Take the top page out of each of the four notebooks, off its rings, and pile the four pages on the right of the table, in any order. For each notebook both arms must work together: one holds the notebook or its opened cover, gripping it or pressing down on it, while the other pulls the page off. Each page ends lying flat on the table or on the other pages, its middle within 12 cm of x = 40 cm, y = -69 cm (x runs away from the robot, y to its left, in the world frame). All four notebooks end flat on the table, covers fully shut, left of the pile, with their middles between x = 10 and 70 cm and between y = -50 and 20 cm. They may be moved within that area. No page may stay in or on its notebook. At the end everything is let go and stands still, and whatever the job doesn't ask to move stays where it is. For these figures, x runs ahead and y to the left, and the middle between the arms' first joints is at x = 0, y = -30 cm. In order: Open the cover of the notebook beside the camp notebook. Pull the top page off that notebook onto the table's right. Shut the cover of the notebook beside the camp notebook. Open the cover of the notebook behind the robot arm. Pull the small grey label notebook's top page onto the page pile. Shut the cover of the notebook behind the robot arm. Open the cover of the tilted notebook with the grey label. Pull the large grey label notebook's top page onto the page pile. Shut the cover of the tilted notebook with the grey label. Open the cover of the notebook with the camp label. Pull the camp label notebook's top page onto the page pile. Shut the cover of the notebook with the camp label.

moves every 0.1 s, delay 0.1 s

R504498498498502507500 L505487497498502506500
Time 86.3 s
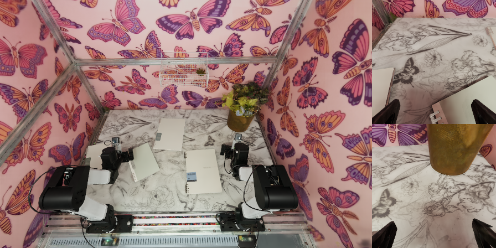C551 R568704376509548588600499490096 L405707370492549587600502508096

R508496496496505514500 L510474493497503511500
R511493495495507520491 L516466489496505518495
R510487497496507524491 L519465489495506522495
R508487498496507526490 L519479484492505525495
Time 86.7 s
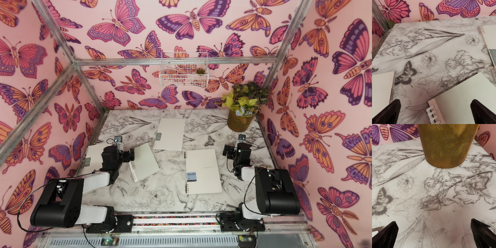C551 R572704374509553584598512483087 L412698368493549587599513501092

R506490496495506527495 L518490479489504527500
R505492495494506527493 L517494476489504528500
R504491495494506527495 L516491478490503529500
R504490495494506527492 L516490479492503529495
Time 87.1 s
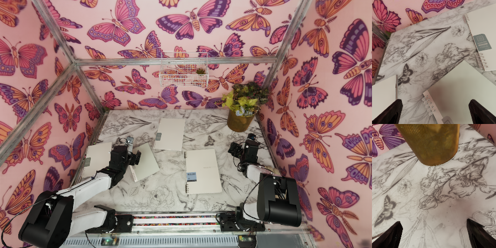C551 R576703372504559581591531474080 L421696362489555583594534490090

R504488495495506527494 L516490480493502528495
R504488495495506528492 L515492479494502528495
R504487495495505528495 L515492479495502528500
R504487495495505527493 L515495480494502528500
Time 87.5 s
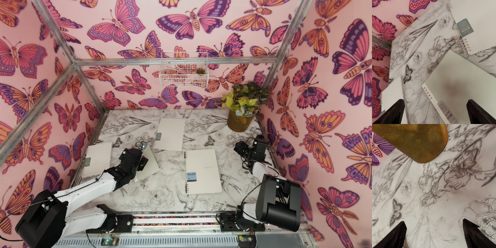C551 R581702369495564577576552462069 L432695354482557580578558476083

R503486495495505527495 L515498480494502529500
R502488494495505527492 L515500481495501528500
R502489494495505528495 L515501481496501528500
R502491494494505528493 L514503482496501527500
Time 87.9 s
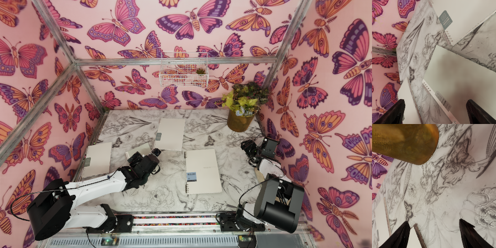C551 R585699367486565575558567453060 L442697347474557578557574464083

R502492494494505528495 L514504482496502527500
R502491494494505528492 L513508483497502527500
R502490494494505527495 L511510485497503526500
R499491496496503521500 L503506490499501519500
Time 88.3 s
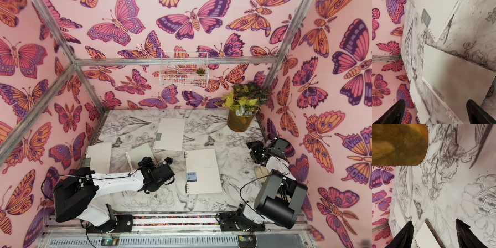C551 R588698365476565572536575445051 L450703342465555576533583455083

R495493498498500514500 L499506495501499512500
R493495500499499509500 L498506499503498506500
R494495502500498506500 L501508501504498504500
R497494503501499504500 L502508502504498503500
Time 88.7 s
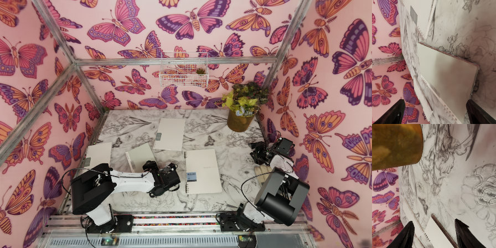C551 R588698364471564571527577442051 L450707340460554574525584453083

R498493503501499503500 L503506502504499502500
R499494503 L503503503504499501500
R499497502 L503502503504499501500
L503502502504500501500
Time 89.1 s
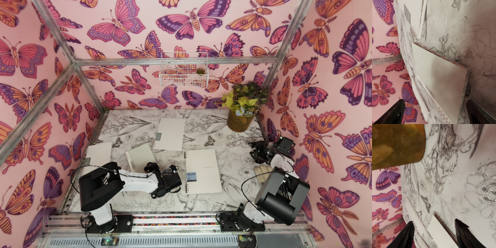C551 R587697364469563572526578443051 L451711339459553574525585453083

L503503502504500502500
L503502502504500502500
L500500502504499502500
L499498502503499502500
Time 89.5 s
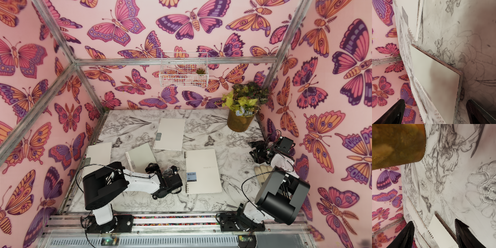C551 R587697364469563571525578443051 L452713339460552575524585454083

L499498502502499501500
L499498502
L499498502
L499498501
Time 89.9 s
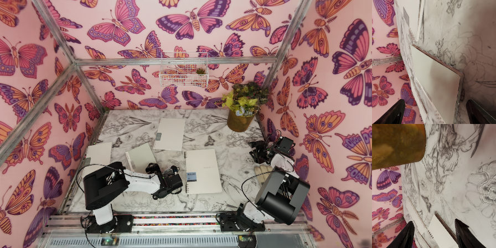C551 R587697364469563571525578443051 L452713340460552575525585454083

L499498501
hold
hold
hold
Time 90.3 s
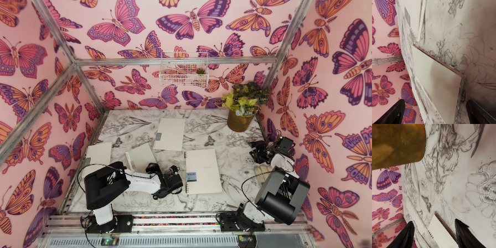C551 R587697364469563571525578443051 L452713340459551576525586456083

hold
hold
L499499503
L498499506501499501500
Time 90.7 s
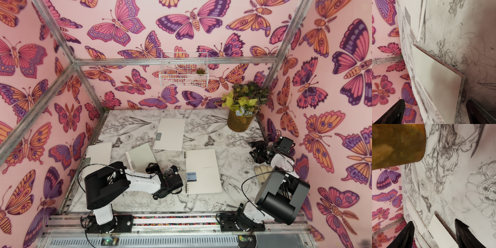C551 R587697364469563571525578443051 L452713340459551576525586456083

L498499509
L497498511
L496496512
L496494513
L494491509503497495500
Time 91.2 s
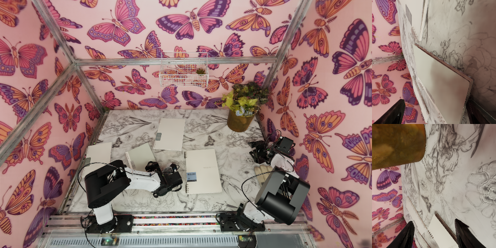C551 R587697364469563571525578443051 L451713342457550575524587456083

L492488505506494489500
L490484502509492485500
L487483500510490482500
L486484497510488480484
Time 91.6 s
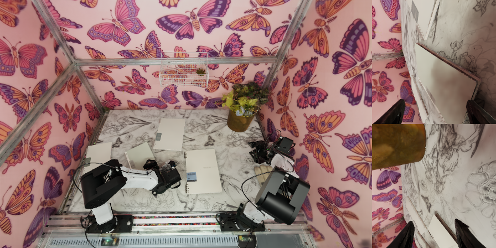C551 R587697364469563571525578443051 L449710344457550575532586461083

L486485495509485479484
L485487492508484479479
L484489490507483479487
L484490489506483479481
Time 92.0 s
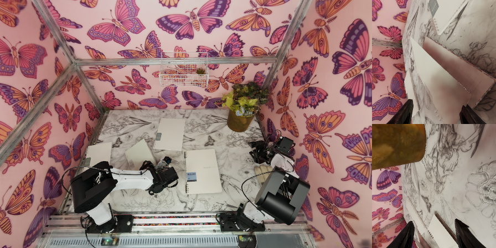C551 R587697364469563571525578443051 L446705343456551574554581477055

L484491488506483479487
L483492488506483479486
L482493489506482479492
L480495489506482479490
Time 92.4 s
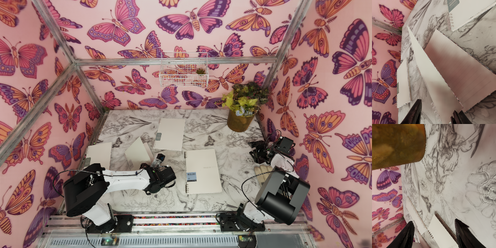C551 R587697364469563571525578443051 L442702341455553572571570493035

L479496489506482480493
L484499490503487485500
L485501490503488486494
L485502490502489488494
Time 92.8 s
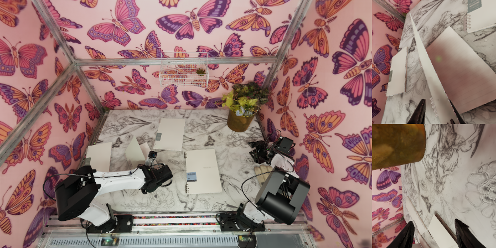C551 R587697364469563571525578443051 L439700339453555569581558508027

L484502490502489488500
L487502492501492490500
L488503492501492490495
L488503491502492490495
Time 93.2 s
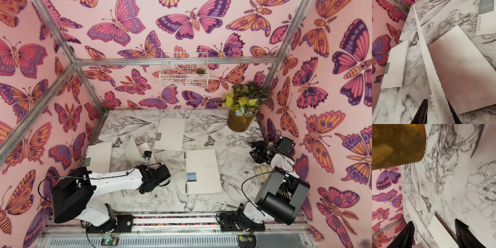C551 R587697364469563571525578443051 L436700338452557567585550518021

L487503491502490489500
L488503491501492491500
L490503493500494493500
L492504493499497496500
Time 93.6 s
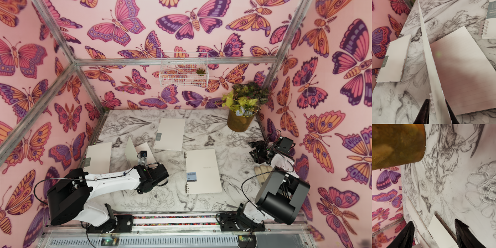C551 R587697364469563571525578443051 L434699337452558566587543526019

L493504494498498497500
L494504494497499498500
L495503495497499498500
L496503496
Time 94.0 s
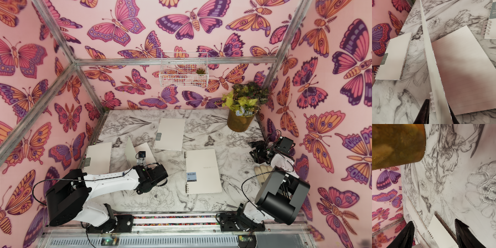C551 R587697364469563571525578443051 L433700337452558565587541528019

L497502497
L498502498
hold
hold
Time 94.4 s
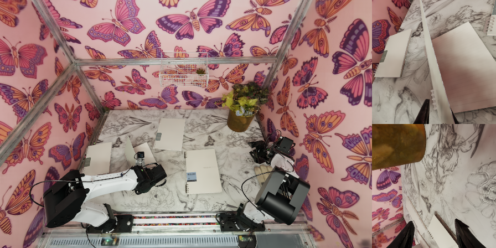C551 R587697364469563571525578443051 L432700336452560564587540527019

hold
R485500498501494498500 L497500501501498499500
R470501496502489496500 L494500502503495497500
R464501494503487495500 L493499502503494495500
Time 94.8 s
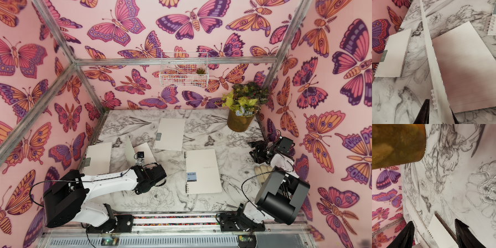C551 R584698364466563570528578443051 L431701336451560563587540529019

R460498493505485494500 L493499503504493494493
R461495494507484493500 L493499503505492493493
R465495496507485493500 L494500503505493493500
R463496495507485493500 L495500501507491491488
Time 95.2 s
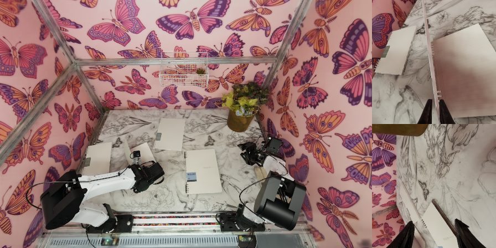C551 R572699363459563566538578450051 L428700336450561561586535536012

R462496495507484493500 L496499499509489488488
R465496495506485493500 L497499499509490488500
R464496495507485493500 L490496496510494486500
R463497495507485493500 L483493494510499485500
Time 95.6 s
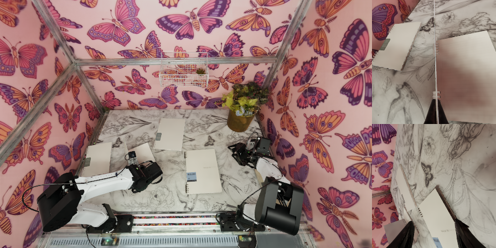C551 R558699361450563560550577461051 L426700336451562561586523546002

R465498494507486493500 L481491494509502486500
R464497495507486493500 L482492496508506487499
R463497496507485493500 L484494499508509488499
R466497496507486494500 L486496500507509490499
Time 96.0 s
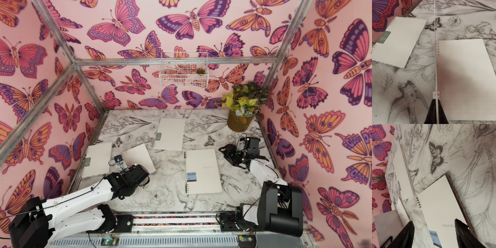C551 R544700359444563553560575473051 L417699331462564567588503547002

R466497496507486494500 L487495501507511490499
R465499496507486494500 L488495503506513489499
R466499496507487494500 L489496503506514491499
R465501497507486494500 L491495504506517490499
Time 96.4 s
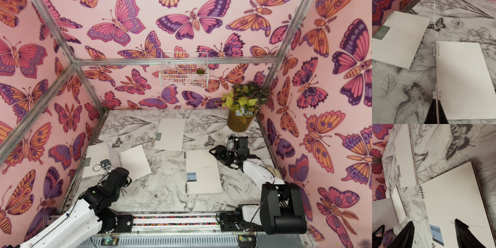C551 R533699357439564547566574486051 L409699329471564572589489545002

R464503497506486494500 L495494505506520489499
R467503498505487494500 L498495506506521490499
R465499500507487494500 L503494507508525490499
R463495503509486495500 L507494509509529489499
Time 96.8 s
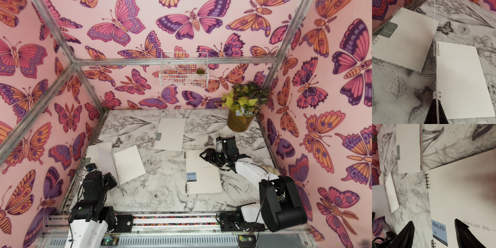C551 R521703354436566538571570498051 L398700327479564574587477544002

R465492505509487496500 L510495509509529489499
R463493505509486496500 L512496510509530488499
R461494504509485495500 L513497510509530487499
R463495504509486496500 L513496508509527487499
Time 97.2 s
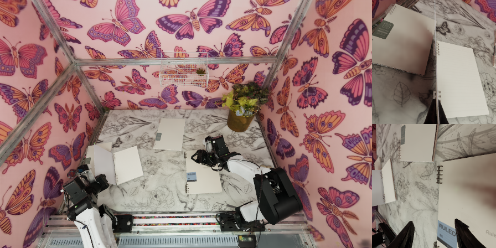C551 R509704353434568531574566512051 L392701327495562578587465534002

R462496503509486496500 L513495507510526486499
R461497503508485496500 L511496506510524486499
R463496503508486496500 L508495506509521488499
R461496503508485496500 L505495506509518488499
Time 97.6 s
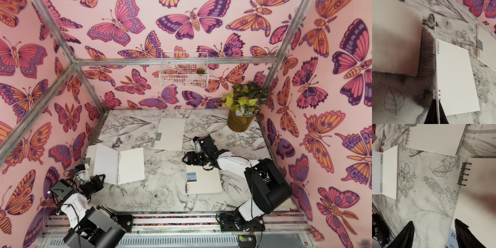C551 R494705351432570522573562529051 L391703328521558579583447516002

R461498500508485495500 L504496506508517488499
R465500500506486495500 L503496505507514489499
R464503497505485495500 L501497505507512488499
R464505496505484494500 L501499505506511487499
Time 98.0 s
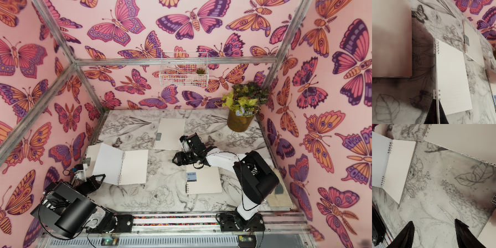C551 R482705351432571516570557543051 L390705329538552576577436505002

R466505496505485494500 L501498506506510487499
R465506495504486494500 L501501506505509485499
R464508495504487494500 L501503506504508484499
R468508496503489495500 L501503505504507485499
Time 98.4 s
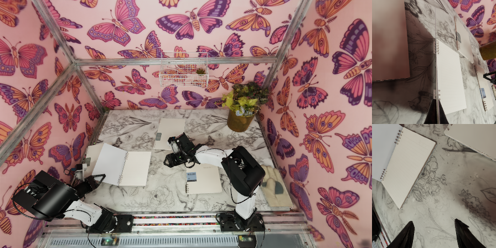C551 R469708350433574508565552556051 L389708330553545572566425499002

R467510495502492496500 L502507505501505491499
R469512495501496497500 L503509505500503497499
R469511497 L503512505498502500499
R478507498 L502512504
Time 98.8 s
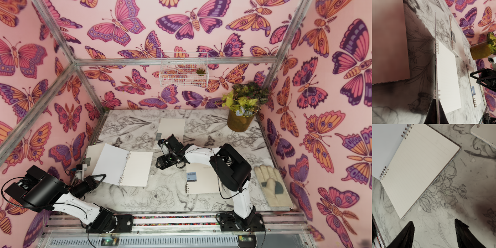C551 R460712348435576505562549561051 L389709331557541571560420498002

R482505502 L501512503
R484504505 L500511501
R483505506 L500511501
R484505504 L500511501
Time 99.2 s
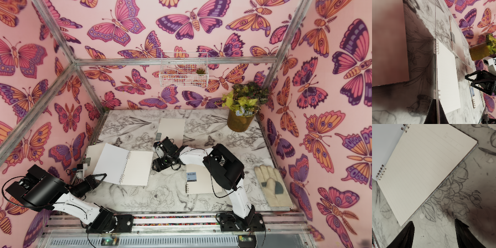C551 R454716347436577504562548562051 L389710331558540571559419498002

R485503503 L500511501
R486501504 L500510500498502502499
R486500504 L500508499499502503499
R487500504 L499507498499502504499
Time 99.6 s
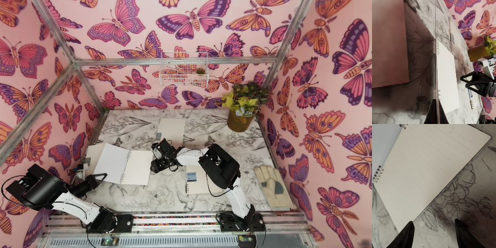C551 R452718347437577504563548561051 L390710332558539572556417499002

R487501503 L499507498499502504499
R489500503 L499507498499502504499
R491498503 L499507498499502504499
R493496503 L499507498499502504499
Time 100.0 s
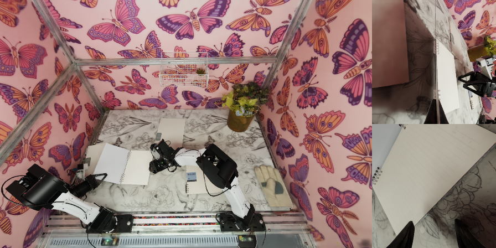C551 R450720347437577504563548561051 L390710332558538572556417499002

R493495504 L499507498499502504499
R493495504 L499507498499502504499
R493496503 L499507498499502504499
R495497502 L499507498499502504499
R498499500 L499507498499502504499
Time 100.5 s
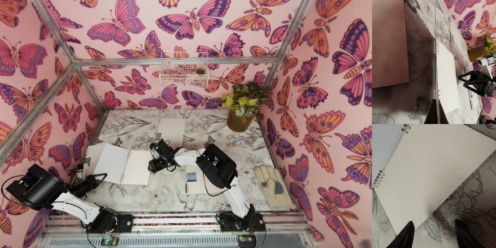C551 R449718348436576505562548561051 L390710332558538572556417499002

L499507498499502504499
L499507498499502504499
L499507498499502504499
L499507498499502504499
L499507498499502504499
L499507498499503504499
R495501507500498500500 L499507498499502504499
R492501512500496500500 L499507498499503505499
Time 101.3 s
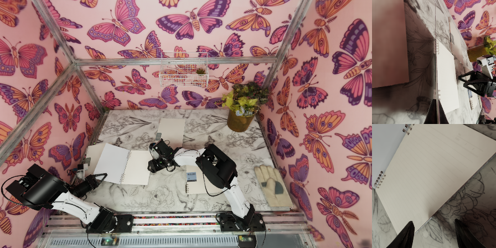C551 R448718348435576505562548561051 L390710332558538572556417499002

R491502514500495500500 L499507498499503505499
R496504509499494499500 L499507498499503505499
R501505506498494498500 L499506498499503505499
R502505504497494498500 L499506498499503505499
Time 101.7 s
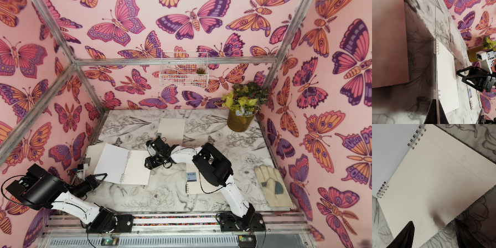C551 R443718353434575506560548564051 L390711332558538572556417499002

R502505503497494498500 L499506498499503505499
R503506500498495498500 L499506498499503505499
R504508497498496498500 L499506498499503505499
R505509495497497498500 L499506498499503505499
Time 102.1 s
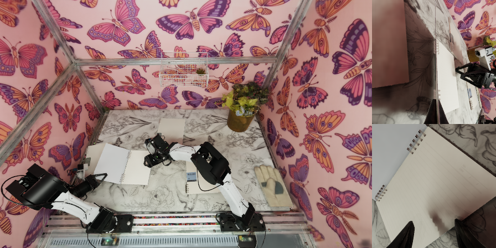C551 R442718355434575504558548565051 L390711332558538572556417499002

R504509496497497498500 L499506498499503505499
R504508497498497498500 L499506498499503505499
R504507497498497499500 L499506498499503505499
R504507497498497499500 L499506498499503505499
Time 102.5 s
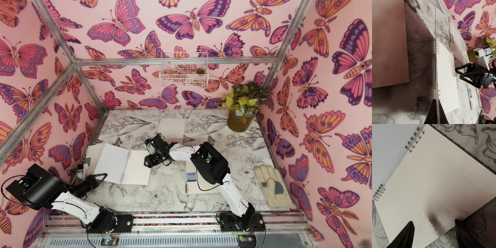C551 R442719355434575503558548565051 L390711332558538572556417499002

R505507497498498499500 L499506498499503505499
R504507497498498499500 L499506498499503505499
R505507497498498499500 L499506498499503505499
R504507497498498499500 L499506498499503505499
R504507496498498499500 L499506498499503505499
R503506496 L499506498499503505499
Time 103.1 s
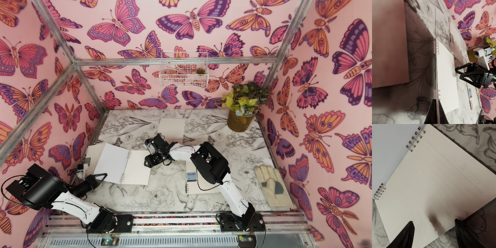C551 R442719355434575502557549566051 L390711332558538572556417499002

R504506497 L499506498499503505499
R504506498 L499506498499503505499
R504506498 L499506498499503505499
R504506498 L499506498499503505499
R504506498 L499506498499503505499
R503506498 L499506498499503505499
R503506498 L499506498499503505499
R503505498 L499506498499503505499
R503505498 L499506498499503505499
R503505498 L499506498499503505499
R502504498 L499506498499503505499
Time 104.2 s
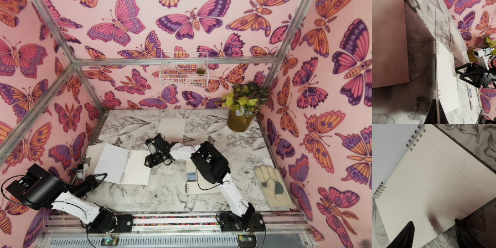C551 R442719355434575501556549566051 L390711332558538572556417499002

R501503498 L499506498499503505499
R501503498 L499506498499503505499
R501503498 L499506498499503505499
R501503498 L499506498499503505499
R501503498 L499506498499503505499
R501503498 L499506498499503505499
R501502498 L499506498499503505499
R501502499 L499506498499503505499
R501502498 L499506498499503505499
R501502498 L499506498499503505499
R501502499 L499506498499503505499
R499502499 L499506498499502505499
R497502499 L499506498499503505499
R495502499 L499506498499503505499
R494501499 L499506498499503505499
R492499499 L499506498499503505499
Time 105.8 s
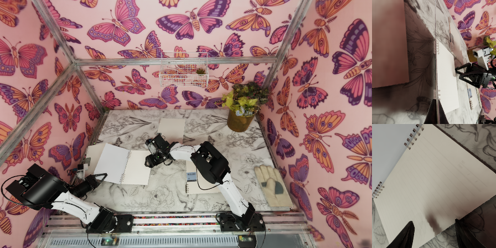C551 R443720355434575501557549566051 L390711332558538572556417499002

R490497499 L499506498499503505499
R488495499 L499506498499502505499
R486493499 L499506498499503505499
R486491499 L499506498499503505499
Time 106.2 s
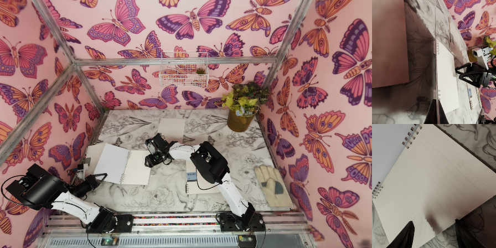C551 R443720355436577500558548565051 L390711332558538572556417499002

R486488499 L499506498499503505499
R486485499502499503500 L499506498499503505499
R485483499501499504500 L499506498499503505499
R485483499501499504500 L499506498499503505499
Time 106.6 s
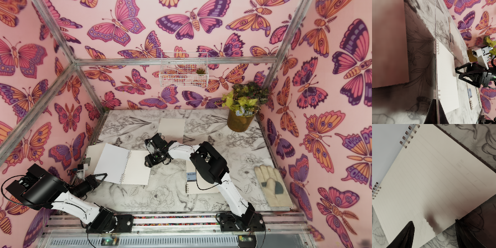C551 R443720355438579501560547565051 L390711332558538572556417499002

R485483499501499505500 L499506498499503505499
R485483499502498506500 L499506498499503505499
R485483499502498506500 L499506498499503505499
R485483499502498506500 L499506498499503505499
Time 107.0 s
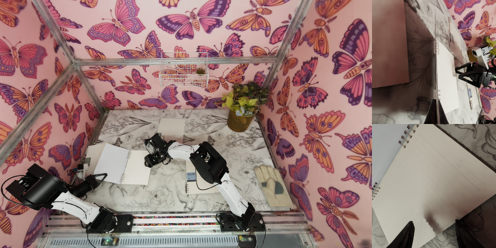C551 R443720355439579500561547564051 L390711332558538572556417499002

R485483499502498506500 L499506498499503505499
R486483499502498506500 L499506498499503505499
R486484499502498506500 L499506498499502505499
R486484499502498506500 L499506498499502505499
R487484500502498506500 L499506498499503505499
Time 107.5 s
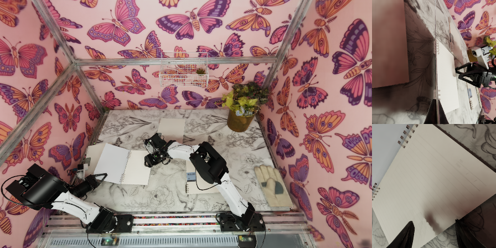C551 R442720355440580501562546563051 L390711332558538572556417499002

R487484500502498506500 L499506498499503505499
R488485500502498506500 L499506498499503505499
R488485500502498506500 L499506498499502505499
R488486500503498506500 L499506498499503505499
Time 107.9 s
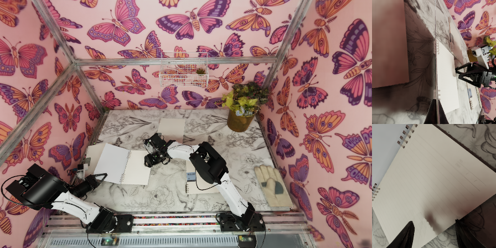C551 R442720355440580500562547563051 L390711332558538572556417499002

R489486500503498506500 L499506498499503505499
R489486500503497506500 L499506498499502505499
R489486500503497506500 L499506498499503505499
R489486500503497506500 L499506498499503505499
R489486500503497506500 L499506498499503505499
R489486500503498506500 L499506498499503505499
R488486500503497506500 L499506498499503505499
R489486500503497506500 L499506498499502505499
R493485500503497506500 L499506498499502505499
R497484500503497506500 L499506498499503505499
R497484500503497506500 L499506498499503505499
R499484499503497506500 L499506498499503505499
R501484499503497506500 L499506498499503505499
R503483499503497506500 L499506498499502505499
R505484499502497505500 L499506498499503505499
R508484499502497505500 L499506498499503505499
R510485499501498505500 L499506498499503505499
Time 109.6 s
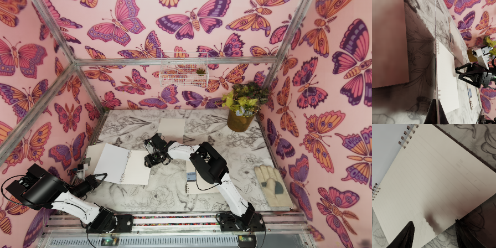C551 R442720355438579501561547564051 L390711332558538572556417499002

R511486499501498504500 L499506498499503505499
R510486500501498503500 L499506498499503505499
R510486502 L499506498499502505499
R511486502 L499506498499502505499
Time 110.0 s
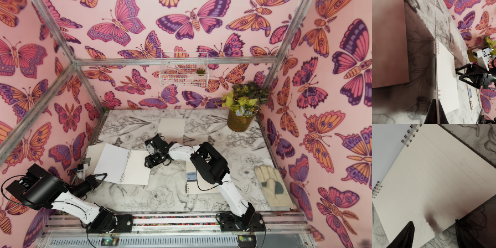C551 R443720354437578501560547565051 L390711332558538572556417499002

R511486502 L499506498499503505499
R510486502 L499506498499503505499
R510487505 L499506498499503505499
R511494510502503499500 L499506498499502505499
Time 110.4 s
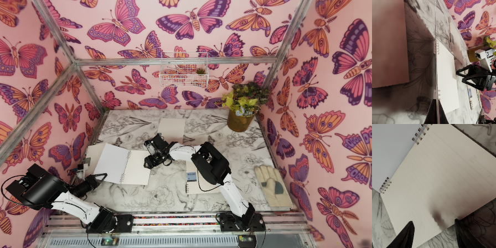C551 R442715351433574497554551567051 L390711332558538572556417499002

R513504511501504496500 L499506498499503505499
R512510509500504495500 L499506498499503505499
R510511508500504495500 L499506498499502505499
R508510505500503495500 L499506498499503505499
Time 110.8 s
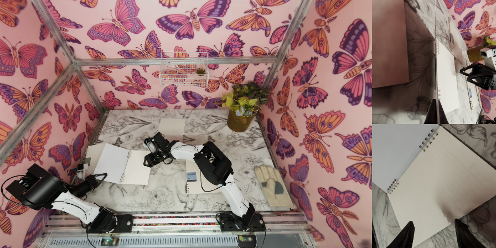C551 R443714354433574499554550567051 L390711332558538572556417499002

R506509501499502496500 L499506498499503505499
R504508499499501497500 L499506498499503505499
R502507499 L499506498499502505499
R501505499 L499506498499503505499
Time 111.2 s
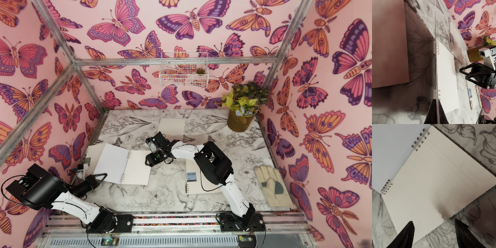C551 R444715354435576501557549566051 L390711332558538572556417499002

R500504499 L499506498499503505499
R500504499 L499506498499503505499
R499503499 L499506498499503505499
R500503499 L499506498499503505499
R500503500 L499506498499502505499
R500503500 L499506498499503505499
R500503500 L499506498499503505499
R499503499 L499506498499503505499
R500503499 L499506498499503505499
L499506498499503505499
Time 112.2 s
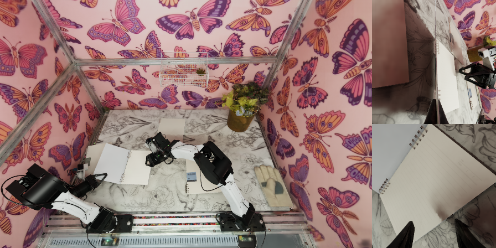C551 R445716354435576500557548566051 L390711332558538572556417499002

L499506498499503505499
L499506498499503505499
L499506498499503505499
R499501498505495503506 L499506498499503505499
R500503496510491505506 L499506498499503505499
R499503494514486508510 L499506498499502505499
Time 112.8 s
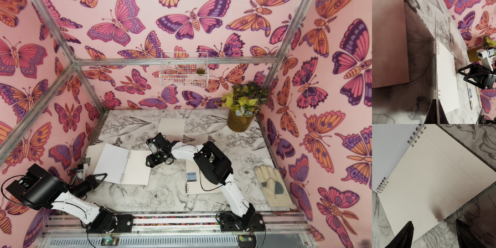C551 R445718353436577500557548567054 L390711332558538572556417499002

R496495495517484511507 L499506498499502505499
R500500500500500500505 L499506498499503505499
R500500500500500500500 L499506498499503505499
R500500501496503497500 L499506498499503505499
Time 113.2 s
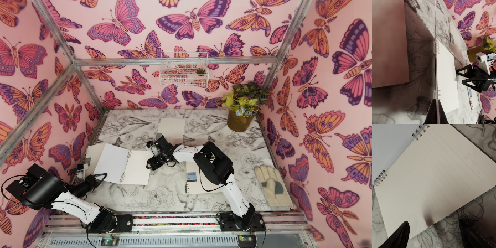C551 R446719352433574500551547572063 L390711332558538572556417499002

R500500500498502498500 L499506498499502505499
L499506498499503505499
R498501499502498500507 L499506498499503505499
R496502498506494502507 L499506498499503505499
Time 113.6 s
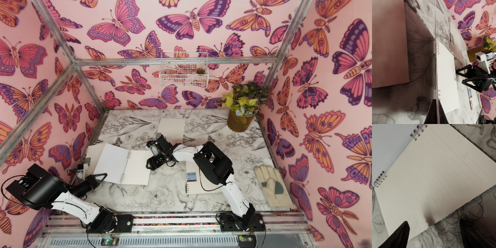C551 R445719352433574500551547572066 L390711332558538572556417499002

R494504497510491503500 L499506498499502505499
R493505496513489505500 L499506498499503505499
R492505495514487506500 L499506498499503505499
R491506493514486506500 L499506498499503505499
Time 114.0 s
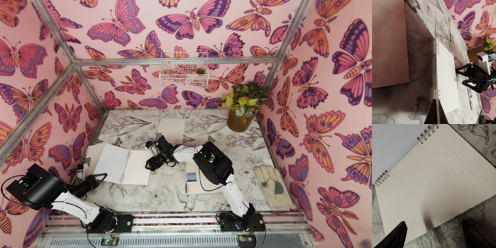C551 R444719353429570502543542580069 L390711332558538572556417499002

R492505493510489504500 L499506498499503505499
R492505493506493502500 L499506498499503505499
R492505493502495501500 L499506498499502505499
R492504493501496500500 L499506498499502505499
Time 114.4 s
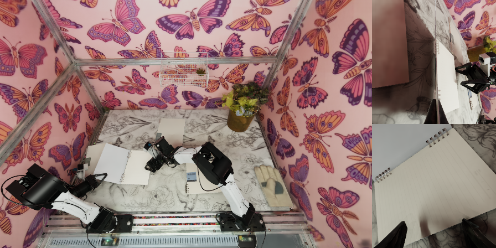C551 R442719353427568503537536586069 L390711332558538572556417499002

R493502493500497500500 L499506498499503505499
R492499493 L499506498499503505499
R492496494 L499506498499503505499
R491493494 L499506498499503505499
R491491494 L499506498499503505499
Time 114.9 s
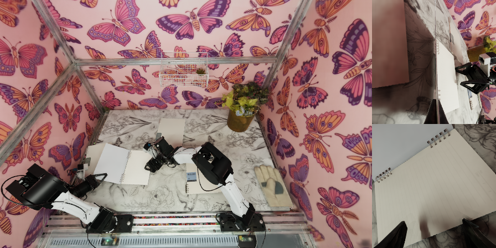C551 R442719353427568503537536586069 L390711332558538572556417499002

R490488494 L499506498499503505499
R490487496495502501500 L499506498499503505499
R490487499489507502500 L499506498499502505499
R489486502484512504500 L499506498499502505499
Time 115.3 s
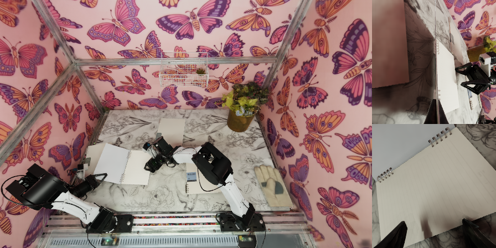C551 R442718352428569501538539584069 L390711332558538572556417499002

R490487503481515504500 L499506498499503505499
R491489504479516504500 L499506498499503505499
R492489505478517504500 L499506498499503505499
R492489506478517505495 L499506498499503505499
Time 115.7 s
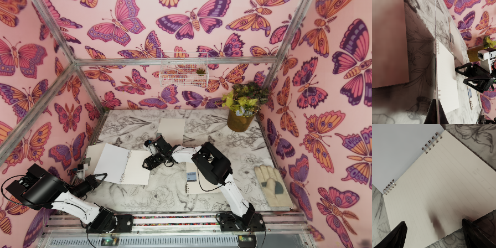C551 R440717353426568501550553569069 L390711332558538572556417499002

R492489506478517505495 L499506498499502505499
R492489506478517505500 L499506498499503505499
R492488506478517505500 L499506498499503505499
R491488506478517505500 L499506498499503505499
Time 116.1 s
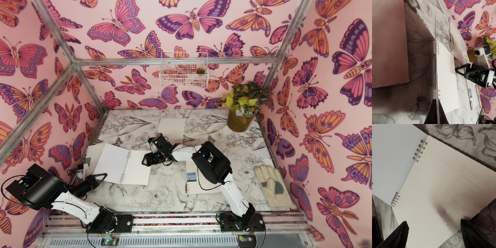C551 R440716355425566502558564550065 L390711332558538572556417499002

R491488506478518505500 L499506498499503505499
R491488506478518505500 L499506498499503505499
R491488506478517506500 L499506498499503505499
R491488507478517506495 L499506498499502505499
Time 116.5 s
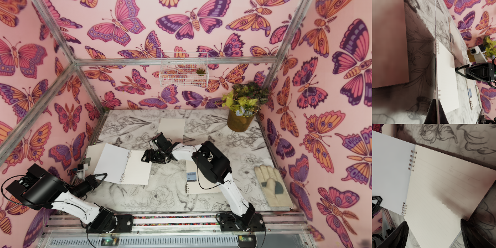C551 R440716357424565502563573525065 L390711332558538572556417499002

R491487508478517506495 L499506498499503505499
R492487507485513505500 L499506498499503505499
R493487507491508504500 L499506498499502505499
R494488505496504504500 L499506498499503505499
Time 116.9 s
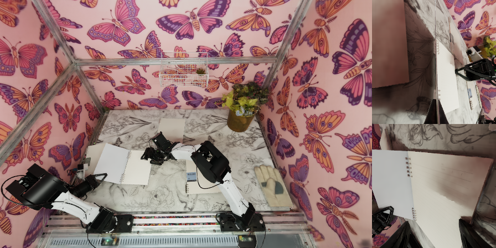C551 R439716357423564502564577500061 L390711332558538572556417499002

R494488505498502504500 L499506498499503505499
R494488505500501503500 L499506498499503505499
R494489505501501503500 L499506498499503505499
R495490505 L499506498499503505499
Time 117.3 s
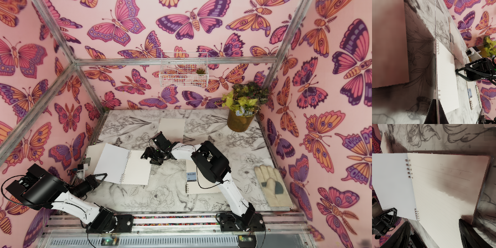C551 R439715357422563502563578497061 L390711332558538572556417499002

R497493503 L499506498499503505499
R498496502 L499506498499503505499
R498497502 L499506498499503505499
R499497501 L499506498499503505499
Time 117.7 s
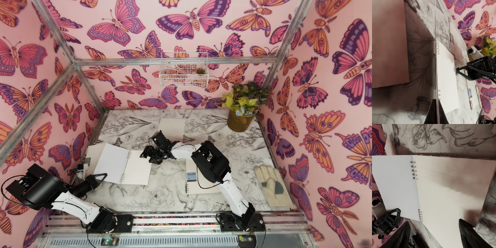C551 R438714358421562503562579497061 L390711332558538572556417499002

R499498501 L499506498499503505499
L499506498499503505499
L499506498499503505499
R512497499 L499506498499503505499
R521496499 L499506498499503505499
R525496498 L499506498499503505499
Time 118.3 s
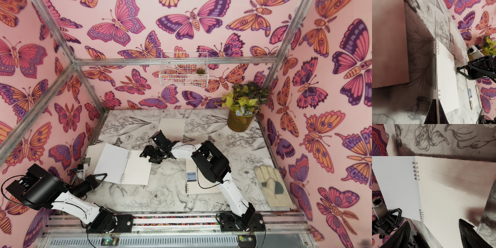C551 R439715358421562503561579496061 L390711332558538572556417499002

R519493496506494498500 L499506498499503505499
R509487494513488498500 L499506498499503505499
R505488491517483496500 L499506498499503505499
R504492488518481494500 L499506498499503505499
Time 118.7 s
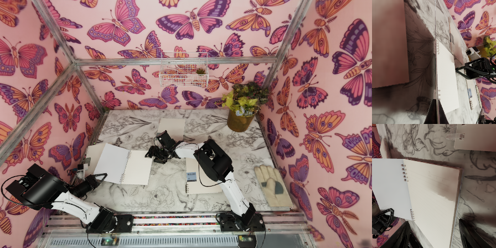C551 R444717360423563503564577501061 L390711332558538572556417499002

R504493488519480493494 L499506498499503505499
R503493489520480493494 L499506498499503505499
R504495489520480492495 L499506498499502505499
R505498488520481491500 L499506498499503505499
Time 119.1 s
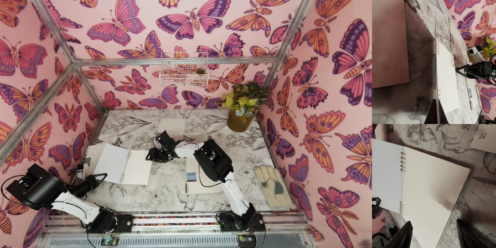C551 R445718358426568499565571527055 L390711332558538572556417499002

R506499489520481491500 L499506498499503505499
R506500490520481490500 L499506498499503505499
R506500491520481490500 L499506498499503505499
R505499492521481490500 L499506498499502505499
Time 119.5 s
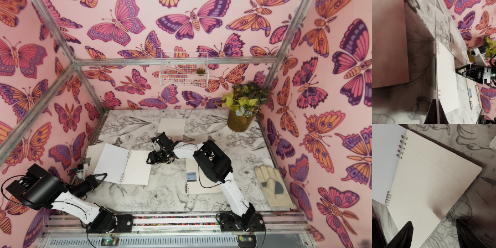C551 R446719356431572499564562546054 L390711332558538572556417499002

R505499492515486492500 L499506498499502505499
R505498493510491494500 L499506498499503505499
R505496494506495496500 L499506498499503505499
R505496495504497496500 L499506498499503505499
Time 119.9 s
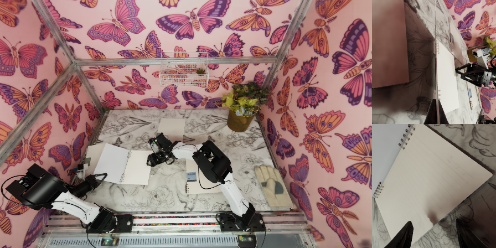C551 R446720356434575500559552562054 L390711332558538572556417499002

R504496494503498497500 L499506498499503505499
R504496494502498497500 L499506498499502505499
R504496494501499497500 L499506498499503505499
R504496495 L499506498499503505499
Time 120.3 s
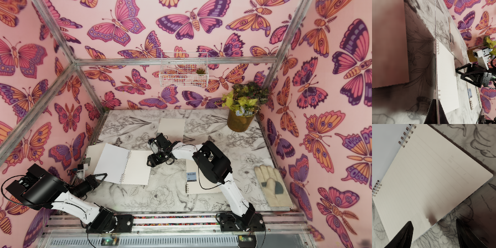C551 R446720355436577501559549564054 L390711332558538572556417499002

R503496497 L499506498499503505499
R501497498 L499506498499503505499
L499506498499503505499
R501502499 L499506498499503505499
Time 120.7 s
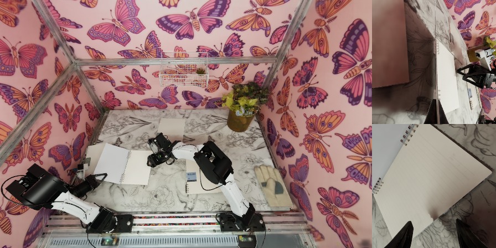C551 R447718354436577501560548564054 L390711332558538572556417499002

R500502499 L499506498499502505499
L499506498499503505499
L499506498499503505499
L499506498499503505499
R495501501499500501500 L499506498499503505499
R492502501498501502500 L499506498499502505499
R489502502498501502500 L499506498499502505499
R487503502498502503500 L499506498499503505499
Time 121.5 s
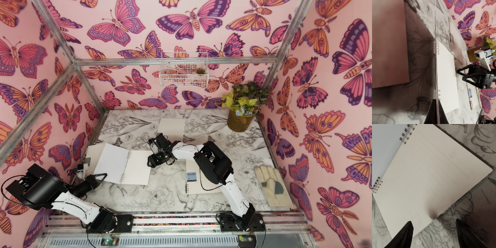C551 R447718354437577501560549564054 L390711332558538572556417499002

R487503503498502503500 L499506498499503505499
R489507503498501502500 L499506498499503505499
R490509504 L499506498499503505499
R490512504 L499506498499503505499
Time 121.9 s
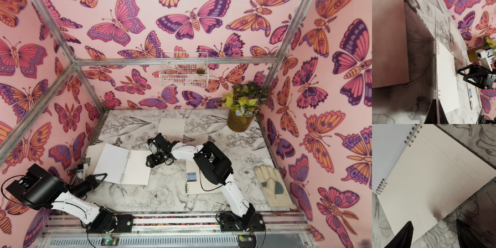C551 R445717354436577501559549564054 L390711332558538572556417499002

R491515503 L499506498499502505499
R492514503 L499506498499503505499
R492512503 L499506498499503505499
R492509504 L499506498499503505499
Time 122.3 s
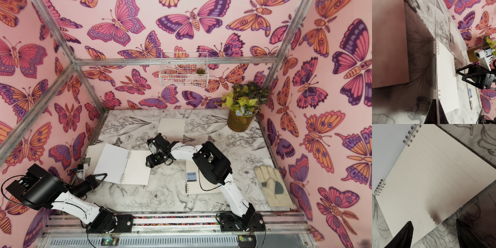C551 R445718354436577500560549563054 L390711332558538572556417499002

R492509504 L499506498499502505499
R492509504 L499506498499503505499
R494508502 L499506498499503505499
R497505500 L499506498499503505499
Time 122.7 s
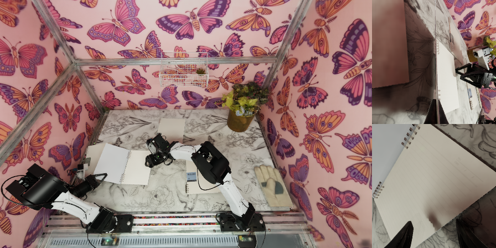C551 R443720355435576501559550563054 L390711332558538572556417499002

R499504499 L499506498499502505499
R500504499 L499506498499503505499
R501504499 L499506498499503505499
R502504499 L499506498499503505499
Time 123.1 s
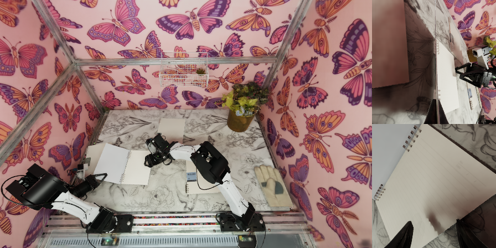C551 R442720355434575501559551563054 L390711332558538572556417499002

R502504499 L499506498499503505499
R502504498 L499506498499502505499
R502504498 L499506498499503505499
R502504498 L499506498499503505499
R502503499 L499506498499502505499
R502503498 L499506498499503505499
R500503499 L499506498499503505499
R498503499 L499506498499503505499
R496503499 L499506498499502505499
R495503499 L499506498499502505499
R493500499 L499506498499503505499
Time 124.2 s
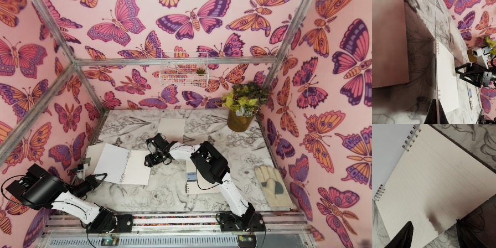C551 R442720355435576500559551562054 L390711332558538572556417499002

R491498499 L499506498499503505499
R489496499 L499506498499503505499
R488495499 L499506498499502505499
R488492499 L499506498499503505499
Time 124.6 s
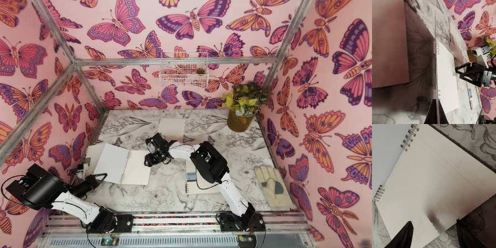C551 R442720355436577499561551561054 L390711332558538572556417499002

R487490499502500503500 L499506498499503505499
R487487499503499503500 L499506498499503505499
R487485499503499503500 L499506498499503505499
R487485498503499504500 L499506498499502505499
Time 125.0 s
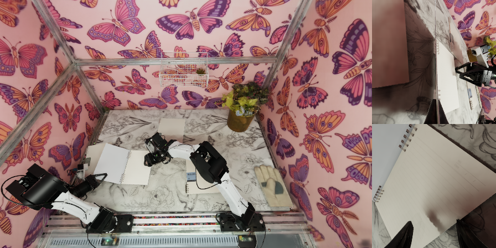C551 R442720355437578499562551560054 L390711332558538572556417499002

R487485499503499504500 L499506498499502505499
R487485498503498505500 L499506498499503505499
R487485498503498505500 L499506498499503505499
R487485498503498505500 L499506498499503505499
R487485499503498505500 L499506498499502505499
R487486499503498505500 L499506498499503505499
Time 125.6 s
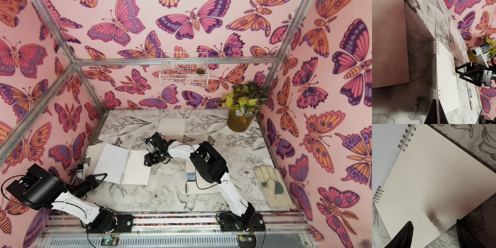C551 R442720355438578499563550559054 L390711332558538572556417499002

R488486499503498505500 L499506498499503505499
R488486499503498505500 L499506498499503505499
R488486499503498505500 L499506498499503505499
R489486499503498505500 L499506498499502505499
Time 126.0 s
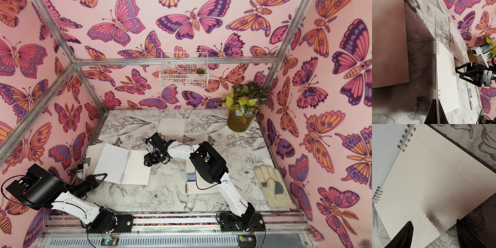C551 R442720355438579500563550559054 L390711332558538572556417499002

R489487499502498505500 L499506498499502505499
R489487499502498505500 L499506498499503505499
R489487499502498506500 L499506498499503505499
R490488499502497505500 L500506498499503505499
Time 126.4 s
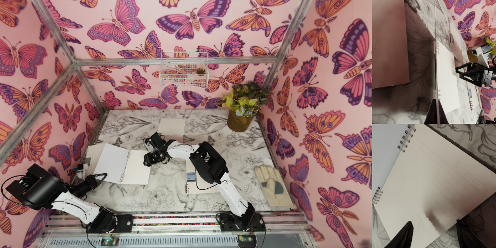C551 R442719356439579501564549560054 L389711332558538572556417499002

R490489498502497505500 L500506498499503505499
R490488498502497505500 L500506498499503505499
R491489499501498505500 L500506498499503505499
R491489498501498505500 L500506497499503505499
R491489498501498505500 L500506497499503505499
R491489498501497505500 L500506497499503505499
R491489498502497505500 L500506498499503505499
R491489498502498505500 L500506497499503505499
R491489498501498505500 L500506497499503505499
R491490498501497505500 L500506497499503505499
R491490498501497505500 L500506498499503505499
R491490498501497505500 L500506498499503505499
R496489498501497505500 L500506497499503505499
R500488498501498505500 L500506497499503505499
R500488498501497505500 L500506497499503505499
R502488497501497505500 L500506498499503505499
R504487497501497505500 L500506497499503505499
R506487497501497505500 L500506497499503505499
R508486497501497504500 L500506497499503505499
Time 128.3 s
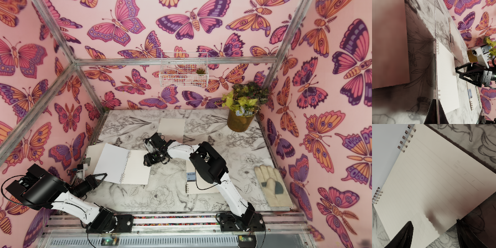C551 R442720356438578501563549560054 L389711332558538572556417499002

R510486497501497504500 L500506497499503505499
R513487497500498503500 L500506497499503505499
R513489497500498503500 L500506497499503505499
R513490498 L500506497499503505499
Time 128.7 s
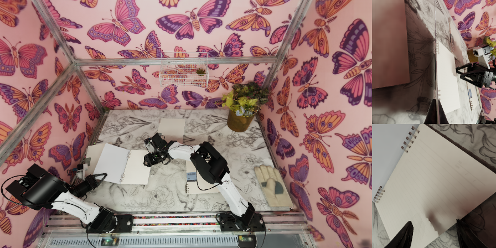C551 R442718355436577502561549562054 L389711332558538572556417499002

R513492498 L500506497499503505499
R513493498 L500506497499503505499
R513492499 L500506497499503505499
R513492498 L500506497499503505499
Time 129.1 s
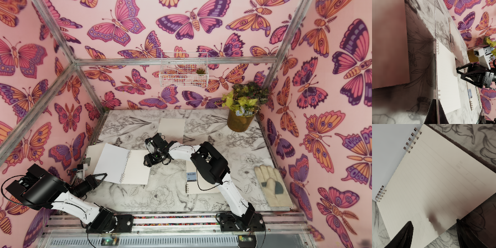C551 R442718355435576502560550562054 L389711332558538572556417499002

R512494500 L500506497499503505499
R516503505499503495500 L500506497499503505499
R517513508499504493500 L500506497499503505499
R516518506498504492500 L500506497499503505499
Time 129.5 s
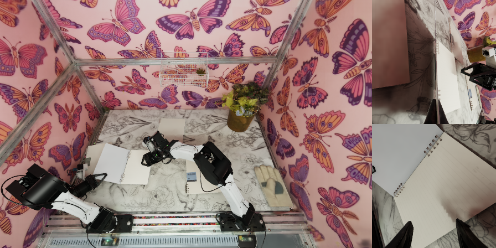C551 R440712353430571498553554565054 L389711332558538572556417499002

R514516505498504493500 L500506497499503505499
R510513504499504494500 L500506497499503505499
R506510502499502496500 L500506497499503505499
R503508501500501497500 L500506497499503505499
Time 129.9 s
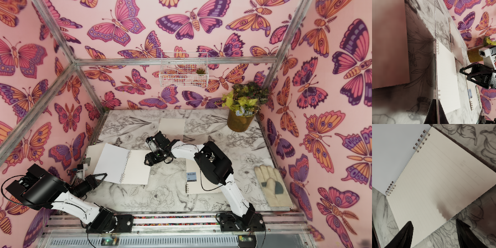C551 R444714354434575499558552563054 L389711332558538572556417499002

R501506500 L500506497499503505499
R499504500 L500506497499503505499
R499503500 L500506497499503505499
R499503500 L500506497499503505499
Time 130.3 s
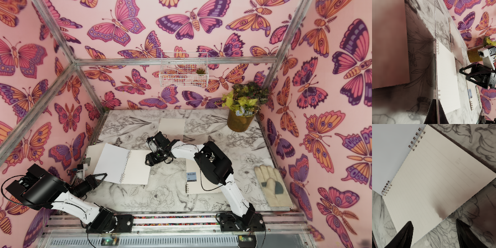C551 R445715354435576500559551563054 L389711332558538572556417499002

R499503500 L500506497499503505499
R499503500 L500506497499503505499
R499503500 L500506497499503505499
L500506497499503505499
L500506497499503505499
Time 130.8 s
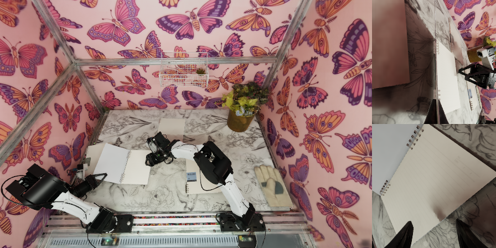C551 R445716354435576500559551562054 L389711332558538572556417499002

R499498501 L500506497499503505499
R499498501 L500506497499503505499
R498498501 L500506497499503505499
R498498500 L500506497499503505499
R499498500 L500506497499503505499
R499498501 L500506497499503505499
R499500499506495503500 L500506497499503505499
R499502496511489506500 L500506497499503505499
R501505493516485508510 L500506497499503505499
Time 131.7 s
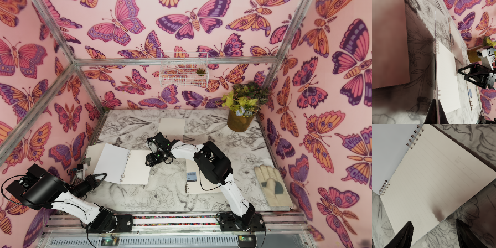C551 R445717354434575500557549566054 L389711332558538572556417499002

R501503490518482509510 L500506497499503505499
R498495492519481511512 L500506497499503505499
R500498492519482509507 L500506497499503505499
R501498492515486507500 L500506497499503505499
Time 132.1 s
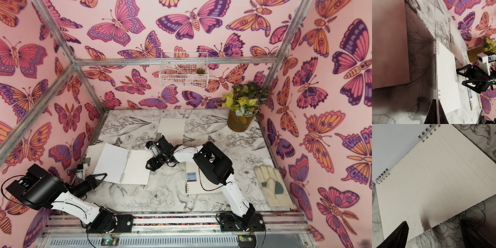C551 R444719352428569501540541582069 L389711332558538572556417499002

R501500493509490504500 L500506497499503505499
R501501494504495502500 L500506497499503505499
R500502495501497501500 L500506497499503505499
R499503495 L500506497499503505499
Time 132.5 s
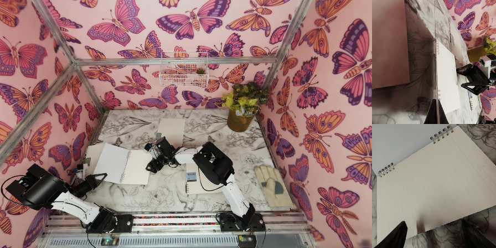C551 R444719352426567501533535588069 L389711332558538572556417499002

R500503496 L500506497499503505499
R500503496 L500506497499503505499
R500503496 L500506497499503505499
R500503496 L500506497499503505499
R500503496 L500506497499503505499
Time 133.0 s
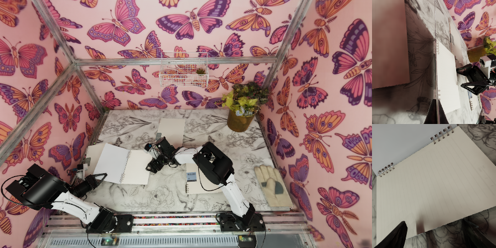C551 R444719352426567501533535588069 L389711332558538572556417499002

R501503496 L500506497499503505499
R501503496 L500506497499503505499
R501503497 L500506497499503505499
R501503497 L500506497499503505499
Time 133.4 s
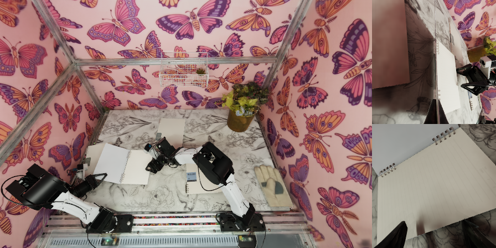C551 R443719351425566501532535588069 L389711332558538572556417499002

R502503497 L500506497499503505499
R502503498 L500506497499503505499
R502503498 L500506497499503505499
R502503498 L500506497499503505499
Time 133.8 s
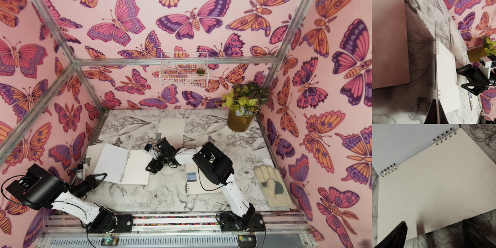C551 R443719351425566501531535588069 L389711332558538572556417499002

R502503498 L500506497499503505499
R502503498 L500506497499503505499
R502503498 L500506497499503505499
R502503498 L500506497499503505499
R502503498 L500506497499503505499
R498502498 L500506497499503505499
R495502498 L500506497499503505499
R493502499 L500506497499503505499
R492502499 L500506497499503505499
R491502499 L500506497499503505499
R492502499 L500506497499503505499
R491499499 L500506497499503505499
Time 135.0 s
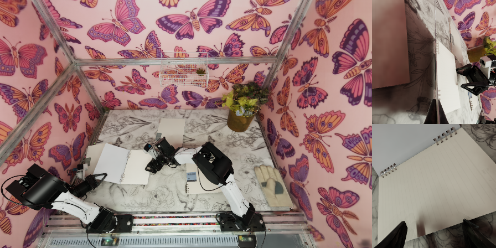C551 R443719351425566500531535588069 L389711332558538572556417499002

R490496499 L500506497499503505499
R490494499 L500506497499503505499
R489491499 L500506497499503505499
R489488499 L500506497499503505499
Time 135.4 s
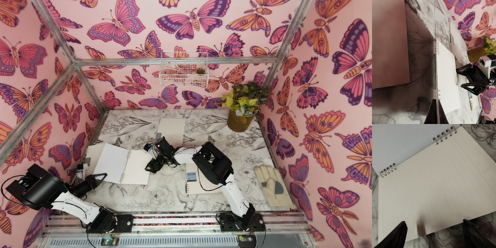C551 R443719351426567500532536588069 L389711332558538572556417499002

R489485499 L500506497499503505499
R488484502495505503500 L500506497499503505499
R487483504490510504500 L500506497499503505499
R487482507485514505500 L500506497499503505499
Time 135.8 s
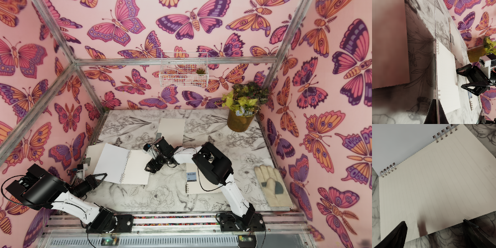C551 R442719351427568499534538586069 L389711332558538572556417499002

R487482509483516505500 L500506497499503505499
R487482511481517506500 L500506497499503505499
R487483512481518506500 L500506497499503505499
R488483513480519507496 L500506497499503505499
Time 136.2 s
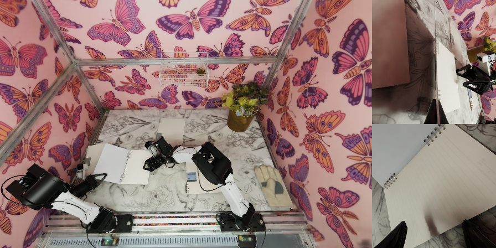C551 R442718351426568498546552572069 L389711332558538572556417499002

R488483514480519507500 L500506497499503505499
R489482514480519507500 L500506497499503505499
R488482515481519507500 L500506497499503505499
R488482515481519507500 L500506497499503505499
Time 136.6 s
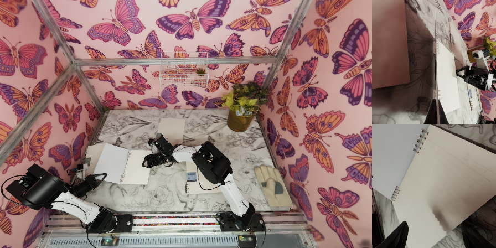C551 R441718353425566498557567548066 L389711332558538572556417499002

R488481516481519507500 L500506497499503505499
R488481516481519507495 L500506497499503505499
R488481516481519507495 L500506497499503505499
R488481516481519507500 L500506497499503505499
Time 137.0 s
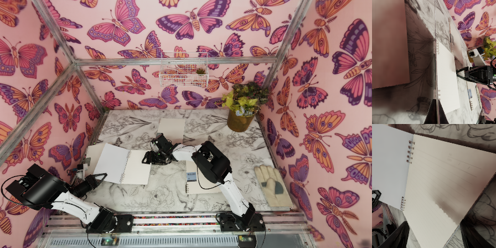C551 R441717355423564499563575522061 L389711332558538572556417499002

R487480516482518507500 L500506497499503505499
R488481514488513507500 L500506497499503505499
R488482512494509506500 L500506497499503505499
R489482511499505506500 L500506497499503505499
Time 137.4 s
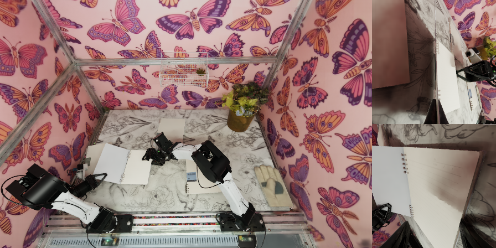C551 R441717356423563499564577500061 L389711332558538572556417499002

R489482511501503506500 L500506497499503505499
R489482511503502506500 L500506497499503505499
R489482511504501506500 L500506497499503505499
R489483510504501506500 L500506497499503505499
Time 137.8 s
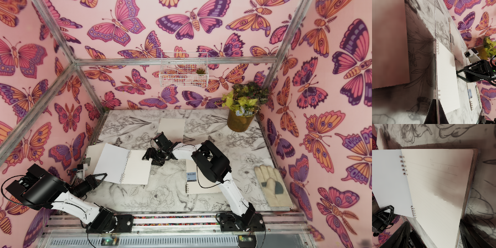C551 R441717356423564499564577496061 L389711332558538572556417499002

R489483510505500506500 L500506497499503505499
R490484509505500506500 L500506497499503505499
R491485507505500505500 L500506497499503505499
R493486506505500505500 L500506497499503505499
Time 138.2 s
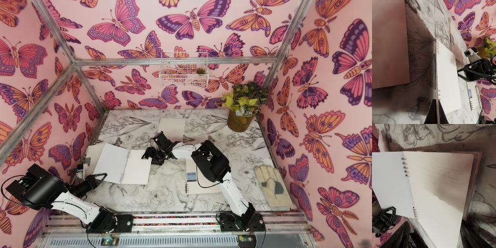C551 R440716357422563499563578496061 L389711332558538572556417499002

R494488505504500504500 L500506497499503505499
R495490504504500503500 L500506497499503505499
R497492503503500502500 L500506497499503505499
R499494501 L501506497499503505499
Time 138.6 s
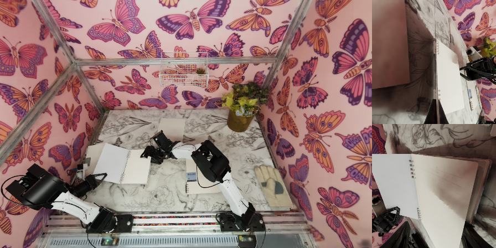C551 R438714358420560501560580498061 L389711332558538572556417499002

R500496500 L501506497499503505499
R502499498 L501506497499503505499
R503500498 L501506497499503505499
R503501498 L501506497499503505499
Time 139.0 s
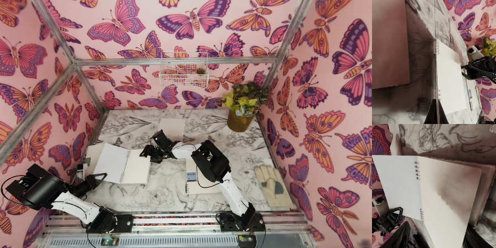C551 R437713359419559502559581500061 L389711332558538572555417499002

R503501498 L501506497499503505499
R503501498 L501506497499503505499
R503501498 L501506497499503505499
R503501498 L501506497499503505499
R503501498 L501506497499503505499
R502500498 L501506497499503505499
R500502494499500501488 L501506497499503505499
R497503491499500504488 L501506497499503505499
R494501487499499507484 L501506497499504505499
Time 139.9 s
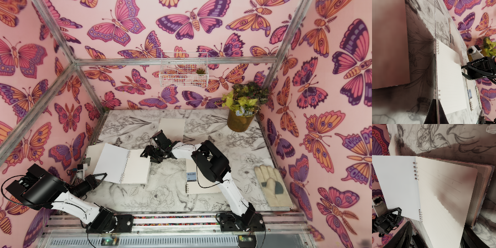C551 R438714359420559503559580500050 L389711332558538572555417499002

R490499484499499509490 L501506497499504505499
R486496482498499510486 L501506497499504505499
R484492481498499511490 L501506497499503505499
R483490482498499512487 L501506497499503505499
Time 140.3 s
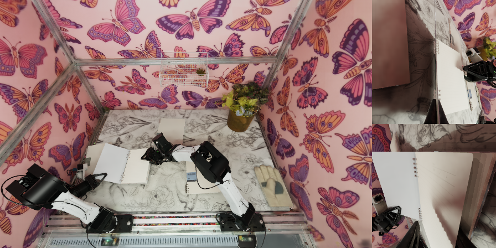C551 R436715356417555504555583500032 L389710332558538572555417499002

R483488483499499512492 L501507497499503505499
R482487484499499511486 L501507497499504505499
R483486485498499509489 L501507497499504505499
R488489489498499507480 L501507497499504505499
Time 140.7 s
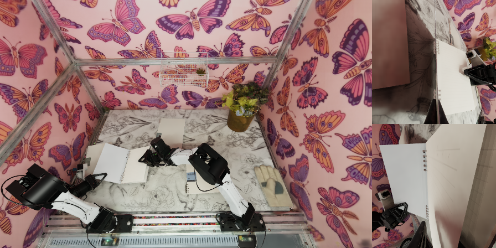C551 R432713353413550504550587501017 L389710332558538572555417499002

R493494492498499505485 L501507497499504505499
R496495495498499504500 L501507497499504505499
R497497496498499504500 L501507496499504505499
R497497496498500504500 L501507496498504505499
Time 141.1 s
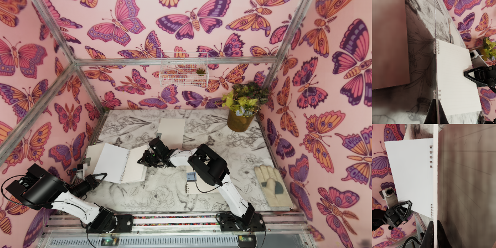C551 R430711351412548503548588501000 L389710332558537572555417499002

R497497496498500503500 L501507497499504505499
R497497496498499503500 L501507497499504505499
R498497496498499503500 L501507496499504505499
R512494500499499503500 L501507497499504506499
R526491503 L501507496499504506499
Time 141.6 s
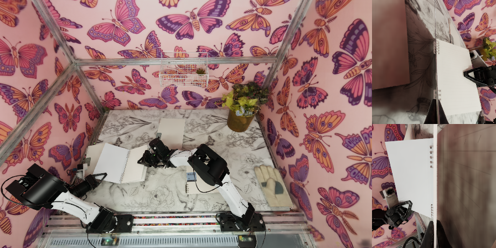C551 R430711351412547504547588501000 L389710332558537572555417499002

R529489504 L501507496499503505499
R536486507 L497506497499502506499
R543484513 L492506499500502508499
R542483516 L488506501501501510499
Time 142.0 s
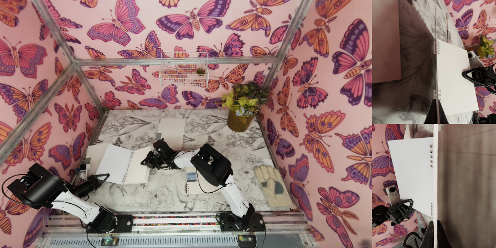C551 R436711349411546503545589498001 L394711331562536570550414500002

R547481522503498500500 L482506503503500513499
R553480529506500500500 L475507505505500516499
R552481531507500500500 L471507507506500519499
R558482534508501499500 L466510509508500523499
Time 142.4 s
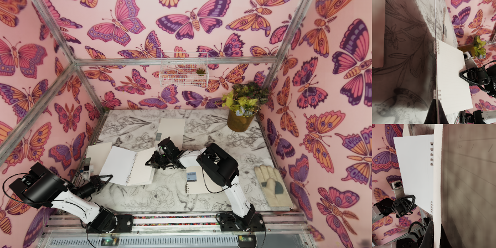C551 R444707347410544497544590493000 L400709329568532567538407506002

R561485538509501498500 L461513510510500527499
R561488538510502497500 L463510510509499524499
R537504514504499494500 L476503506504498512498
R524522492498495491500 L482503504502498509498
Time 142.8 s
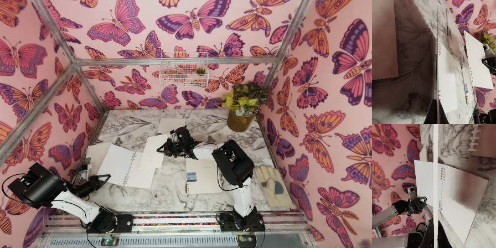C551 R458695361407537507537593501000 L394711331563537568552415498002

R523530489495496490500 L483503504501498509499
R527527494495498491500 L484503504501498508499
R526521498496499492500 L484503504501498508499
R525517502497500492500 L484503504501498508499
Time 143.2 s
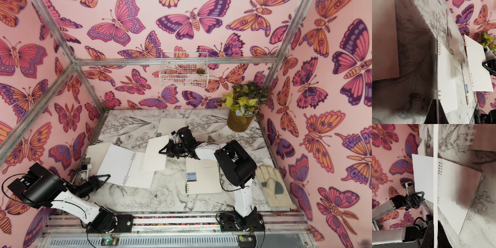C551 R461697359408539503539592502000 L394711331563537568553415498002

R523517501497500492500 L484503504501498508499
R522519499497499492500 L484503504501498508499
R522520499496499492500 L484503504501498508499
R522521498496500492500 L484503504501498508499
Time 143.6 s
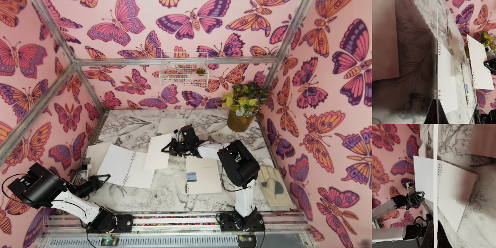C551 R465695361408538503539592503000 L394711331563537568553415498002

R519521498496500492500 L484503504501498508499
R516520496496500493500 L484503504501498508499
R514520497496500493500 L484503504501498508499
R514521497496500493500 L484503504501498508499
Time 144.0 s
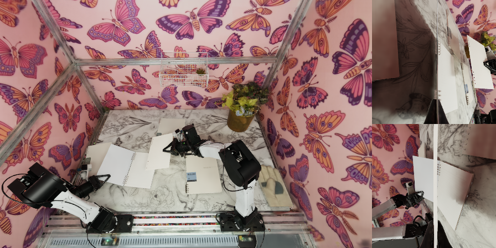C551 R466695361408539503539592503000 L394711331563537568553415498002

R513520498496500493500 L484503504501498508499
R513520498496500493500 L484503504501498508499
R512519497496500493500 L484503504501498508499
R509517496496500494500 L484503504501498508499
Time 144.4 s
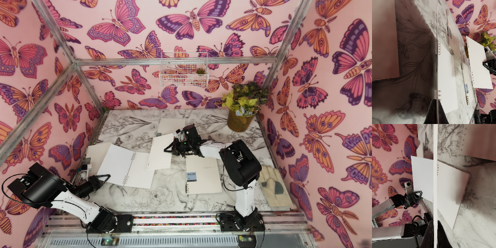C551 R468696361409540503540591503001 L394711331563537568553415498002

R505514496496500495500 L484503504501498508499
R503509497497501497500 L484503504501498508499
R501506500 L484503504501498508499
R500504501 L484503504501498508499
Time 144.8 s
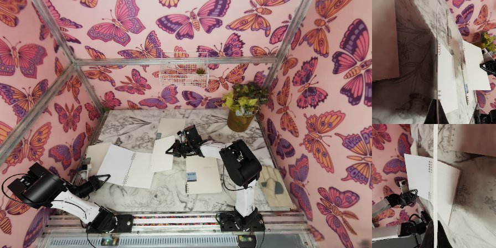C551 R470699359410544501544590501001 L394711331563537568553415498002

R500502502 L484503504501498508499
R500502502 L484503504501498508499
R499501502 L484503504501498508499
L484503504501498508499
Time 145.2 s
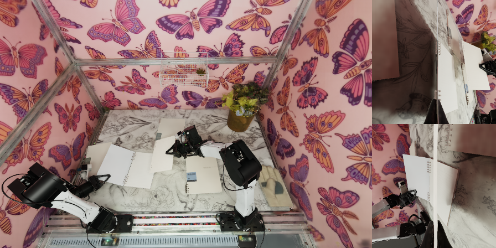C551 R470700359410545502545590500001 L394711331563537568553415498002

L484503504501498508499
L484503504501498508499
L484503504501498508499
R514497503500505500500 L493494502502500508499
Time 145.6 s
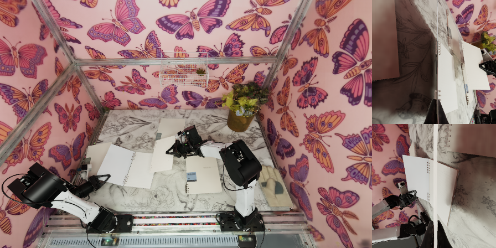C551 R470700360411545502545589500001 L394711331563537568553415498002

R528493505500511500500 L502485501503501508499
R533490505500513501500 L507481500504502507499
R537480509503515502500 L506481503503501509499
R536475512506516503500 L504481506502499509499
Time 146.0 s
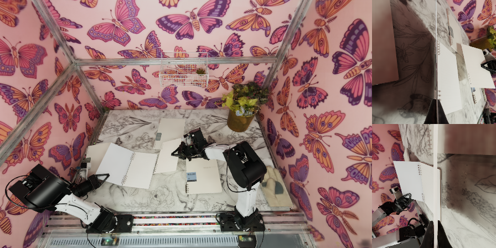C551 R479703359413548509547588491001 L393709331560543568562422494002

R534479510505515503500 L502482508502498509499
R536484510504516502500 L499482512502496509499
R538486510504516502500 L498483514502495508499
R535487509504514502500 L499484513501495506499
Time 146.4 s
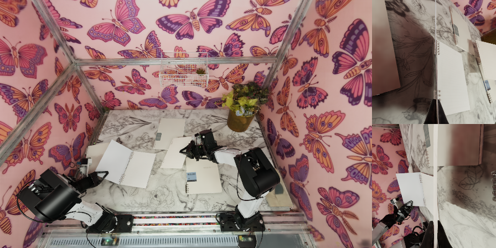C551 R493700362416547525544588483001 L392705334551553568578438490002

R537487510505515501500 L498484515501495507499
R538487510505516501500 L499485516501495507499
R535488508505514501500 L501487515501495504499
R538488509504515501500 L502487516501495505499
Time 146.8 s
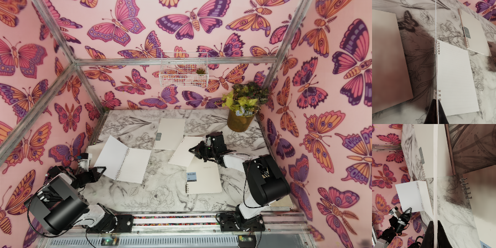C551 R506700363421547539541588476001 L389702340538561570589455490002

R539489510504516501500 L503488518502495505499
R536490509504515501500 L504488517502496504499
R537491508504515501500 L504489518502496504499
R539492509504515501500 L505489519502497505499
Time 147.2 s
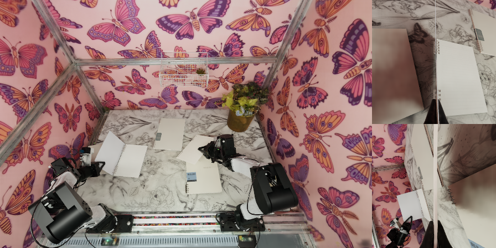C551 R519700366429547552537588470001 L386701346526565571595470493002

R536492508504514500500 L506489518502497504499
R539492509505515500500 L506489519502498505499
R539492508505515500500 L506490521502498506499
R536493507505514500500 L506489520503498505499
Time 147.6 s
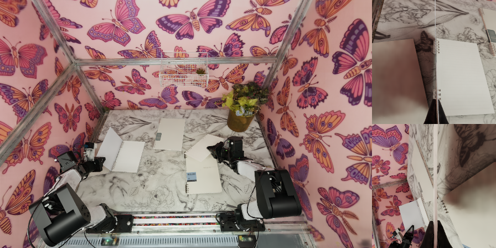C551 R530700367437547562532588465001 L386700351517567572598482494002

R539493508504515500500 L506490522503498505499
R540493509504515499500 L506490523503498505499
R536493508504514499500 L507490523503499504499
R539495508505515499500 L508490524503500505499
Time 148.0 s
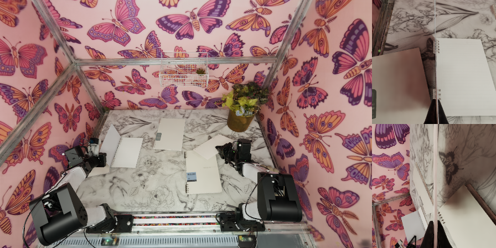C551 R544701369448548571526588460001 L385699357505569573600497496002

R540496508505515499500 L509491525503500506499
R537496507504514499500 L509491524503500505499
R539497509504515499500 L510491525503500505499
R540501509504515499500 L510492526503500505499
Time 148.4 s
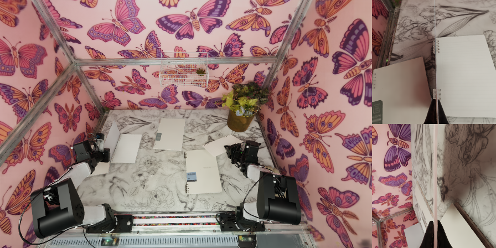C551 R556702371461547579519588457001 L386699364495569573599510497002

R537503508503514499500 L510492524503500505499
R539507508502514499500 L511492525503501505499
R539507509503514499500 L512492526503501506499
R536506509503512498500 L512493525503501505499
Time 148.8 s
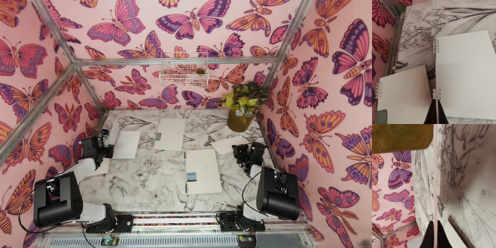C551 R568705372473547584512588454001 L387699371485567572598522499002

R534512510503508498500 L513493526503502506499
R531517511504503498500 L515494526504502507499
R526516511505501498500 L515494524503503505499
R516508506502498496515 L516494527503503507499
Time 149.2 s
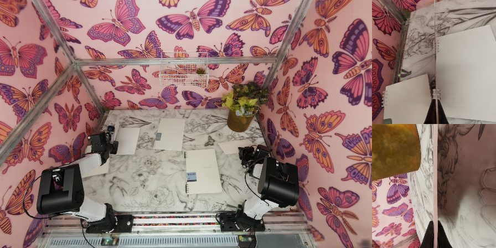C551 R581712374483547587508588454000 L389700378474564572593536501002

R505509495495498497515 L518495531503503508499
R502511485491497497525 L520496535503503511499
R504510479491497496515 L522497535503503512499
R506507474491498496519 L521498534503503513499
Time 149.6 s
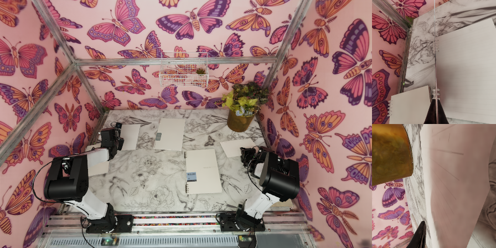C551 R583717372483552584508585449024 L391701385465561571588548502002

R504507471492497496512 L521499533503503513499
R501505467491497497516 L521502533503503514499
R500502466491496497510 L521503532503503514499
R498484474494492498506 L522505530503503515499
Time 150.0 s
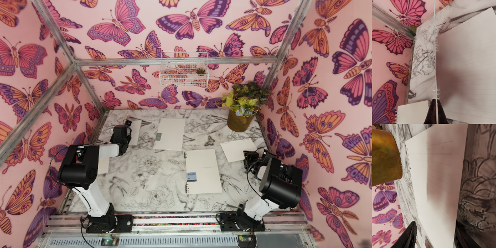C551 R586718363486559579510581442046 L395704394453553571577564502002

R496469483496488498500 L522507528502503515499
R493471491497488500500 L518504522502504510499
R493466502499486500500 L514500515501504504527
R492466505498485501500 L512498510501505499527
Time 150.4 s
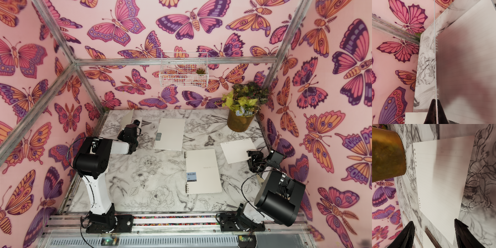C551 R588709360483562577516579440050 L399708400443542570562579503009

R492472504498487502500 L512497509502506496519
R494470513499487501500 L516498507500514495513
R493474518499486502500 L520499504498522495512
R494480517499488502500 L522501502497523495506
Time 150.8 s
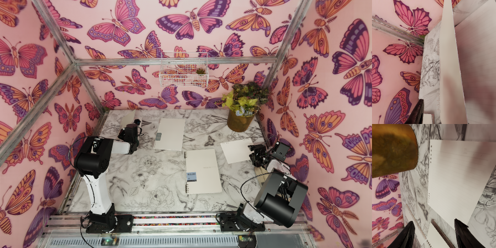C551 R589701364476562574521578441050 L399706401443540572560580504037

R492488510499490502500 L522503503494526495510
R488496500499493502500 L523501507493529495510
R489498498499494502500 L523501507493529495511
R491496500500495501500 L523503505493528496506
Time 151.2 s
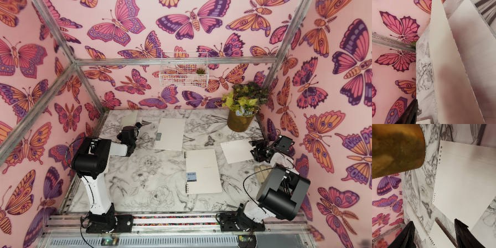C551 R589698367472563572524578441050 L400709401455545577557581486052

R492496500501495501500 L525503504493526496508
R492495501501496501500 L526503504493526496505
R494495502501496500500 L525503502494525496506
R497495502 L525504500493525497500
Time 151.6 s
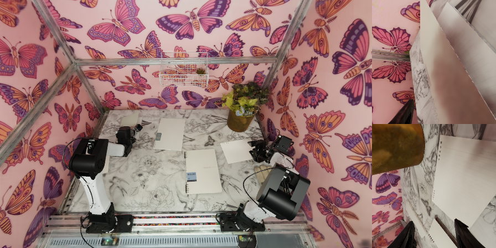C551 R587698367469563571525577442050 L400711402465549580551582472061

R499496502 L524505498493526497505
L525506498492526498500
L525505495492526498500
L526504493493527499500
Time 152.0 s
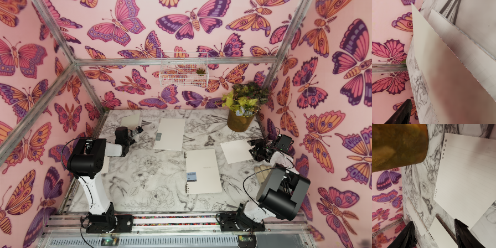C551 R587697367468563571526578443050 L401713402474552581541582460065

L526503491493527499505
L526501489493527499505
L525501485493523497500
L525501481494519495500
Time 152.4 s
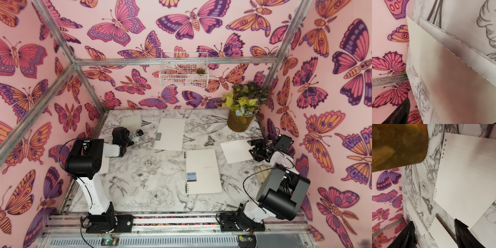C551 R587697367468563571526578443050 L402713401482554582530583452070

L524500480495515493500
L523500482495513492500
L522499484496512492500
L521498484497511492500
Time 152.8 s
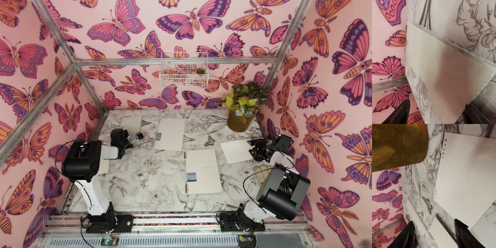C551 R587697367468563571526578443050 L403713397486556582524582448070

L520498484497511491500
L520496487497511491500
L520495491498510491500
L520497493498510491500
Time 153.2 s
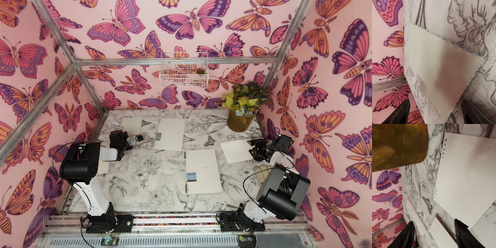C551 R587697367468563571526578443050 L403713395487557581523582447070

L520499493498510490500
L520500493497509490500
L520499493498509490500
L519499494498508491500
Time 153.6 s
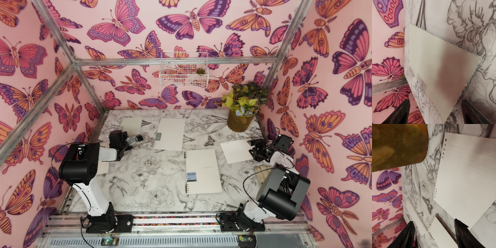C551 R587697367468563571526578443050 L403713394488557581523581446070

L517500496499507492500
L514502498499506493500
L511502499499505495500
L508501500499504497500
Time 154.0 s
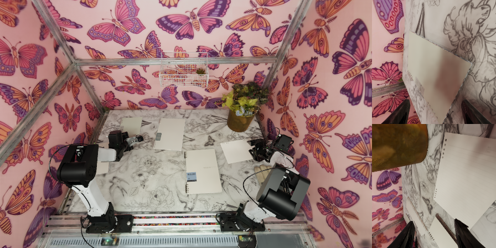C551 R587697367468563571526578443050 L407712393496559581525579444070

L504500500
L502499501
L500498502
L499498502
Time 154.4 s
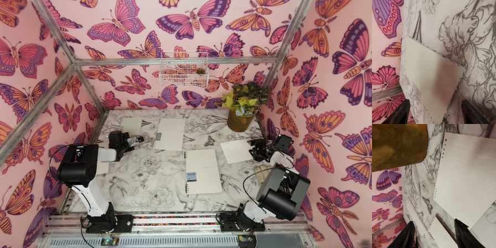C551 R587697367468563571526578443050 L408713392499560580525578443070

L499498502
L499498502
L499498502
L499498502
L499498502
L499498502
L499498502
L495478493501499502500
L491459485501499503500
L486454474501498504505
L482466465499498505505
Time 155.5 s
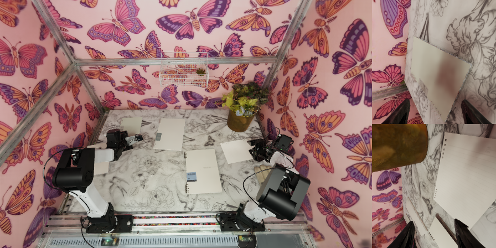C551 R587697367468563571526578443050 L406699391497554584524582448072

L481492457493498505500
L481511451489498505500
L481514450490499505500
L482510451492500505500
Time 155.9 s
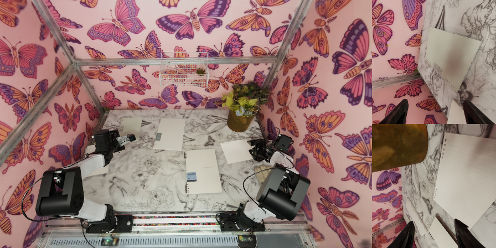C551 R587697367468563571526578443050 L399692379491555583522583448074

L483510453493500505505
L485512454494501504505
L486516454493502504500
L486521454493502503500
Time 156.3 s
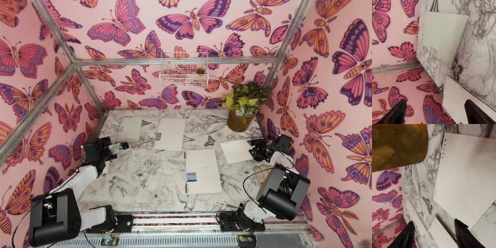C551 R587697367468563571526578443050 L392690365485555582519583448079

L486523455493503503500
L488526456494503503500
L489531459494504503500
L492535462494505503500
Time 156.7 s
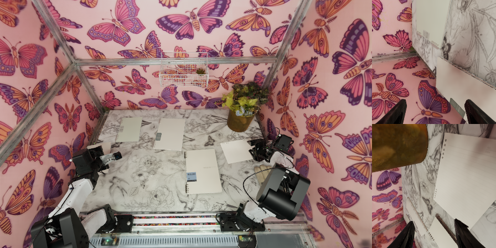C551 R587697368468563571526578443050 L385693353480555581517583448079

L493536466494505502500
L499528476496506501500
L503525487498506500500
L505524494499506499500
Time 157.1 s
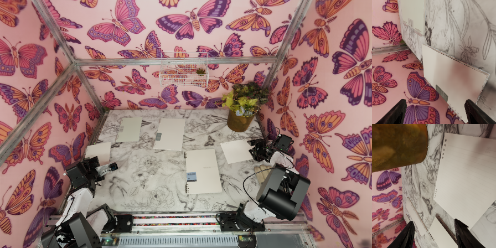C551 R587697368468563571526578443050 L380701343478558578515582444079

L504526496499505499500
L502524496500504499500
L502518498501504499500
L502514499501503500500
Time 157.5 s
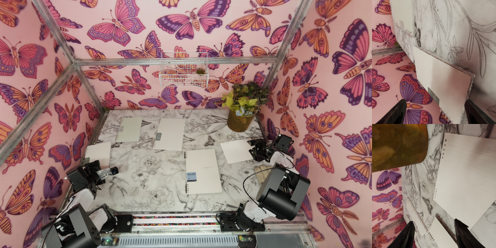C551 R587697368468563571526578443050 L379708341480559578514580442079

L503512500501503500500
L504514498501503499500
L504515497500503498500
L504515496500503498500
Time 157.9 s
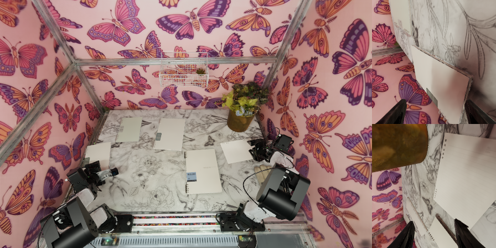C551 R587697368468563571526578443050 L378710341480558579513581443079

L505511498500503499500
L506509498
L507508498
L507509497499502498500
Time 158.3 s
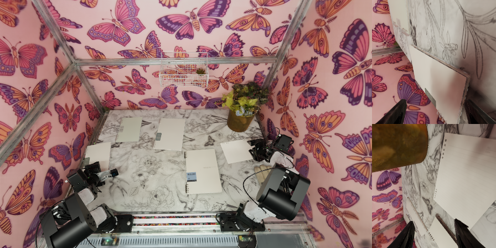C551 R587697368468563571526578443050 L378711341479557579512582444079

L508510497499502497500
L508510496498502497500
L507509497498502497500
L505504499
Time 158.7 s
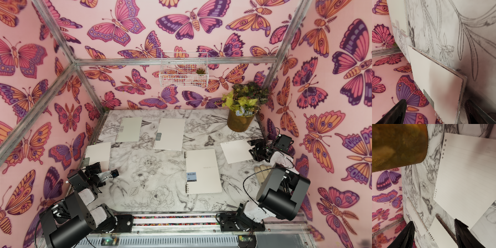C551 R587697368468563571526578443050 L379712341480558579512582443079

L503503499
L502502499
hold
hold
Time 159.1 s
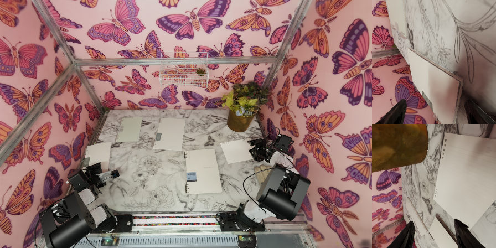C551 R587697368468563571526578443050 L380713340482558579513581443079

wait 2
L497500503
L494500507
L493499509
L493496510
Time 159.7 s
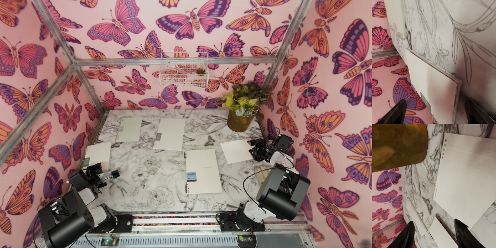C551 R587697368468563571526578443050 L379714341483559579513581442079

L494497509
L494497508
L494495511
L493492512
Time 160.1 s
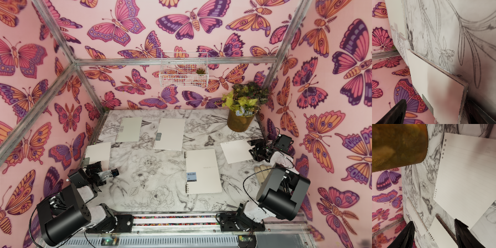C551 R587697368468563571526578443050 L379714343484559579512581443079

L489489510501493496500
L485486508503489491500
L482484506504486487500
L482481506505485485500
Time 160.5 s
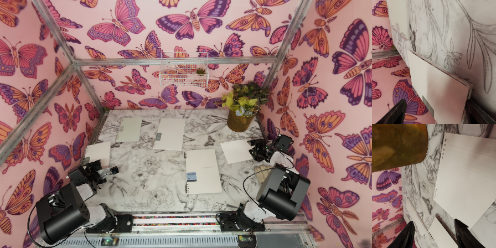C551 R587697367468563571526578443050 L378713345484560579520580443079

L481479502505482484485
L482478500506480484485
L482479497507479484476
L480481495507477484484
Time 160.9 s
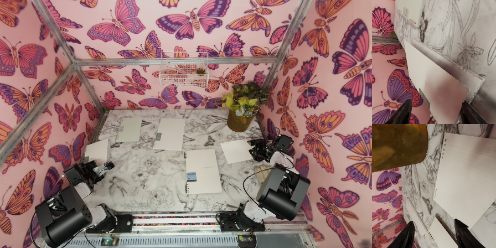C551 R587697367468563571526578443050 L374709345481560578541577451057

L478483495507476483480
L477482497507475484488
L475482498508475484487
L474482499508475485493
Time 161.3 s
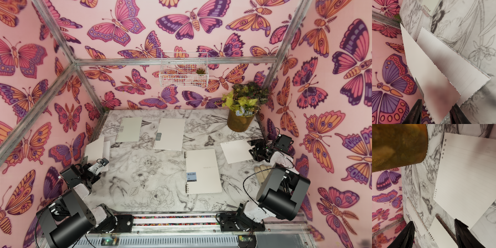C551 R587697367468563571526578443050 L371707343476560576562570465035

L477483500507480490500
L479484501507482491493
L479485501507483491493
L478485501507483491500
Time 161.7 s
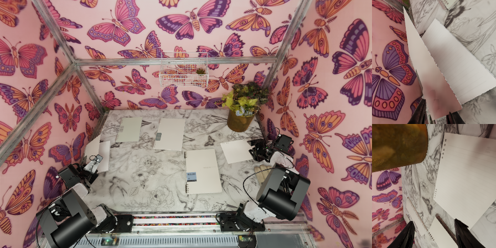C551 R587697367468563571526578443050 L368706342472560575574563477027

L481486501505486494500
L482488501505487494493
L482489501505486493493
L480489501506485492500
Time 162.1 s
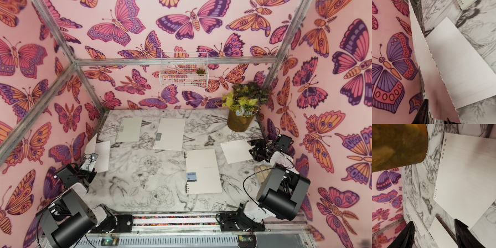C551 R587697367468563571526578443050 L365704342469560574582557489018

L481488501505486494500
L484489501504489497500
L486489501503492500500
L487489501502494501500
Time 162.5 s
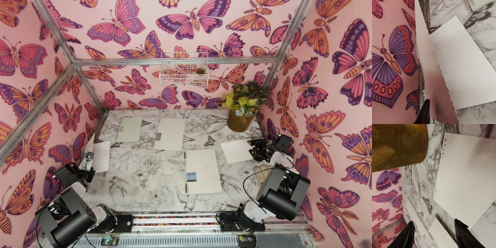C551 R587697367468563571526578443050 L363704342467560573586551496018

L488489502502495502500
L488489502502495502500
L490491501502496502500
L493494500501498502500
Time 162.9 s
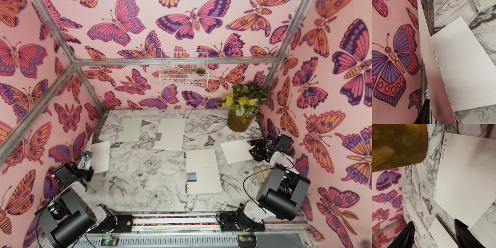C551 R587697367468563571526578443050 L362703342465559573586552500018

L496497500
L498497501
L499497501
L500498501
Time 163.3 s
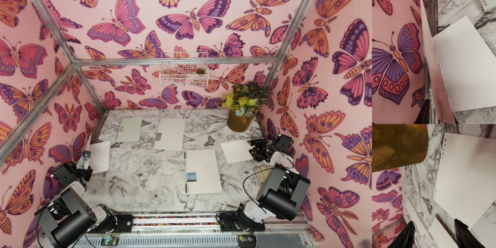C551 R587697367468563571526578443050 L360702342463559572585552501018

L500498501
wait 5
L496498503502497498500
L493498506503493495500
R485501498501495499500 L490499507504490494494
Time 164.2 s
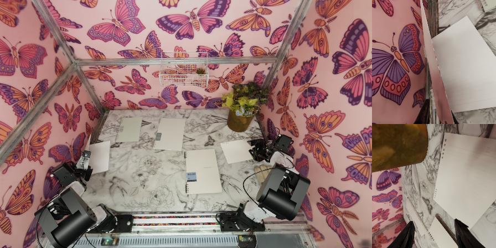C551 R587697367468563571526578443050 L359701343462558572585552503018

R470501495503489497500 L490502506504489492494
R463501494504486496500 L492503505503490492500
R460495494506484493500 L494502503505490491487
R461490497509483492500 L495501501506489489487
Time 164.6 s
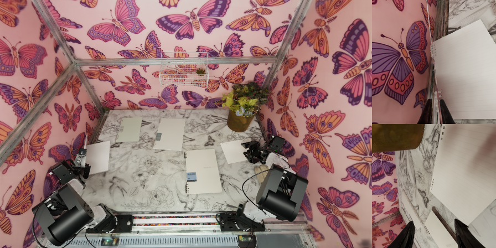C551 R578700366462564567531577444050 L356701344459557571587547512008

R463490497509484492500 L496502499506490488500
R462492496508483493500 L502500494504494489500
R462493496508483492500 L508497490503498491500
R464494497508484493500 L511496488502500492500
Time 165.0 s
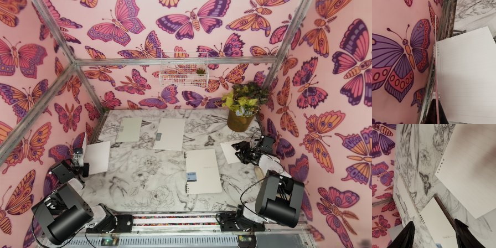C551 R562700364452563561545577456050 L355700343458558570589539521002

R463495496508484492500 L519496483503503490499
R463495496509484492500 L526498479503506487499
R465494497509485493500 L529502477502507485499
R465494497509485493500 L536508477501510481499
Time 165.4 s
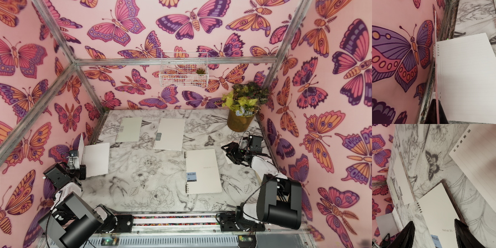C551 R548700362445563554556576469050 L357694337460556573591534524002

R464494498509485493500 L541514478500512478499
R465495498509485493500 L542515480500513478499
R464495498509485493500 L543511485501513477499
R464496498509485493500 L543506489503514477499
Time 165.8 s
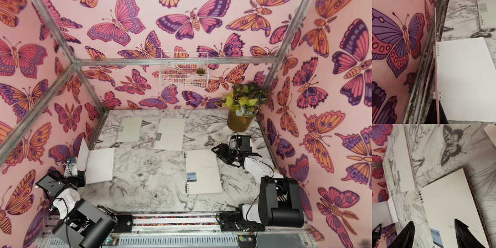C551 R535700360439564547564575483050 L363697329474562574596518519002

R466497498508486493500 L539502492504513479499
R465499499508485493500 L538501494504512479499
R464500501508485493500 L539502496504512477499
R465497503508486494500 L538503497503511477499
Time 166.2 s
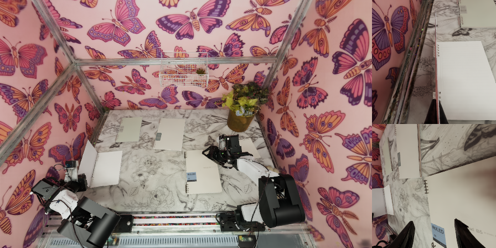C551 R524702357436565540570572495050 L369697326487563576599505513002

R463493506510485495500 L537503499503511476499
R461491507511485495500 L537503500503510476499
R463492507511485495500 L534502501503509476499
R461494505510485495500 L534502502503508476499
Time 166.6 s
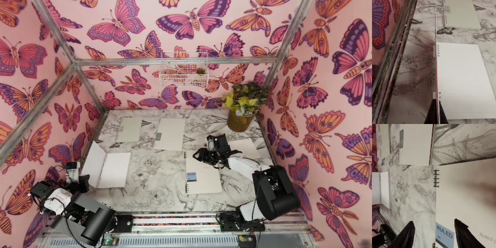C551 R511704355433568530573568510050 L375698326503564577599488506002

R460494505510485495500 L534503503503507474499
R462494506510485496500 L533503503502507475499
R461495505510485496500 L532503504502506474499
R460496505510484496500 L532503505501506474499
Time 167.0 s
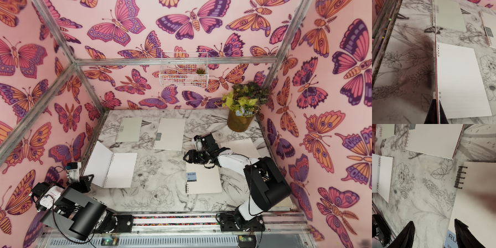C551 R497705353432570521573563527050 L379700327519561577595470501002

R461496504509485496500 L531503505501506474499
R460497503509484495500 L531504506500505473499
R460500502508484495500 L531506506499505471499
R463501500507484494500 L531506505499504472499
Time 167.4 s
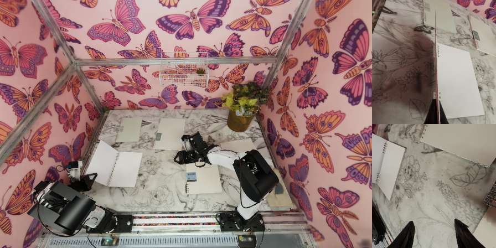C551 R485706353431571515570558542050 L382701329530557577591458496002

R463505498506484494500 L529508504498504471499
R463506497505484494500 L529510503497503471499
R466506498505486494500 L527510502496503472499
R465509498504490496500 L526511501496503473499
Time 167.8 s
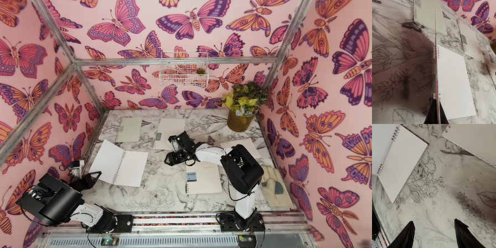C551 R469708352433574506563552557050 L385704333544548576579438493002

R467510497503495497500 L524512501495504474499
R468510499502498498500 L523511500495504476499
R476505502 L521508498496503481499
R480503506 L519509496495503487499
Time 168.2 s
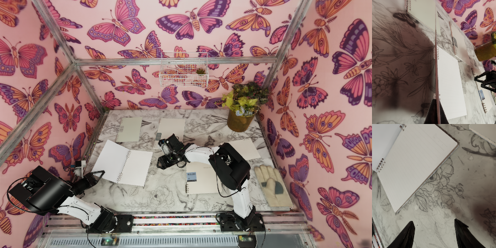C551 R461713349436576503561549562050 L387707335553540575567426493002

R482502509502502502500 L518509495494503491499
R481503509502502502500 L517511496493503493499
R482504507 L516512495493502494499
R484501506 L515513494492502494499
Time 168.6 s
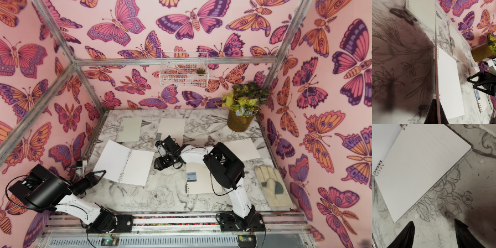C551 R456717349436577503562549561050 L388708336555539574564423493002

R485499507502501502500 L515514493492502494499
R486498508502501502500 L515515492491502494499
R486499508502501502500 L515517492491502494499
R487500506502501502500 L515518491491502495499
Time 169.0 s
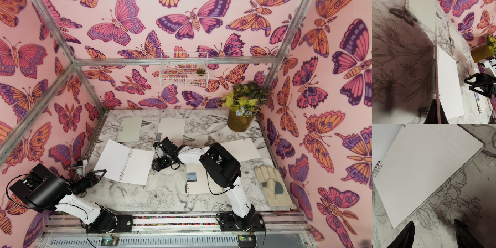C551 R454718349436577503562549561050 L388708336555538574563423493002

R488499505502501502500 L515518490491502495499
R490497506 L515516490491502496499
R492494507502501502500 L515516490491503496499
R493493507502501502500 L515516489491503497499
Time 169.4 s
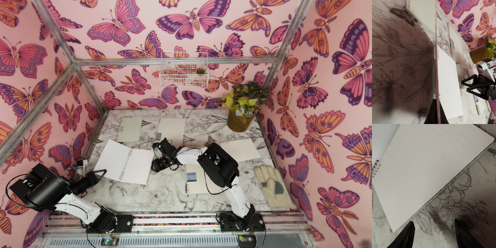C551 R453720349436577503562549562050 L388708337555537574562421494002

R493494507501501502500 L515516489491503497499
R493494507501501502500 L514515489491503497499
R495495506 L513514490492504498499
R498498503 L512514490492504499499
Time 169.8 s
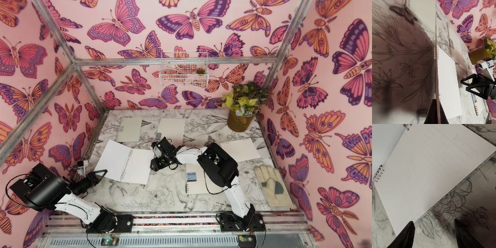C551 R451718350435576504562549562050 L389709337556536575560420495002

L511513490492504500499
L510513491492504501499
L509512491493504501499
L509512491493504501499
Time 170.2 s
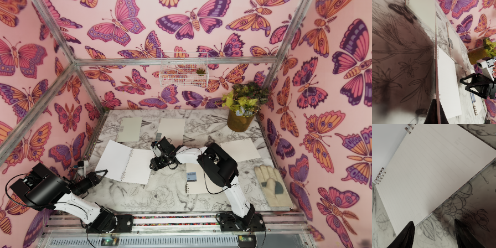C551 R451718350435576504562549562050 L389709336556536575559419495002

L509512491493503501499
L508512491493503501499
L508512491493504501499
L508512491493504502499
L507512491493504502499
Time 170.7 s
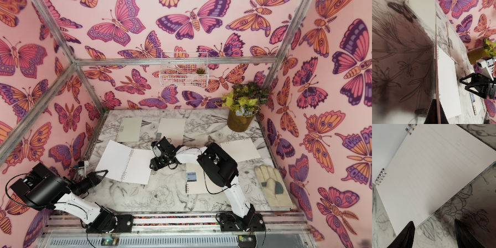C551 R451718350435576504562549562050 L390709336557536574558419495002

L506511492493503502499
L507511492493503502499
L506511492493503502499
L506511492493503502499
L506511492493503502499
L506511492493503502499
L506511492493503502499
L506511492493503502499
L506511492493503502499
R495501504 L506511492493503502499
R491501508 L506511492493503502499
R490502510 L506511492493503502499
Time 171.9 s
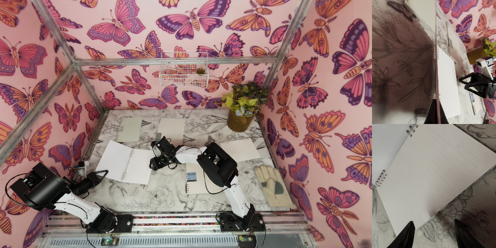C551 R449718351435575505561549562050 L390709336557535574558419495002

R494504507 L506511492493503502499
R497506504 L506511492493503502499
R498507503 L506511492493503503499
R500506501 L506511492493503503499
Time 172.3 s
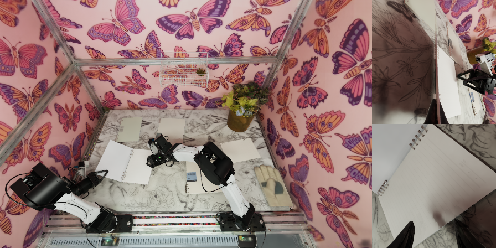C551 R445718355434575506561549562050 L390709336557535574558419495002

R501507499 L506511492493503503499
R502508498 L506511492493503503499
R501509498 L505511492493503503499
R501510497 L505511492493503503499
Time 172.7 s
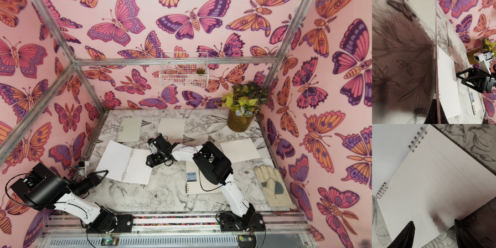C551 R445718355434575505561549562050 L390710336557535574557418495002

R502508497 L505511492493504503499
R502506498 L505511492493503503499
R502506498 L505511492493503503499
R502506498 L505511492493503503499
R502506498 L505511492493503503499
R502506498 L505511492493504503499
R502506498 L505511492493504503499
R502506498 L505511492493503503499
R502506498 L505511492493503503499
R502505498 L505511492493503503499
R502505498 L505511492493504503499
R502505498 L505511492493503503499
R502505498 L505511492493503503499
R502505498 L505511492493503503499
R502505499 L505511492493503503499
R502505499 L505511492493503503499
R502505499 L505511492493504503499
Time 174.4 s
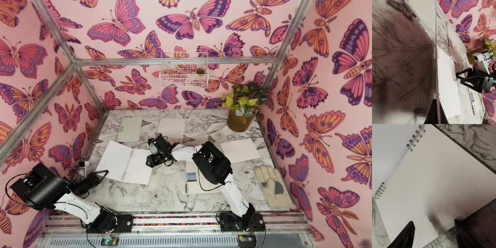C551 R445719355434575505561550562050 L390710336557535574557418495002

R502505499 L505511492493503503499
R502505499 L505511492493503503499
R501505499 L505511492493503503499
R499505500 L505511492493503503499
R497504500 L505511492493503503499
R496504500 L505511492493504503499
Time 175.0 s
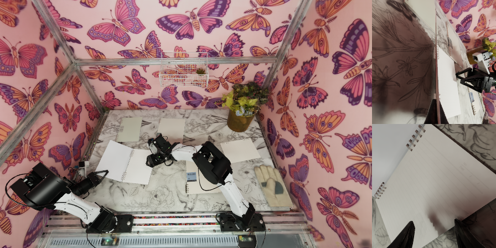C551 R445719356434575504561550562050 L390710336557535574557418495002

R494502500 L505511492493504503499
R492500500 L505511492493503503499
R490498500 L505511492493503503499
R489496500 L505511492493503503499
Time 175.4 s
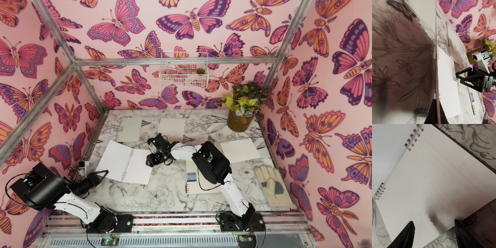C551 R445719356436577503563550560050 L390710336557535574557418495002

R489494500503499502500 L505511492493504503499
R488491500504499502500 L505511492493503503499
R488489500504499503500 L505511492493503503499
R487487500504499503500 L505511492493503503499
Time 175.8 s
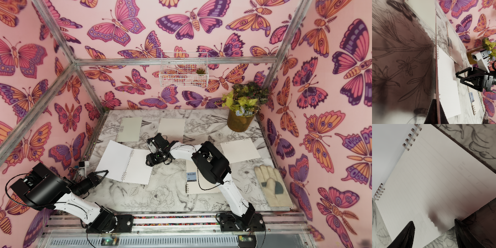C551 R444719356437578503564550559050 L390710336557535574557418495002

R488487500504498503500 L505511492493503503499
R488487500504498504500 L505511492493504503499
R488487500504498504500 L505511492493504503499
R488487500505498504500 L505511492493503503499
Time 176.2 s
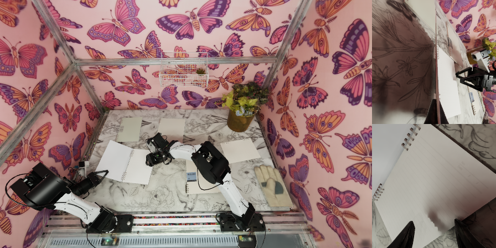C551 R444719356438578502564549559050 L390710336557535574557418495002

R488487500505498504500 L505511492493503503499
R488487500505498504500 L505511492493503503499
R488487500504498505500 L505511492493504503499
R488487500504498505500 L505511492493503503499
R488487500504498505500 L505511492493503503499
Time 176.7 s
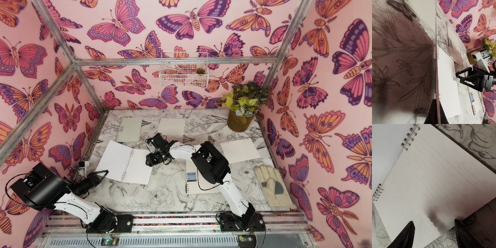C551 R444719356438579503565548559050 L390710336557535574557418495002

R489487500504498505500 L505511492493503503499
R489487500504498505500 L505511492493504503499
R489487500504498505500 L505511492493503503499
R488487500504498505500 L505511492493503503499
R493486500504498505500 L505511492493503503499
R497485499504498505500 L505511492493503503499
R497485499504498505500 L505511492493504503499
R499485499504498505500 L505511492493504503499
R501485498503498505500 L505511492493503503499
R503485498503498504500 L505511492493503503499
R505485498503498504500 L505511492493503503499
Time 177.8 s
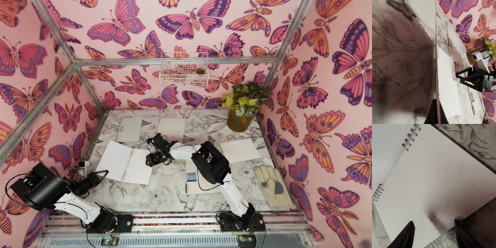C551 R444719356437578504564549559050 L390710336557535574557418495002

R507486498502498503500 L505511492493504503499
R510487497502498503500 L505511492493503503499
R511487497501498502500 L505511492493503503499
R511487497 L505511492493503503499
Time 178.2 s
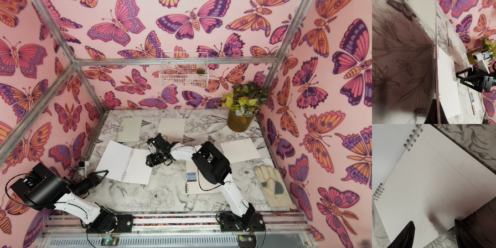C551 R445719356436577505563548561050 L390710336557535574557418495002

R508485498 L505511492493504503499
R507484499 L505511492493503503499
R507484499 L505511492493503503499
R507484499 L505511492493503503499
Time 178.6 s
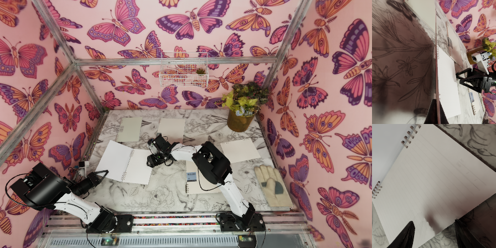C551 R446720355436577504563548561050 L390710336557535574557418495002

R505484498 L505511492493503503499
R502485501 L505511492493504503499
R500487503502500503500 L505511492493503503499
R499492502 L505511492493503503499
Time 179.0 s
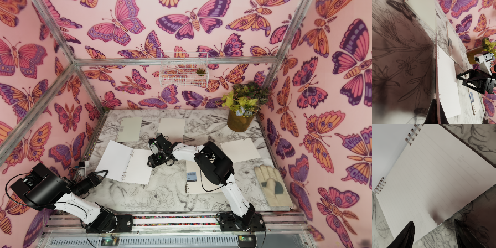C551 R447717354436577503562549562050 L390710336557535574557418495002

R499498501 L505511492493503503499
R498500501 L505511493493503503499
R498500501 L505511492493503503499
R498500501 L505511492493503503499
R498500501 L505511492493503503499
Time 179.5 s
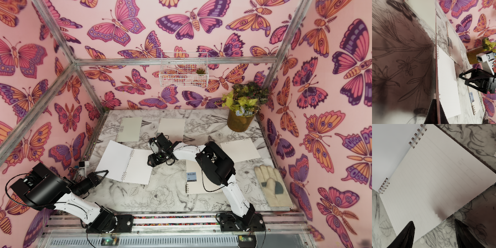C551 R447716354435576504561549562050 L390710336557535574557418495002

L505511492493503503499
L505511493493503503499
R500501498505496502507 L505511492493503503499
R501503495510491504507 L505511492493503503499
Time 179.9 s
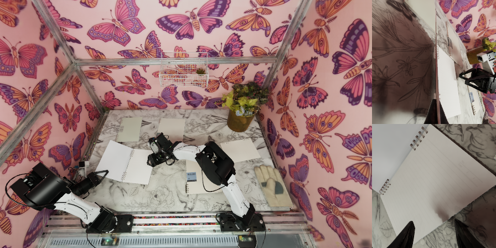C551 R447716355434575505561549563053 L390710336557535574557418495002

R501502493514487505510 L505511492493503503499
R498495495517484508507 L505511493493503503499
R495489498519483510511 L505511492493503503499
R495490497520483510507 L505511492493503503499
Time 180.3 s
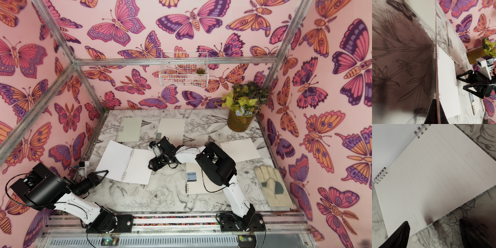C551 R449719352432573504552544573064 L391710336557535574557418495002

R494494498515487508500 L505511492493503503499
R493496501510492506500 L505511492493503503499
R492499503506496504500 L505511492493503503499
R493502502503498502500 L504511493493503503499
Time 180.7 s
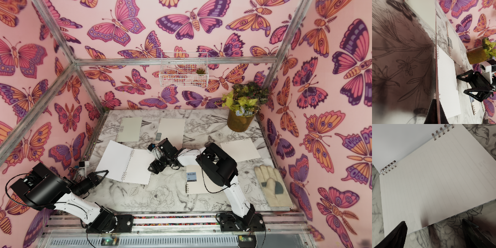C551 R447718351426567505539536584069 L391710336557535574557418495002

R495506501 L505511493493503503499
R496509501 L505511492493503503499
R496512501 L505511492493503503499
R497512501 L505511492493503503499
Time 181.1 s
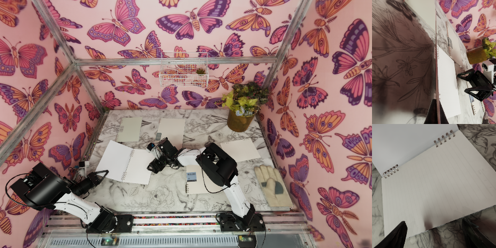C551 R447717351425566506538536585069 L391710336557535574557418495002

R497512500 L505511492494503503499
R498513500 L504511493494503503499
R498513500 L504511493494503503499
R498513500 L505511492493503503499
R498513500 L504511493494503503499
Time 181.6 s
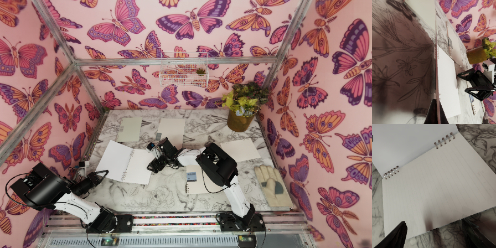C551 R446717352425566506538535585069 L391710336557535574557418495002

R498511500 L504511493494503503499
R497505500 L504511493494503503499
R499504499 L504511493494503503499
R500503499 L504511493494503503499
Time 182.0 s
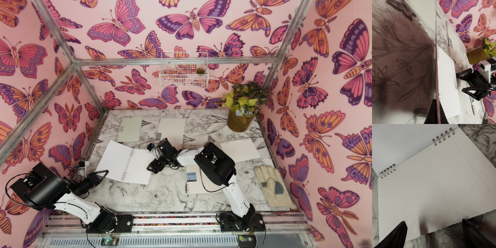C551 R446719352425566506538536585069 L391710336557535574557418495002

R501503498 L504511493494503503499
R501503498 L504511493494503503499
R501503498 L504510493494503503499
R501503498 L504511493494503503499
R501503498 L504511493494503503499
R501503498 L504511493494503503499
R501503498 L504511493494503503499
R501503498 L504511493494503503499
R498503499 L504511493494503503499
R494502499 L504510493494503503499
R494502499 L504511493494503503499
R494502499 L504511493494503503499
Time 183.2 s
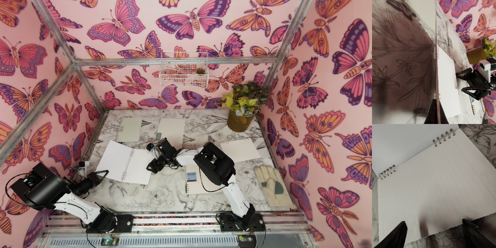C551 R445719352426567505538536585069 L391710336557535574557418495002

R493502499 L504511493494503503499
R492502499 L504511493494503503499
R491499499 L504511493494503503499
R490497499 L504511493494503503499
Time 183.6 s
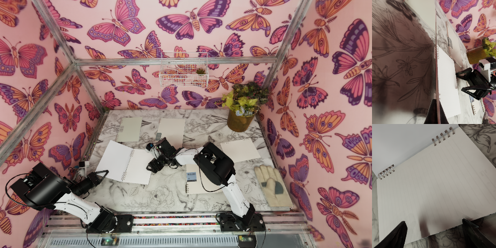C551 R445719352427568505539536585069 L391710336557535574557418495002

R490494499 L504510493494503503499
R489491499501499503500 L504511493494503503499
R489488499502499503500 L504511493494503503499
R489485499502499504500 L504510493494503503499
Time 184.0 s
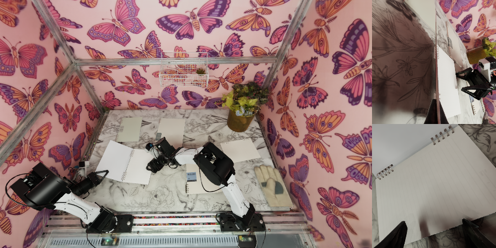C551 R445719352428569505540536584069 L391710336557535574557418495002

R488484501496504505500 L504511493494503503499
R488484503490509507500 L504511493494503503499
R487483505485513508500 L504511493494503503499
R487483506483515509500 L504510493494503503499
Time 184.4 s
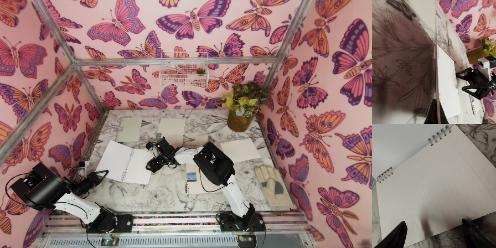C551 R444718353428569505546541579069 L391710336557535574557418495002

R488483507481516509500 L504511493494503503499
R488483508480517510500 L504511493494503503499
R489484508479517510496 L504511493494503503499
R489484508479517510500 L504511493494503503499
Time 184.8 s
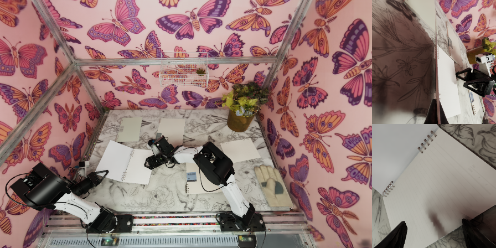C551 R444717355427568506557556561068 L391710336557535574557418495002

R489484508479516510500 L504510493494503503499
R489484508479516510500 L504511493494503503499
R489484508479516511500 L504511493494503503499
R489484508480517511500 L504511493494503503499
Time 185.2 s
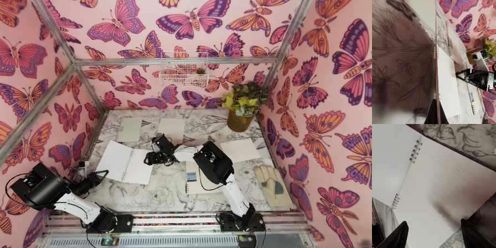C551 R444717356426567506563566540066 L391710336557535574557418495002

R489484508480517511495 L504511493494503503499
R489484508480517510495 L504511493494503503499
R488483508480517511500 L504510493494503503499
R487481507480516511500 L504510493494503503499
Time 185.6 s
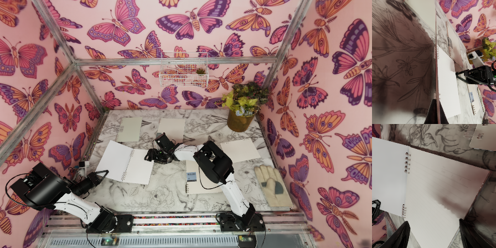C551 R444717358425566507566574514062 L391710336557535574557418495002

R487482505486511510500 L504511493494503503499
R487482503492506510500 L504511493494503503499
R486482502497502509500 L504510493494503503499
R486482501499500509500 L504510493494503503499
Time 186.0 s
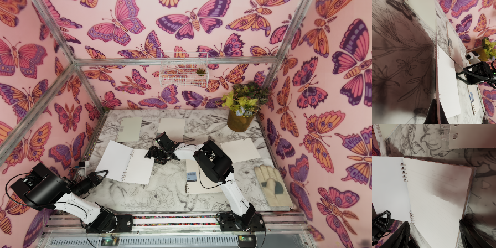C551 R444717360425565508565576495062 L391710336557535574557418495002

R486482501500499509500 L504510493494503503499
R486482501501498508500 L504511493494503503499
R486482501502497508500 L504511493494503503499
R487483500503497508500 L504510493494503503499
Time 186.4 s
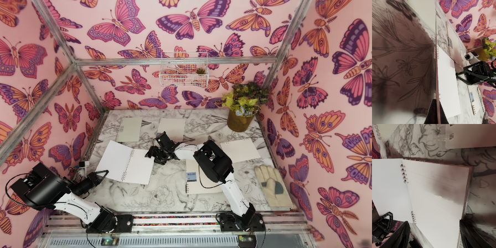C551 R444717360424565508564576491062 L391710336557535574557418495002

R487483500504497507500 L504510493494503503499
R487484501504497507500 L504510493494503503499
R488484500504497507500 L504511493494503503499
R488484501504498507500 L504511493494503503499
R488484501504498507500 L504511493494503503499
R488484501504498507500 L504510493494503503499
R488484501504497507500 L504511493494503503499
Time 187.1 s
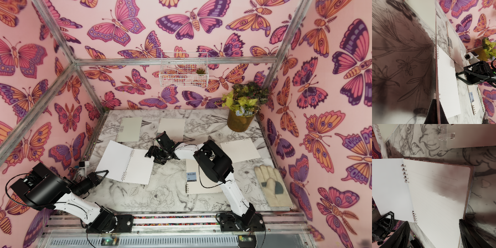C551 R444717360424565508564576490062 L391710336557535574557418495002

R488484501504497506500 L504511493494503503499
R488484501504497506500 L504511493494503503499
R489486501504498506500 L504510493494503503499
R501496504 L504510493494503503499
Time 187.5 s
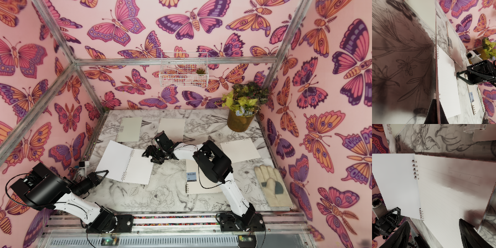C551 R439713358419559505559581495061 L391710336557535574557418495002

R510504508501503497500 L504511493494503503499
R512507507500504496500 L504511493494503503499
R511507505500503496500 L504511493494503503499
R510507504500503496500 L504511493494503503499
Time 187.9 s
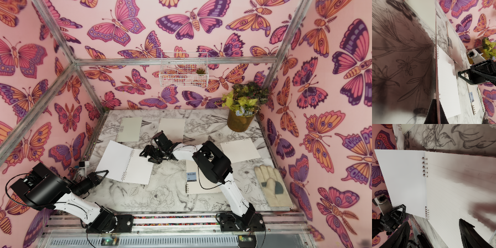C551 R438711359418557506556582497061 L391710336557535574557418495002

R508506501500502496500 L504511493494503503499
R505504499500501497500 L504511493494503503499
R503501498 L504510493494503503499
R501498499 L504511493494503503499
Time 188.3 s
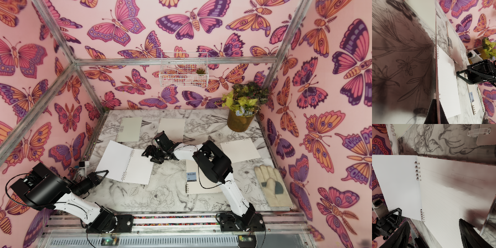C551 R440714359420559507559581495061 L391710336557535574557418495002

R500496499 L504511493494503503499
R499495500 L504511493494503503499
R499495500 L504511493494503503499
R499495500 L504510493494503503499
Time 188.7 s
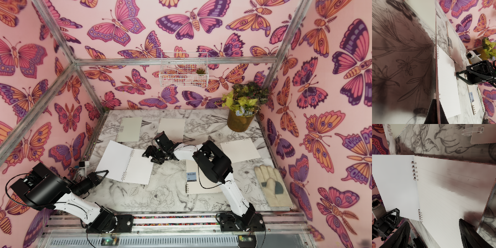C551 R441714359421560507560580494061 L391710336557535574557418495002

R499495500 L504511493494503503499
R499495500 L504511493494503503499
R499495501 L504510493494503503499
R499496501 L504510493494503503499
R499498500 L504511493494503503499
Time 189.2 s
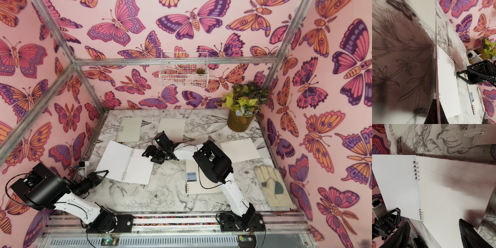C551 R441713359420560508560580495061 L391710336557535574557418495002

L504511493494503503499
L504510493494503503499
R512498499 L504510493494503503499
R521497498 L504511493494503503499
R522496498 L504511493494503503499
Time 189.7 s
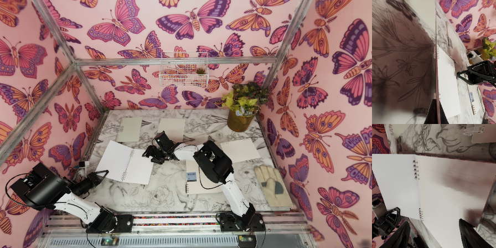C551 R442714358421561507560580495061 L391710336557535574557418495002

R513496500506495499500 L504510493494503503499
R503499498511489498500 L504510493494503503499
R501505494514485495495 L504511493494503503499
R501509491515483493495 L504511493494503503499
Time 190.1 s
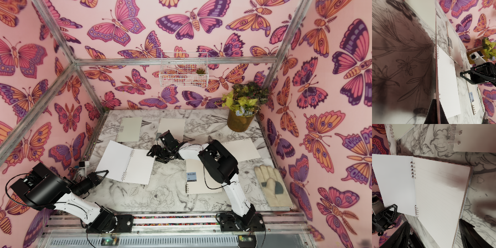C551 R448713359422562508562578504059 L391710336557535574557418495002

R500510491516482491500 L504510493494503503499
R499509491516481491500 L504510493494503503499
R498509493517481491500 L504511493494503503499
R499510493517482491500 L504511493494503503499
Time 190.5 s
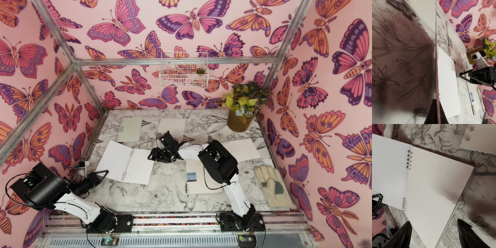C551 R449714358425566505565572523057 L391710336557535574557418495002

R500513493517482490495 L504511493494503503499
R501514493517482489495 L504510493494503503499
R500514494518482490495 L504511493494503503499
R500514494518482490500 L504510493494503503499
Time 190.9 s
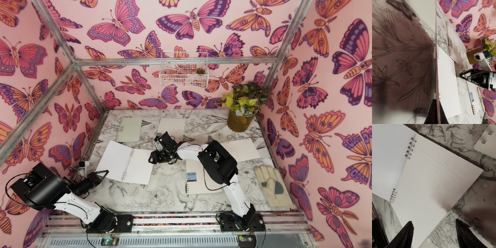C551 R449715356430572505564559549052 L391710336557535574557418495002

R500513495512487492500 L504510493494503503499
R499511497507492494500 L504510493494503503499
R498509498503496496500 L504511493494503503499
R497507499501498498500 L504511493494503503499
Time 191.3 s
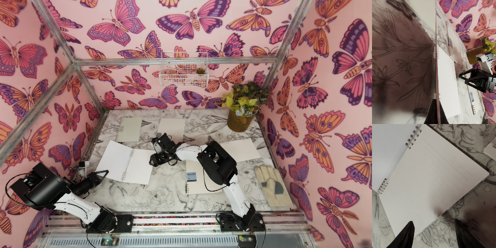C551 R450717355434575505562551560050 L391710336557535574557418495002

R496507499 L504510493494503503499
R496506499 L504510493494503503499
R496507498 L504510493494503503499
R498509498 L504510493494503503499
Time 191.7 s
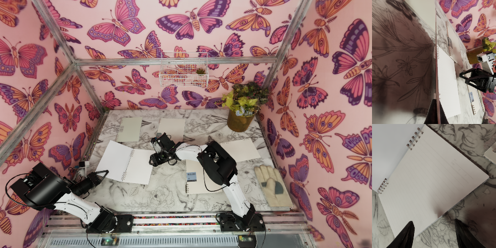C551 R449715356433574506561549562050 L391710336557535574557418495002

R500511497 L504511493494503503499
R502510498 L504510493494503503499
R501505499 L504510493494503503499
L504510493494503503499
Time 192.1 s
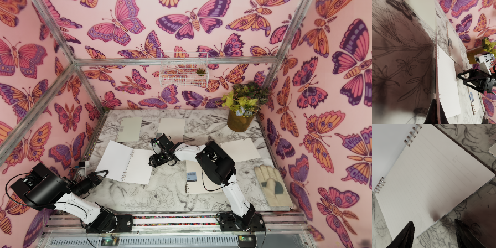C551 R449718355435576504561549562050 L391710336557535574557418495002

L504511493494503503499
L504510493494503503499
R497501501499501500500 L504510493494503503499
R494501501498502500500 L504510493494503503499
R491502501497503500500 L504510493494503503499
R492503500496504500500 L504510493494503503499
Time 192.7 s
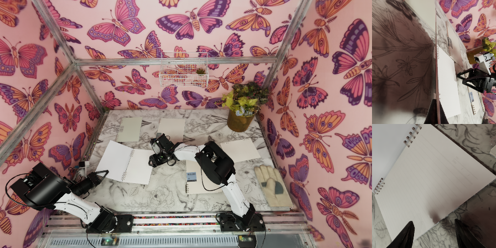C551 R448718355435575504561550562050 L391710336557535574557418495002

R494504500496503500500 L504511493494503503499
R497505500497503500500 L504510493494503503499
R498505501 L504510493494503503499
R498505500 L504510493494503503499
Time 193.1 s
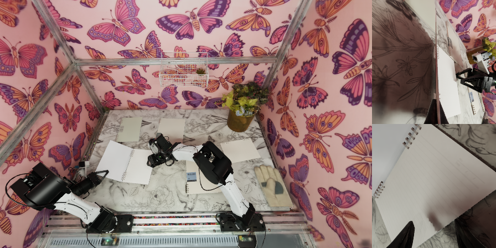C551 R446720355435576504563551559050 L391710336557535574557418495002

R497503501 L504510493494503503499
R498503501 L504511493494503503499
R498503500 L504511493494503503499
R499503500 L504510493494503503499
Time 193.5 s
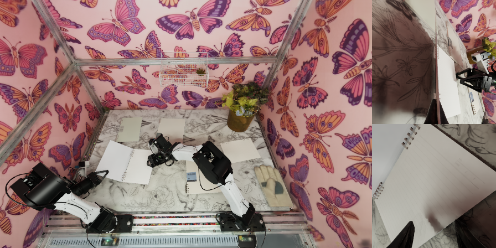C551 R446720355435576504563551559050 L391710336557535574557418495002

R499503500 L504510493494503503499
R499503500 L504510493494503503499
R499503500 L504510493494503503499
R500503499 L504510493494503503499
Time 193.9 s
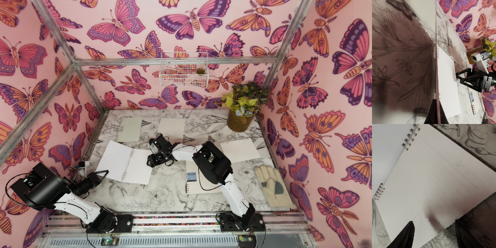C551 R446720355434575504563551558050 L391710336557535574557418495002

R500503499 L504511493494503503499
R501503499 L504510493494503503499
R501503499 L504510493494503503499
R501503499 L504510493494503503499
R501503499 L504510493494503503499
R499503499 L504511493494503503499
R497503499 L504511493494503503499
R495502500 L504510493494503503499
R494502500 L504510493494503503499
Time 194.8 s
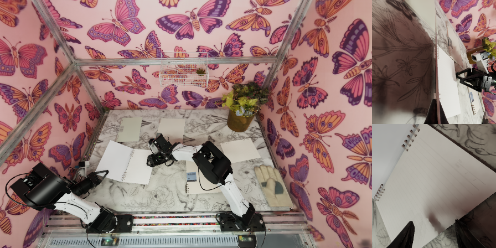C551 R446720356434575504563552558050 L391710336557535574557418495002

R492500500 L504510493494503503499
R490498500 L504510493494503503499
R489496500 L504510493494503503499
R487494500 L504511493494503503499
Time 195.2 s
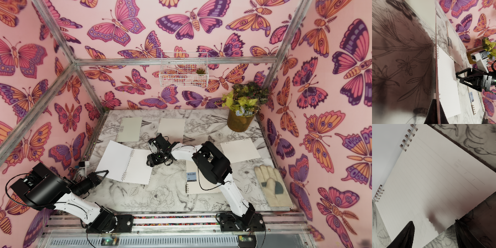C551 R445720356436577504565551556050 L391710336557535574557418495002

R487492500502498502500 L504510493494503503499
R487489500502498503500 L504510493494503503499
R486487500503498504500 L504510493494503503499
R486484500503497505500 L504511493494503503499
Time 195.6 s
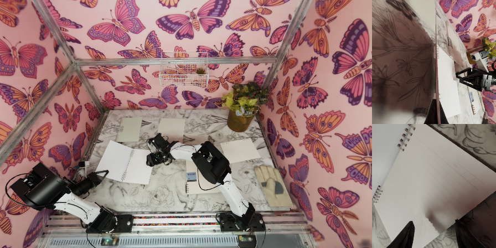C551 R445720356438578504567550555050 L391710336557535574557418495002

R486484500503497505500 L504510493494503503499
R486484500503497505500 L504510493494503503499
R486484500503497505500 L504510493494503503499
R486484500503497506500 L504511493494503503499
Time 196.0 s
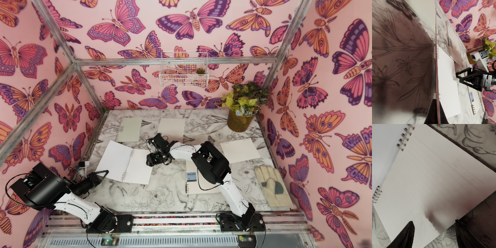C551 R445720356439579504567550555050 L391710336557535574557418495002

R486484500503497506500 L504510493494503503499
R486484500503497506500 L504510493494503503499
R487484500503497506500 L504510493494503503499
R487485500503497506500 L504510493494503503499
R487485500503497506500 L504511493494503503499
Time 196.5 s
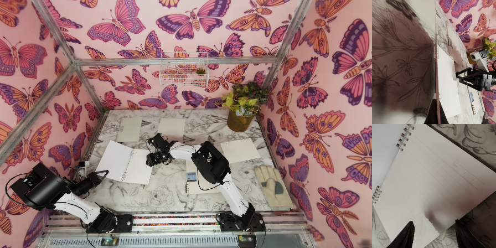C551 R445720356439579504568549555050 L391710336557535574557418495002

R487486500503497506500 L504511493494503503499
R488486500503497506500 L504511493494503503499
R488486500503497506500 L504510493494503503499
R488486500503497506500 L504510493494503503499
R488486500503498506500 L504510493494503503499
R489487500503498506500 L504511493494503503499
R489487500503498506500 L504510493494503503499
R489487500503498506500 L504510493494503503499
R489487500503498505500 L504510493494503503499
R489487500503498505500 L504510493494503503499
R489487500503498506500 L504510493494503503499
R489487500502497506500 L504510493494503503499
R489487500502497506500 L504510493494503503499
R489487500502497506500 L504510493494503503499
R493486499502497506500 L504510493494503503499
R497486499502497506500 L504510493494503503499
R498486499502497505500 L504510493494503503499
R500485498502497505500 L504510493494503503499
R502485498502498505500 L504510493494503503499
R503485498502498505500 L504510493494503503499
R505485498502498505500 L504510493494503503499
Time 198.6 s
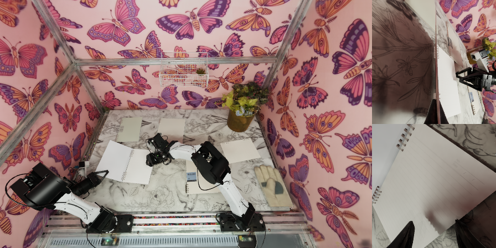C551 R445720356439579504567549556050 L391710336557536574557418495002

R508485497501498505500 L504510493494503503499
R511486497501498505500 L504510493494503503499
R512487497500498504500 L504510493494503503499
R511486498500499503500 L504510493494503503499
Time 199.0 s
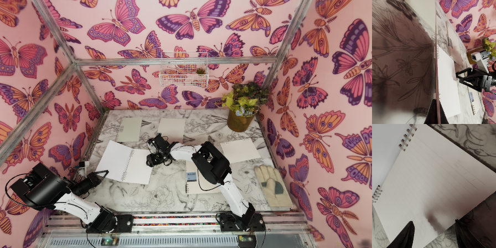C551 R445720356437577505565549558050 L391710336557536574557418495002

R511487498 L504510493494503503499
R511487498 L504510493494503503499
R511488498 L504510493494503503499
R511488498 L504510493494503503499
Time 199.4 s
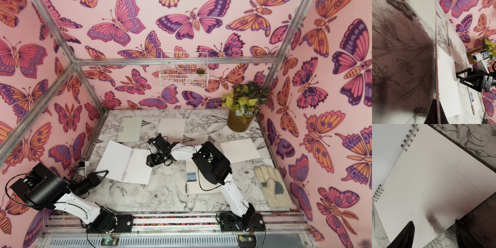C551 R445719356436576505564550558050 L391710336557536574557418495002

R510490498 L504510493494503503499
R510496500 L504510493494503503499
R515510502497503494500 L504510493494503503499
R516519502497504492500 L504510493494503503499
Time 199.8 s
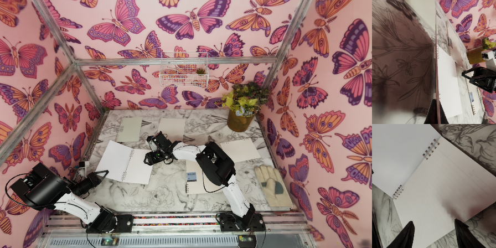C551 R443711355429571504558554561050 L391710336557536574557418495002

R515521500496503492500 L504510493494503503499
R512517501497503493500 L504510493494503503499
R509513503499503495500 L504510493494503503499
R505510503499502496500 L504510493494503503499
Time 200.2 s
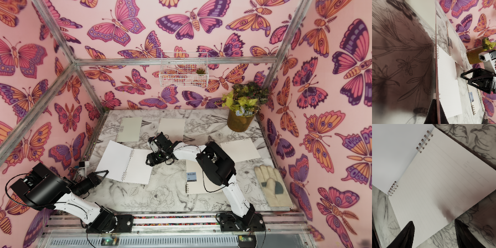C551 R446714354433574503561553559050 L391710336557536574557418495002

R503508502 L504510493494503503499
R501506500 L504510493494503503499
R499505501 L504510493494503503499
R498503501 L504510493494503503499
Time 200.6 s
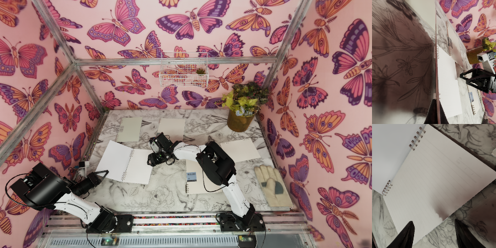C551 R448715354435576504563551558050 L391710336557536574557418495002

R498501501 L504510493494503503499
R497498501 L504510493494503503499
R497496502 L504510493494503503499
R497496502 L504510493494503503499
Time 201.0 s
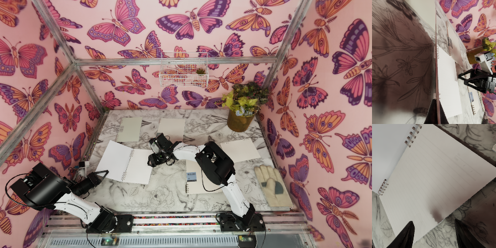C551 R448717354436576503564551558050 L391710336557536574557418495002

R497496501 L504510493494503503499
R499498500 L504510493494503503499
L504510493494503503499
L504510493494503503499
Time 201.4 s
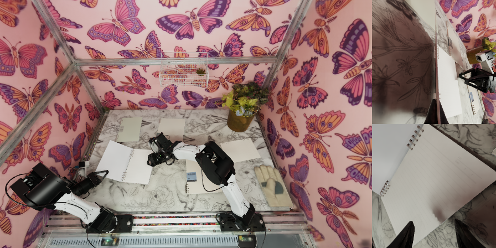C551 R447716355435576504563551558050 L391710336557536574557418495002

R500500497506494503506 L504510493494503503499
R500500495512489505506 L504510493494503503499
R501501492517484506511 L504510493494503503499
R501497490519481508508 L504510493494503503499
R498489492522480511511 L504510493494503503499
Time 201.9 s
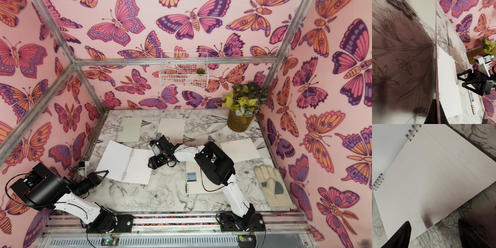C551 R448719353434575504557547567061 L391710336557536574557418495002

R499490491522479510507 L504510493494503503499
R498493493517484508500 L504510493494503503499
R497496496511490506500 L504510493494503503499
R497498497506494504500 L504510493494503503499
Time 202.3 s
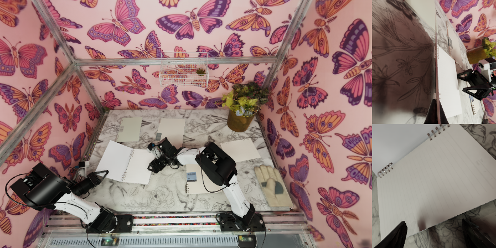C551 R447719351428569505541537583069 L391710336557536574557418495002

R497500497504496503500 L504510493494503503499
R497502496503497503500 L504510493494503503499
R497505496502497502500 L504510493494503503499
R498507496 L504510493494503503499
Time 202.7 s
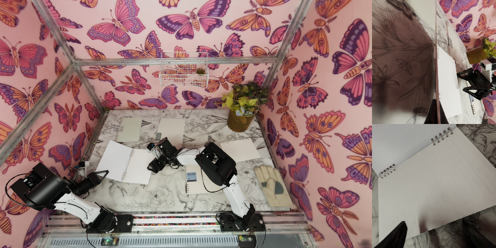C551 R446718352426567506539536585069 L391710336557536574557418495002

R500508496 L504510493494503503499
R500506496 L504510493494503503499
R500504496 L504510493494503503499
R500504496 L504510493494503503499
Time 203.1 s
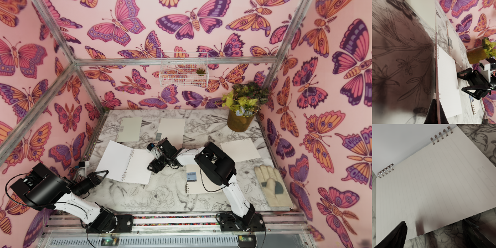C551 R446719352426567506539535585069 L391710336557536574557418495002

R500503495 L504510493494503503499
R500504495 L504510493494503503499
R501503495 L504510493494503503499
R501503496 L504510493494503503499
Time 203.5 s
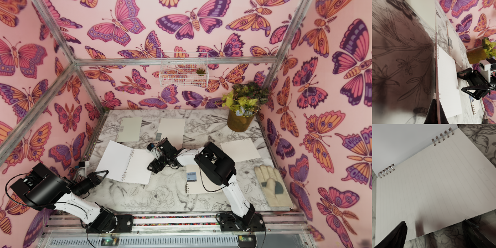C551 R446719352425566506537535586069 L391710336557536574557418495002

R501503496 L504510493494503503499
R501503497 L504510493494503503499
R501503497 L504510493494503503499
R502503497 L504510493494503503499
R501503497 L504510493494503503499
R501503497 L504510493494503503499
R501503498 L504510493494503503499
R502503498 L504510493494503503499
R501503498 L504510493494503503499
R501503498 L504510493494503503499
R501503498 L504510493494503503499
R498503498 L504510493494503503499
R495502498 L504510493494503503499
R493502499 L504510493494503503499
R492502499 L504510493494503503499
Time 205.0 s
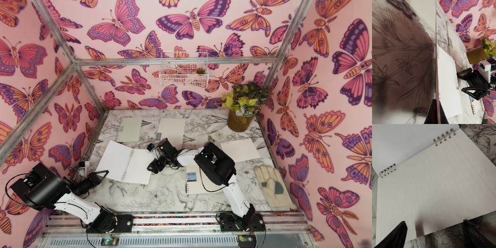C551 R446719352425566506537535586069 L391710336557536574557418495002

R492502499 L504510493494503503499
R490502500 L504510493494503503499
R490500500 L504510493494503503499
R489497500 L504510493494503503499
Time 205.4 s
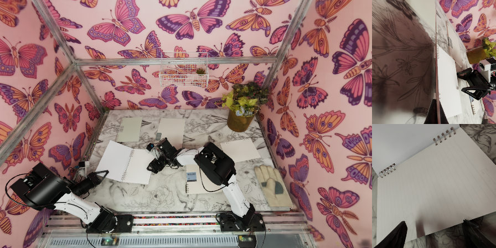C551 R446719352426567505537535586069 L391710336557536574557418495002

R488494500 L504510493494503503499
R488491500 L504510493494503503499
R488488500 L504510493494503503499
R488485500 L504510493494503503499
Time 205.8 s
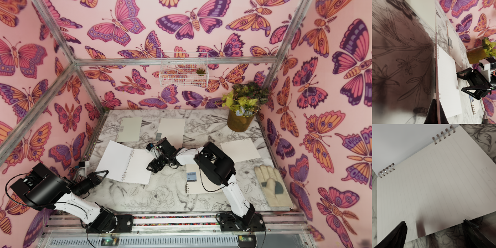C551 R446719352427568504538535585069 L391710336557536574557418495002

R487484502495505504500 L504510493494503503499
R486484504490510505500 L504510494494503503499
R486483506485514507500 L504510493494503503499
R486482508483516508500 L504510493494503503499
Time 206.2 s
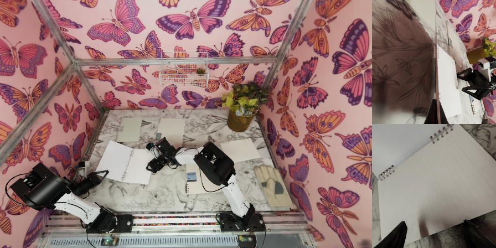C551 R445719352428569504543541581069 L391710336557536574557418495002

R486482510482517508500 L504510493494503503499
R487483511481517508500 L504510493494503503499
R488483512480517509496 L504510494494503503499
R488483512480517509500 L504510493494503503499
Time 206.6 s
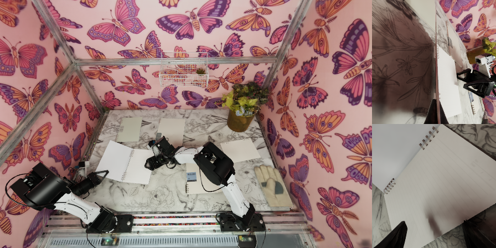C551 R444718353427568504554555564069 L391710336557536574557418495002

R488483512480518509500 L504510493494503503499
R488482513480518509500 L504510493494503503499
R488482513480518509500 L504510493494503503499
R488482514481518509500 L504510493494503503499
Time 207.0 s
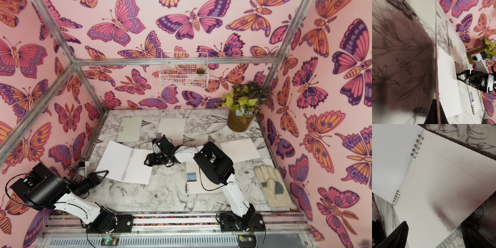C551 R444717355425566504562569538066 L391710336557536574557418495002

R488483514481518509495 L504510494494503503499
R488483515481518508495 L504510493494503503499
R488482515481518509500 L504510493494503503499
R487481515482518509500 L504510494494503503499
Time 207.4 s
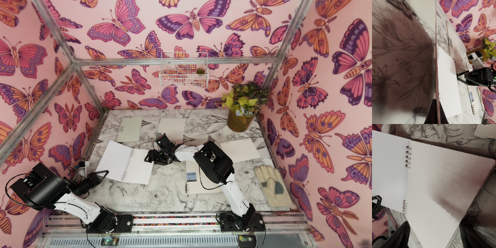C551 R444717356424565504565575514062 L391710336557536574557418495002

R487481513488513509500 L504510494494503503499
R488482511494509508500 L504510493494503503499
R488483510499505507500 L504510493494503503499
R488483510502503507500 L504510494494503503499
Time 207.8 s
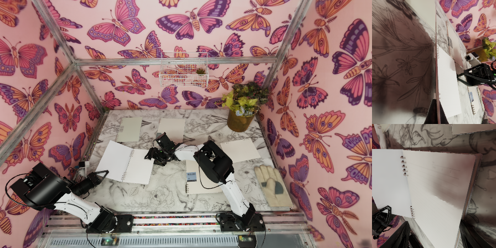C551 R444717357423564505564577494062 L391710336557536574557418495002

R488483510503501506500 L504510493494503503499
R488483510504501506500 L504510493494503503499
R488483510504500506500 L504510493494503503499
R489483509505500506500 L504510494494503503499
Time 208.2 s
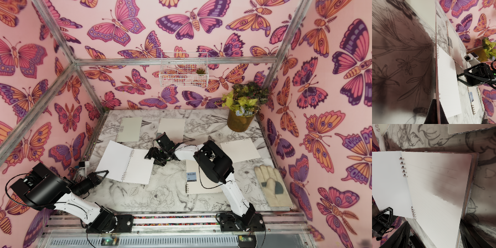C551 R444717357423564504564577492062 L391710336557536574557418495002

R489483509505500506500 L504510493494503503499
R489484509506500506500 L504510493494503503499
R489484509506499506500 L504510494494503503499
R489484508506499506500 L504510493494503503499
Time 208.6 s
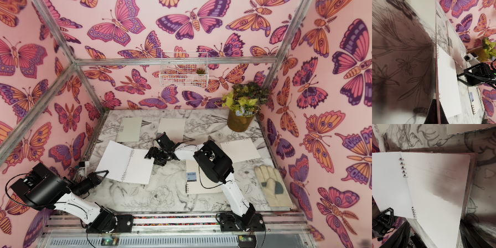C551 R444717357424564504564576491062 L391710336557536574557418495002

R489484508506499506500 L504510494494503503499
R490484508506499506500 L504510493494503503499
R490484508506499506500 L504510493494503503499
R490484507506499506500 L504510493494503504499
R490484508506499506500 L504510493494503503499
R490484508506499506500 L504510493494503503499
R490485507506499506500 L504510493494503503499
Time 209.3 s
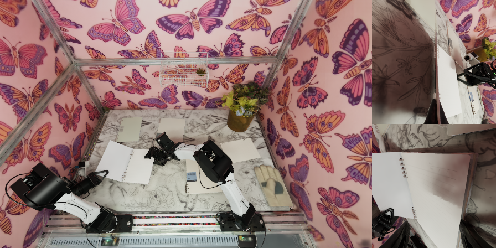C551 R444717358423564504563577491062 L391710336557536574557418496002

R491485507506499505500 L504510494494503503499
R493485506505500505500 L504510493494503504499
R494487505505500504500 L504510493494503504499
R496490504504500503500 L504510493494503503499
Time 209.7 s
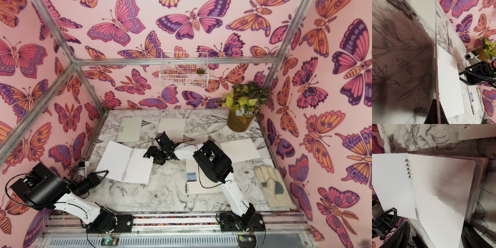C551 R442716359421562505561579493062 L391710336557536574557418496002

R498492502503500501500 L504510493494504504499
R499494501 L504510493495504504499
R503500499 L504510493495504504499
R507504498498501497500 L504510493495504504499
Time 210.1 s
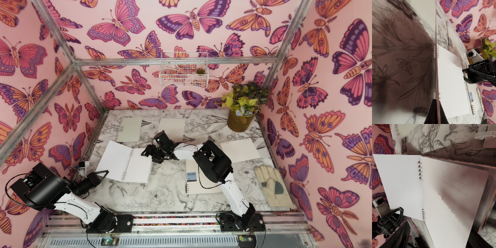C551 R439712360418557507557582497062 L391710336557536574557418496002

R507505498498501497500 L504510494495504504499
R507505498498501497500 L504510494495504504499
R507505498498501497500 L504510494495504504499
R507505498498501497500 L504510493495503504499
R507505498498501497500 L504510493495503504499
R507505498498501497500 L504510494495503504499
R506504498498501497500 L503510494495503504499
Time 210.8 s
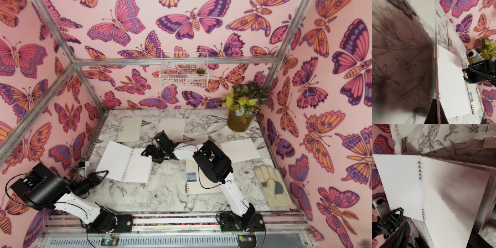C551 R440713360419558508558581497062 L391710336557536574557418496002

R505503498 L503510494495503504499
R503501499 L503510494494503504499
R502501499 L503510494494503504499
L503510494495503504499
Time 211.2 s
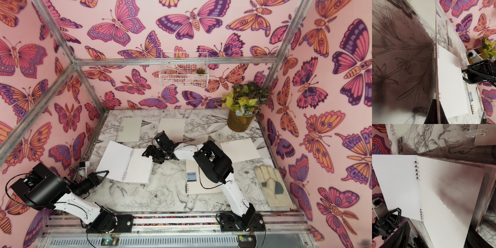C551 R441713359420560507560580496062 L391710336557536574556418496002

L503510494495503504499
L502510494495503504499
L502510494495503504499
L502510494495503504499
R498501497500500503488 L502510494495503504499
R496502493500499505488 L502510494495503504499
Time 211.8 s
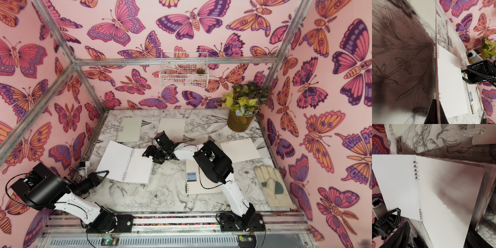C551 R441714359421560507560580495056 L391710336558536574556418496002

R492500491501499508484 L502510494495503504499
R486494490501499510489 L502510494495503504499
R480488488502499512486 L502510494495503504499
R476483486502498514491 L501510494495503504499
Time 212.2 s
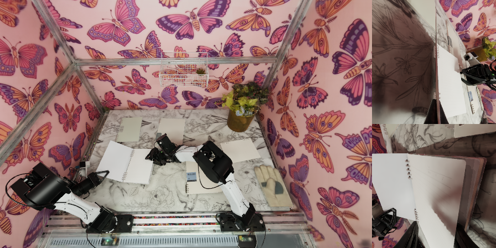C551 R443717358420559508559580494038 L391710336558536573557418496002

R472480484503498515488 L501510494495503504499
R468477483503497516492 L501510494495503504499
R467475482503497514485 L501510494495503504499
R470475486503498513489 L501510494495503504499
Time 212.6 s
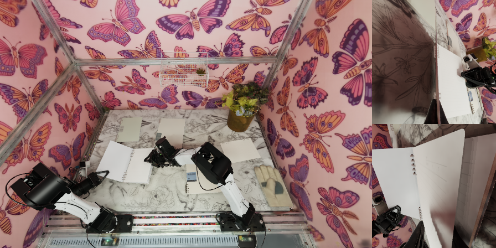C551 R439716354416553509553585494023 L391710336558536573556418496002

R478481491502498509480 L501510495495503504499
R484485496501499507485 L501510495495503504499
R488488498501499506500 L501510495495503504499
R492497498 L501510494495502504499
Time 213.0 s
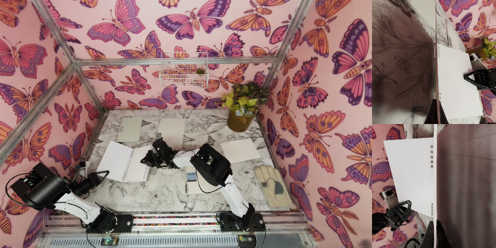C551 R434711352412547508547588498001 L392710336558536573556417496002

R492497498 L501510495495502504499
R492497498 L501510495495502504499
R492497498 L501510495495502504499
R492497498 L501510494495502504499
R507494501 L501510494495502504499
R522491504 L501510495495502504499
R526490504 L501510494495502504499
R537487506 L500510495495502504499
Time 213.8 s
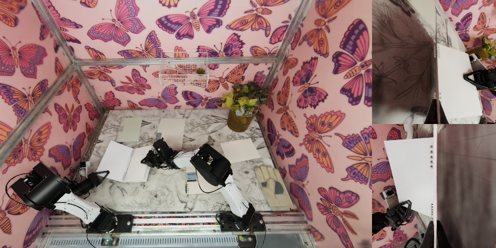C551 R435711352412546508546589497000 L392710335559536573555417496002

R545483509 L496509497496502506499
R544483512 L492508499498502507499
R549481516 L486507501500501510499
R554479522504501501500 L479507505503500514499
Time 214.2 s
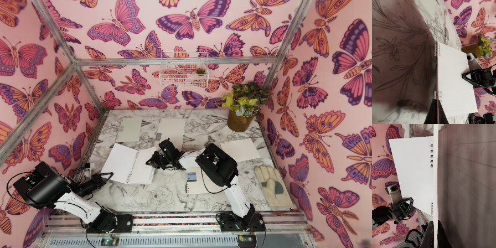C551 R443710348411546504545589493000 L399710332565535567546411502002

R553479525506502500500 L475506507506499517499
R558478530507503500500 L468507511508499520499
R560479534509503499500 L461508514511499524499
R563480536510504499500 L457509517513499527499
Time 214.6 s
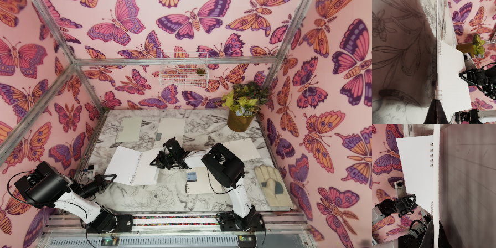C551 R449708347410544499544589490000 L404710330569533564536407508002

R557484537511505498500 L452511519515499530498
R552489533510505497500 L456506519514497525498
R531505503504498495500 L472502511506496513498
R523517487500495493500 L477502508504496510498
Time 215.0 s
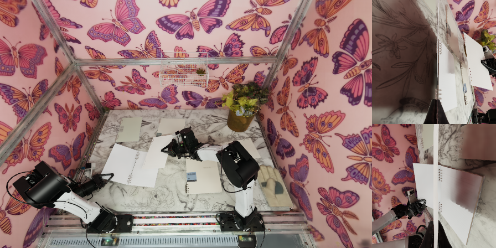C551 R464697361409539512539592497000 L398712332565538566551414499002

R525519489498496493500 L477502508504496510498
R525515493499497494500 L477502508504496510498
R525511496499498495500 L477502508504496510498
R524511495499498495500 L477502508504496510498
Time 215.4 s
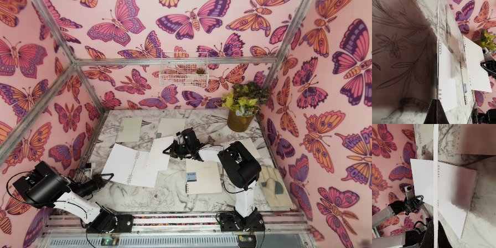C551 R467698360409540510540592497000 L398712332565538566551414499002

R523511494498498494500 L477502508504496510498
R522512493498498494500 L477502508504496510498
R520513493498498494500 L477502508504496510498
R517514493498498495500 L477502508504496510498
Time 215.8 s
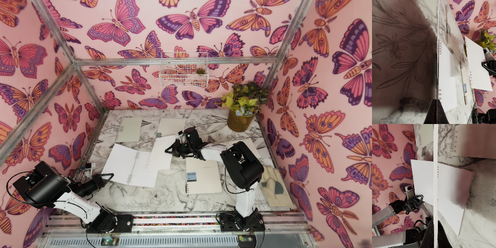C551 R469697360409541510541591497000 L398712332565538566551414499002

R515515492498498495500 L477502508504496510498
R514515492498498495500 L477502508504496510498
R514515493498499495500 L477502508504496510498
R515515493498499495500 L477502508504496510498
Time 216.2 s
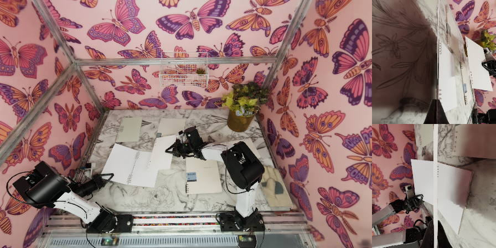C551 R470697360409541509541591498000 L398712332565538566551414499002

R513513494498499495500 L477502508504496510498
R508507496499499497500 L477502508504496510498
R503503497 L477502508504496510498
R501501498 L477502508504496510498
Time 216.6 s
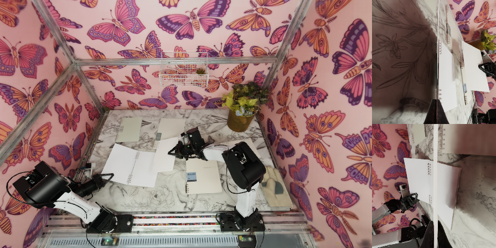C551 R473700359411545508545589497000 L398712332565538566551414499002

L477502508504496510498
L477502508504496510498
L477502508504496510498
L477502508504496510498
R512496503500505500500 L489492505504499510498
R526492504500510500500 L500483502505501510498
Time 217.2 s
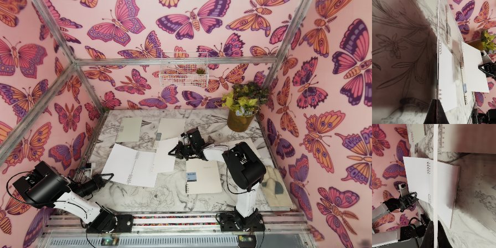C551 R474701358411545507545589497001 L398712332565538566551414499002

R532490506500513500500 L508477500505502509498
R537489512501517501500 L508476500505501512498
R538492514501518501500 L507478501504499513499
R535497513500517500500 L505480501503497511499
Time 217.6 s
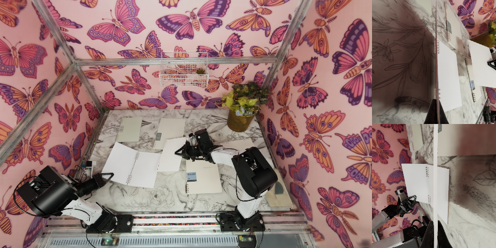C551 R486698358413545519544589491001 L400707331559547565567426493002

R536497515500518500500 L504481502503496511499
R537496516501519500500 L504481503503495510499
R534497514502517500500 L504482502503495508499
R537497515502518500500 L504482502503494509499
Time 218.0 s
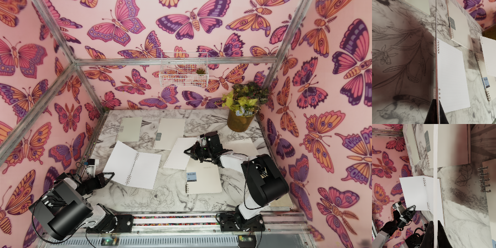C551 R499698360417546532542589483001 L402704331550556566580441490002

R539497516502518500500 L505482502503494510499
R536498514501517500500 L506483501503494508499
R539498515501518500500 L505483501503493509499
R540499515501518500500 L507485500502494508499
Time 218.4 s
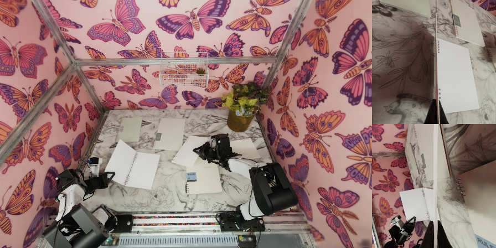C551 R511697363423546545539589477001 L404701330538563567590457490002

R536500513501517500500 L508486500502494506499
R539500514501518500500 L509486499503494507499
R541500514501518500500 L511487498503494507499
R537499513501516500500 L511488498503494506499
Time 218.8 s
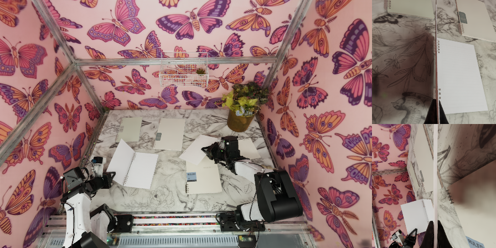C551 R522698364430546555536589471001 L406699329526568569596473490002

R540500514502517500500 L511489497503494507499
R541501513502518500500 L513488497503495507499
R538502511501516500500 L513488498504495506499
R541501513501517500500 L513489497504495506499
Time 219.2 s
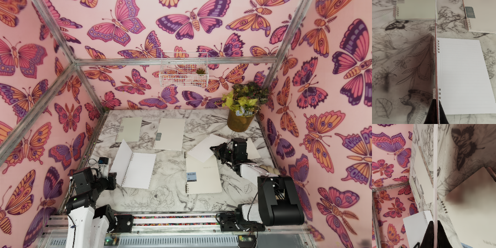C551 R535698366440546565531589466001 L408698328511570570599492492002

R542500514502518500500 L513490496504494507499
R539502512502517500500 L513490496504494506499
R540503511502517500500 L512492496504493507499
R543503512502518500500 L510492495504491507499
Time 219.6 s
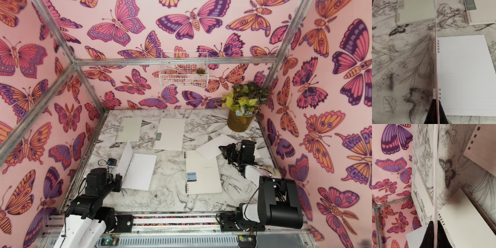C551 R547700368451546574525589461001 L413698326500570571599510490002

R540502513502517499500 L508493496504491506499
R542505513501518499500 L508494496504490506499
R543509513500518500500 L509494495504490507499
R540511511500517500500 L508494494504490506499
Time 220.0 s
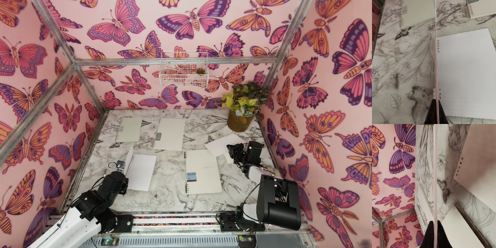C551 R559700370463545581519589460001 L417698325487568573595528490002

R542514512500517500500 L508494494503490506499
R543515512500516500500 L509495493503490505499
R539514512501514500500 L510495494503491503499
R538518513501511500500 L512496493503491504499
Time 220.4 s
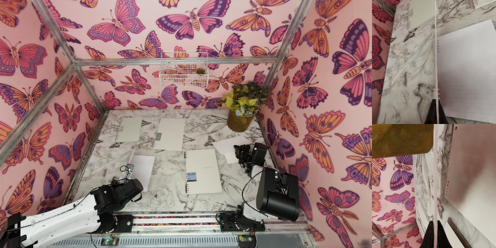C551 R571705372475547585512589455001 L421700323472562573587548492002

R535522515503506499500 L513498493503491504499
R529520515503504499500 L511498493502491502499
R520512510501501497515 L511503492502491505499
R511510500496501497515 L511508490501491508499
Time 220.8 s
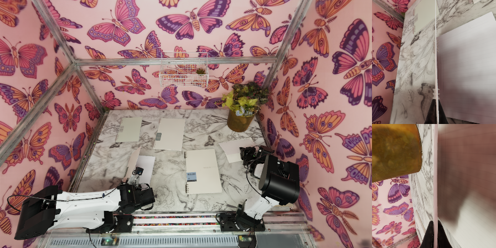C551 R581712373481547586509588454002 L425701322462554575578562495002

R508513489492500497525 L513513489500492513499
R508515482489500497515 L512514489500491514499
R509514476489501497519 L505507491500490507527
R507514473490500497512 L499501492500490501527
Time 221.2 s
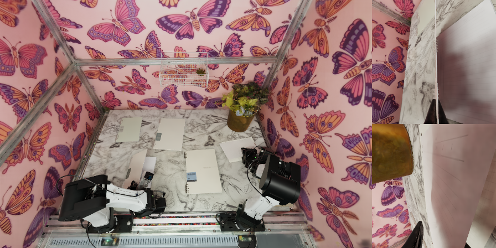C551 R584715369482553583511585448034 L431707320450542576561579497009

R505512469489500497516 L495497492499495496525
R504510466488500498511 L494497491497500497507
R502492475491495499506 L494498490496504498509
R501477483493491499500 L495499491495505497506
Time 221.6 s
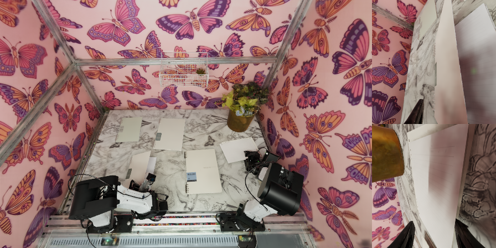C551 R586715361485559579513581442049 L432706320454540579562578497035

R498480491495491501500 L496501492495502497500
R497474501496489501500 L497506493491505499511
R495474506495488502500 L498511493487509501511
R496479506496491502500 L497511493487508500506
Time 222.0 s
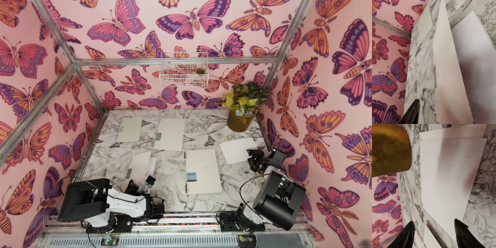C551 R587706360479561577519579442050 L432706320463540584560579490047

R498478515497490502500 L500511493487507500505
R496483519496490503500 L502512494488507501505
R498486520496491502500 L501512494489504501500
R496494513497493502500 L501512494488505500506
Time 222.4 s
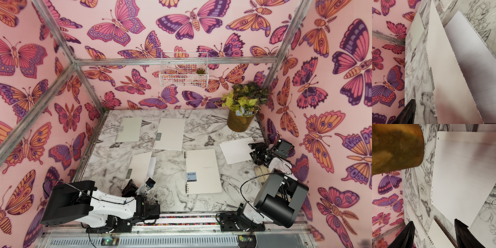C551 R588697365473561575524579444050 L432707319471543585556580478054

R494504503496496503500 L502512494488506500506
R495508500496498503500 L501514493487509501506
R497507502497498502500 L503515492486510502500
R498506503497499502500 L504517492486511502505
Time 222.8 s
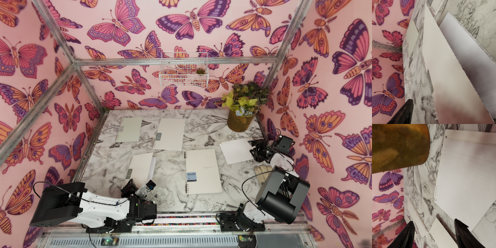C551 R588696367470561573526579444050 L432709319479545587548582469063

R498505503497499502500 L506517492485512502500
R498503503 L507517489485513503500
R500499503 L508516488485513503500
R501498502 L509516486485514504500
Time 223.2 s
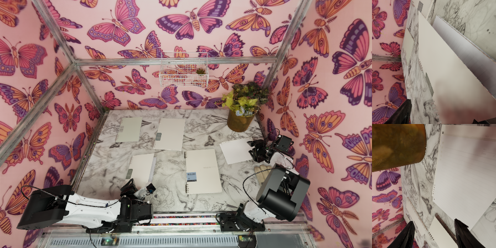C551 R587697367468563571525578442050 L432710319486547587538584461066

L508516485484515504500
L507514482485511502500
L506512479486507500500
L504512478487503500500
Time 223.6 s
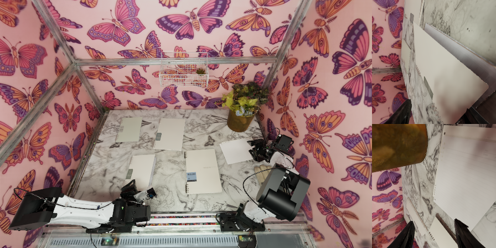C551 R587697367468563571525578443050 L434710317496549587526585454066

L501510480487499498500
L501508482487496495500
L501506482487495494500
L499507482487495495500
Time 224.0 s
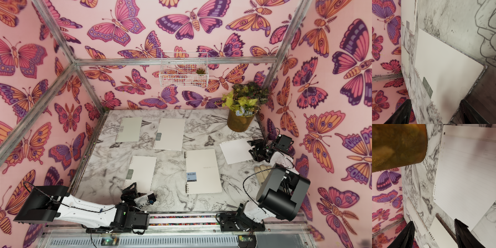C551 R587697367468563571525578442050 L435711313500550587520585451066

L498508483488494496500
L496508486488493496500
L496509488488492496500
L496508490488492495500
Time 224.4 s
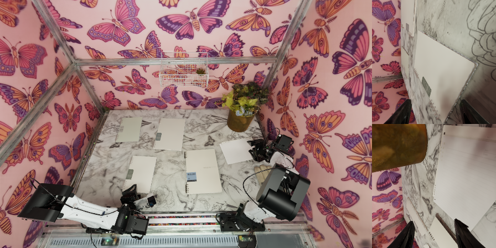C551 R587697367468563571525578442050 L435710312501550587519585451066

L497509490488493496500
L497509490488494496500
L498509490488494497500
L498508490489495497500
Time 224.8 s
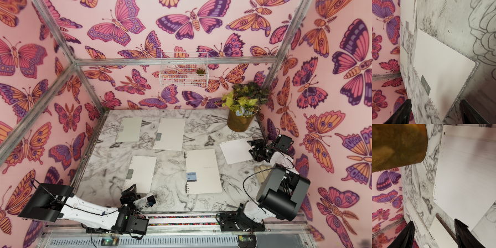C551 R587697367468563571525578442050 L435710311500551586521584450066

L498508492490496498500
L497508494492497499500
L497507495494498500500
L498505497497499501500
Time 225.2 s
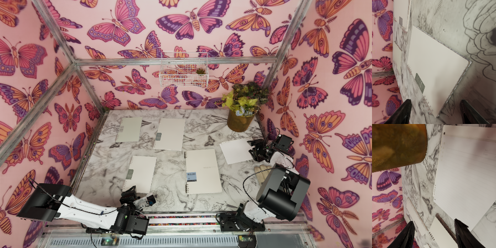C551 R587697367468563571525578442050 L435712309499557582526579445066

L499502499
hold
hold
hold
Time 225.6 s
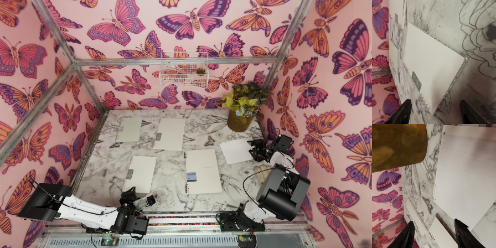C551 R587697367468563571525578442050 L435713309498559580526578443066

L507480508501502501506
L513461516502503502506
L520457525503505502505
L521463531504508507500
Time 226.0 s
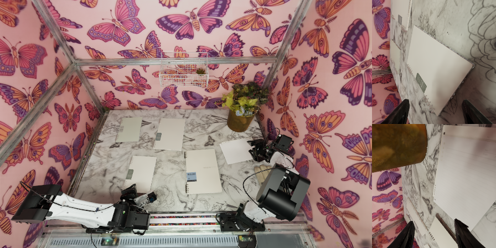C551 R587697367468563571525578442050 L437706311498560580530576443072

L520474532505509512500
L527479534505510510500
L536480536505511506500
L538482537505511503500
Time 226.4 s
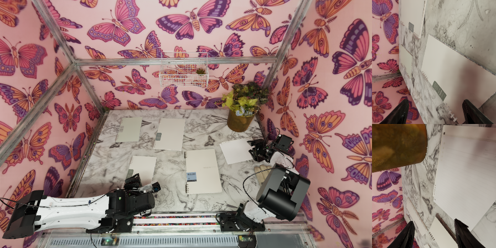C551 R587697367468563571525578442050 L441699321494558581521580444073

L541484538505511502500
L544485539505511500500
L544485539505510499500
L543486540505509498506
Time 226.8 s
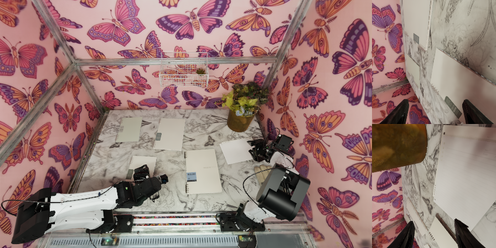C551 R587697367468563571525578442050 L450697333495557582510582443073

L543486541506509497506
L541487541506508497500
L541489542506508497500
L541490543507508496500
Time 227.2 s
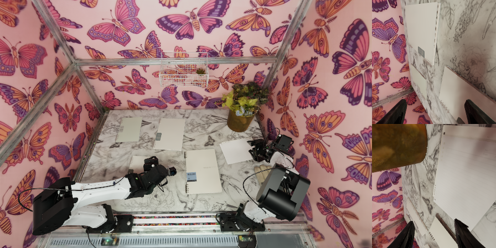C551 R587697367468563571525578442050 L458697343497557582504582443079

L539491542507508496500
L538494542507508497500
L538495542507508497500
L537496542507507497500
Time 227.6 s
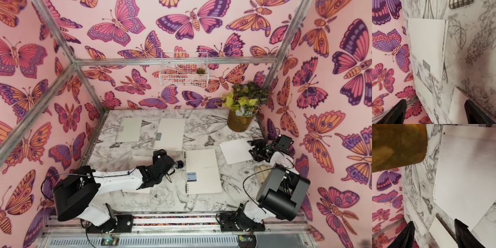C551 R587697367468563571525578442050 L468700356500555583498583445079

L535500541507507497500
L533503540507506496500
L531505537507506496500
L525501528506505496500
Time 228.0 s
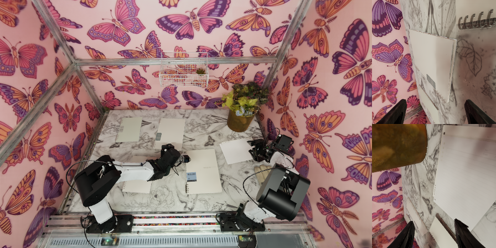C551 R587697367468563571525578442050 L475704365502554584494584446079

L520500522506504495500
L517500519506503494500
L514503518505502494500
L512505517505501495500
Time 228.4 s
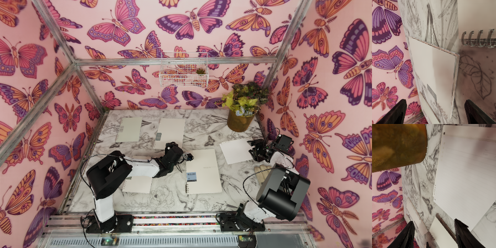C551 R587697367468563571525578442050 L479708370504553584493584447079

L512502515505501495500
L512498514505501494500
L511497513505501494500
L510497513505501494500
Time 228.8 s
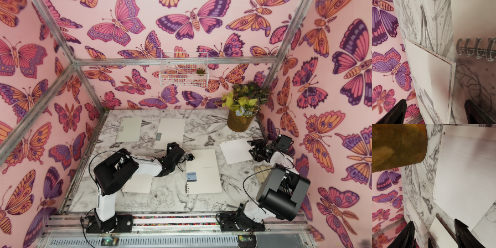C551 R587697367468563571525578442050 L480712373504553584492584447079

L510499513505501495500
L509499512504501495500
L508496511504501495500
L506496508504501496500
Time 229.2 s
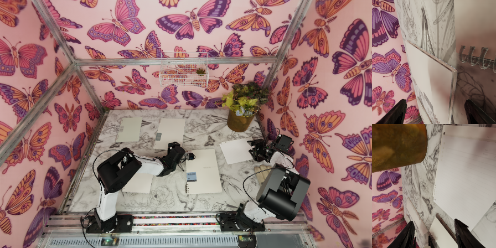C551 R587697367468563571525578442050 L482713374504552585494585448079

L505496507503501496500
L505496507503501496500
L505496506503501497500
L504496504503501498500
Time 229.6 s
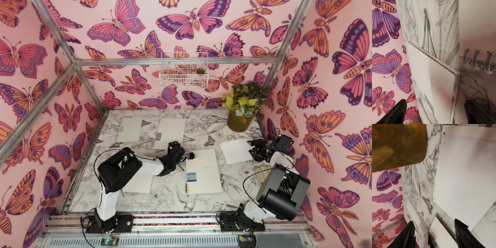C551 R587697367468563571525578442050 L482713376506551586495586449079

L503496502
L502497501
L501498500
hold
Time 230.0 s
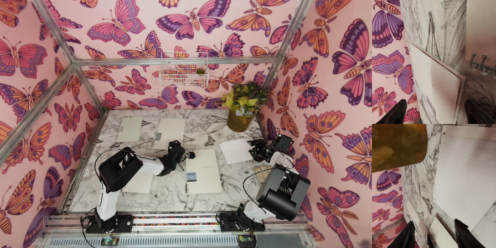C551 R587697367468563571525578442050 L483713376507549587496587451079

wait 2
L499501503
L499501507
L499501511
L499501514
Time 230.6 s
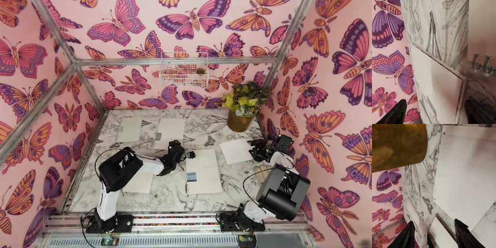C551 R587697367468563571525578442050 L483713377507549587496587451079

L500498514
L501496513
L499493510499497496500
L495491509498495492500
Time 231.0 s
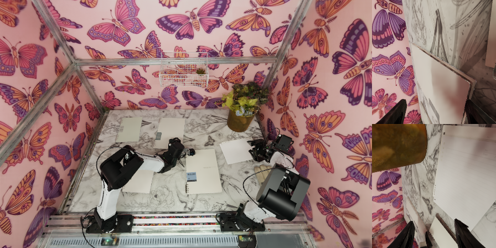C551 R587697367468563571525578442050 L483712382508549587497587451079

L492489507498492488500
L490486507498491485500
L487479505498488482488
L485470504497485479488
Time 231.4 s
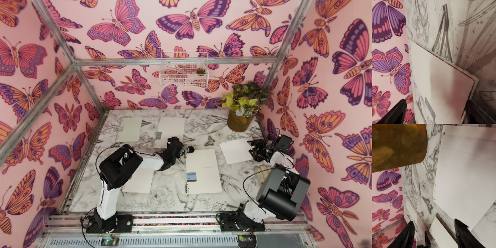C551 R587697367468563571525578442050 L481712383507551586506585448076

L482464502497483477481
L482462501497482476487
L481466500497482476480
L480471500497482476487
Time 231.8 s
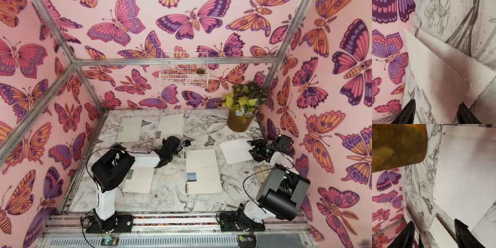C551 R587697367468563571525578442050 L476705384503553584533579449049

L478474500497481477486
L477475500497481477492
L476476501497481477490
L476476502497482477494
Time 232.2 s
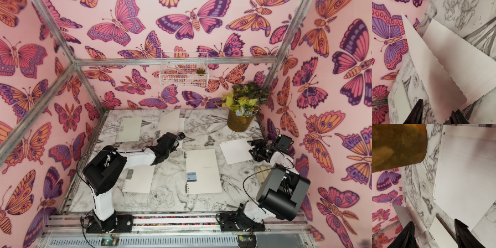C551 R587697367468563571525578442050 L470701384500556583553570453034

L483479501498486482500
L485481500499487484494
L487483499499489485494
L486483500500489485500
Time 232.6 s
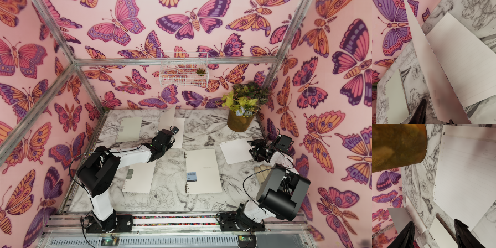C551 R587697367468563571525578442050 L465698385497559581571558460024

L488483500500491488500
L489484500501492489494
L490486499500492490494
L489486499500492490500
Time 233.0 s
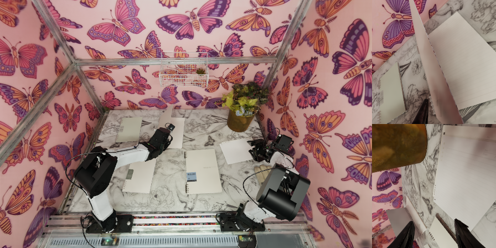C551 R587697367468563571525578442050 L462697386496560580579550466019

L488485499500491490500
L489484499501492490500
L492485499501494492500
L495486498501496494500
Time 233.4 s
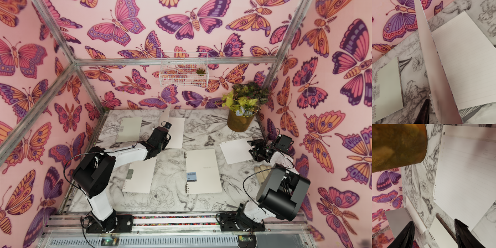C551 R587697367468563571525578442050 L459697386495560580585544471018

L496487498501497496500
L497487498501498497500
L497487498
L497487498
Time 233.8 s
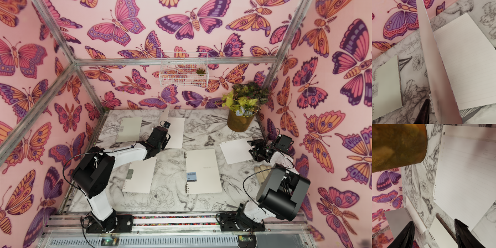C551 R587697367468563571525578442050 L459697386495561579586543472018

L497488498
L498492499
L499497500
hold
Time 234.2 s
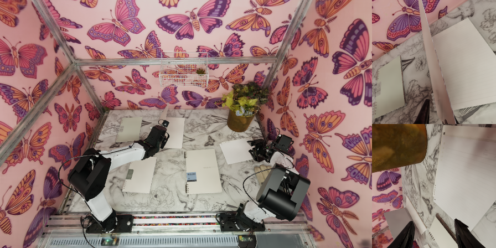C551 R587697367468563571525578442050 L459693385496560580587541474018

hold
hold
hold
L497500505500496497500
L494500508500493494500
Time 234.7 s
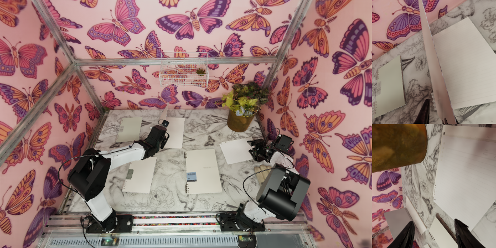C551 R587697367468563571525578442050 L458693386496560580588541474018

L491500511500490492494
L490504511499489491494
R486501506502493497500 L491508507498490491492
R471502511503487495500 L492512503497491491495
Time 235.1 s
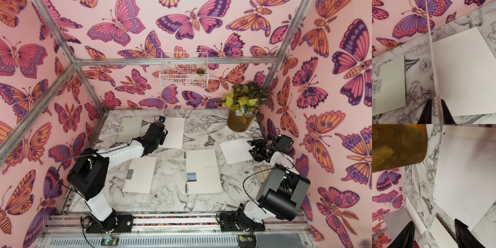C551 R587697367468563571525578442050 L456689389494558581593533483011

R468502512504486494500 L494515499497493493500
R465502513505484493500 L495514499497494493494
R466503514505483492500 L495513498497494493494
R469504513504485492500 L495512498497495494500
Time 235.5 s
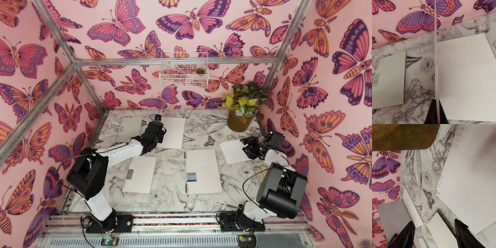C551 R575697371460562567538578450050 L454689390492559580597524491002

R467504514505484492500 L490509497497498490500
R466501516507483491500 L484507497496500486500
R471499516507485492500 L484506496497501486499
R468499517507484492500 L481506494496503485499
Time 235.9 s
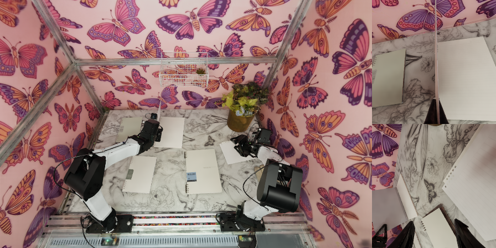C551 R564699375453563562549577458050 L450689391496560580599515493002

R467500517507483491500 L478506494496504483499
R470500515506484492500 L481505493496505485499
R467502515507483492500 L480507493496506483499
R466503515507483491500 L482509494497508482499
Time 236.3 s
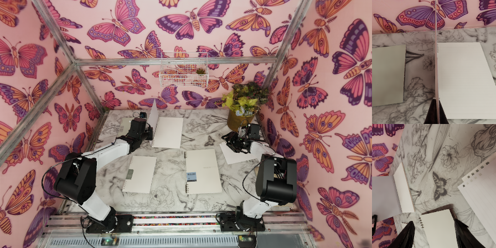C551 R553699380447564555561575472050 L441688391508562578600497493002

R469503513506485492500 L486509494497508484499
R466503514506483492500 L486510494497509483499
R466503515506482492500 L486511494496510481499
R470504513505484493500 L488511494497510483499
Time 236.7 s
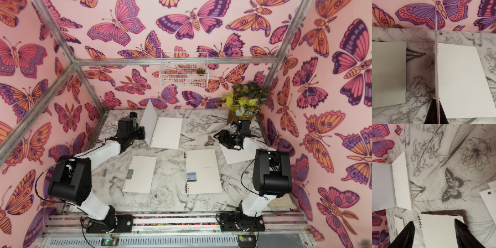C551 R541700385442565549569571488050 L432689392521560577597479490002

R466507510504483492500 L488513494496510482499
R464509508504482492500 L489514495496511481499
R468509507503484493500 L494514496496511482499
R466510508503483492500 L494517498496512480499
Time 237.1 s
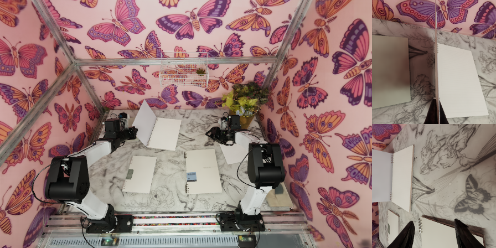C551 R531700390439566543574567502050 L424690392532559574593465488002

R465511508503483492500 L494518499496513479499
R470510507502484492500 L497517498496513481499
R467512505502483492500 L498518498495513480499
R466514505502482491500 L498518498494513478499
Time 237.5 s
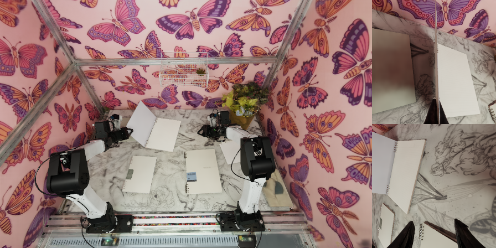C551 R519702394436569535577561519050 L416693393546553571584448484002

R470514504502484492500 L501517497494512480499
R467517504502483492500 L501520496493512478499
R466518503501482491500 L501521496492512477499
R471516504501484492500 L503520495493512478499
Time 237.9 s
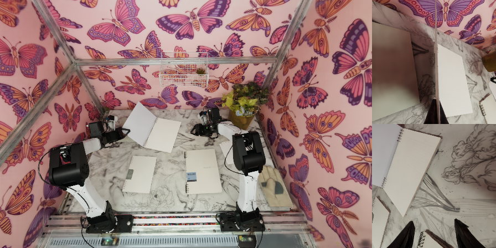C551 R509704398436571529576556533050 L410697395556548568575436482002

R469519503500486493500 L503522494492511477499
R471522501499489494500 L505523492492510478499
R472523502498492495500 L505524493492510478499
R480520499498494496500 L508520491493509483499
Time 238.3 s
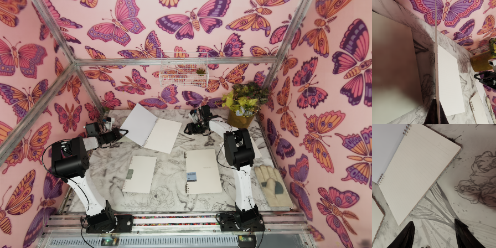C551 R498707402436574523574550544050 L406701397567540563562423483002

R485519497498496497500 L512519491494508488499
R488518499498498498500 L514518490494507492499
R488517501 L514519491494506494499
R488517501 L513520491493506494499
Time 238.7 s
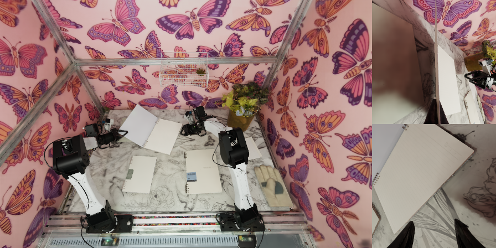C551 R493712403437575520574549546050 L405703398571536561555418484002

R488515500 L513521491493505495499
R489512501 L513522491492505495499
R490510502 L513523490492505496499
R490510503 L513524490492504496499
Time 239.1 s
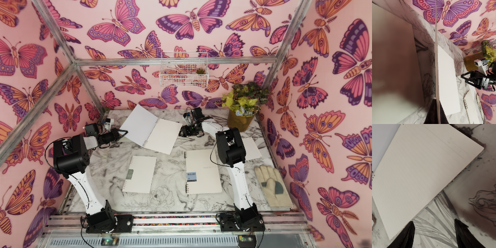C551 R491715403438576519574549547050 L405704398572536560555418483002

R490511503 L513526489491504496499
R491510502 L514526489491504496499
R493508500 L514526489491504496499
R495506500 L513526489491504496499
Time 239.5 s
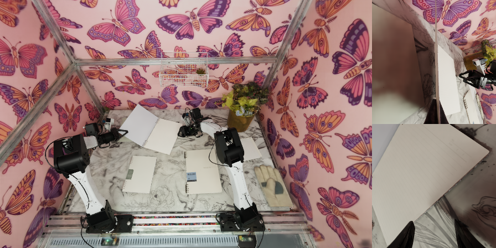C551 R489717404438576519574548547050 L405704399572536560555418483002

R495505500 L513526488491504496499
R495505500 L514526488491503496499
R496505499 L513525488491503497499
R496505499 L511522489492502498499
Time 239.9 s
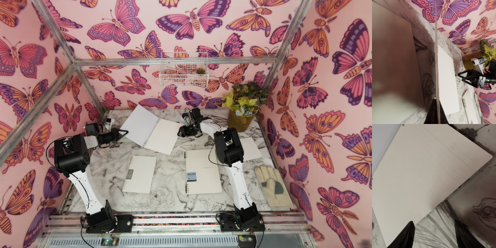C551 R489717404438576519574549547050 L405704399574535558553417483002

R498504499 L510522489493502499499
R499502500 L508520491494501500499
L506518492494500501499
L503516494496500502499
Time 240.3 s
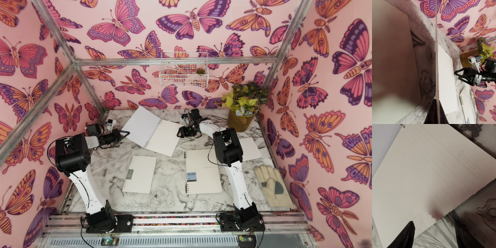C551 R488719404438576519574549546050 L408706397576533555549414484002

L501515496497499503499
L500514496497499503499
L500514497497499503499
L499514497497499503499
L499514497497498503499
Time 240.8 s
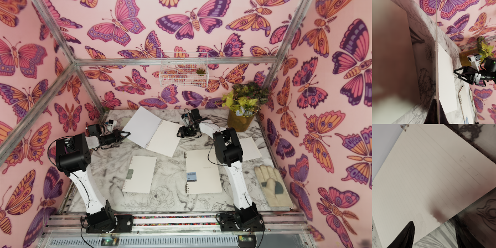C551 R488719404438576519574549546050 L408706397577533554548414484002

L499513498497498503499
L499513498497498504499
L499513498497498504499
L499513498497498504499
L499513498498498504499
L499513498498498504499
L498513498498498504499
L498512499498498504499
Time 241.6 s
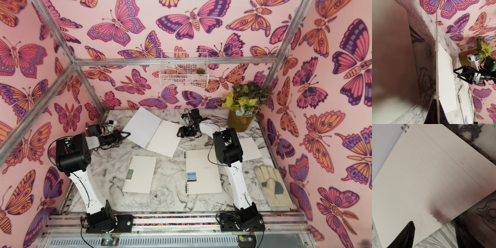C551 R488719404438576519574549546050 L408706396577533554548413485002

L498511499498498504499
L498512499498498504499
L498512499498498504499
L498511499498498504499
L498511499498498504499
L498511499498498504499
L498511499498498504499
L498511499498498504499
L498511499498498504499
R500501501 L498511499498498504499
R500503502500501500500 L498511499498498504499
R500505502 L498511499498498504499
R499507501 L498511499498498504499
R499508501 L498511499498498504499
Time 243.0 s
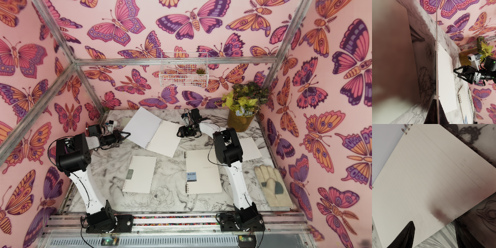C551 R488719404438576519574549546050 L409707396577533554548413485002

R498508501 L498511499498498504499
R498506501 L498511500498498504499
R498505501 L498511500498498504499
R499504500 L498511499498498504499
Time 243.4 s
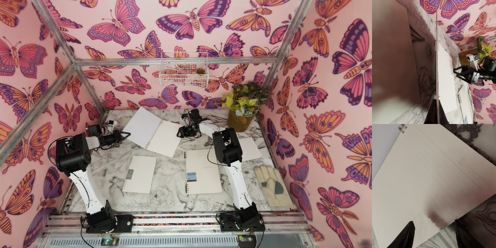C551 R488720404438576519574549546050 L409707396577533554548413485002

R499504500 L498511500498498504499
R499504500 L498511500498498504499
R499504500 L498511500498498504499
R499504499 L498511500499498504499
R499504499 L498511500498498504499
R499504499 L498511500498498504499
R499504498 L498511499498498504499
R499504498 L498511500499498504499
R499504499 L498511500499498504499
R499504499 L498511500498498504499
R498504499 L498511499498498504499
R496503500 L498511499498498504499
R495503500 L498511500499498504499
R493503501 L498511500499498504499
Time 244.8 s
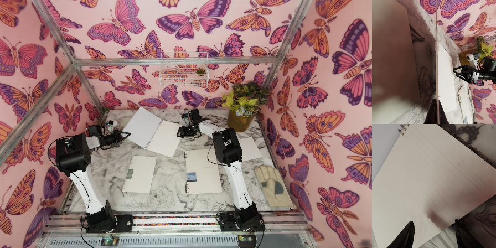C551 R488720405438576520574549545050 L409707396577533554548413485002

R492501501 L498511500498498504499
R490499502 L498511499498498504499
R488497502 L498511499498499504499
R487495502 L498511500499499504499
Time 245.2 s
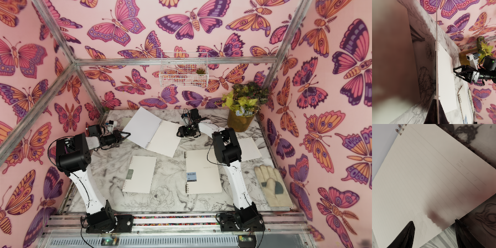C551 R488720405439577519576549543050 L408707396577533554548413485002

R486492502502498502500 L498511500499499504499
R486490502502498503500 L498511500499499504499
R486487502503498503500 L498511500499499504499
R486485502503497504500 L498510500499499504499
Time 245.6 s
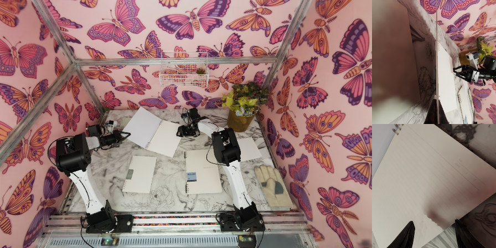C551 R488720406441579519577548542050 L408707396577533554548413485002

R486485502503497504500 L498511500499499504499
R486485502503497504500 L498511500499499504499
R486485502504497505500 L498510500499499504499
R486485501504496505500 L498511500499499504499
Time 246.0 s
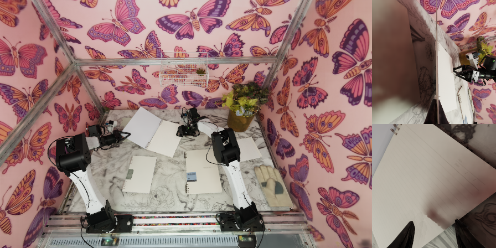C551 R488720406442579519578547541050 L408707396577533554548413485002

R486485502504496505500 L498511500499499504499
R486485502504496505500 L498511500499499504499
R486486502504496505500 L498511500499499504499
R487486501504497505500 L498511500499499504499
R487486501504497505500 L498511500499499504499
R488487501504497505500 L498510500499499504499
R488487502504497505500 L498511500499499504499
R489487501504497504500 L498510500499499504499
R489487501504497504500 L498510500499499504499
R489487501504497504500 L498510500499499504499
R489487501503497504500 L498510500499499504499
R489487501503497504500 L498511500499499504499
R489487501503497504500 L498510500499499504499
R489488501503497504500 L498510500499499504499
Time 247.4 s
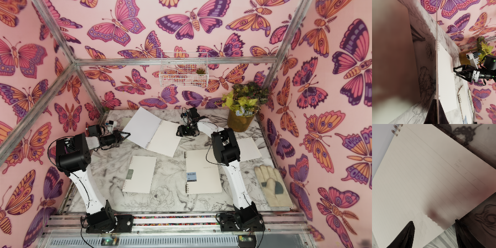C551 R487719406442579519578547541050 L408707396577533554548413486002

R489489500503497504500 L499510500499499504499
R490490500503497504500 L499510501499499504499
R490490500503497504500 L499510501499499504499
R490490500503497504500 L499510500499499504499
R490490500503497504500 L499510501499499505499
R490490499503497504500 L499510501499499505499
R490490499503497504500 L499510501500499505499
R490490499502497504500 L499510501500499504499
R490490499502497504500 L499510501500499504499
R490490499502497504500 L499510501499499504499
R490490499502497504500 L499510500499499504499
R494489498502497504500 L499510500499499504499
R498489496502497504500 L499510501500499505499
R498489496502497504500 L499510501500499505499
R500488495502497504500 L499510501500499505499
R502487495502497504500 L499510501500499505499
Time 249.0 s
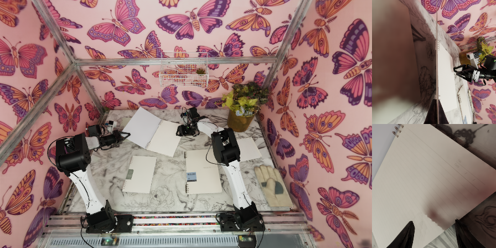C551 R487719406441579520578547542050 L408707396577534554547413486002

R504487494502497504500 L499510501500499505499
R505486493502497504500 L499510501500499505499
R508486492501497503500 L499510501500499505499
R510487492500498503500 L499510501500499505499
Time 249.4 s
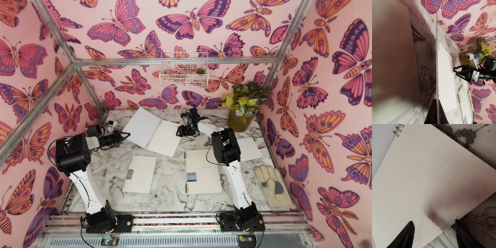C551 R487720406440578521577547544050 L408707396577534554547413486002

R511488491500498503500 L499510501500499505499
R511487491 L499510501500499505499
R510487492 L499510501500499505499
R510487493 L499510501500499505499
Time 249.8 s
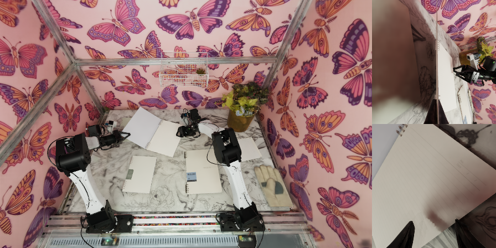C551 R487720406439576521575547546050 L408707396577534554547413486002

R510487493 L499510501500499505499
R511487493 L499510501500499505499
R510489493 L499510501500499505499
R510495495497501499500 L499510501500499505499
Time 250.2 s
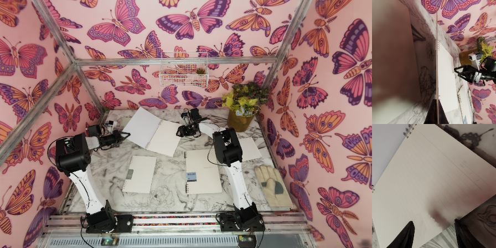C551 R485715404434573520571551549050 L408707396577534554547413486002

R515507499497504495500 L499510501500499504499
R517516500496505493500 L499510501500499505499
R517517500495505493500 L499510501500499505499
R514514501496504494500 L499510500499499504499
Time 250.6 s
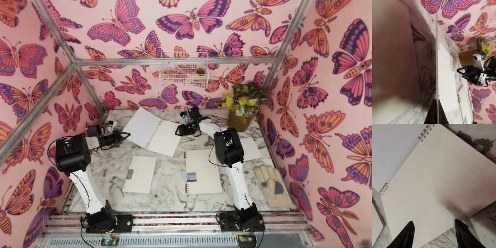C551 R486713403434573519571551549050 L408707396577534554547413486002

R511511502498503495500 L499510501500499504499
R506508503499502497500 L499510501500499505499
R502506502 L499510501500499505499
R499504501 L499510500499499504499
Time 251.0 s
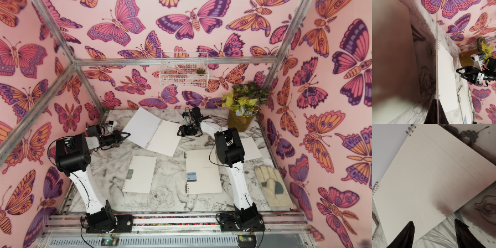C551 R489715403438576519574549546050 L408707396577534554547413486002

R498504501 L499510501500499504499
R498503501 L499510501500499505499
R498503501 L499510501500499505499
R499503501 L499510500499499504499
R499502501 L499510501500499504499
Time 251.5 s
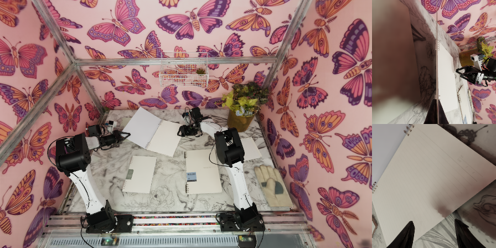C551 R489716404438576519574549545050 L408707396577534554547413486002

L499510501500499505499
R499499501 L499510501500499505499
R499498501 L499510501499499504499
L499510501500499505499
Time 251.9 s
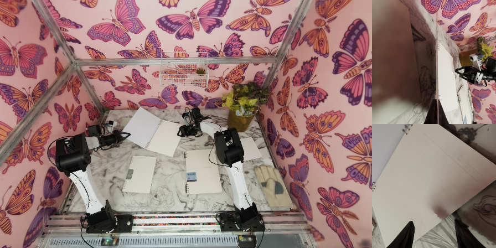C551 R489716404438576519574549546050 L408707396577534554547413486002

L499509501500499505499
L499509501500499505499
L499510501500499505499
R499500497505495501506 L499510501500499505499
R498501495511491502506 L499509501500499505499
R498501492515487503511 L499510501500499505499
R499498490518484504508 L499510501500499505499
R498489493521483504511 L499509501500499505499
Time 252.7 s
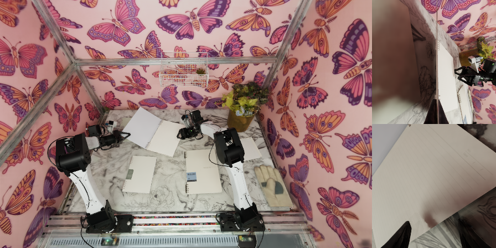C551 R488719402435573520568546557063 L408707396577534554547413486002

R499491493521483504507 L499509501500499505499
R498494495516488503500 L499509501500499505499
R498497498511493502500 L499509501500499505499
R498500498506497501500 L499510501500499505499
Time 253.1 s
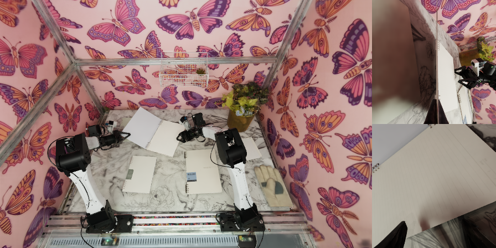C551 R488719401430568521559538571069 L408707396577534554547413486002

R499501498503499500500 L499510501500499505499
R499502498 L499509501500499505499
R498504498 L499509501500499505499
R498505498 L499509501500499505499
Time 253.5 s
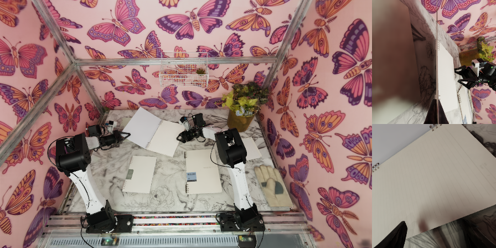C551 R488718401429567522558536573069 L408707396577534554547413486002

R498506498 L499509501500499505499
R498506497 L499509501500499505499
R498506497 L499509501500499505499
R498505497 L499509501500499505499
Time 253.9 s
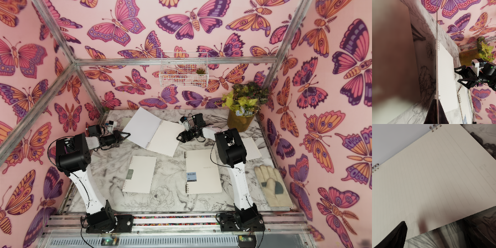C551 R488719402429567523557536574069 L408707396577534554547413486002

R498505497 L499509501500499505499
R498505497 L498509501500499505499
R499505496 L498509501500499505499
R499505496 L498509501500499505499
R500504497 L499509501500499505499
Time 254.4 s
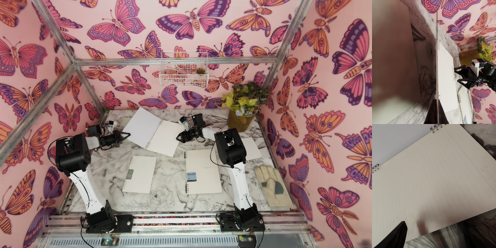C551 R487719402429566523557535574069 L408707396577534554547413486002

R501504496 L499509501500499505499
R501504496 L498509501500499505499
R502504496 L498509501500499505499
R502504496 L498509501500499505499
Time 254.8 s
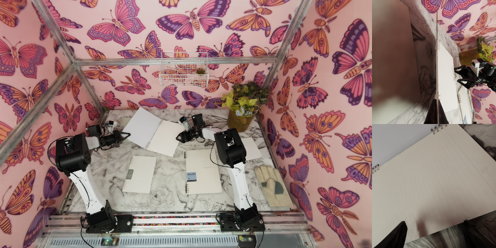C551 R487719402428566524557535575069 L408707396577534554547413486002

R498504497 L499509501500499505499
R495504498 L498509501500499505499
R494503499 L498509501500499505499
R493503499 L498509501500499505499
R492503500 L499509501500499505499
R491503500 L498509501500499505499
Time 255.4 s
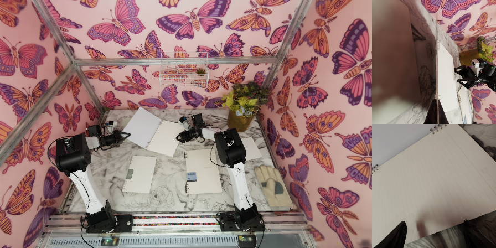C551 R487719402429566524558534574069 L408707396577534554547413486002

R491500500 L498509501500499505499
R490498500 L498509501500499505499
R490495500 L498509501500499505499
R489492501 L498509501500499505499
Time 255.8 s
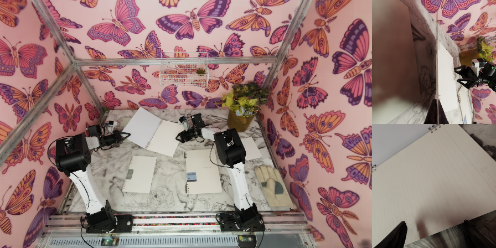C551 R486719402431568525559534573069 L408707396577534554547413486002

R489489501499498502500 L499509501500499505499
R489486501500498503500 L498509501500499505499
R488485503495502506500 L498509501500499505499
R488484505490507509500 L499509501500499505499
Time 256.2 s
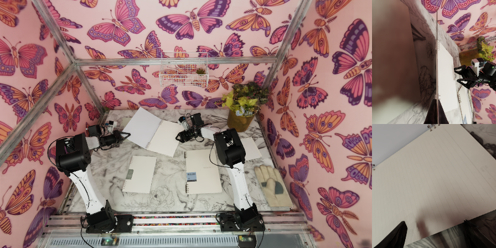C551 R486719402432569524560535572069 L408707396577534554547413486002

R489483507486511511500 L498509501500499505499
R489483509484514513500 L498509501500499505499
R490483510483515514500 L498509501500499505499
R490483511482515514500 L498509501500499505499
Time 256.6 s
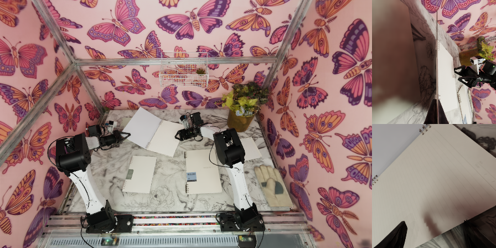C551 R486718403431569524566546559069 L408707396577534554547413486002

R491484511482515514495 L499509501500499505499
R492484512482516514495 L498509501500499505499
R492483512482516515500 L498509501500499505499
R492483512482516515500 L498509501500499505499
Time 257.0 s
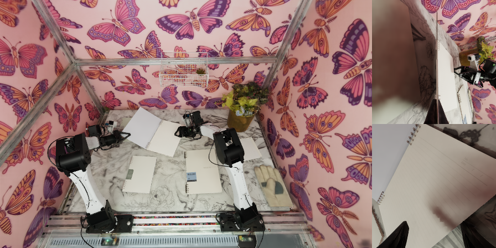C551 R486718405430567524571562533065 L408707396577534554547413486002

R492483512482516515500 L498509501500499505499
R492483512482516515500 L498509501500499505499
R492483512482516515500 L498509501500499505499
R492483513482515515500 L498509501500499505499
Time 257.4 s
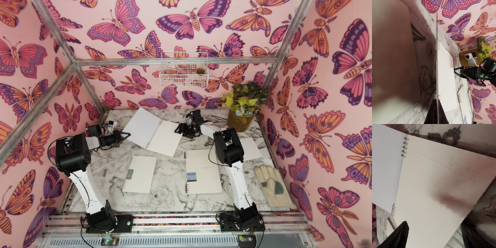C551 R486717406429566525570571511065 L408707396577534554547413486002

R492484513483515515495 L498509501500499505499
R492483513483515515495 L499509501500499505499
R491483511489511513500 L498509501500499505499
R490483509495506510500 L498509501500499505499
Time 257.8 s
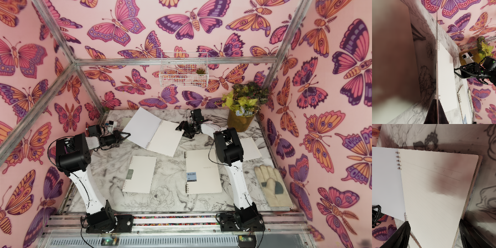C551 R487717408428565525563576485061 L408707396577534554547413486002

R490483508499501508500 L498509501500499505499
R490484508502499507500 L498509501500499505499
R490484508503498506500 L498509501500499505499
R490484507504498506500 L498509501500499505499
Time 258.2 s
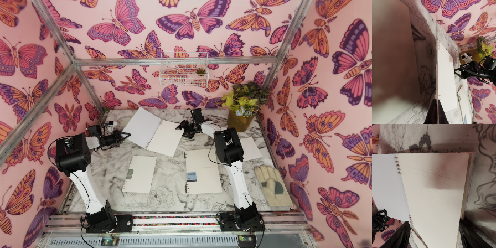C551 R487717408428564526560576477061 L408707396577534554547413486002

R491484507504498506500 L498509501500499505499
R493485506505498505500 L498509501500499505499
R493485506505498504500 L498509501500499505499
R494486506505498504500 L498509501500499505499
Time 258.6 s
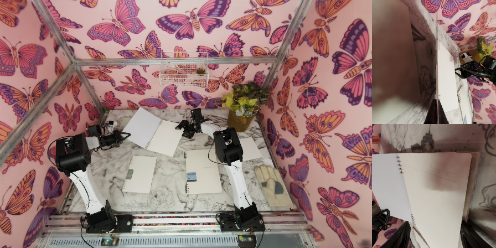C551 R486716408426563525559578477061 L408707396577534554547413486002

R495487506505499503500 L498509501500499505499
R496489505504499502500 L498509501500499505499
R497491505504500502500 L499509501500499505499
R498493504503500501500 L499509502500499505499
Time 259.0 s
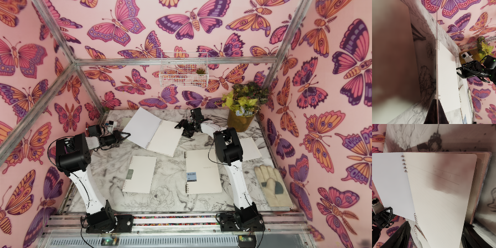C551 R485715409425561524557579478061 L408707396577534554547413486002

R498494504503500501500 L498509501500499505499
R499494504503500501500 L498509501500499505499
R499494504 L499509501500499505499
R499495503 L499509501500499505499
R499495503 L499509502500499505499
L499509501500499505499
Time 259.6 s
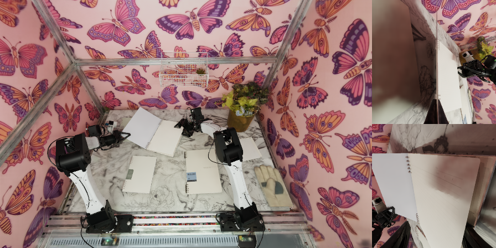C551 R483713411423558527555582482061 L408707396577534554547413487002

R503503497498501498500 L499509501500499505499
R504506496497501497500 L499509502500499505499
R505507496497501497500 L499509501500499505499
R505507496497501497500 L499509502500499505499
R499505492498501500489 L499509502500499505499
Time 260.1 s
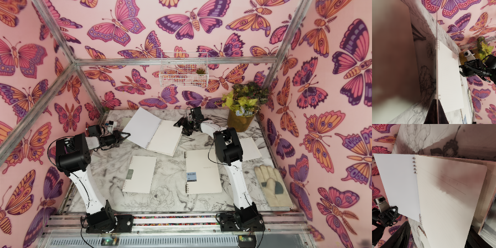C551 R483712411422557527554582484061 L408707396577534554547413487002

R493504488499501503489 L499509502500499505499
R488502484500501506484 L499509502500499505499
R484495481501500509490 L499509502500499505499
R481485483504500511486 L498509502500499505499
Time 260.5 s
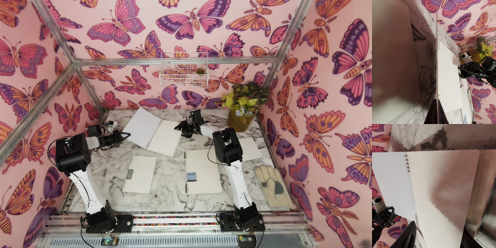C551 R482717408422556527553583481041 L408707396577534554547413487002

R478477484505499513491 L498509502500499505499
R473476481505498514488 L498509502500499505499
R473476482505497514492 L499509502500499505499
R476475485505498513485 L498509502500499505499
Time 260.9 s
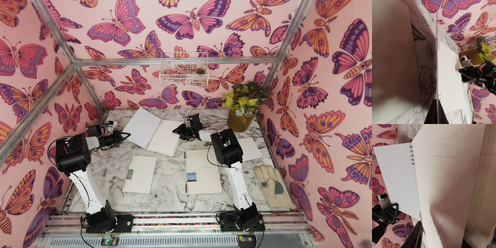C551 R477716404418549530546587483028 L408707396577534554547413487002

R479474487504499511488 L498509502500499505499
R486476491503499508479 L499509502500499505499
R488480491502498506485 L499509502500499505499
R491488490500498504500 L499509502500499505499
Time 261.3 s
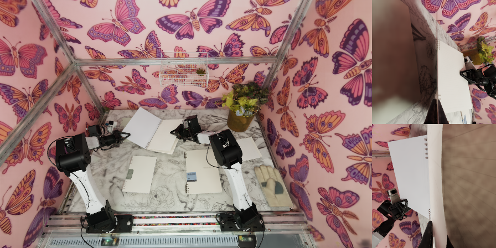C551 R473711403414540532539591489002 L408707396577534554547413487002

R494496489497499502500 L499509502500499505499
R494496489497498502500 L499509502500499505499
R494496490497498502500 L499509502500499505499
R494496490497498502500 L499509502500499505499
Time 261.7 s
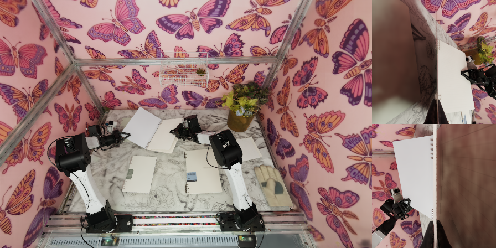C551 R472710403414539533538592490000 L408707396577534554547413487002

R494496491497498502500 L499509502500499505499
R509493491497498502500 L498509502500498505499
R523490491498498502500 L498509502500498505499
R527489491498498502500 L498509503500498505499
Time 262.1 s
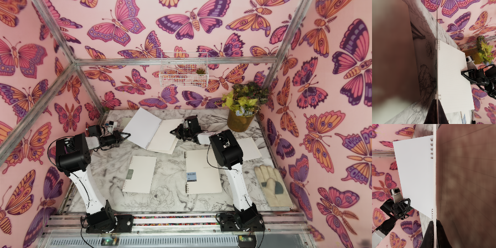C551 R474710401415540533538592489000 L409708394578533552546412487002

R536486495498497502500 L495507506502497506499
R545484498499497503500 L490506509503496507498
R542484498499496503500 L486504510504495508498
R550481500500496503500 L481503512506494509498
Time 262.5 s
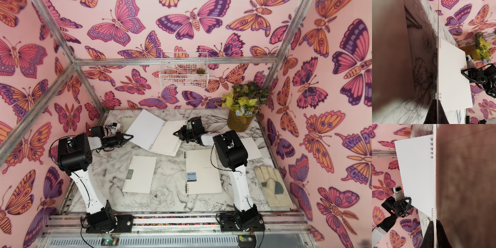C551 R481709398415542533540591487000 L415709392582533546541410490002

R554479502500496504500 L475501515507493511498
R552479503501497504500 L470501517509492512498
R558477505502497503500 L465500521511490514498
R561476506504498503500 L458499524514489516498
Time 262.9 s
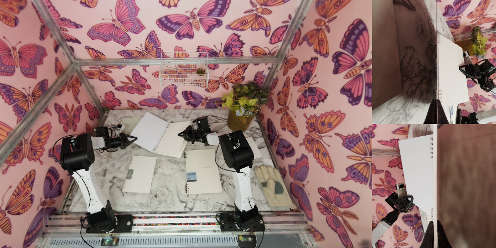C551 R487707395414542529539591484001 L421710389587530540535407495002

R564476507505498503500 L454499527515488518498
R558477509506499503500 L449499530517486520498
R552483511507500500500 L450495529514486517498
R534504503503500497500 L464494526511489514498
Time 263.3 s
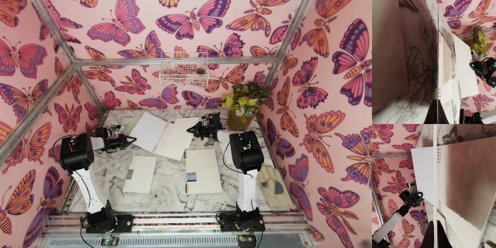C551 R502695398412534532532594489001 L415711390584531545539408492002

R526517498499499495500 L477494523511492514498
R530518501498501494500 L483495521510494514498
R531517503499502494500 L484495520510494513498
R532515505500503494500 L485496520510494513498
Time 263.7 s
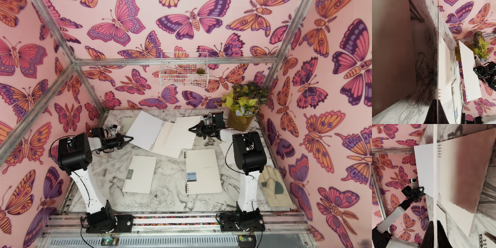C551 R502696396410534527532594489001 L413711391583532546540408492002

R531512506501504495500 L485496518509494513498
R530511506501504495500 L485496518509495513498
R530512506500504495500 L486496518509495512498
R527514505500503495500 L486496517509495512498
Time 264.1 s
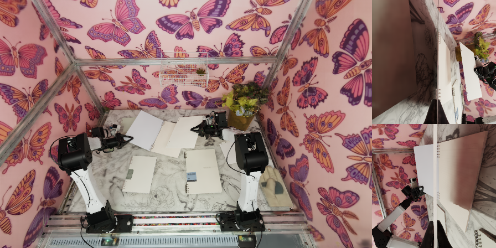C551 R506695396410534528532594489001 L413710392582532547540409492002

R525516505499503494500 L486497516509495512498
R522516505500503494500 L486497516509495512498
R522515506500504495500 L487497516508495512498
R522514508501504495500 L486497516508495512498
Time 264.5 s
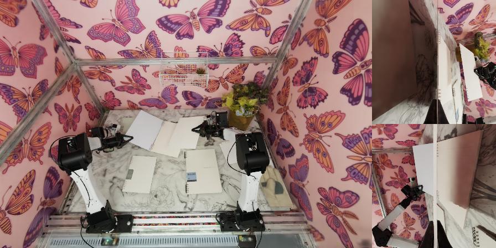C551 R507695395410535527533594489001 L413710392582532547540409492002

R522514508501504495500 L486497516509495512498
R519513507500503495500 L486497516509495512498
R512512504500502496500 L487497516508495512498
R504510503500501497500 L487497516508495512498
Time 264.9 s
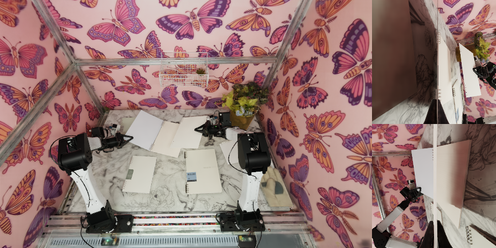C551 R513697396412537530535593488001 L413710392582532547540409492002

R501507503 L486497516508495512498
R499506503 L486497516508495512498
R499505502 L486497516508495512498
R499505502 L487497516508495512498
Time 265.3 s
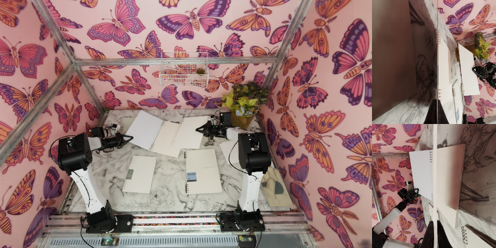C551 R513697397413538531536593489001 L413710392582532547541409492002

R499504501 L487497516508495512498
R499502500 L487497516508495512498
L487497516508495512498
R499498500 L486497516508495512498
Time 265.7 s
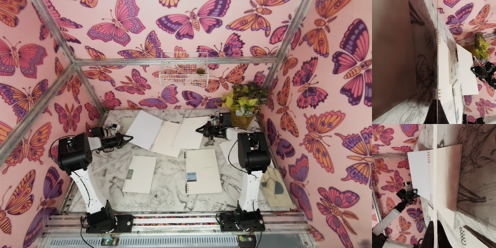C551 R513699397413538530536592488001 L413710392582532547541409492002

R499498500 L486497516508495512498
R499498500 L487497516508495512498
L487497515508495512498
L487497515508495512498
L487497515508495512498
L487497515508495512498
L487497515508495512498
R509496490500506500500 L495487509508497512498
R518494480500511500500 L504476502507499511498
R524492473500514500500 L510469497507501511498
R531484475502517500500 L514468496507502514498
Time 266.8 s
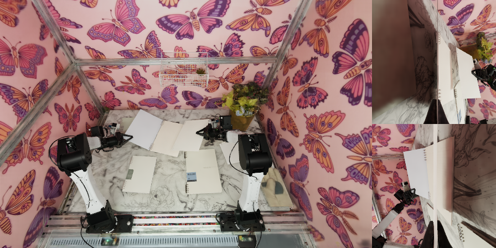C551 R514701392414540532536592483001 L412708392579536549546412490002

R537479481505519500500 L516469495507502514499
R536484483505519500500 L516472495506503513499
R537488482504519500500 L517473494506502513499
R539491481503519499500 L518474495506502513499
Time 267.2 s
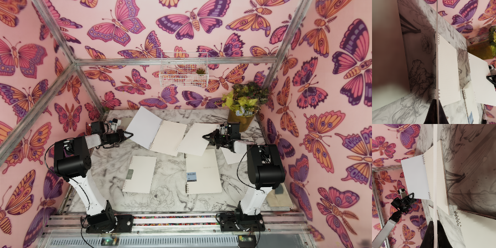C551 R525697383421539548532592478001 L415701392571548551563424485002

R537492482502518499500 L517475494506501512499
R540492482503519499500 L518476495506501513499
R540494481503519499500 L518476495506501513499
R538498481502518500500 L517477495505501512499
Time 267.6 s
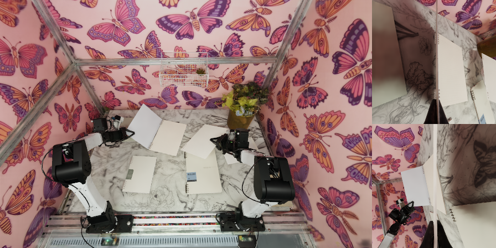C551 R536695376431539561529592473001 L419697392562557554575437481002

R540498482501518500500 L518478495505501512499
R542499482502518499500 L519479494505500513499
R539500482501517499500 L519480494505500511499
R540502482501517499500 L519481494505500512499
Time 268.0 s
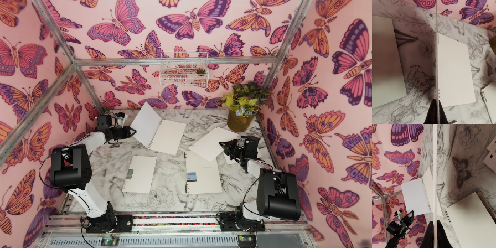C551 R548695371442539571524592469001 L422693392552564557584451478002

R541504483501518499500 L520482494505500512499
R539506483500517499500 L519483494504500511499
R541508484500517499500 L520484494504499511499
R542508486501517499500 L520485494504499511499
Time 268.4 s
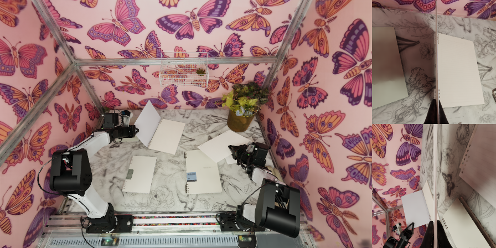C551 R561696366456539581518592466001 L427690392538570561592470476002

R539510487500516499500 L520485494504499510499
R539514493501517499500 L520486494504499510499
R539515499501517499500 L521487495504499511499
R537516501502516499500 L520488495504498509499
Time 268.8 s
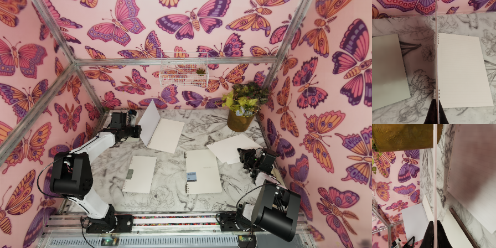C551 R573699364469539586512592462001 L431689391527572564596486476002

R531522511501513499500 L520489495504498510499
R524523520502509498500 L520489496504498511499
R519521523503506497500 L519490496503498509499
R515511514501504495514 L521491497504498511499
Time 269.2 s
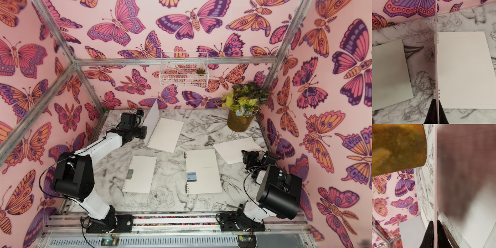C551 R581709368478541588507591459001 L437688391511573568597508476002

R511509501496503496513 L525492498504498512499
R508513487491503496523 L531495500505499514499
R507517479487502495513 L534497500506499515499
R508519471486501495519 L533499500506499515499
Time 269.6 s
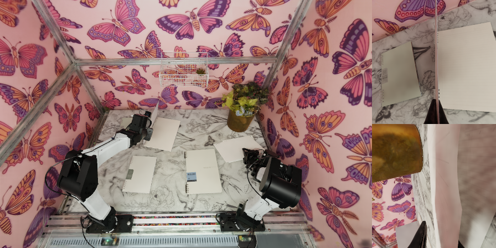C551 R583712368480545587508589456022 L440689390494571570594528480002

R510520465486501495513 L532500501506499515499
R509516461485500495519 L531503502506500515499
R506512457484500496513 L530505503507500515499
R501494466488496497507 L529507502507500513499
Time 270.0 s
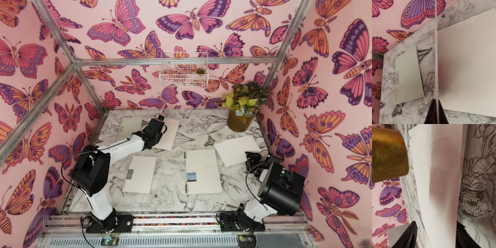C551 R587715360483555582510583446046 L448692390476563574583553482002

R498479477491492498500 L528509502506500512499
R496476487494491499500 L524506502505500507499
R493474499495489500500 L523508502505500507499
R490477505495488502500 L524511501505501508499
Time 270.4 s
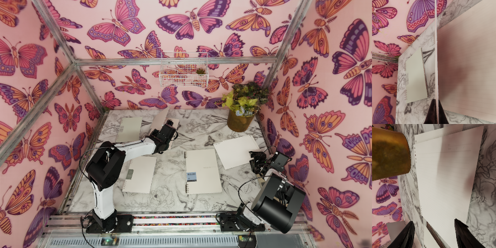C551 R590705357482560578518580443050 L453697390461552576568572486002

R490481506495489503500 L524510501505502506499
R489484515496488503500 L521505501503502501527
R488491521495488503500 L517499501502503495527
R488495520495489503500 L517496502502503491519
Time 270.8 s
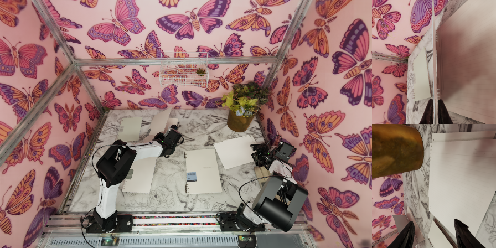C551 R589697364475561575523579443050 L455700390452542577556582489028

R491498510497493502500 L519500501501510489506
R493501499497496502500 L519503499501516487506
R494504493497498502500 L519506497501521487510
R495503494498498502500 L521501498502525485507
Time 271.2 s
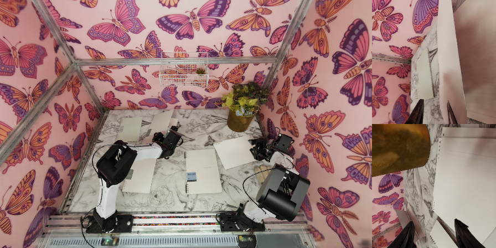C551 R588696368471562572525578443050 L452704388454541578551585485036

R496502496 L530496504500528484513
R496502496 L538496507497531484510
R496502497 L541497507496531485511
R498501497 L540499504495529487506
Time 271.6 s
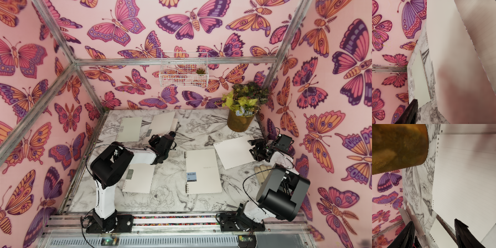C551 R587696368470563572525578443050 L451707388465544582547585474050

R499501498 L539499502495527487508
L538498501495526488505
L537498500495526488506
L536499498495526489500
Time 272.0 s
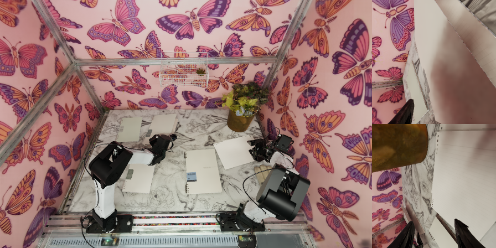C551 R587697367468563571525578443050 L453711388477550584539583461060

L535499497496526489505
L536499496496526490500
L536496494496527490500
L535496492496527491500
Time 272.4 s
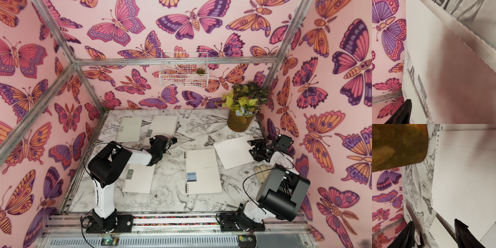C551 R587697367468563571525578443050 L454713389487553584527583451065

L534498489495528492505
L534500487494528493505
L532499482494525492500
L530500477493521491500
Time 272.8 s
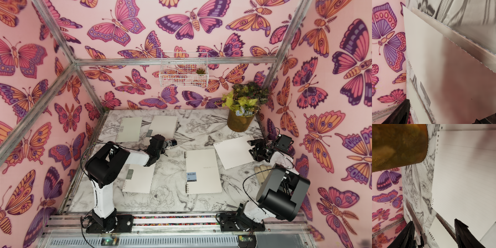C551 R587697367468563571525578443050 L455713389496554584515583447070

L529499475493517489500
L528498476494515488500
L528498477494514488500
L527497477494513488500
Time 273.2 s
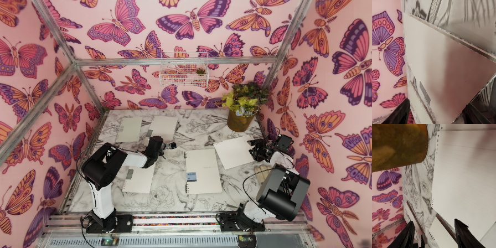C551 R587697367468563571525578443050 L455713386499555583511583445070

L527496478495512487500
L529493481496512486500
L530490485497512485500
L531490488497511485500
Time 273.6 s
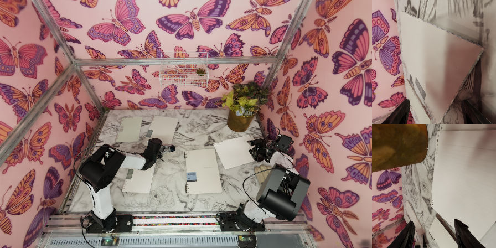C551 R587697367468563571525578443050 L453715382499558582508582443070

L531490490497511485500
L531490490497511485500
L531490490497511485500
L529492491497510486500
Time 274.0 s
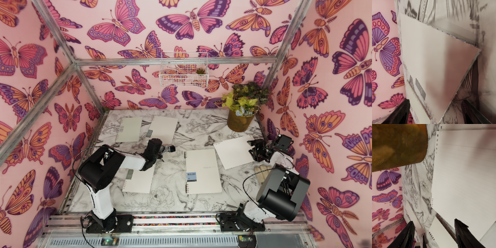C551 R587697367468563571525578443050 L455714381501558582508581443070

L524497492497509488500
L517503493496507491500
L512505495496506494500
L510502497498505496500
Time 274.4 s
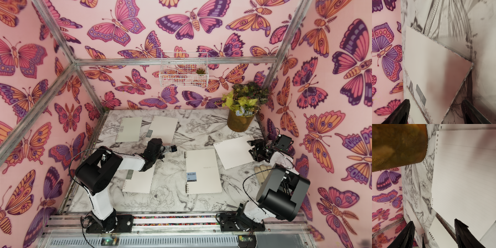C551 R587697367468563571525578443050 L459712380509558581513580441070

L507501499499504498500
L504500500
L502500500
hold
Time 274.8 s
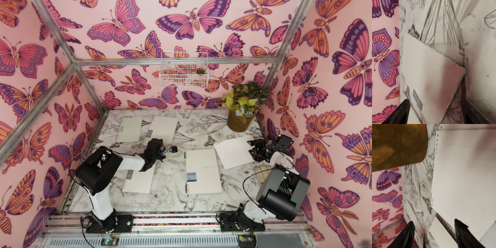C551 R587697367468563571525578443050 L461712379514559579513578439070

hold
hold
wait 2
R495500497501493496500 L500487494501501502500
R491500493502485493500 L500473486502502503500
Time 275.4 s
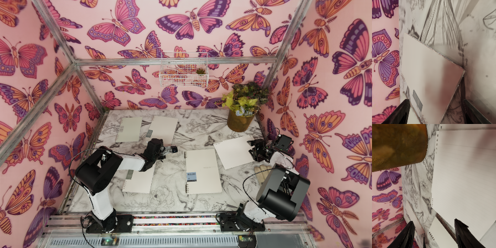C551 R587697367468563571526578443050 L461712379515559579513578439070

R487500490502478490500 L500466475503504504500
R484500488502475489500 L499467467503504505500
R488498493502480492500 L496485475500502505500
R488499493502480492506 L494496471498501507500
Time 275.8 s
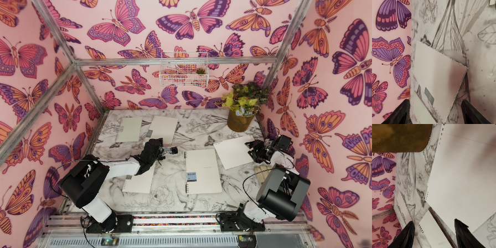C551 R583697365462565566544576451050 L464699371520554582509582444070

R486501491502478491506 L493499467498501508500
R489501493501482493500 L491500472498500507500
R487501492501480493500 L494495470500501506505
R485501491501477492500 L494495468501500506505
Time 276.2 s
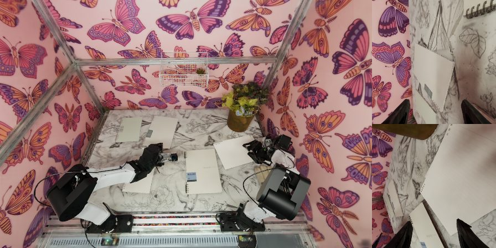C551 R581697362457567561557572461055 L464696362521555581504582444072

R486500493500481494500 L492501473500499506500
R484500492501479494505 L494501469500500506500
R483501490501478493505 L493501467500499506500
R486501492500482494500 L490503473500498505500
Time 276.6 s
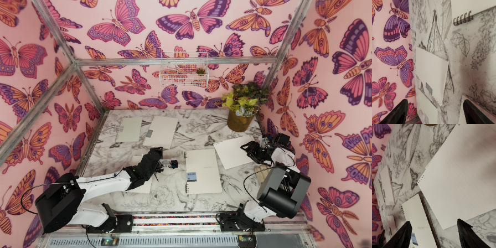C551 R578697361452570554569567474059 L465695352522554581498584445074

R486502491500480493500 L492502470500498505500
R486503490500478492500 L491504468500498505500
R489503492499482493500 L490506474500497505500
R488504490499481492500 L490506470500498505500
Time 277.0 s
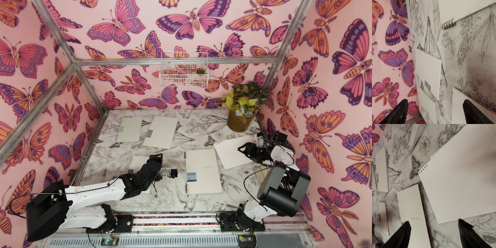C551 R574697359448572547577563489060 L466694340526553581492584447074

R487504488499479491500 L489506469501497506500
R490503490498483493500 L488506475501496505500
R489504489498481492506 L489507472501497505505
R489505488498479491506 L486509470501496506506
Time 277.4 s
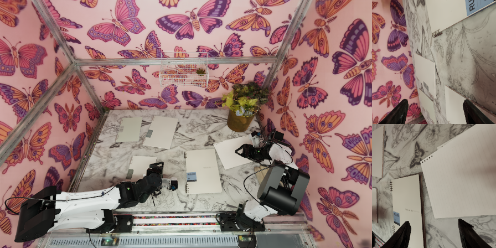C551 R571698357447575540583556503062 L466694331526553581489585448077

R490504490498482493500 L487509476501496506500
R489504489498481492500 L486507488501495505500
R489505487499479490500 L483505502501492504500
R486506485499475489505 L486504504501494503500
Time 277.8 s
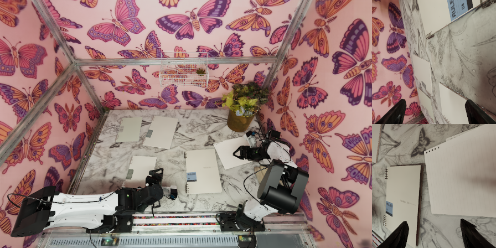C551 R568699355448579532585549519065 L466696324526553581486585449080

R486505485499474488505 L489503503501495503500
R487505484499473488500 L490503503501496502500
R488505484499473487500 L492502502501496502500
R488505484499473487500 L495501502
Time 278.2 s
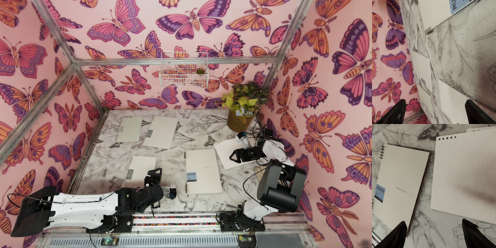C551 R563700353450584522583539539069 L465696325523553581486585449080

R488505484499473487500 L497500501
R489504484500473487506
R490504484500473487506
R490505483500473487505
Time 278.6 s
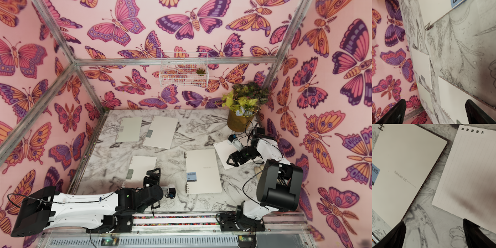C551 R558703350457590511573526563075 L463696325521553582486585449080

R490505482500473487500
R491506481499474487500
R491508479499474486500
R492510479498474486500
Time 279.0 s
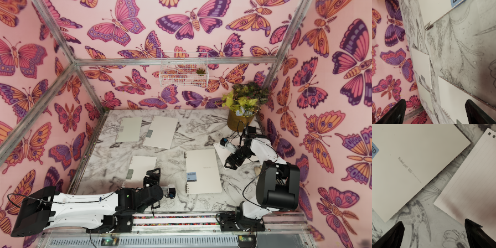C551 R554704348466594506559517579076 L463696325521553582486585449080

R493510480499474486500
R495510483500474486500
R495511483500474486500
R496511485500474486500
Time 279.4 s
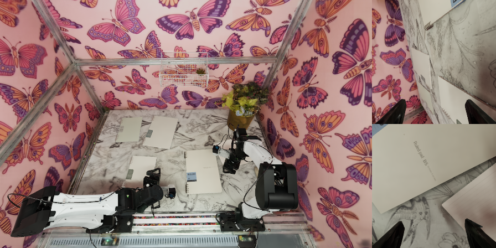C551 R550708343477597499538510592076 L463696325521553582486585449080

R497512487501474486500
R498512488501474486500
R499513489501474485500 L502499500
R500516491501479488500
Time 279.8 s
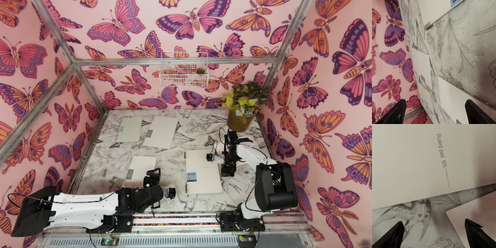C551 R547712340490600498511503599076 L463697325521553582486585449080

R502519492500485490500 L502499500
R503519492499490492500 L502498500
R502518494498492494500 L501499500
R501516494497493495500
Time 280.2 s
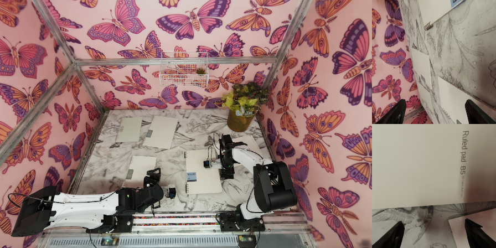C551 R546717339497600500500500600076 L463696325521553582486585449080

R502513494497495495500
R502512493496496496500
R502512492496497497500
R502511491495498497500
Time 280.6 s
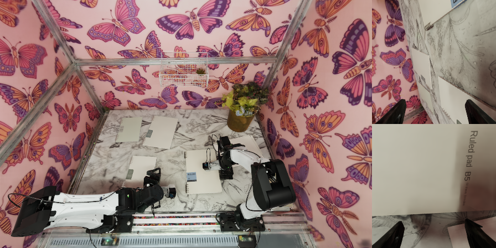C551 R546720339498600501496499600076 L463696325521553582486585449080

R502511491495498497500
R502511491495498497500
R502510491495498497500
R503508490495498497500
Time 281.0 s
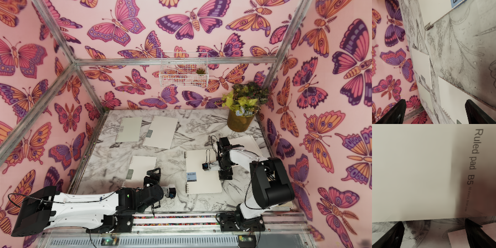C551 R546722340498600501496499600076 L463696325521553582486585449080

R503506490495498497500
R503505490495498497500
R503505489495498497500
R503505489494498497500
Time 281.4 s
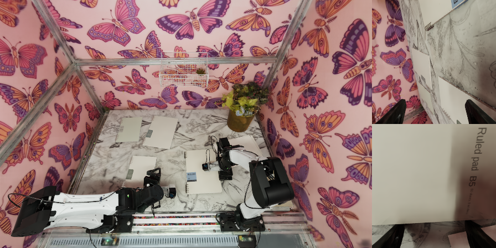C551 R546722340498600502496498600076 L464696325521553582487585449080

R502505490495499497500
R502503493496499498500
R501501494497500499500
R501500496
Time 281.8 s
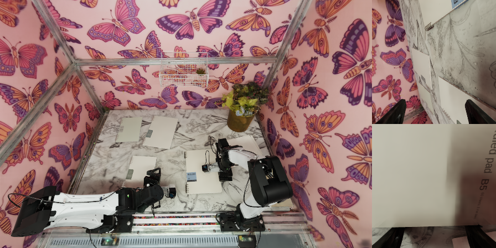C551 R546724338500600499494501600076 L464696325521553582487585449080

R501500498
hold
hold
hold
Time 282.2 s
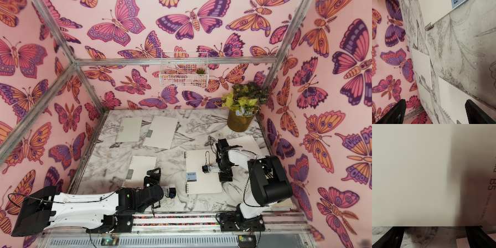C551 R546724337501600497494503600076 L464696325521553582487585449080

R500499502
hold
R500499502
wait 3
R496499501
R492498501
R490498501
R487497501
R483498500501503500500
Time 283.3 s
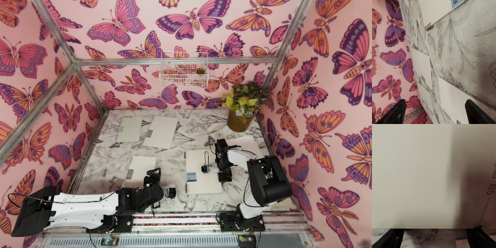C551 R544724337501600497493503600076 L463696325521553582486585449080

R478498499501506500500
R474499498500509501500
R474499498500511501500
R474499498500513502500
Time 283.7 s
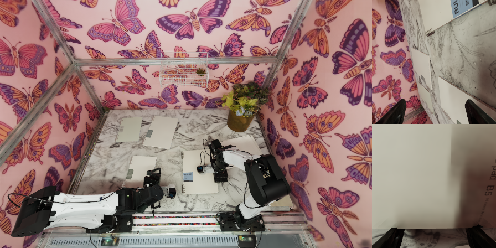C551 R538724336502600497497503600076 L463696325521553582486585449080

R473499499501514502500
R472498499501515502500
R472498500501515502500
R472498500501515503500
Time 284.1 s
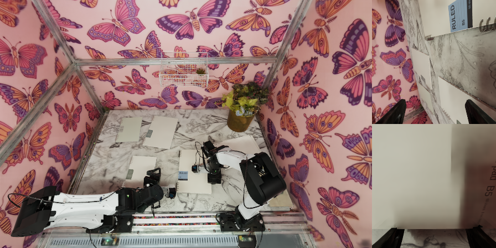C551 R532724335503600496506503600076 L463696325521553582486585449080

R472499501501515503500
R471499501501515503500
R470498501501515503500
R469498501502515503500
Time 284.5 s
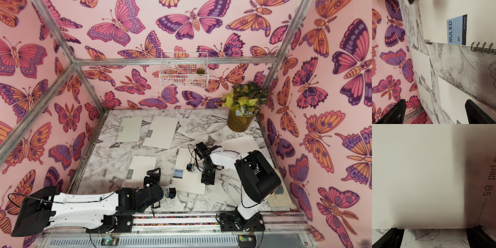C551 R524724334503600496518503598076 L463696325521553582486585449080

R469498501502515503500
R477498502502512503500
R485498503502509503500
R499497501501506503500
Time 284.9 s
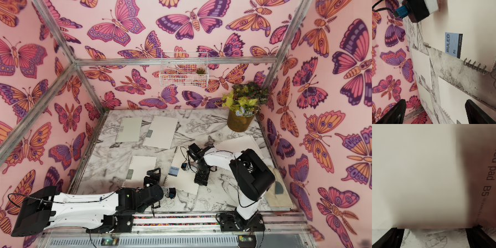C551 R519723334503600496527503596076 L463696325521553582486585449080

R507495499501504503500
R515478496502503503500
R521461492502502503500
R518455495502506507500
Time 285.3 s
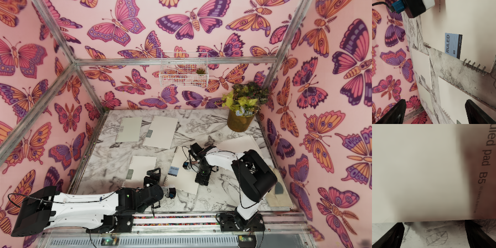C551 R523719333502600497532502595076 L463696325521553582486585449080

R515461497500510511500
R514471502499514514496
R514476505499516516500
R514479508500516517493
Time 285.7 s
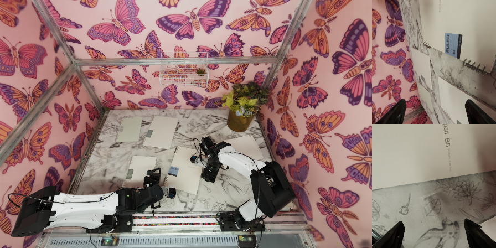C551 R530709334492600498545506589073 L463696325521553582486585449080

R514481509501516518495
R515484510501516518494
R515486510502515518500
R515489509502515518494
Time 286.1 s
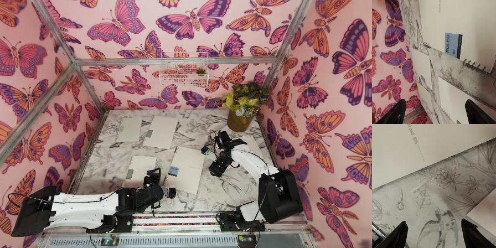C551 R538704339477597502562513577066 L463696325521553582486585449080

R515490509502514519495
R515491510503514519494
R515490511503514519500
R505492507503508514500
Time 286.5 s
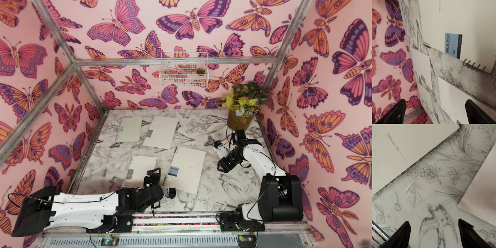C551 R546703342465593507573523565059 L463696325521553582486585449080

R504493508504507513495
R503494509504507512495
R507495510504509513500
R504497508503506510500
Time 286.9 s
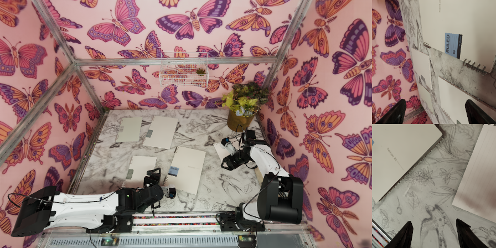C551 R550701344457589512577530556054 L463696325521553582486585449080

R501498508503504509500
R500497508504503508500
R502497509504504508500
R504496510505505507500
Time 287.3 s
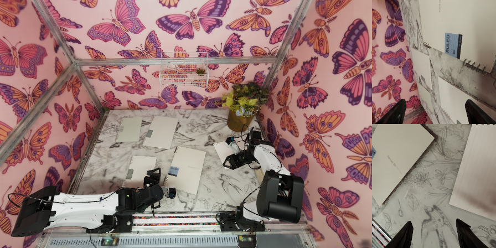C551 R553701345451586515579536549054 L463696325521553582486585449080

R503497510504504507500
R503496510504504507500
R501496509504503506500
R499495509505502505500
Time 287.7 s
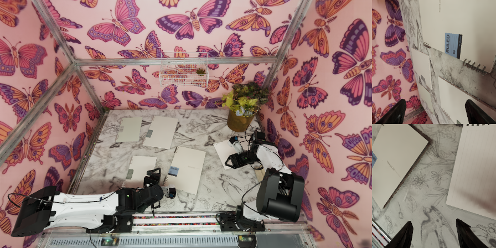C551 R555701346449584517580539545054 L463696325521553582486585449080

R497495508505501504500
R497495508505500503500
R498496507505500503500
R498496507504500502500
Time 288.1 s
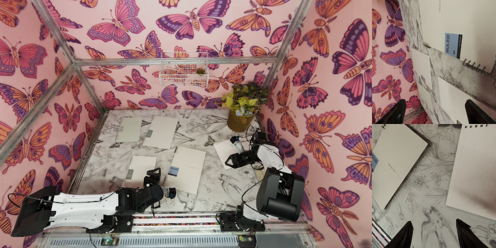C551 R555701347447583519580540545054 L463696325521553582486585449080

R498497506504500502500
R498498504
R499499502
hold
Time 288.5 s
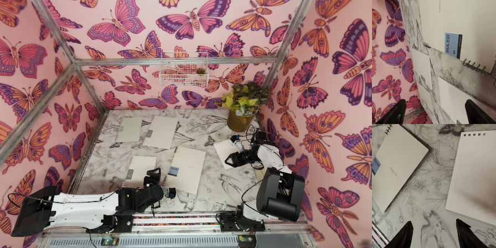C551 R555700348446581522579540546054 L463696325521553582486585449080

hold
hold
R500501498
R500501498
hold
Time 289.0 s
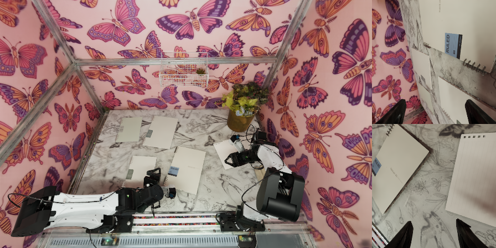C551 R555700348446581522579540546054 L463696325521553582486585449080

hold
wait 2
L513495495
L527491489
L534488488
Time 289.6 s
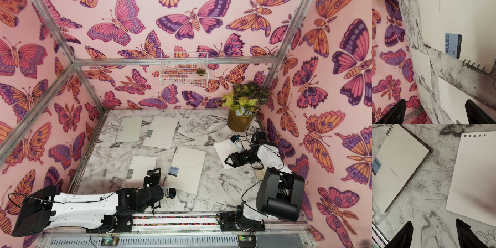C551 R555700348446581522579540546054 L466696323522554581485584448080

L538489488501498498500
L535494489502496499500
L534499489502495500500
L536502489502495500500
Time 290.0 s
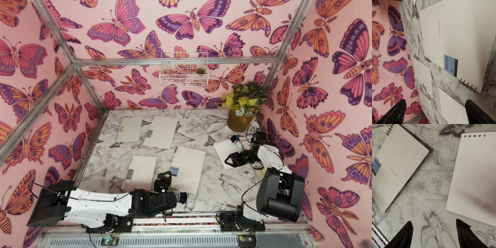C551 R555700348446581522579540546054 L478695319524554581485584448080

L536504490503495499500
L534506491503496499500
L533512492503496499500
L532515494503496499500
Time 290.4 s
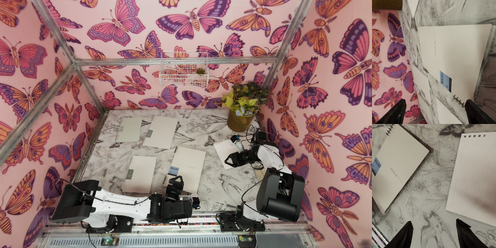C551 R555700348446581522579540546054 L490698315523554581485584448080

L531517495503496499500
L522511497503497499500
L516511500503497498500
L512511502503497498500
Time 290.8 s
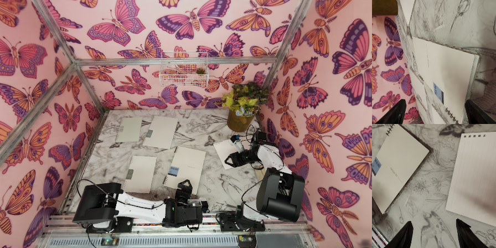C551 R555700348446581522579540546054 L499704313521554581485584448080

L512513503503498498500
L511513503503498498500
L510509503503498498500
L509508502503498498500
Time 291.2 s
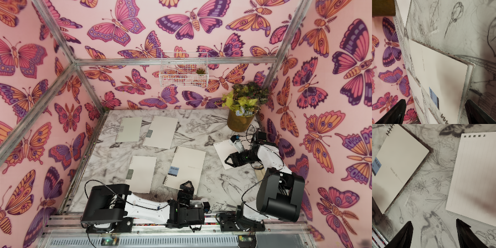C551 R555700348446581522579540546054 L501708313521554581486584448080

L508508502503499499500
L509507502503499499500
L509507502503499499500
L507506502503499500500
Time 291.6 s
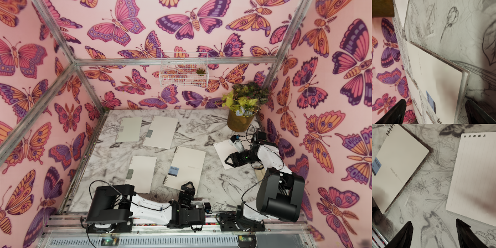C551 R555700348446581522579540546054 L502711313522554581487584448080

L506503502503499500500
L506501502503499500500
L505500502503499500500
L504500502503499501500
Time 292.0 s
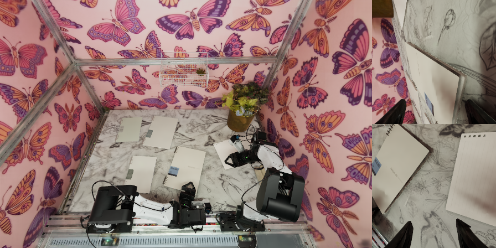C551 R555700348446581522579540546054 L503712313522554581487584448080

L504500501503499501500
L504500501503499501500
L502501502503499501500
L499501502
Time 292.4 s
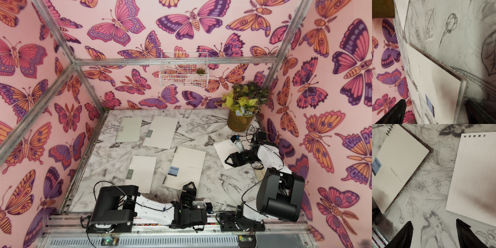C551 R555700348446581522579540546054 L504712313522553582488585449080

hold
hold
hold
hold
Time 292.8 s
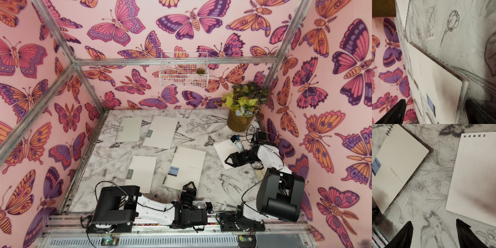C551 R555700348446581522579540546054 L504713314521551583487586450080

hold
L500500503
L500500506
L500501508
L500501511
L500499513
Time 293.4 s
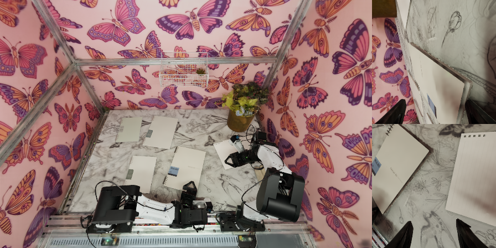C551 R555700348446581522579540546054 L504712315521551584488586451080

L500498513
L497496511498499497500
L495493510496497492500
L493490508495495488500
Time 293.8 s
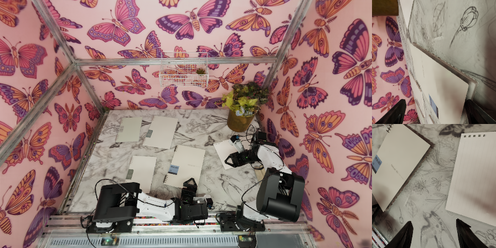C551 R555700348446581522579540546054 L504711318520550584489587451080

L491487507494493485500
L488480505493490482487
L486475504491487479487
L482474503490484478479
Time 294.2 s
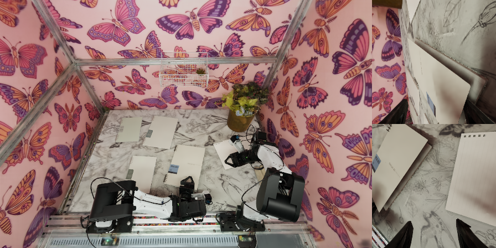C551 R555700348446581522579540546054 L502709320520551584502585448071

L478476503490483478486
L476479503490483478481
L476480503490482479488
L474482504490482479486
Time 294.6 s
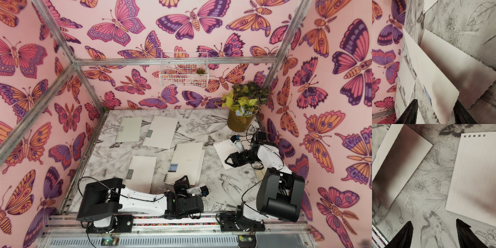C551 R555700348446581522579540546054 L498702321518553583527579444046

L472485505490482479492
L472486506491482479489
L471488506491482479493
L477494503493487485500
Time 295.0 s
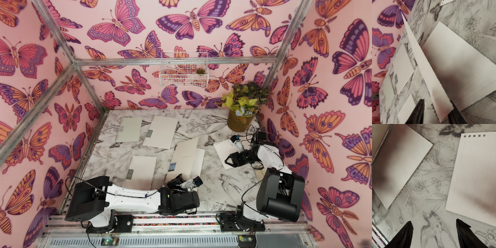C551 R555700348446581522579540546054 L492696323514555582552567446031

L478497503493488487494
L479498502494489488494
L479498503494489488500
L482498502495492491500
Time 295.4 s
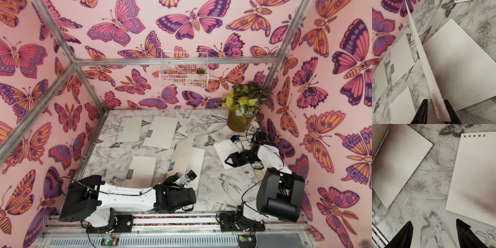C551 R555700348446581522579540546054 L488695324512557582566557451023

L484498501495493491495
L485499501495493492495
L484499501495493491500
L483499501495492491500
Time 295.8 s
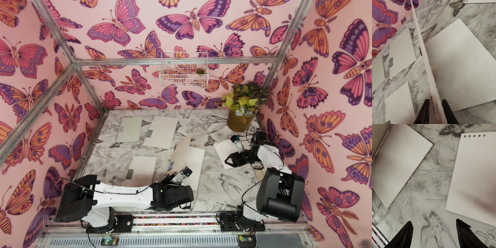C551 R555700348446581522579540546054 L485694325510557581574550455019

L484500501495493492500
L487500500496495494500
L489501499496497496500
L490501498497499498500
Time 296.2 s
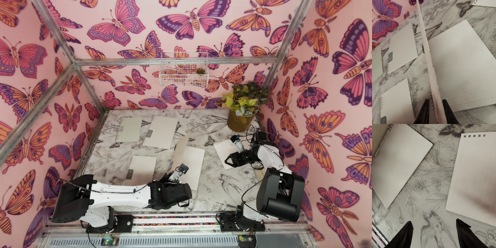C551 R555700348446581522579540546054 L483693326509558581580544460019

L491501498497500499500
L491501498
L492501498
L494501498
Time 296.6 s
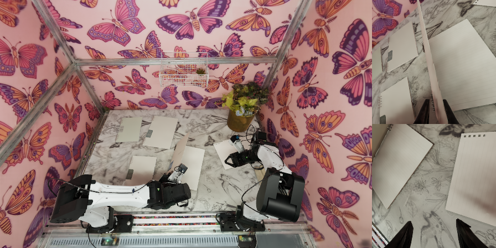C551 R555700348446581522579540546054 L482693326509559580581542459019

L497501498
L498502499
hold
hold
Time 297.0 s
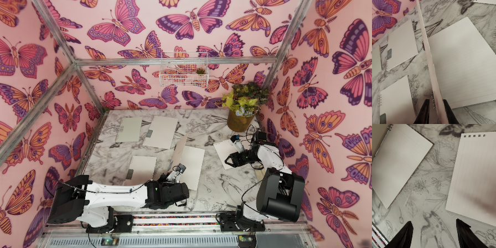C551 R555700348446581522579540546054 L481693326509560579581542459019

hold
hold
L498498505500496496500
L496498510499492493500
L494498514499489491493
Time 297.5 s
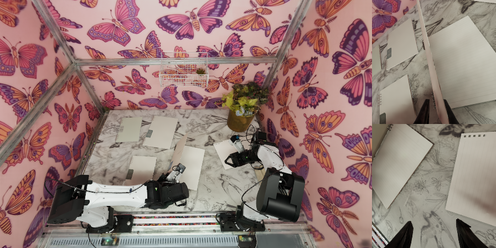C551 R555700348446581522579540546054 L480694327508561579583540460019

L494497516498489489493
L495496511499490488492
L496495507499491487500
L497495503500491486491
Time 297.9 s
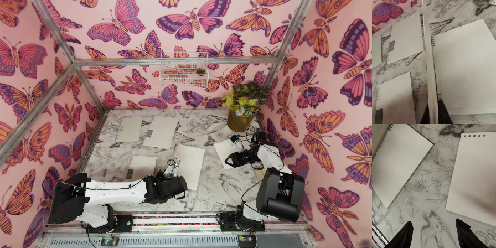C551 R555700348446581522579540546054 L477693331505562579590532469006

L496496502500491487494
L490494505498494484500
L485490508497497480500
L480489511495500476500
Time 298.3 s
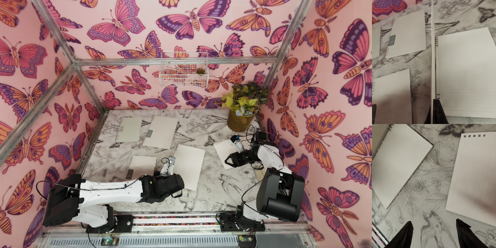C551 R555700348446581522579540546054 L472692332508563577595518475002

L481489513495503474499
L486491514496506473499
L490493515496508473499
L494496516496510473499
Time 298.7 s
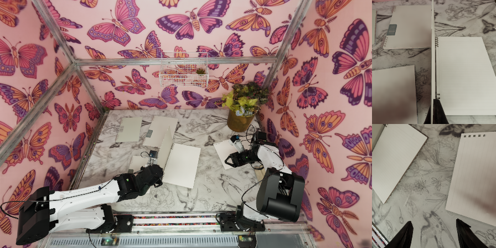C551 R555700348446581522579540546054 L461691335520565573597494478002

L495497517496511473499
L496500517496513473499
L497501516496514473499
L498503515496515473499
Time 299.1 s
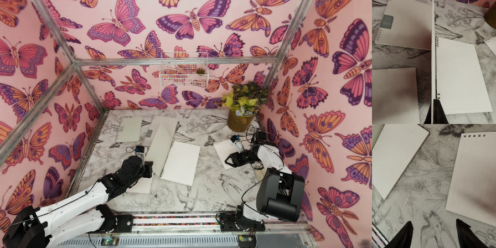C551 R555700348446581522579540546054 L452694342540561568591464478002

L499504513495516473499
R485501502500501501500 L502505512496516475499
R470502504499502503500 L504505509496515477499
R464503505499503504500 L507504505497514480499
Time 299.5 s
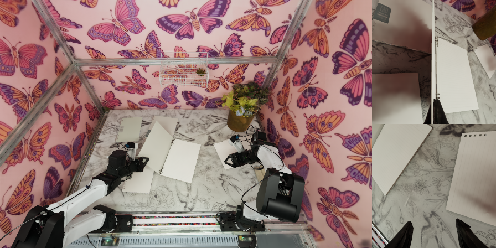C551 R551700347445581521578541547054 L445698349556554563579442479002

R461505510500506504500 L507506503497514480499
R462508514501508505500 L506508503496513479499
R464508516501508505500 L506507502496513480499
R467512519502509505500 L506509501495512479499
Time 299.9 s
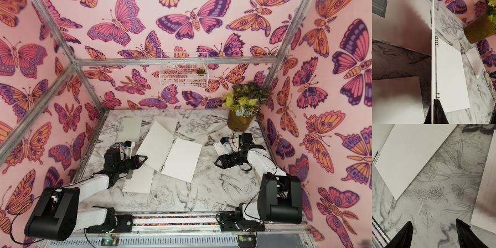C551 R540703346443580518577545545054 L443701352566547558569431478002

R470515521502509504500 L505510500495511480499
R471519520502508504500 L505511500495510481499
R480515519502507503500 L507506498497509486499
R486514519503507503500 L509505498498508492499
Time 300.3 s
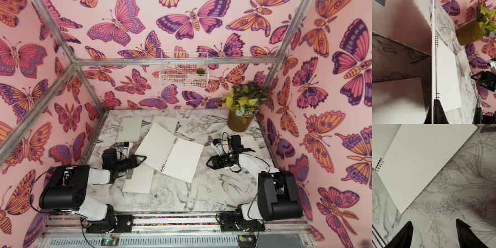C551 R529709348441578520577548541054 L440706355576537553553417482002

R489513519503506502500 L510505497498507496499
R488514516503504502500 L510506498498507497499
R489514514502503501500 L509507498497506498499
R491511513503503501500 L509508497497506499499
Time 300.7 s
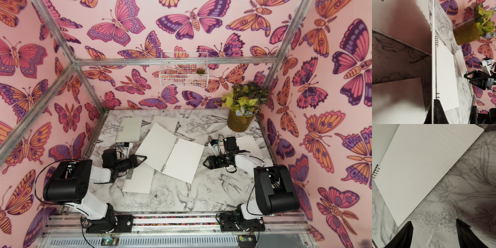C551 R527713350441577522578549539054 L441707355578536551551416482002

R492509512503503501500 L508509497497505499499
R492509511503502501500 L508511497496505499499
R492510510 L508512497496505500499
R492510510 L508513496496504500499
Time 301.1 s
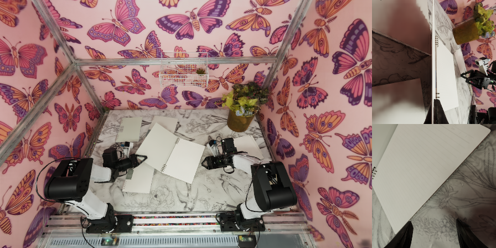C551 R525715352440577523578549539054 L441707356579536550550416481002

R494508509 L507513495496504501499
R495505508 L507513495496504501499
R496504507 L507512495496503501499
R496504506 L507512495496503501499
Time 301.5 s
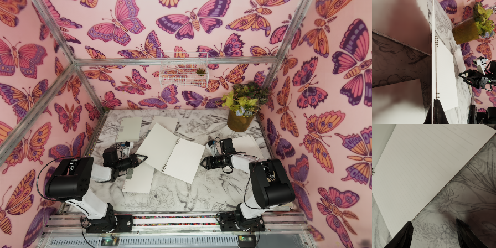C551 R524717352440577524578549539054 L441707356579535550550415481002

R497504505 L507513495496503501499
R497503506 L506513495496503501499
R498503505 L505512495496503501499
R498501504 L503511494496502501499
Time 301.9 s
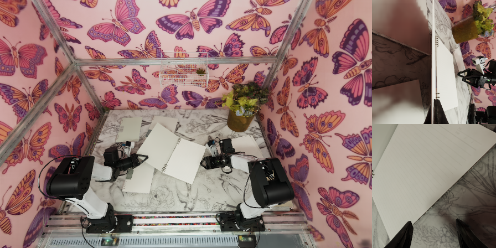C551 R524717353440576525578549539054 L442707356580535549549415481002

R499500502 L502511494497501502499
L502511494497501502499
L501510493497501502499
L501510493497501502499
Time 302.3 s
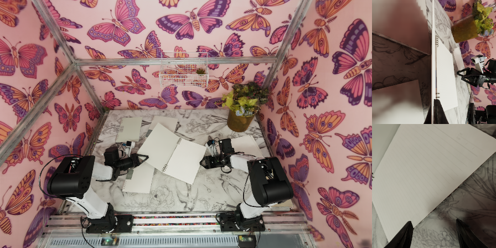C551 R523718354440576526578548539054 L443707356581535548548415481002

L501510494497501502499
L501509494497501502499
L501509494497501502499
L501509494497501502499
L501509494497501502499
L501509494497501502499
L500509494497501502499
L500509494498500502499
L500509494498500502499
R497501508 L500509494497500502499
R495502514499499501500 L500510493497500502499
R493502519 L500510493497500502499
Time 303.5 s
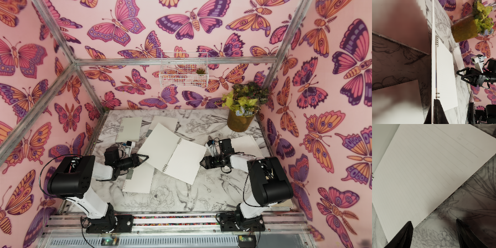C551 R523719354441577524579549538054 L443707356581535547548415480002

R493497522 L500509494497500502499
R493496519 L500510494497500502499
R493497516 L500510494497500502499
R494497515501499501500 L500509494497500502499
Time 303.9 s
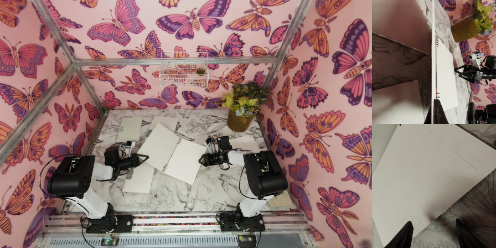C551 R522720358440577524578549538054 L443707356581535547548415480002

R495497512 L500510494497500502499
R496499510 L500510494497500502499
R496501507 L500509494497500502499
R495502506 L500509494497500502499
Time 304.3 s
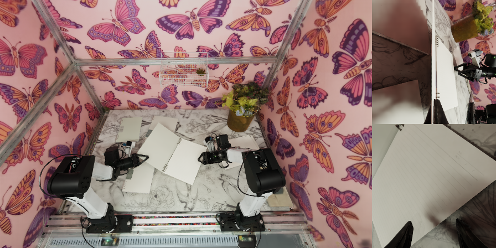C551 R521720361440576524578549538054 L443707356581535547548415480002

R495504506 L500509494497500502499
R496504505 L500509494
R498504504 L500509494
R499504503 L500509494498500502499
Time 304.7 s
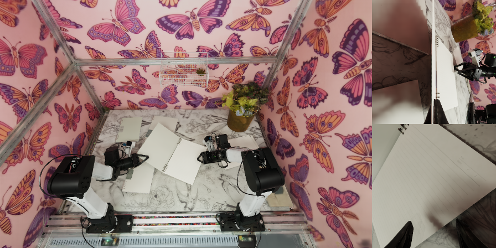C551 R520719362439575525577550540054 L443707356581535547548415480002

R499504502 L500509494
R499504502 L500509494497500502499
R499504502 L500510494497500502499
R499504501 L500510493497500502499
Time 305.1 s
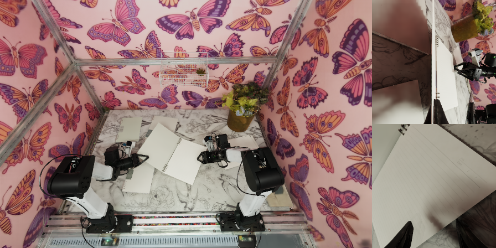C551 R520719362439575525577550540054 L443707356581535547548415480002

R500504499 L500509494497500502499
R501504498 L500510494497500502499
R501504498 L500510494497500502499
R501504498 L500509494497500502499
R501504498 L500510494497500502499
R501503498 L500510494497500502499
R500503498 L500509494497500502499
R498503499 L500509494497500502499
R496503500 L500509494497500502499
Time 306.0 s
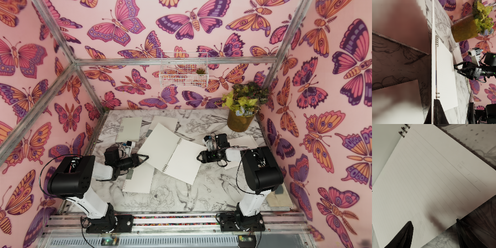C551 R519719363439575525577550540054 L443707356581535547548415480002

R495503500 L500509494498500502499
R494501500 L500509494
R492499501 L500509494497500502499
R490497501 L500510494497500502499
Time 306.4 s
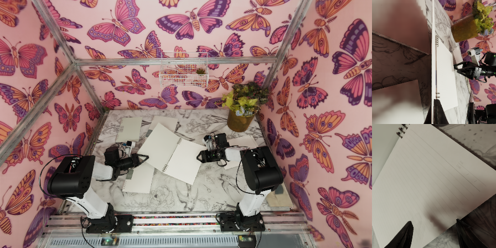C551 R519719363440576525578549538054 L443707356581535547548415480002

R489495502 L500510494497500502499
R489492502 L500509494497500502499
R488489502501497502500 L500509494497500502499
R488487502501497503500 L500510494497500502499
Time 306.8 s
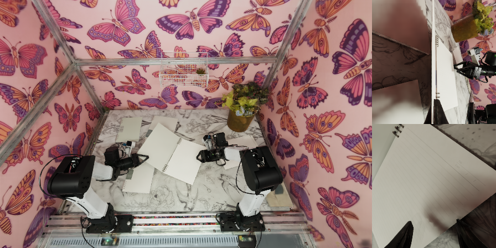C551 R519720363443578524580548536054 L443707356581535547548415480002

R488484502502496504500 L500509494497500502499
R488484502502496505500 L500509494497500502499
R488485503503496505500 L500509494497500502499
R488485503503496506500 L500509494
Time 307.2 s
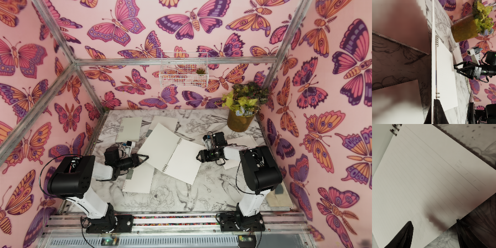C551 R519720363444580523581547535054 L443707356581535547548415480002

R488485503503496506500 L500509494
R488484503503496506500 L500509494
R488485503503496506500 L500509494
R488485503503496506500 L500509494
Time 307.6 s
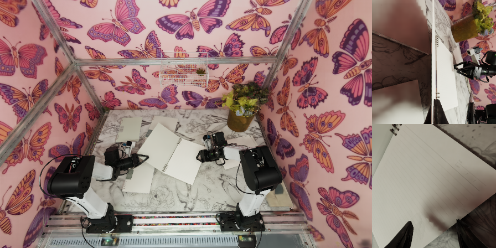C551 R519720363444580523581547535054 L443707356581535547548415480002

R489486503504497506500 L500509494
R489487503504497506500 L500509494
R489487503504497505500 L500509494
R489487503504497505500 L500509494
R490488503504497505500 L500509494
R490488503504497505500 L500509494
R490489503504497505500 L500509494
R490489503503497505500 L500509494
R490489503504497505500 L500509494
R490489503504497505500 L500509494
R490489503503497505500 L500509494
R490489503503497505500 L500509494
R490489503504497505500 L500509494
R490489503504497505500 L500509494
R490489503504497505500 L500509494
R494488501503497505500 L500509494
R498487499504497505500 L500509494
R498487499503497505500 L500509494
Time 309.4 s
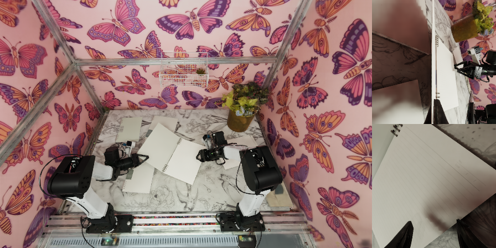C551 R519719363444580523581547535054 L443707356581535547548415480002

R500489498503497505500 L500509494
R501492497503497504500 L500509494
R503493497503497503500 L500509494
R505495496503497502500 L500509494
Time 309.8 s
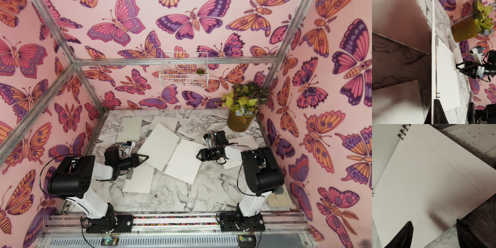C551 R519717363442578523580549535054 L443707356581535547548415480002

R507498495502497501500 L500509494
R513503495 L500509494
R522511496500503494500 L500509494
R526515497499506492500 L500509494
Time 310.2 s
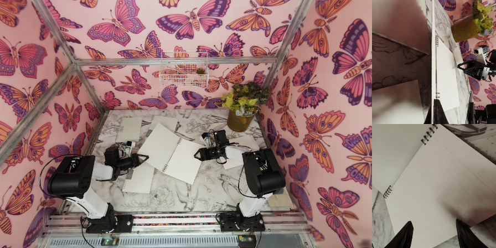C551 R514712362432571520571555544054 L443707356581535547548415480002

R526517497498507491500 L500509494
R527518498498507490500 L500509494
R526519498498507489500 L500509494
R527519498498507489500 L500509494
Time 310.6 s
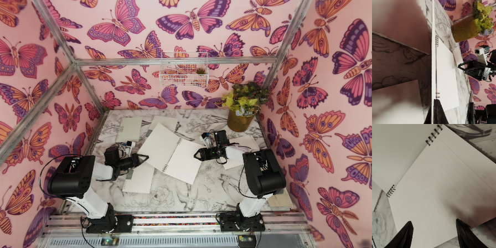C551 R514711362431569521570556545054 L443707356581535547548415480002

R527519498497507489500 L500509494
R524517499498507489500 L500509494
R518514500498506490500 L500509494
R513511499499504492500 L500509494
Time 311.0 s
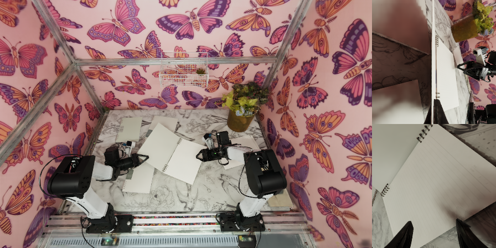C551 R518713362434572522573554542054 L443707356581535547548415480002

R510508500499503494500 L500509494
R507505500499502495500 L500509494
R504502501500502497500 L500509494
L500509494
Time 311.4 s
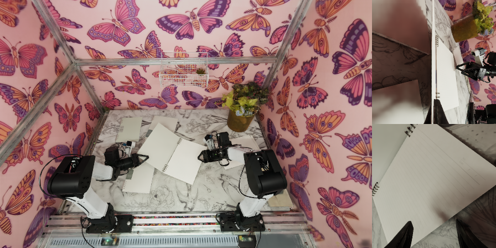C551 R521716361439576523577550540054 L443707356581535547548415480002

L500509494
L500509494
L500509494
L500509494
R498500498505495502500 L500509494
R498501495511490502500 L500509494
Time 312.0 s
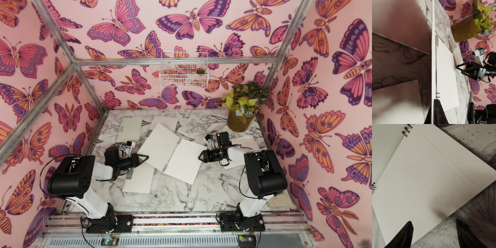C551 R521716361440577524578549539054 L443707356581535547548415480002

R497501493516485502510 L500509494
R496497495520482503510 L500509494
R494494499522480504512 L500509494
R493493500524479504507 L500509494
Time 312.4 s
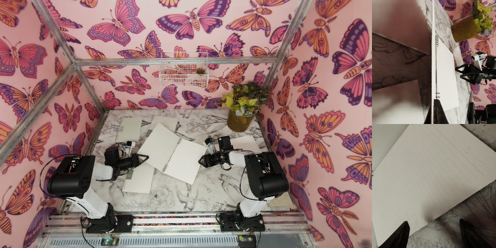C551 R522718358438574524573544552064 L443707356581535547548415480002

R492496501518484504500 L500509494
R492498502513489504500 L500509494
R492500505508493503500 L500509494
R494501504506495503500 L500509494
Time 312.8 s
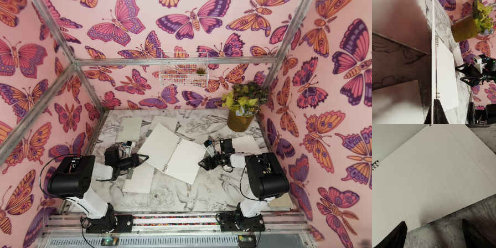C551 R521717357433569527565536567069 L443707356581535547548415480002

R494504502503496503500 L500509494
R494507500501497502500 L500509494
R493509499500497502500 L500509494
R494509499500498502500 L500509494
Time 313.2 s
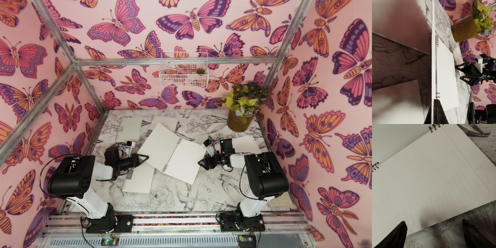C551 R521717359433568529564534569069 L443707356581535547548415480002

R494508499500498502500 L500509494
R495506499499498502500 L500509494
R495505499499498502500 L500509494
R495505498499498502500 L500509494
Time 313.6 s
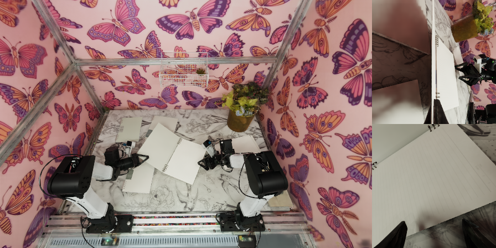C551 R520718359433568529564534569069 L443707356581535547548415480002

R495505498499498502500 L500509494
R495503498499498502500 L500509494
R496502497 L499509494
R497503497 L499509494
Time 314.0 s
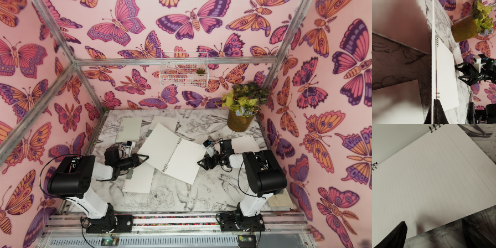C551 R520719359431567529563534570069 L443707356581535547548415480002

R499503497 L500509494
R500503497 L500509494
R500503497 L500509494
R501503497 L499509494
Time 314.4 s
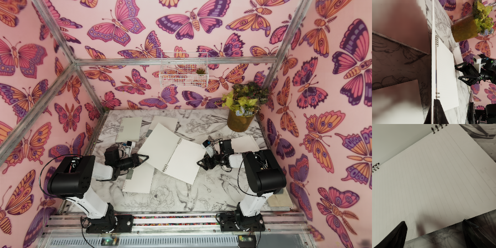C551 R519719359430566528562535571069 L443707356581535547548415480002

R501503497 L500509494
R501503497 L500509494
R501503498 L499509494
R501503498 L499509494
R501503498 L500509494
R501502498 L500509494
R497502499 L499509494
R494502500 L500509494
R493501501 L500509494
R494501502 L499509494
R493502502 L499509494
R492501502 L500509494
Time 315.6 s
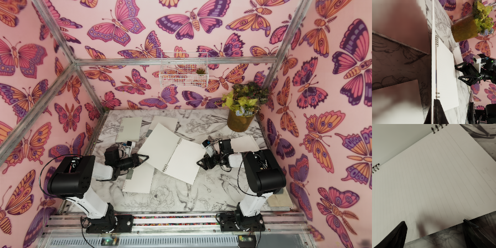C551 R519719359431566528562535570069 L443707356581535547548415480002

R491499503 L500509494
R490497503 L499509494
R490494503 L500509494
R490491502 L500509494
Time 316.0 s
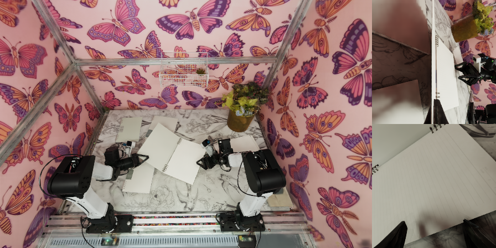C551 R518719360432567528563536568069 L443707356581535547548415480002

R490488502 L500509494
R489485502502498501500 L500509494
R490484504497502504500 L500509494
R490483506493507508500 L500509494
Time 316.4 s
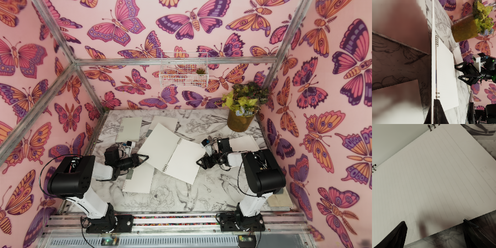C551 R518719360434570527565536567069 L443707356581535547548415480002

R490482508489511511500 L500509494
R490482510487514513500 L500509494
R491482511486515514500 L500509494
R492482513486516514500 L500509494
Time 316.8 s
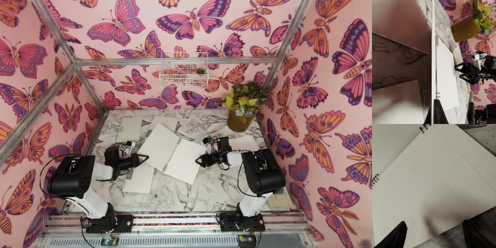C551 R518718360433569526570548553069 L443707356581535547548415480002

R493482514486517514495 L500509494
R493482514485517515495 L500509494
R494482515486517515500 L500509494
R493481515486517516500 L500509494
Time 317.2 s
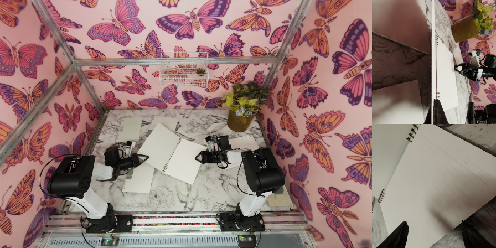C551 R518718362432568526573561531065 L443707356581535547548415480002

R494481515486517515500 L500509494
R494481516486517515500 L500509494
R495481517486517515500 L500509494
R495481517487517515500 L500509494
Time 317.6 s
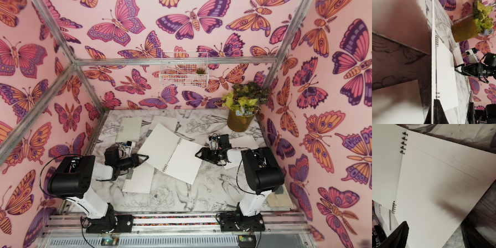C551 R518717363430566527569572502065 L443707356581535547548415480002

R495481518487517515495 L500509494
R495481518487517514495 L500509494
R494481517493512511500 L500509494
R493482515499507509500 L500509494
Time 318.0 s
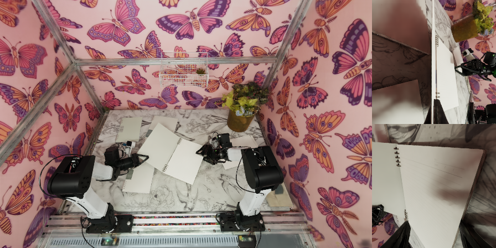C551 R518717364429565527561576477061 L443707356581535547548415480002

R493482513503503507500 L500509494
R494482514506501505500 L500509494
R494482514507500504500 L500509494
R495482514508500504500 L500509494
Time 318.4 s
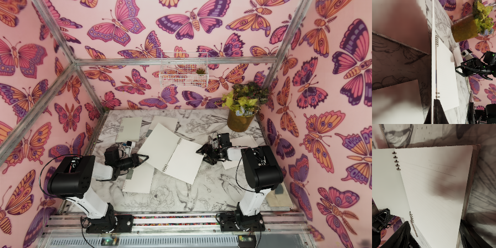C551 R518717364429564527558576472061 L443707356581535547548415480002

R495483514508499504500 L500509494
R495483513508499504500 L500509494
R495484513508499503500 L500509494
R496486512508499503500 L500509494
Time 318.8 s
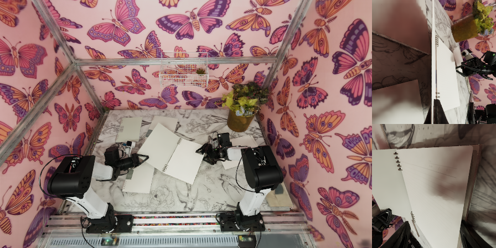C551 R518716365428564527557577471061 L443707356581535547548415480002

R497487511508499502500 L500509494
R497488510507499502500 L500509494
R498490508506500501500 L500509494
R500494505504500500500 L500509494
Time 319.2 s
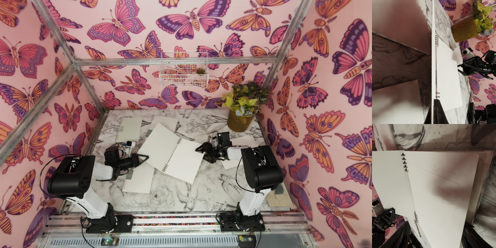C551 R517714367426561529555579475061 L443707356581535547548415481002

R501498501 L500509494
R502501498 L500509494
R503502497 L500509494
R503502497 L500509494
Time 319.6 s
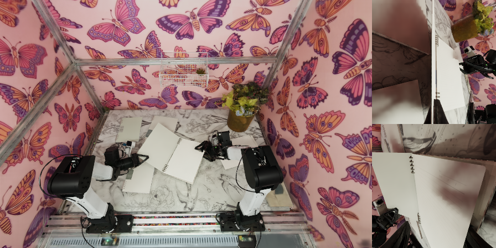C551 R516712368425558531554581478061 L443707356581535547548415481002

R503503497 L500509494
R503504497 L500509494
R503505497497501498500 L500509494
R503505497497501498500 L500509494
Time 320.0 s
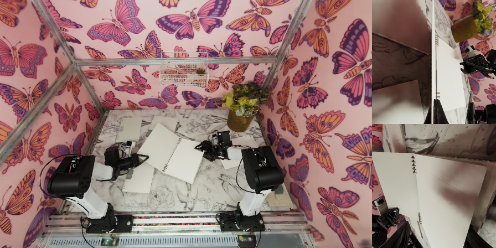C551 R516712369425558532554581479061 L443707356581535547548415481002

R503505497498501498500 L500509494
R503505497 L500509494
R502505497 L500509494
R502505497 L500509494
R501504497 L500509494
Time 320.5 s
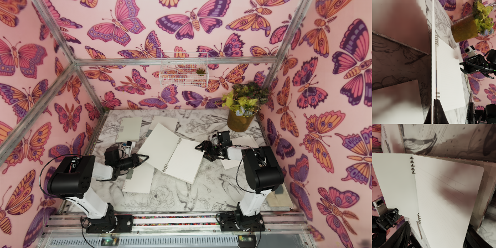C551 R516712368426559532555580478061 L443707356581535547548415481002

R501503497 L499509494
R500503497 L499509494
R500502497 L499509494
R496501493500500503489 L499509494
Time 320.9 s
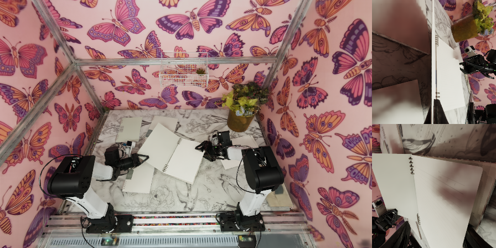C551 R516712368426560532556580478061 L443707356581535547548415481002

R491500489501500506489 L499509494
R486497486502499509484 L499509494
R482493486504499512490 L499509494
R478489488505498514486 L499509494
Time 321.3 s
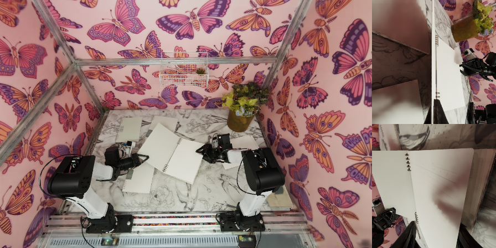C551 R516714365426558533554581477041 L443707356581535547548415481002

R475486489506498515491 L499509494
R473482490506497516488 L499509494
R472480490507497517492 L499509494
R469477490506496516484 L499509494
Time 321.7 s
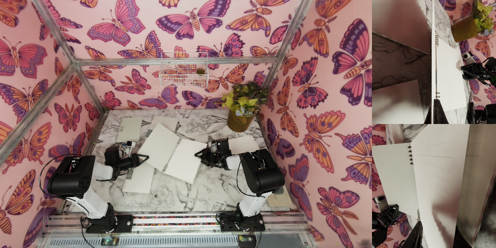C551 R511714361422551536547586480026 L443707356581535547548415481002

R471475491506497514488 L499509494
R479478496504498511480 L499509494
R487482499503499509485 L499509494
R493487501502499507500 L499509495
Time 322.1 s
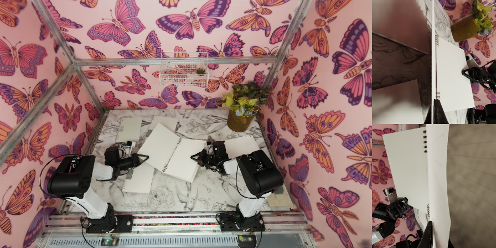C551 R504709359417542536539591486001 L443707356581535547548414480002

R497497500500500504500 L499509495498500502499
R497497499500500504500 L499509495498500502499
R497497500500500504500 L499509495498500502499
R496497500500500503500 L499510494497500502499
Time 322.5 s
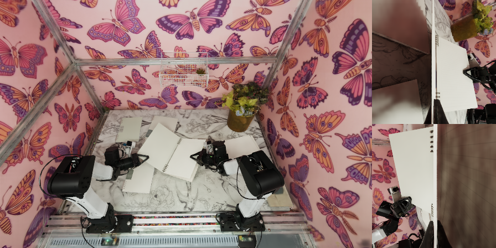C551 R504709358416541537539591486001 L443707356581535547548414480002

R496496501500499503500 L499510494497500502499
R511493499 L499510495497500502499
R525490497 L499510495498500502499
R528489495 L499509495498500502499
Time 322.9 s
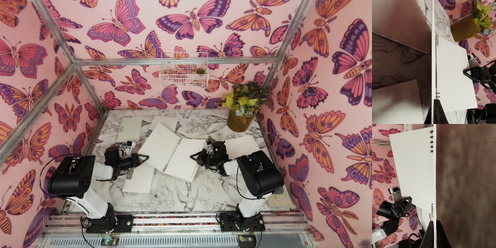C551 R505709358416541536538591486000 L444707356582535546547414480002

R537485494 L496509496498499503499
R544482497 L492508499500497504499
R543483498 L488509501502496505499
R544486496503500498500 L487507503501495504499
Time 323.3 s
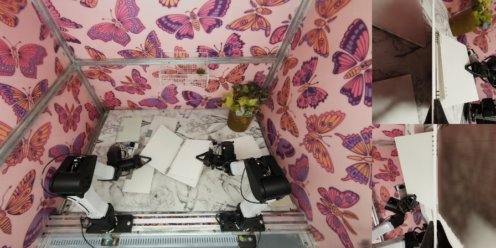C551 R519703359416536540533593485000 L446708353584534541545413480002

R536497485498495496500 L489506504500495504499
R531502484496495496500 L492506505500495504499
R534501483496496496500 L493506505501495504499
R531501480496495497500 L493506505501495504499
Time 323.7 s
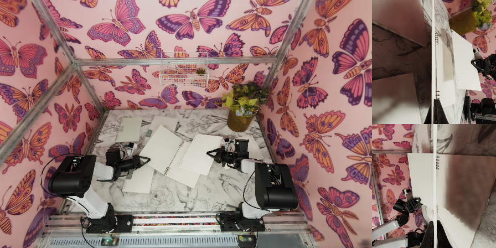C551 R528700359416536540533593487001 L445708353584534542545413481002

R530499480496495498500 L493506505501495504499
R521500481497496498500 L493506505501495504499
R514501480496495499500 L493506505501495504499
R511502479495495499500 L493506505501496504499
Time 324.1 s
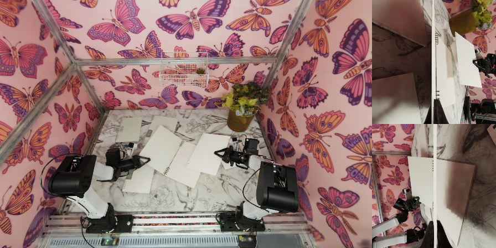C551 R537699358416537541535593488001 L445708353584534542545413481002

R514500483496496500500 L493505505501496504499
R514500485496497500500 L494505505501496504499
R510503484495497500500 L494506505501496505499
R507503483494497501500 L494505505501496504499
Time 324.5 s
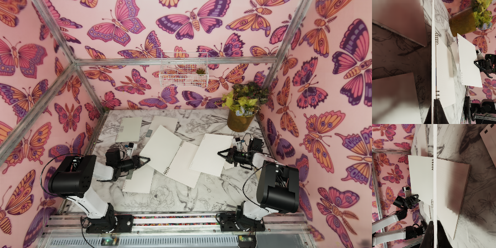C551 R542698357416538540536593489001 L445708353584534542545413481002

R507503484494497501500 L494505505501496504499
R508502486494497501500 L494506505501496504499
R507501486494497501500 L494505505501496504499
R503501486495497501500 L494505505501496505499
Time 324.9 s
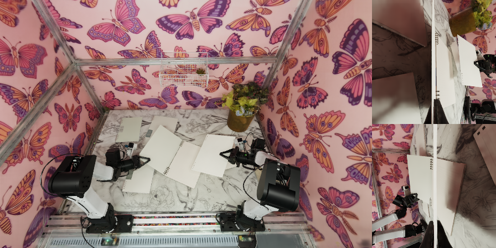C551 R545698356416538539537592489001 L445708353584534542545413481002

R500501485495497502500 L494505505501496504499
R499502486494498502500 L494506505501496504499
R499502487494498502500 L494505505501496504499
R499502488494499502500 L494505505501496504499
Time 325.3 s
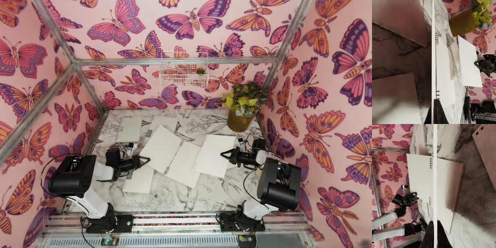C551 R545697356416538538537592490001 L445708353584534542545413481002

R499502488494499502500 L494505505501496504499
R499502489495499502500 L494505505501496504499
R498501490495499502500 L494505505501496504499
R498501491495499502500 L494505505501496504499
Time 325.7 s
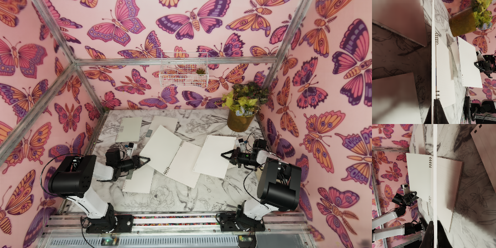C551 R546698355416539538537592489001 L445708353584534542545413481002

R497500493495499502500 L494505505501496504499
R498500496496499502500 L494505505501496504499
R499500497 L494505505501496504499
L494505505501496504499
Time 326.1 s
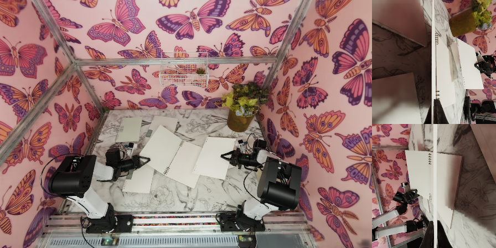C551 R545698353415539535536592486001 L445708353584534542545413481002

L494505505501496504499
L494505505501496504499
L494505505501496504499
L494506505501496504499
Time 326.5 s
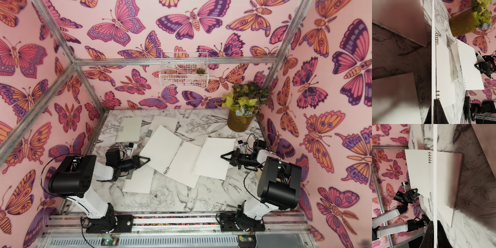C551 R545698352414539535536592485001 L445708353584534542545413481002

R510496496501508499500 L496500504501497504499
R519491490501515499500 L498494502501498504499
R529489490501522499500 L500489501502499504499
R533489494500523500500 L503484500502500503499
R535495503499524500500 L508479499504500508499
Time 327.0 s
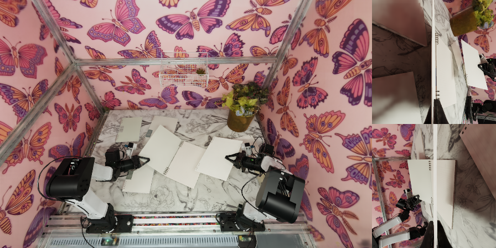C551 R552695350421538548533592482001 L445707352583536542547414480002

R535500508498524501500 L512474498507500513499
R534504512498524500500 L515471497509499518499
R537505516499525499500 L516471496509499519499
R539507521499526498500 L517472495509499519499
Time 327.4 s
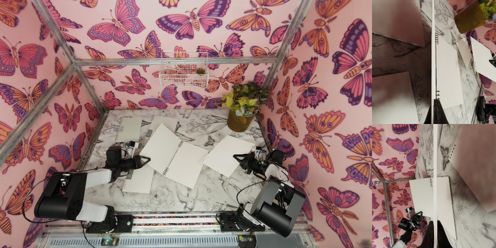C551 R563694352435537567525593473001 L448702350574548546564428472002

R539509524499527497500 L517473494509498519499
R538510528500528496500 L518475493509498519499
R539511531501530496500 L518476492509498518499
R537514533502531496500 L519477491509498518499
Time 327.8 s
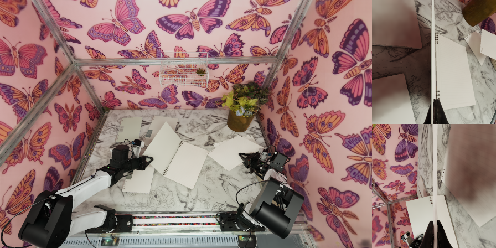C551 R572697356450539577518592466001 L453697348563559551578447466002

R534516535502531496500 L519478490509497518499
R530519537504528496500 L520480489509497518499
R529519539505525496500 L519481489509496517499
R525510531507519495500 L513484492505496510499
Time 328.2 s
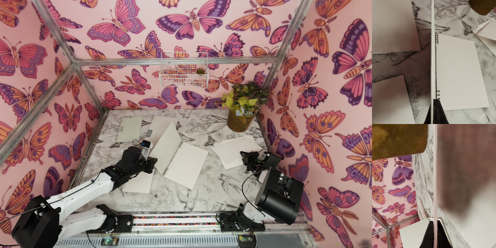C551 R577707364467542584511591459001 L459693344547566558587473460002

R522505515502515495514 L513486492505496510499
R519506501495513495513 L517486491506496511499
R516511490491510495523 L522487489508496514499
R514512483489507495513 L523488488508495515499
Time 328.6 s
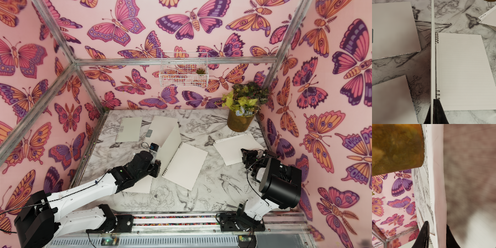C551 R581711368476544587509590457016 L464692341534569564590495457002

R515512477489505493519 L522490488508495514499
R515514472488505493513 L522491487508495513499
R513510467487503492519 L522494487508495513499
R511507463486502493513 L522495487508495513499
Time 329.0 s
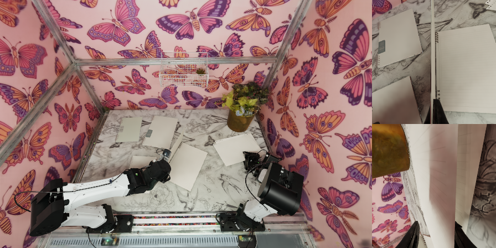C551 R584714361480554582509584447040 L471692337517568572588523458002

R508489472490498494507 L521496488508494511499
R505475483493495495500 L520497488507494509499
R503472493496493496500 L516496491505495504499
R501469505498491497520 L516497491505495504499
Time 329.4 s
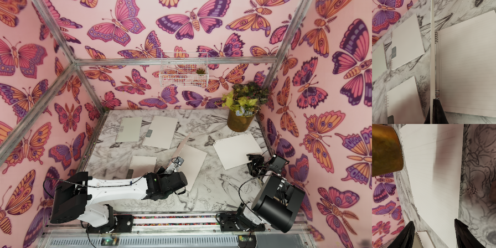C551 R587708355480560577515580441050 L478694333500561579578550462002

R499472511497491499520 L519498490506496504499
R499477513497492499511 L519498491505496502499
R500481522498491499527 L519501492506496502499
R499488528497490499526 L519503491506496502499
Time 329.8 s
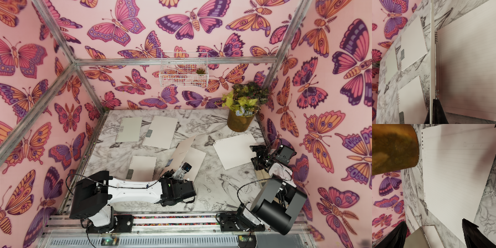C551 R589698360474561575520579443082 L481697331490554583568565466002

R499491527498491499514 L520503491505496501499
R500494517499495498500 L520507491506496502499
R499497506 L521510490507496504499
L518506491505496499527
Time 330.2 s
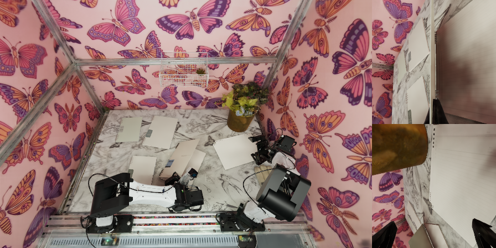C551 R589696366468562572524578442095 L485701329481545587555579472002

R499500502 L513502494502496494527
R500499503 L509493496500496487519
R501498503 L513489497501496483500
R502498503 L515490498501496482500
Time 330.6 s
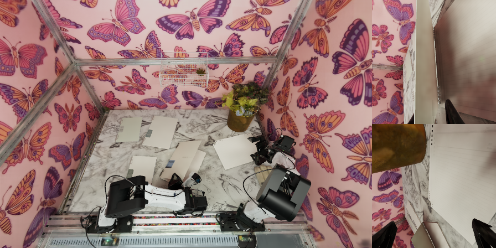C551 R588696366467563571524578442095 L484704327477541588546585472028

R503498503 L516490498501497481500
R503499502 L520493495499505483500
R504498502 L521497492496514486500
R504498502 L520506491491520492500
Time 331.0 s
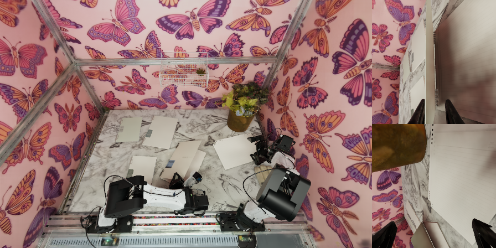C551 R587697366468563571524578442095 L487703327481542589552581473028

R503498502 L522516490487522497500
R502498502 L524520492486521499500
R501498501 L522521492487519500500
L519518492488517499505
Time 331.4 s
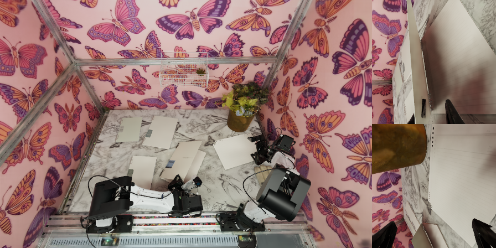C551 R588696367469563571525578442095 L489707325498551586542578454028

L518515494489516498505
L516513494490516498500
L514513494491516499500
L514513493491517499500
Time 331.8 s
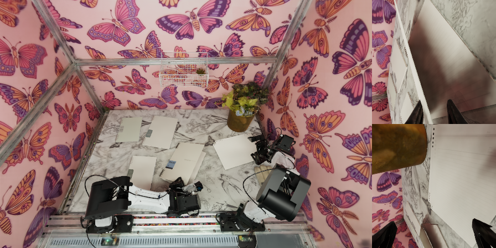C551 R588696367469563571525578442095 L491711323506558581531576444033

L514512493491517499500
L513510492491518500500
L513507491492519500500
L513505489493520500500
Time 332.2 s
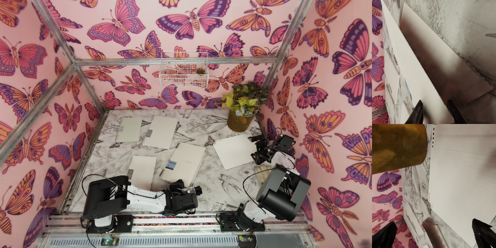C551 R588696367469563571525578442095 L491716322514565575514574434033

L512504489493520500500
L510500488494516499517
L508496487495511497517
L506496486495508496510
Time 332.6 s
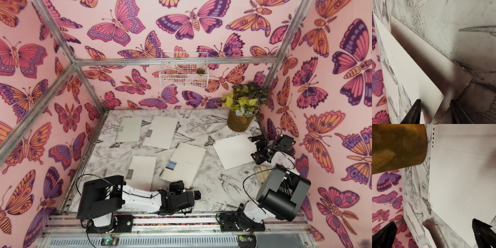C551 R588696367469563571525578442095 L491717320521568570500572431049

L505496487496506495500
L503496487496504495500
L503496486496504496500
L502496487496503496500
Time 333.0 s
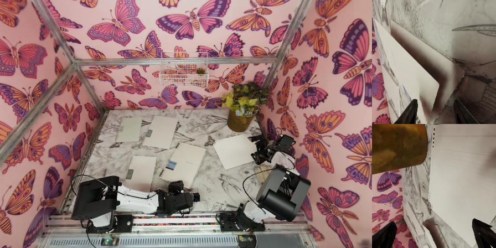C551 R588696367469563571525578442095 L490715318523568569498572430050

L502497489496503496500
L502499492496502495500
L503500493496501495500
L504501494496501495500
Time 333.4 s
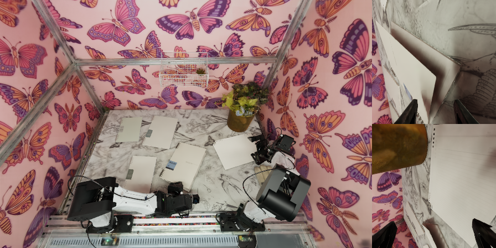C551 R588696367469563571525578442095 L490714317523569569496572430050

L505500494496501495500
L506500494496501495500
L505499495497501495500
L505499497498500495500
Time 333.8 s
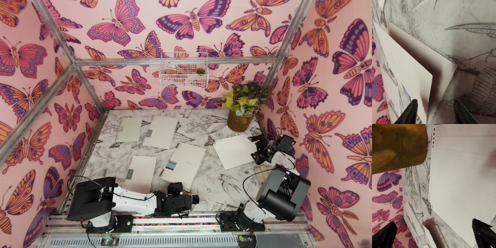C551 R588696367469563571525578442095 L490715316524570568496570429050

L504499498499500496500
L504499499
L502499500
hold
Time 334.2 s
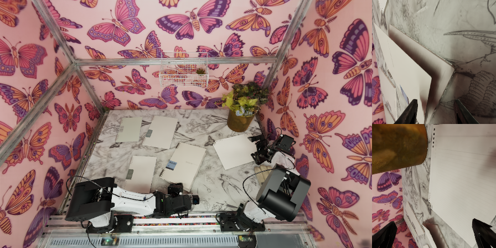C551 R588696367469563571525578442095 L491715315527570566499569428050

hold
hold
L491484510500501501510
L483468520500503501510
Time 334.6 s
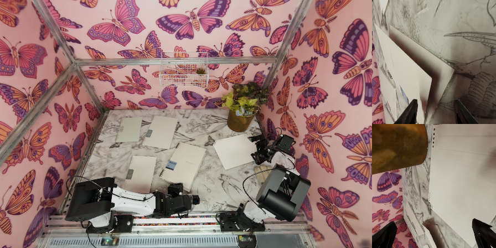C551 R588696367469563571525578442095 L491714315528570566499569428054

L488464530501503501516
L496471536501503503511
L502490526500504507505
L512507523499505507500
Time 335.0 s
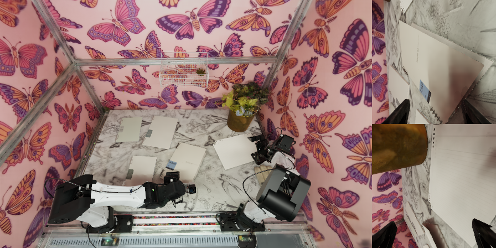C551 R588696367469563571525578442095 L488703324530567568504570429070

L519521523499505506500
L518525520499504505500
L517528514500503503500
L518527508501503499500
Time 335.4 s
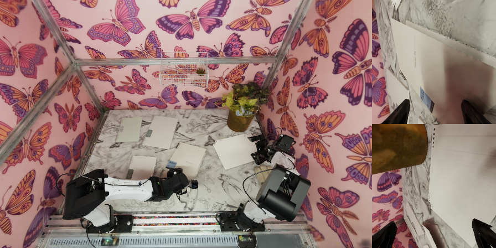C551 R588696367469563571525578442095 L490709331527571565497568427070

L516523506
L511519505
L506511503
L501512502
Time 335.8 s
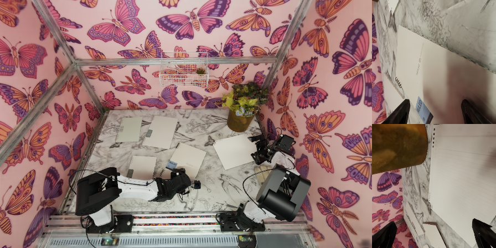C551 R588696367469563571525578442095 L494713332530569566499570428070

L498501498499501503500
L496490495499501504500
L493489488499501504500
L491489485499501503500
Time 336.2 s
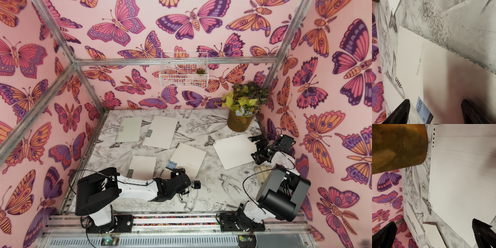C551 R588696367469563571525578442095 L493712331530569566498569428070

L492492484
L489499487500499503500
L487503490500498504500
L488502492501498504500
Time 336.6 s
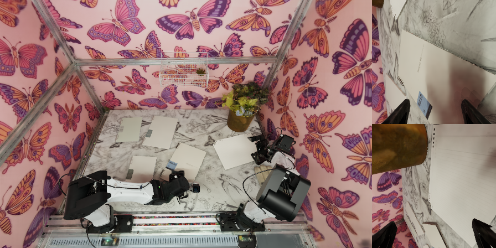C551 R588696367469563571525578442095 L493709326532569565498569427070

L490500493501498503500
L491499494501498503500
L491499494501498502500
L491500496501498503500
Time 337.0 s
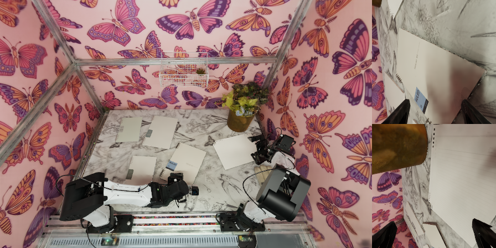C551 R588696367469563571525578442095 L491709323532570564497569427070

L492501498501498503500
L494501501501498503500
L494501502501498502500
L495500502501498502500
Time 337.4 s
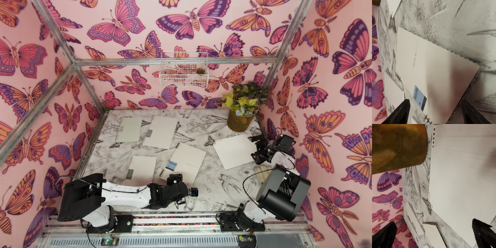C551 R588696367469563571525578442095 L490709322531570564497568427070

L495500502501498502500
L496500502
L497500501
L499499501
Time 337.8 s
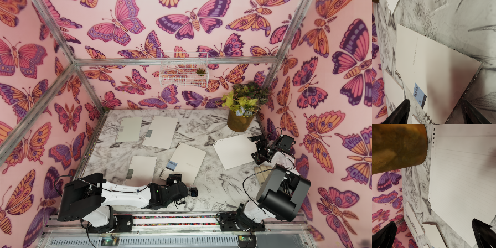C551 R588696367469563571525578442095 L489709322529570565497569427070

hold
hold
hold
hold
L495481496500500500513
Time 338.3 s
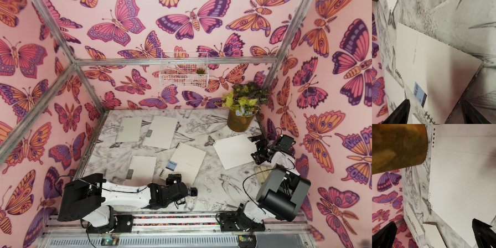C551 R588696367469563571525578442095 L489709322528570566497569428070

L488464493500500500513
L483449490501501499521
L482443489501500500514
L486465492500500502507
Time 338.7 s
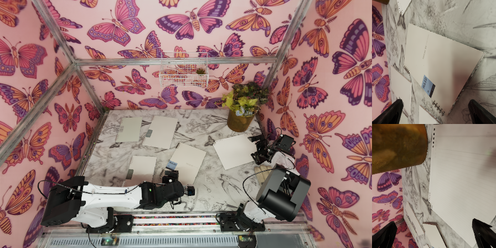C551 R588696367469563571525578442095 L486697320531568566499570428092

L489488495499500505500
L492506498498500507500
L495508499498500506500
L499505499499500503500
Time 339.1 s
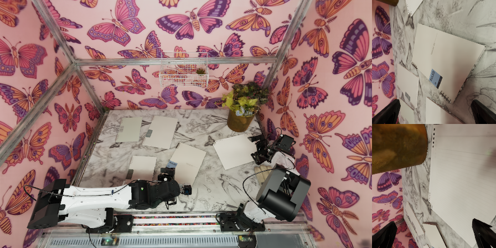C551 R588696367469563571525578442095 L483690319530568566499570428095

L502504499
L503503500
L503502500
L502500500
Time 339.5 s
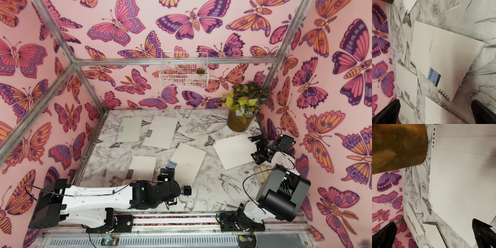C551 R588696367469563571525578442095 L482691319529570566497569428095

L502498500
L502499500
hold
hold
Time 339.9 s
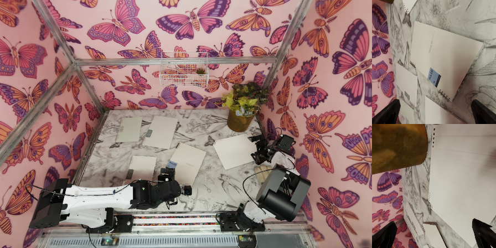C551 R588696367469563571525578442095 L483691319529570566497569428095

hold
hold
hold
hold
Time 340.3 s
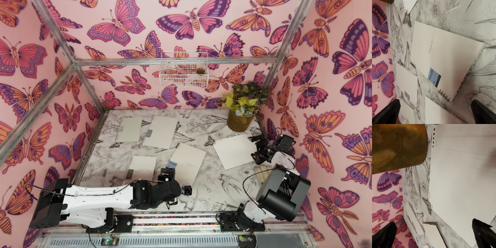C551 R588696367469563571525578442095 L483691319529570566497569428095

hold
hold
hold
hold
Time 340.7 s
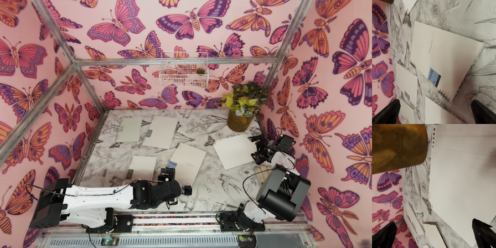C551 R588696367469563571525578442095 L483691319529570566497569428095

hold
hold
hold
hold
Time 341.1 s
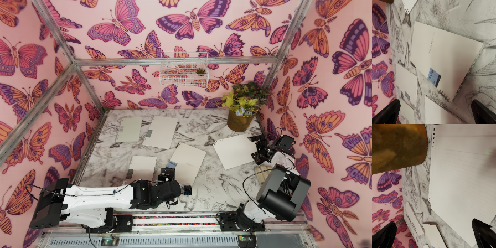C551 R588696367469563571525578442095 L483691319529570566497569428095

done
